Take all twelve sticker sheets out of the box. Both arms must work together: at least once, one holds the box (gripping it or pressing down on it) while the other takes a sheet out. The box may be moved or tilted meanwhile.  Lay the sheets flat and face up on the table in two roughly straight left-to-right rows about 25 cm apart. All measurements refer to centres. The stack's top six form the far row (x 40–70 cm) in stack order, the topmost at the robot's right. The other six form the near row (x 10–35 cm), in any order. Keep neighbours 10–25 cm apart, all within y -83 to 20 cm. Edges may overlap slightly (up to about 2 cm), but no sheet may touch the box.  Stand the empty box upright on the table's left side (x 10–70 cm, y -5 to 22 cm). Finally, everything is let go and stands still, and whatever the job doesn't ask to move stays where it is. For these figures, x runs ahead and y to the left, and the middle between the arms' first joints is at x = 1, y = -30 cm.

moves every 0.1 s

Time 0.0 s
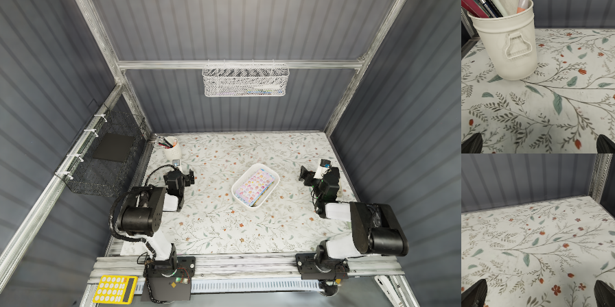C551 R599688384507525597599510490093 L435704389482539590598507516092

L513493493496498498500
L526485486491495495500
L545472476486491492490
L554462470482487489490
L556470461475482488488
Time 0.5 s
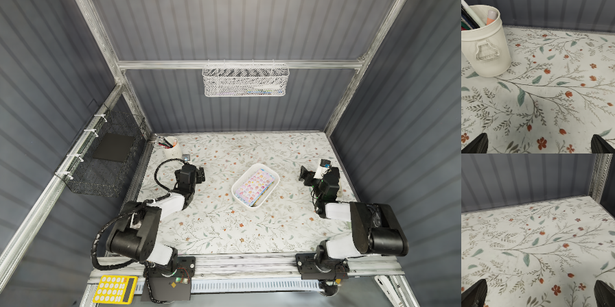C551 R599688384507525597599510490093 L455691385486548587599499516081

L551486451468479489493
L547505442463477491489
L544514438462476493492
L545520436462476494489
L545519437464476494492
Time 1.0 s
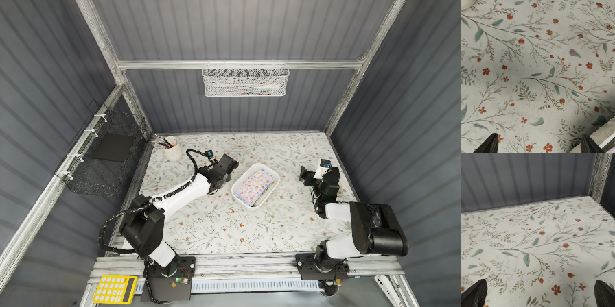C551 R599688384507525597599510490093 L487686371486578561594491534064

L547516438465476493489
L550513439466477492492
L542512444469479493492
L534510449473481495495
L512507462480486499500
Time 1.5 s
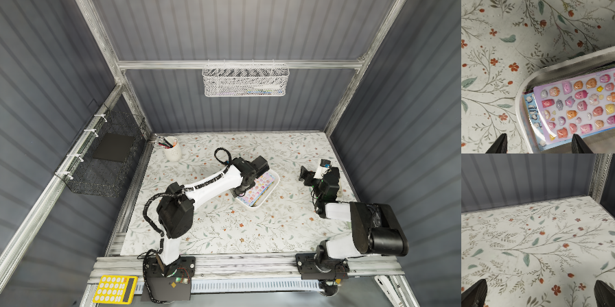C551 R599688384507525597599510490093 L511690354490595530584492554050

L499504475487490502500
L490502484492494504500
L490501490495496504500
L492500493496497504500
L492500494497498504500
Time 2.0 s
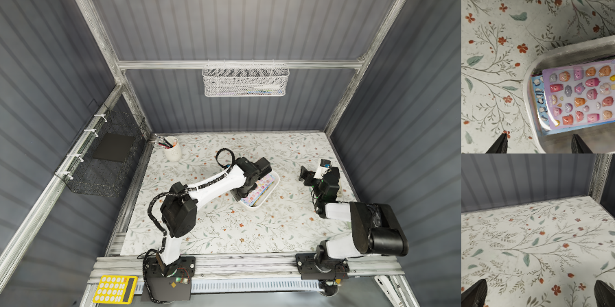C551 R599688384507525597599510490093 L512690350489597522580496560050

L494500495497499503500
L495501497498500503500
L497501498
hold
hold
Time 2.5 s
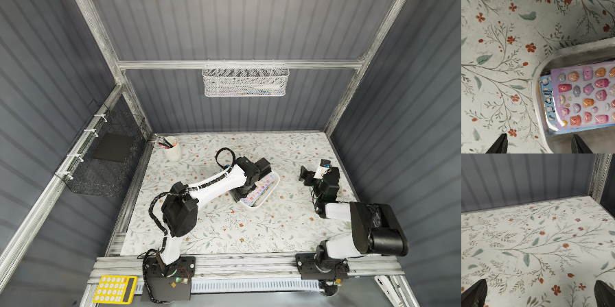C551 R599688384507525597599510490093 L510691349486597520580500560050

hold
hold
L495504505496504495493
L491508509491509491493
L486515514484514485487
L485516517481519479490
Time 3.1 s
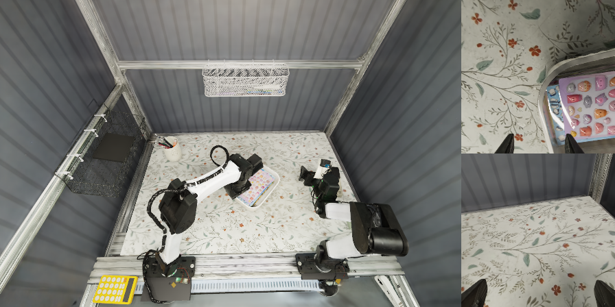C551 R599688384507525597599510490093 L505695352492599508582502557037

L495519511484517479491
L506523504487515482495
L514524497490512486500
L516525495491510489500
L511523496493506491500
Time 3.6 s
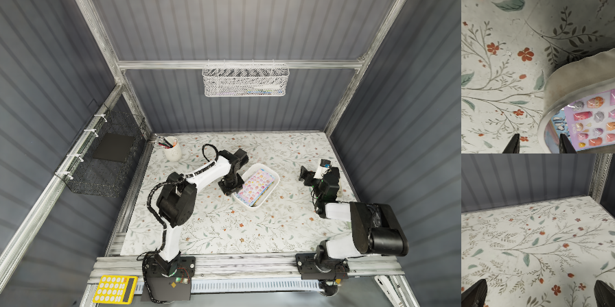C551 R599688384507525597599510490093 L505704353508599491588497547030

L507518498495504493500
L505511500497502494500
L504506501498502496500
L503505500499502497500
L501504500
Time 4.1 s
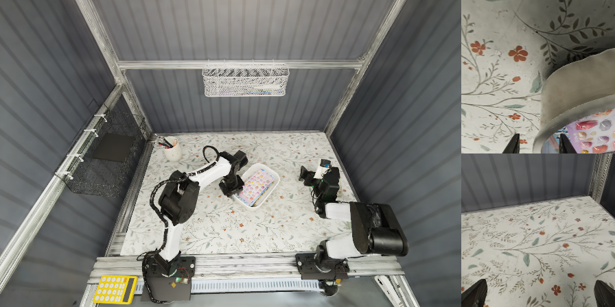C551 R599688384507525597599510490093 L506706353512599488589495545030

L501503501
L501503501
L500503500
L500503500
hold
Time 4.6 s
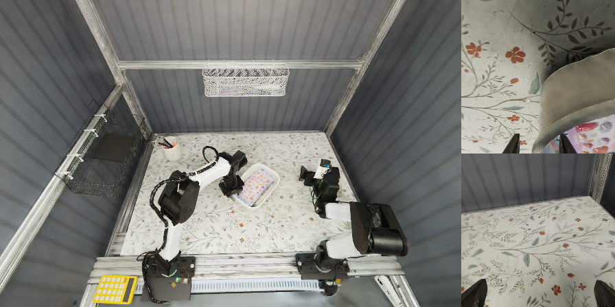C551 R599688384507525597599510490093 L506707353513598487589494544030

hold
hold
hold
hold
L499500500500499500482
L499500500500499500482
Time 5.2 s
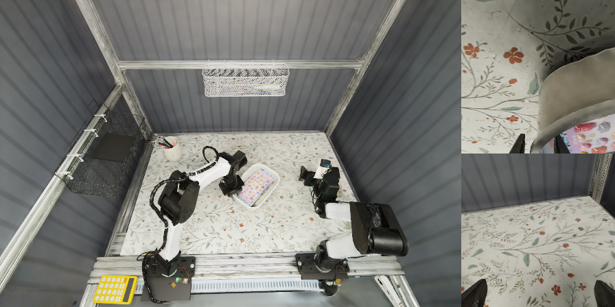C551 R599688384507525597599510490093 L506707353514598487589493544017

L499500500500499500490
hold
hold
hold
L500499500500500500488
L500499500500500500488
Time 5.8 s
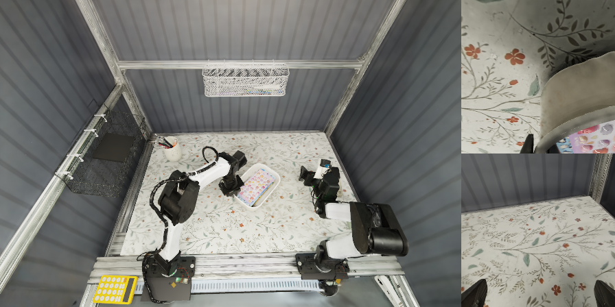C551 R599688384507525597599510490093 L506708354514598488589493545008

L500499499500501500492
L500499497500501501493
L500499497500501501493
L497490497501501503493
L495480498503501505493
L483461497508504509493
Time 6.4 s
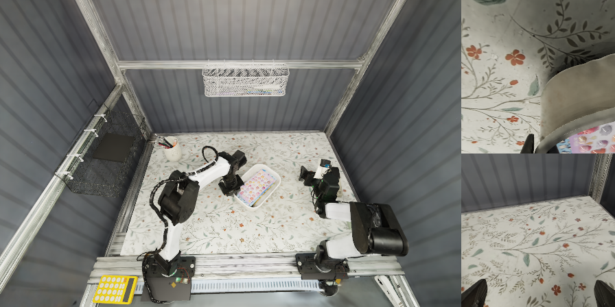C551 R599688384507525597599510490093 L505706354513598488589494545008

L472443497513506513493
L452439498518509515493
L440440502522512514493
L433449506525515511493
L428459509525516511493
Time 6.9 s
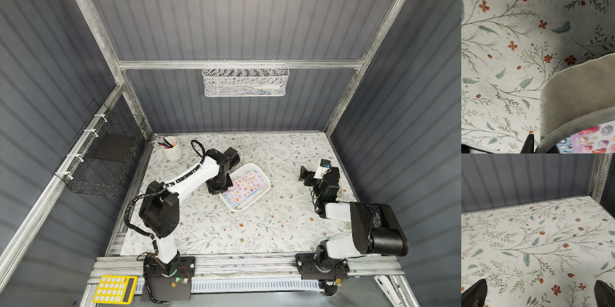C551 R599688384507525597599510490093 L485691349492600503594506533008

L427468514526516511493
L431471517526518511493
L434471520529519510493
L436470523531519510493
L437469524533519510493
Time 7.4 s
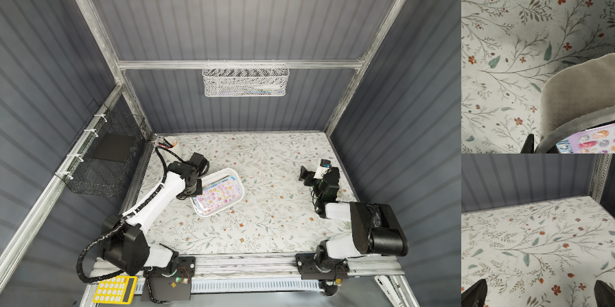C551 R599688384507525597599510490093 L453686347479594525597517516008

L438468526535520511493
R488498493496497496495 L442469526537520511493
R476496486492493493495 L446469526539520512493
R459492474487488487490 L454468527542520511493
R450493466482486482492 L461466529544520511493
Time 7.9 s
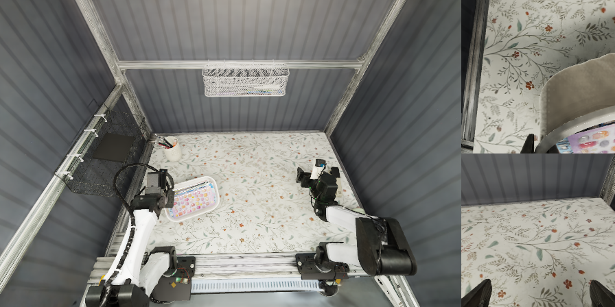C551 R590684380500528596600503499083 L426688343474581553596526508008

R447500462477485478488 L470462531543520510493
R450505461473486476492 L475457532542520511493
R454510459471487474488 L486459531536516511493
R456512456471488473492 L496462528532514511493
R459513454473488472489 L502467526526511510493
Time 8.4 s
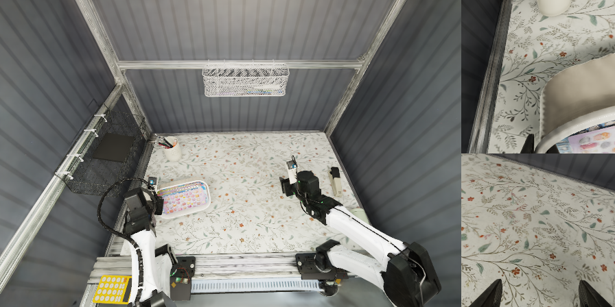C551 R562681366485553583594482529064 L417689345479562575596528504008

R461511455474488471492 L502473523521508508493
R463512456475489471488 L499479519517505506493
R463509457476489472492 L498483517516503505493
R464507457478489473489 L497486515514502505493
R464505457479489474492 L496489513512501505493
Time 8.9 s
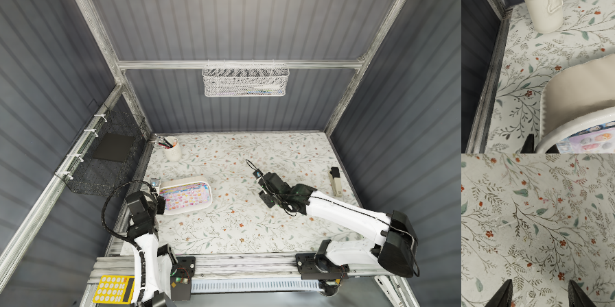C551 R537683350487579561574467558046 L419690348482554582596529502008

R464504457479488474488 L495491510510501505493
R464503457479488473492 L495492509509501506493
R472503461481489476492 L495493508508500506493
R479503464482491479495 L495494507506500506493
R498502474487495484500 L494494505505499505493
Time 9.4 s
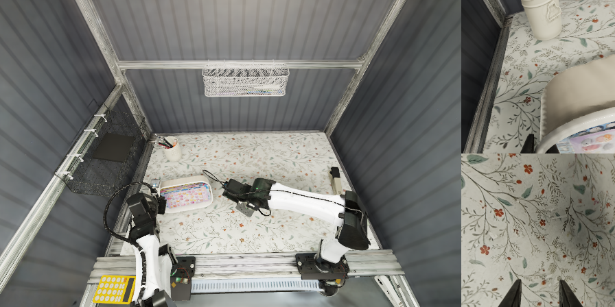C551 R517684337498591542554466577032 L419690350483550585596529502008

R508500484492498489500 L494494504504499505493
R514500490495500492500 L494494504504499505493
R511499493496501494500 L494494504504499505493
R508498495497501496500 L494494504504499505493
R506498496498501497500 L494494504503499505493
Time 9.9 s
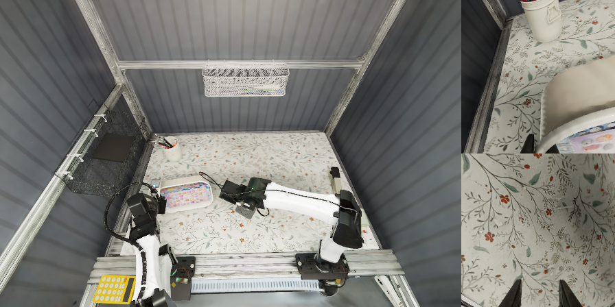C551 R518685335504593537551466579032 L419690350483549586596529502008

R504499497499501497500 L494494503502499505493
R503500498 L495494502502499504493
L495495501502499504493
L495495501501499504493
L496495501501499503493
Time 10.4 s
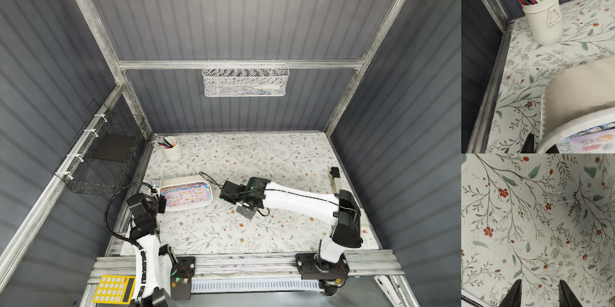C551 R520684334506593536551466579032 L419690351483547586595531502008

L496496500501499503493
L496497500
L497498500
L497499499
L498500499
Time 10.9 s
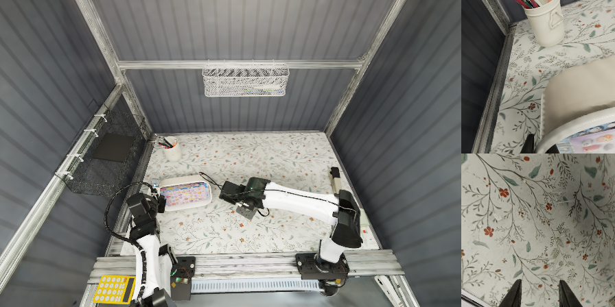C551 R520685334506593536551466579032 L418689351481546587594533503008

hold
hold
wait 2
R487501504506493500500 L500501500
R475502507511487499500 L500500500
R458504511519478498500
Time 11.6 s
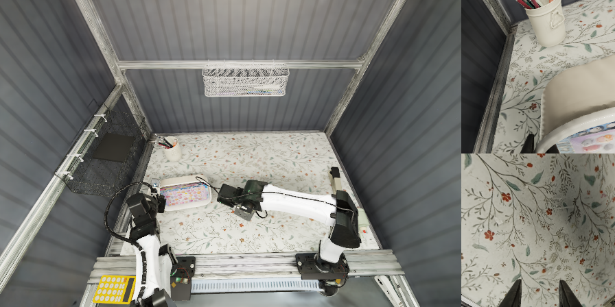C551 R516685334505591541544461581032 L418688351481546587594533503008

R445504516525472498500
R437503520530469499500
R435502523532467499500
R434503524533467498500
R432503524534467497500
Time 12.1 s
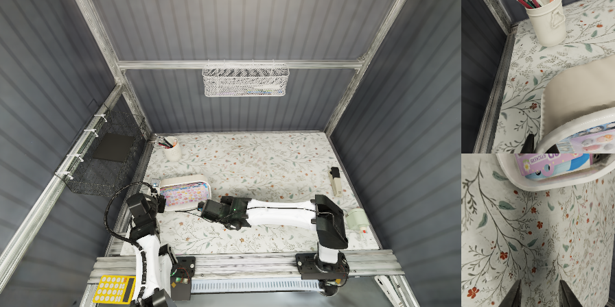C551 R493689338485573566510434575032 L418688351481546587594533504008

R422502523535467498500
R415500522535468499500
R418497519528477501500
R425493516521486503500
R447483512514493506500
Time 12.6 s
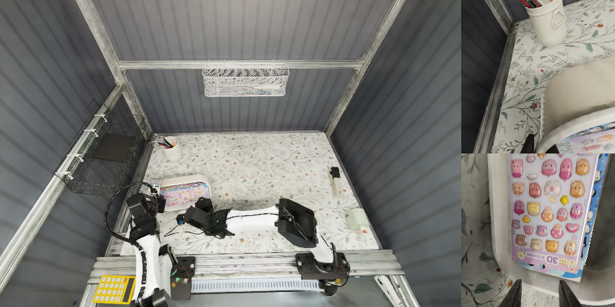C551 R465697344465553577485415551032 L418689351480546587594533504008

R471478507509497507500
R491482504506499505500
R496488504504500503500
R496489503503500503500
R496490502502500503500
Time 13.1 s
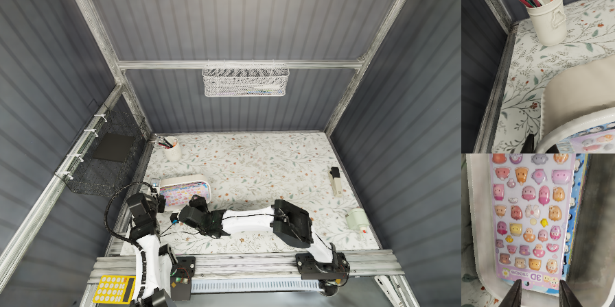C551 R460694345462548579486412546032 L418689351480546587594533504008

R497491502502500503500
R497493501501500503500
R498494501
R499496500
R500497500
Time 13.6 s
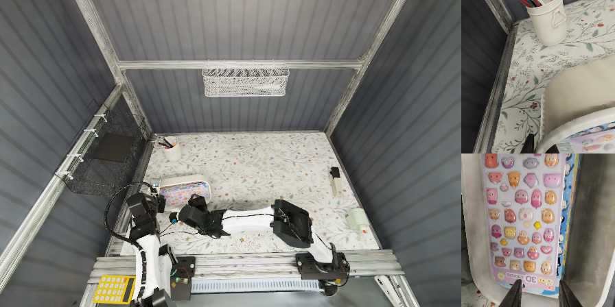C551 R460692345461546580488411545032 L418689351480546586594533504008

R500498500
R500498500
R500498500
R500498500
R500498500
R500498500
R500498500
R500498500
R500498500
R495502515500503503500
R490506530501507505500
R489510532501506504500
R495523532500505500500
R501532524499503496500
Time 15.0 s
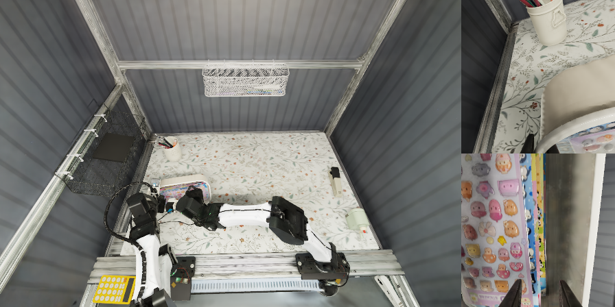C551 R456688354462541583498410544032 L418689351480546586594533504008

R499530518499501496500
R497524511499499497500
R497520506499499497500
R498519503498498497500
R498520501498498496500
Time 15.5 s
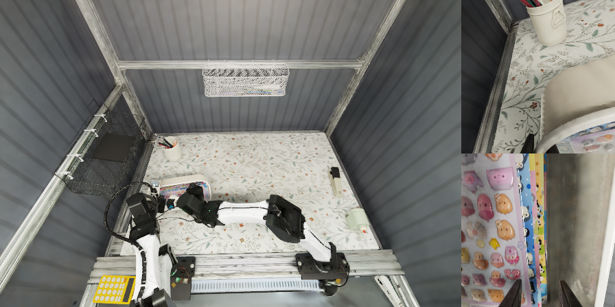C551 R456690357463541583498410543032 L418689351480546586594533504008

R498524501498498496500
R499525501498499496500
R499525501499499496489
R500521501499499497489
R500518501499499498494
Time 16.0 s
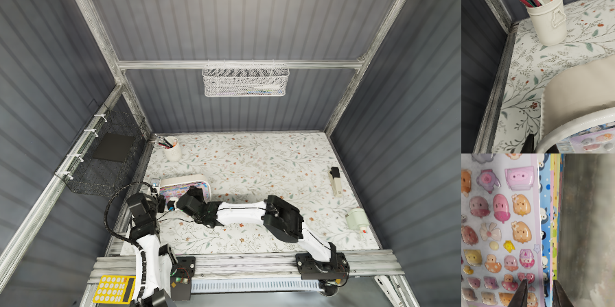C551 R455693357463542583496410544022 L418689351480546586594533504008

R500516501
R501516501
R501517501
R501517500
R501517501499500497500
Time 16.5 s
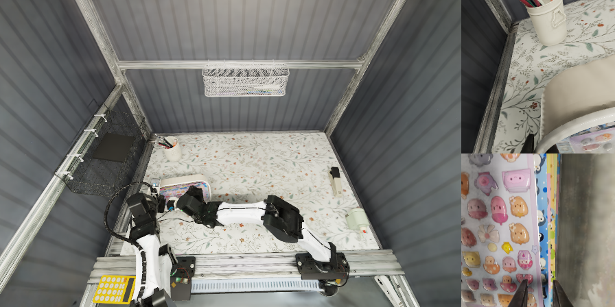C551 R455693357463542583497410544022 L418689351480546586594533504008

R503515495499500497500
R504512489499500497500
R507510477499500497500
R510506468499500497500
R511503459
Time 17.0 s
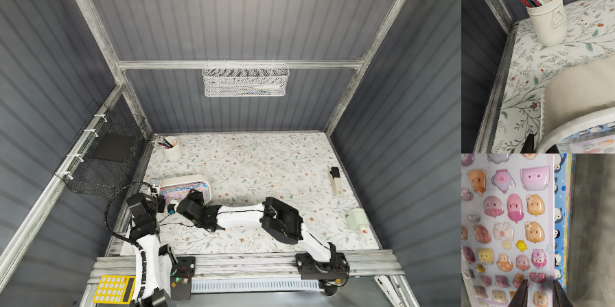C551 R456695353463541584498410543022 L418689351480546586594533504008

R513505452498500497500
R512510455497499497505
R511515461497499496505
R511513475497500497509
R509508486498500497507
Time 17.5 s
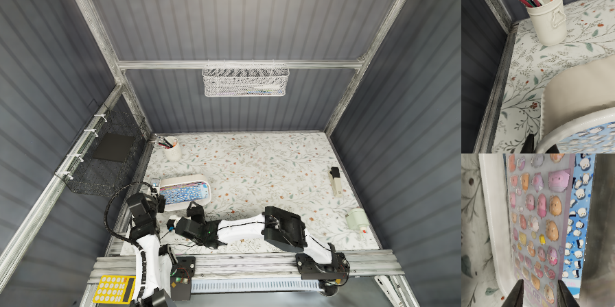C551 R457699339463541583496410543031 L418689351480546586594533504008

R507497498498500498509
R506488505498501498505
R497483511494500498522
R488478518490500498520
R489479516491501499510
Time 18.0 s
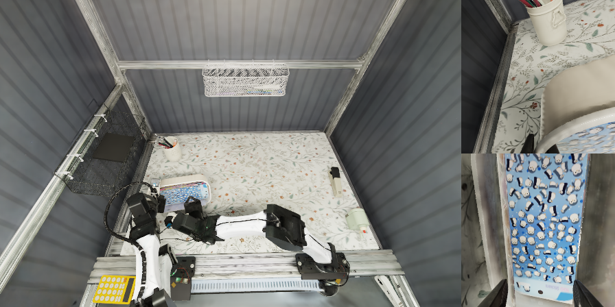C551 R454693343462545581496412547056 L418688351480546586594533504008

R496493507494501498500
R506511496495500494500
R506516492496499493500
R504511493497499495500
R503506494498500497500
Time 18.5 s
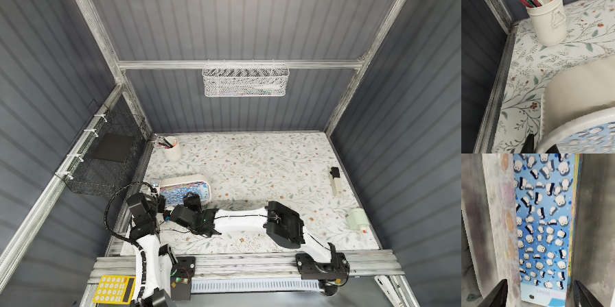C551 R455693345464549579495414551056 L418688351480546587594533504008

R502504495
R501501497
hold
hold
R499498501
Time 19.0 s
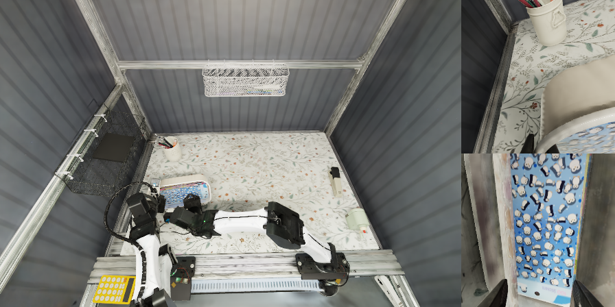C551 R455695343465551579493415552056 L418688351480546587594533504008

R499497501
R499497501
R499497501
R499498501
R499498501
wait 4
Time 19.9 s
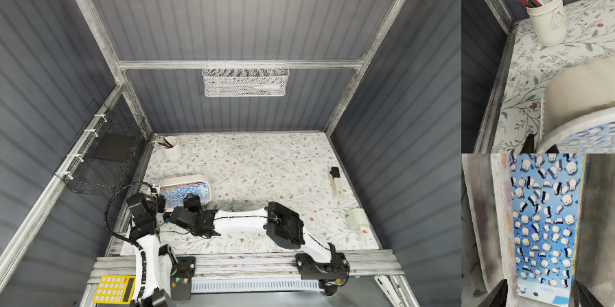C551 R455694343465551579494415552056 L418688351480546587594533504008

R501508495498500500491
R501516490495499499491
R502525484492499499481
R503533478490499497486
R504531479490499497483
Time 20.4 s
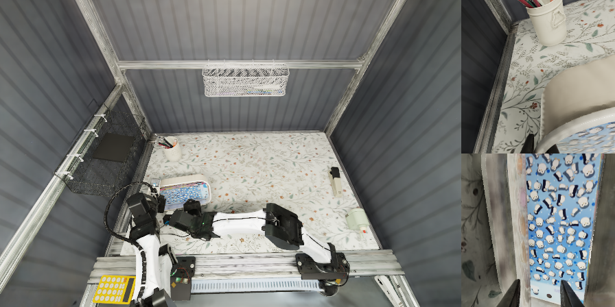C551 R454699340464554576494418556032 L418688351480546587594533504008

R505527483492499497489
R505517489494499498485
R505511494496500498490
R506510496497499497495
R506509496498499497500
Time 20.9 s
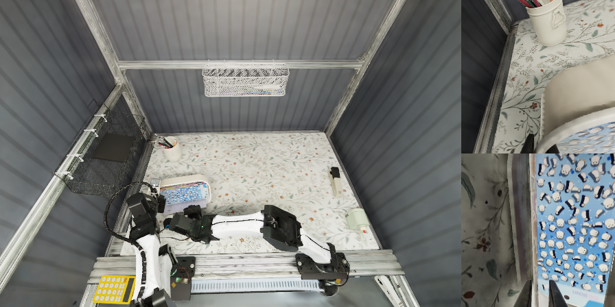C551 R455702337464558573494420560015 L418688351480546587594533504008

R505509496498499497500
R505508497498499497500
R505508497499499498485
R504506498499500498485
R503503498
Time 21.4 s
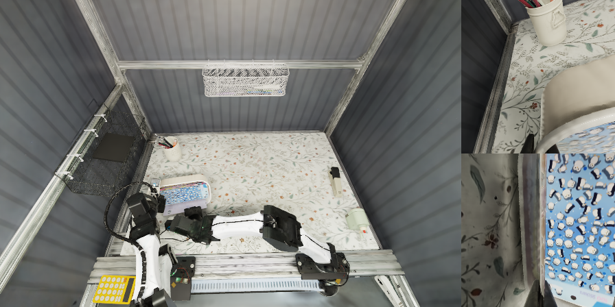C551 R456704337465559572492421561003 L418688351480546587594533504008

R501500500
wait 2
R503490496497500499498
R505481492493500498498
R507469486489500498498
R508460481486499498498
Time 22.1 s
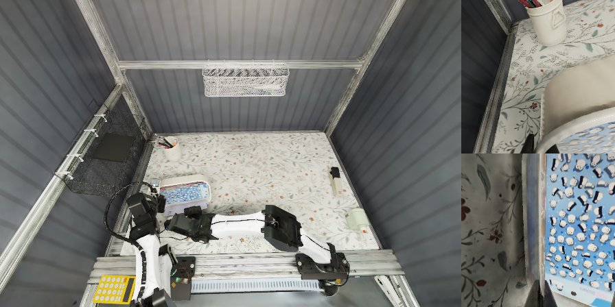C551 R456703335467565569490425566003 L418688351480546587594533504008

R520457486481499498498
R529456493477499499498
R550461495471496497498
R565466495467493496498
R583468500466496496498
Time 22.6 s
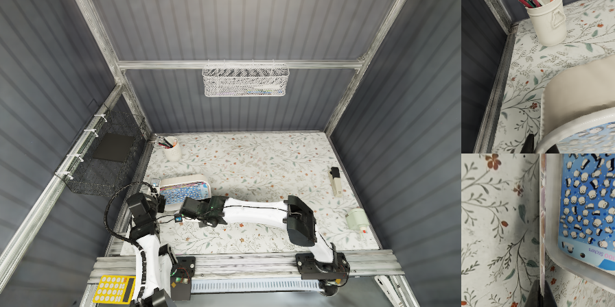C551 R474693333473586543484452586003 L418688351480546587594533504008

R590469502467498497498
R588470506469508501498
R586471509471516504498
R580477510474527506498
R574483509477535507498
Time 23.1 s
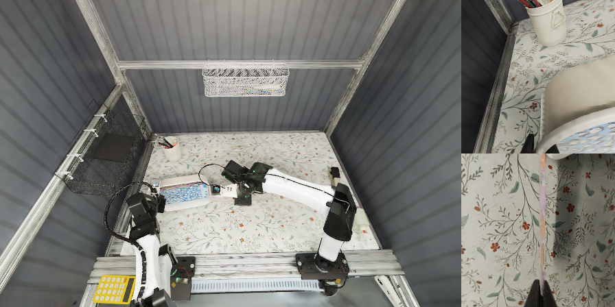C551 R510684341480597516509486599003 L418688351480546587594533504008

R563489504479538508498
R554493501481538509498
R555494510482538511498
R560494521484538513498
R566492536486537515498
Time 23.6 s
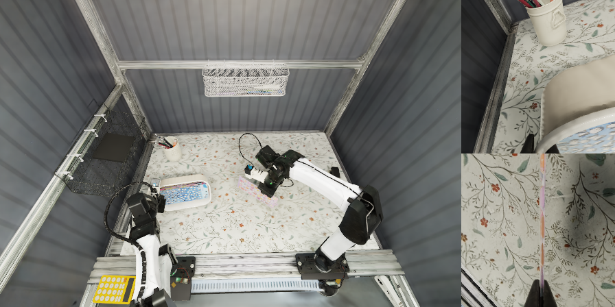C551 R538685350477597504560511579003 L418688351480546587594533504008

R567492542488535517498
R564491545490531518498
R562492547491528518498
R558493552491525519498
R556492556493523519498
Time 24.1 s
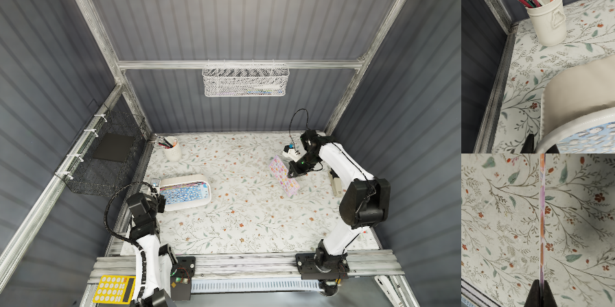C551 R570685372463593505588533535003 L418688351480546587594533504008

R556492557494522520498
R556492557495522520498
R561499566501521517498
R566506574506520513498
R545518552505513510498
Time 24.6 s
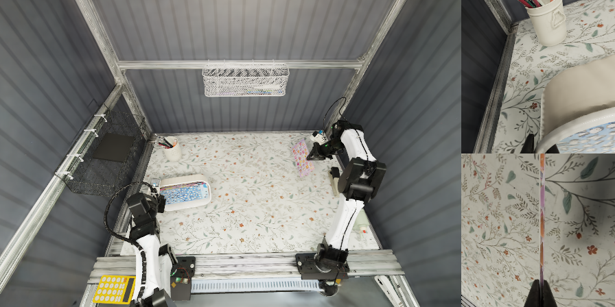C551 R600689400452586518588548504003 L418688351480546587594533504008

R523528528503507508498
R500526506500502507498
R489522504502499505498
R487517503502498504498
R486515502502497504498
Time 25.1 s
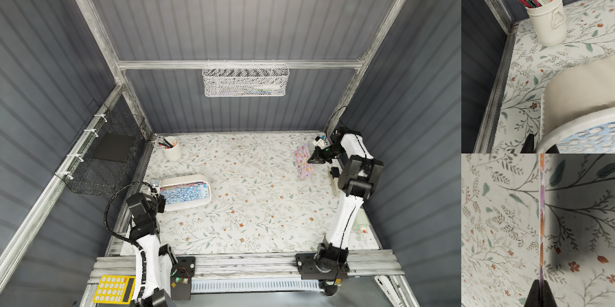C551 R602700401449585517585552496003 L418688351480546587594533504008

R489506504503498503498
R493501505504498503498
R496497505505498503498
R496496505505498503498
R496496504504498502498
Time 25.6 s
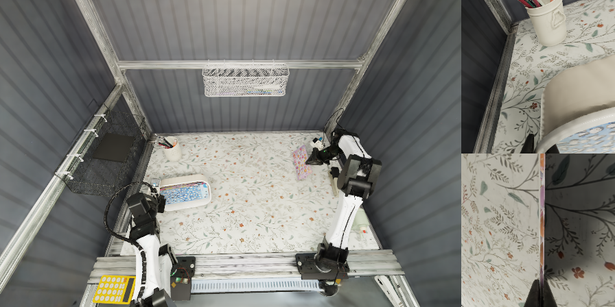C551 R601702401448584516585553497003 L418688351480546587594533504008

R497495504504498502498
R497495503504498502498
R498495502503498501498
R499496501
R499497501
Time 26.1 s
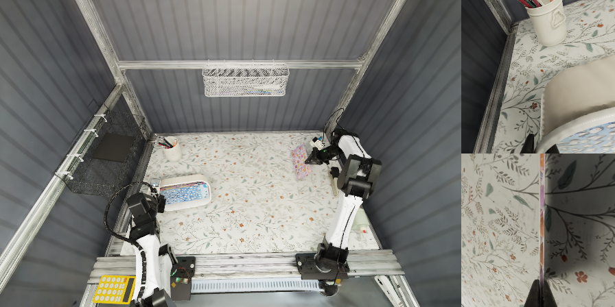C551 R600702402447583518584554499003 L418688351480546587594533504008

R500497501
R500497500
R500497500
R500498500
R500498500
R500498500
R500498500
R500498500
R500498500
R500499500500500500514
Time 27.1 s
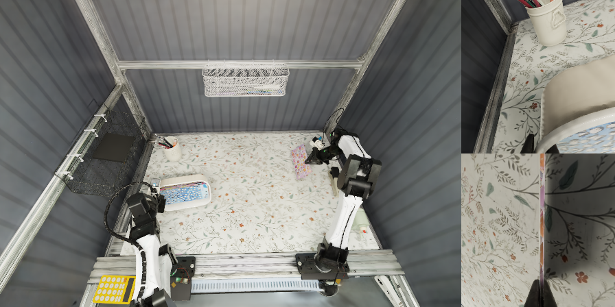C551 R600702402447583518584554500004 L418688351480546587594533504008

R501501500500500500510
R509503501500501500518
R518506501500500500510
R527513501500500500510
R534520501500501500505
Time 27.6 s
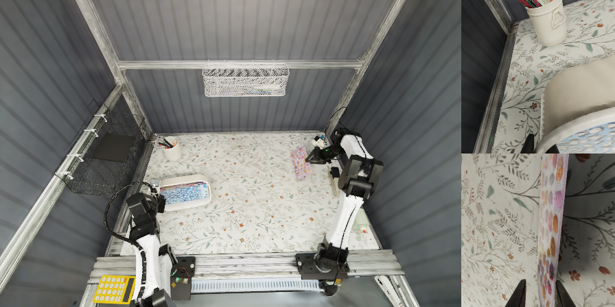C551 R604700403447583521585553502026 L418688351480546587594533504008

R533523499497501501505
R528523497495500502500
R518507497495499498500
R512493496496499494500
R510476499498499486500
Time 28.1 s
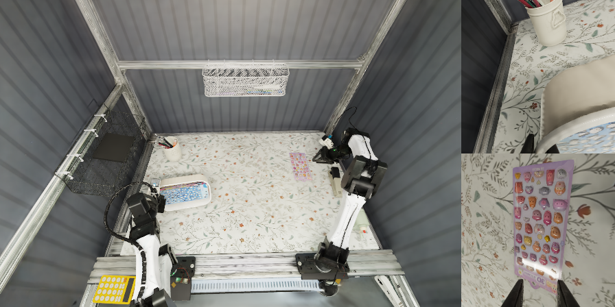C551 R613700404450584522586551502029 L418688351480546587594533504008

R512463503501499479500
R484459485504494476500
R457459465505489475500
R438471445504486476500
R435482448506484476500
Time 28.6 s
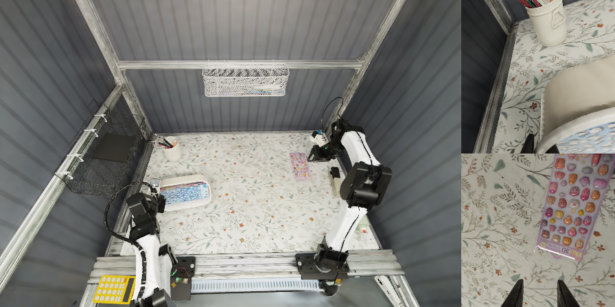C551 R595684390468593520594528520029 L418688351480546587594533504008

R441497451506485477500
R444505454506487477500
R445507456507488477500
R444505457509488477500
R443503460511487477500
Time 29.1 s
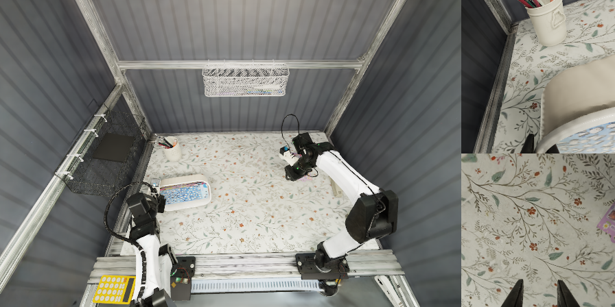C551 R563683365486597521586502551029 L418688351480546587594533504008

R443503462513487477500
R440503467516485478500
R438503470518484479500
R431501477523481480500
R424501483526478481500
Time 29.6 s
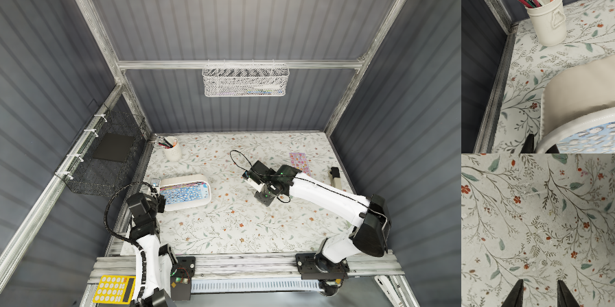C551 R532683343496594535558474577029 L418688351480546587594533504008

R411499493531475485505
R401495499535472490505
R400492508539471495500
R402491515542470498500
R411492520542472499500
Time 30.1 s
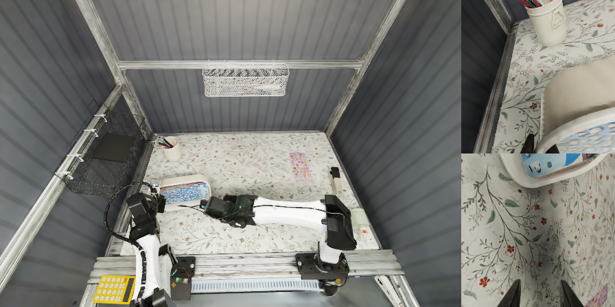C551 R494685335481576562516440579034 L418688351480546587594533504008

R416493523542473499500
R423506523537478496506
R430521520531483493506
R436522518523492495500
R439510518517498500500
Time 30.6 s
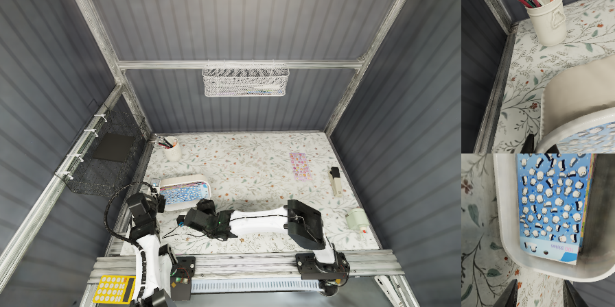C551 R467693339465556575489418556039 L418688351480546587594533504008

R457493516512502505500
R477488513509503506500
R493495510507504503500
R498501509505505502500
R498502508504505502500
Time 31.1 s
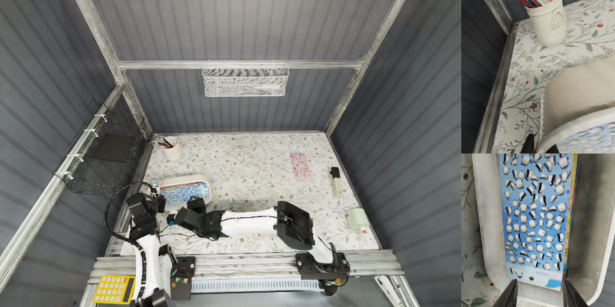C551 R459690340462550578491414551039 L418688351480546587594533504008

R498503508504505502500
R498504507503504501500
R499505505502503501500
R499503503
R499499502
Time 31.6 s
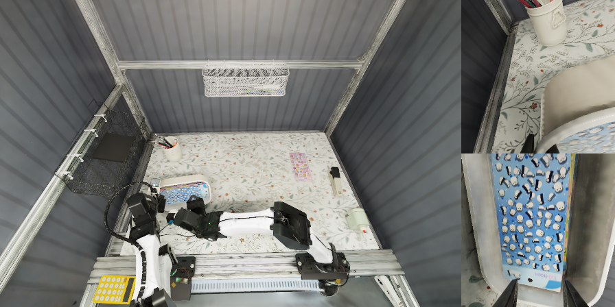C551 R459691342464547580493413548039 L418688351480546587594533504008

hold
hold
hold
hold
hold
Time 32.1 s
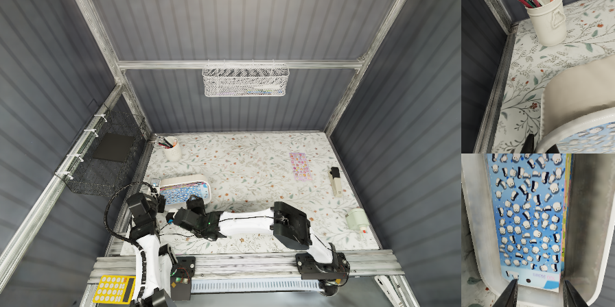C551 R459690342464547581495413548039 L418688351480546587594533504008

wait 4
R499504511
R497506523
R495507532
R494507537499499499500
R493504530
R491503520499497500500
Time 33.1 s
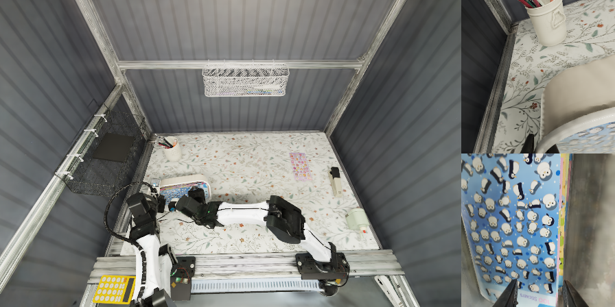C551 R458693355467548582496413549039 L418688351480546587594533504008

R492504514499496500500
R492505512499496500500
R493504507500496499500
R495501504500497500500
R497499502
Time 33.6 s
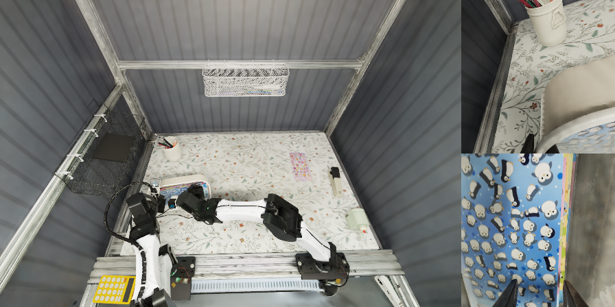C551 R456695358466548581495413550039 L418688351480546587594533504008

R497499502
R497500501500498500493
R497503501500498500493
R498504501500499500489
R499505501500499500493
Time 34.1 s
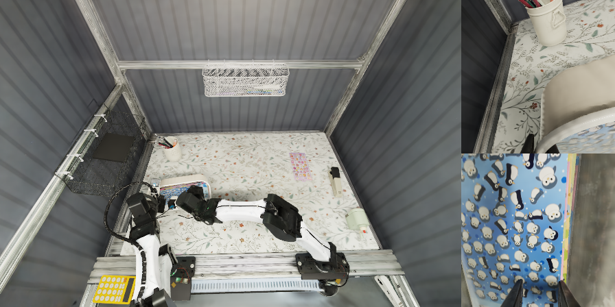C551 R456695358465548580494413550029 L418688351480546587594533504008

R499504501
R500505501
R500505501
R500505501
R500505501
R500505501
R501504496
R502502490
R504501478
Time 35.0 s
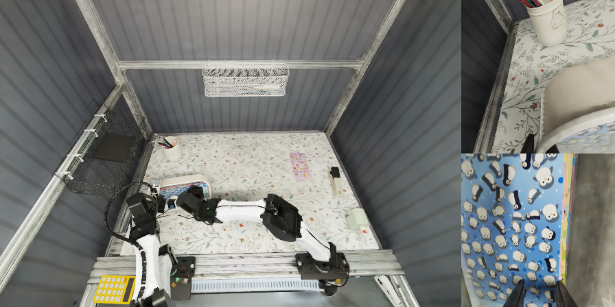C551 R456695358464547581495413549027 L418688351480546587594533504008

R507499467
R510501456
R512505448498499497500
R512510451497499497505
R511514458497499497505
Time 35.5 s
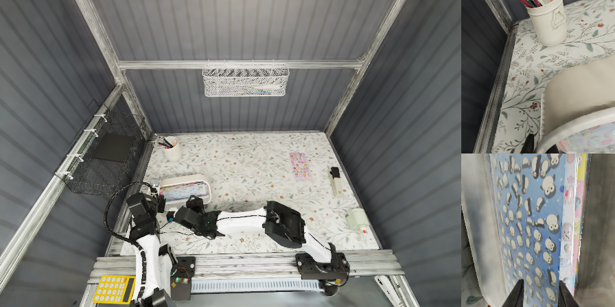C551 R457698344463547580494413548030 L418688351480546587594533504008

R511508474498500498509
R510498489499502500506
R508485501500503501509
R507477508500503501506
R499472514499503500517
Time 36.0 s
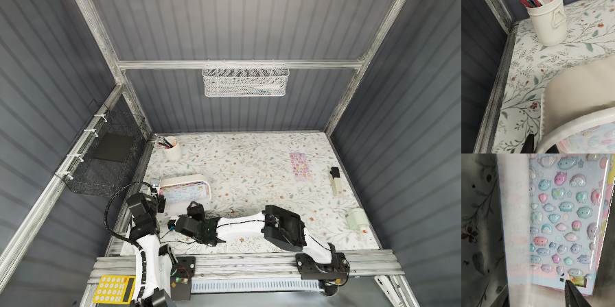C551 R458701340464549579492414550046 L418688351480546587594533504008

R489466519498502501514
R488469514498501502508
R496487505
R505507497498499494500
R507511495498499493500
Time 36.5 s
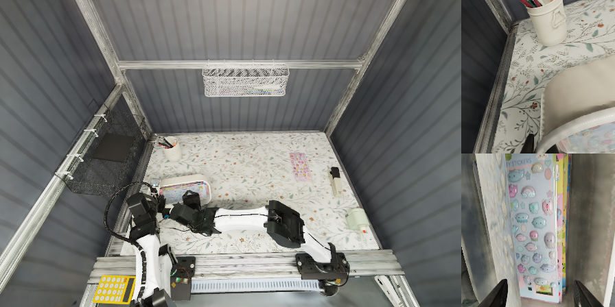C551 R454692346463548580498414551056 L418688351480546587594533504008

R505507495499500494500
R505504495499500495500
R504502497499500497500
R502499497
R500497498
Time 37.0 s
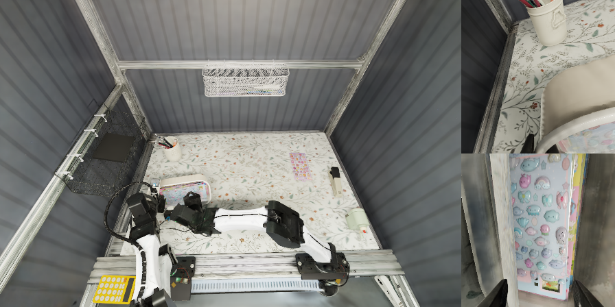C551 R455694345465551579493415552056 L418688351480546587594533504008

R499496498
R499496498
R498495499
R499495500
R499496500
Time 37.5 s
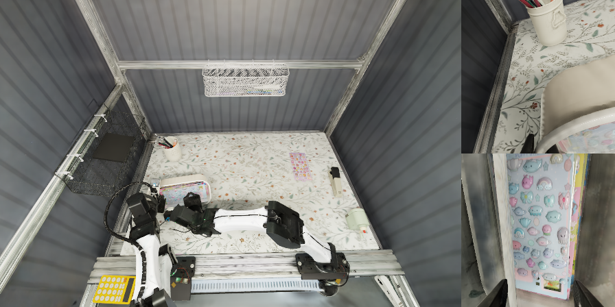C551 R455694345465551579493415552056 L418688351480546587594533504008

R499496501
R499496501
R500503495498500500491
R500512490495500500491
R501521484492500499481
R502529480490499498486
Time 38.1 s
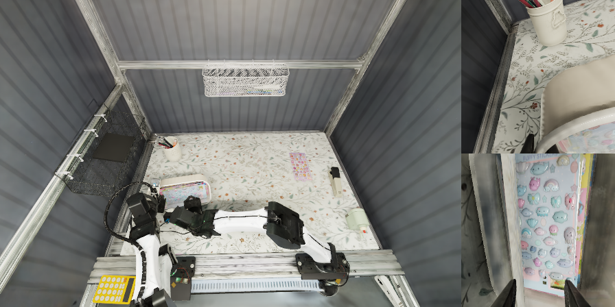C551 R455696342465554577494417555038 L418688351480546587594533504008

R502528483491499498482
R503527487493499497489
R504524492495500496485
R505523495496500496490
R505521497497500496495
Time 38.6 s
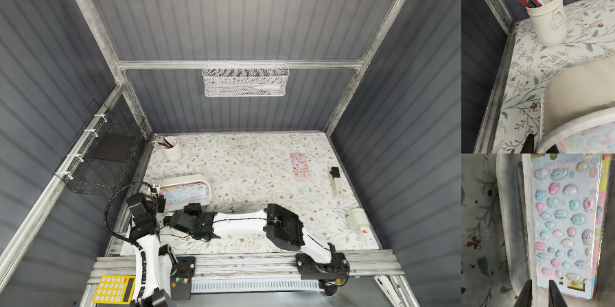C551 R455699338464558573495420560015 L418688351480546587594533504008

R504518498498500496500
R504518498498499496500
R504518498499499495500
R504516498499499496485
R504513499499500496485
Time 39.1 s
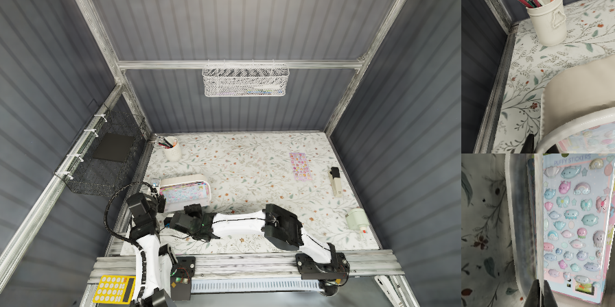C551 R455702338464559572493421561003 L418688351480546587594533504008

R503508499
R503503502
R503502502
R502502502
R504493497497500498499
R505483492494500498499
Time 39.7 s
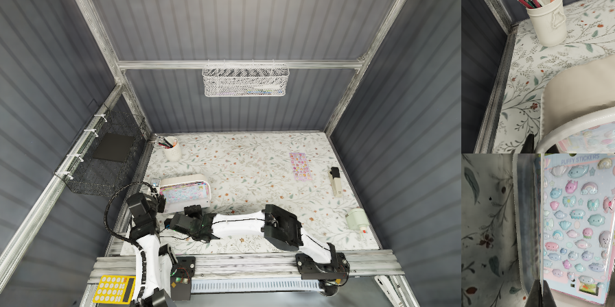C551 R455702337465561571492422562002 L418688351480546587594533504008

R508472485489500497499
R510462481486500498499
R521459486481500498499
R531457492477499498499
R552462492471496496499
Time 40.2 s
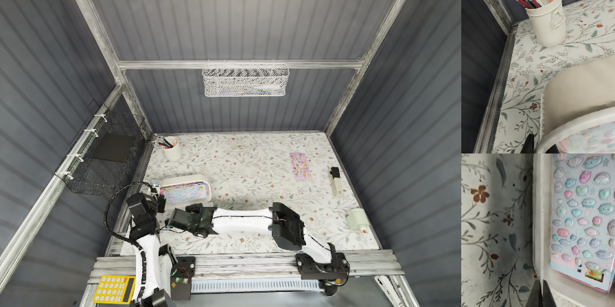C551 R462698332471577557485438577002 L418688351481546587594533503008

R565465492467493496499
R579464496467496498499
R585465496468497499499
R584467500470505503499
R583468503472512505499
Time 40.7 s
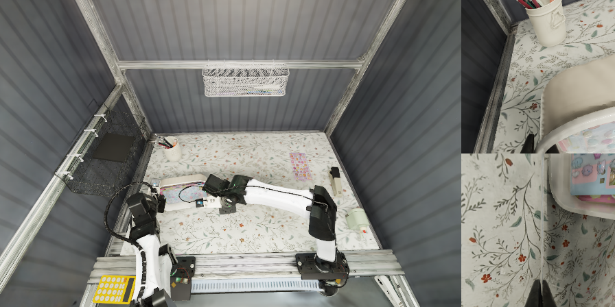C551 R495689338479594525490472596002 L418688351481546587594533503008

R578472505475523507499
R573476506477532508499
R560482500479536510499
R549486495481536511498
R542489500481535515498
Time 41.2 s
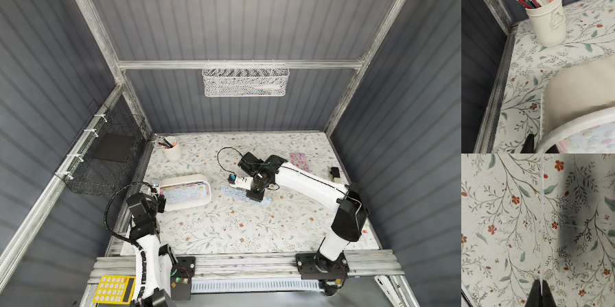C551 R523685344481598508534499594002 L418688351481546587594533503008

R540489508481535518499
R545490524481535523499
R548490533482535526499
R547491542484533530499
R544490548486531532499
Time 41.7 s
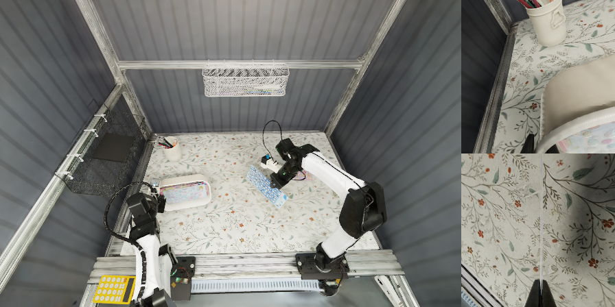C551 R548687359462592499575531559002 L418688351481546587594533504008

R541493555487528534498
R538495561487527535498
R537492569490526537499
R538488573493527537499
R541497575497525533498
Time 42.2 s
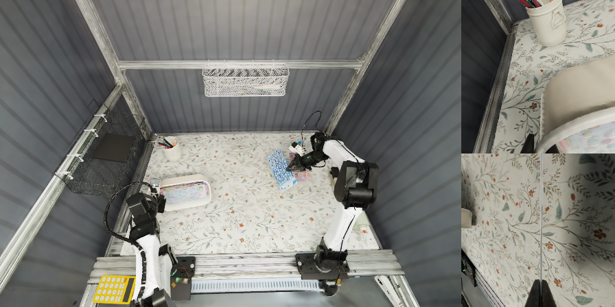C551 R572694387432573507573567514002 L418688351480546587594533504008

R544506577500524528498
R522514553501516521498
R501518531502509515498
R481510511503503510498
R473505505504500508498
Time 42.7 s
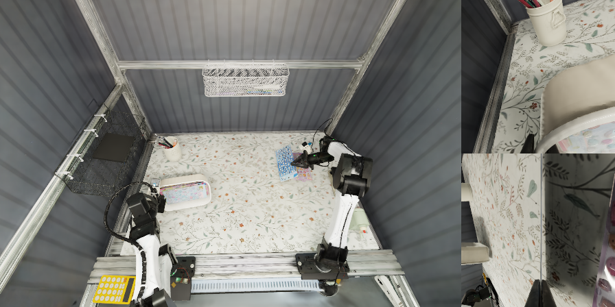C551 R581706402423561518561579496002 L418688351480546587594533504008

R474502501504498506498
R478501498503498504499
R486498497501499503499
R492497497
R496496498
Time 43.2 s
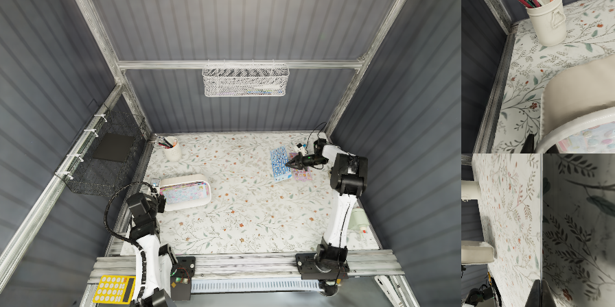C551 R575708402419556518557582498002 L418688351480546587594533504008

R496495498
R496495498
R496496497
R497496497
R498495497
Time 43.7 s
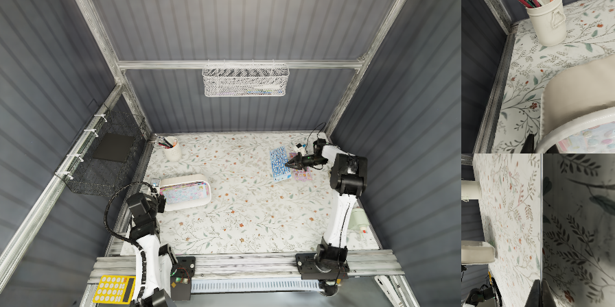C551 R574708402419555518556583498002 L418688351480546587594533504008

R499495498
R500496499
R501496499
R501496499
R501497499
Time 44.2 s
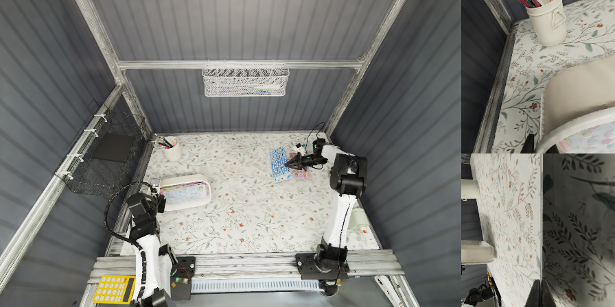C551 R574707401420557518557582498002 L418688351480546587594533504008

R501497500
R501498501
R501498501
R501498501
R500498501
R500498501
R500498501
R500498501
R500498501
R499498501
R500500501501500500514
R500501501501500500511
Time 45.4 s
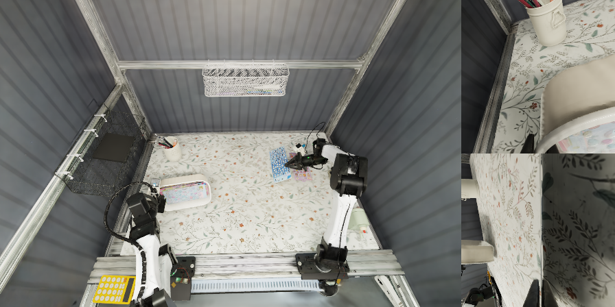C551 R574707401420557517558582498009 L418688351480546587594533504008

R504498501501500500519
R508495502502500500511
R513494502502499500510
R518493504503500500505
R522491506503500500505
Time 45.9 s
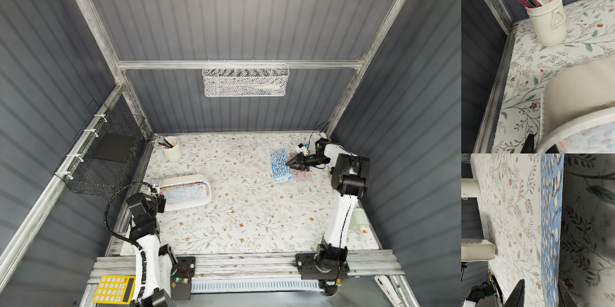C551 R577705400420557518558582497028 L418688351480546587594533504008

R523494505
R518487504501499496500
R512483502500499493500
R508477500500498483500
R509467500503497475500
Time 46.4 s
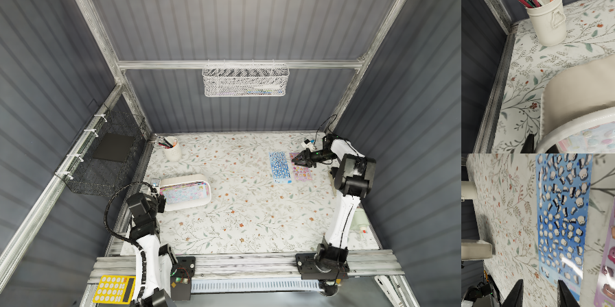C551 R584699401425564518565576498029 L418688351480546587594533504008

R487460484510491467500
R466458466514485464500
R450473446514481463500
R448489443514479462500
R454503446514481462500
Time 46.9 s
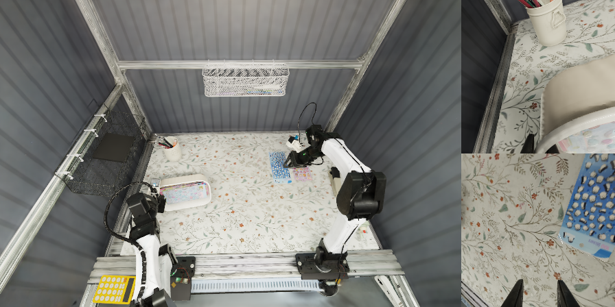C551 R564683379453587514586542529029 L418688351480546587594533504008

R458507450515482462500
R457505455518482463500
R455501458521482465500
R449499464525480467500
R444498468528478469500
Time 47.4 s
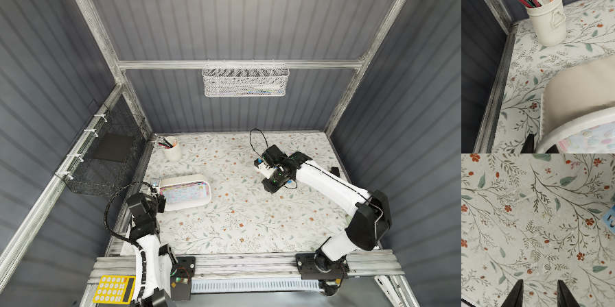C551 R538684351486597521574496567029 L418688351480546587594533504008

R437498475531476473500
R431497482533475477500
R419497494536474483500
R408494501539472489500
R404491510541471495500
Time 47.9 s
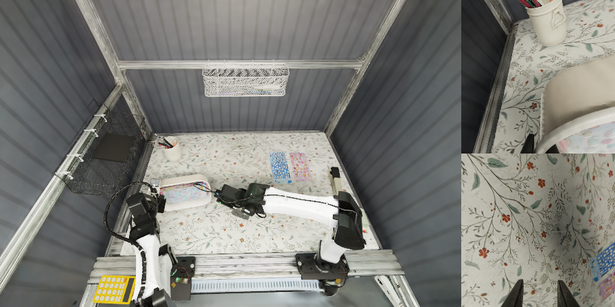C551 R508685336493586551531453583029 L418688351480546587594533504008

R403488516542470500500
R408488521541471501505
R411489522541471502505
R418502521535477499500
R424516518530482496500
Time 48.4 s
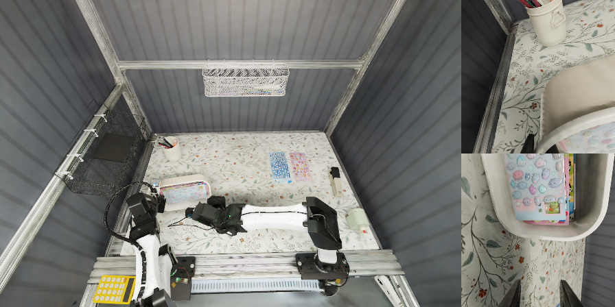C551 R478687339470561574497422563034 L418688351480546587594533504008

R429517515522490498500
R432505514516495504500
R450489512511499509500
R470484509508501509500
R485490506506503507500
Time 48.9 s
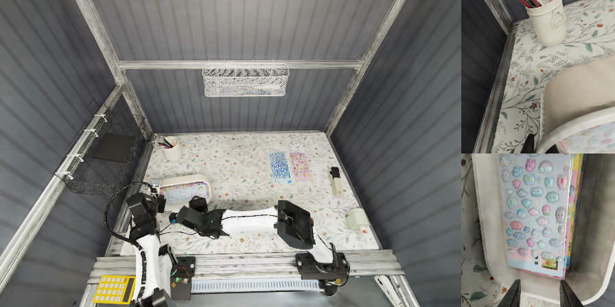C551 R462691342465552578489415552034 L418688351480546587594533504008

R490497505505503505500
R490498504504503505500
R489498504504503505500
R490500503503502504500
R493501501502501503500
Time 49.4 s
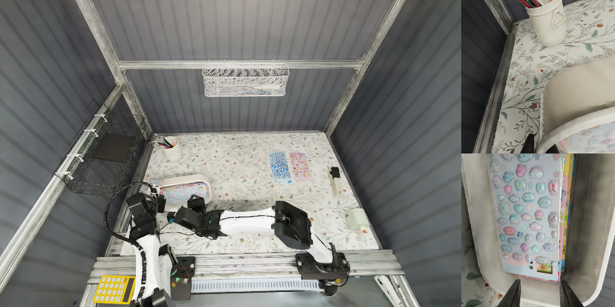C551 R459690343465548580493413549034 L418688351480546587594533504008

R497501501
hold
hold
hold
hold
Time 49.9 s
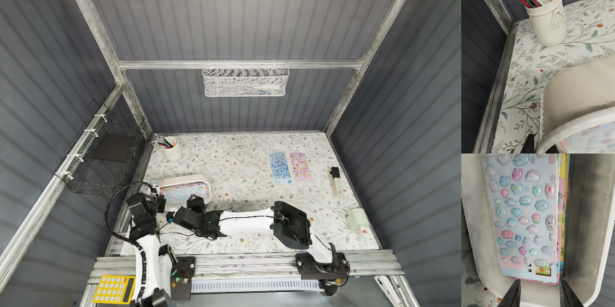C551 R459690343464547581495413548034 L418688351480546587594533504008

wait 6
R499504512
R497507523
R493509532501499500500
R492508539
R491504533501499503500
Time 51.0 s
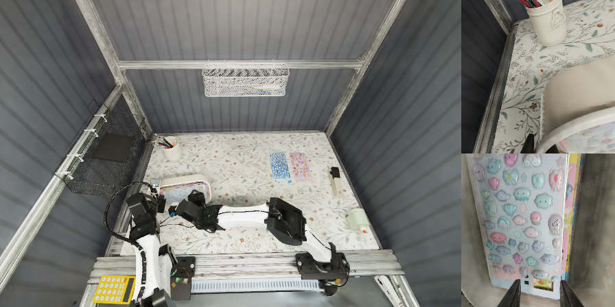C551 R459695353467547582493412548034 L418688351480546587594533504008

R489500523500498503500
R488497516500497504500
R489498514500497503500
R491498510500497503500
R494498506499498502500
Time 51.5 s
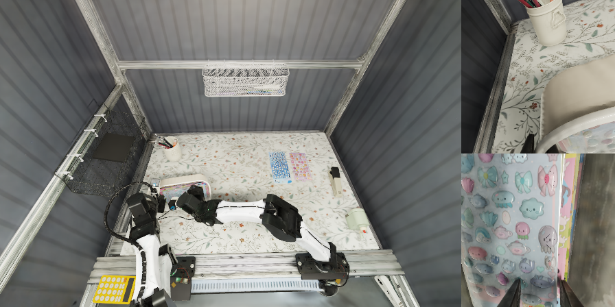C551 R456696358465546582493412547034 L418688351480546587594533504008

R496497505
R496496503
R497499503499499502494
R498502503499499502494
R498502503500499502489
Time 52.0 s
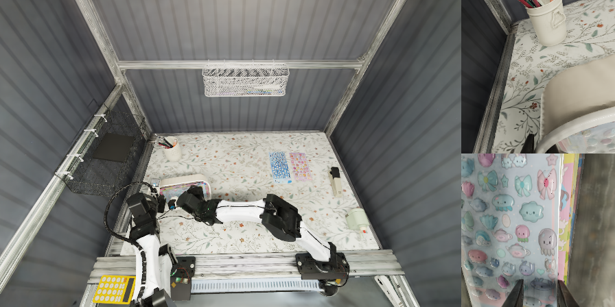C551 R456696358464547581493412547027 L418688351480546587594533504008

R499501504500500502492
R499501504500500501495
R500503503
R500503503
R500503503
R500503503
R500503502
R501501496
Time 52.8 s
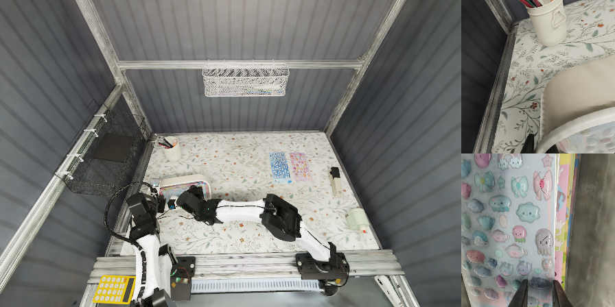C551 R455696359464546581494412547021 L418688351480546587594533504008

R502499491
R505498478
R507497465
R511498455
R513502445
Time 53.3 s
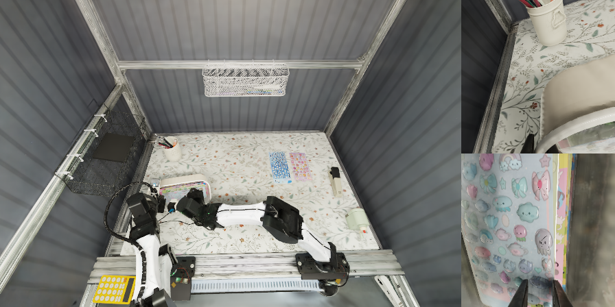C551 R456695353464543583497411545021 L418688351480546587594533504008

R512508448498499497506
R511513455497499497506
R511510470497500498509
R510500484499501500506
R507488498500502501508
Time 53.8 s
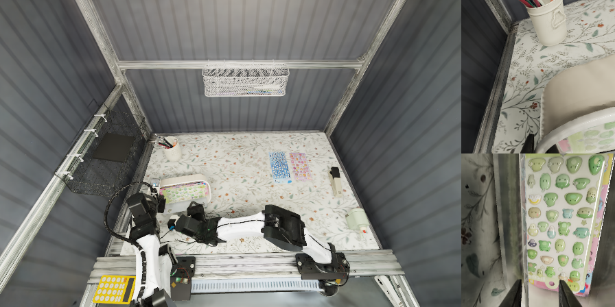C551 R457701340463547580492413548033 L418688351480546587594533504008

R506481506501502501506
R497475512498502501522
R488471516496501501520
R487473510496501501510
R495488501497500499500
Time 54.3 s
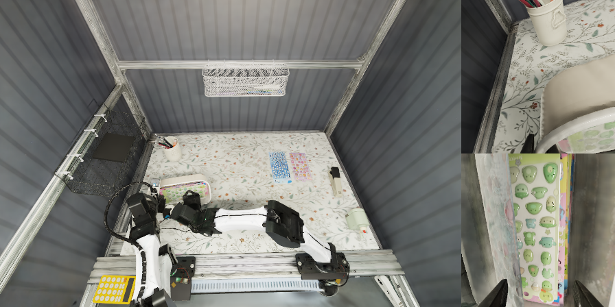C551 R453692347462546580498413549056 L418688351480546587594533504008

R504505493497499495500
R506510491497499494500
R505507491498499496500
R504503492
R503501493
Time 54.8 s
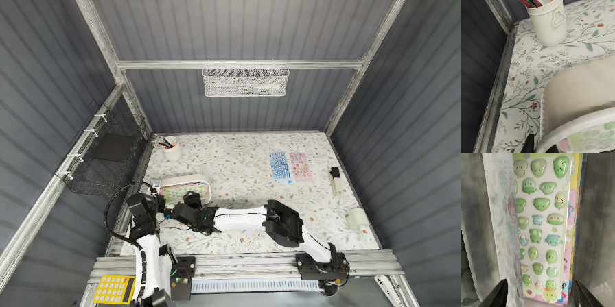C551 R454694347464550579494414551056 L418688351480546587594533504008

R502500494
R502499496
R501497498
R501496500
R500494501
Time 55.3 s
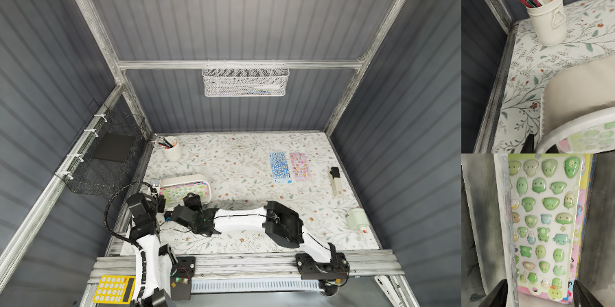C551 R455696345464551578492415552056 L418688351480546587594533504008

R500494501
R500494501
R500494501
R500494501
R500495501
R500495501
R501503495498501500491
R501511490495500500491
R502520484492500499481
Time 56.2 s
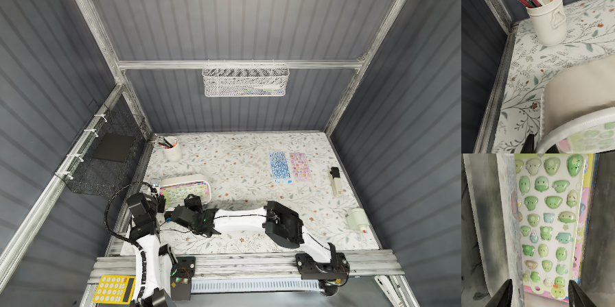C551 R455697344465552578493416553045 L418688351480546587594533504008

R502527480490499499486
R502527481491499498483
R502525484492499498489
R501519490495500498485
R501516494496500498490
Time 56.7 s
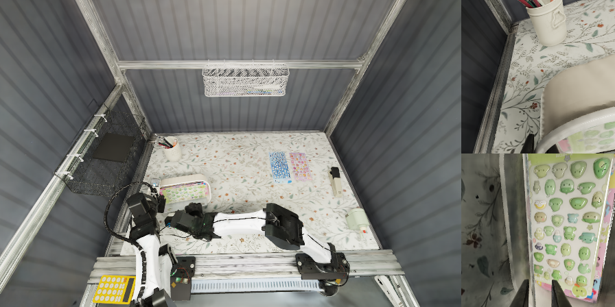C551 R456701339464558574494420560018 L418688351480546587594533504008

R501515496497500498495
R500514497498499498500
R500514497498499497500
R500513497498499497500
R500512498499499497485
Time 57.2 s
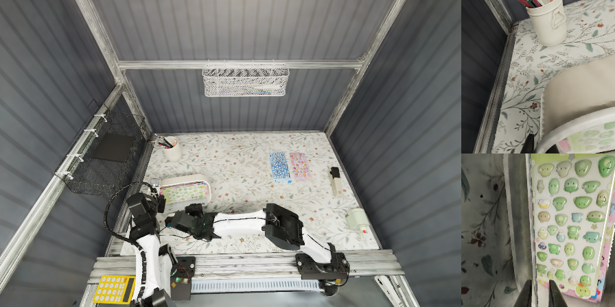C551 R456702339464559573493421561010 L418688351480546587594533504008

R499511498499499498485
R499510499
R500507502
R500504502
R500504502
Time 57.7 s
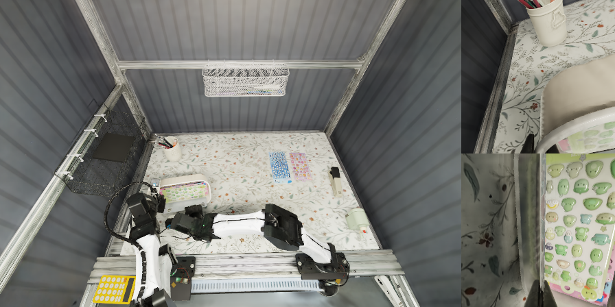C551 R456703338464560572492421561003 L418688351480546587594533504008

R502494496497500499498
R504484491494500498498
R507472484489500497498
R510462478486500497498
R521459483481500497498
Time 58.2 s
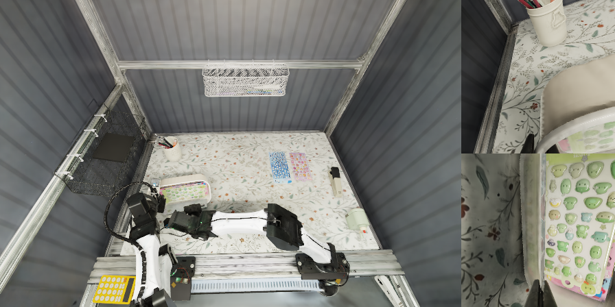C551 R457700335467568566489428569003 L418688351480546587594533504008

R532458489477499497498
R555463491471496495498
R571464491466493495498
R589463496465497496498
R596465498466499497498
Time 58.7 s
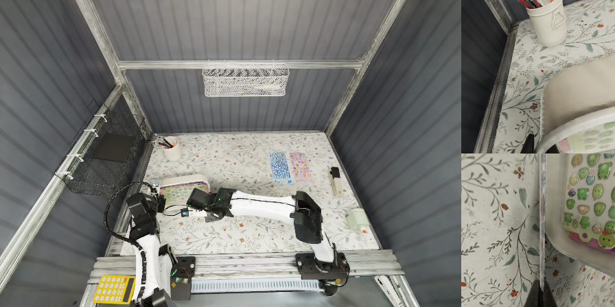C551 R480692335474589537485458590003 L418688351480546587594533504008

R595468502468509500498
R593470504469517502498
R586476503472528505498
R581481502474536506498
R566486496476539508498
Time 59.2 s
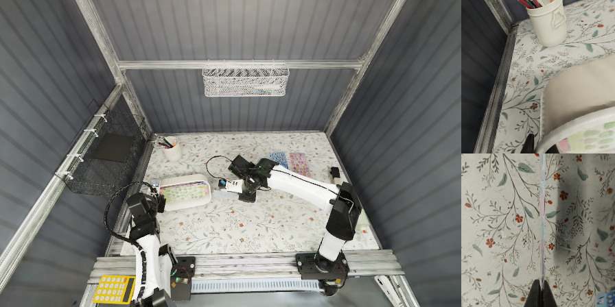C551 R515685345479597514519490598003 L418688351480546587594533504008

R551489494477539511498
R541492502478539516498
R537492512477539520498
R534492530478539526498
R529490543480538530498
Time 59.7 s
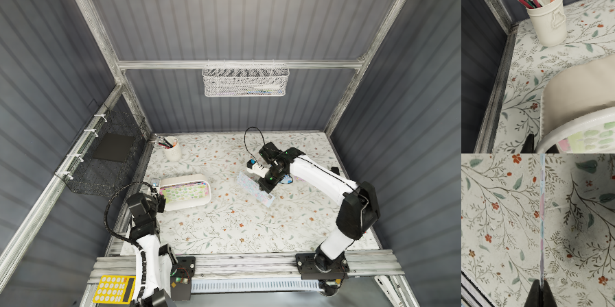C551 R535686355467594503567522571003 L418688351480546587594533504008

R523491555481536535498
R519495563481534538498
R515496574483533541498
R513490585487533542498
R514495586493530539498
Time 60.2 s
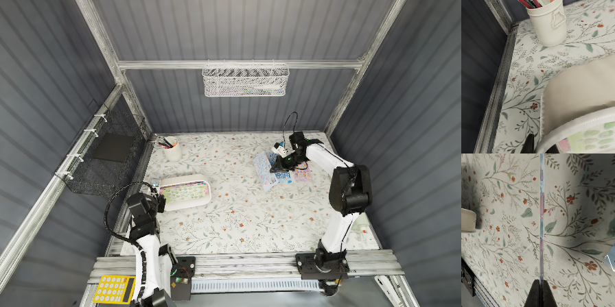C551 R550693385435575508575563519003 L418688351480546587594533504008

R517503584496527535498
R504514554496518526498
R491520530497510518498
R478511511500503512498
R472506500501499509498
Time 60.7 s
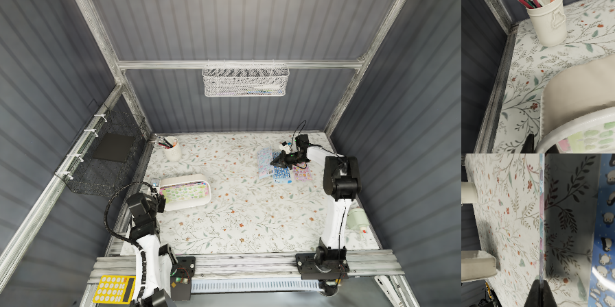C551 R553705402423561520562579496003 L418688351480546587594533504008

R474503497501497506498
R479503495501497505498
R486502494500498504498
R491500493499498503498
R495499494
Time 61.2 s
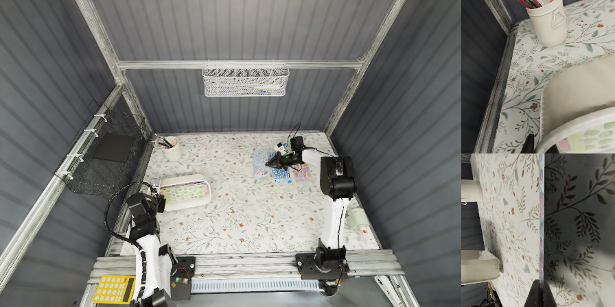C551 R548707402421558520559581498003 L418688351480546587594533504008

R495499494
R495499494
R495499494
R496499495
R497499495
R498500496
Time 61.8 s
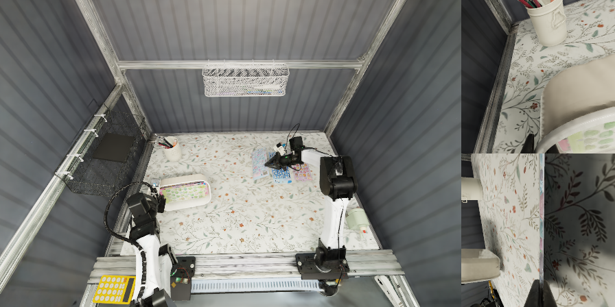C551 R547707401420558519558581498003 L418688351480546587594533504008

R499500497
R500499498
hold
hold
hold
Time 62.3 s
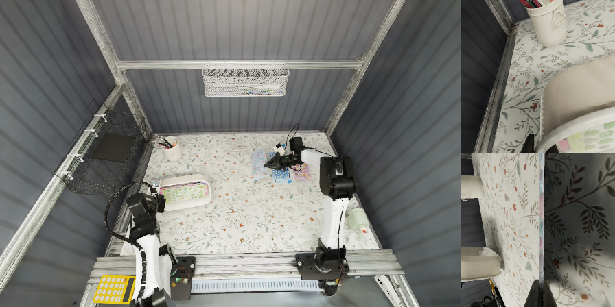C551 R547707401420557518558582498003 L418688351480546587594533504008

hold
hold
R501501500500500500514
R501502500500500500510
R505498501500501500518
R509492502501500500510
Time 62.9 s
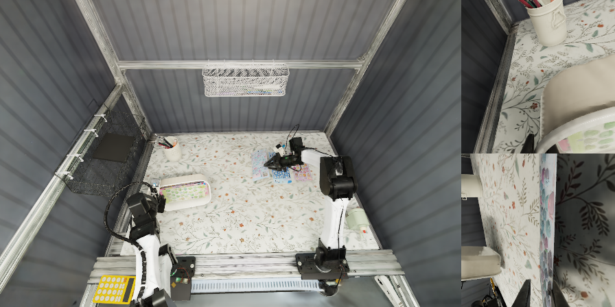C551 R547707400420558517558581497020 L418688351480546587594533504008

R514490503502500500510
R518487504503500500505
R523484508504501501505
R525482510505501501500
R519471510506500497500
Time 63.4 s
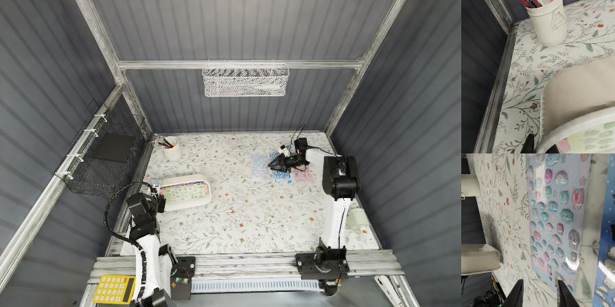C551 R553707399420559515558581494029 L418688351480546587594533504008

R513463508506499493500
R510454502506497482500
R512448497507496473500
R499446479514489466500
R487450462518483463500
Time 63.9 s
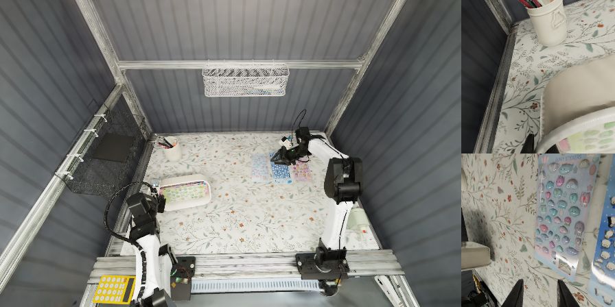C551 R553693397434574515575566505029 L418688351480546587594533504008

R479464446519479461500
R480479439518478460500
R485491439518478460500
R488494443519479460500
R486492448523479462500
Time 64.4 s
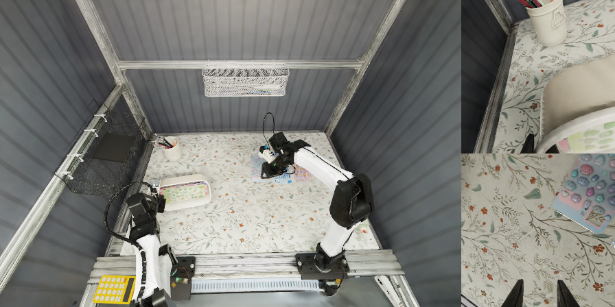C551 R538687367467594511586525545029 L418688351480546587594533504008

R484489452525478463500
R478486458528477466500
R473485465531476469500
R464485474534475474500
R457484481536474478500
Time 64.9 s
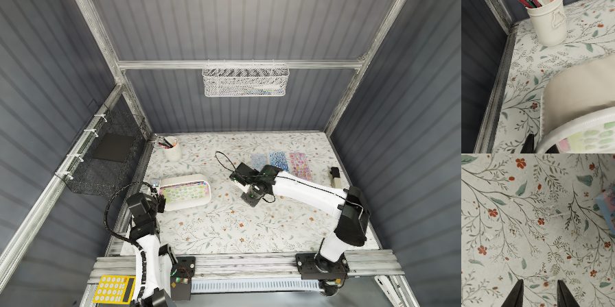C551 R520686342494595531558478579029 L418688351480546587594533504008

R444485493539473483500
R429484502541471489500
R419480513543470497500
R414474520543470502500
R416473525543472504505
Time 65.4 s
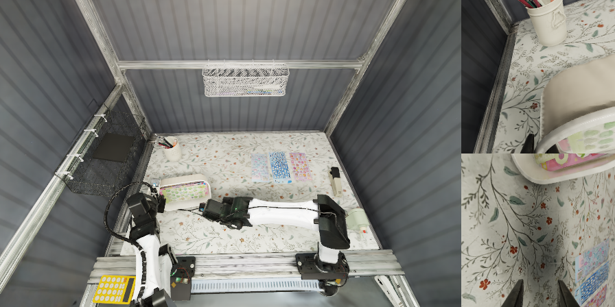C551 R494689335485577561512440579030 L418688351480546587594533504008

R417475525542473505505
R423487524537478503500
R429500521531483500500
R436498519523492502500
R438487519517498507500
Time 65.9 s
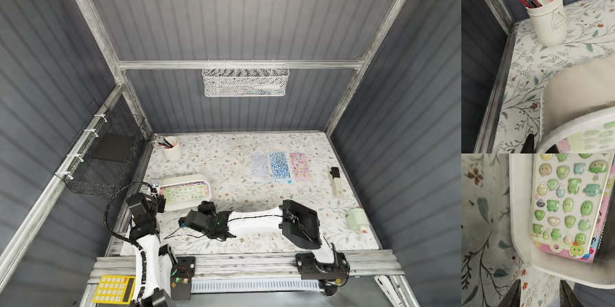C551 R468699339468559574484419557034 L418688351480546587594533504008

R454470516513501512500
R473465513510503512500
R490471510508504509500
R494476509506505508500
R494477509506505508500
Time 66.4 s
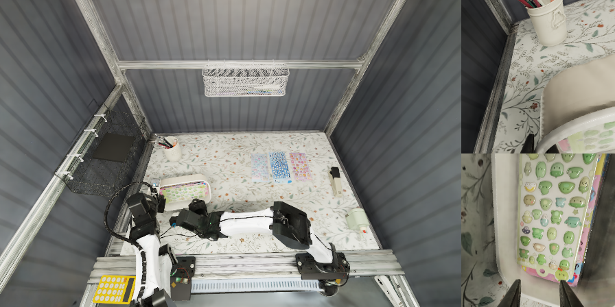C551 R461696341464553577486416552034 L418688351480546587594533504008

R493477508506505509500
R494480507505504508500
R496486505503503505500
R498493502501502503500
R499497501
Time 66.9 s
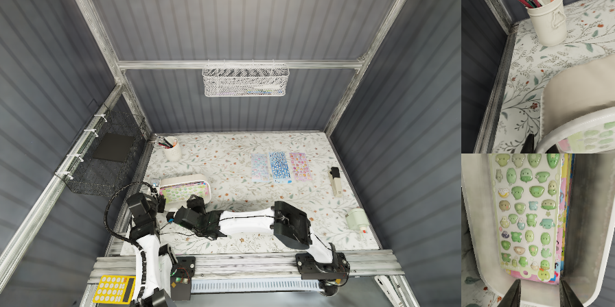C551 R459690343464547581494413548034 L418688351480546587594533504008

hold
R501503499
R501503499
R501503499
R501503499
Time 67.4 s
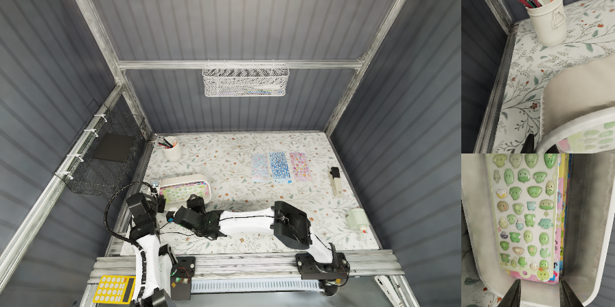C551 R459690343464547581495413548034 L418688351480546587594533504008

R501503499
R501503499
R501503499
R501503499
R498507512501499499500
R496511525502499499500
R493515536504499500500
R492517544504499500500
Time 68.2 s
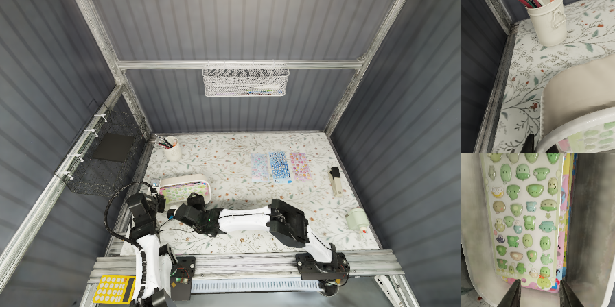C551 R458694349465546582494412547034 L418688351480546587594533504008

R491511539503498501500
R488502529503497502500
R486495521502497503500
R486494518502497503500
R490496512501497502500
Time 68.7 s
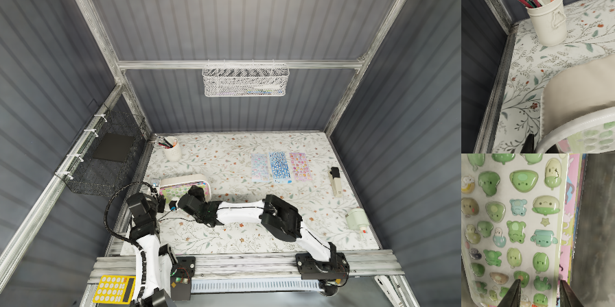C551 R456697358465544582494411545034 L418688351480546587594533504008

R493499508
R496499507
R496498506
R496500506501499501494
R496502506501499502494
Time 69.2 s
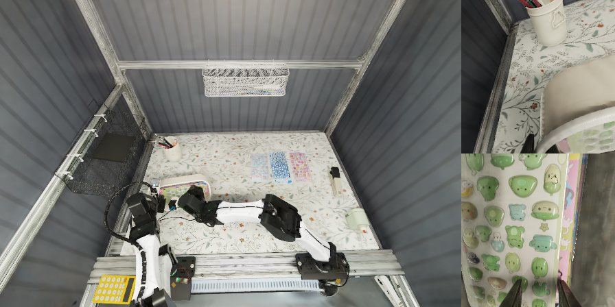C551 R456697359464544582494411545030 L418688351480546587594533504008

R497504505500499502489
R498505505500500501492
R500506504
R500507504
R500507504
R500507504
R500507504
R500507504
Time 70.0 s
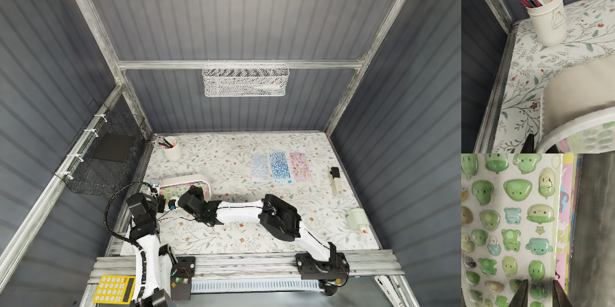C551 R455697359463543582496411544021 L418688351480546587594533504008

R501505498
R503503492
R505501479
R508500467
R511502457
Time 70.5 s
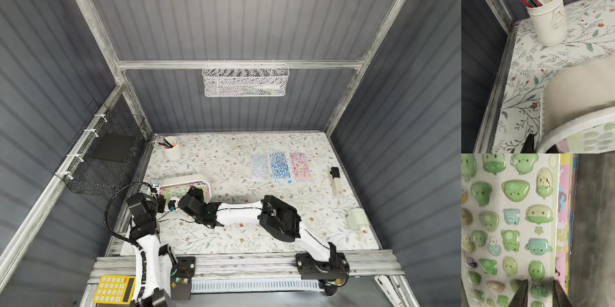C551 R455696357463540584499410543021 L418688351480546586594533504008

R514506449498499496500
R513511452498498496506
R512516458497498496506
R510515471497498496509
R508512482497498497506
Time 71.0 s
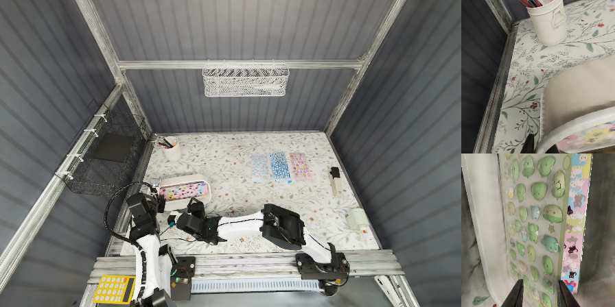C551 R457699344463540584498409542031 L418688351480546586594533504008

R507502494497498497508
R505493501497499497505
R497488507493498497522
R488483514489498496520
R489483512490499498510
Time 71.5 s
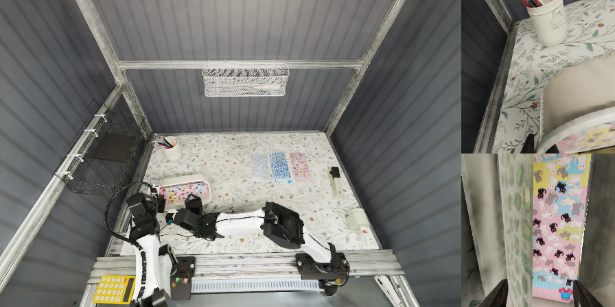C551 R454695346462545581496412547056 L418688351480546586594533504008

R496493504493500498500
R505507494495499495500
R506510491497499495500
R503504492498499497500
R502500493
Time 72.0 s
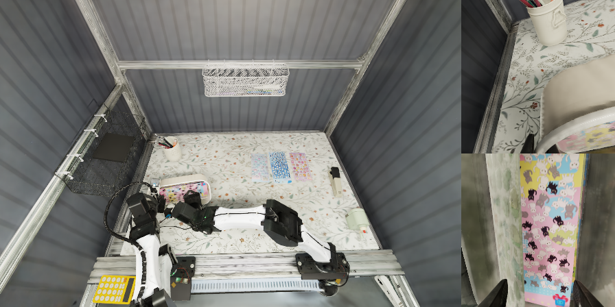C551 R454696348464549579494414551056 L418688351480546586594533504008

R502499494
R501498496
R501497498
R501496500
R501496500
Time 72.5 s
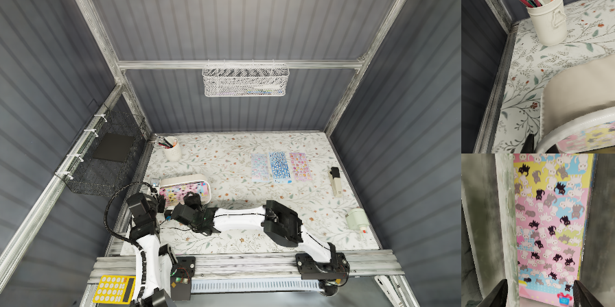C551 R454697347464550578493415552056 L418688351480546586594533504008

R501496500
R501496500
R500495500
R500494500
R500494501
R500494500
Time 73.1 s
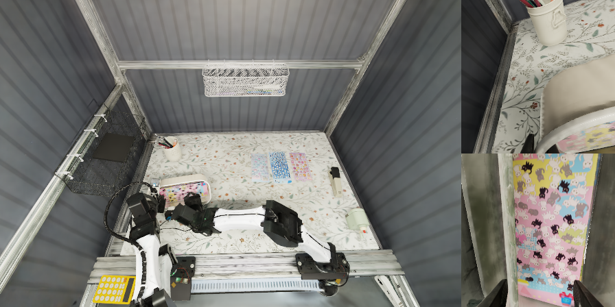C551 R455698347464551578492415552056 L418688351480546586594533504008

R499493500
R500501495498500501491
R500509490495500500491
R501519484492500499481
R502527480490499498486
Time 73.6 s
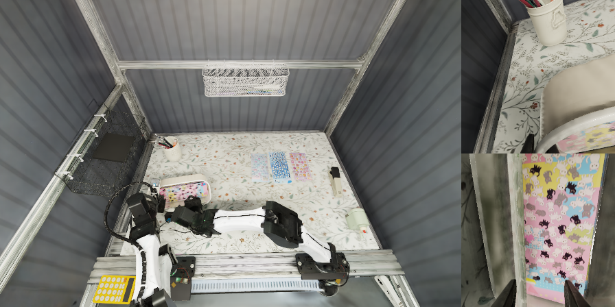C551 R455699344464553576493417555038 L418688351480546587594533504008

R502527483491499498483
R503526487493500497489
R504521493495500497485
R503518496496500497490
R503516498497500497495
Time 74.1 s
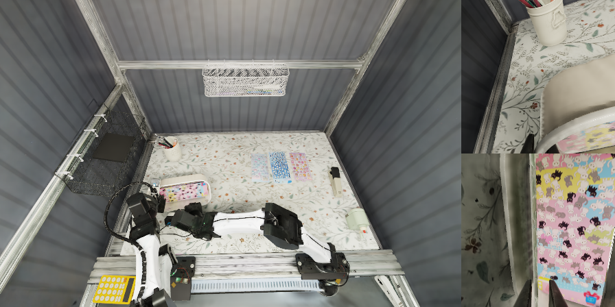C551 R455702340463558573494420560015 L418688351480546587594533504008

R503515499498500497500
R503514499499500497500
R503514499499500496500
R502513499499500497485
R501512500499500497485
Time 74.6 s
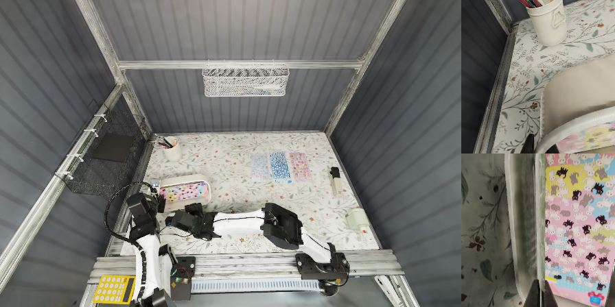C551 R455703340464559572493421561003 L418688351480546587594533504008

R501511500
R501509501
R500506501
R500505502
R502495495497500499498
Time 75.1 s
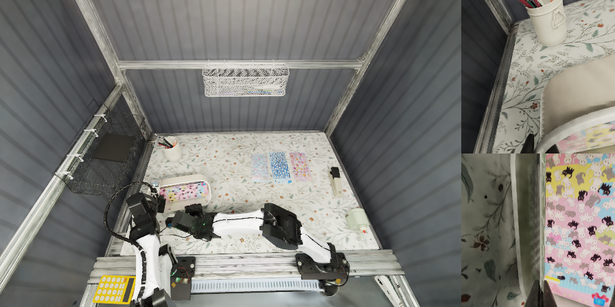C551 R455704339464559572492421561003 L418688351480546587594533504008

R505485488494500498498
R508473479489500497498
R511462471485499497498
R522459477480498497498
R533456486476498497498
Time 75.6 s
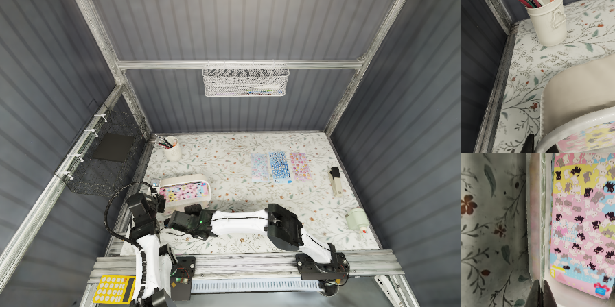C551 R458700334468571563488431572003 L418688351480546587594533504008

R555461489470495495498
R572467490465493493498
R589467496464496495498
R596466498466499496498
R594466502468508500498
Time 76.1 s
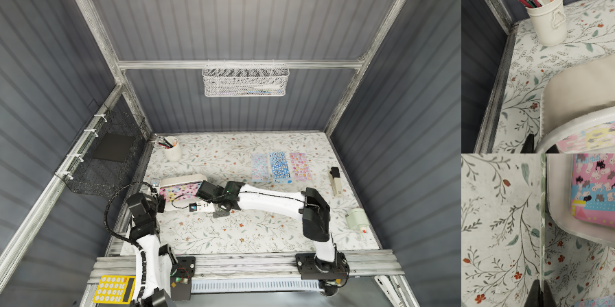C551 R488691337476592530487466593003 L418688351480546587594533504008

R591466505470516503498
R584472504473527506498
R580479502475536507498
R563485497477540510498
R548488495478541512498
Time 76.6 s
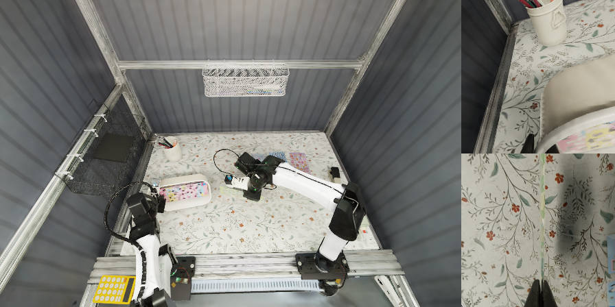C551 R520685346480597511530496595003 L418688351480546587594533504008

R532490504478541517498
R523491515479541521498
R513491533479541527498
R503490546481540532498
R492491561482537537498
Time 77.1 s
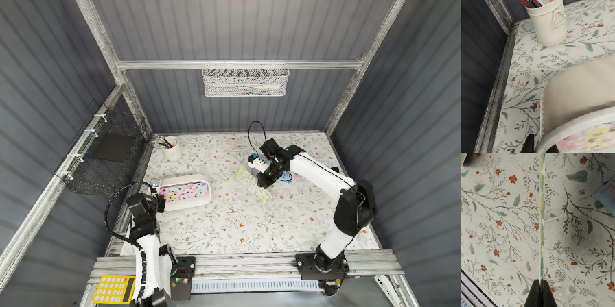C551 R532686360461592503575530560003 L418688351480546587594533504008

R484493571483535540498
R478489583486534543498
R474482591490534545498
R476489587494530541498
R480500579495525536498
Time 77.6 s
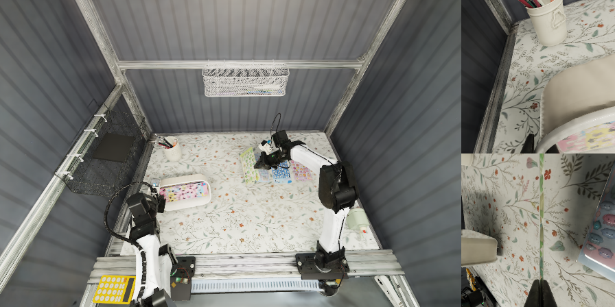C551 R530695391430570513572569509003 L418688351480546587594533504008

R479512552497516526498
R477518530498509518498
R475509514502503512498
R473504504504499509498
R474501499504497506498
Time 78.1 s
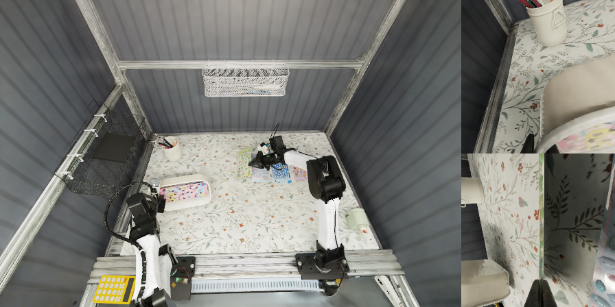C551 R524706402423560519561579495003 L418688351480546587594533504008

R478503495502497504498
R486501494501497503498
R493500495501498503498
R496499495
R497499495
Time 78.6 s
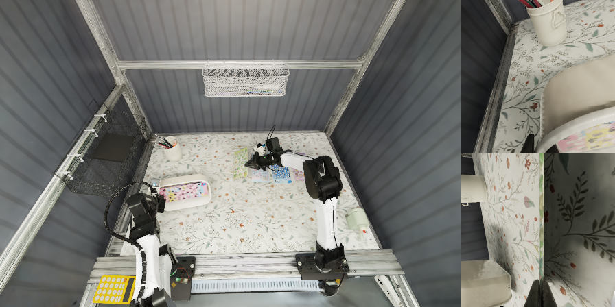C551 R520707401421558520559581497003 L418688351480546587594533504008

R497499495
R498499495
R498498495
R498498496
R499498497
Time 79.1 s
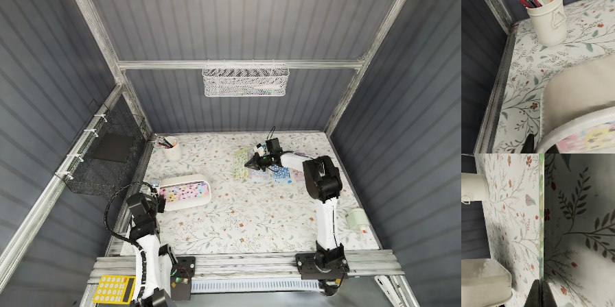C551 R520707401420557519558582497003 L418688351480546587594533504008

R499498497
R499498498
R499498498
R499498498
R500498499
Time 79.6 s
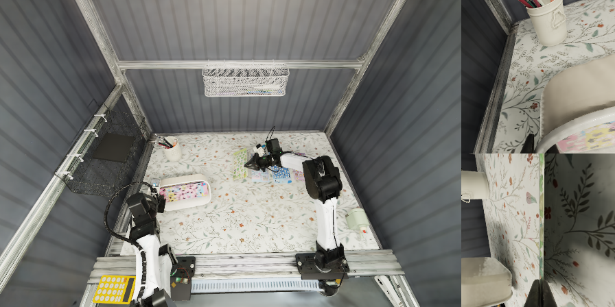C551 R519707400420557518557582498003 L418688351480546587594533504008

R501498500
R501498500
R501498500
R501498500
R501498500
R501498500
R501498500
R501498501
R501498501
R500498501
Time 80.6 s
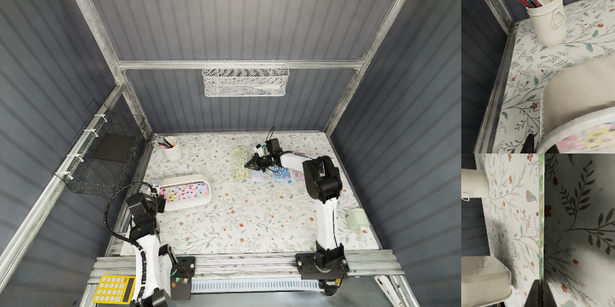C551 R519707400420557518558582498003 L418688351480546587594533504008

R500498501
R501500502500501500514
R501501502500500500510
R504495502500500500518
R507488504502500501510
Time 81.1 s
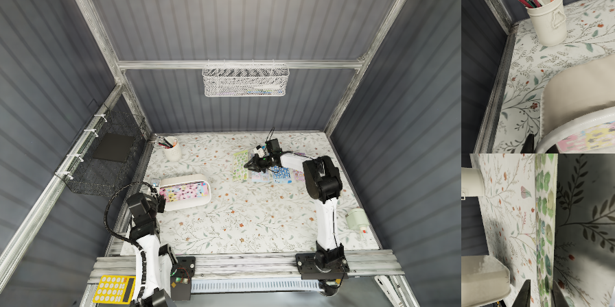C551 R520709398421559516559581496020 L418688351480546587594533504008

R512484506503500501511
R515480507504500502505
R521479509505500502505
R523481509505500503500
R517474506504499499500
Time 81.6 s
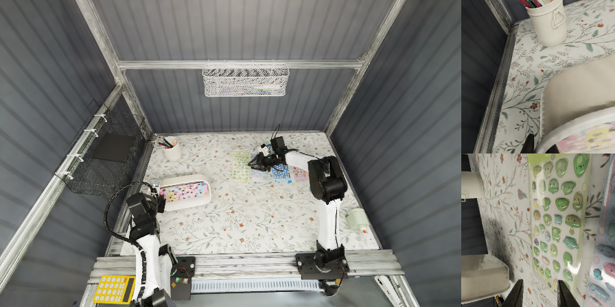C551 R527706399422561517561579495029 L418688351480546587594533504008

R511467504503498495500
R509459496504495485500
R512453492507493475500
R507455475512486469500
R501462460516480465500
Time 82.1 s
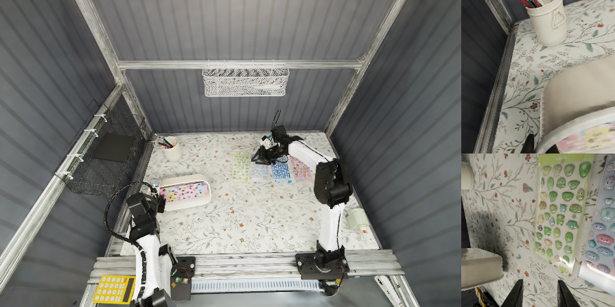C551 R529691395437576516577563506029 L418688351480546587594533504008

R500477446516476464500
R502487443517475463500
R505493444518475463500
R508499444518476463500
R505500448519476464500
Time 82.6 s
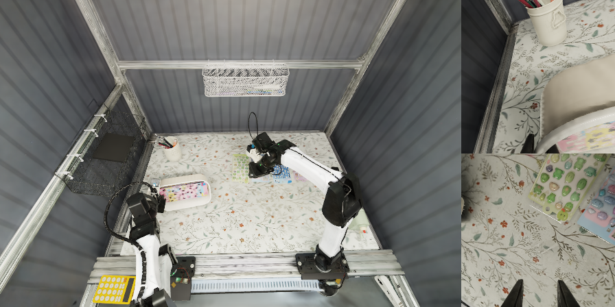C551 R525685367469594516586521547029 L418688351480546587594533504008

R502498452521476465500
R494496459524475468500
R488495463526475470500
R477495471529474474500
R468494478531473478500
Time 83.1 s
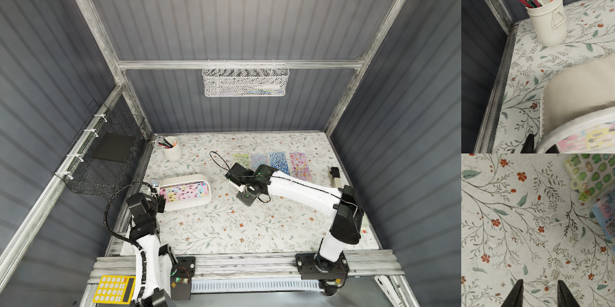C551 R516684344494593535558475577029 L418688351480546587594533504008

R453493489535471484505
R440495497537470488505
R427499507538470493500
R420500514539470496500
R419500519538471498500
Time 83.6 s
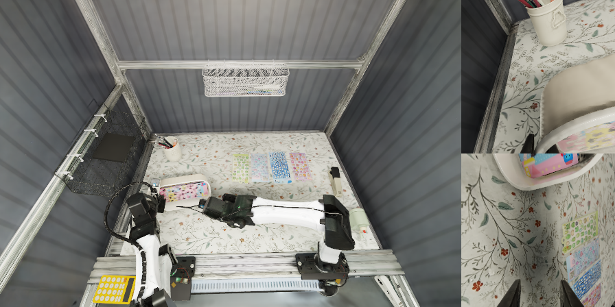C551 R494684336482574565515437576034 L418688351480546587594533504008

R419498520538472499500
R422509519532477498506
R425519517527482497506
R430516516520490500500
R432502516515495505500
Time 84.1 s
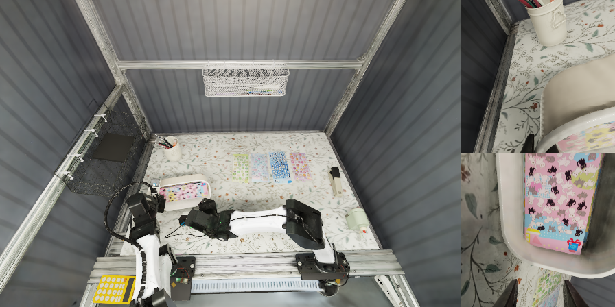C551 R469695340468556577486417555039 L418688351480546587594533504008

R449486513510499510500
R469482510507501510500
R485489507504502507500
R490496506503502505500
R490497506503502506500
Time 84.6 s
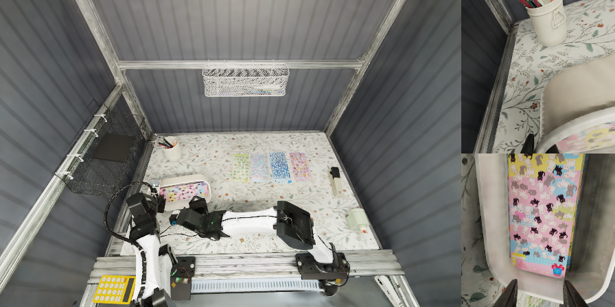C551 R462692341464550579489414550039 L418688351480546587594533504008

R490497506502502506500
R491498505502502505500
R493500503501502503500
R497501502
hold
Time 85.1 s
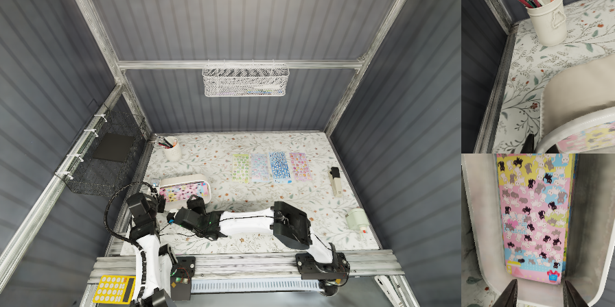C551 R459691343464547580493413548039 L418688351480546587594533504008

hold
hold
R498503514
R495505528
R492508539
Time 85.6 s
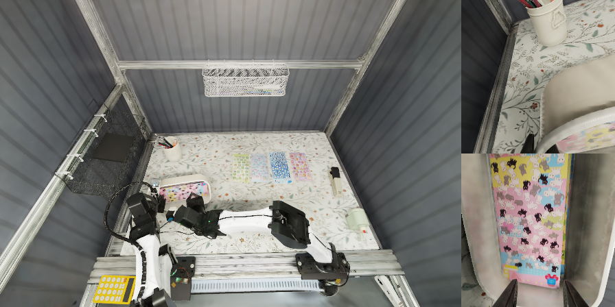C551 R458691346464546581495412548039 L418688351480546587594533504008

R492510547498499499500
R492509537498497499500
R491507524498495499500
R491507514499495499500
R490506510499495499500
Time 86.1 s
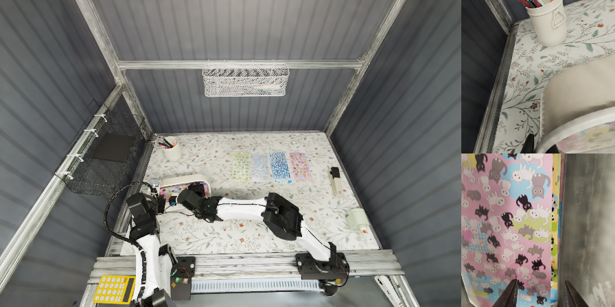C551 R457694361466546582497412548039 L418688351480546587594533504008

R492506506499495499500
R494504503499496499500
R497502502499497499500
R497502502499497499500
R498504501499497499493
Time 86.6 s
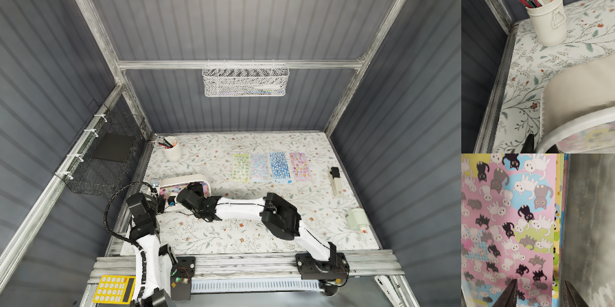C551 R455695361465547581496412548038 L418688351480546587594533504008

R498507501498497499493
R498508501499498499489
R499510501499498499493
R500508501
R500506501
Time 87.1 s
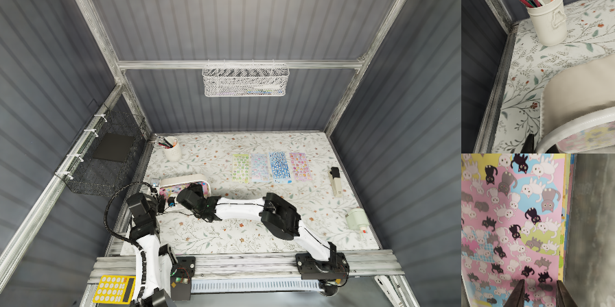C551 R455696361464547580495413549027 L418688351480546587594533504008

R500507501
R500507501
R500507502
R500507501
R501505496
R503503490
R506502478
R508500466
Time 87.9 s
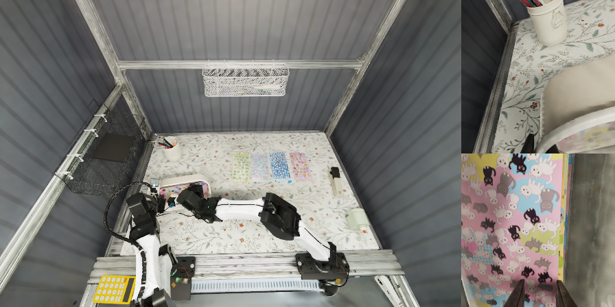C551 R455696361463545581497412547027 L418688351480546586594533504008

R512502456498500498500
R513506448497499496500
R512512452497499496505
R511517458496499496505
R511514473497499496509
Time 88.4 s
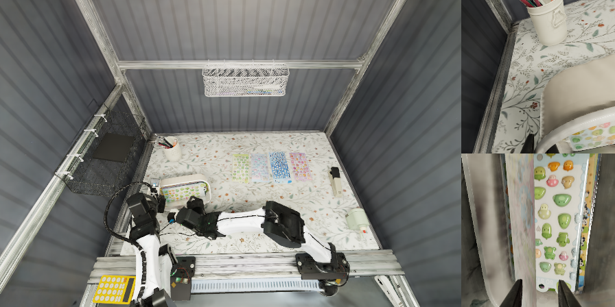C551 R457700345462547580494413548032 L418688351480546586594533504008

R509503486498501498507
R507488499499502500509
R505479506500502501505
R496474513499502500517
R487468518498502500514
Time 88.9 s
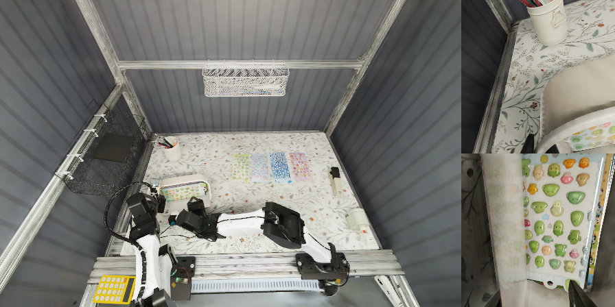C551 R456699345463548579493413549052 L418688351480546586594533504008

R487470514498501501507
R496488505
R506507496497499494500
R506508495498499494500
R505505496499500495500
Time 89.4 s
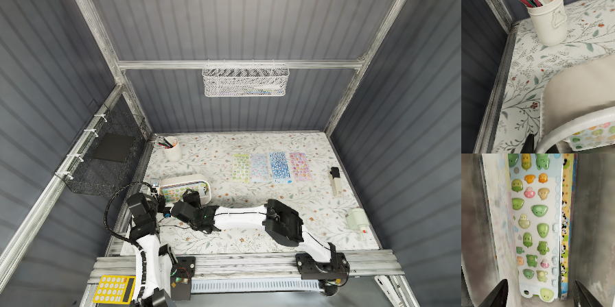C551 R453693348462548579495414550056 L418688351480546586594533504008

R504503497499500497500
R502501498
hold
R500498500
R500497500
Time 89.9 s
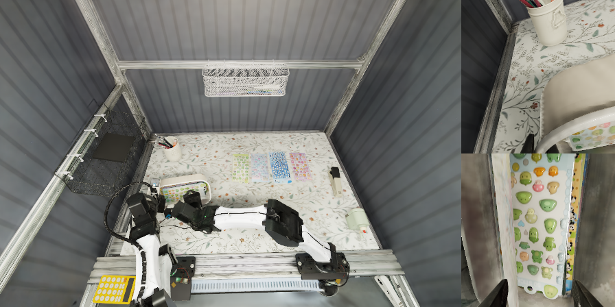C551 R454695348464550579493414551056 L418688351480546587594533504008

R499497500
R499497500
R499497500
R499497500
R499497500
R499497500
R500505495498500500492
R501513490495500500492
R501523484492500499481
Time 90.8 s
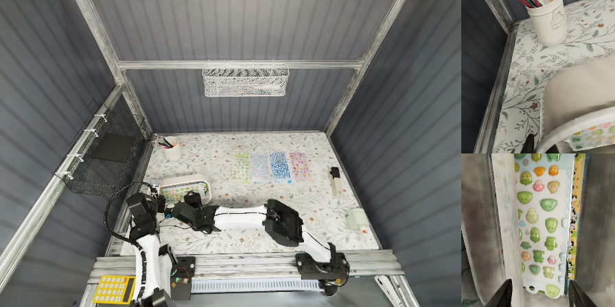C551 R455695347464551578495415553045 L418688351480546587594533504008

R502531479490499497485
R502531480491499497482
R503529483492499496489
R503521489494499497486
R503516493496499497491
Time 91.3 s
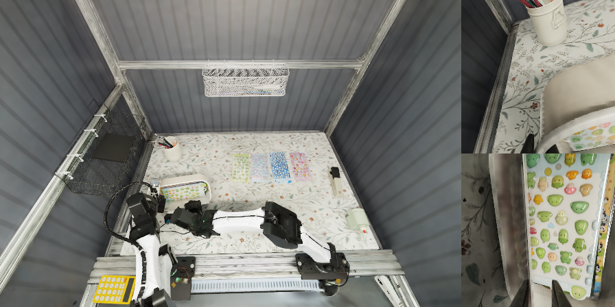C551 R455701342464557574494420559018 L418688351480546587594533504008

R503512495498499497495
R503512496498499497500
R503511496498499497500
R503511496498499497500
R503511497499499497484
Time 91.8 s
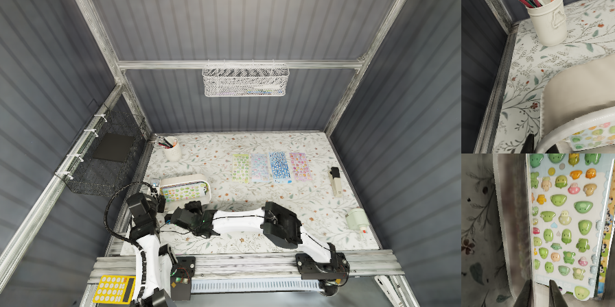C551 R455702342464558573494421561009 L418688351480546587594533504008

R502510497499499497484
R502508498
R502504501
R502501502
R502501501
R503494497498500499499
R504486493497500499499
R507478486493500498499
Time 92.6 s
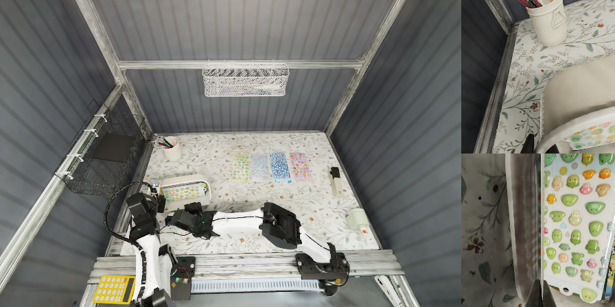C551 R455704340465560572491422561002 L418688351480546587594533504008

R508469480491500498499
R509463475489500499499
R510459474488499499499
R520457483484499499499
R529454493479500500499
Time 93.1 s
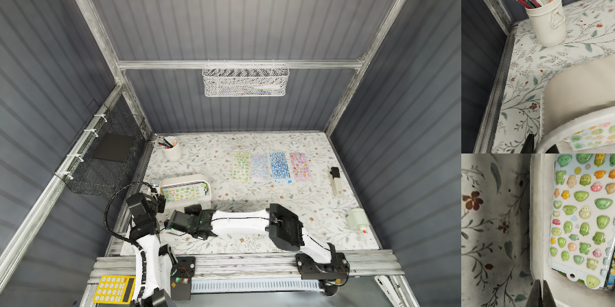C551 R459700333469573561485433572002 L418688351481546587594533503008

R550458494472497498499
R565462494467494497499
R581464498467496498499
R588466499467499498499
R587468503469507501499
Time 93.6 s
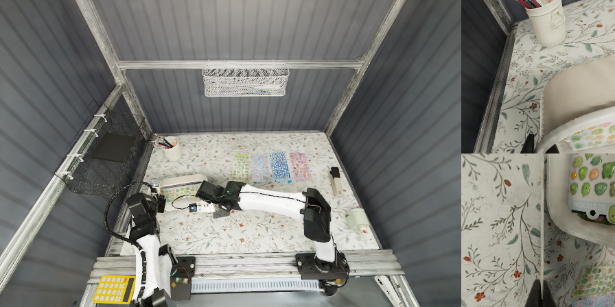C551 R488690337476592531486465593002 L418688351481546587594533503008

R586470505471515503499
R582474505474526505499
R577478505476535507499
R563483499478540508499
R552487496480542509499
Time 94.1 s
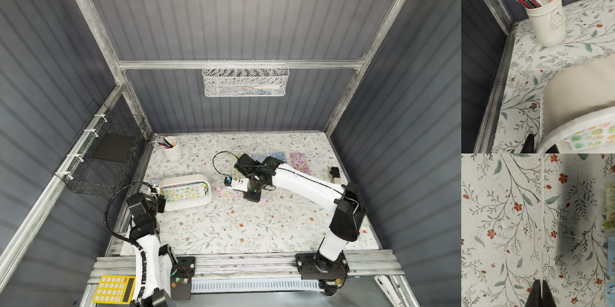C551 R520685345481598511527494596002 L418688351481546587594533503008

R536488503481543511499
R525488513482545513499
R511487532482546516499
R502487546482546519498
R484486564483544523499
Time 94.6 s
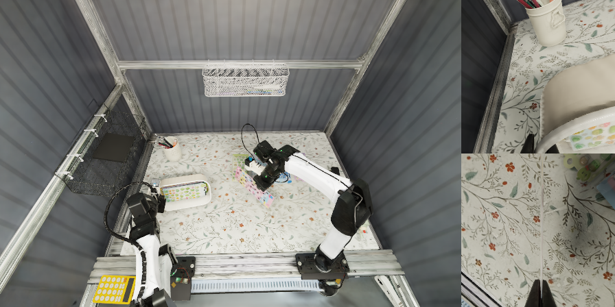C551 R530686357472596503576520562002 L418688351481546587594533503008

R471485576485542526498
R455479591490539533498
R444474600494537538498
R434468599499532546499
R428464595504528551498
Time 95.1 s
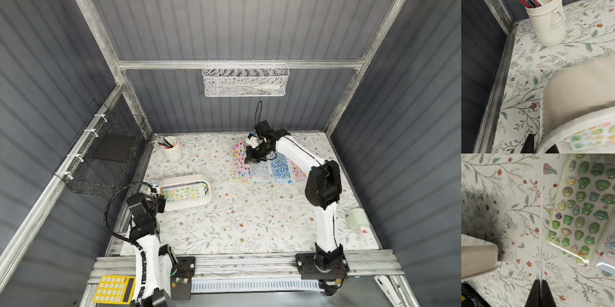C551 R515686393442581513582556515002 L418688351481546587594533504008

R433495554500519544498
R438522521496512537499
R451537501495505525499
R457538497497502516499
R463517505503500512499
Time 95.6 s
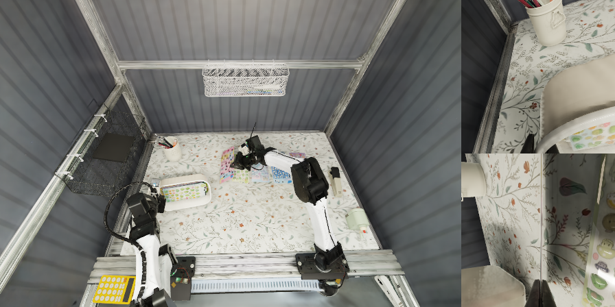C551 R499706398424563516564577494002 L418688351481546587594533504008

R470501509506500509499
R477498506504499506499
R479500504504498504499
R484498503503498503499
R489497502502499502499
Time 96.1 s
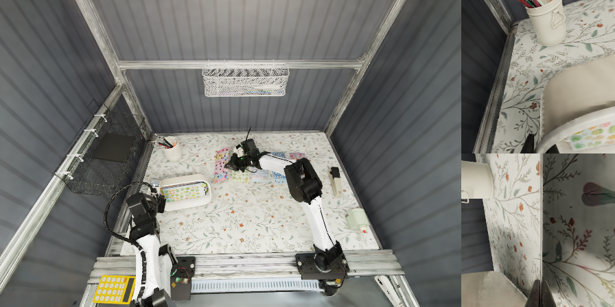C551 R492708399421559518559580498002 L418688351481546587594533504008

R493496501
R494496501
R495496501
R495496501
R495496502
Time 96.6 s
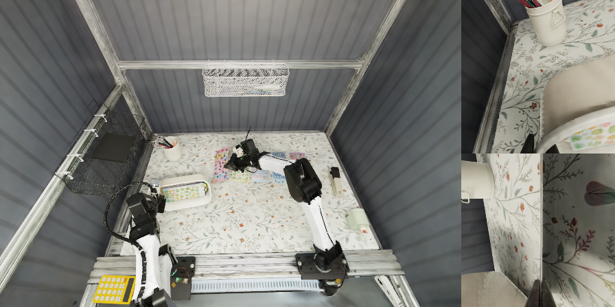C551 R491708399421558518559581497002 L418688351481546587594533504008

R496496501
R498496501
R500496502
R500496502
R500496502
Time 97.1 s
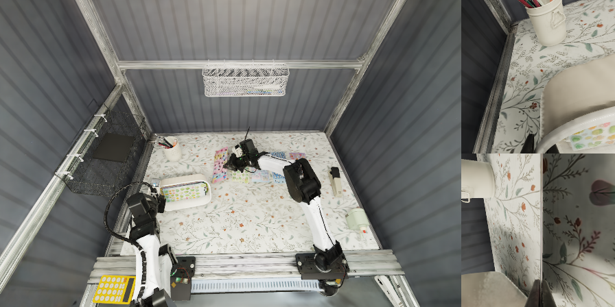C551 R491708399421558518559581498002 L418688351481546587594533504008

R500496502
R500496502
R500497502
R500497501
R500498501
R500498501
R500498501
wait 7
R500500500500500501514
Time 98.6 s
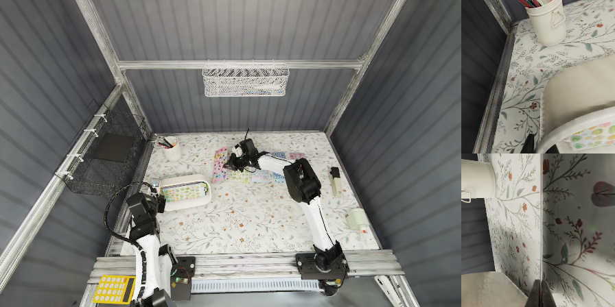C551 R490707399421558518559581498003 L418688351481546587594533504008

R500501500500500501511
R504495500500500501519
R508489500500500501511
R513485498500499500510
R518482498500499500505
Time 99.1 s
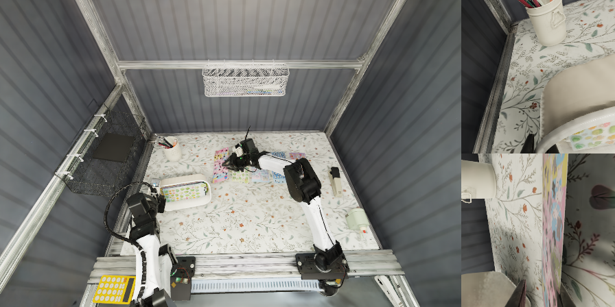C551 R492707400421558518559581498026 L418688351481546587594533504008

R523480497499500500505
R525479495
R520473493499499497500
R515467492499498493500
R534469477495495484500
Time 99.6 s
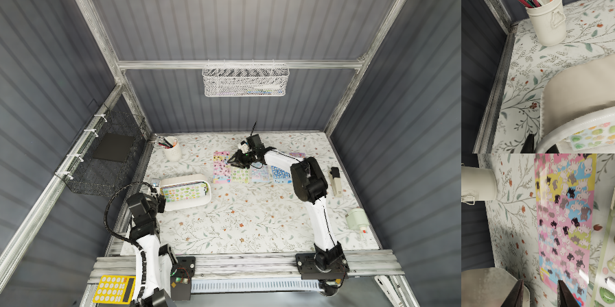C551 R499702401423561517562578498029 L418688351481546587594533504008

R558471465492492476500
R566463471499489469500
R565457486508487466500
R549466475514481463500
R538483453514477460500
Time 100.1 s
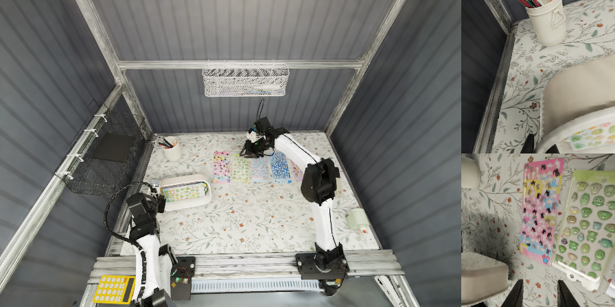C551 R516685399444581518583554516029 L418688351481546587594533504008

R530499427512474457500
R523501417512472457500
R521500415515472459500
R521497420517473461500
R517497428521473463500
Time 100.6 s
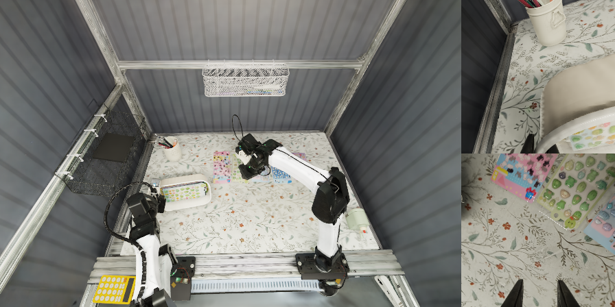C551 R517684366478596520582507556029 L418688351481546587594533504008

R511496435524473465500
R499497446528472469500
R490496456530471472500
R473494471534470478500
R460492482537469484500
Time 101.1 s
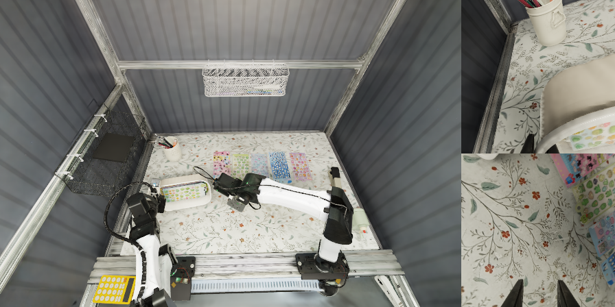C551 R506684341492588546545462581029 L418688351481546587594533504008

R447491495540469489500
R437495504541469492500
R433501512541470492505
R433503514540471493505
R437513515535477491500
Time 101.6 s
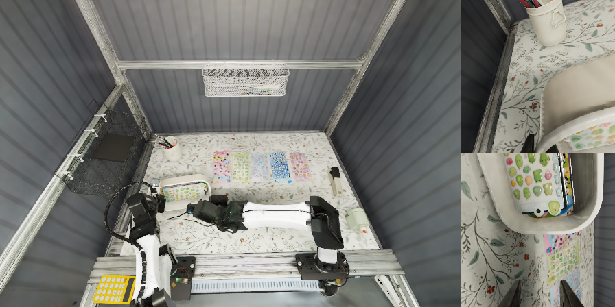C551 R480685339470563572506426567034 L418688351481546587594533504008

R440521513529482491500
R444517512521490494500
R445505511515496500500
R462489509510500504500
R482485505507502505500
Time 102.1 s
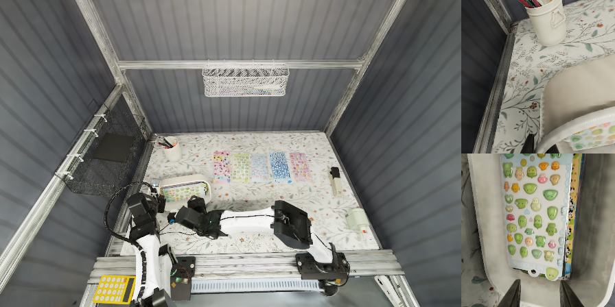C551 R459691343462549578493414551034 L418688351481546587594533504008

R499493502504502502500
R504500501503503500500
R504501501502503500500
R505501501502503499500
R504502500
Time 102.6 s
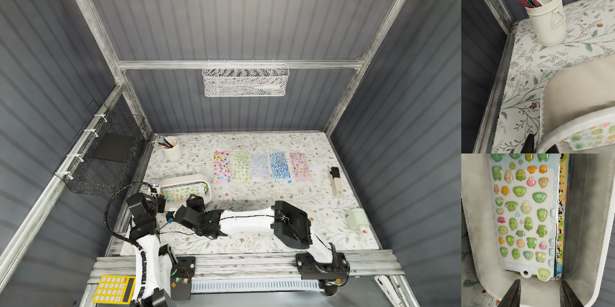C551 R458690343463547580494413548034 L418688351481546587594533504008

R503503499
R502503499
R502504500
R502504500
R501504500
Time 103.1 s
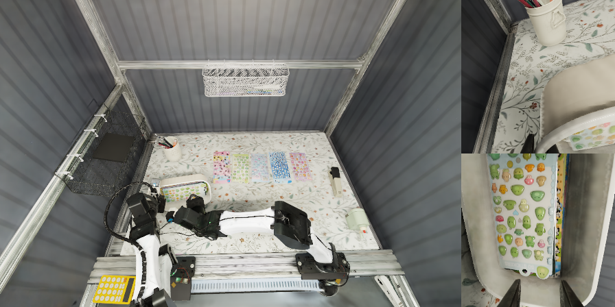C551 R458689343463546581495412547034 L418688351481546587594533504008

R501505500
R499509514
R496514529
R492517540
R490514549501499500500
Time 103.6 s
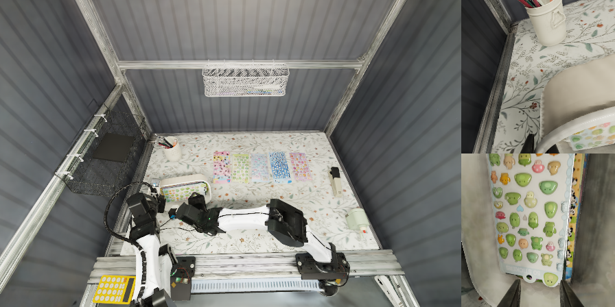C551 R459696351467548582493413548034 L418688351481546587594533504008

R486503539501497502500
R484494527501496504500
R483490518501495505500
R482491514501495504500
R485492511500495504500
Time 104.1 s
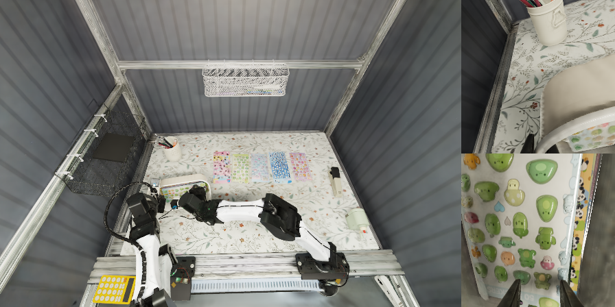C551 R458699360467547582493412547034 L417688351480546586594533504008

R488492509500496503500
R491492508500497503500
R492492507500497503500
R492494507500497503494
R492496506500498503494
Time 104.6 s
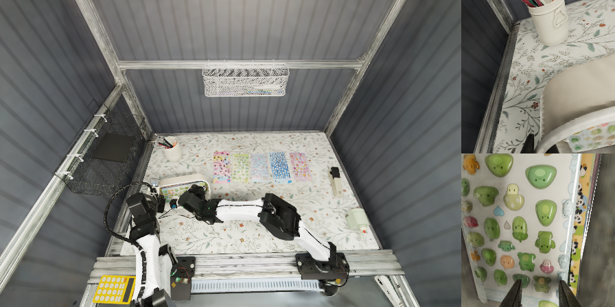C551 R456699361465547581493412547030 L417688351479546586594533505008

R493497506500498503489
R494498505500498502492
R495499505
R496500504
R496500504
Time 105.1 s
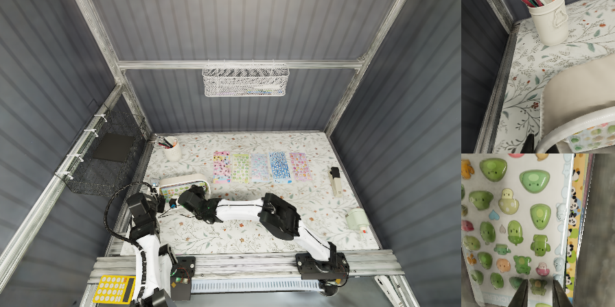C551 R456698361464546581493412547021 L417688351479546586594533505008

R496500504
R497499504
R498499504
R500498498
R502496492 L502501500
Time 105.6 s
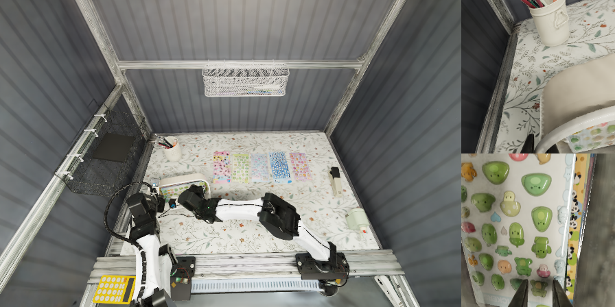C551 R455698361463546581493412547021 L417688351479546587594534505008

R505495480 L502501499
R507494467 L501501499
R510496456
R511491449 L502501499
R510483454502502504506 L501502499
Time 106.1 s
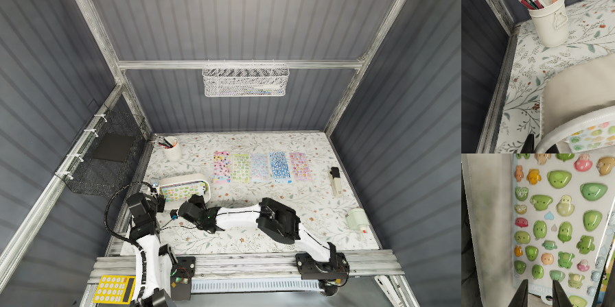C551 R456706350463550579488414549022 L417688351479545587594535504008

R510480463503503505506 L501502499
R510479478503505505509 L501502499
R509480488503505505506 L501502499
R508474498503504505509 L501502499
R507470505502504504506 L501502499
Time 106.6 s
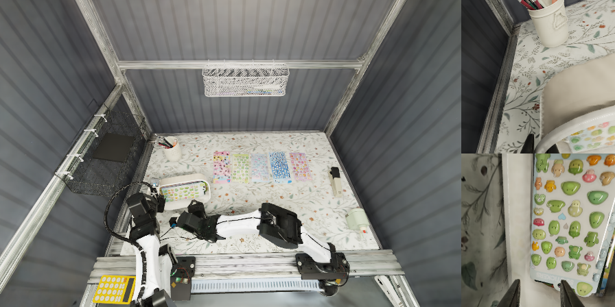C551 R457706344463549579490413549036 L417688351479545587594535504008

R498466509500503503522 L501502499
R489461513497502502519 L501502499
R489464509497502502510 L501502499
R496482500
R507507491497500494500
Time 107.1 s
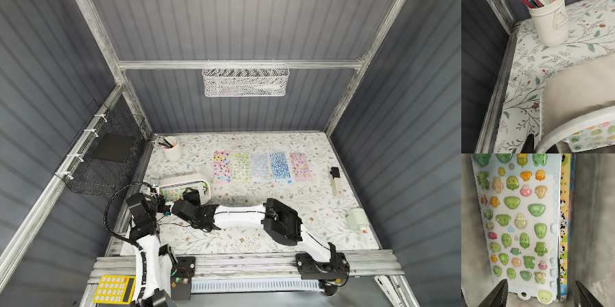C551 R453694350462547579496413550056 L417688351479546587594534505008

R507511490498500495500
R506507490499500496500
R505505490499500497500
R506504492
R505503493
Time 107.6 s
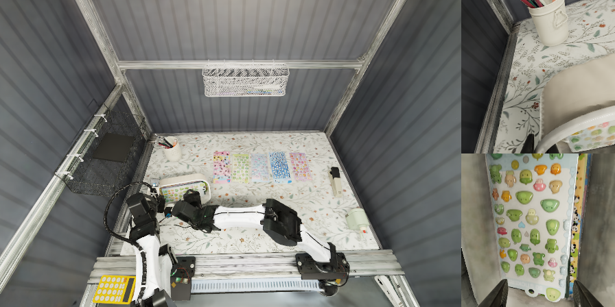C551 R454697349463550578493414551056 L417688351479546586594534505008

R503500495
R502496498
R501493501
R501493502
R500492502
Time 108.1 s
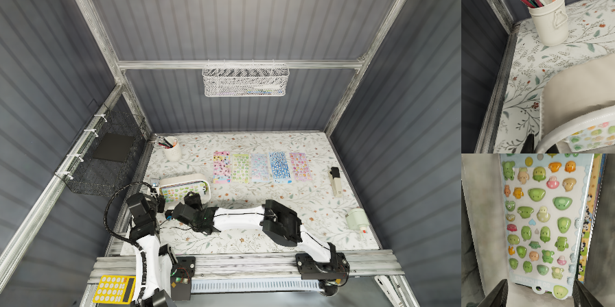C551 R454698348464551578491415552056 L417688351479546586594534505008

R500492502
R500493502
R500493501
R499493501
R499493501
R504488496501500502490
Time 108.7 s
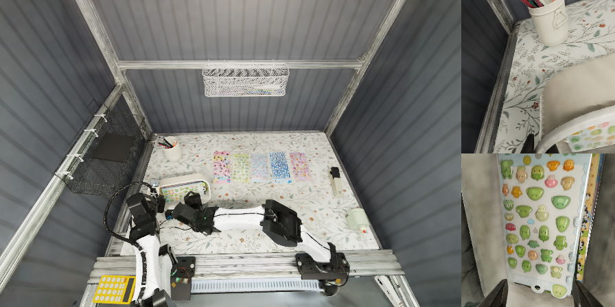C551 R455698348464551579492415551054 L417688351479546586594534505008

R509483491502500502490
R512480486503500502483
R510479483504500503488
R505487487503500502493
R502494493
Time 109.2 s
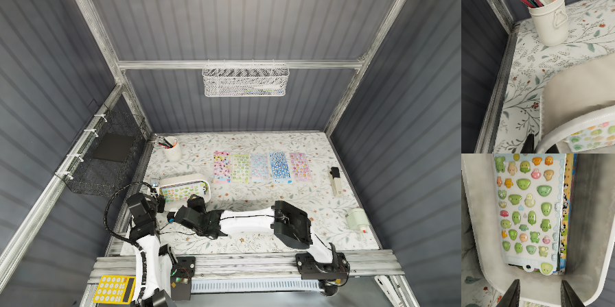C551 R459690343463548580493413548035 L417688351479546586594533505008

hold
R500503500
R500503500
R499503500
R499503500
R499503500
R499503500
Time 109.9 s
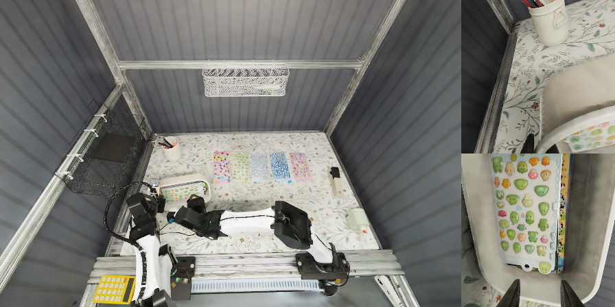C551 R459690343463547581494412548035 L417688351479546586594533505008

R499503499
R500503500
R500503499
R500504499
R496508514
R493512530499499500500
R489516542
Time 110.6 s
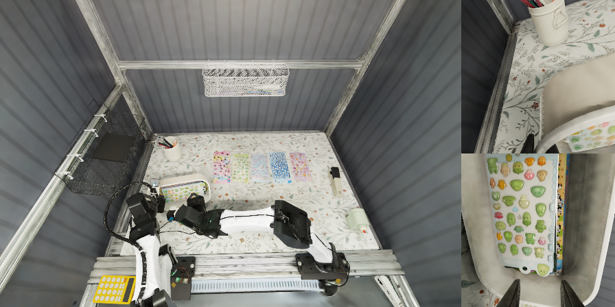C551 R459690346464546581495412548035 L417688351479546586594533505008

R486520551499497499500
R485517541499496499500
R484513526499494500500
R484509517499494500500
R483508513499494500500
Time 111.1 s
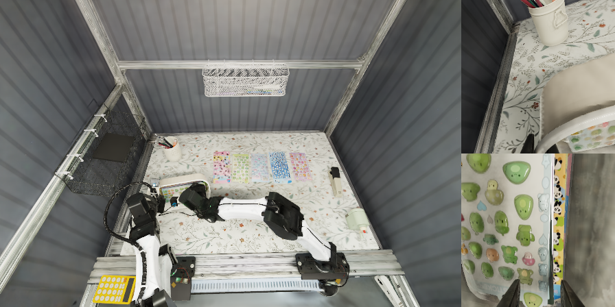C551 R457695361464547581495413548035 L417688351479546586594533505008

R486507511499495500500
R490508508499496499500
R493507506499497499500
R493506504
R493508503499497499493
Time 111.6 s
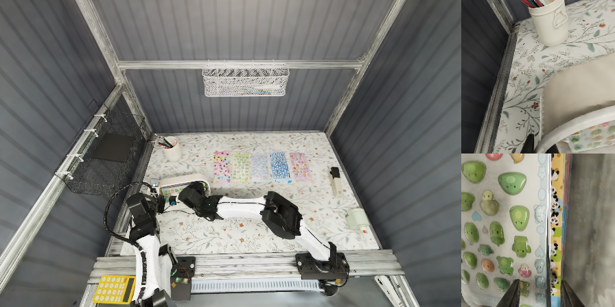C551 R455695362463547580495413548033 L417688351479546586594533505008

R493511502499497499493
R495510502499498499489
R496509503499498500492
R496507503
R496507503
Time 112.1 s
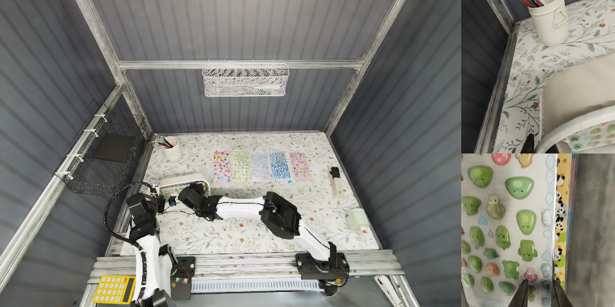C551 R455696362462547580494413549021 L417688351479546586594533505008

R497507503
R497507503
R497507503
R498507503
R500505496
R502503489
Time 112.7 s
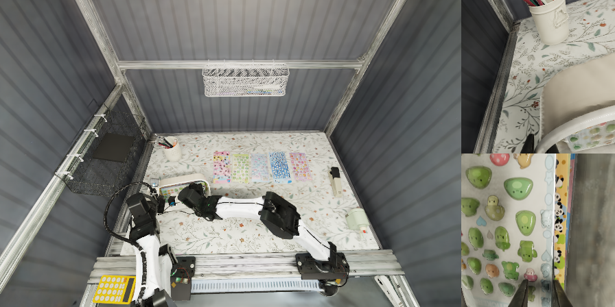C551 R454696363461546580494412548021 L417688351479546586594533505008

R505501476
R508500464
R512502454
R513502446
R512508447498499497506
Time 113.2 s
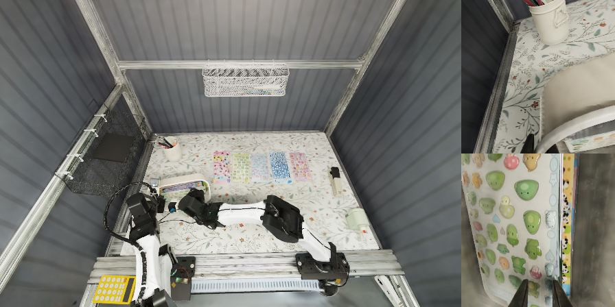C551 R456696354461544581497412547022 L417688351479546586594533505008

R511514452498499496506
R510514466497499496509
R509512476497499496506
R507504488497498496508
R506498496497498496505
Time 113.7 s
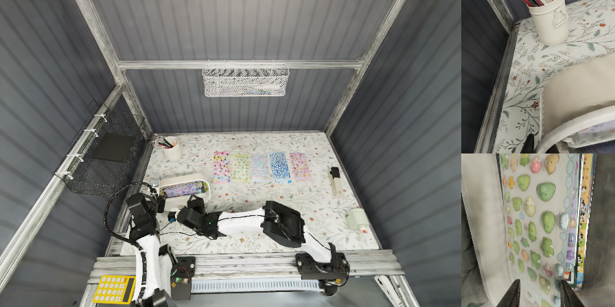C551 R457699347462544581497412547036 L417688351479546586594533505008

R498493502496498496522
R489487507495498496520
R490486506497499497510
R498493501498500497500
R506502495499500495500
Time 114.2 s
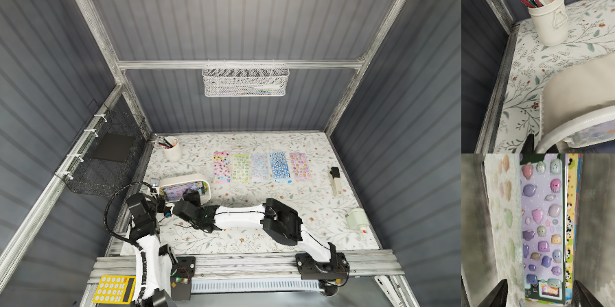C551 R452695350459547578496414550056 L417688351480546587594534504008

R507503494499500495500
R506501494500501496500
R505500494500501497500
R505498496
R504496497
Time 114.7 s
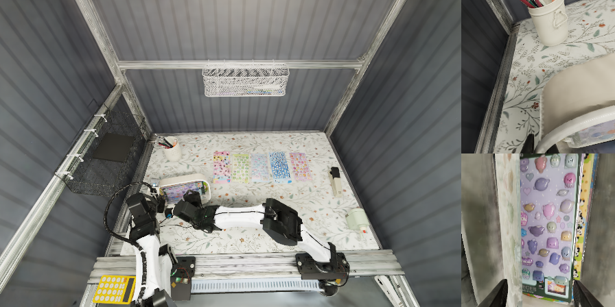C551 R453697349461550577492415551056 L417688351480546587594534504008

R503495498
R501494498
R501494499
R501494500
R500494501
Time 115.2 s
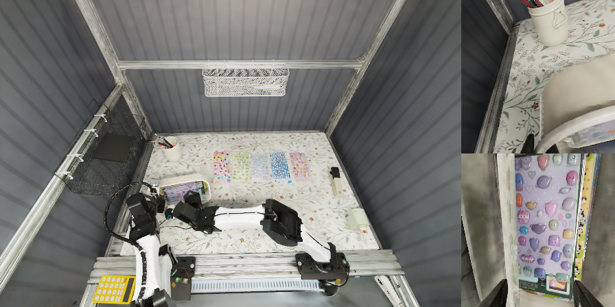C551 R454697349462550578492414551056 L417688351480546587594534504008

R500495501
R500495501
R500495500
R500495500
R500495501
R500495500
R500495500
R500496500
R500498500
hold
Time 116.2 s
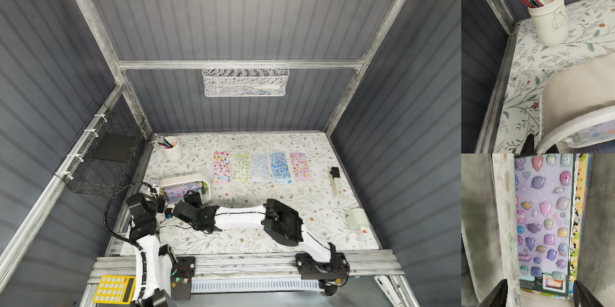C551 R454696349462549578493414551056 L417688351480546587594534504008

hold
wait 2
R500508495497500499491
R501516490494499499491
R502525484492499498481
R502534479490498497486
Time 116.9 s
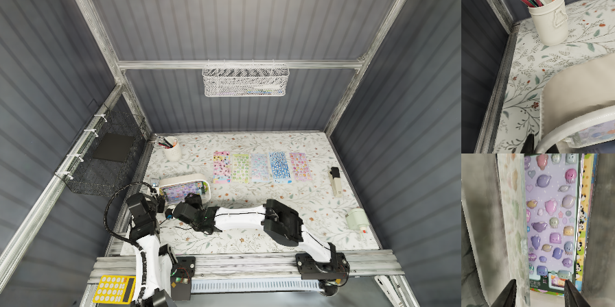C551 R454698347462551577495416553038 L417688351479546586594533505008

R502533479490498496483
R501530482491498496489
R502525488493499496485
R502523493495499496490
R501521494496498495495
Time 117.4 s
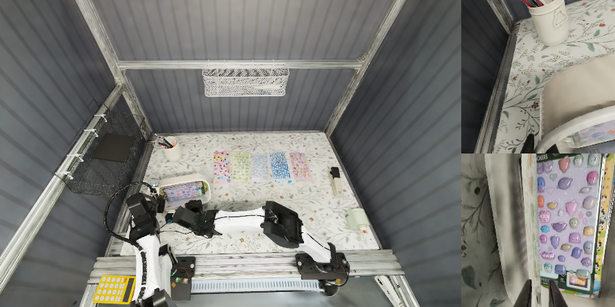C551 R455701343462555574495419558015 L417688351479546586594533505008

R501520495496498495500
R501520495497498495500
R501520495497498495500
R501518496497499496485
R501517497498499496485
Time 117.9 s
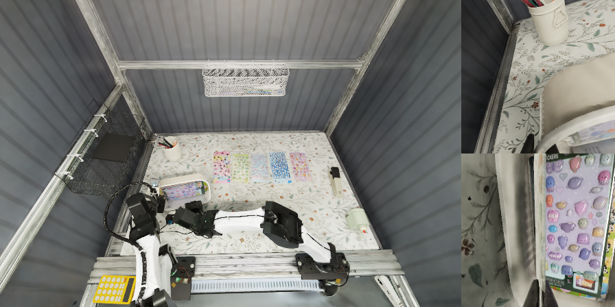C551 R455704342462558572492420560004 L417688351479546586594533505008

R500514498499499497500
R500506502
R500505502
R500505502
R502497496498500499498
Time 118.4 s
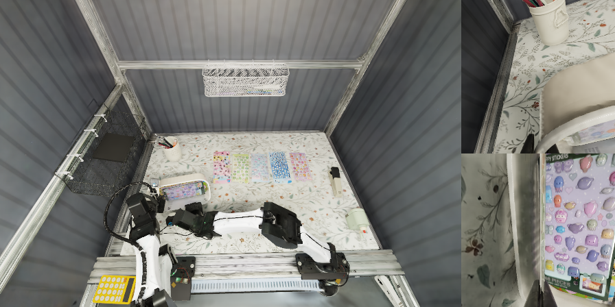C551 R455705341462558572491421560003 L417688351479546586594533505008

R503490491496500498498
R506482484493499498498
R509474479490500497498
R510468474489499498498
R512463471488499498498
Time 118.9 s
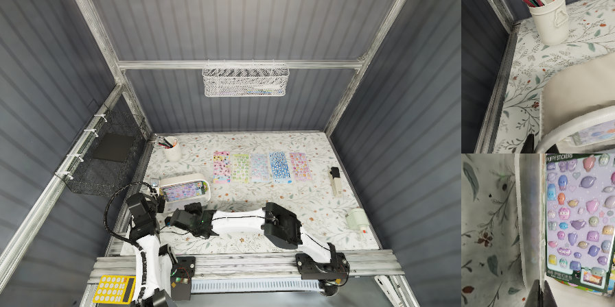C551 R456703338466565568489425566003 L417688351479546586594533505008

R523459479483498498498
R532457488478498498498
R554461490471495495498
R573466491466493493498
R590464498465497495498
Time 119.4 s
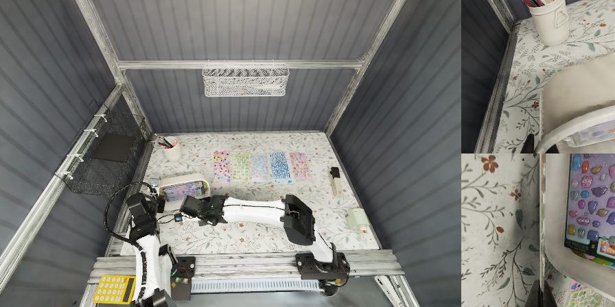C551 R472696335471585543481451585003 L417688351479546586594533505008

R597463500466500496498
R596464504469510500498
R594466505471518502498
R588473503473529504498
R581478501475538506498
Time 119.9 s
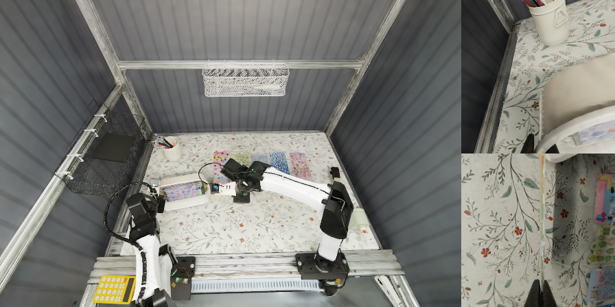C551 R509686345478596517506484599003 L417688351479546586594533505008

R567485495477542507498
R555488491479544508498
R538489500480545511498
R527489511480547513498
R512488531481548517498
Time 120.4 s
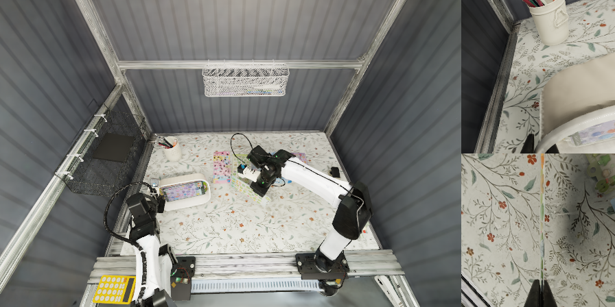C551 R528685351476597505561511578003 L417688351479546586594533505008

R502488546481548519498
R483487567483545523498
R470486580485543527498
R452483586489539531498
R440481585492536533498
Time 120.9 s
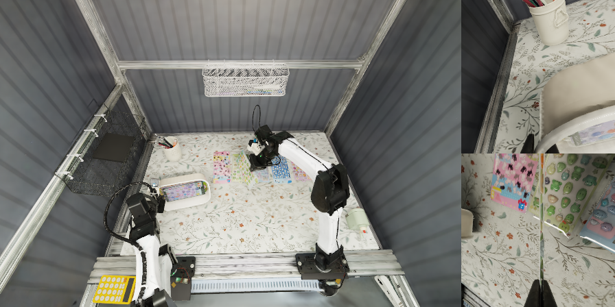C551 R522687383455589507587541527003 L417688351479546586594533505008

R426480572495529535498
R416480561498524536498
R407484537499517535498
R400485521500512534498
R401496507501507529498
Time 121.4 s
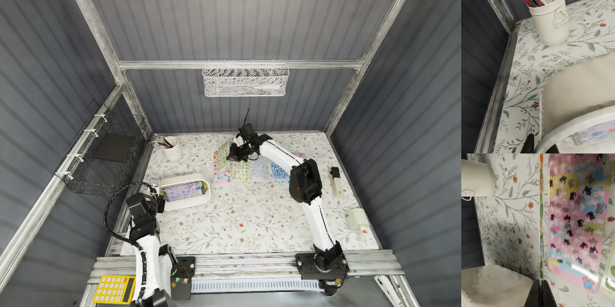C551 R491693400431571517572570500003 L417688351479546586594533505008

R405505502502504525498
R430514503502502518498
R452518505502502512498
R469507507503502509498
R477499509504502507498
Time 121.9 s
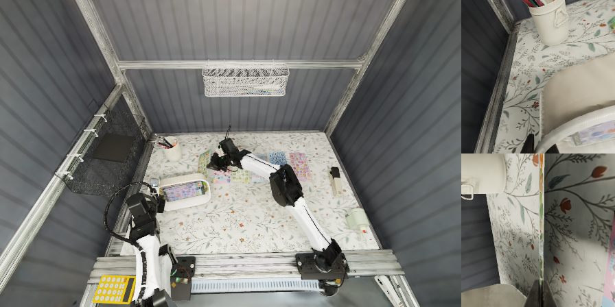C551 R468706398422561516561579497003 L417688351479546586594533505008

R481500505503501504498
R482501502502500503498
R487500499
R492499498
R496498498
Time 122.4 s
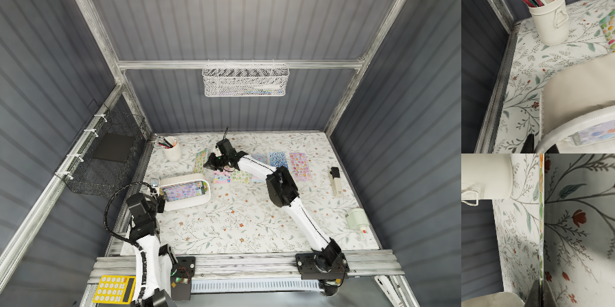C551 R464707400420557518558581498003 L417688351479546586594533505008

R497498498
R498498497
R498498497
R498498498
R498498498
R499498498
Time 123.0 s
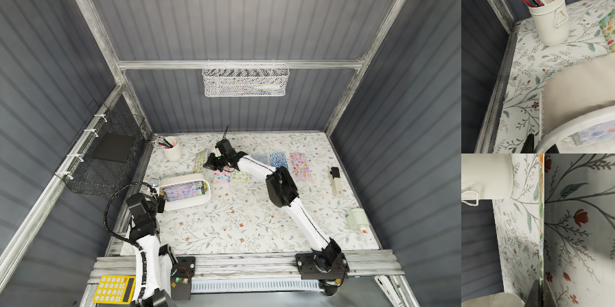C551 R463708400420557518558581498003 L417688351479546586594533505008

R499498499
hold
hold
hold
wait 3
R501500500501500500514
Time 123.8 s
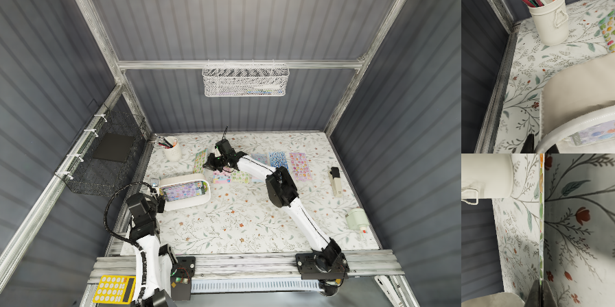C551 R463707399420558518559581498004 L417688351479546586594533505008

R501502500501500500510
R505495501501500500518
R509487501501500501510
R514479502501500501510
R517469503503500502505
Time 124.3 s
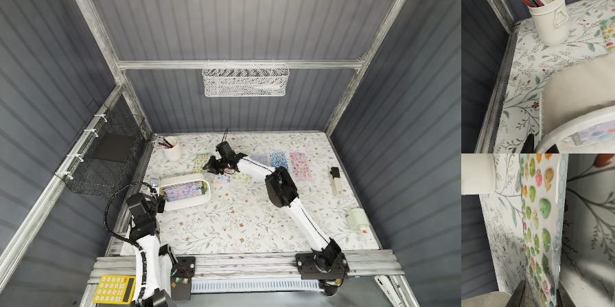C551 R465713397423562515562578494026 L417688351479546586594533505008

R519457505505500504505
R522449509507499506500
R518442510508499503500
R513440509507498498500
R526442497505494493500
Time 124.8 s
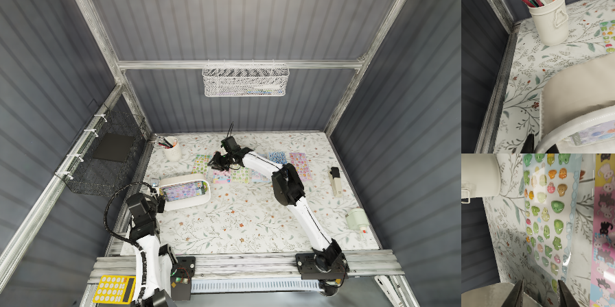C551 R472703398425564516564576494029 L417688351479546586594534505008

R543443490505491490500
R573457486504489484500
R594460491506488481500
R604468494511487476500
R603475492514485473500
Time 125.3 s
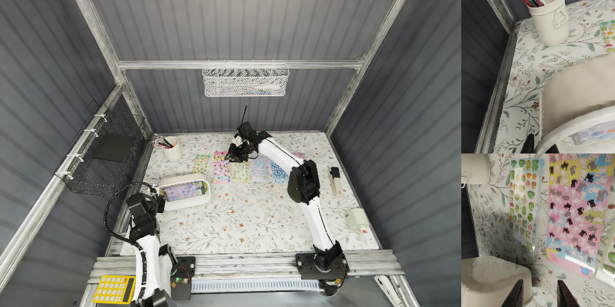C551 R500689397439579512579561505029 L417688351479546586594534505008

R583483471517480468500
R564487453518475466500
R543488435518471465500
R530486431519470465500
R519485431522469467500
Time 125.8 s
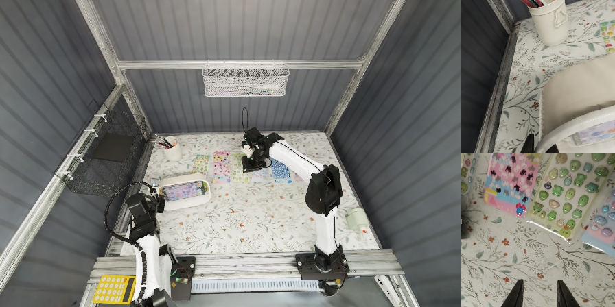C551 R519687375473595513589520540029 L417688351479546586594534505008

R514486433523470468500
R507487441526470470500
R500487449528470472500
R488487460531469476500
R478487469533469480500
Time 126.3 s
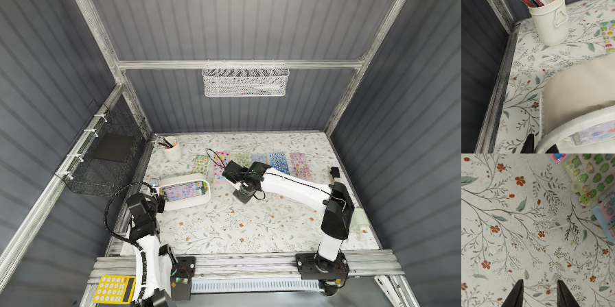C551 R514686346497594533560475576029 L417688351479546586594534505008

R462486482536468486500
R449484491538467492500
R436483504540466497500
R428486512541467499500
R426492518540469499505
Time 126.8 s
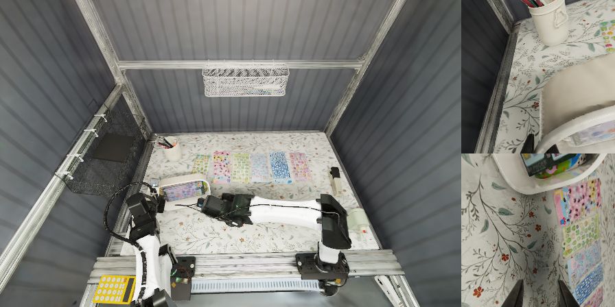C551 R492685337481574565516437576030 L417688351479546586594534505008

R426494519539470499505
R430503519534475497500
R432510517529480496500
R437506516521489500500
R438494514515494505500
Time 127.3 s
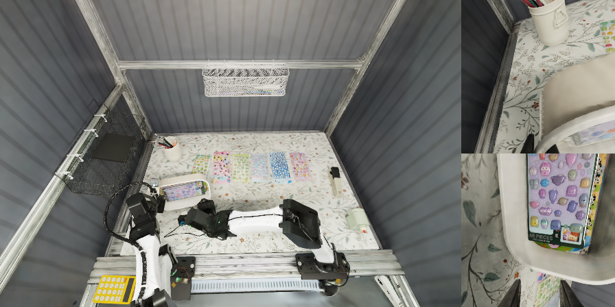C551 R467697341467556576487417555034 L417688351479546586594534505008

R456477512511498510500
R475472509508500510500
R492479506505501507500
R496484505504502505500
R496485505503502506500
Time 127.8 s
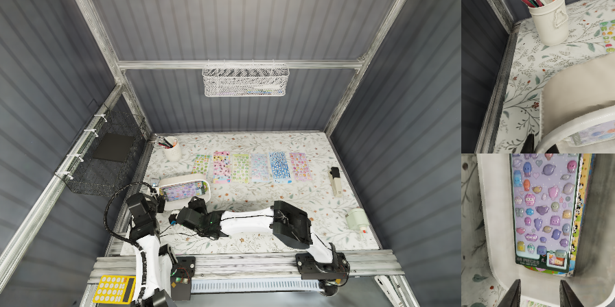C551 R460694343463550578489414549034 L417688351479546586594534505008

R496485505503502506500
R496487504502501505500
R497489503502501504500
R498492502501501503500
R499495502
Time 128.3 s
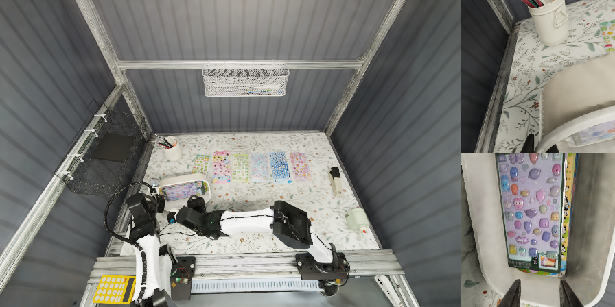C551 R459691344462546580493412547034 L417688351479546586594534505008

R500497501
R501498501
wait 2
R497503516
R494506532
R489511545
R488521551500498499500
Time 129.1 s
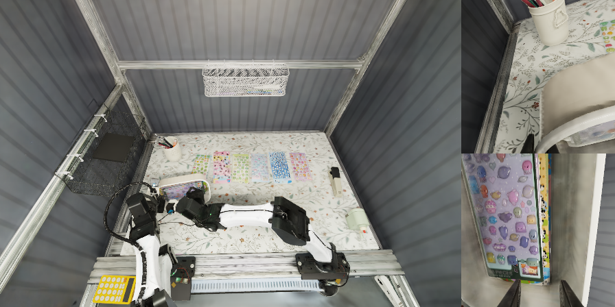C551 R457688354462543582498411546034 L417688351479546586594534505008

R489528537499497496500
R489528522498495495500
R489522513498495497500
R488518509498495498500
R491517506499496498500
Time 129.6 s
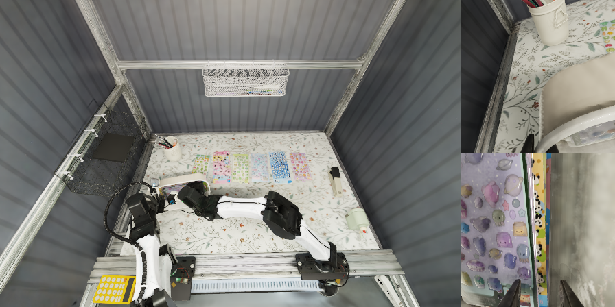C551 R454692363462544581496411546034 L417688351479546586594533505008

R494516505499497498500
R497515504499497498500
R498514503498498499500
R498516503498498499494
R498518503498498499494
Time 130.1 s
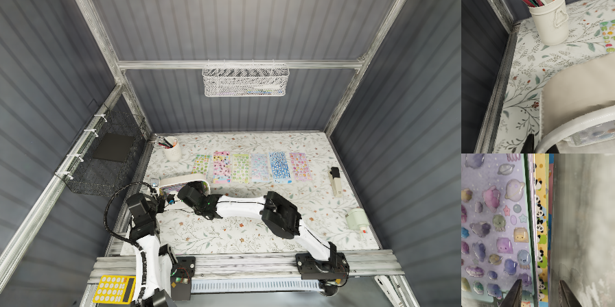C551 R454693364461544581496411546030 L417688351479546586594533505008

R498518502499499498489
R498517500499498498492
R499516500
R499515501
R500515500
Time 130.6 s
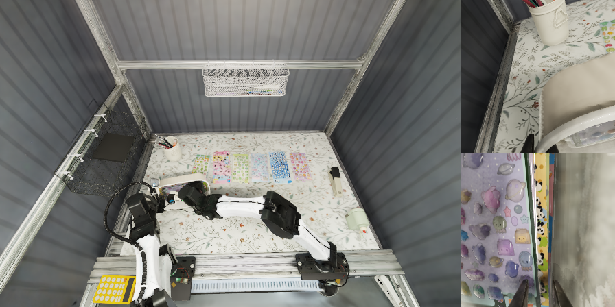C551 R453693364460543581496411546021 L417688351479546586594533505008

R500516500498499497500
R501516500498499497500
R501515500498499497500
R503512494498500497500
R505509490498500497500
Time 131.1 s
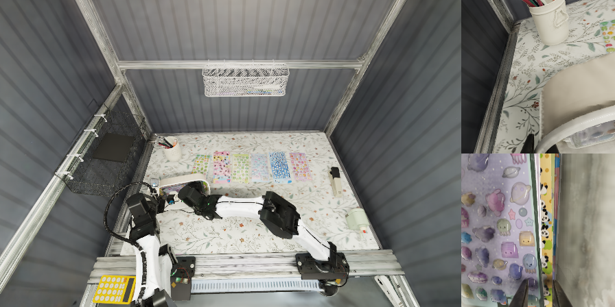C551 R453694364460544581495411546021 L417688351479546586594533505008

R508507477499500497500
R510504465
R512500458
R514501449498500498500
R514508451497500497506
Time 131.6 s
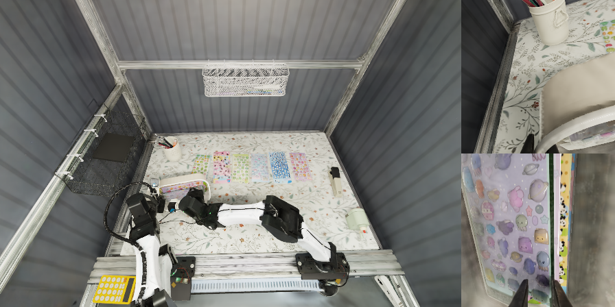C551 R455696354460542582497410544022 L417688351479546586594533505008

R512513457497500496506
R510512471497500496509
R508508481497500497506
R506499494497500498508
R505492501498500498506
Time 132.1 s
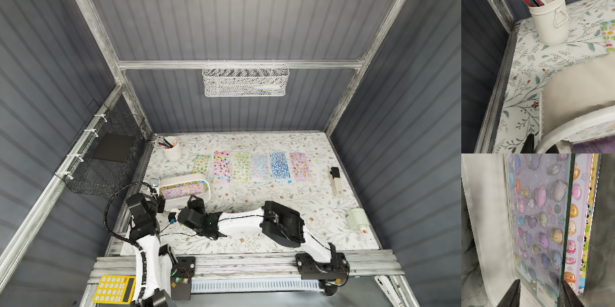C551 R456700347461543581495411545036 L417688351479546586594533505008

R496487507496499497522
R487481511494499498519
R487480510496500499510
R494486503497500499500
R502496495498500497500
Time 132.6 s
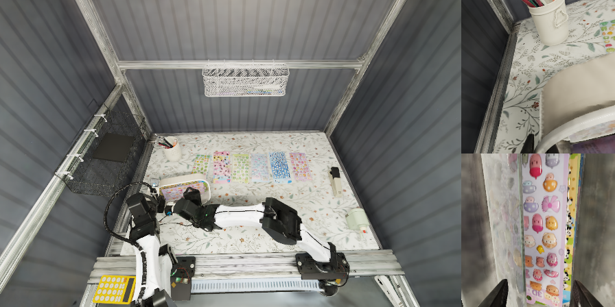C551 R453696352461547579494413549056 L417688351479546586594533505008

R502499494498500498500
R501495494
R500493494
R499491495
R498490496
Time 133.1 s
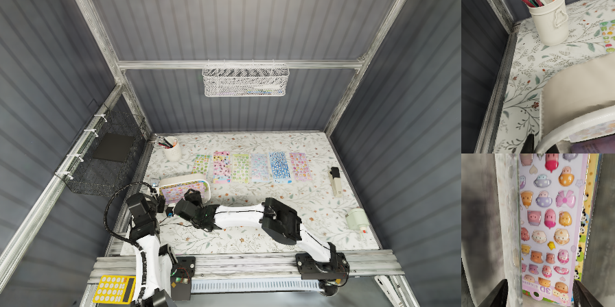C551 R454698351462550578492414550056 L417688351479546586594533505008

R498489497
R498490499
R499491500
R500491501
R500492501
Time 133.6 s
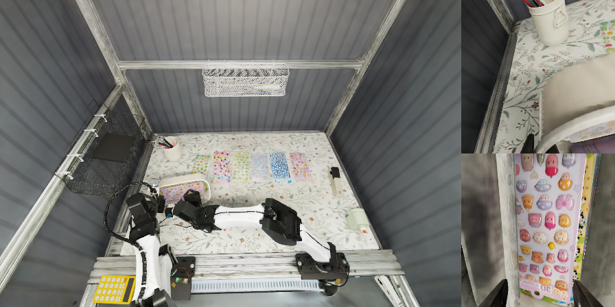C551 R453698350462550578492414551056 L417688351479546586594533505008

R500492501
R500492501
R501500496498500500492
R502509491495500500492
R502518485492499499481
R502525481490499498485
R502526482491499498482
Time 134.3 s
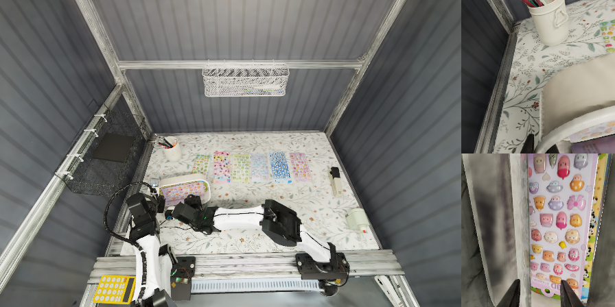C551 R454700347462553576493417555032 L417688351479546586594533505008

R503525485492499498489
R503521491494499498485
R504520494496499497491
R504519496497499496495
R504518497497499496500
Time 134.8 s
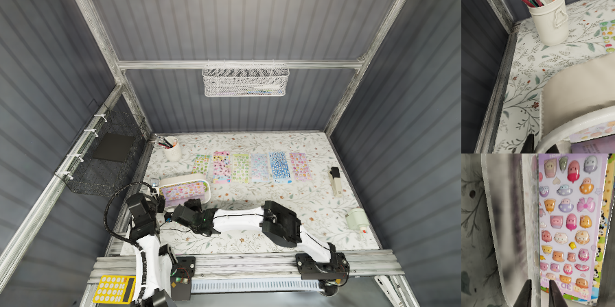C551 R453701344462555574494419558015 L417688351479546586594533505008

R504519496497499496500
R504518497497498496500
R504517497498499496485
R504516498498499496485
R503513499499499497495
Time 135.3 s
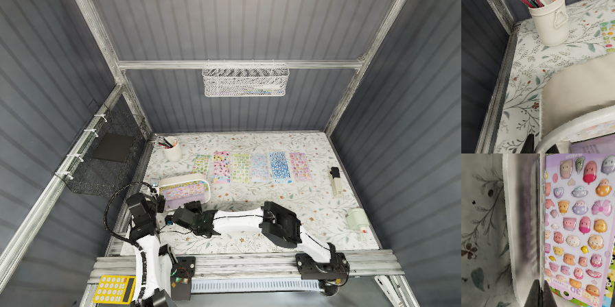C551 R454703342461558571491420560003 L417688351479546587594534505008

R502508503
R502507503
R501505504
R502497498499501499498
R504489491497500499498
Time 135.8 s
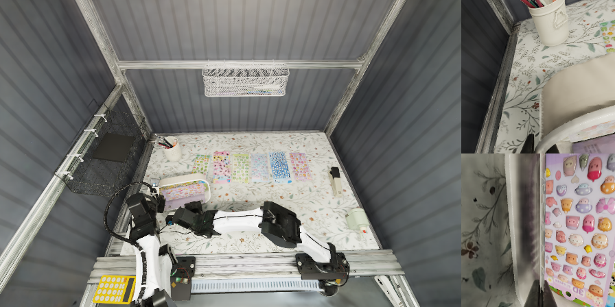C551 R454705342462559571491421560003 L417688351479546587594534505008

R507480483494500498498
R510471476491500497498
R512464471488500497498
R512460467488499498498
R522458478483499498498
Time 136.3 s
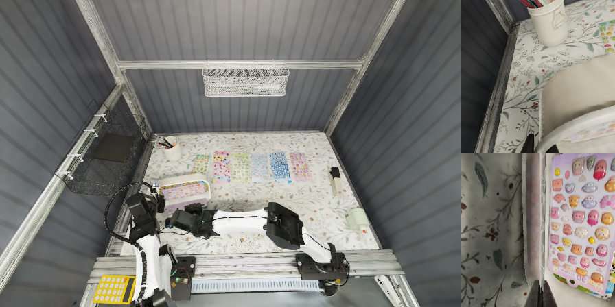C551 R457701336465567565486427567003 L417688351480546587594534504008

R531455489479499498498
R551460491471496496498
R569467491466494493498
R586469494465496494498
R594471495466498494498
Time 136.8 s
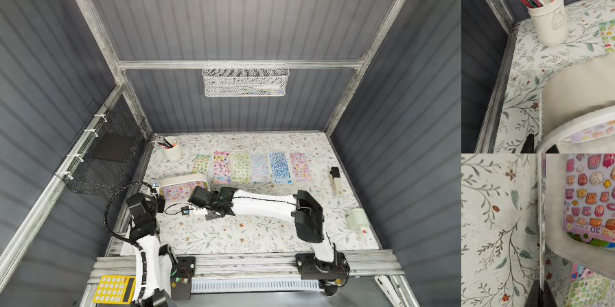C551 R479692338471587539483455588003 L417688351480546587594534504008

R594472498467507497498
R591472501468515500498
R586477500471526503498
R581481497473535504498
R569486490476540505498
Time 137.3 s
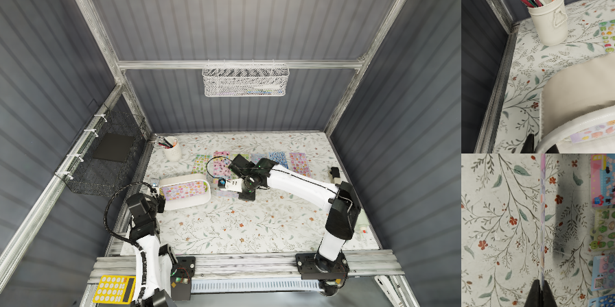C551 R514685347478596516515487598003 L417688351480546586594533504008

R557489486478542506498
R556491480479541508498
R560491479480541509498
R570489477481540512498
R575487477483538514498
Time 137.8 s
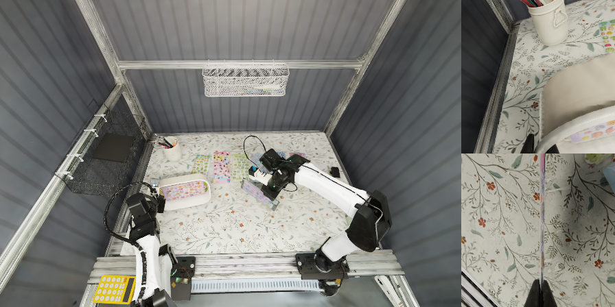C551 R541686346476597508566510575003 L417688351480546586594533505008

R579488474485535516498
R578488472487531517498
R577490475490529518498
R576492478493528518498
R579500486497529516498
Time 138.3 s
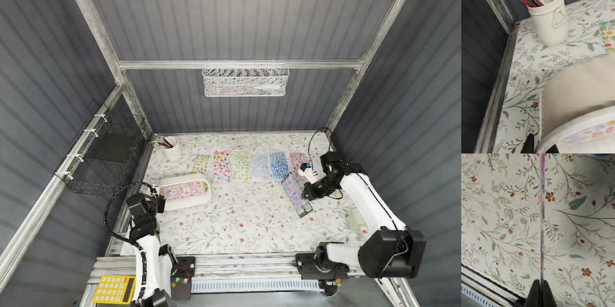C551 R581684343465593514592530525003 L417688351480546586594533505008

R580507492499531514498
R551519491499520512498
R521530490498508510498
R494529491500498508498
R488521496502497506498
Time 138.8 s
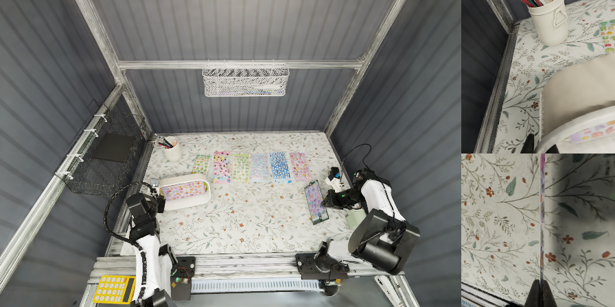C551 R601696340461590518592540497003 L417688351480546586594533505008

R487513498503497505498
R485509497502497505498
R486504497501497505498
R488498498501497505498
R489496498501498504498
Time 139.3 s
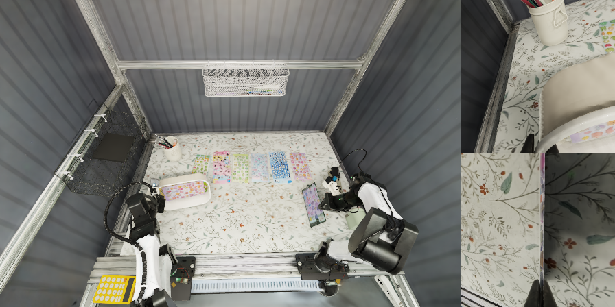C551 R599700339460590519591541498003 L417688351480546586594533505008

R490496498501498504498
R490496498501498504498
R490496498501498504498
R491496498501498504498
R493496498
R495497497
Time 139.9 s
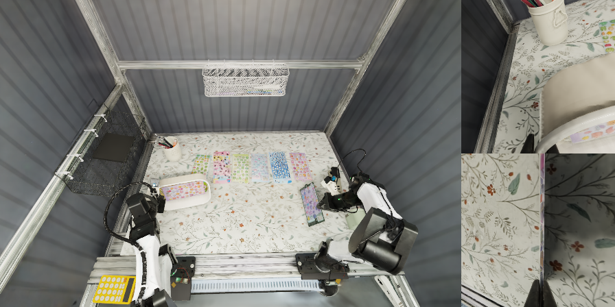C551 R598700339457588519590543500003 L417688351480546586594533505008

R497497497
R498498497
R499498498
hold
hold
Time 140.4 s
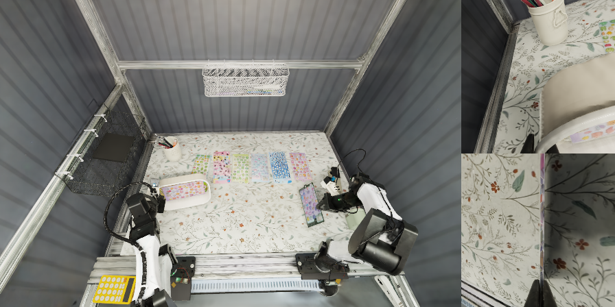C551 R597700339456588519590544500003 L417688351480546586594533505008

hold
hold
hold
R501502501500500499514
R501503501500500499510
R512506501500500499518
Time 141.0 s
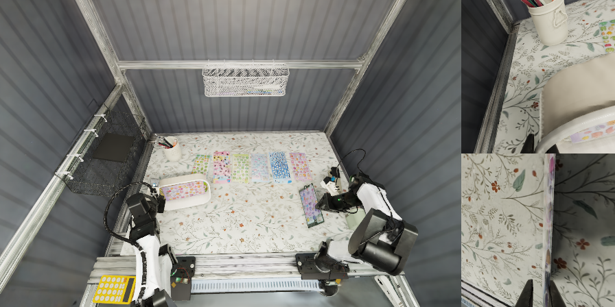C551 R597700338456588519590544501015 L417688351480546586594533505008

R523509501500501499510
R533519501500500499511
R538525503500500499505
R536518505501498497505
R534508507503497496500
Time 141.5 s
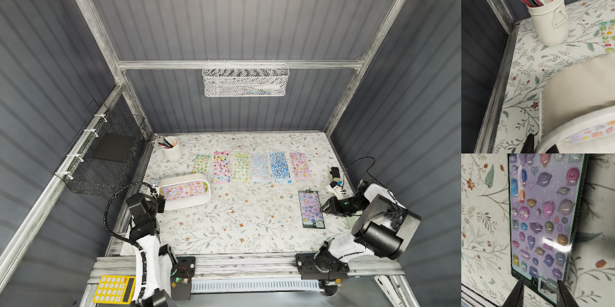C551 R606706337454587518588548497029 L417688351480546586594533505008

R528490507503497491500
R522480504502497488500
R512465497496502485500
R507452492492507482500
R480452493495502478500
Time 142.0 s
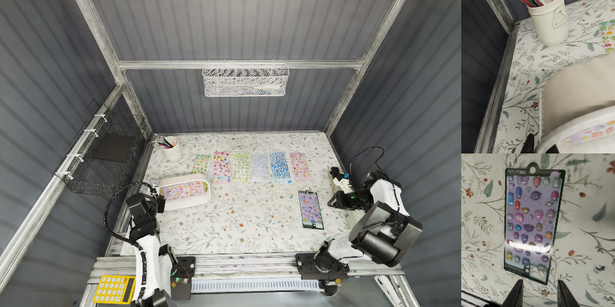C551 R610694340468592521595532501029 L417688351480546586594533505008

R456460494499497475500
R433476493502489475500
R429487494505487476500
R428498496506485477500
R428501502508484478500
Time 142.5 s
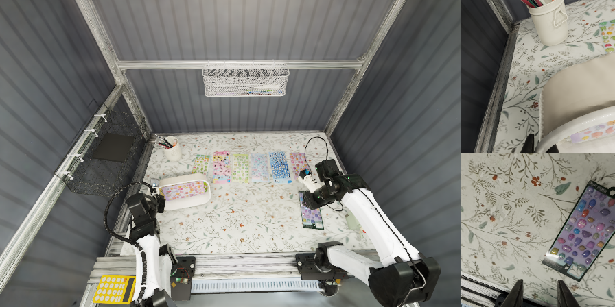C551 R575684335486597520591505540029 L417688351480546586594533505008

R426501508512482478500
R423498516516481479500
R417491524522480481500
R411488528526478484500
R406488530530476487500
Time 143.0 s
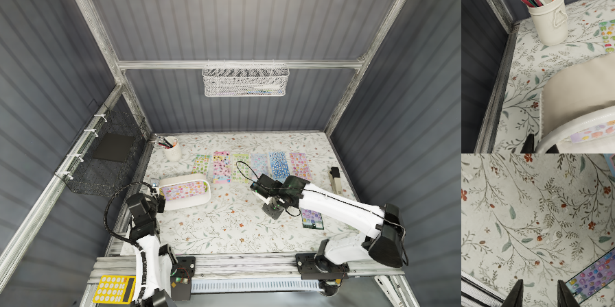C551 R539686332500596529562477575029 L417688351480546586594533505008

R402489531532473490500
R397488531536471494500
R392486532539469497500
R396484531542468500500
R401482530543468503500
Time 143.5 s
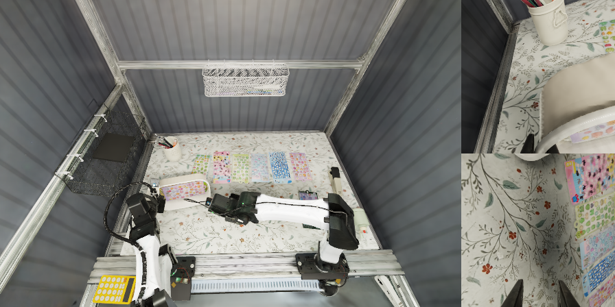C551 R500687335487581557521445581029 L417688351480546586594533505008

R411483529543470503500
R415484527543472503500
R424500524537478500505
R430515521532484496505
R435511520524492500500
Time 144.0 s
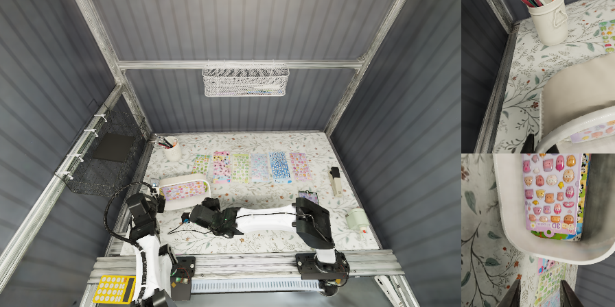C551 R472693340465558574488419558034 L417688351480546586594533505008

R437498519518498505500
R454480516513502510500
R473475513510504511500
R490482510507505508500
R495490509506505506500
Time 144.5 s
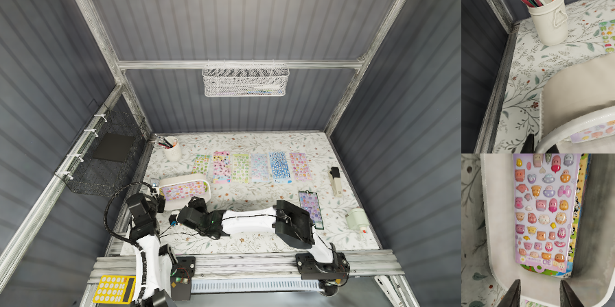C551 R460693342460551576487415550034 L417688351480546586594533505008

R495491509505505506500
R495490508505505507500
R495492507504505506500
R496495505503504504500
R498499503501502503500
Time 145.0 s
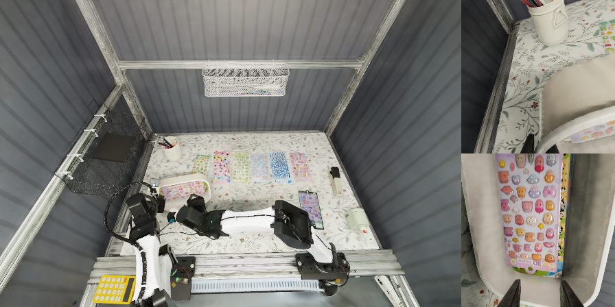C551 R458690344461546580492412547034 L417688351480546586594533505008

hold
hold
R501503500
R502503499
R502504500
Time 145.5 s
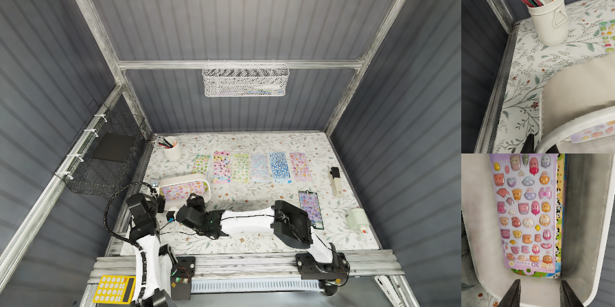C551 R458690344461545580495412546034 L417688351480546586594533505008

R502504499
R502504499
R502503499
R501503500
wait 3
R497506516501500499500
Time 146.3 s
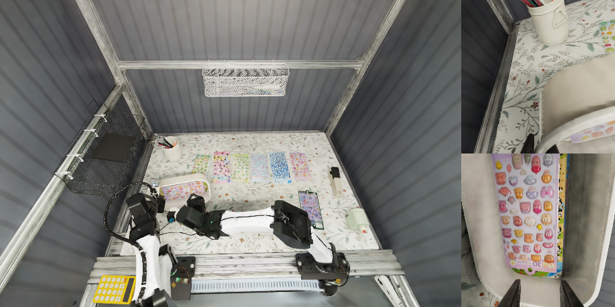C551 R458690344461545580494412547034 L417688351480546586594533505008

R493510533502500499500
R489514547504500500500
R486512556505500501500
R485502544505498503500
R482493529504497504500
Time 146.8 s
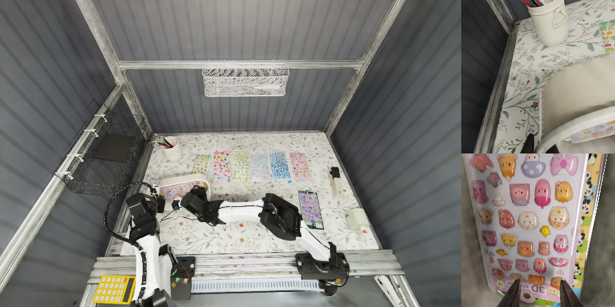C551 R459700361466545582492411545034 L417688351480546586594533505008

R483488519503497505500
R482488514502496505500
R486490511502497504500
R489491509502498504500
R491491509502499503500
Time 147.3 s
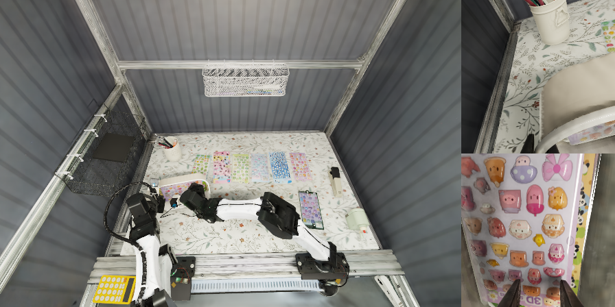C551 R455699363463544582492411545034 L417688351479546586594533506008

R492491508502499503500
R492493508502499503494
R493495508502499503494
R494497507502499503489
R496501506501500503492
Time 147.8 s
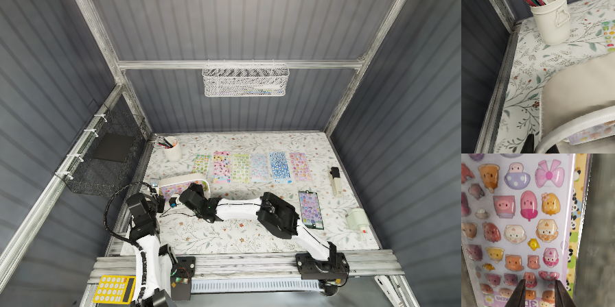C551 R454698364462543582493410543023 L417688351478546586594533506008

R497501506
R498503505
R498503505
R498503505
R499502505
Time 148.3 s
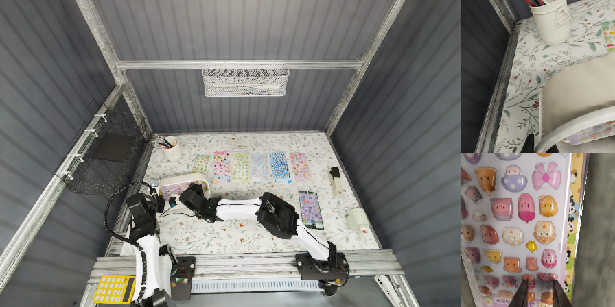C551 R454698364461542582494410543021 L417688351478546586594533506008

R499502505
R500501499
R501499494
R504498481
R507497469
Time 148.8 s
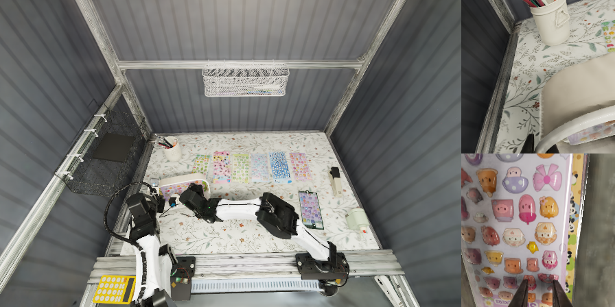C551 R454700363461542582494410543021 L417688351479546586594534505008

R510500459
R511493452
R507481457502501504506 L498502499
R506474466503502507506 L498502499
R505471480504503508509 L498502499
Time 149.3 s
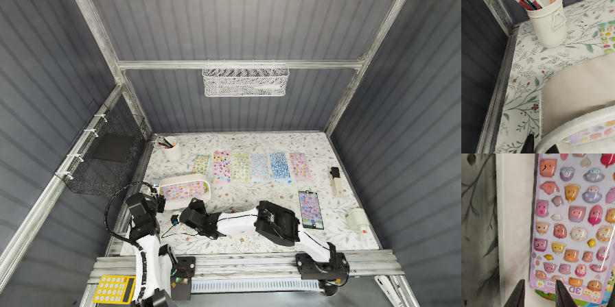C551 R456709348461546580488412545028 L418688351480545587594535503008

R506473489503504507506 L498502499
R504467499503504506509 L498502499
R502460504503503505506 L498502499
R493457511499502504522 L498502499
R484453516494502503519 L498501499
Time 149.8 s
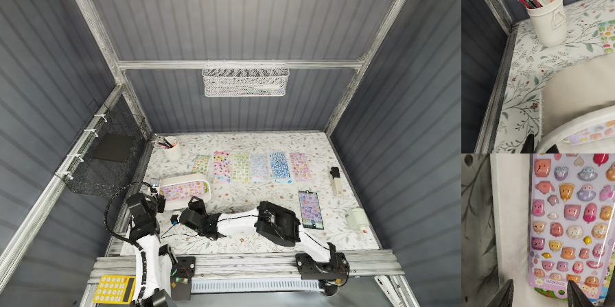C551 R455705349461546580491412546051 L418688351480546587594534504008

R485457513495501503510 L498500500
R496477504496501500500
R505504493496500496500
R504503491498500497500
R502500492
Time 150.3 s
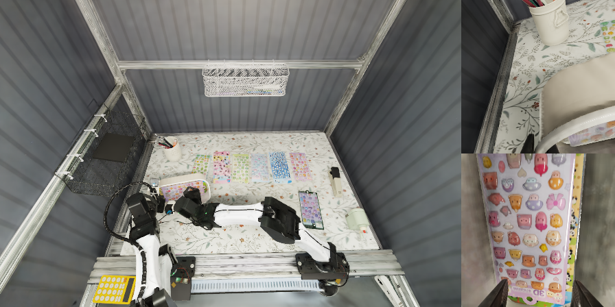C551 R453697354461547579494413549056 L417688351479546586594533505008

R502499492
R502498494
R501497495
R500495495
R500494498
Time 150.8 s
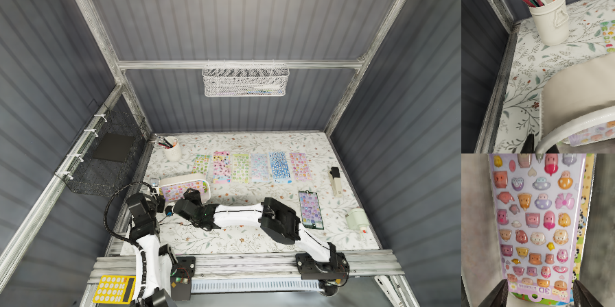C551 R453698352462549578492414550056 L417688351479546586594533505008

R501494500
R501494502
R501494502
R501494502
R501494502
R501494501
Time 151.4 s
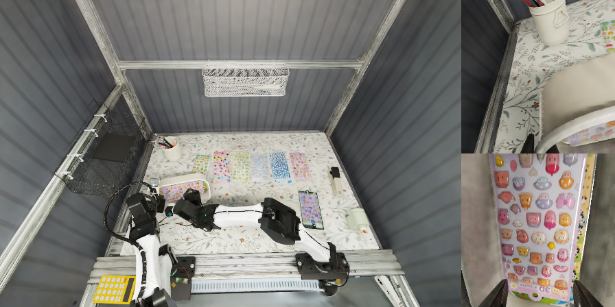C551 R453698352462549579492414550056 L417688351479546586594533505008

R500495501
R500495501
R500495501
R506489492501500501490
R511484484502500501490
R516480476503500502483
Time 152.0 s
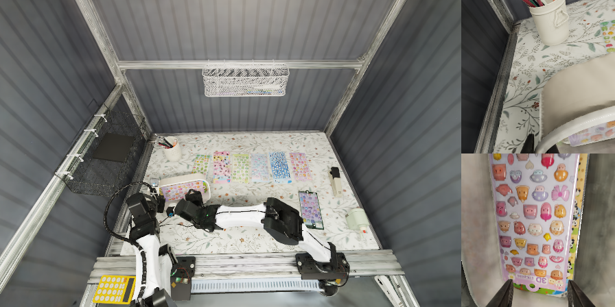C551 R456695350463548579492413549044 L417688351479546586594533505008

R514480471503499502488
R509488480502500502494
R504496491
R502503499
R502507500
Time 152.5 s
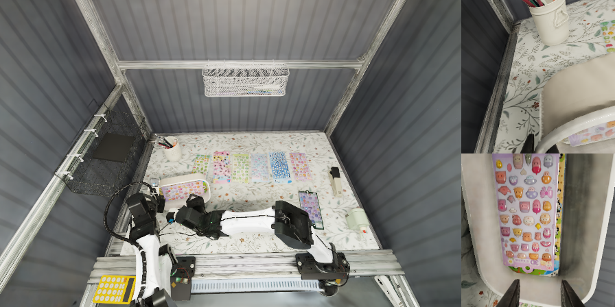C551 R458689343461545580493412546035 L417688351479546586594533505008

R501507500
R501507500
R501507500
R501506500
R500505501
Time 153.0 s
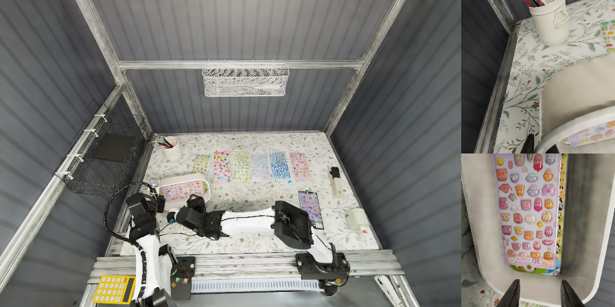C551 R459690343461545580494412547035 L417688351479546586594533505008

R499504500
R499504500
R499504500
R500504500
R500504500
R500504500
R500504500
R500504500
R500504500
R500504500
R496508517
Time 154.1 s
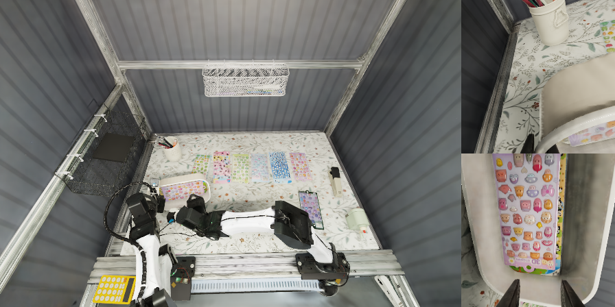C551 R458690343461545580494412546035 L417688351479546586594533505008

R492513535499500499500
R488515550
R485510556498498500500
R484501541499496502500
R483495525499495503500
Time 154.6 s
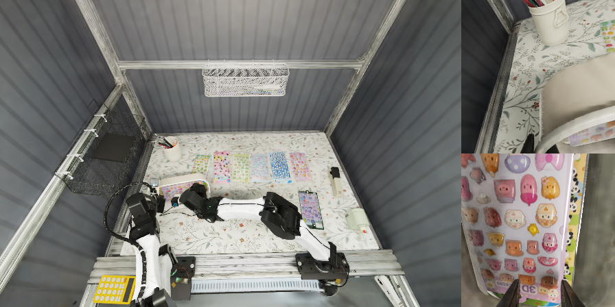C551 R458698363467547581494413548035 L417688351479546586594533505008

R484495514499494502500
R483496511500494502500
R486497508500495501500
R490498507500496501500
R493498506499497501500
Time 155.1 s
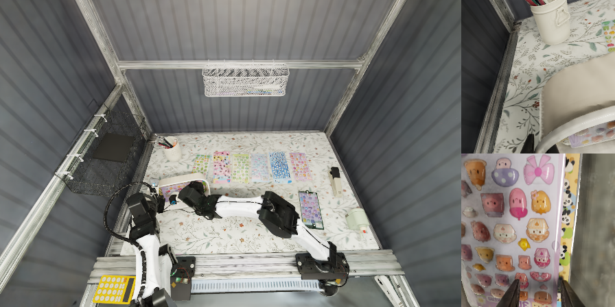C551 R455698365464547580493413548035 L417688351478546586594533506008

R494497506
R494499506499498501492
R495501505500498501492
R496504505499498501489
R498507504499498500493
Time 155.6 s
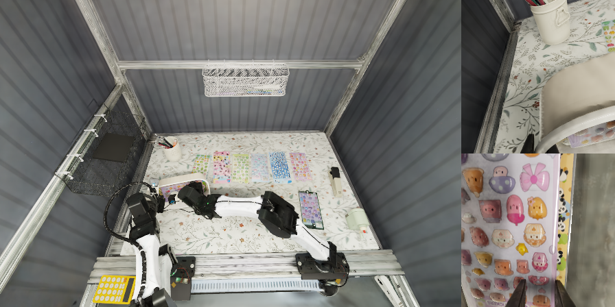C551 R454697365462546580494412548024 L417688351478546586594533506008

R499507504
R499507504
R499508504
R499508504
R499508504
R499508504
R501506497
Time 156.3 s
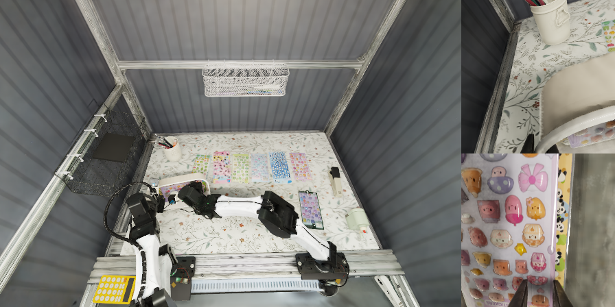C551 R453697365462546580494412547022 L417688351478546586594533506008

R502504491
R505502478
R508501466
R511502455
R512506445498499497500 L499502499
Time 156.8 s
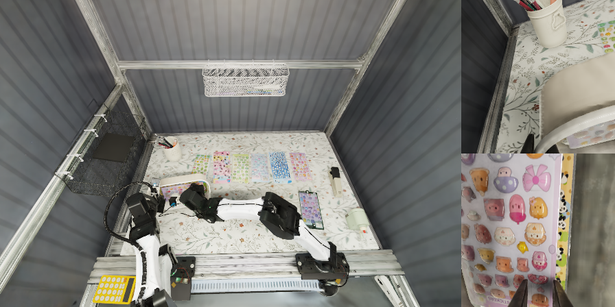C551 R455697361462543582498411546022 L417688351480545587594535503008

R510512445497498496505 L498503499
R510517451497498495505 L498503499
R507519463496497495509 L498503499
R506518472495497495506 L498503499
R504510484495497495508 L498503499
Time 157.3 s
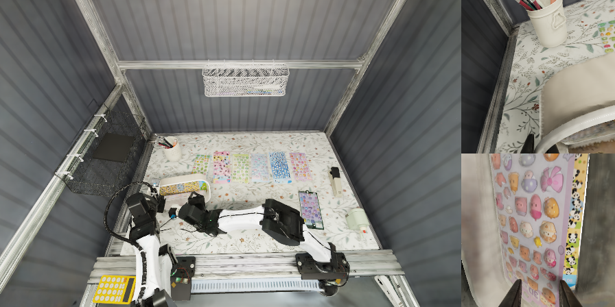C551 R457698350462542582498411545033 L417688351480545587594535503008

R503501492496497495505 L498502499
R494495501496497495522 L498502499
R485490507495497496520
R485489506497498497510
R494492502498499497500
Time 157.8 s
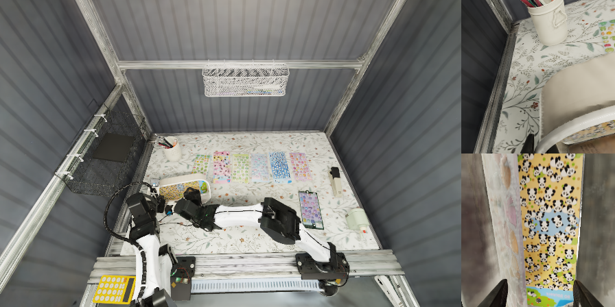C551 R453697353461546580496413549056 L417688351480546586594533504008

R501498495499499496500
R501498493499498496500
R500496493
R500494493
R500493495
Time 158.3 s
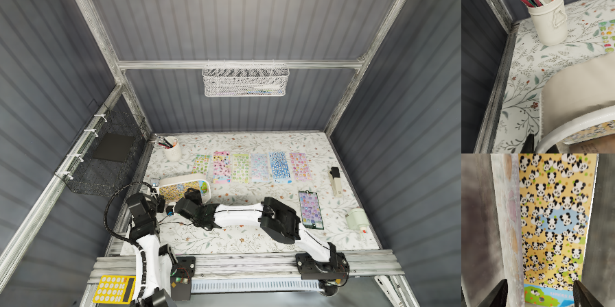C551 R454699353462549579492414550056 L417688351480546586594533504008

R499492497
R498491497
R498490498
R498491498
R499492499
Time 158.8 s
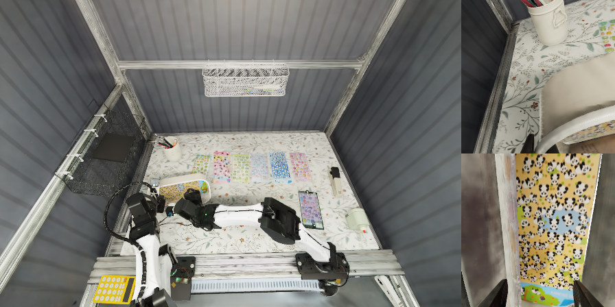C551 R453699352462550578491414550056 L417688351480546586594533504008

R500492500
R500492501
R500493501
R500493501
R500493501
R500493501
R500494501
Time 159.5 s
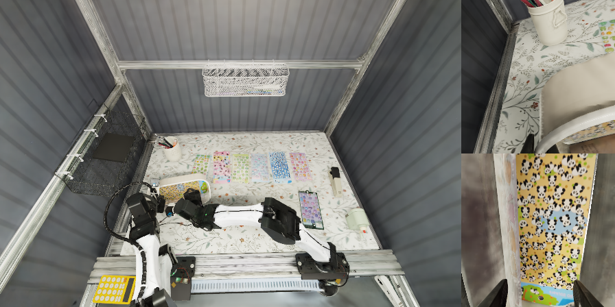C551 R453698352462549578491414550056 L417688351480546586594533504008

R500495501
hold
hold
hold
hold
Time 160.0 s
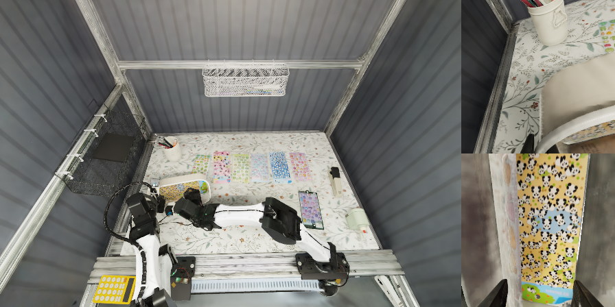C551 R453697352462549579492414550056 L417688351480546586594533504008

R501509495497500500491
R501517490494500499491
R502526484492500499481
R503535479489500497486
R503536480489499497483
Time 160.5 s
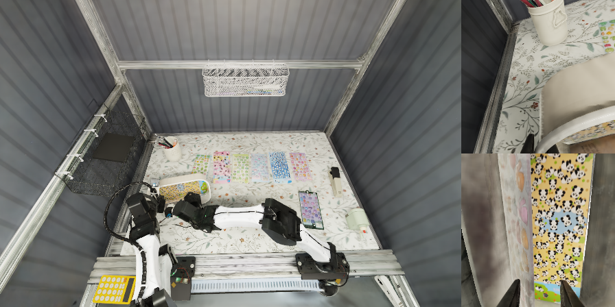C551 R453698349461551577494415553032 L417688351480546586594533504008

R505537483490499496489
R505533489492499496485
R506531492494499495490
R506530493495499494495
R506530494495499494500
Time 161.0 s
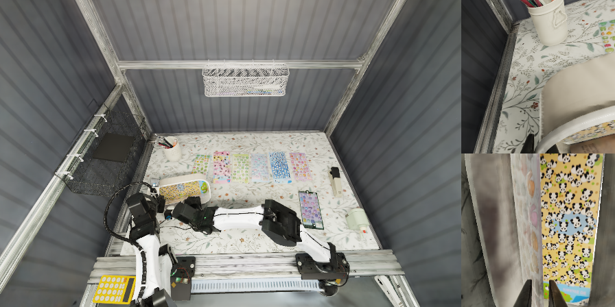C551 R453700347461553575495417556015 L417688351480546586594533504008

R506530494495499494500
R506530494495499494500
R505528494496499494485
R505525496497499495485
R504520497498499496495
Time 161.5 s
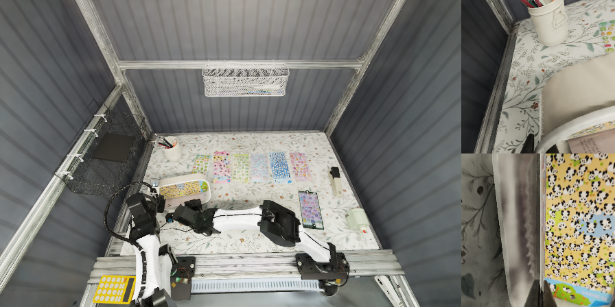C551 R454705345462557572491420559003 L417688351480546587594533504008

R503510502
R502507502
R502507502
R504499496498500498498
R506491490496500498498
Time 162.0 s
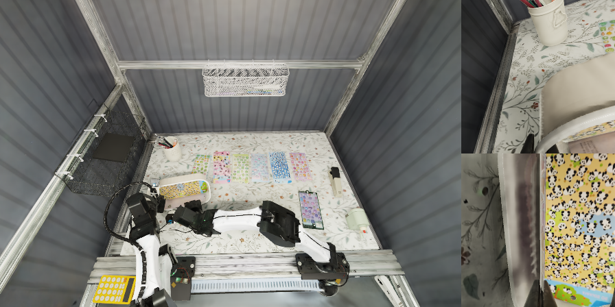C551 R453705344461557572491420559003 L417688351480546587594533504008

R509482480493500497498
R512473473490500497498
R514465468488500496498
R514460465488500497498
R524459477483500497498
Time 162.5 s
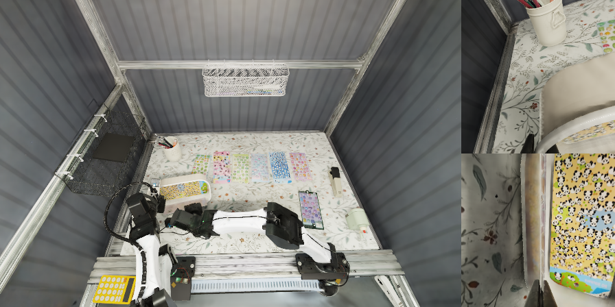C551 R456702336465567566487427567003 L418688351481546587594533503008

R533457489479500497498
R554461492472496494498
R573468493466493491498
R589468498466496492498
R592463500467499496498
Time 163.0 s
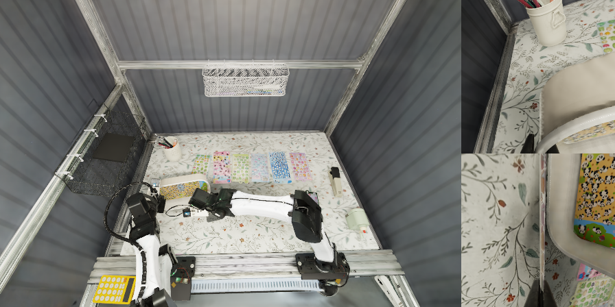C551 R481696337474589537482458589003 L418688351481546587594533503008

R589459503470508501498
R587458505472515504498
R581464504475526506498
R576470502476535507498
R562477495478539509498
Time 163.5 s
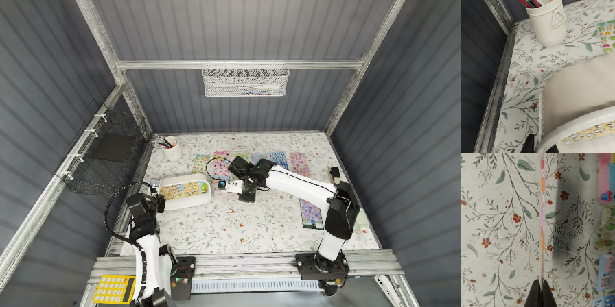C551 R515687345480597514516489598003 L418688351481546587594533504008

R550481490480541510498
R544483486481540514498
R543484486481539517498
R546483485481537522498
R547482486482535526498
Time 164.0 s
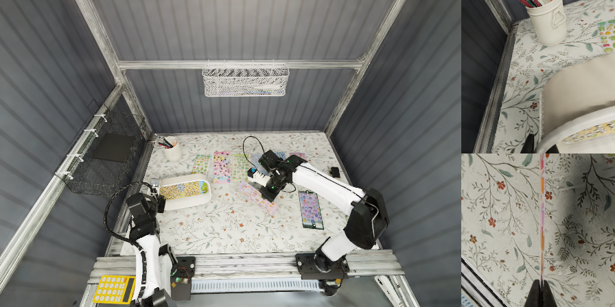C551 R538688343472596500565519573003 L418688351480546587594533504008

R546483484484532530498
R544484483486529533498
R545486485490528535498
R545487488493527536498
R550497498498530533498
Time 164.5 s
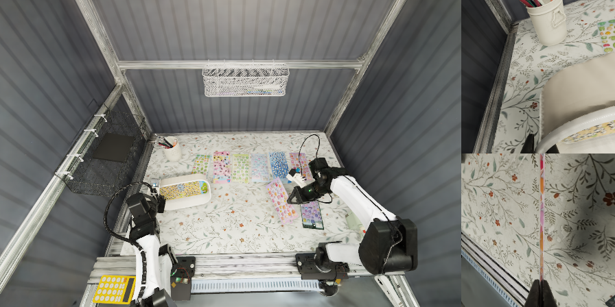C551 R565690340441581505579556523003 L418689351480546587594533504008

R554506508501534529498
R530518504501524521498
R506525502502512515498
R484520500505500509498
R481513503506498506498
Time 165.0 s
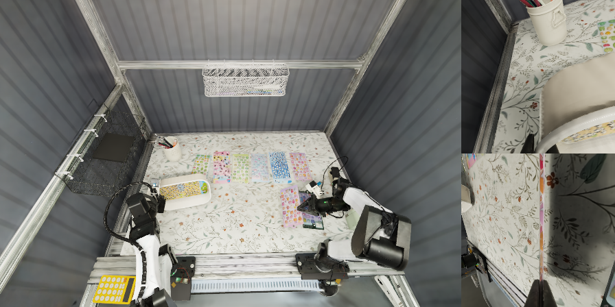C551 R575703338430569517569572493003 L418689351480546587594533504008

R481504504507497504498
R482501502506497503498
R488497502505498503498
R493496502505498501498
R498495502505499500498
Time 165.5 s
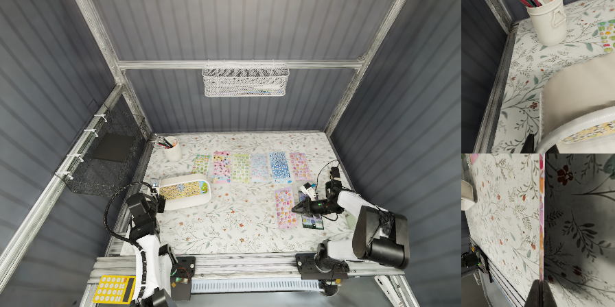C551 R570705338427566517566575495003 L418689351480546587594533504008

R498494502505498499498
R499494502505498499498
R499494502505498499498
R499494501504498499498
R499495501504498499498
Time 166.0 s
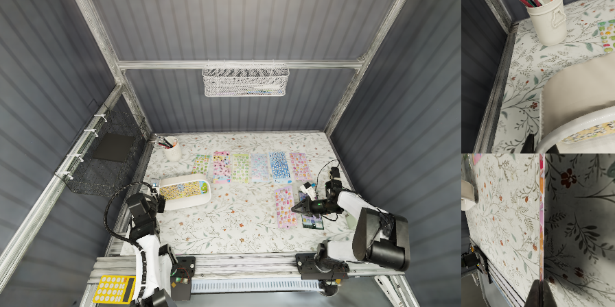C551 R570705338427566518566575498003 L418689351480546586594533504008

R500497500
hold
hold
hold
hold
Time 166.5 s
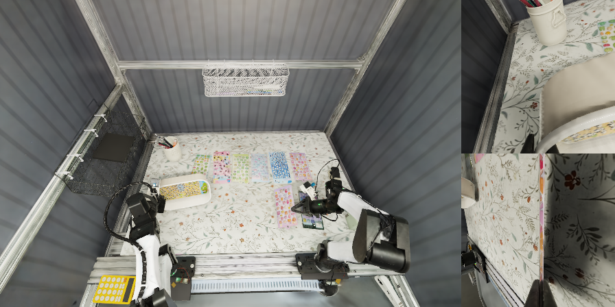C551 R570704338427566519567574500003 L418689351480546586594533504008

R500500500499501500514
R500502500499501500510
R506501501499501500519
R511500501499501500510
R516502501499500500510
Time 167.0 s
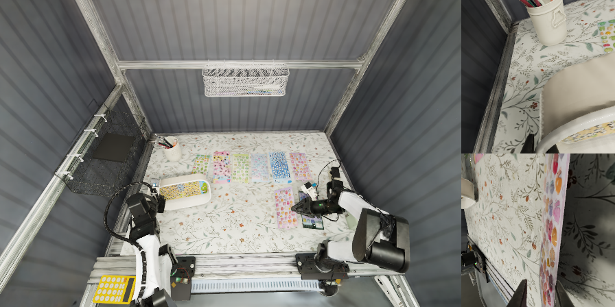C551 R572704338427566519567575499024 L418689351480546586594533504008

R520504501499499500505
R521503500500499500505
R521500499
R516488498500498496500
R510477498499497492500
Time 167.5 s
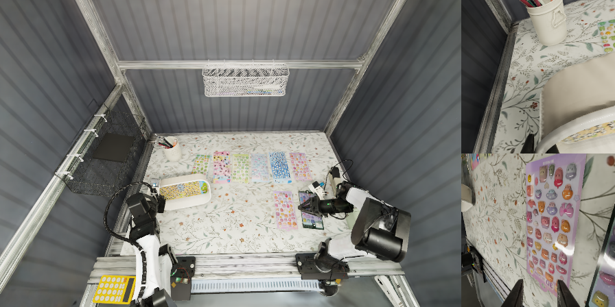C551 R580703339429567521568573499029 L418689351480546586594533504008

R508466497494502485500
R509458496490507479500
R489460497496500472500
R470466498503492467500
R454479496508484466500
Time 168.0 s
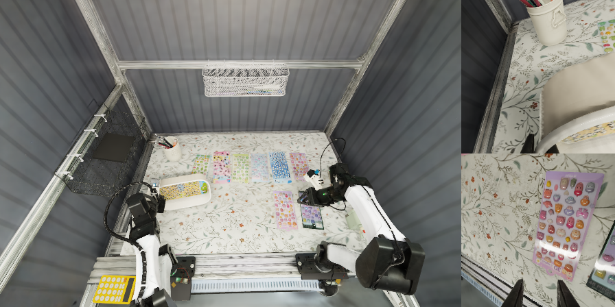C551 R572687339450585518586548516029 L418689351480546586594533504008

R453488499511483466500
R454495505514483466500
R452496511517482467500
R449496517521481469500
R446495520524479470500
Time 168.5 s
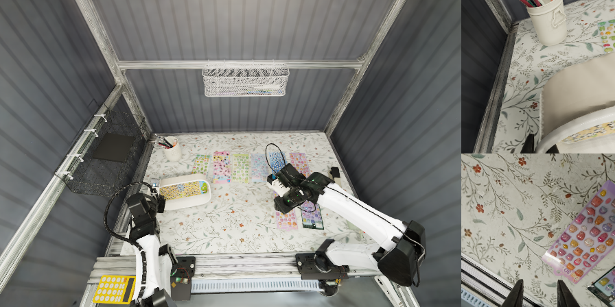C551 R547685332481597516580506559029 L418689351480546586594533504008

R440494523527478473500
R435493524529476475500
R429493525532475479500
R424493525534473482500
R417491526537471488500
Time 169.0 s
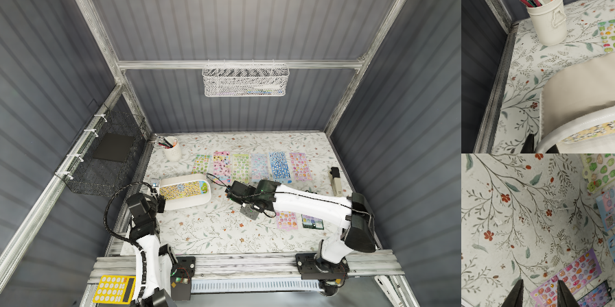C551 R518685335496591542546464582029 L418689351480546586594533504008

R411489527539470493500
R411487526540469498500
R411485526541469501500
R416487524540470502500
R419490522540472502500
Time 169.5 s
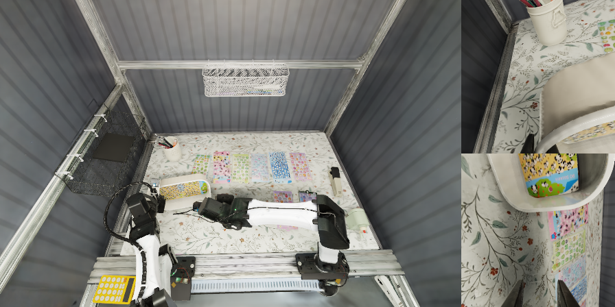C551 R487685339475568569507430571029 L418689351480546586594533504008

R426507519534478498500
R430519517528483496500
R435514515521491500500
R436499513515496506500
R453483510511500510500
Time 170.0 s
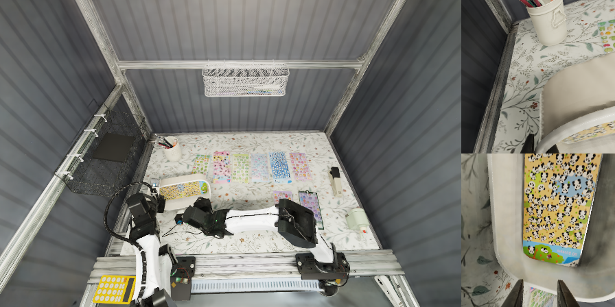C551 R464695343464552577486415551029 L418688351480546587594533504008

R472480507508501511500
R489488505505502507500
R494495504504503505500
R495496504503503505500
R495496504503503505500
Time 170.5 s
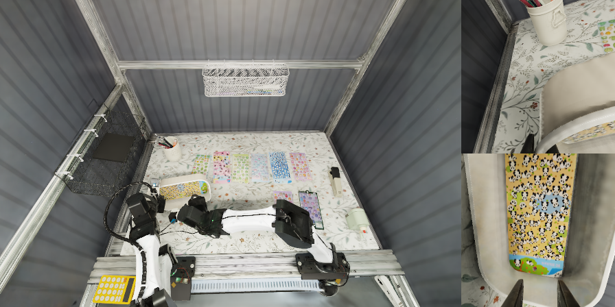C551 R460691344461548579489413548029 L418688351480546587594533504008

R495497503502503505500
R495500501501502504500
R496501500
R497500500
R499498500
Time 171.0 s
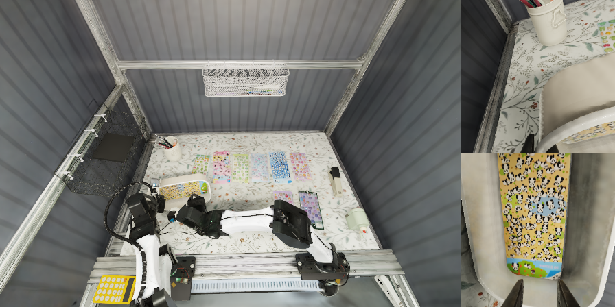C551 R459691345462545581493412546029 L418688351480546587594533504008

R499498500
hold
hold
hold
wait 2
R497504517
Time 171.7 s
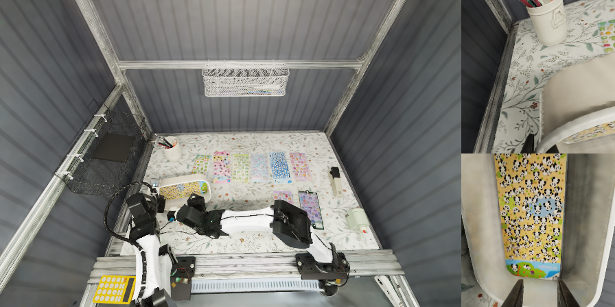C551 R458690345461545581495412546029 L418688351480546587594533504008

R494506534499500499500
R490510548
R491513557498500498500
R493513544498498497500
R492511527498496497500
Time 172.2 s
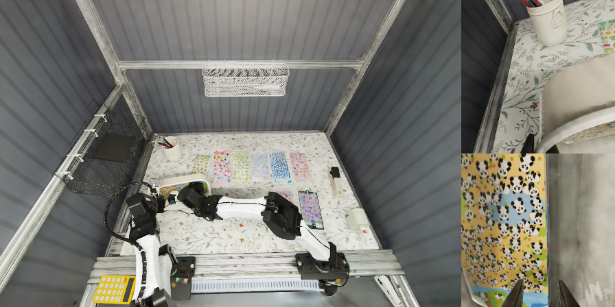C551 R456693363464545582498412547029 L417688351480546586594533504008

R493510515498495497500
R493509511499495497500
R496508509499496497500
R499507507499498497500
R501505506
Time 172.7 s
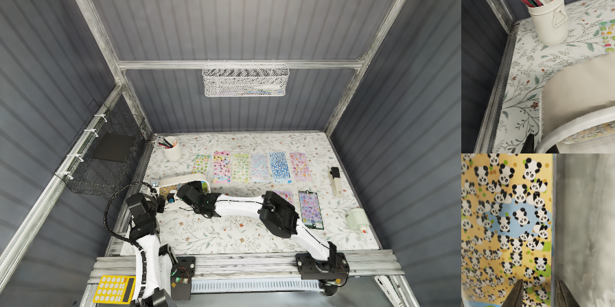C551 R453695365462546580495412548029 L417688351480546586594533504008

R501503505
R502505505
R502507505
R502508504499499498489
R502509504499499499489
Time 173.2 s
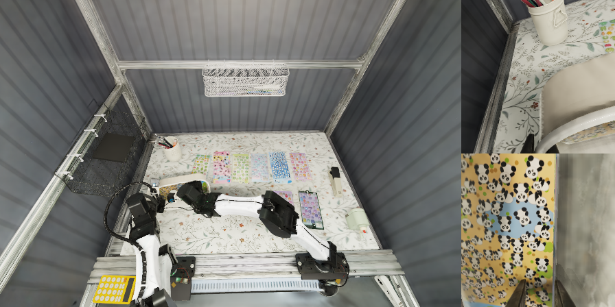C551 R453695366462546580495412548022 L417688351480546586594533504008

R501509503499499499494
R501508503
R501508503
R501509503
R501509503
R501508503
R502507497
R504505492
R507503479
R510501466
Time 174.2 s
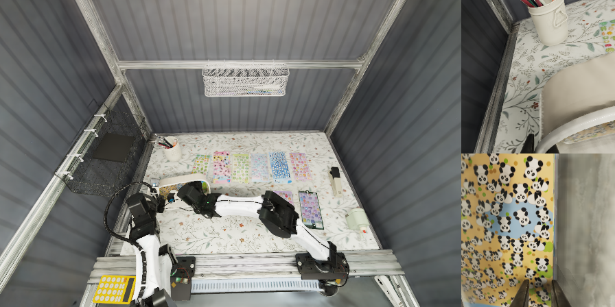C551 R453695365461544581497412547020 L417688351480546586594534504008

R514504455499499497500
R515508445498499495500
R514514449498499495505
R513520456497499495505
R511519469496499496509
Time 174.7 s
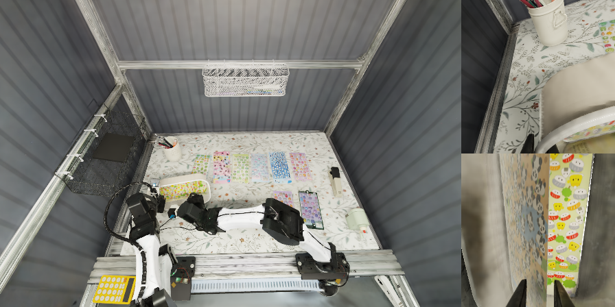C551 R456700349461546580493412547025 L417688351480546587594534504008

R508505483498501499507
R505488497500502501509
R504480504500502501506
R496476510500502501524
R487472515499502501521
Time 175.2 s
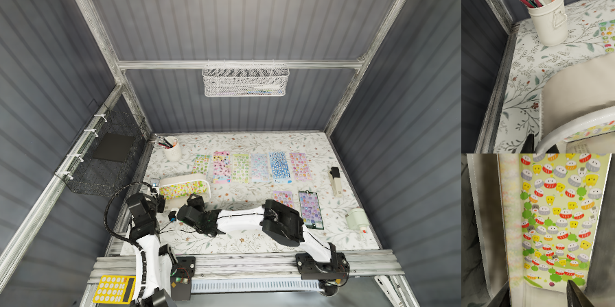C551 R455699349462547579492413548051 L417688351480546587594534504008

R487475511499501502511
R495491503
R504506495498499495500
R503505495499499497500
R502502495
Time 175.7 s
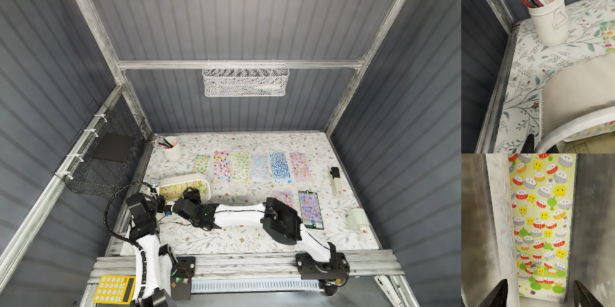C551 R453695352462547579494413549056 L417688351479546587594534504008

R501501496
R502500497
R502500498
R502499499
R501499499
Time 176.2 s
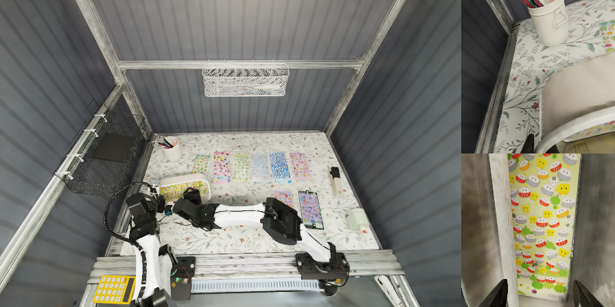C551 R453695352462548579493413549056 L417688351479546587594534504008

R501499499
R500497499
R500497499
R500496499
R499495499
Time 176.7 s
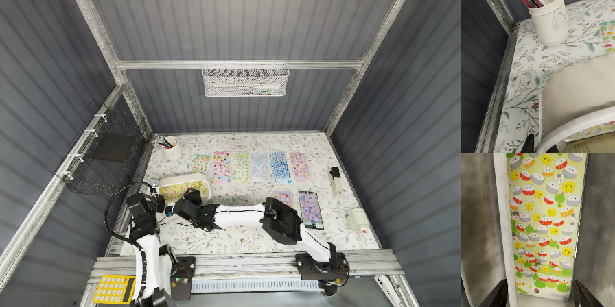C551 R454696351463549579492413549056 L417688351479546587594534504008

R499495500
R499494500
R499502495497500500491
R500510489494500500491
R501520484492500499481
R501526481490500499486
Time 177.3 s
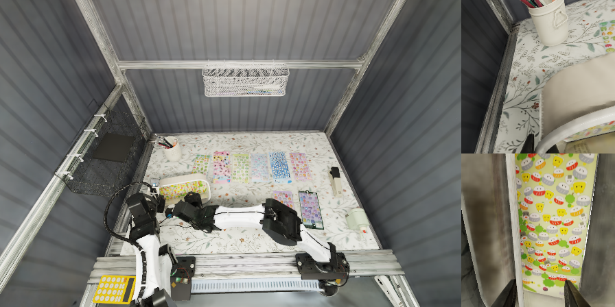C551 R454698348463552577493416553038 L417688351479546587594534504008

R501526484491500498482
R503525488492500498489
R503522493495500497485
R503519496497500497491
R503517498498500497495
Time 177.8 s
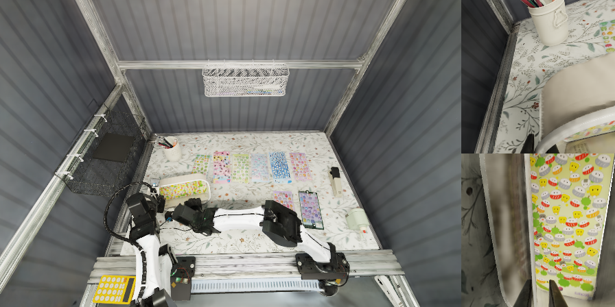C551 R454701345462556574494419558015 L417688351479546586594534505008

R503517498498500497500
R502516498498500497500
R502515499498500497500
R501514499498499497485
R501513499499499497485
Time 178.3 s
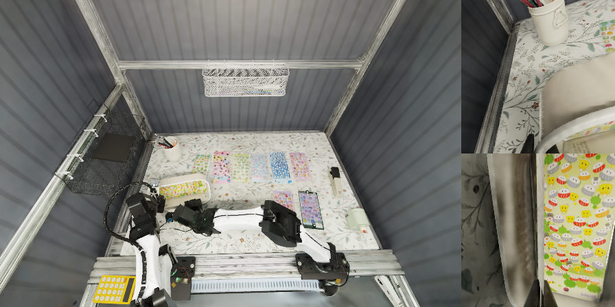C551 R454703344462557573493420559003 L417688351479546586594534505008

R501509500
R502505502
R502503502
R501503501
R503495495498500498499
R505488489496500498499
R508479481493500497499
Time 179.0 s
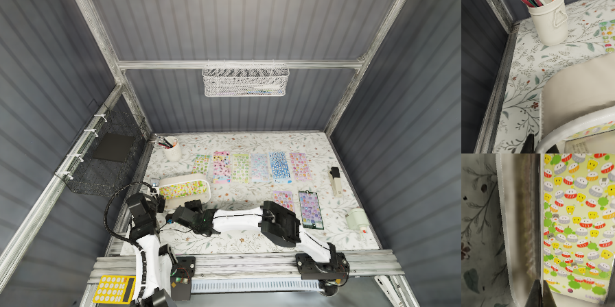C551 R454704344463558572491420560002 L417688351480546586594533504008

R510470473490500497498
R511462467489500498498
R513458465488499499499
R521455477483499499499
R529453489479499499499 L499498501
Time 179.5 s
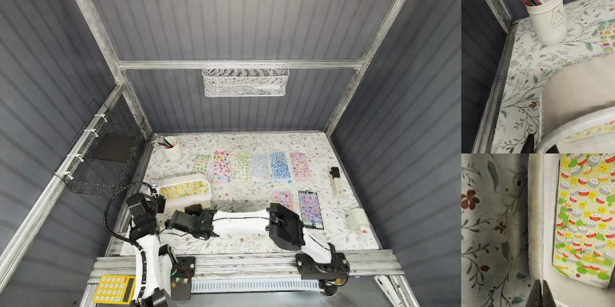C551 R459700333467571562484431570002 L418689351480547586595532504008

R551458493471497497499 L499498501
R569464493466495495499 L499498501
R587464497465498497499 L499498501
R594465499466501498499 L499498501
R594467503468510501499 L499498501
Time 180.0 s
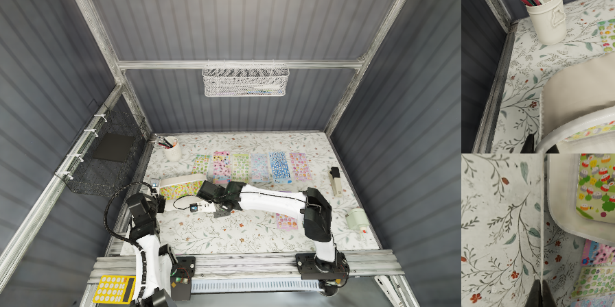C551 R489691338475592532485464592002 L418689351480547586595532504008

R591468506469518504499 L499498501
R583473504472529506499 L499499500
R577477502474538507499 L499499500
R560482495476542510499 L499498501
R547485491478543512499 L499499500
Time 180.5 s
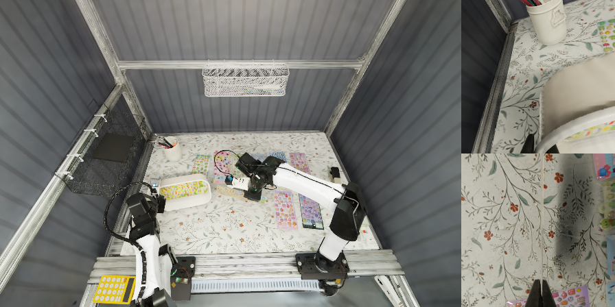C551 R520686346480597511530495595002 L418689351480547586595532504008

R536487488478542517499
R531487489478542522499
R528487491479541528498
R522485493481539533499
R515484493483536537499
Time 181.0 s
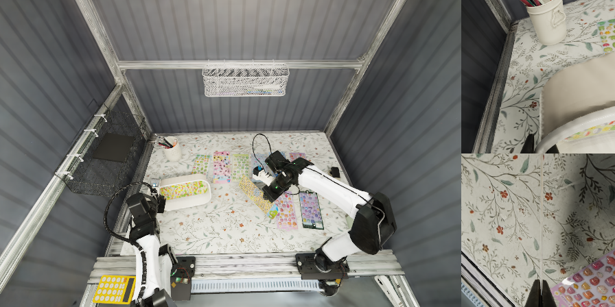C551 R538689343461592500573530561002 L418689351480546586594533504008

R511483494484534540499
R509483498487532543499
R508483502489532545499
R511492505495531542499
R514501507499530537499
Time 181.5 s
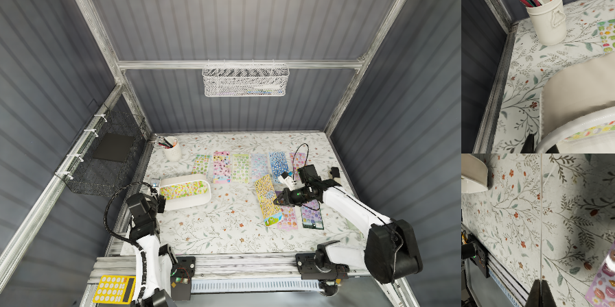C551 R549695341429569512570570511002 L418689351480546586594533504008

R502512504500521527499
R489517503501512519499
R477510504504503512499
R474505505505500509499
R477499505506498507499
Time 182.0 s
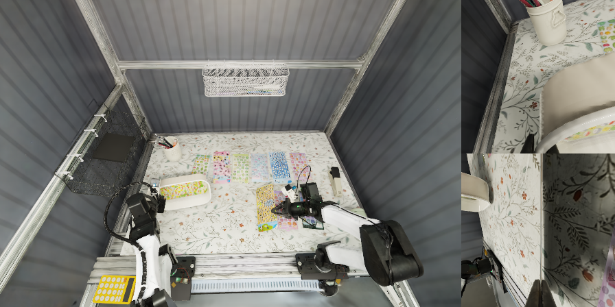C551 R547707337421559518559581496002 L418689351480546586594533504008

R481501501504498504499
R489498501503499503499
R494497502
R498496503
R499496502
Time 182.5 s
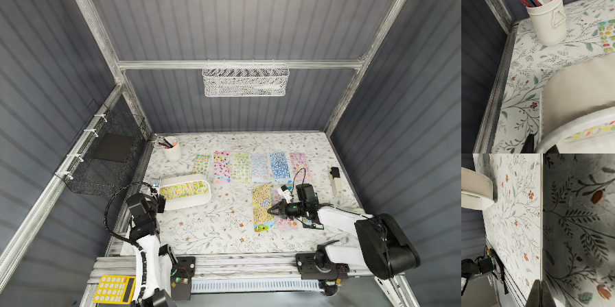C551 R543708337419556518556582498002 L418688351480546587594533504008

R499496501
R499496501
R499496501
R499496501
R499496501
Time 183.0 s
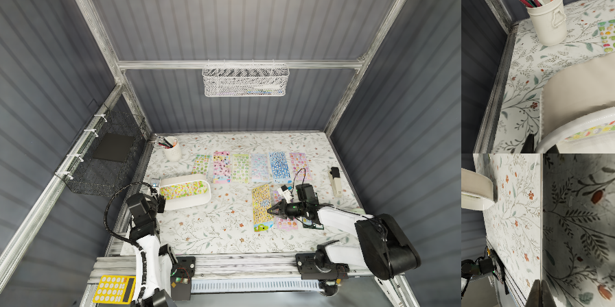C551 R543707337419556518556583497002 L418688351480546587594533504008

R499497501
R500497501
hold
hold
hold
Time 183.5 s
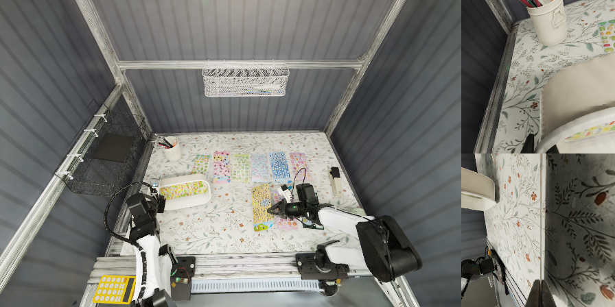C551 R543707337419555519556583498002 L417688351480546587594533504008

hold
hold
R500501500500500500514
R500503500500500500511
R504499500500500500519
R508496500500500500511
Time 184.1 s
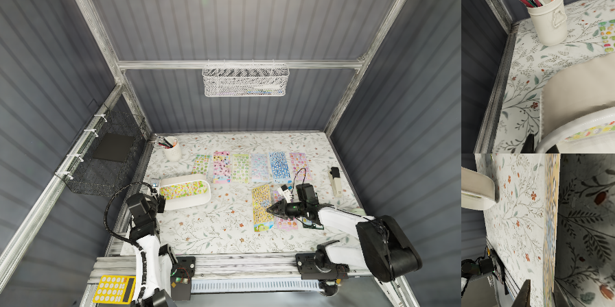C551 R543707337419556519557582498020 L417688351480546587594533504008

R512495500500499500510
R515494500500499500505
R516493500500498501505
R517490499501497502500
R512480498501496498500
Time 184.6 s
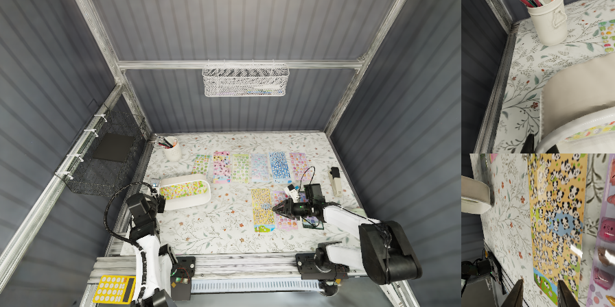C551 R551706338421558521558581496029 L417688351480546587594533504008

R507470497500496494500
R507462495499497484500
R513465492495500474500
R503470490500494466500
R492475491505486462500
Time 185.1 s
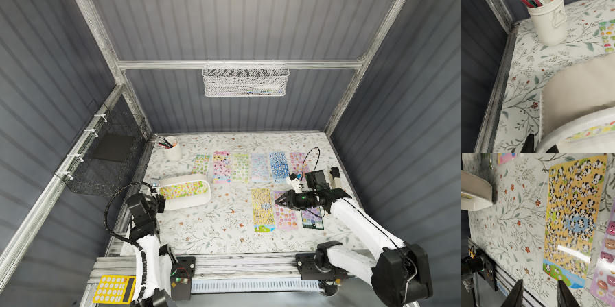C551 R550689339433572520574566508030 L417688351480546586594533504008

R485486492509480460500
R486494497512478459500
R488502500514478459500
R487503502516477459500
R484500506519477461500
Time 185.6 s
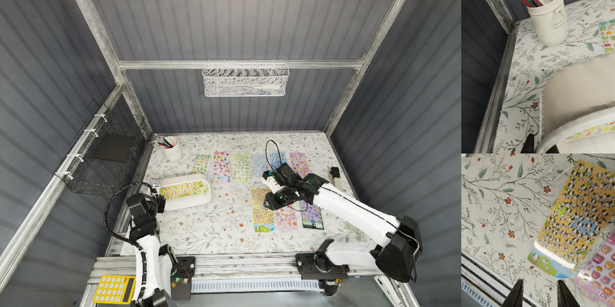C551 R537685335465592516585524548030 L417688351480546586594533504008

R481498509521476462500
R475497512524475464500
R469496515527474466500
R460496517530473470500
R453495519533472474500
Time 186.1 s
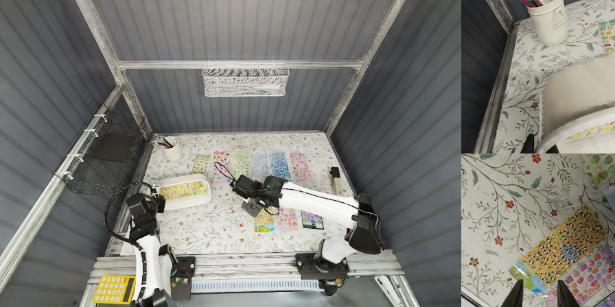C551 R519684335491593535559476577030 L417688351480546586594533504008

R442494520536471479500
R431491522538470485500
R422489523540469492500
R418486523541468496500
R419487522541469498500
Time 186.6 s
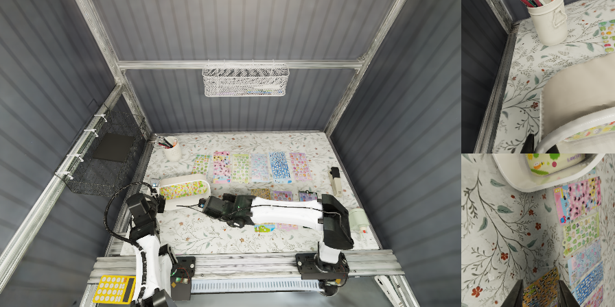C551 R492685338480573565517437576030 L417688351480546586594533504008

R421490519540471498500
R428508517534477495500
R433522515529482492500
R437519513521490496500
R439505512515495501500
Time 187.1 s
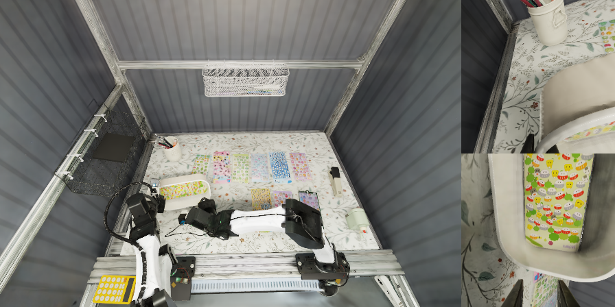C551 R468695342465553577488416553030 L417688351480546586594533504008

R455486510510499507500
R474481507507501508500
R490489504505502505500
R495497503503503502500
R495498503503503503500
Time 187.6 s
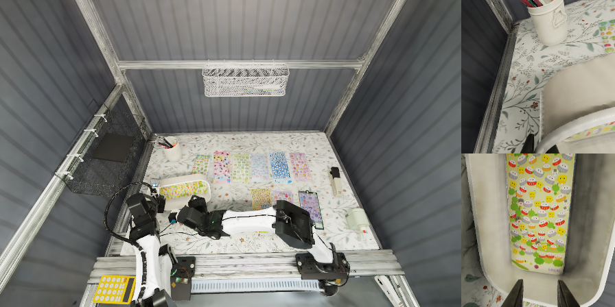C551 R460691343461547579491413548030 L417688351480546586594533504008

R495498502503503503500
R496500502502502502500
R497502501
R498501501
hold
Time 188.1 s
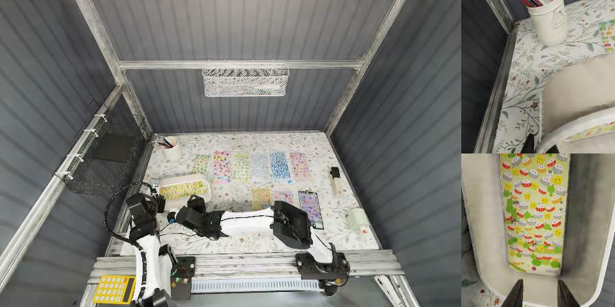C551 R459691344462545581493411546030 L417688351480546586594533504008

hold
hold
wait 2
R498503512
R495505525
R492507535
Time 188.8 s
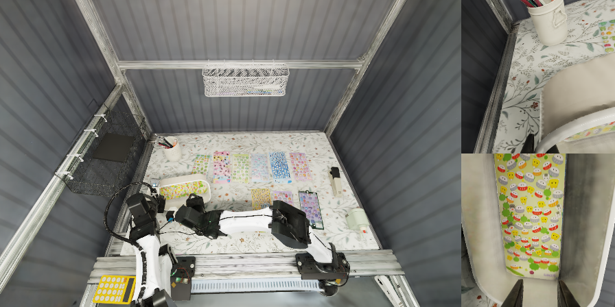C551 R457691346462544581495411546030 L417688351480546586594533504008

R493509542498499499500
R492509542
R490508538498497499500
R490508529498496499500
R492508521498496499500
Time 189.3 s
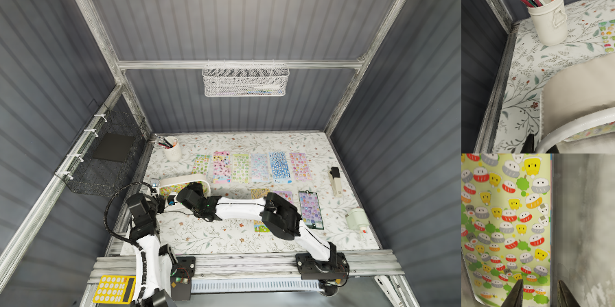C551 R455693363464545582496412546030 L417688351480546586594533504008

R494508516498496498500
R494508515499496499500
R496506510499496499500
R499504508499497499500
R499501506
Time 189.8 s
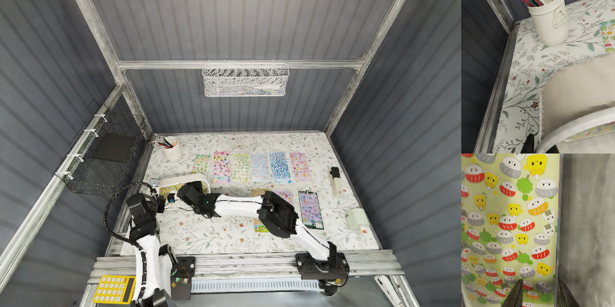C551 R453696366463546581494412547030 L417688351479546586594533505008

R500500506
R500501505
R500503505
R500505505500499500489
R500506505500500500489
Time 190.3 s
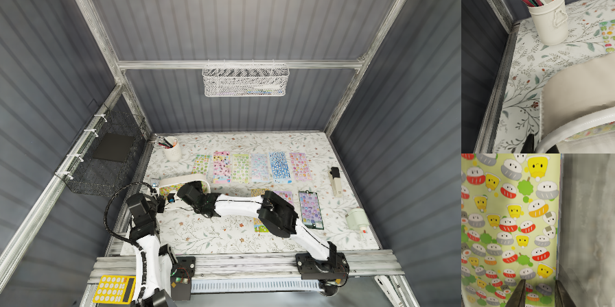C551 R453696366462545581495412547023 L417688351479546586594533505008

R501506504500500499494
R502509503
R502509503
R502509504
R502508503
R502508503
R504506498
R505505492
R508503479
R510502466
R514504456498500498500
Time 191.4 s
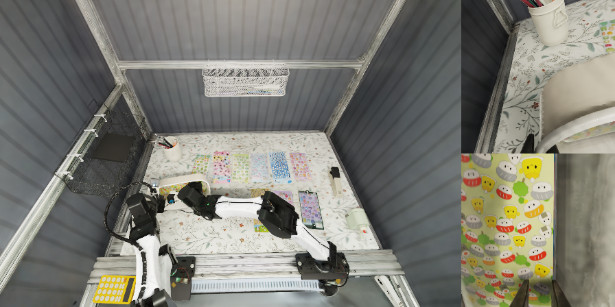C551 R453695364462542582498411545020 L417688351479546587594534505008

R515508446497499496500
R514515449496499495505
R513521455496498495505
R511521468496498496509
R509519477495497496506
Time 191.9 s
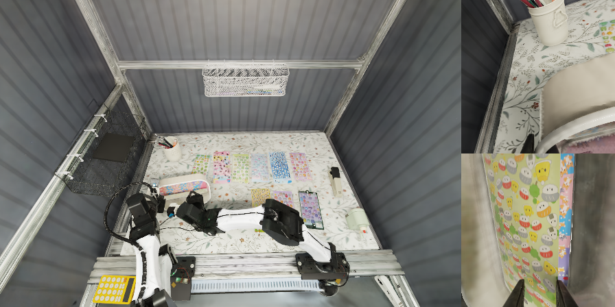C551 R456696351463541584499410543029 L417688351479546587594534505008

R507510488495497496508
R506501496495497495505
R499496502494497495524
R491491506494497496522
R491490506495498498511
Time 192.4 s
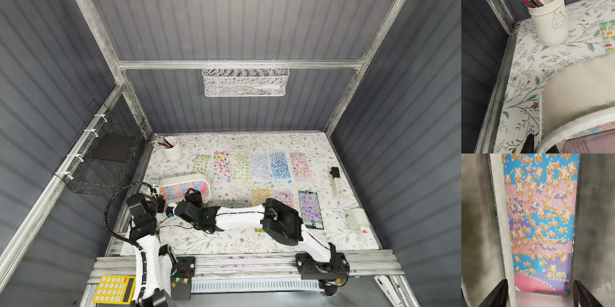C551 R454695352462544581496411546056 L417688351479546587594534505008

R497497502496498498500
R503505495497498496500
R503506493497498496500
R502504494498499497500
R502503494
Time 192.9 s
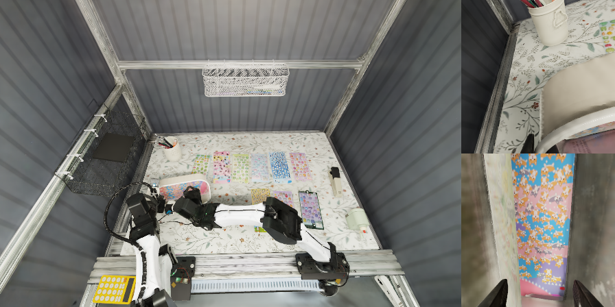C551 R453695353462547580494413548056 L417688351479546587594534505008

R501501495
R500500497
R500498498
R500498499
R499497499
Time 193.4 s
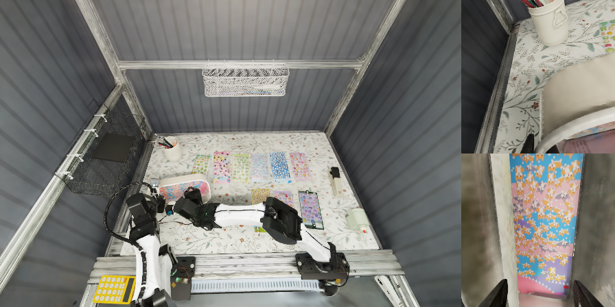C551 R454696353463548579493413549056 L417688351479546587594534505008

R499497499
R499497499
R499497499
R499497499
R499497499
R499497499
R499497500
R500497500
R500497500
R501505495497500500491
R501513490494500500491
R502523485492500499481
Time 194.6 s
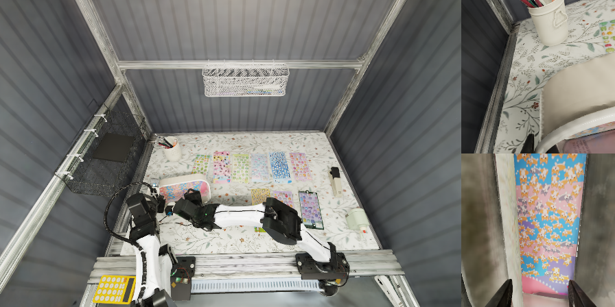C551 R454697351463550578494414551045 L417688351479546587594534505008

R503530481490499498486
R504530484491499497483
R505530487493500496489
R507526493495500495485
R507524496496500495490
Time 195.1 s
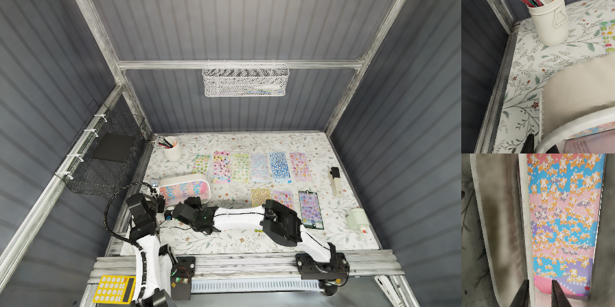C551 R453700346461554574495418557017 L417688351479546586594534505008

R507523498497500495495
R507522498498500495500
R507521499498500495500
R507521499499500495500
R505518499499500495485
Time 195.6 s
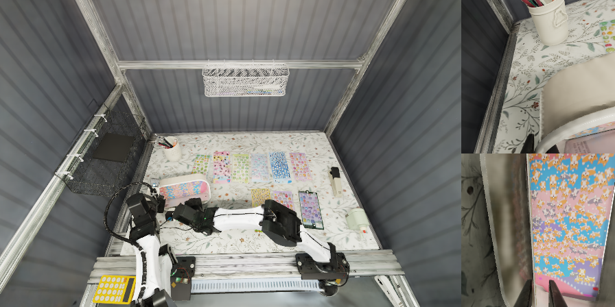C551 R454703345462556573493419559009 L417688351479546586594533505008

R504513500499500497485
R502506500
R502501501
R502501501
R502501501
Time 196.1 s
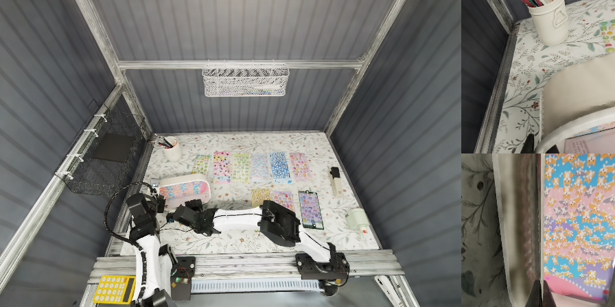C551 R454705345463557573491420559002 L417688351479546586594533505008

R503494494498500499499
R505486487496500498499
R509477479493500498499
R511467470490500498499
R511461465489500498499
R511457466489500499499 L498498501
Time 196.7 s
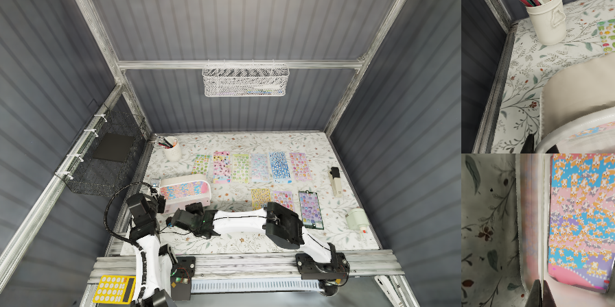C551 R457702337466565568487425565002 L418689351481546586594533504008

R519455480484500499499 L498498501
R528452492480500500499 L499498501
R550457494472497497499 L499498501
R567463494467494496499 L499498501
R584466497465497497499 L498498501
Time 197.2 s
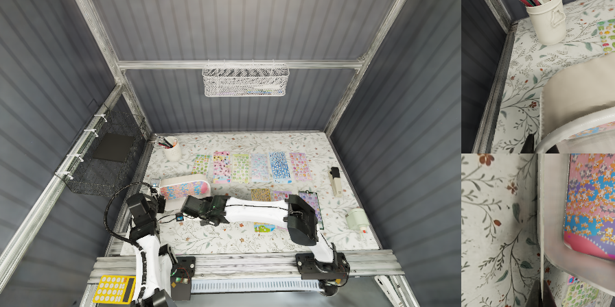C551 R474694335472585545483449584002 L418689351481546586594533504008

R592469498465499497499 L498498501
R590470503468509501499 L498498501
R588470506470518503499 L499498501
R580474505473529506498 L499498501
R572478503475537508499 L499498501
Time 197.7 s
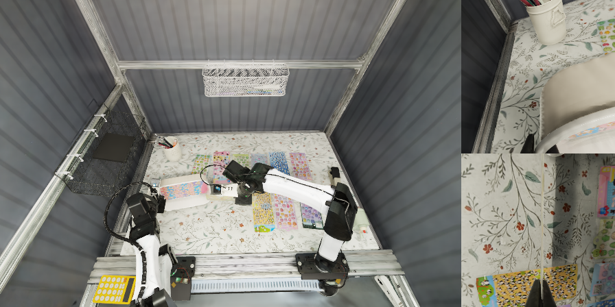C551 R511686343479596517508484598002 L418689351481547586594533504008

R556484497477541511498 L499498500
R542486494478543513499 L499498500
R525487493479543518499 L499498500
R514487495480544523499 L499498500
R503486497481543529498 L499498500
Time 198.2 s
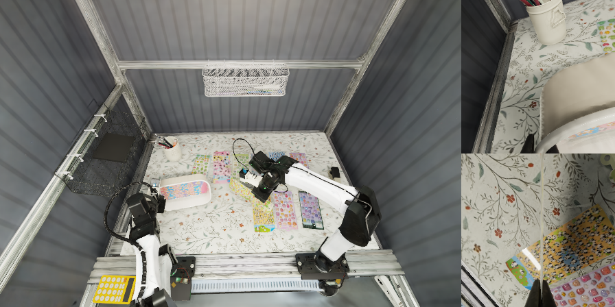C551 R529687344473596504562514577002 L418689351481547586594533504008

R493484501482542535499 L499498500
R482480504485540540499 L499498500
R475478506487538544499
R469473509490536548499
R465468514493536551499
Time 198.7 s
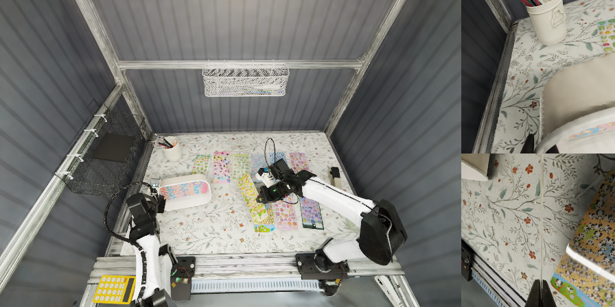C551 R529691342440580507578556528002 L418689351480546586594533504008

R467479506495531547499
R471489497497525543498
R473505495498516531498
R470513497499509521498
R467504507504504515498
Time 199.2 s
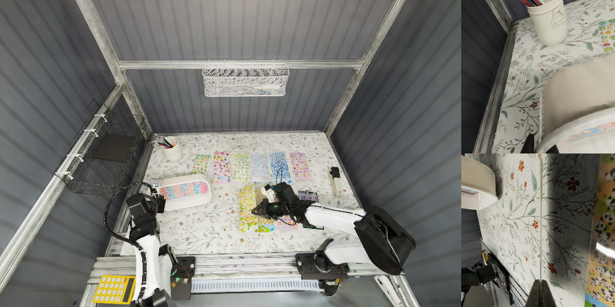C551 R523705335423562516562578496002 L418689351480546586594533504008

R468499510506502511499
R474496509506501508499
R480499504504500504499
R487498504503500503499
R492496503503501502499
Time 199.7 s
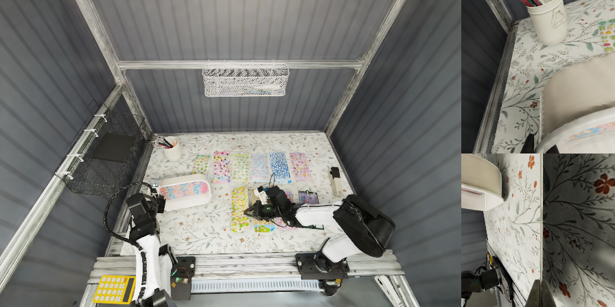C551 R516708335420557517558582498002 L418689351480546586594533504008

R496495503
R497495503
R497495503
R497495503
R497495502
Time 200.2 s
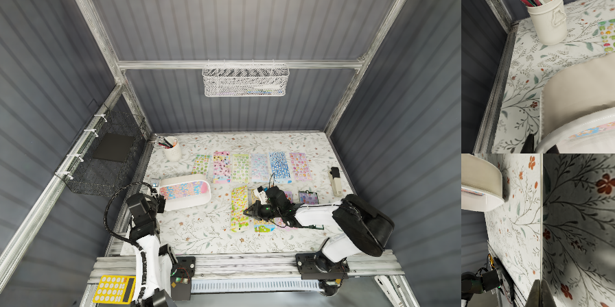C551 R516708335420557518557582497002 L418689351480546586594533504008

R498495502
R498495502
R498495502
R498495502
R498495502
R498495502
R498495502
R498497502501499501514
R499498502501499501511
R503494502501500501519
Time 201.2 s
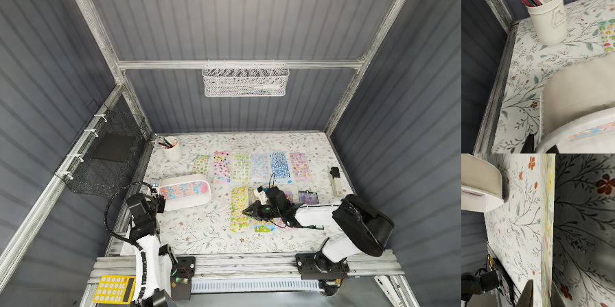C551 R516708335420557518558582497015 L418689351480546586594533504008

R507490503501500501511
R512490502501499501510
R516494501501499500505
R520499497499498499505
R523502492498497499500
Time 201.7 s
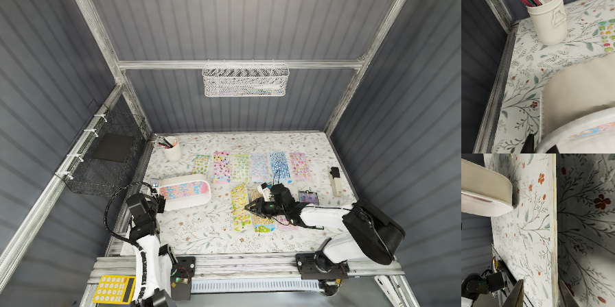C551 R520703338419555522556583499029 L418689351480546586594533504008

R521494491497496494500
R515484490497496491500
R518479484497493478500
R525479480497492467500
R522481483502486461500
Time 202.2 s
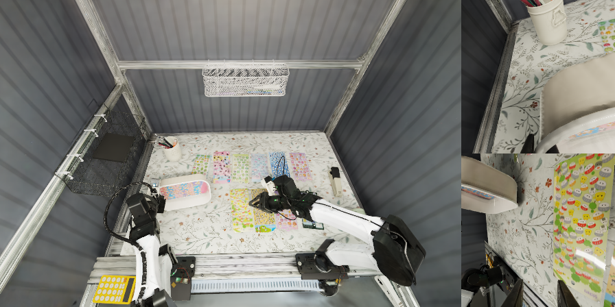C551 R523690338427565521567574505029 L418689351480546586594533504008

R519487485507480457500
R517498489510476456500
R517506491511473455500
R519512493513472455500
R518511495514472455500
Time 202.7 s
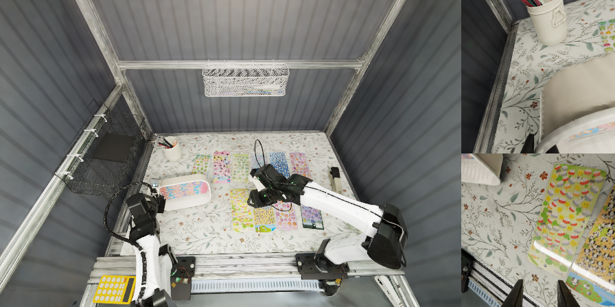C551 R521683336456588518585534539029 L418689351480546586594533504008

R515508498517472457500
R511506502518472459500
R504505506521472461500
R498503509523471463500
R486502511527470467500
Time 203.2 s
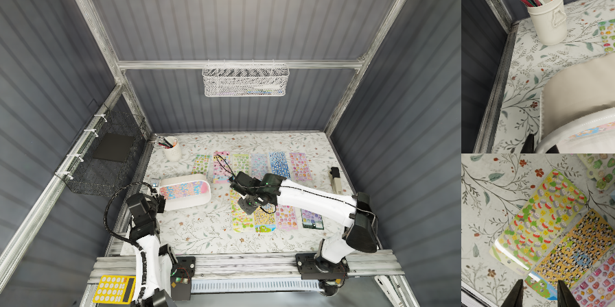C551 R516683336485593533568485572029 L418689351480546586594533504008

R476501513530470470500
R461499515533469476505
R448498518536469481505
R437495519538468487500
R428493519539468492500
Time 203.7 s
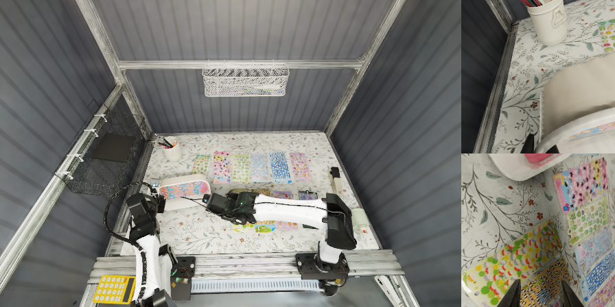C551 R497684337484577562527443578034 L418689351480546586594533504008

R426494518539469494500
R427499516539470494500
R434517515533476491506
R438530513527481488506
R442525513519489492500
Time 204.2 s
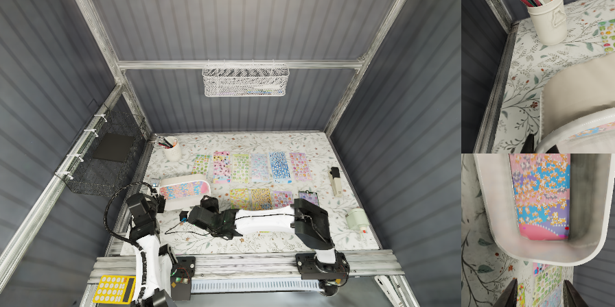C551 R471691340465553578495416555039 L418689351480546586594533504008

R443511512514495498500
R459493509509498503500
R478489506506500504500
R495497504503501500500
R499504503
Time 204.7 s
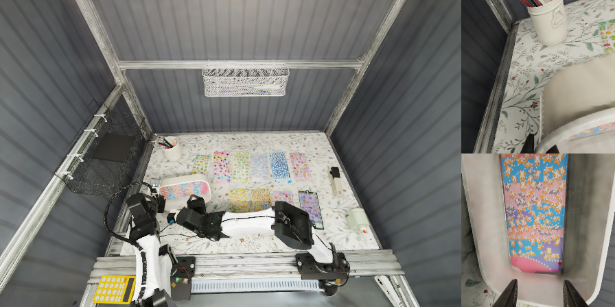C551 R459690342461545580495412547039 L418688351480546586594533504008

R499505503
R499505502
R500507502
R501508501
R501506501
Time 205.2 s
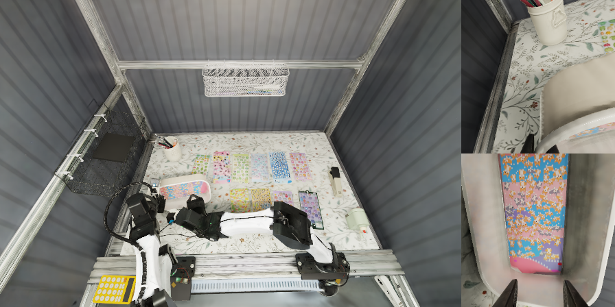C551 R458691343462545581494411546039 L417688351480546586594533504008

R500503501
hold
R500500500
hold
hold
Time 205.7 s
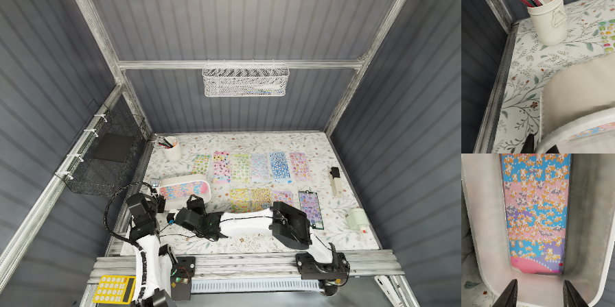C551 R458691343462545581494411546039 L417688351480546586594533504008

R498503513
R495504527
R493507536
R492508543
R490507542
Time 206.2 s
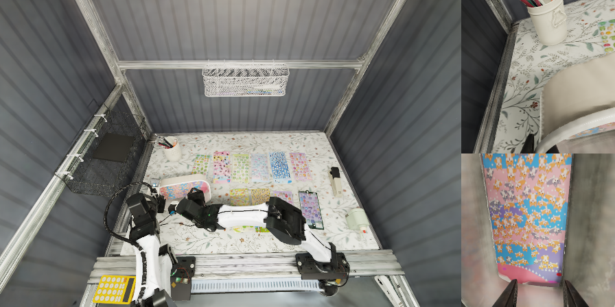C551 R458694355466545582493411546039 L417688351480546586594533504008

R486505538499497502500
R486503528499496503500
R488503521499496503500
R490504515499496502500
R489503514499496503500
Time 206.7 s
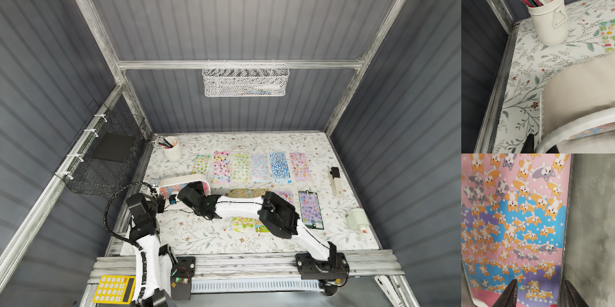C551 R455697365465546582492412546039 L417688351479546586594533505008

R491501511499497503500
R494498508500498503500
R496496506500498503500 L502501500
R497496506500498503500 L502501500
R497498506500498503493 L502501500
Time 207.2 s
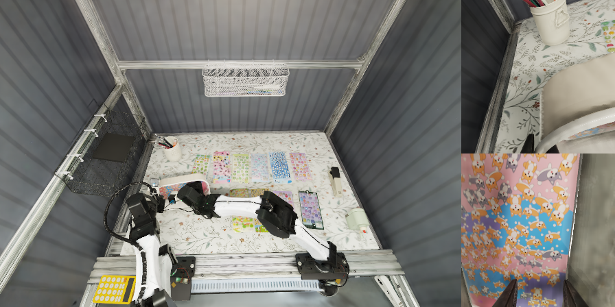C551 R454698366464546581492412546038 L417688351479546586594534505008

R497499505500498503493 L502501500
R498502504500499503489 L502501501
R499505502499499502493 L502501500
R499506501 L502501500
R500508501 L502502500
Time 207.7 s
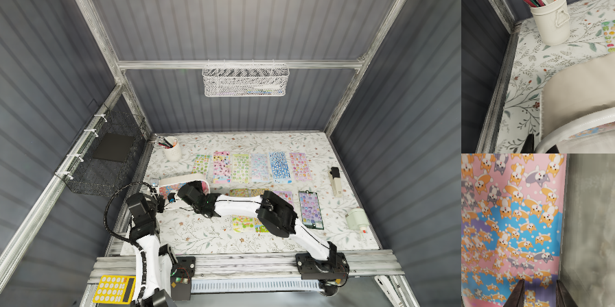C551 R453696367463544582494411545027 L417688351478546586594534505008

R500508501 L502502500
R500508501 L502502500
R500508501 L502501500
R500508501 L502502500
R501506495 L501502500
R503504489 L501502500
R506502476 L501501500
R509500463 L502501500
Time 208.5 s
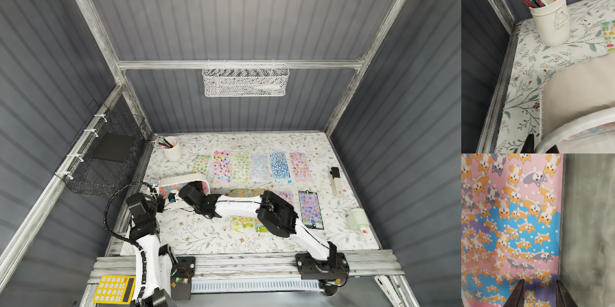C551 R454696367462542582497411545027 L417688351479545587594534505008

R512503452498499498500 L502502500
R512507442497499496500 L500502499
R511514446497499495505 L500502499
R510520453497499495505 L500502499
R508518467497498495509 L500502499
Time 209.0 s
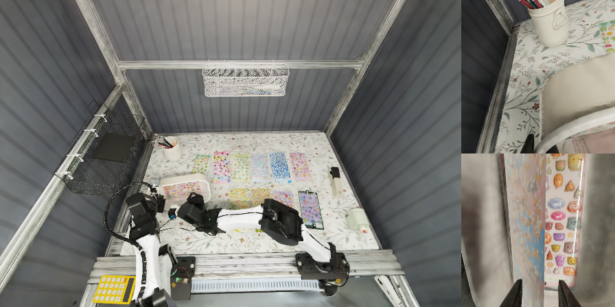C551 R456701349461544581493411546033 L417688351480545587594534504008

R508506483499501498507 L500502499
R504488498500502501509 L500502499
R504480507500502501505 L500502499
R497474513499502501517 L500502499
R489468518497502501514
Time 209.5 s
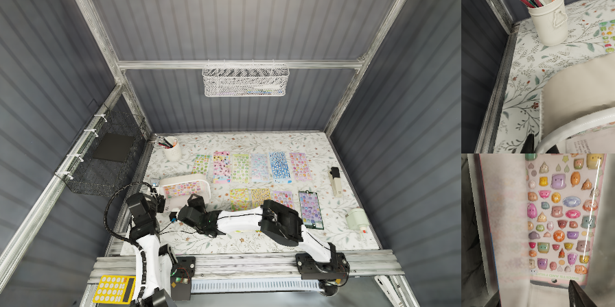C551 R456701350462546580492412547052 L417688351480546586594534504008

R488470512498501502508
R494486503
R503505495497499495500
R504508494498499495500
R502504494498500497500
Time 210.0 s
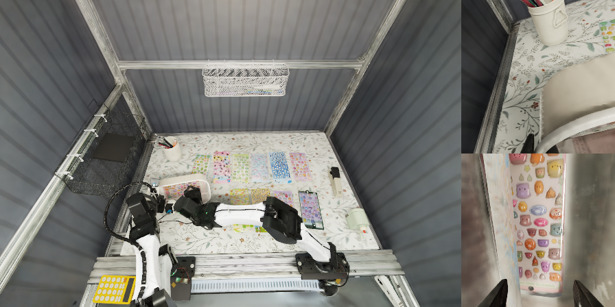C551 R454695353462547580494413549056 L417688351480546586594533505008

R501500494
R501500496
R499497496
R498496497
R497495498
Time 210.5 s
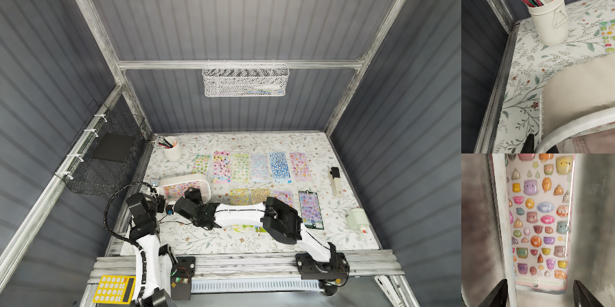C551 R454696352463549579493414550056 L417688351480546586594533505008

R499496499
R500497501
R500498501
R500498501
R500498501
R501498501
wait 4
R501507495498500500491
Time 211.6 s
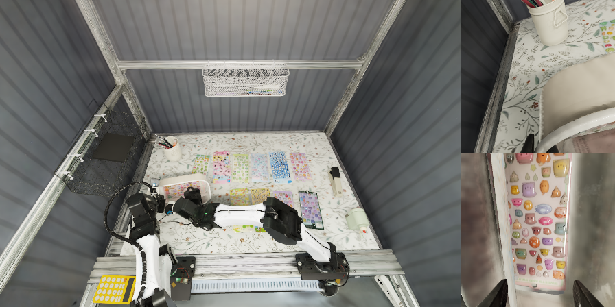C551 R454695352463548579493414550055 L417688351479546586594533505008

R502515490495500499491
R502524485492499498481
R503533480490499497486
R503534481490498496482
R504534483491498496489
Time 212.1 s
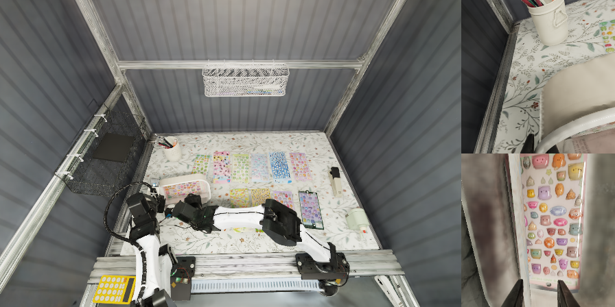C551 R454699348463552577495416555027 L417688351479546586594533505008

R505528489493498496485
R505523492495498496491
R505520494496498496495
R504519495496498496500
R504519495496498496500
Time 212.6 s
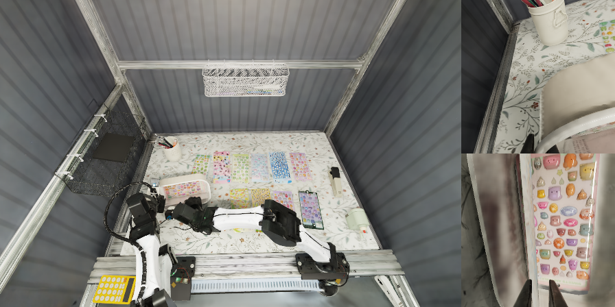C551 R454701347463554575495418557015 L417688351479546586594533505008

R504519495496498496500
R504517496497499496485
R504513497498499496485
R502506498
R502502500
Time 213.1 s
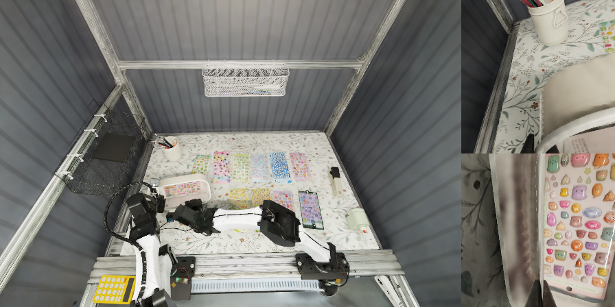C551 R454705345463557573492420559002 L417688351480546586594533505008

R502502500
R502502500
R504494494498500499498
R506487488496500498498
R509477478493500498498
R511468469490500498498
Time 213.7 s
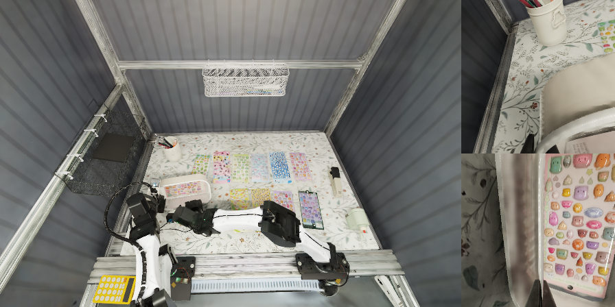C551 R456704343465560572491421561002 L418688351480546587594533504008

R512461465489500499499
R511457466489500499499
R519455480484500500499 L498499500
R528453493480500500499 L498499500
R549457494472497498499 L498499500
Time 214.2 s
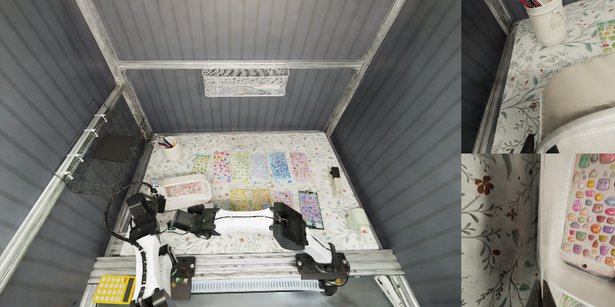C551 R463699332471576558482436575002 L418689351481546587594533504008

R565461495466494497499
R583462499465498499499
R591465500466501499499
R590467505468511503499
R587468508470519505499
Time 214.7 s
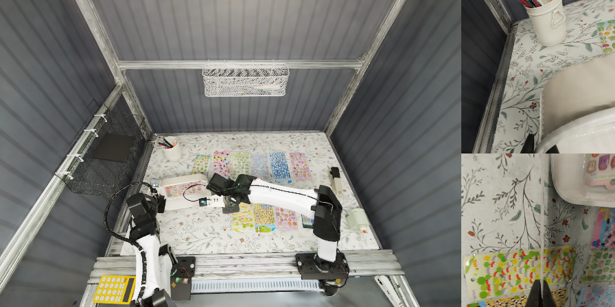C551 R498689339478594525491473596002 L418689351481546587594533504008

R578474507474530508499
R571478505476539509499
R553483500478544512499
R537485498480546515499
R516486498480546521499
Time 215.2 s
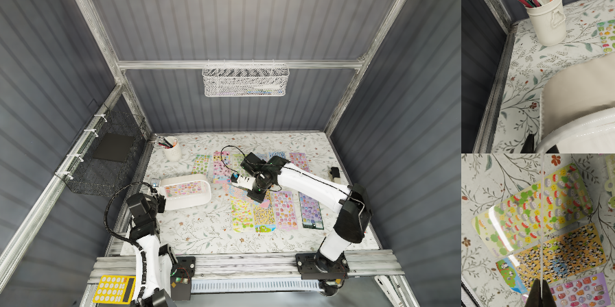C551 R524686344480598507544502590002 L418689351481546587594533504008

R502486500481546526499
R484484504483545533499
R470481507485545538499
R455476509487542544499
R446472512489541548499
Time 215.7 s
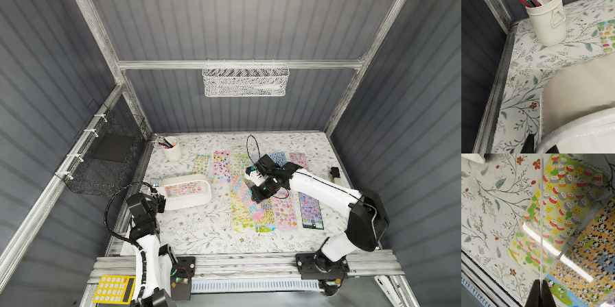C551 R522690343454589503579540546002 L418689351481546587594533504008

R439466514492540552499
R435460516494539555499
R435477500494531549499
R438494487493523542499
R446507490495515529499
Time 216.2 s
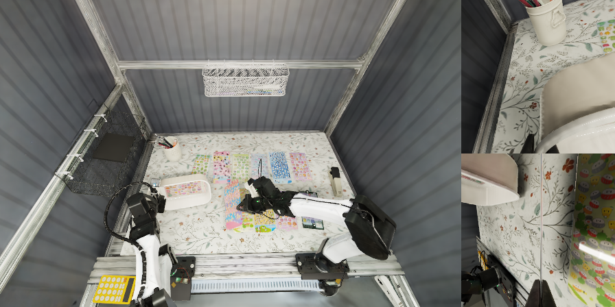C551 R506700335426566513567574503002 L418689351481546587594533504008

R452513502498512520499
R451502514503508515499
R451495514506505513499
R461495509504503508499
R471497506503502505499
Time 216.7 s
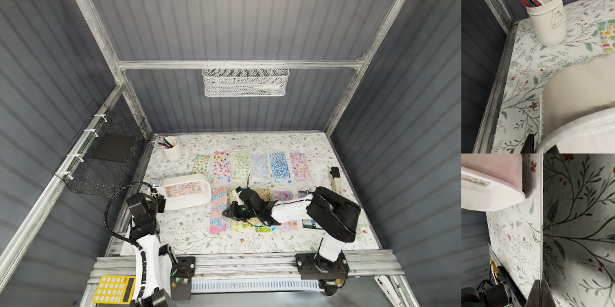C551 R491708334420558516559581498002 L418689351480546586594533504008

R485496505502502503499
R492495506502502502499
R495495505
R495495505
R495495505
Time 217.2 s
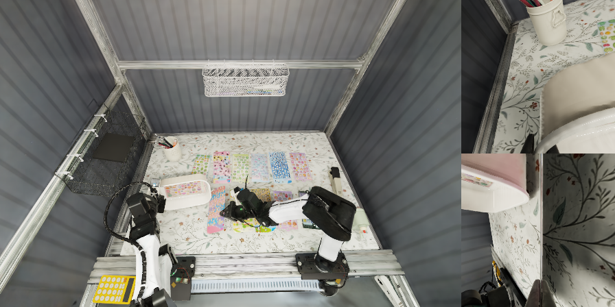C551 R489708334419557516557582498002 L418689351480546586594533504008

R495495505
R496495505
R497495504
R498495503
R498495502
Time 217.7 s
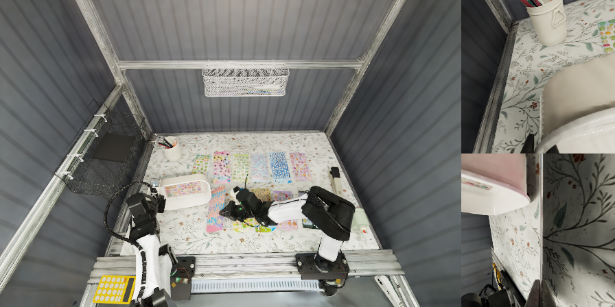C551 R488708335420557518558582497002 L418689351480546586594533504008

R498495502
R498495502
R498496501
R498496501
R498496501
R499496500
R499496500
R499496500
R499496500
R499496500
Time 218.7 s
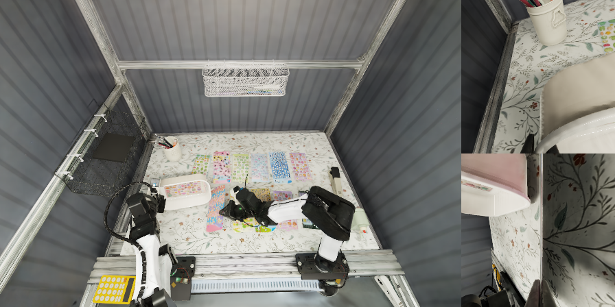C551 R488708336420557518558582498002 L418689351480546586594533504008

R499496500
R499497500
R499497500
R499497500
R499497500
R499497500
R499497500
R499498500
R500498500
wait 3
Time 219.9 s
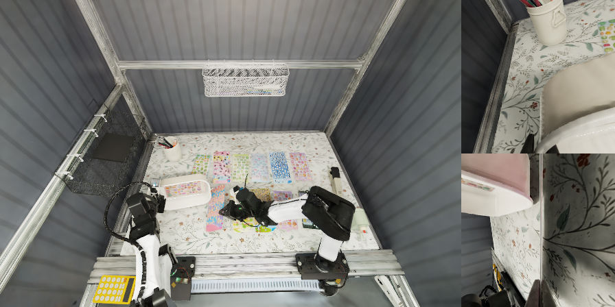C551 R488707336420557519557582499002 L418689351480546586594533504008

R500500500500500500514
R501502500500500500511
R505496500500500500519
R509491500500500500511
R514492500500500499510
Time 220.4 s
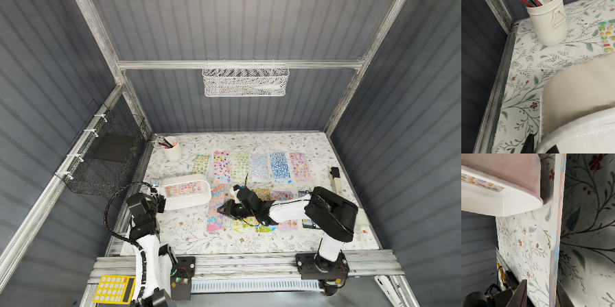C551 R487703336418553520555584500024 L418689351480546586594533504008

R520500497499499498505
R527511497497499495505
R531515495496499494500
R525503495496499491500
R519490494497498488500
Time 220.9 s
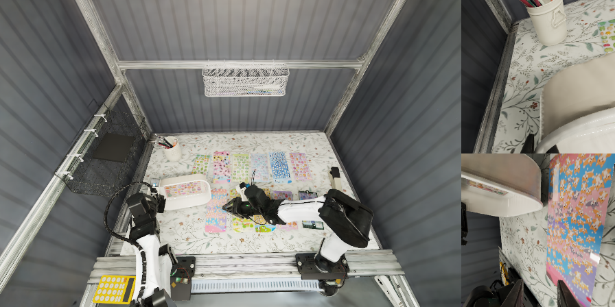C551 R495699337419554521556583500029 L418689351480546586594533504008

R525488487498493474500
R535491482499489461500
R539492485505484455500
R542497487509479453500
R547507489511475452500
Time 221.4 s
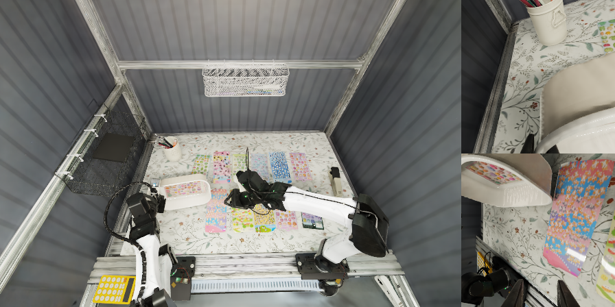C551 R498682337435574518576562519029 L418689351480546586594533504008

R549514491513473452500
R549524493513472451500
R548527494514472450500
R544523497516472452500
R539517500518472455500
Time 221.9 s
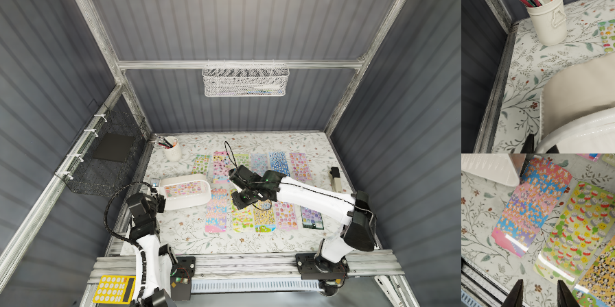C551 R507681336467592523582516555029 L418689351480546586594533504008

R531514504520472457500
R523512508523472459500
R509511510526471463500
R498510512529471466500
R480508514533470472505
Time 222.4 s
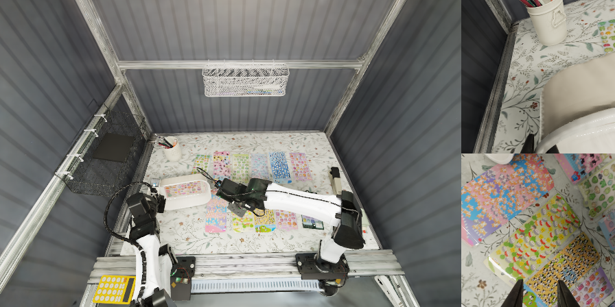C551 R507681336488589545553468578031 L418689351480546586594533504008

R465505516535470477505
R447503517538469484500
R437503517539469488500
R434507516539470489500
R434512514538472489500
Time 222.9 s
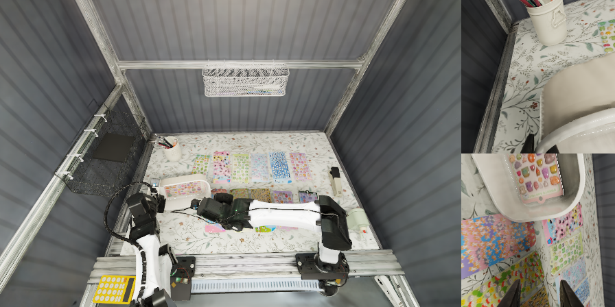C551 R484681339471564571515429569034 L418689351480546586594533504008

R438526513533477487506
R440537512527482486506
R445533512519490489500
R447522512513496494500
R463504509509499499500
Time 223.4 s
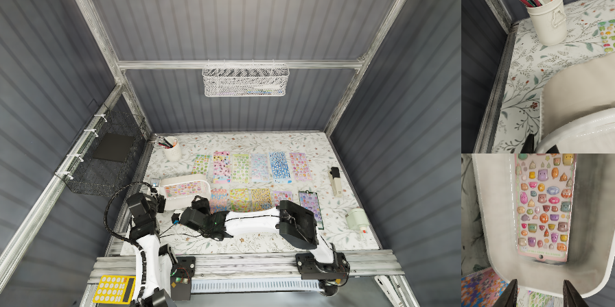C551 R461691342462548579494413549039 L418689351480546586594533504008

R482499505506501501500
R498507502503501498500
R502514502502502496500
R502515501501502496500
R503516501501502496500
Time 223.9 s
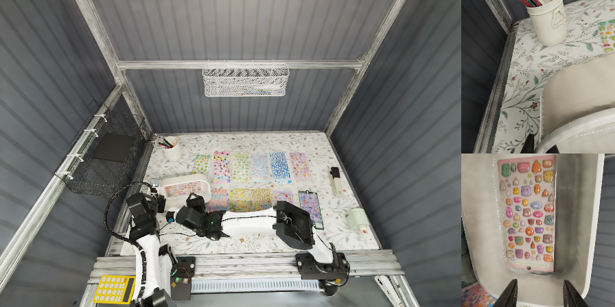C551 R458688343460543581497411546039 L418688351480546586594533504008

R502516501500501496500
R501514500500501496500
R501509500
R501503500
hold
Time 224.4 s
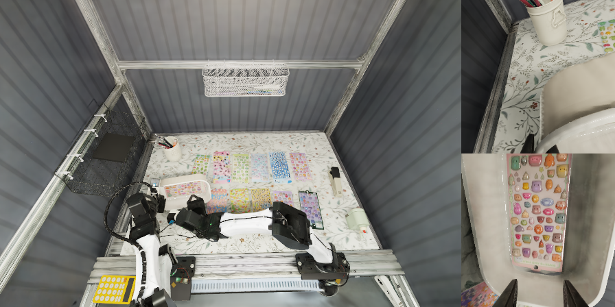C551 R459692343463544581494411546039 L418688351480546586594533504008

hold
hold
hold
hold
hold
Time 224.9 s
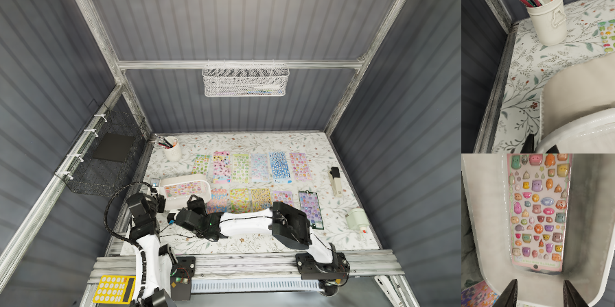C551 R459692343463545581493411546039 L418688351480546586594533504008

hold
R497502513
R494506527
R491510538
R491516545
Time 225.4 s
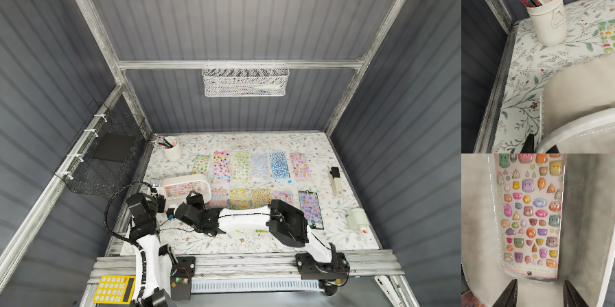C551 R457692350464544582495411545039 L418688351480546586594533504008

R490517545
R488515541499497501500
R487511530500496502500
R488509522500496502500
R489508517500496501500
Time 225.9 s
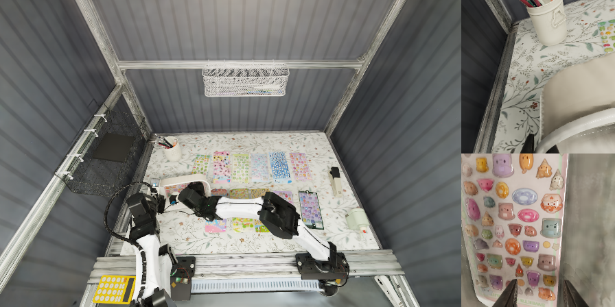C551 R456697365466544583495411545039 L418688351480546586594533504008

R489507516499496501500
R492506511499496501500
R495505508499497501500
R498504507
R498503507
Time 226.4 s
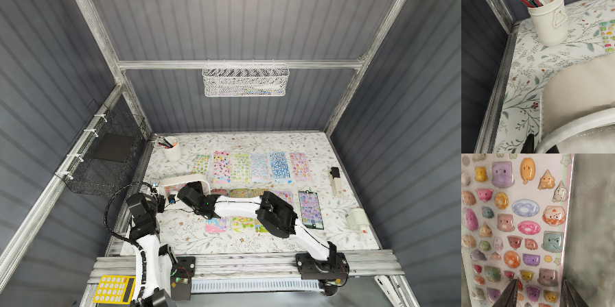C551 R453698366464545582494411546039 L417688351480546586594534504008

R499505506500499501493
R498507506500499501493
R498508504500499501489
R498510502500498501493
R498509502
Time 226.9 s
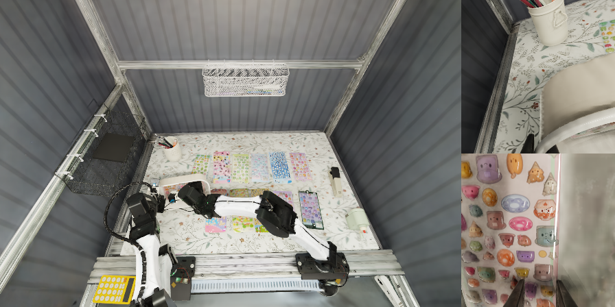C551 R453698367463544582494411545027 L417688351480546586594534504008

R499510502
R500511502
R500511502
R501511502
R501511502
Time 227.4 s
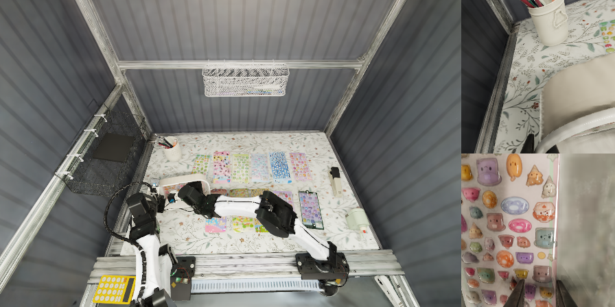C551 R453697367462543582495411545027 L417688351479546586594534505008

R503510496
R504508491
R507506479
R510504467498500497500
R514508457497500495500
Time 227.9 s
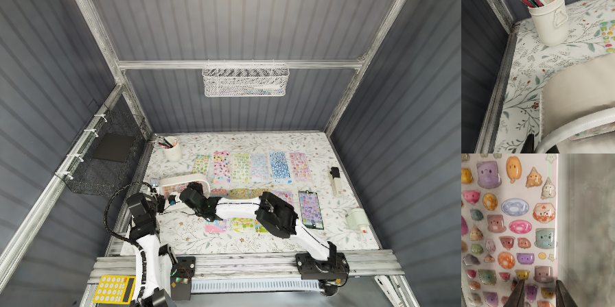C551 R453698364460540583499410543027 L417688351479546586594534505008

R514510450497500494500
R514516453497500494505
R513522459496500494505
R511521471496500494509
R510518481496500494506
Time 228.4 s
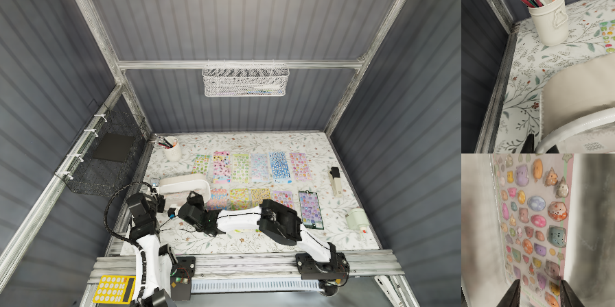C551 R455699352461539583499409542036 L417688351479546586594534505008

R508509492496499494508
R507501499496499494505
R500495506495499494517
R493488511493499494515
R492487510494499496508
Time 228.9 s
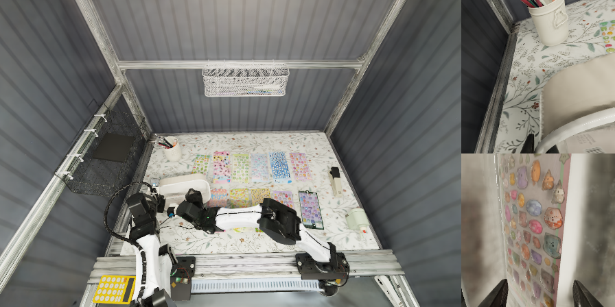C551 R453698354461544581496411546056 L417688351479546586594534505008

R496492504496500497500
R502502495497499496500
R502505494497500496500
R501501494
R500500494
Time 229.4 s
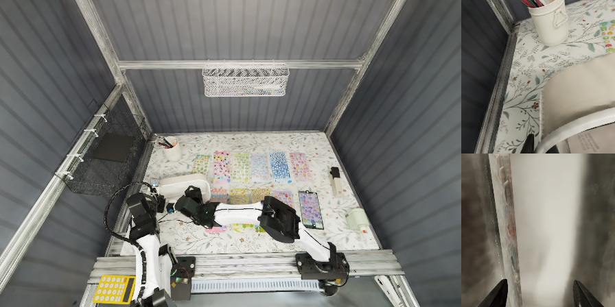C551 R454698355463547580493413548056 L417688351479546586594534505008

R499497495
R498496496
R498496497
R498496499
R499497500
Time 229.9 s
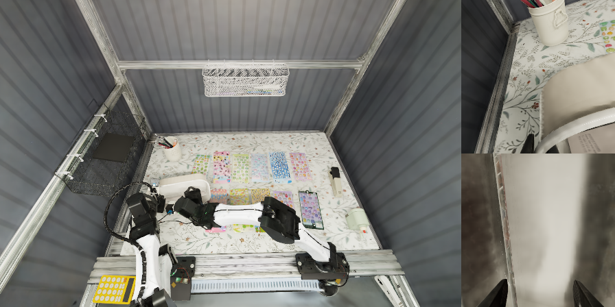C551 R454698354463548580493413549056 L417688351479546586594534505008

R500497501
hold
hold
R501507495498500500491
R502515490495500500491
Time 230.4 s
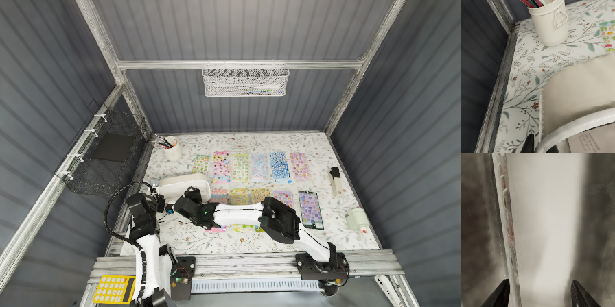C551 R453698354463548579494414550051 L417688351479546586594534505008

R502524485492499499481
R503533481490499497486
R505534482491499496482
R506533485492499495489
R506525490494499496485
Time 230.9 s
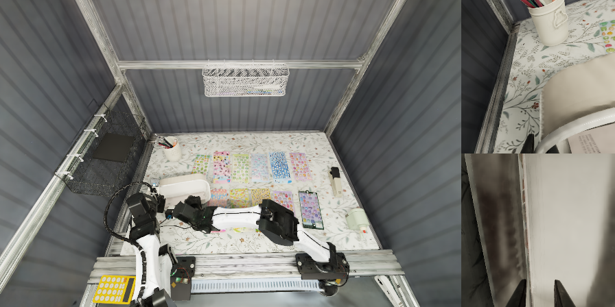C551 R453703348463554575494418556022 L417688351479546586594534505008

R506518495496500497491
R506515497497500497495
R506515497498499496500
R506514498498499496500
R506514498498499496500
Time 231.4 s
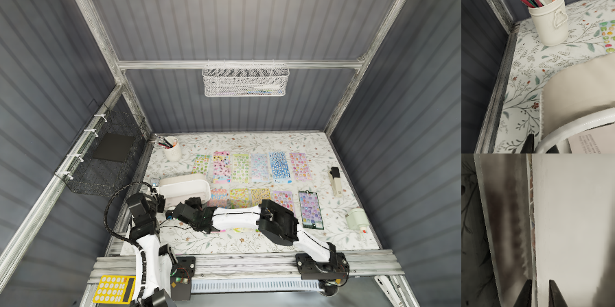C551 R453705348463556574494419558015 L417688351479546586594534505008

R506513498499499497485
R504509499499500497485
R502505500
R502504501
R502504501
R502504500
R504496492498500498498
R506488485496500498498
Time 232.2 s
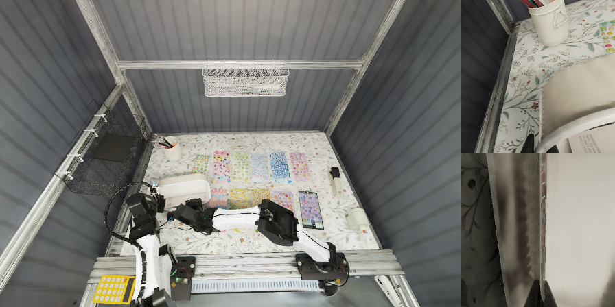C551 R454707347463557574492419558003 L417688351480546586594534504008

R510478474493500498498
R512467465490500498498
R513460459489499498498
R511455458488499499498 L497499500
R520454473484499500498 L497499500
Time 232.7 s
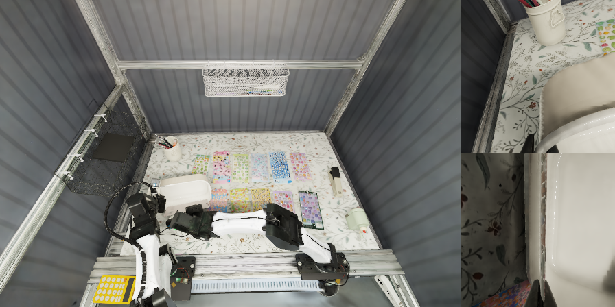C551 R459703335469567567486427567003 L418689351481547586594533503008

R528452488479499501498 L498499500
R546452500477499502498
R559451510477500503498 L498499500
R574454513475501502498 L498499500
R579458511474499502498 L498499500
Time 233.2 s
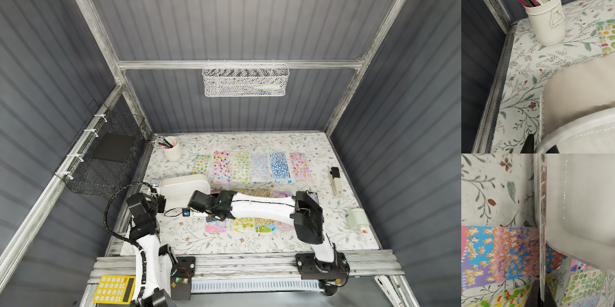C551 R480693338474586544486451586003 L418689351481547586594533503008

R582463507472502503498
R584468504472505503498
R580473500472515505498 L503487505494500499493
R577478496473524506498 L507476510488500496493
R566484492476532507498 L510473516479504496493
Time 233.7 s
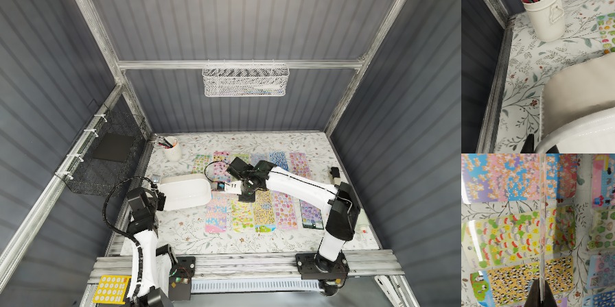C551 R515686345481597518510484598003 L418685353481554582594534499008

R557487490480538508498 L513477520474509495493
R545489489481541511498 L514491519471514497493
R539490489482543515498 L517503516469518498493
R530490489482543521498 L519510511469521499493
R524490490483542525498 L519509511471522500493
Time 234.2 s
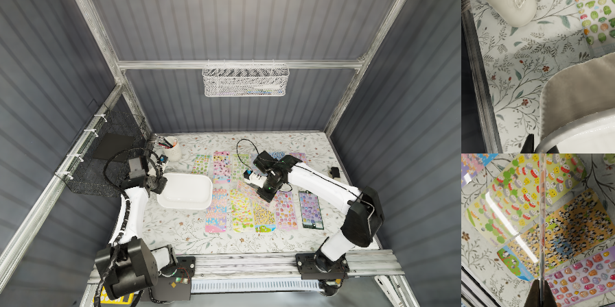C551 R536688343479598502561512578003 L421683362494583556590529468008

R513489490484540531498 L518509512472523501493
R504488491486538535498 L517511511472524501493
R497487491488535538498 L516511510472525502493
R492486493490534541498 L515512508472526502493
R490484495491533543498 L513512506473528503493
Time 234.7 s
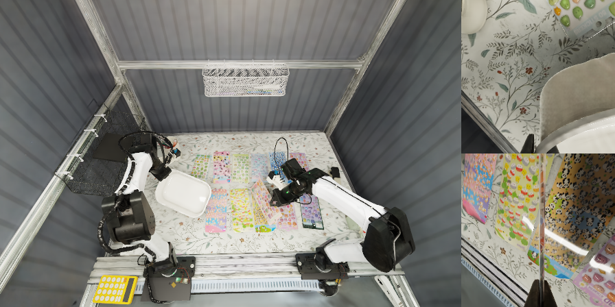C551 R544692337448585500581550530003 L424687372500597526572518433008

R490483497492532544498 L512513504475529504493
R488479501495528540498 L509513501477531506493
R488477505498523535498 L507513500478532506493
R477474509503514526498 L504512500481534507493
R469474511507507518498 L501512500483534507493
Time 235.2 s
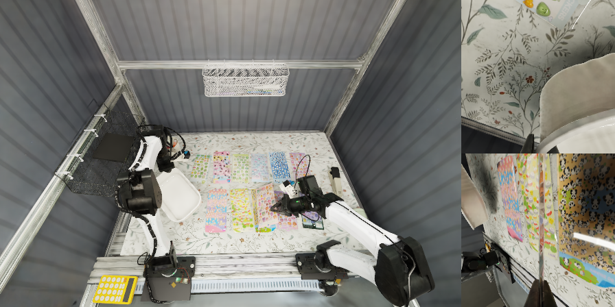C551 R543694334424564513564577493003 L425692380494600506536508407008

R440476511509502512498 L499513500485535507493
R417479510510501509498 L498514501486536507493
R402484512509503507498 L497518503487537508493
R398478522511508508498 L497521504487537508493
R393469531514511511498 L499529502489529506493
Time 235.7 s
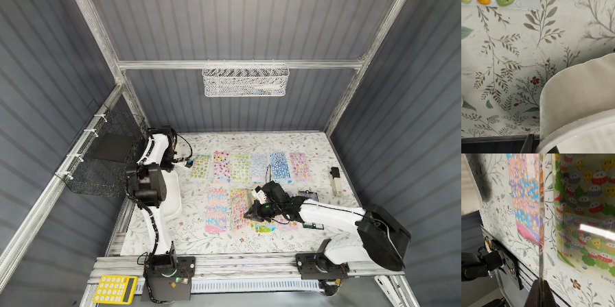C551 R511699328425566504566575495003 L422698384483599499490497401008

R391466531514511513498 L500536502492520503493
R393477527513510513498 L501532498494510501493
R397487523511508512498 L502527495495504500493
R413495519509507511498 L503519495496501499493
R428497517509506511498 L504515494496500498493
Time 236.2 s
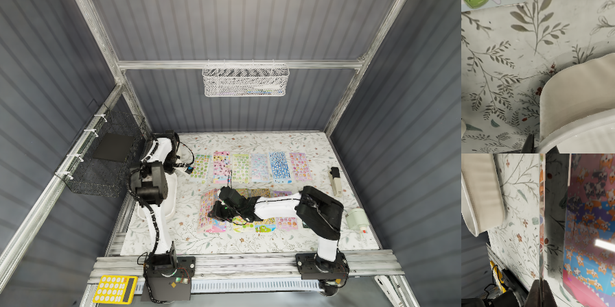C551 R473706332424564511564577496003 L421706386479598500476495403008

R448492515508505511498 L505512492495499498493
R462495511506504509498 L505511491495498498493
R473496508505503507498 L505511491495498498493
R478496505504502505498 L505511491495498498493
R485495503503501504498 L505511491495498498493
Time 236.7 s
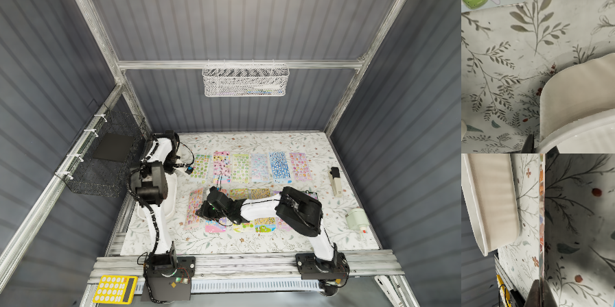C551 R461708335421558517559581498003 L421706386479598500476495403008

R491494502502501503498 L505511492495498498493
R495494501502501502498 L505510492496498498493
R496493501502501502498 L504508493497498498493
R496494501502501502498 L503505495498498499493
R496494501502501502498 L502504496498498499493
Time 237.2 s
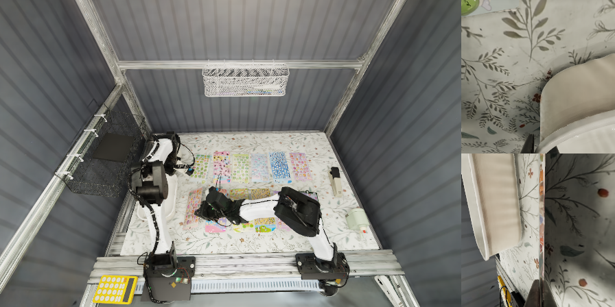C551 R460709335420558517558581498003 L422708385479598498476493403008

R496494501 L502504496498498499493
R497494501 L502503496
R497494501 L502503496
R497494501 L502503497
R497494501 L502503497
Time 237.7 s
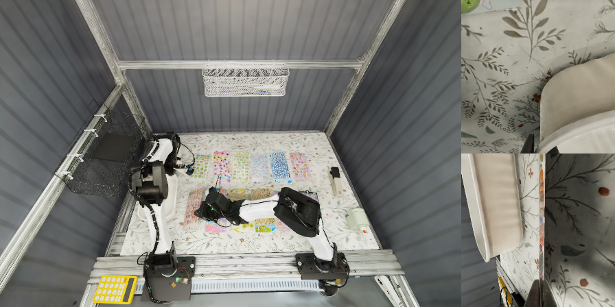C551 R460709335420558518558581497003 L422708385479598497477493403008

R497494502 L502503497
R498494502 L502503497
R498494502 L502503497
R498494502 L502503497
R498495502 L502503497
R498495501 L502503497
R498495501 L502503498
R498496501 L502503498
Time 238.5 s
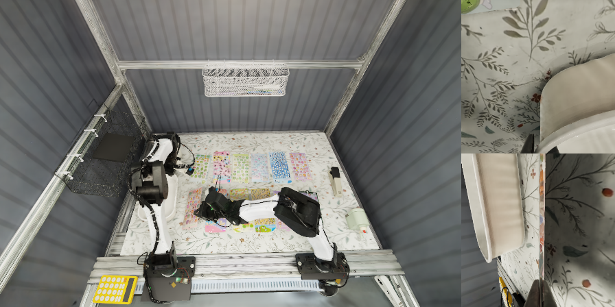C551 R459708335420557518558582498003 L422708384479598497478493403008

R499496501 L502503498
R499498501 L502503498
R500499500 L502503498
L502503498
R501500500500500500514 L502503498498501499514
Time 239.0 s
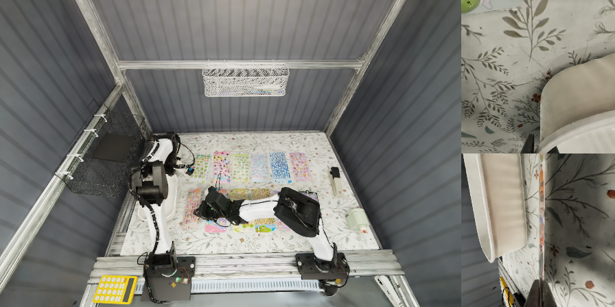C551 R459707335420556518557582499004 L422708384479598497478492403009

R501502500500500500510 L502503498499501499509
R505494500500500500518 L502502498499501499518
R509486500500500500510 L498490505504501501510
R515486500500500499511 L497477512507500502509
R520485498500499499505 L498472512507500502500
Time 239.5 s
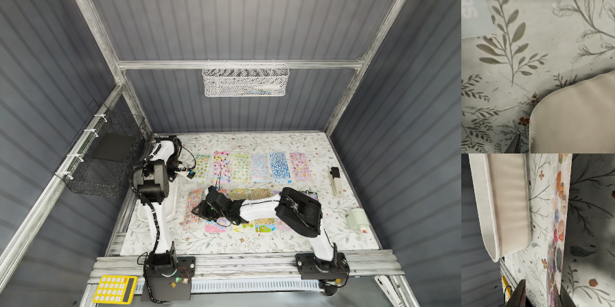C551 R459705335419555519556583500026 L424712381483598490477486404029

R526488498 L500461513507500502500
R530493498 L502455512507501503500
R526487498498500494500 L503452510506500503500
R519477496498499491500 L503452506505500503500
R519467496498499492500 L499463504504500502500
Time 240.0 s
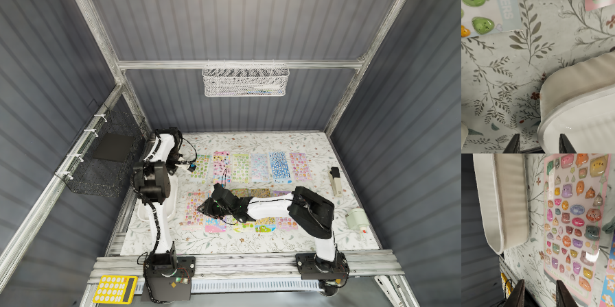C551 R466700336421558520559580500027 L426701384483598493477489403030

R521461496499499494500 L496475502504500502500
R534457496498499495500 L495483501503500502500
R544454498498499496500 L495485504505500503500
R546460498497499496500 L495485506505500503500
R545470495497499496500 L494485507506500503500
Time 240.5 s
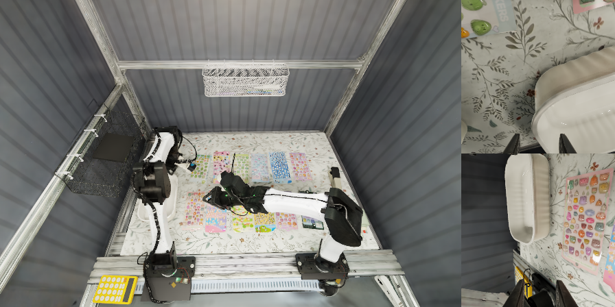C551 R476678338420556523558581502027 L427699383483598491477487404030

R533493490496498494500 L495486507506500503500
R523511488494497492500 L495488506505500502500
R515518489494497493500 L496489505505500502500
R513517491495498494500 L497490505505500501500
R511514493496499495500 L498493503503500501500
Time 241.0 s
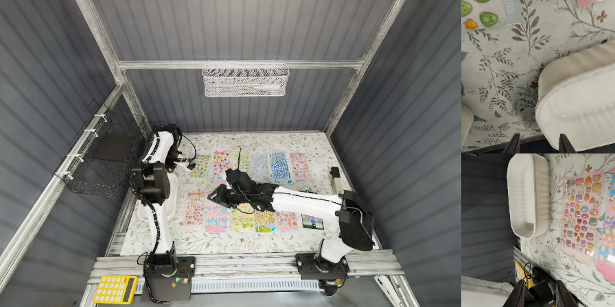C551 R480675337422559521560580501027 L426696384481598495477490403030

R510513493496499496500 L499498502
R509509494497499497500 L500502502
R506503497 L500503501
R503497498 L500503501
R500495499 L500503500
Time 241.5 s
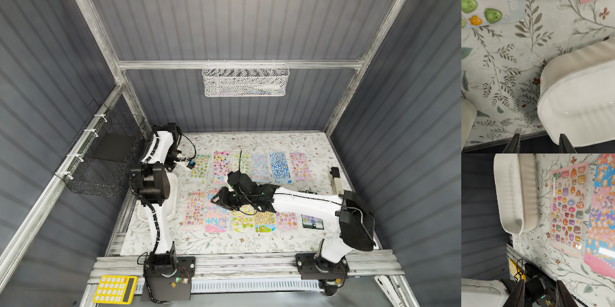C551 R483679335424562518563578499027 L426695385481598496477492403030

R499496500 L501503500
L501503500
L500503500
L500503500
L500503499
L500503499
L500503499
L500503499
L500503499
L500503499
L500503499
L500503499
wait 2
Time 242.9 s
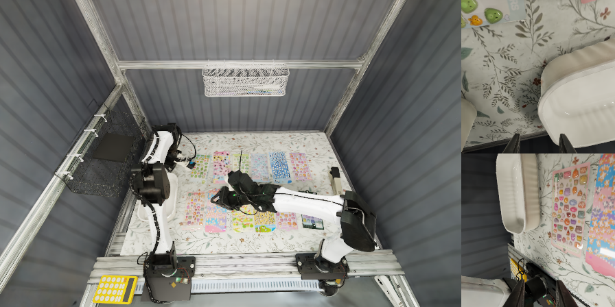C551 R483678335424562518563578499027 L426695385481598496477491403030

hold
hold
hold
hold
hold
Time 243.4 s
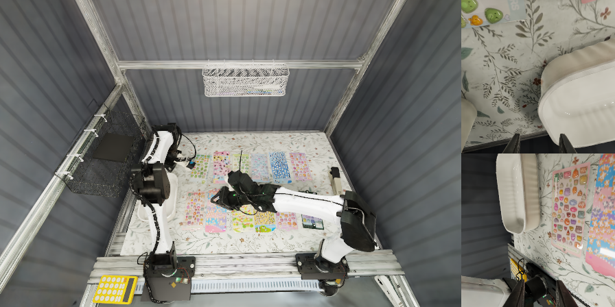C551 R483678335424562518563578499027 L426695385481598496477492403030

done
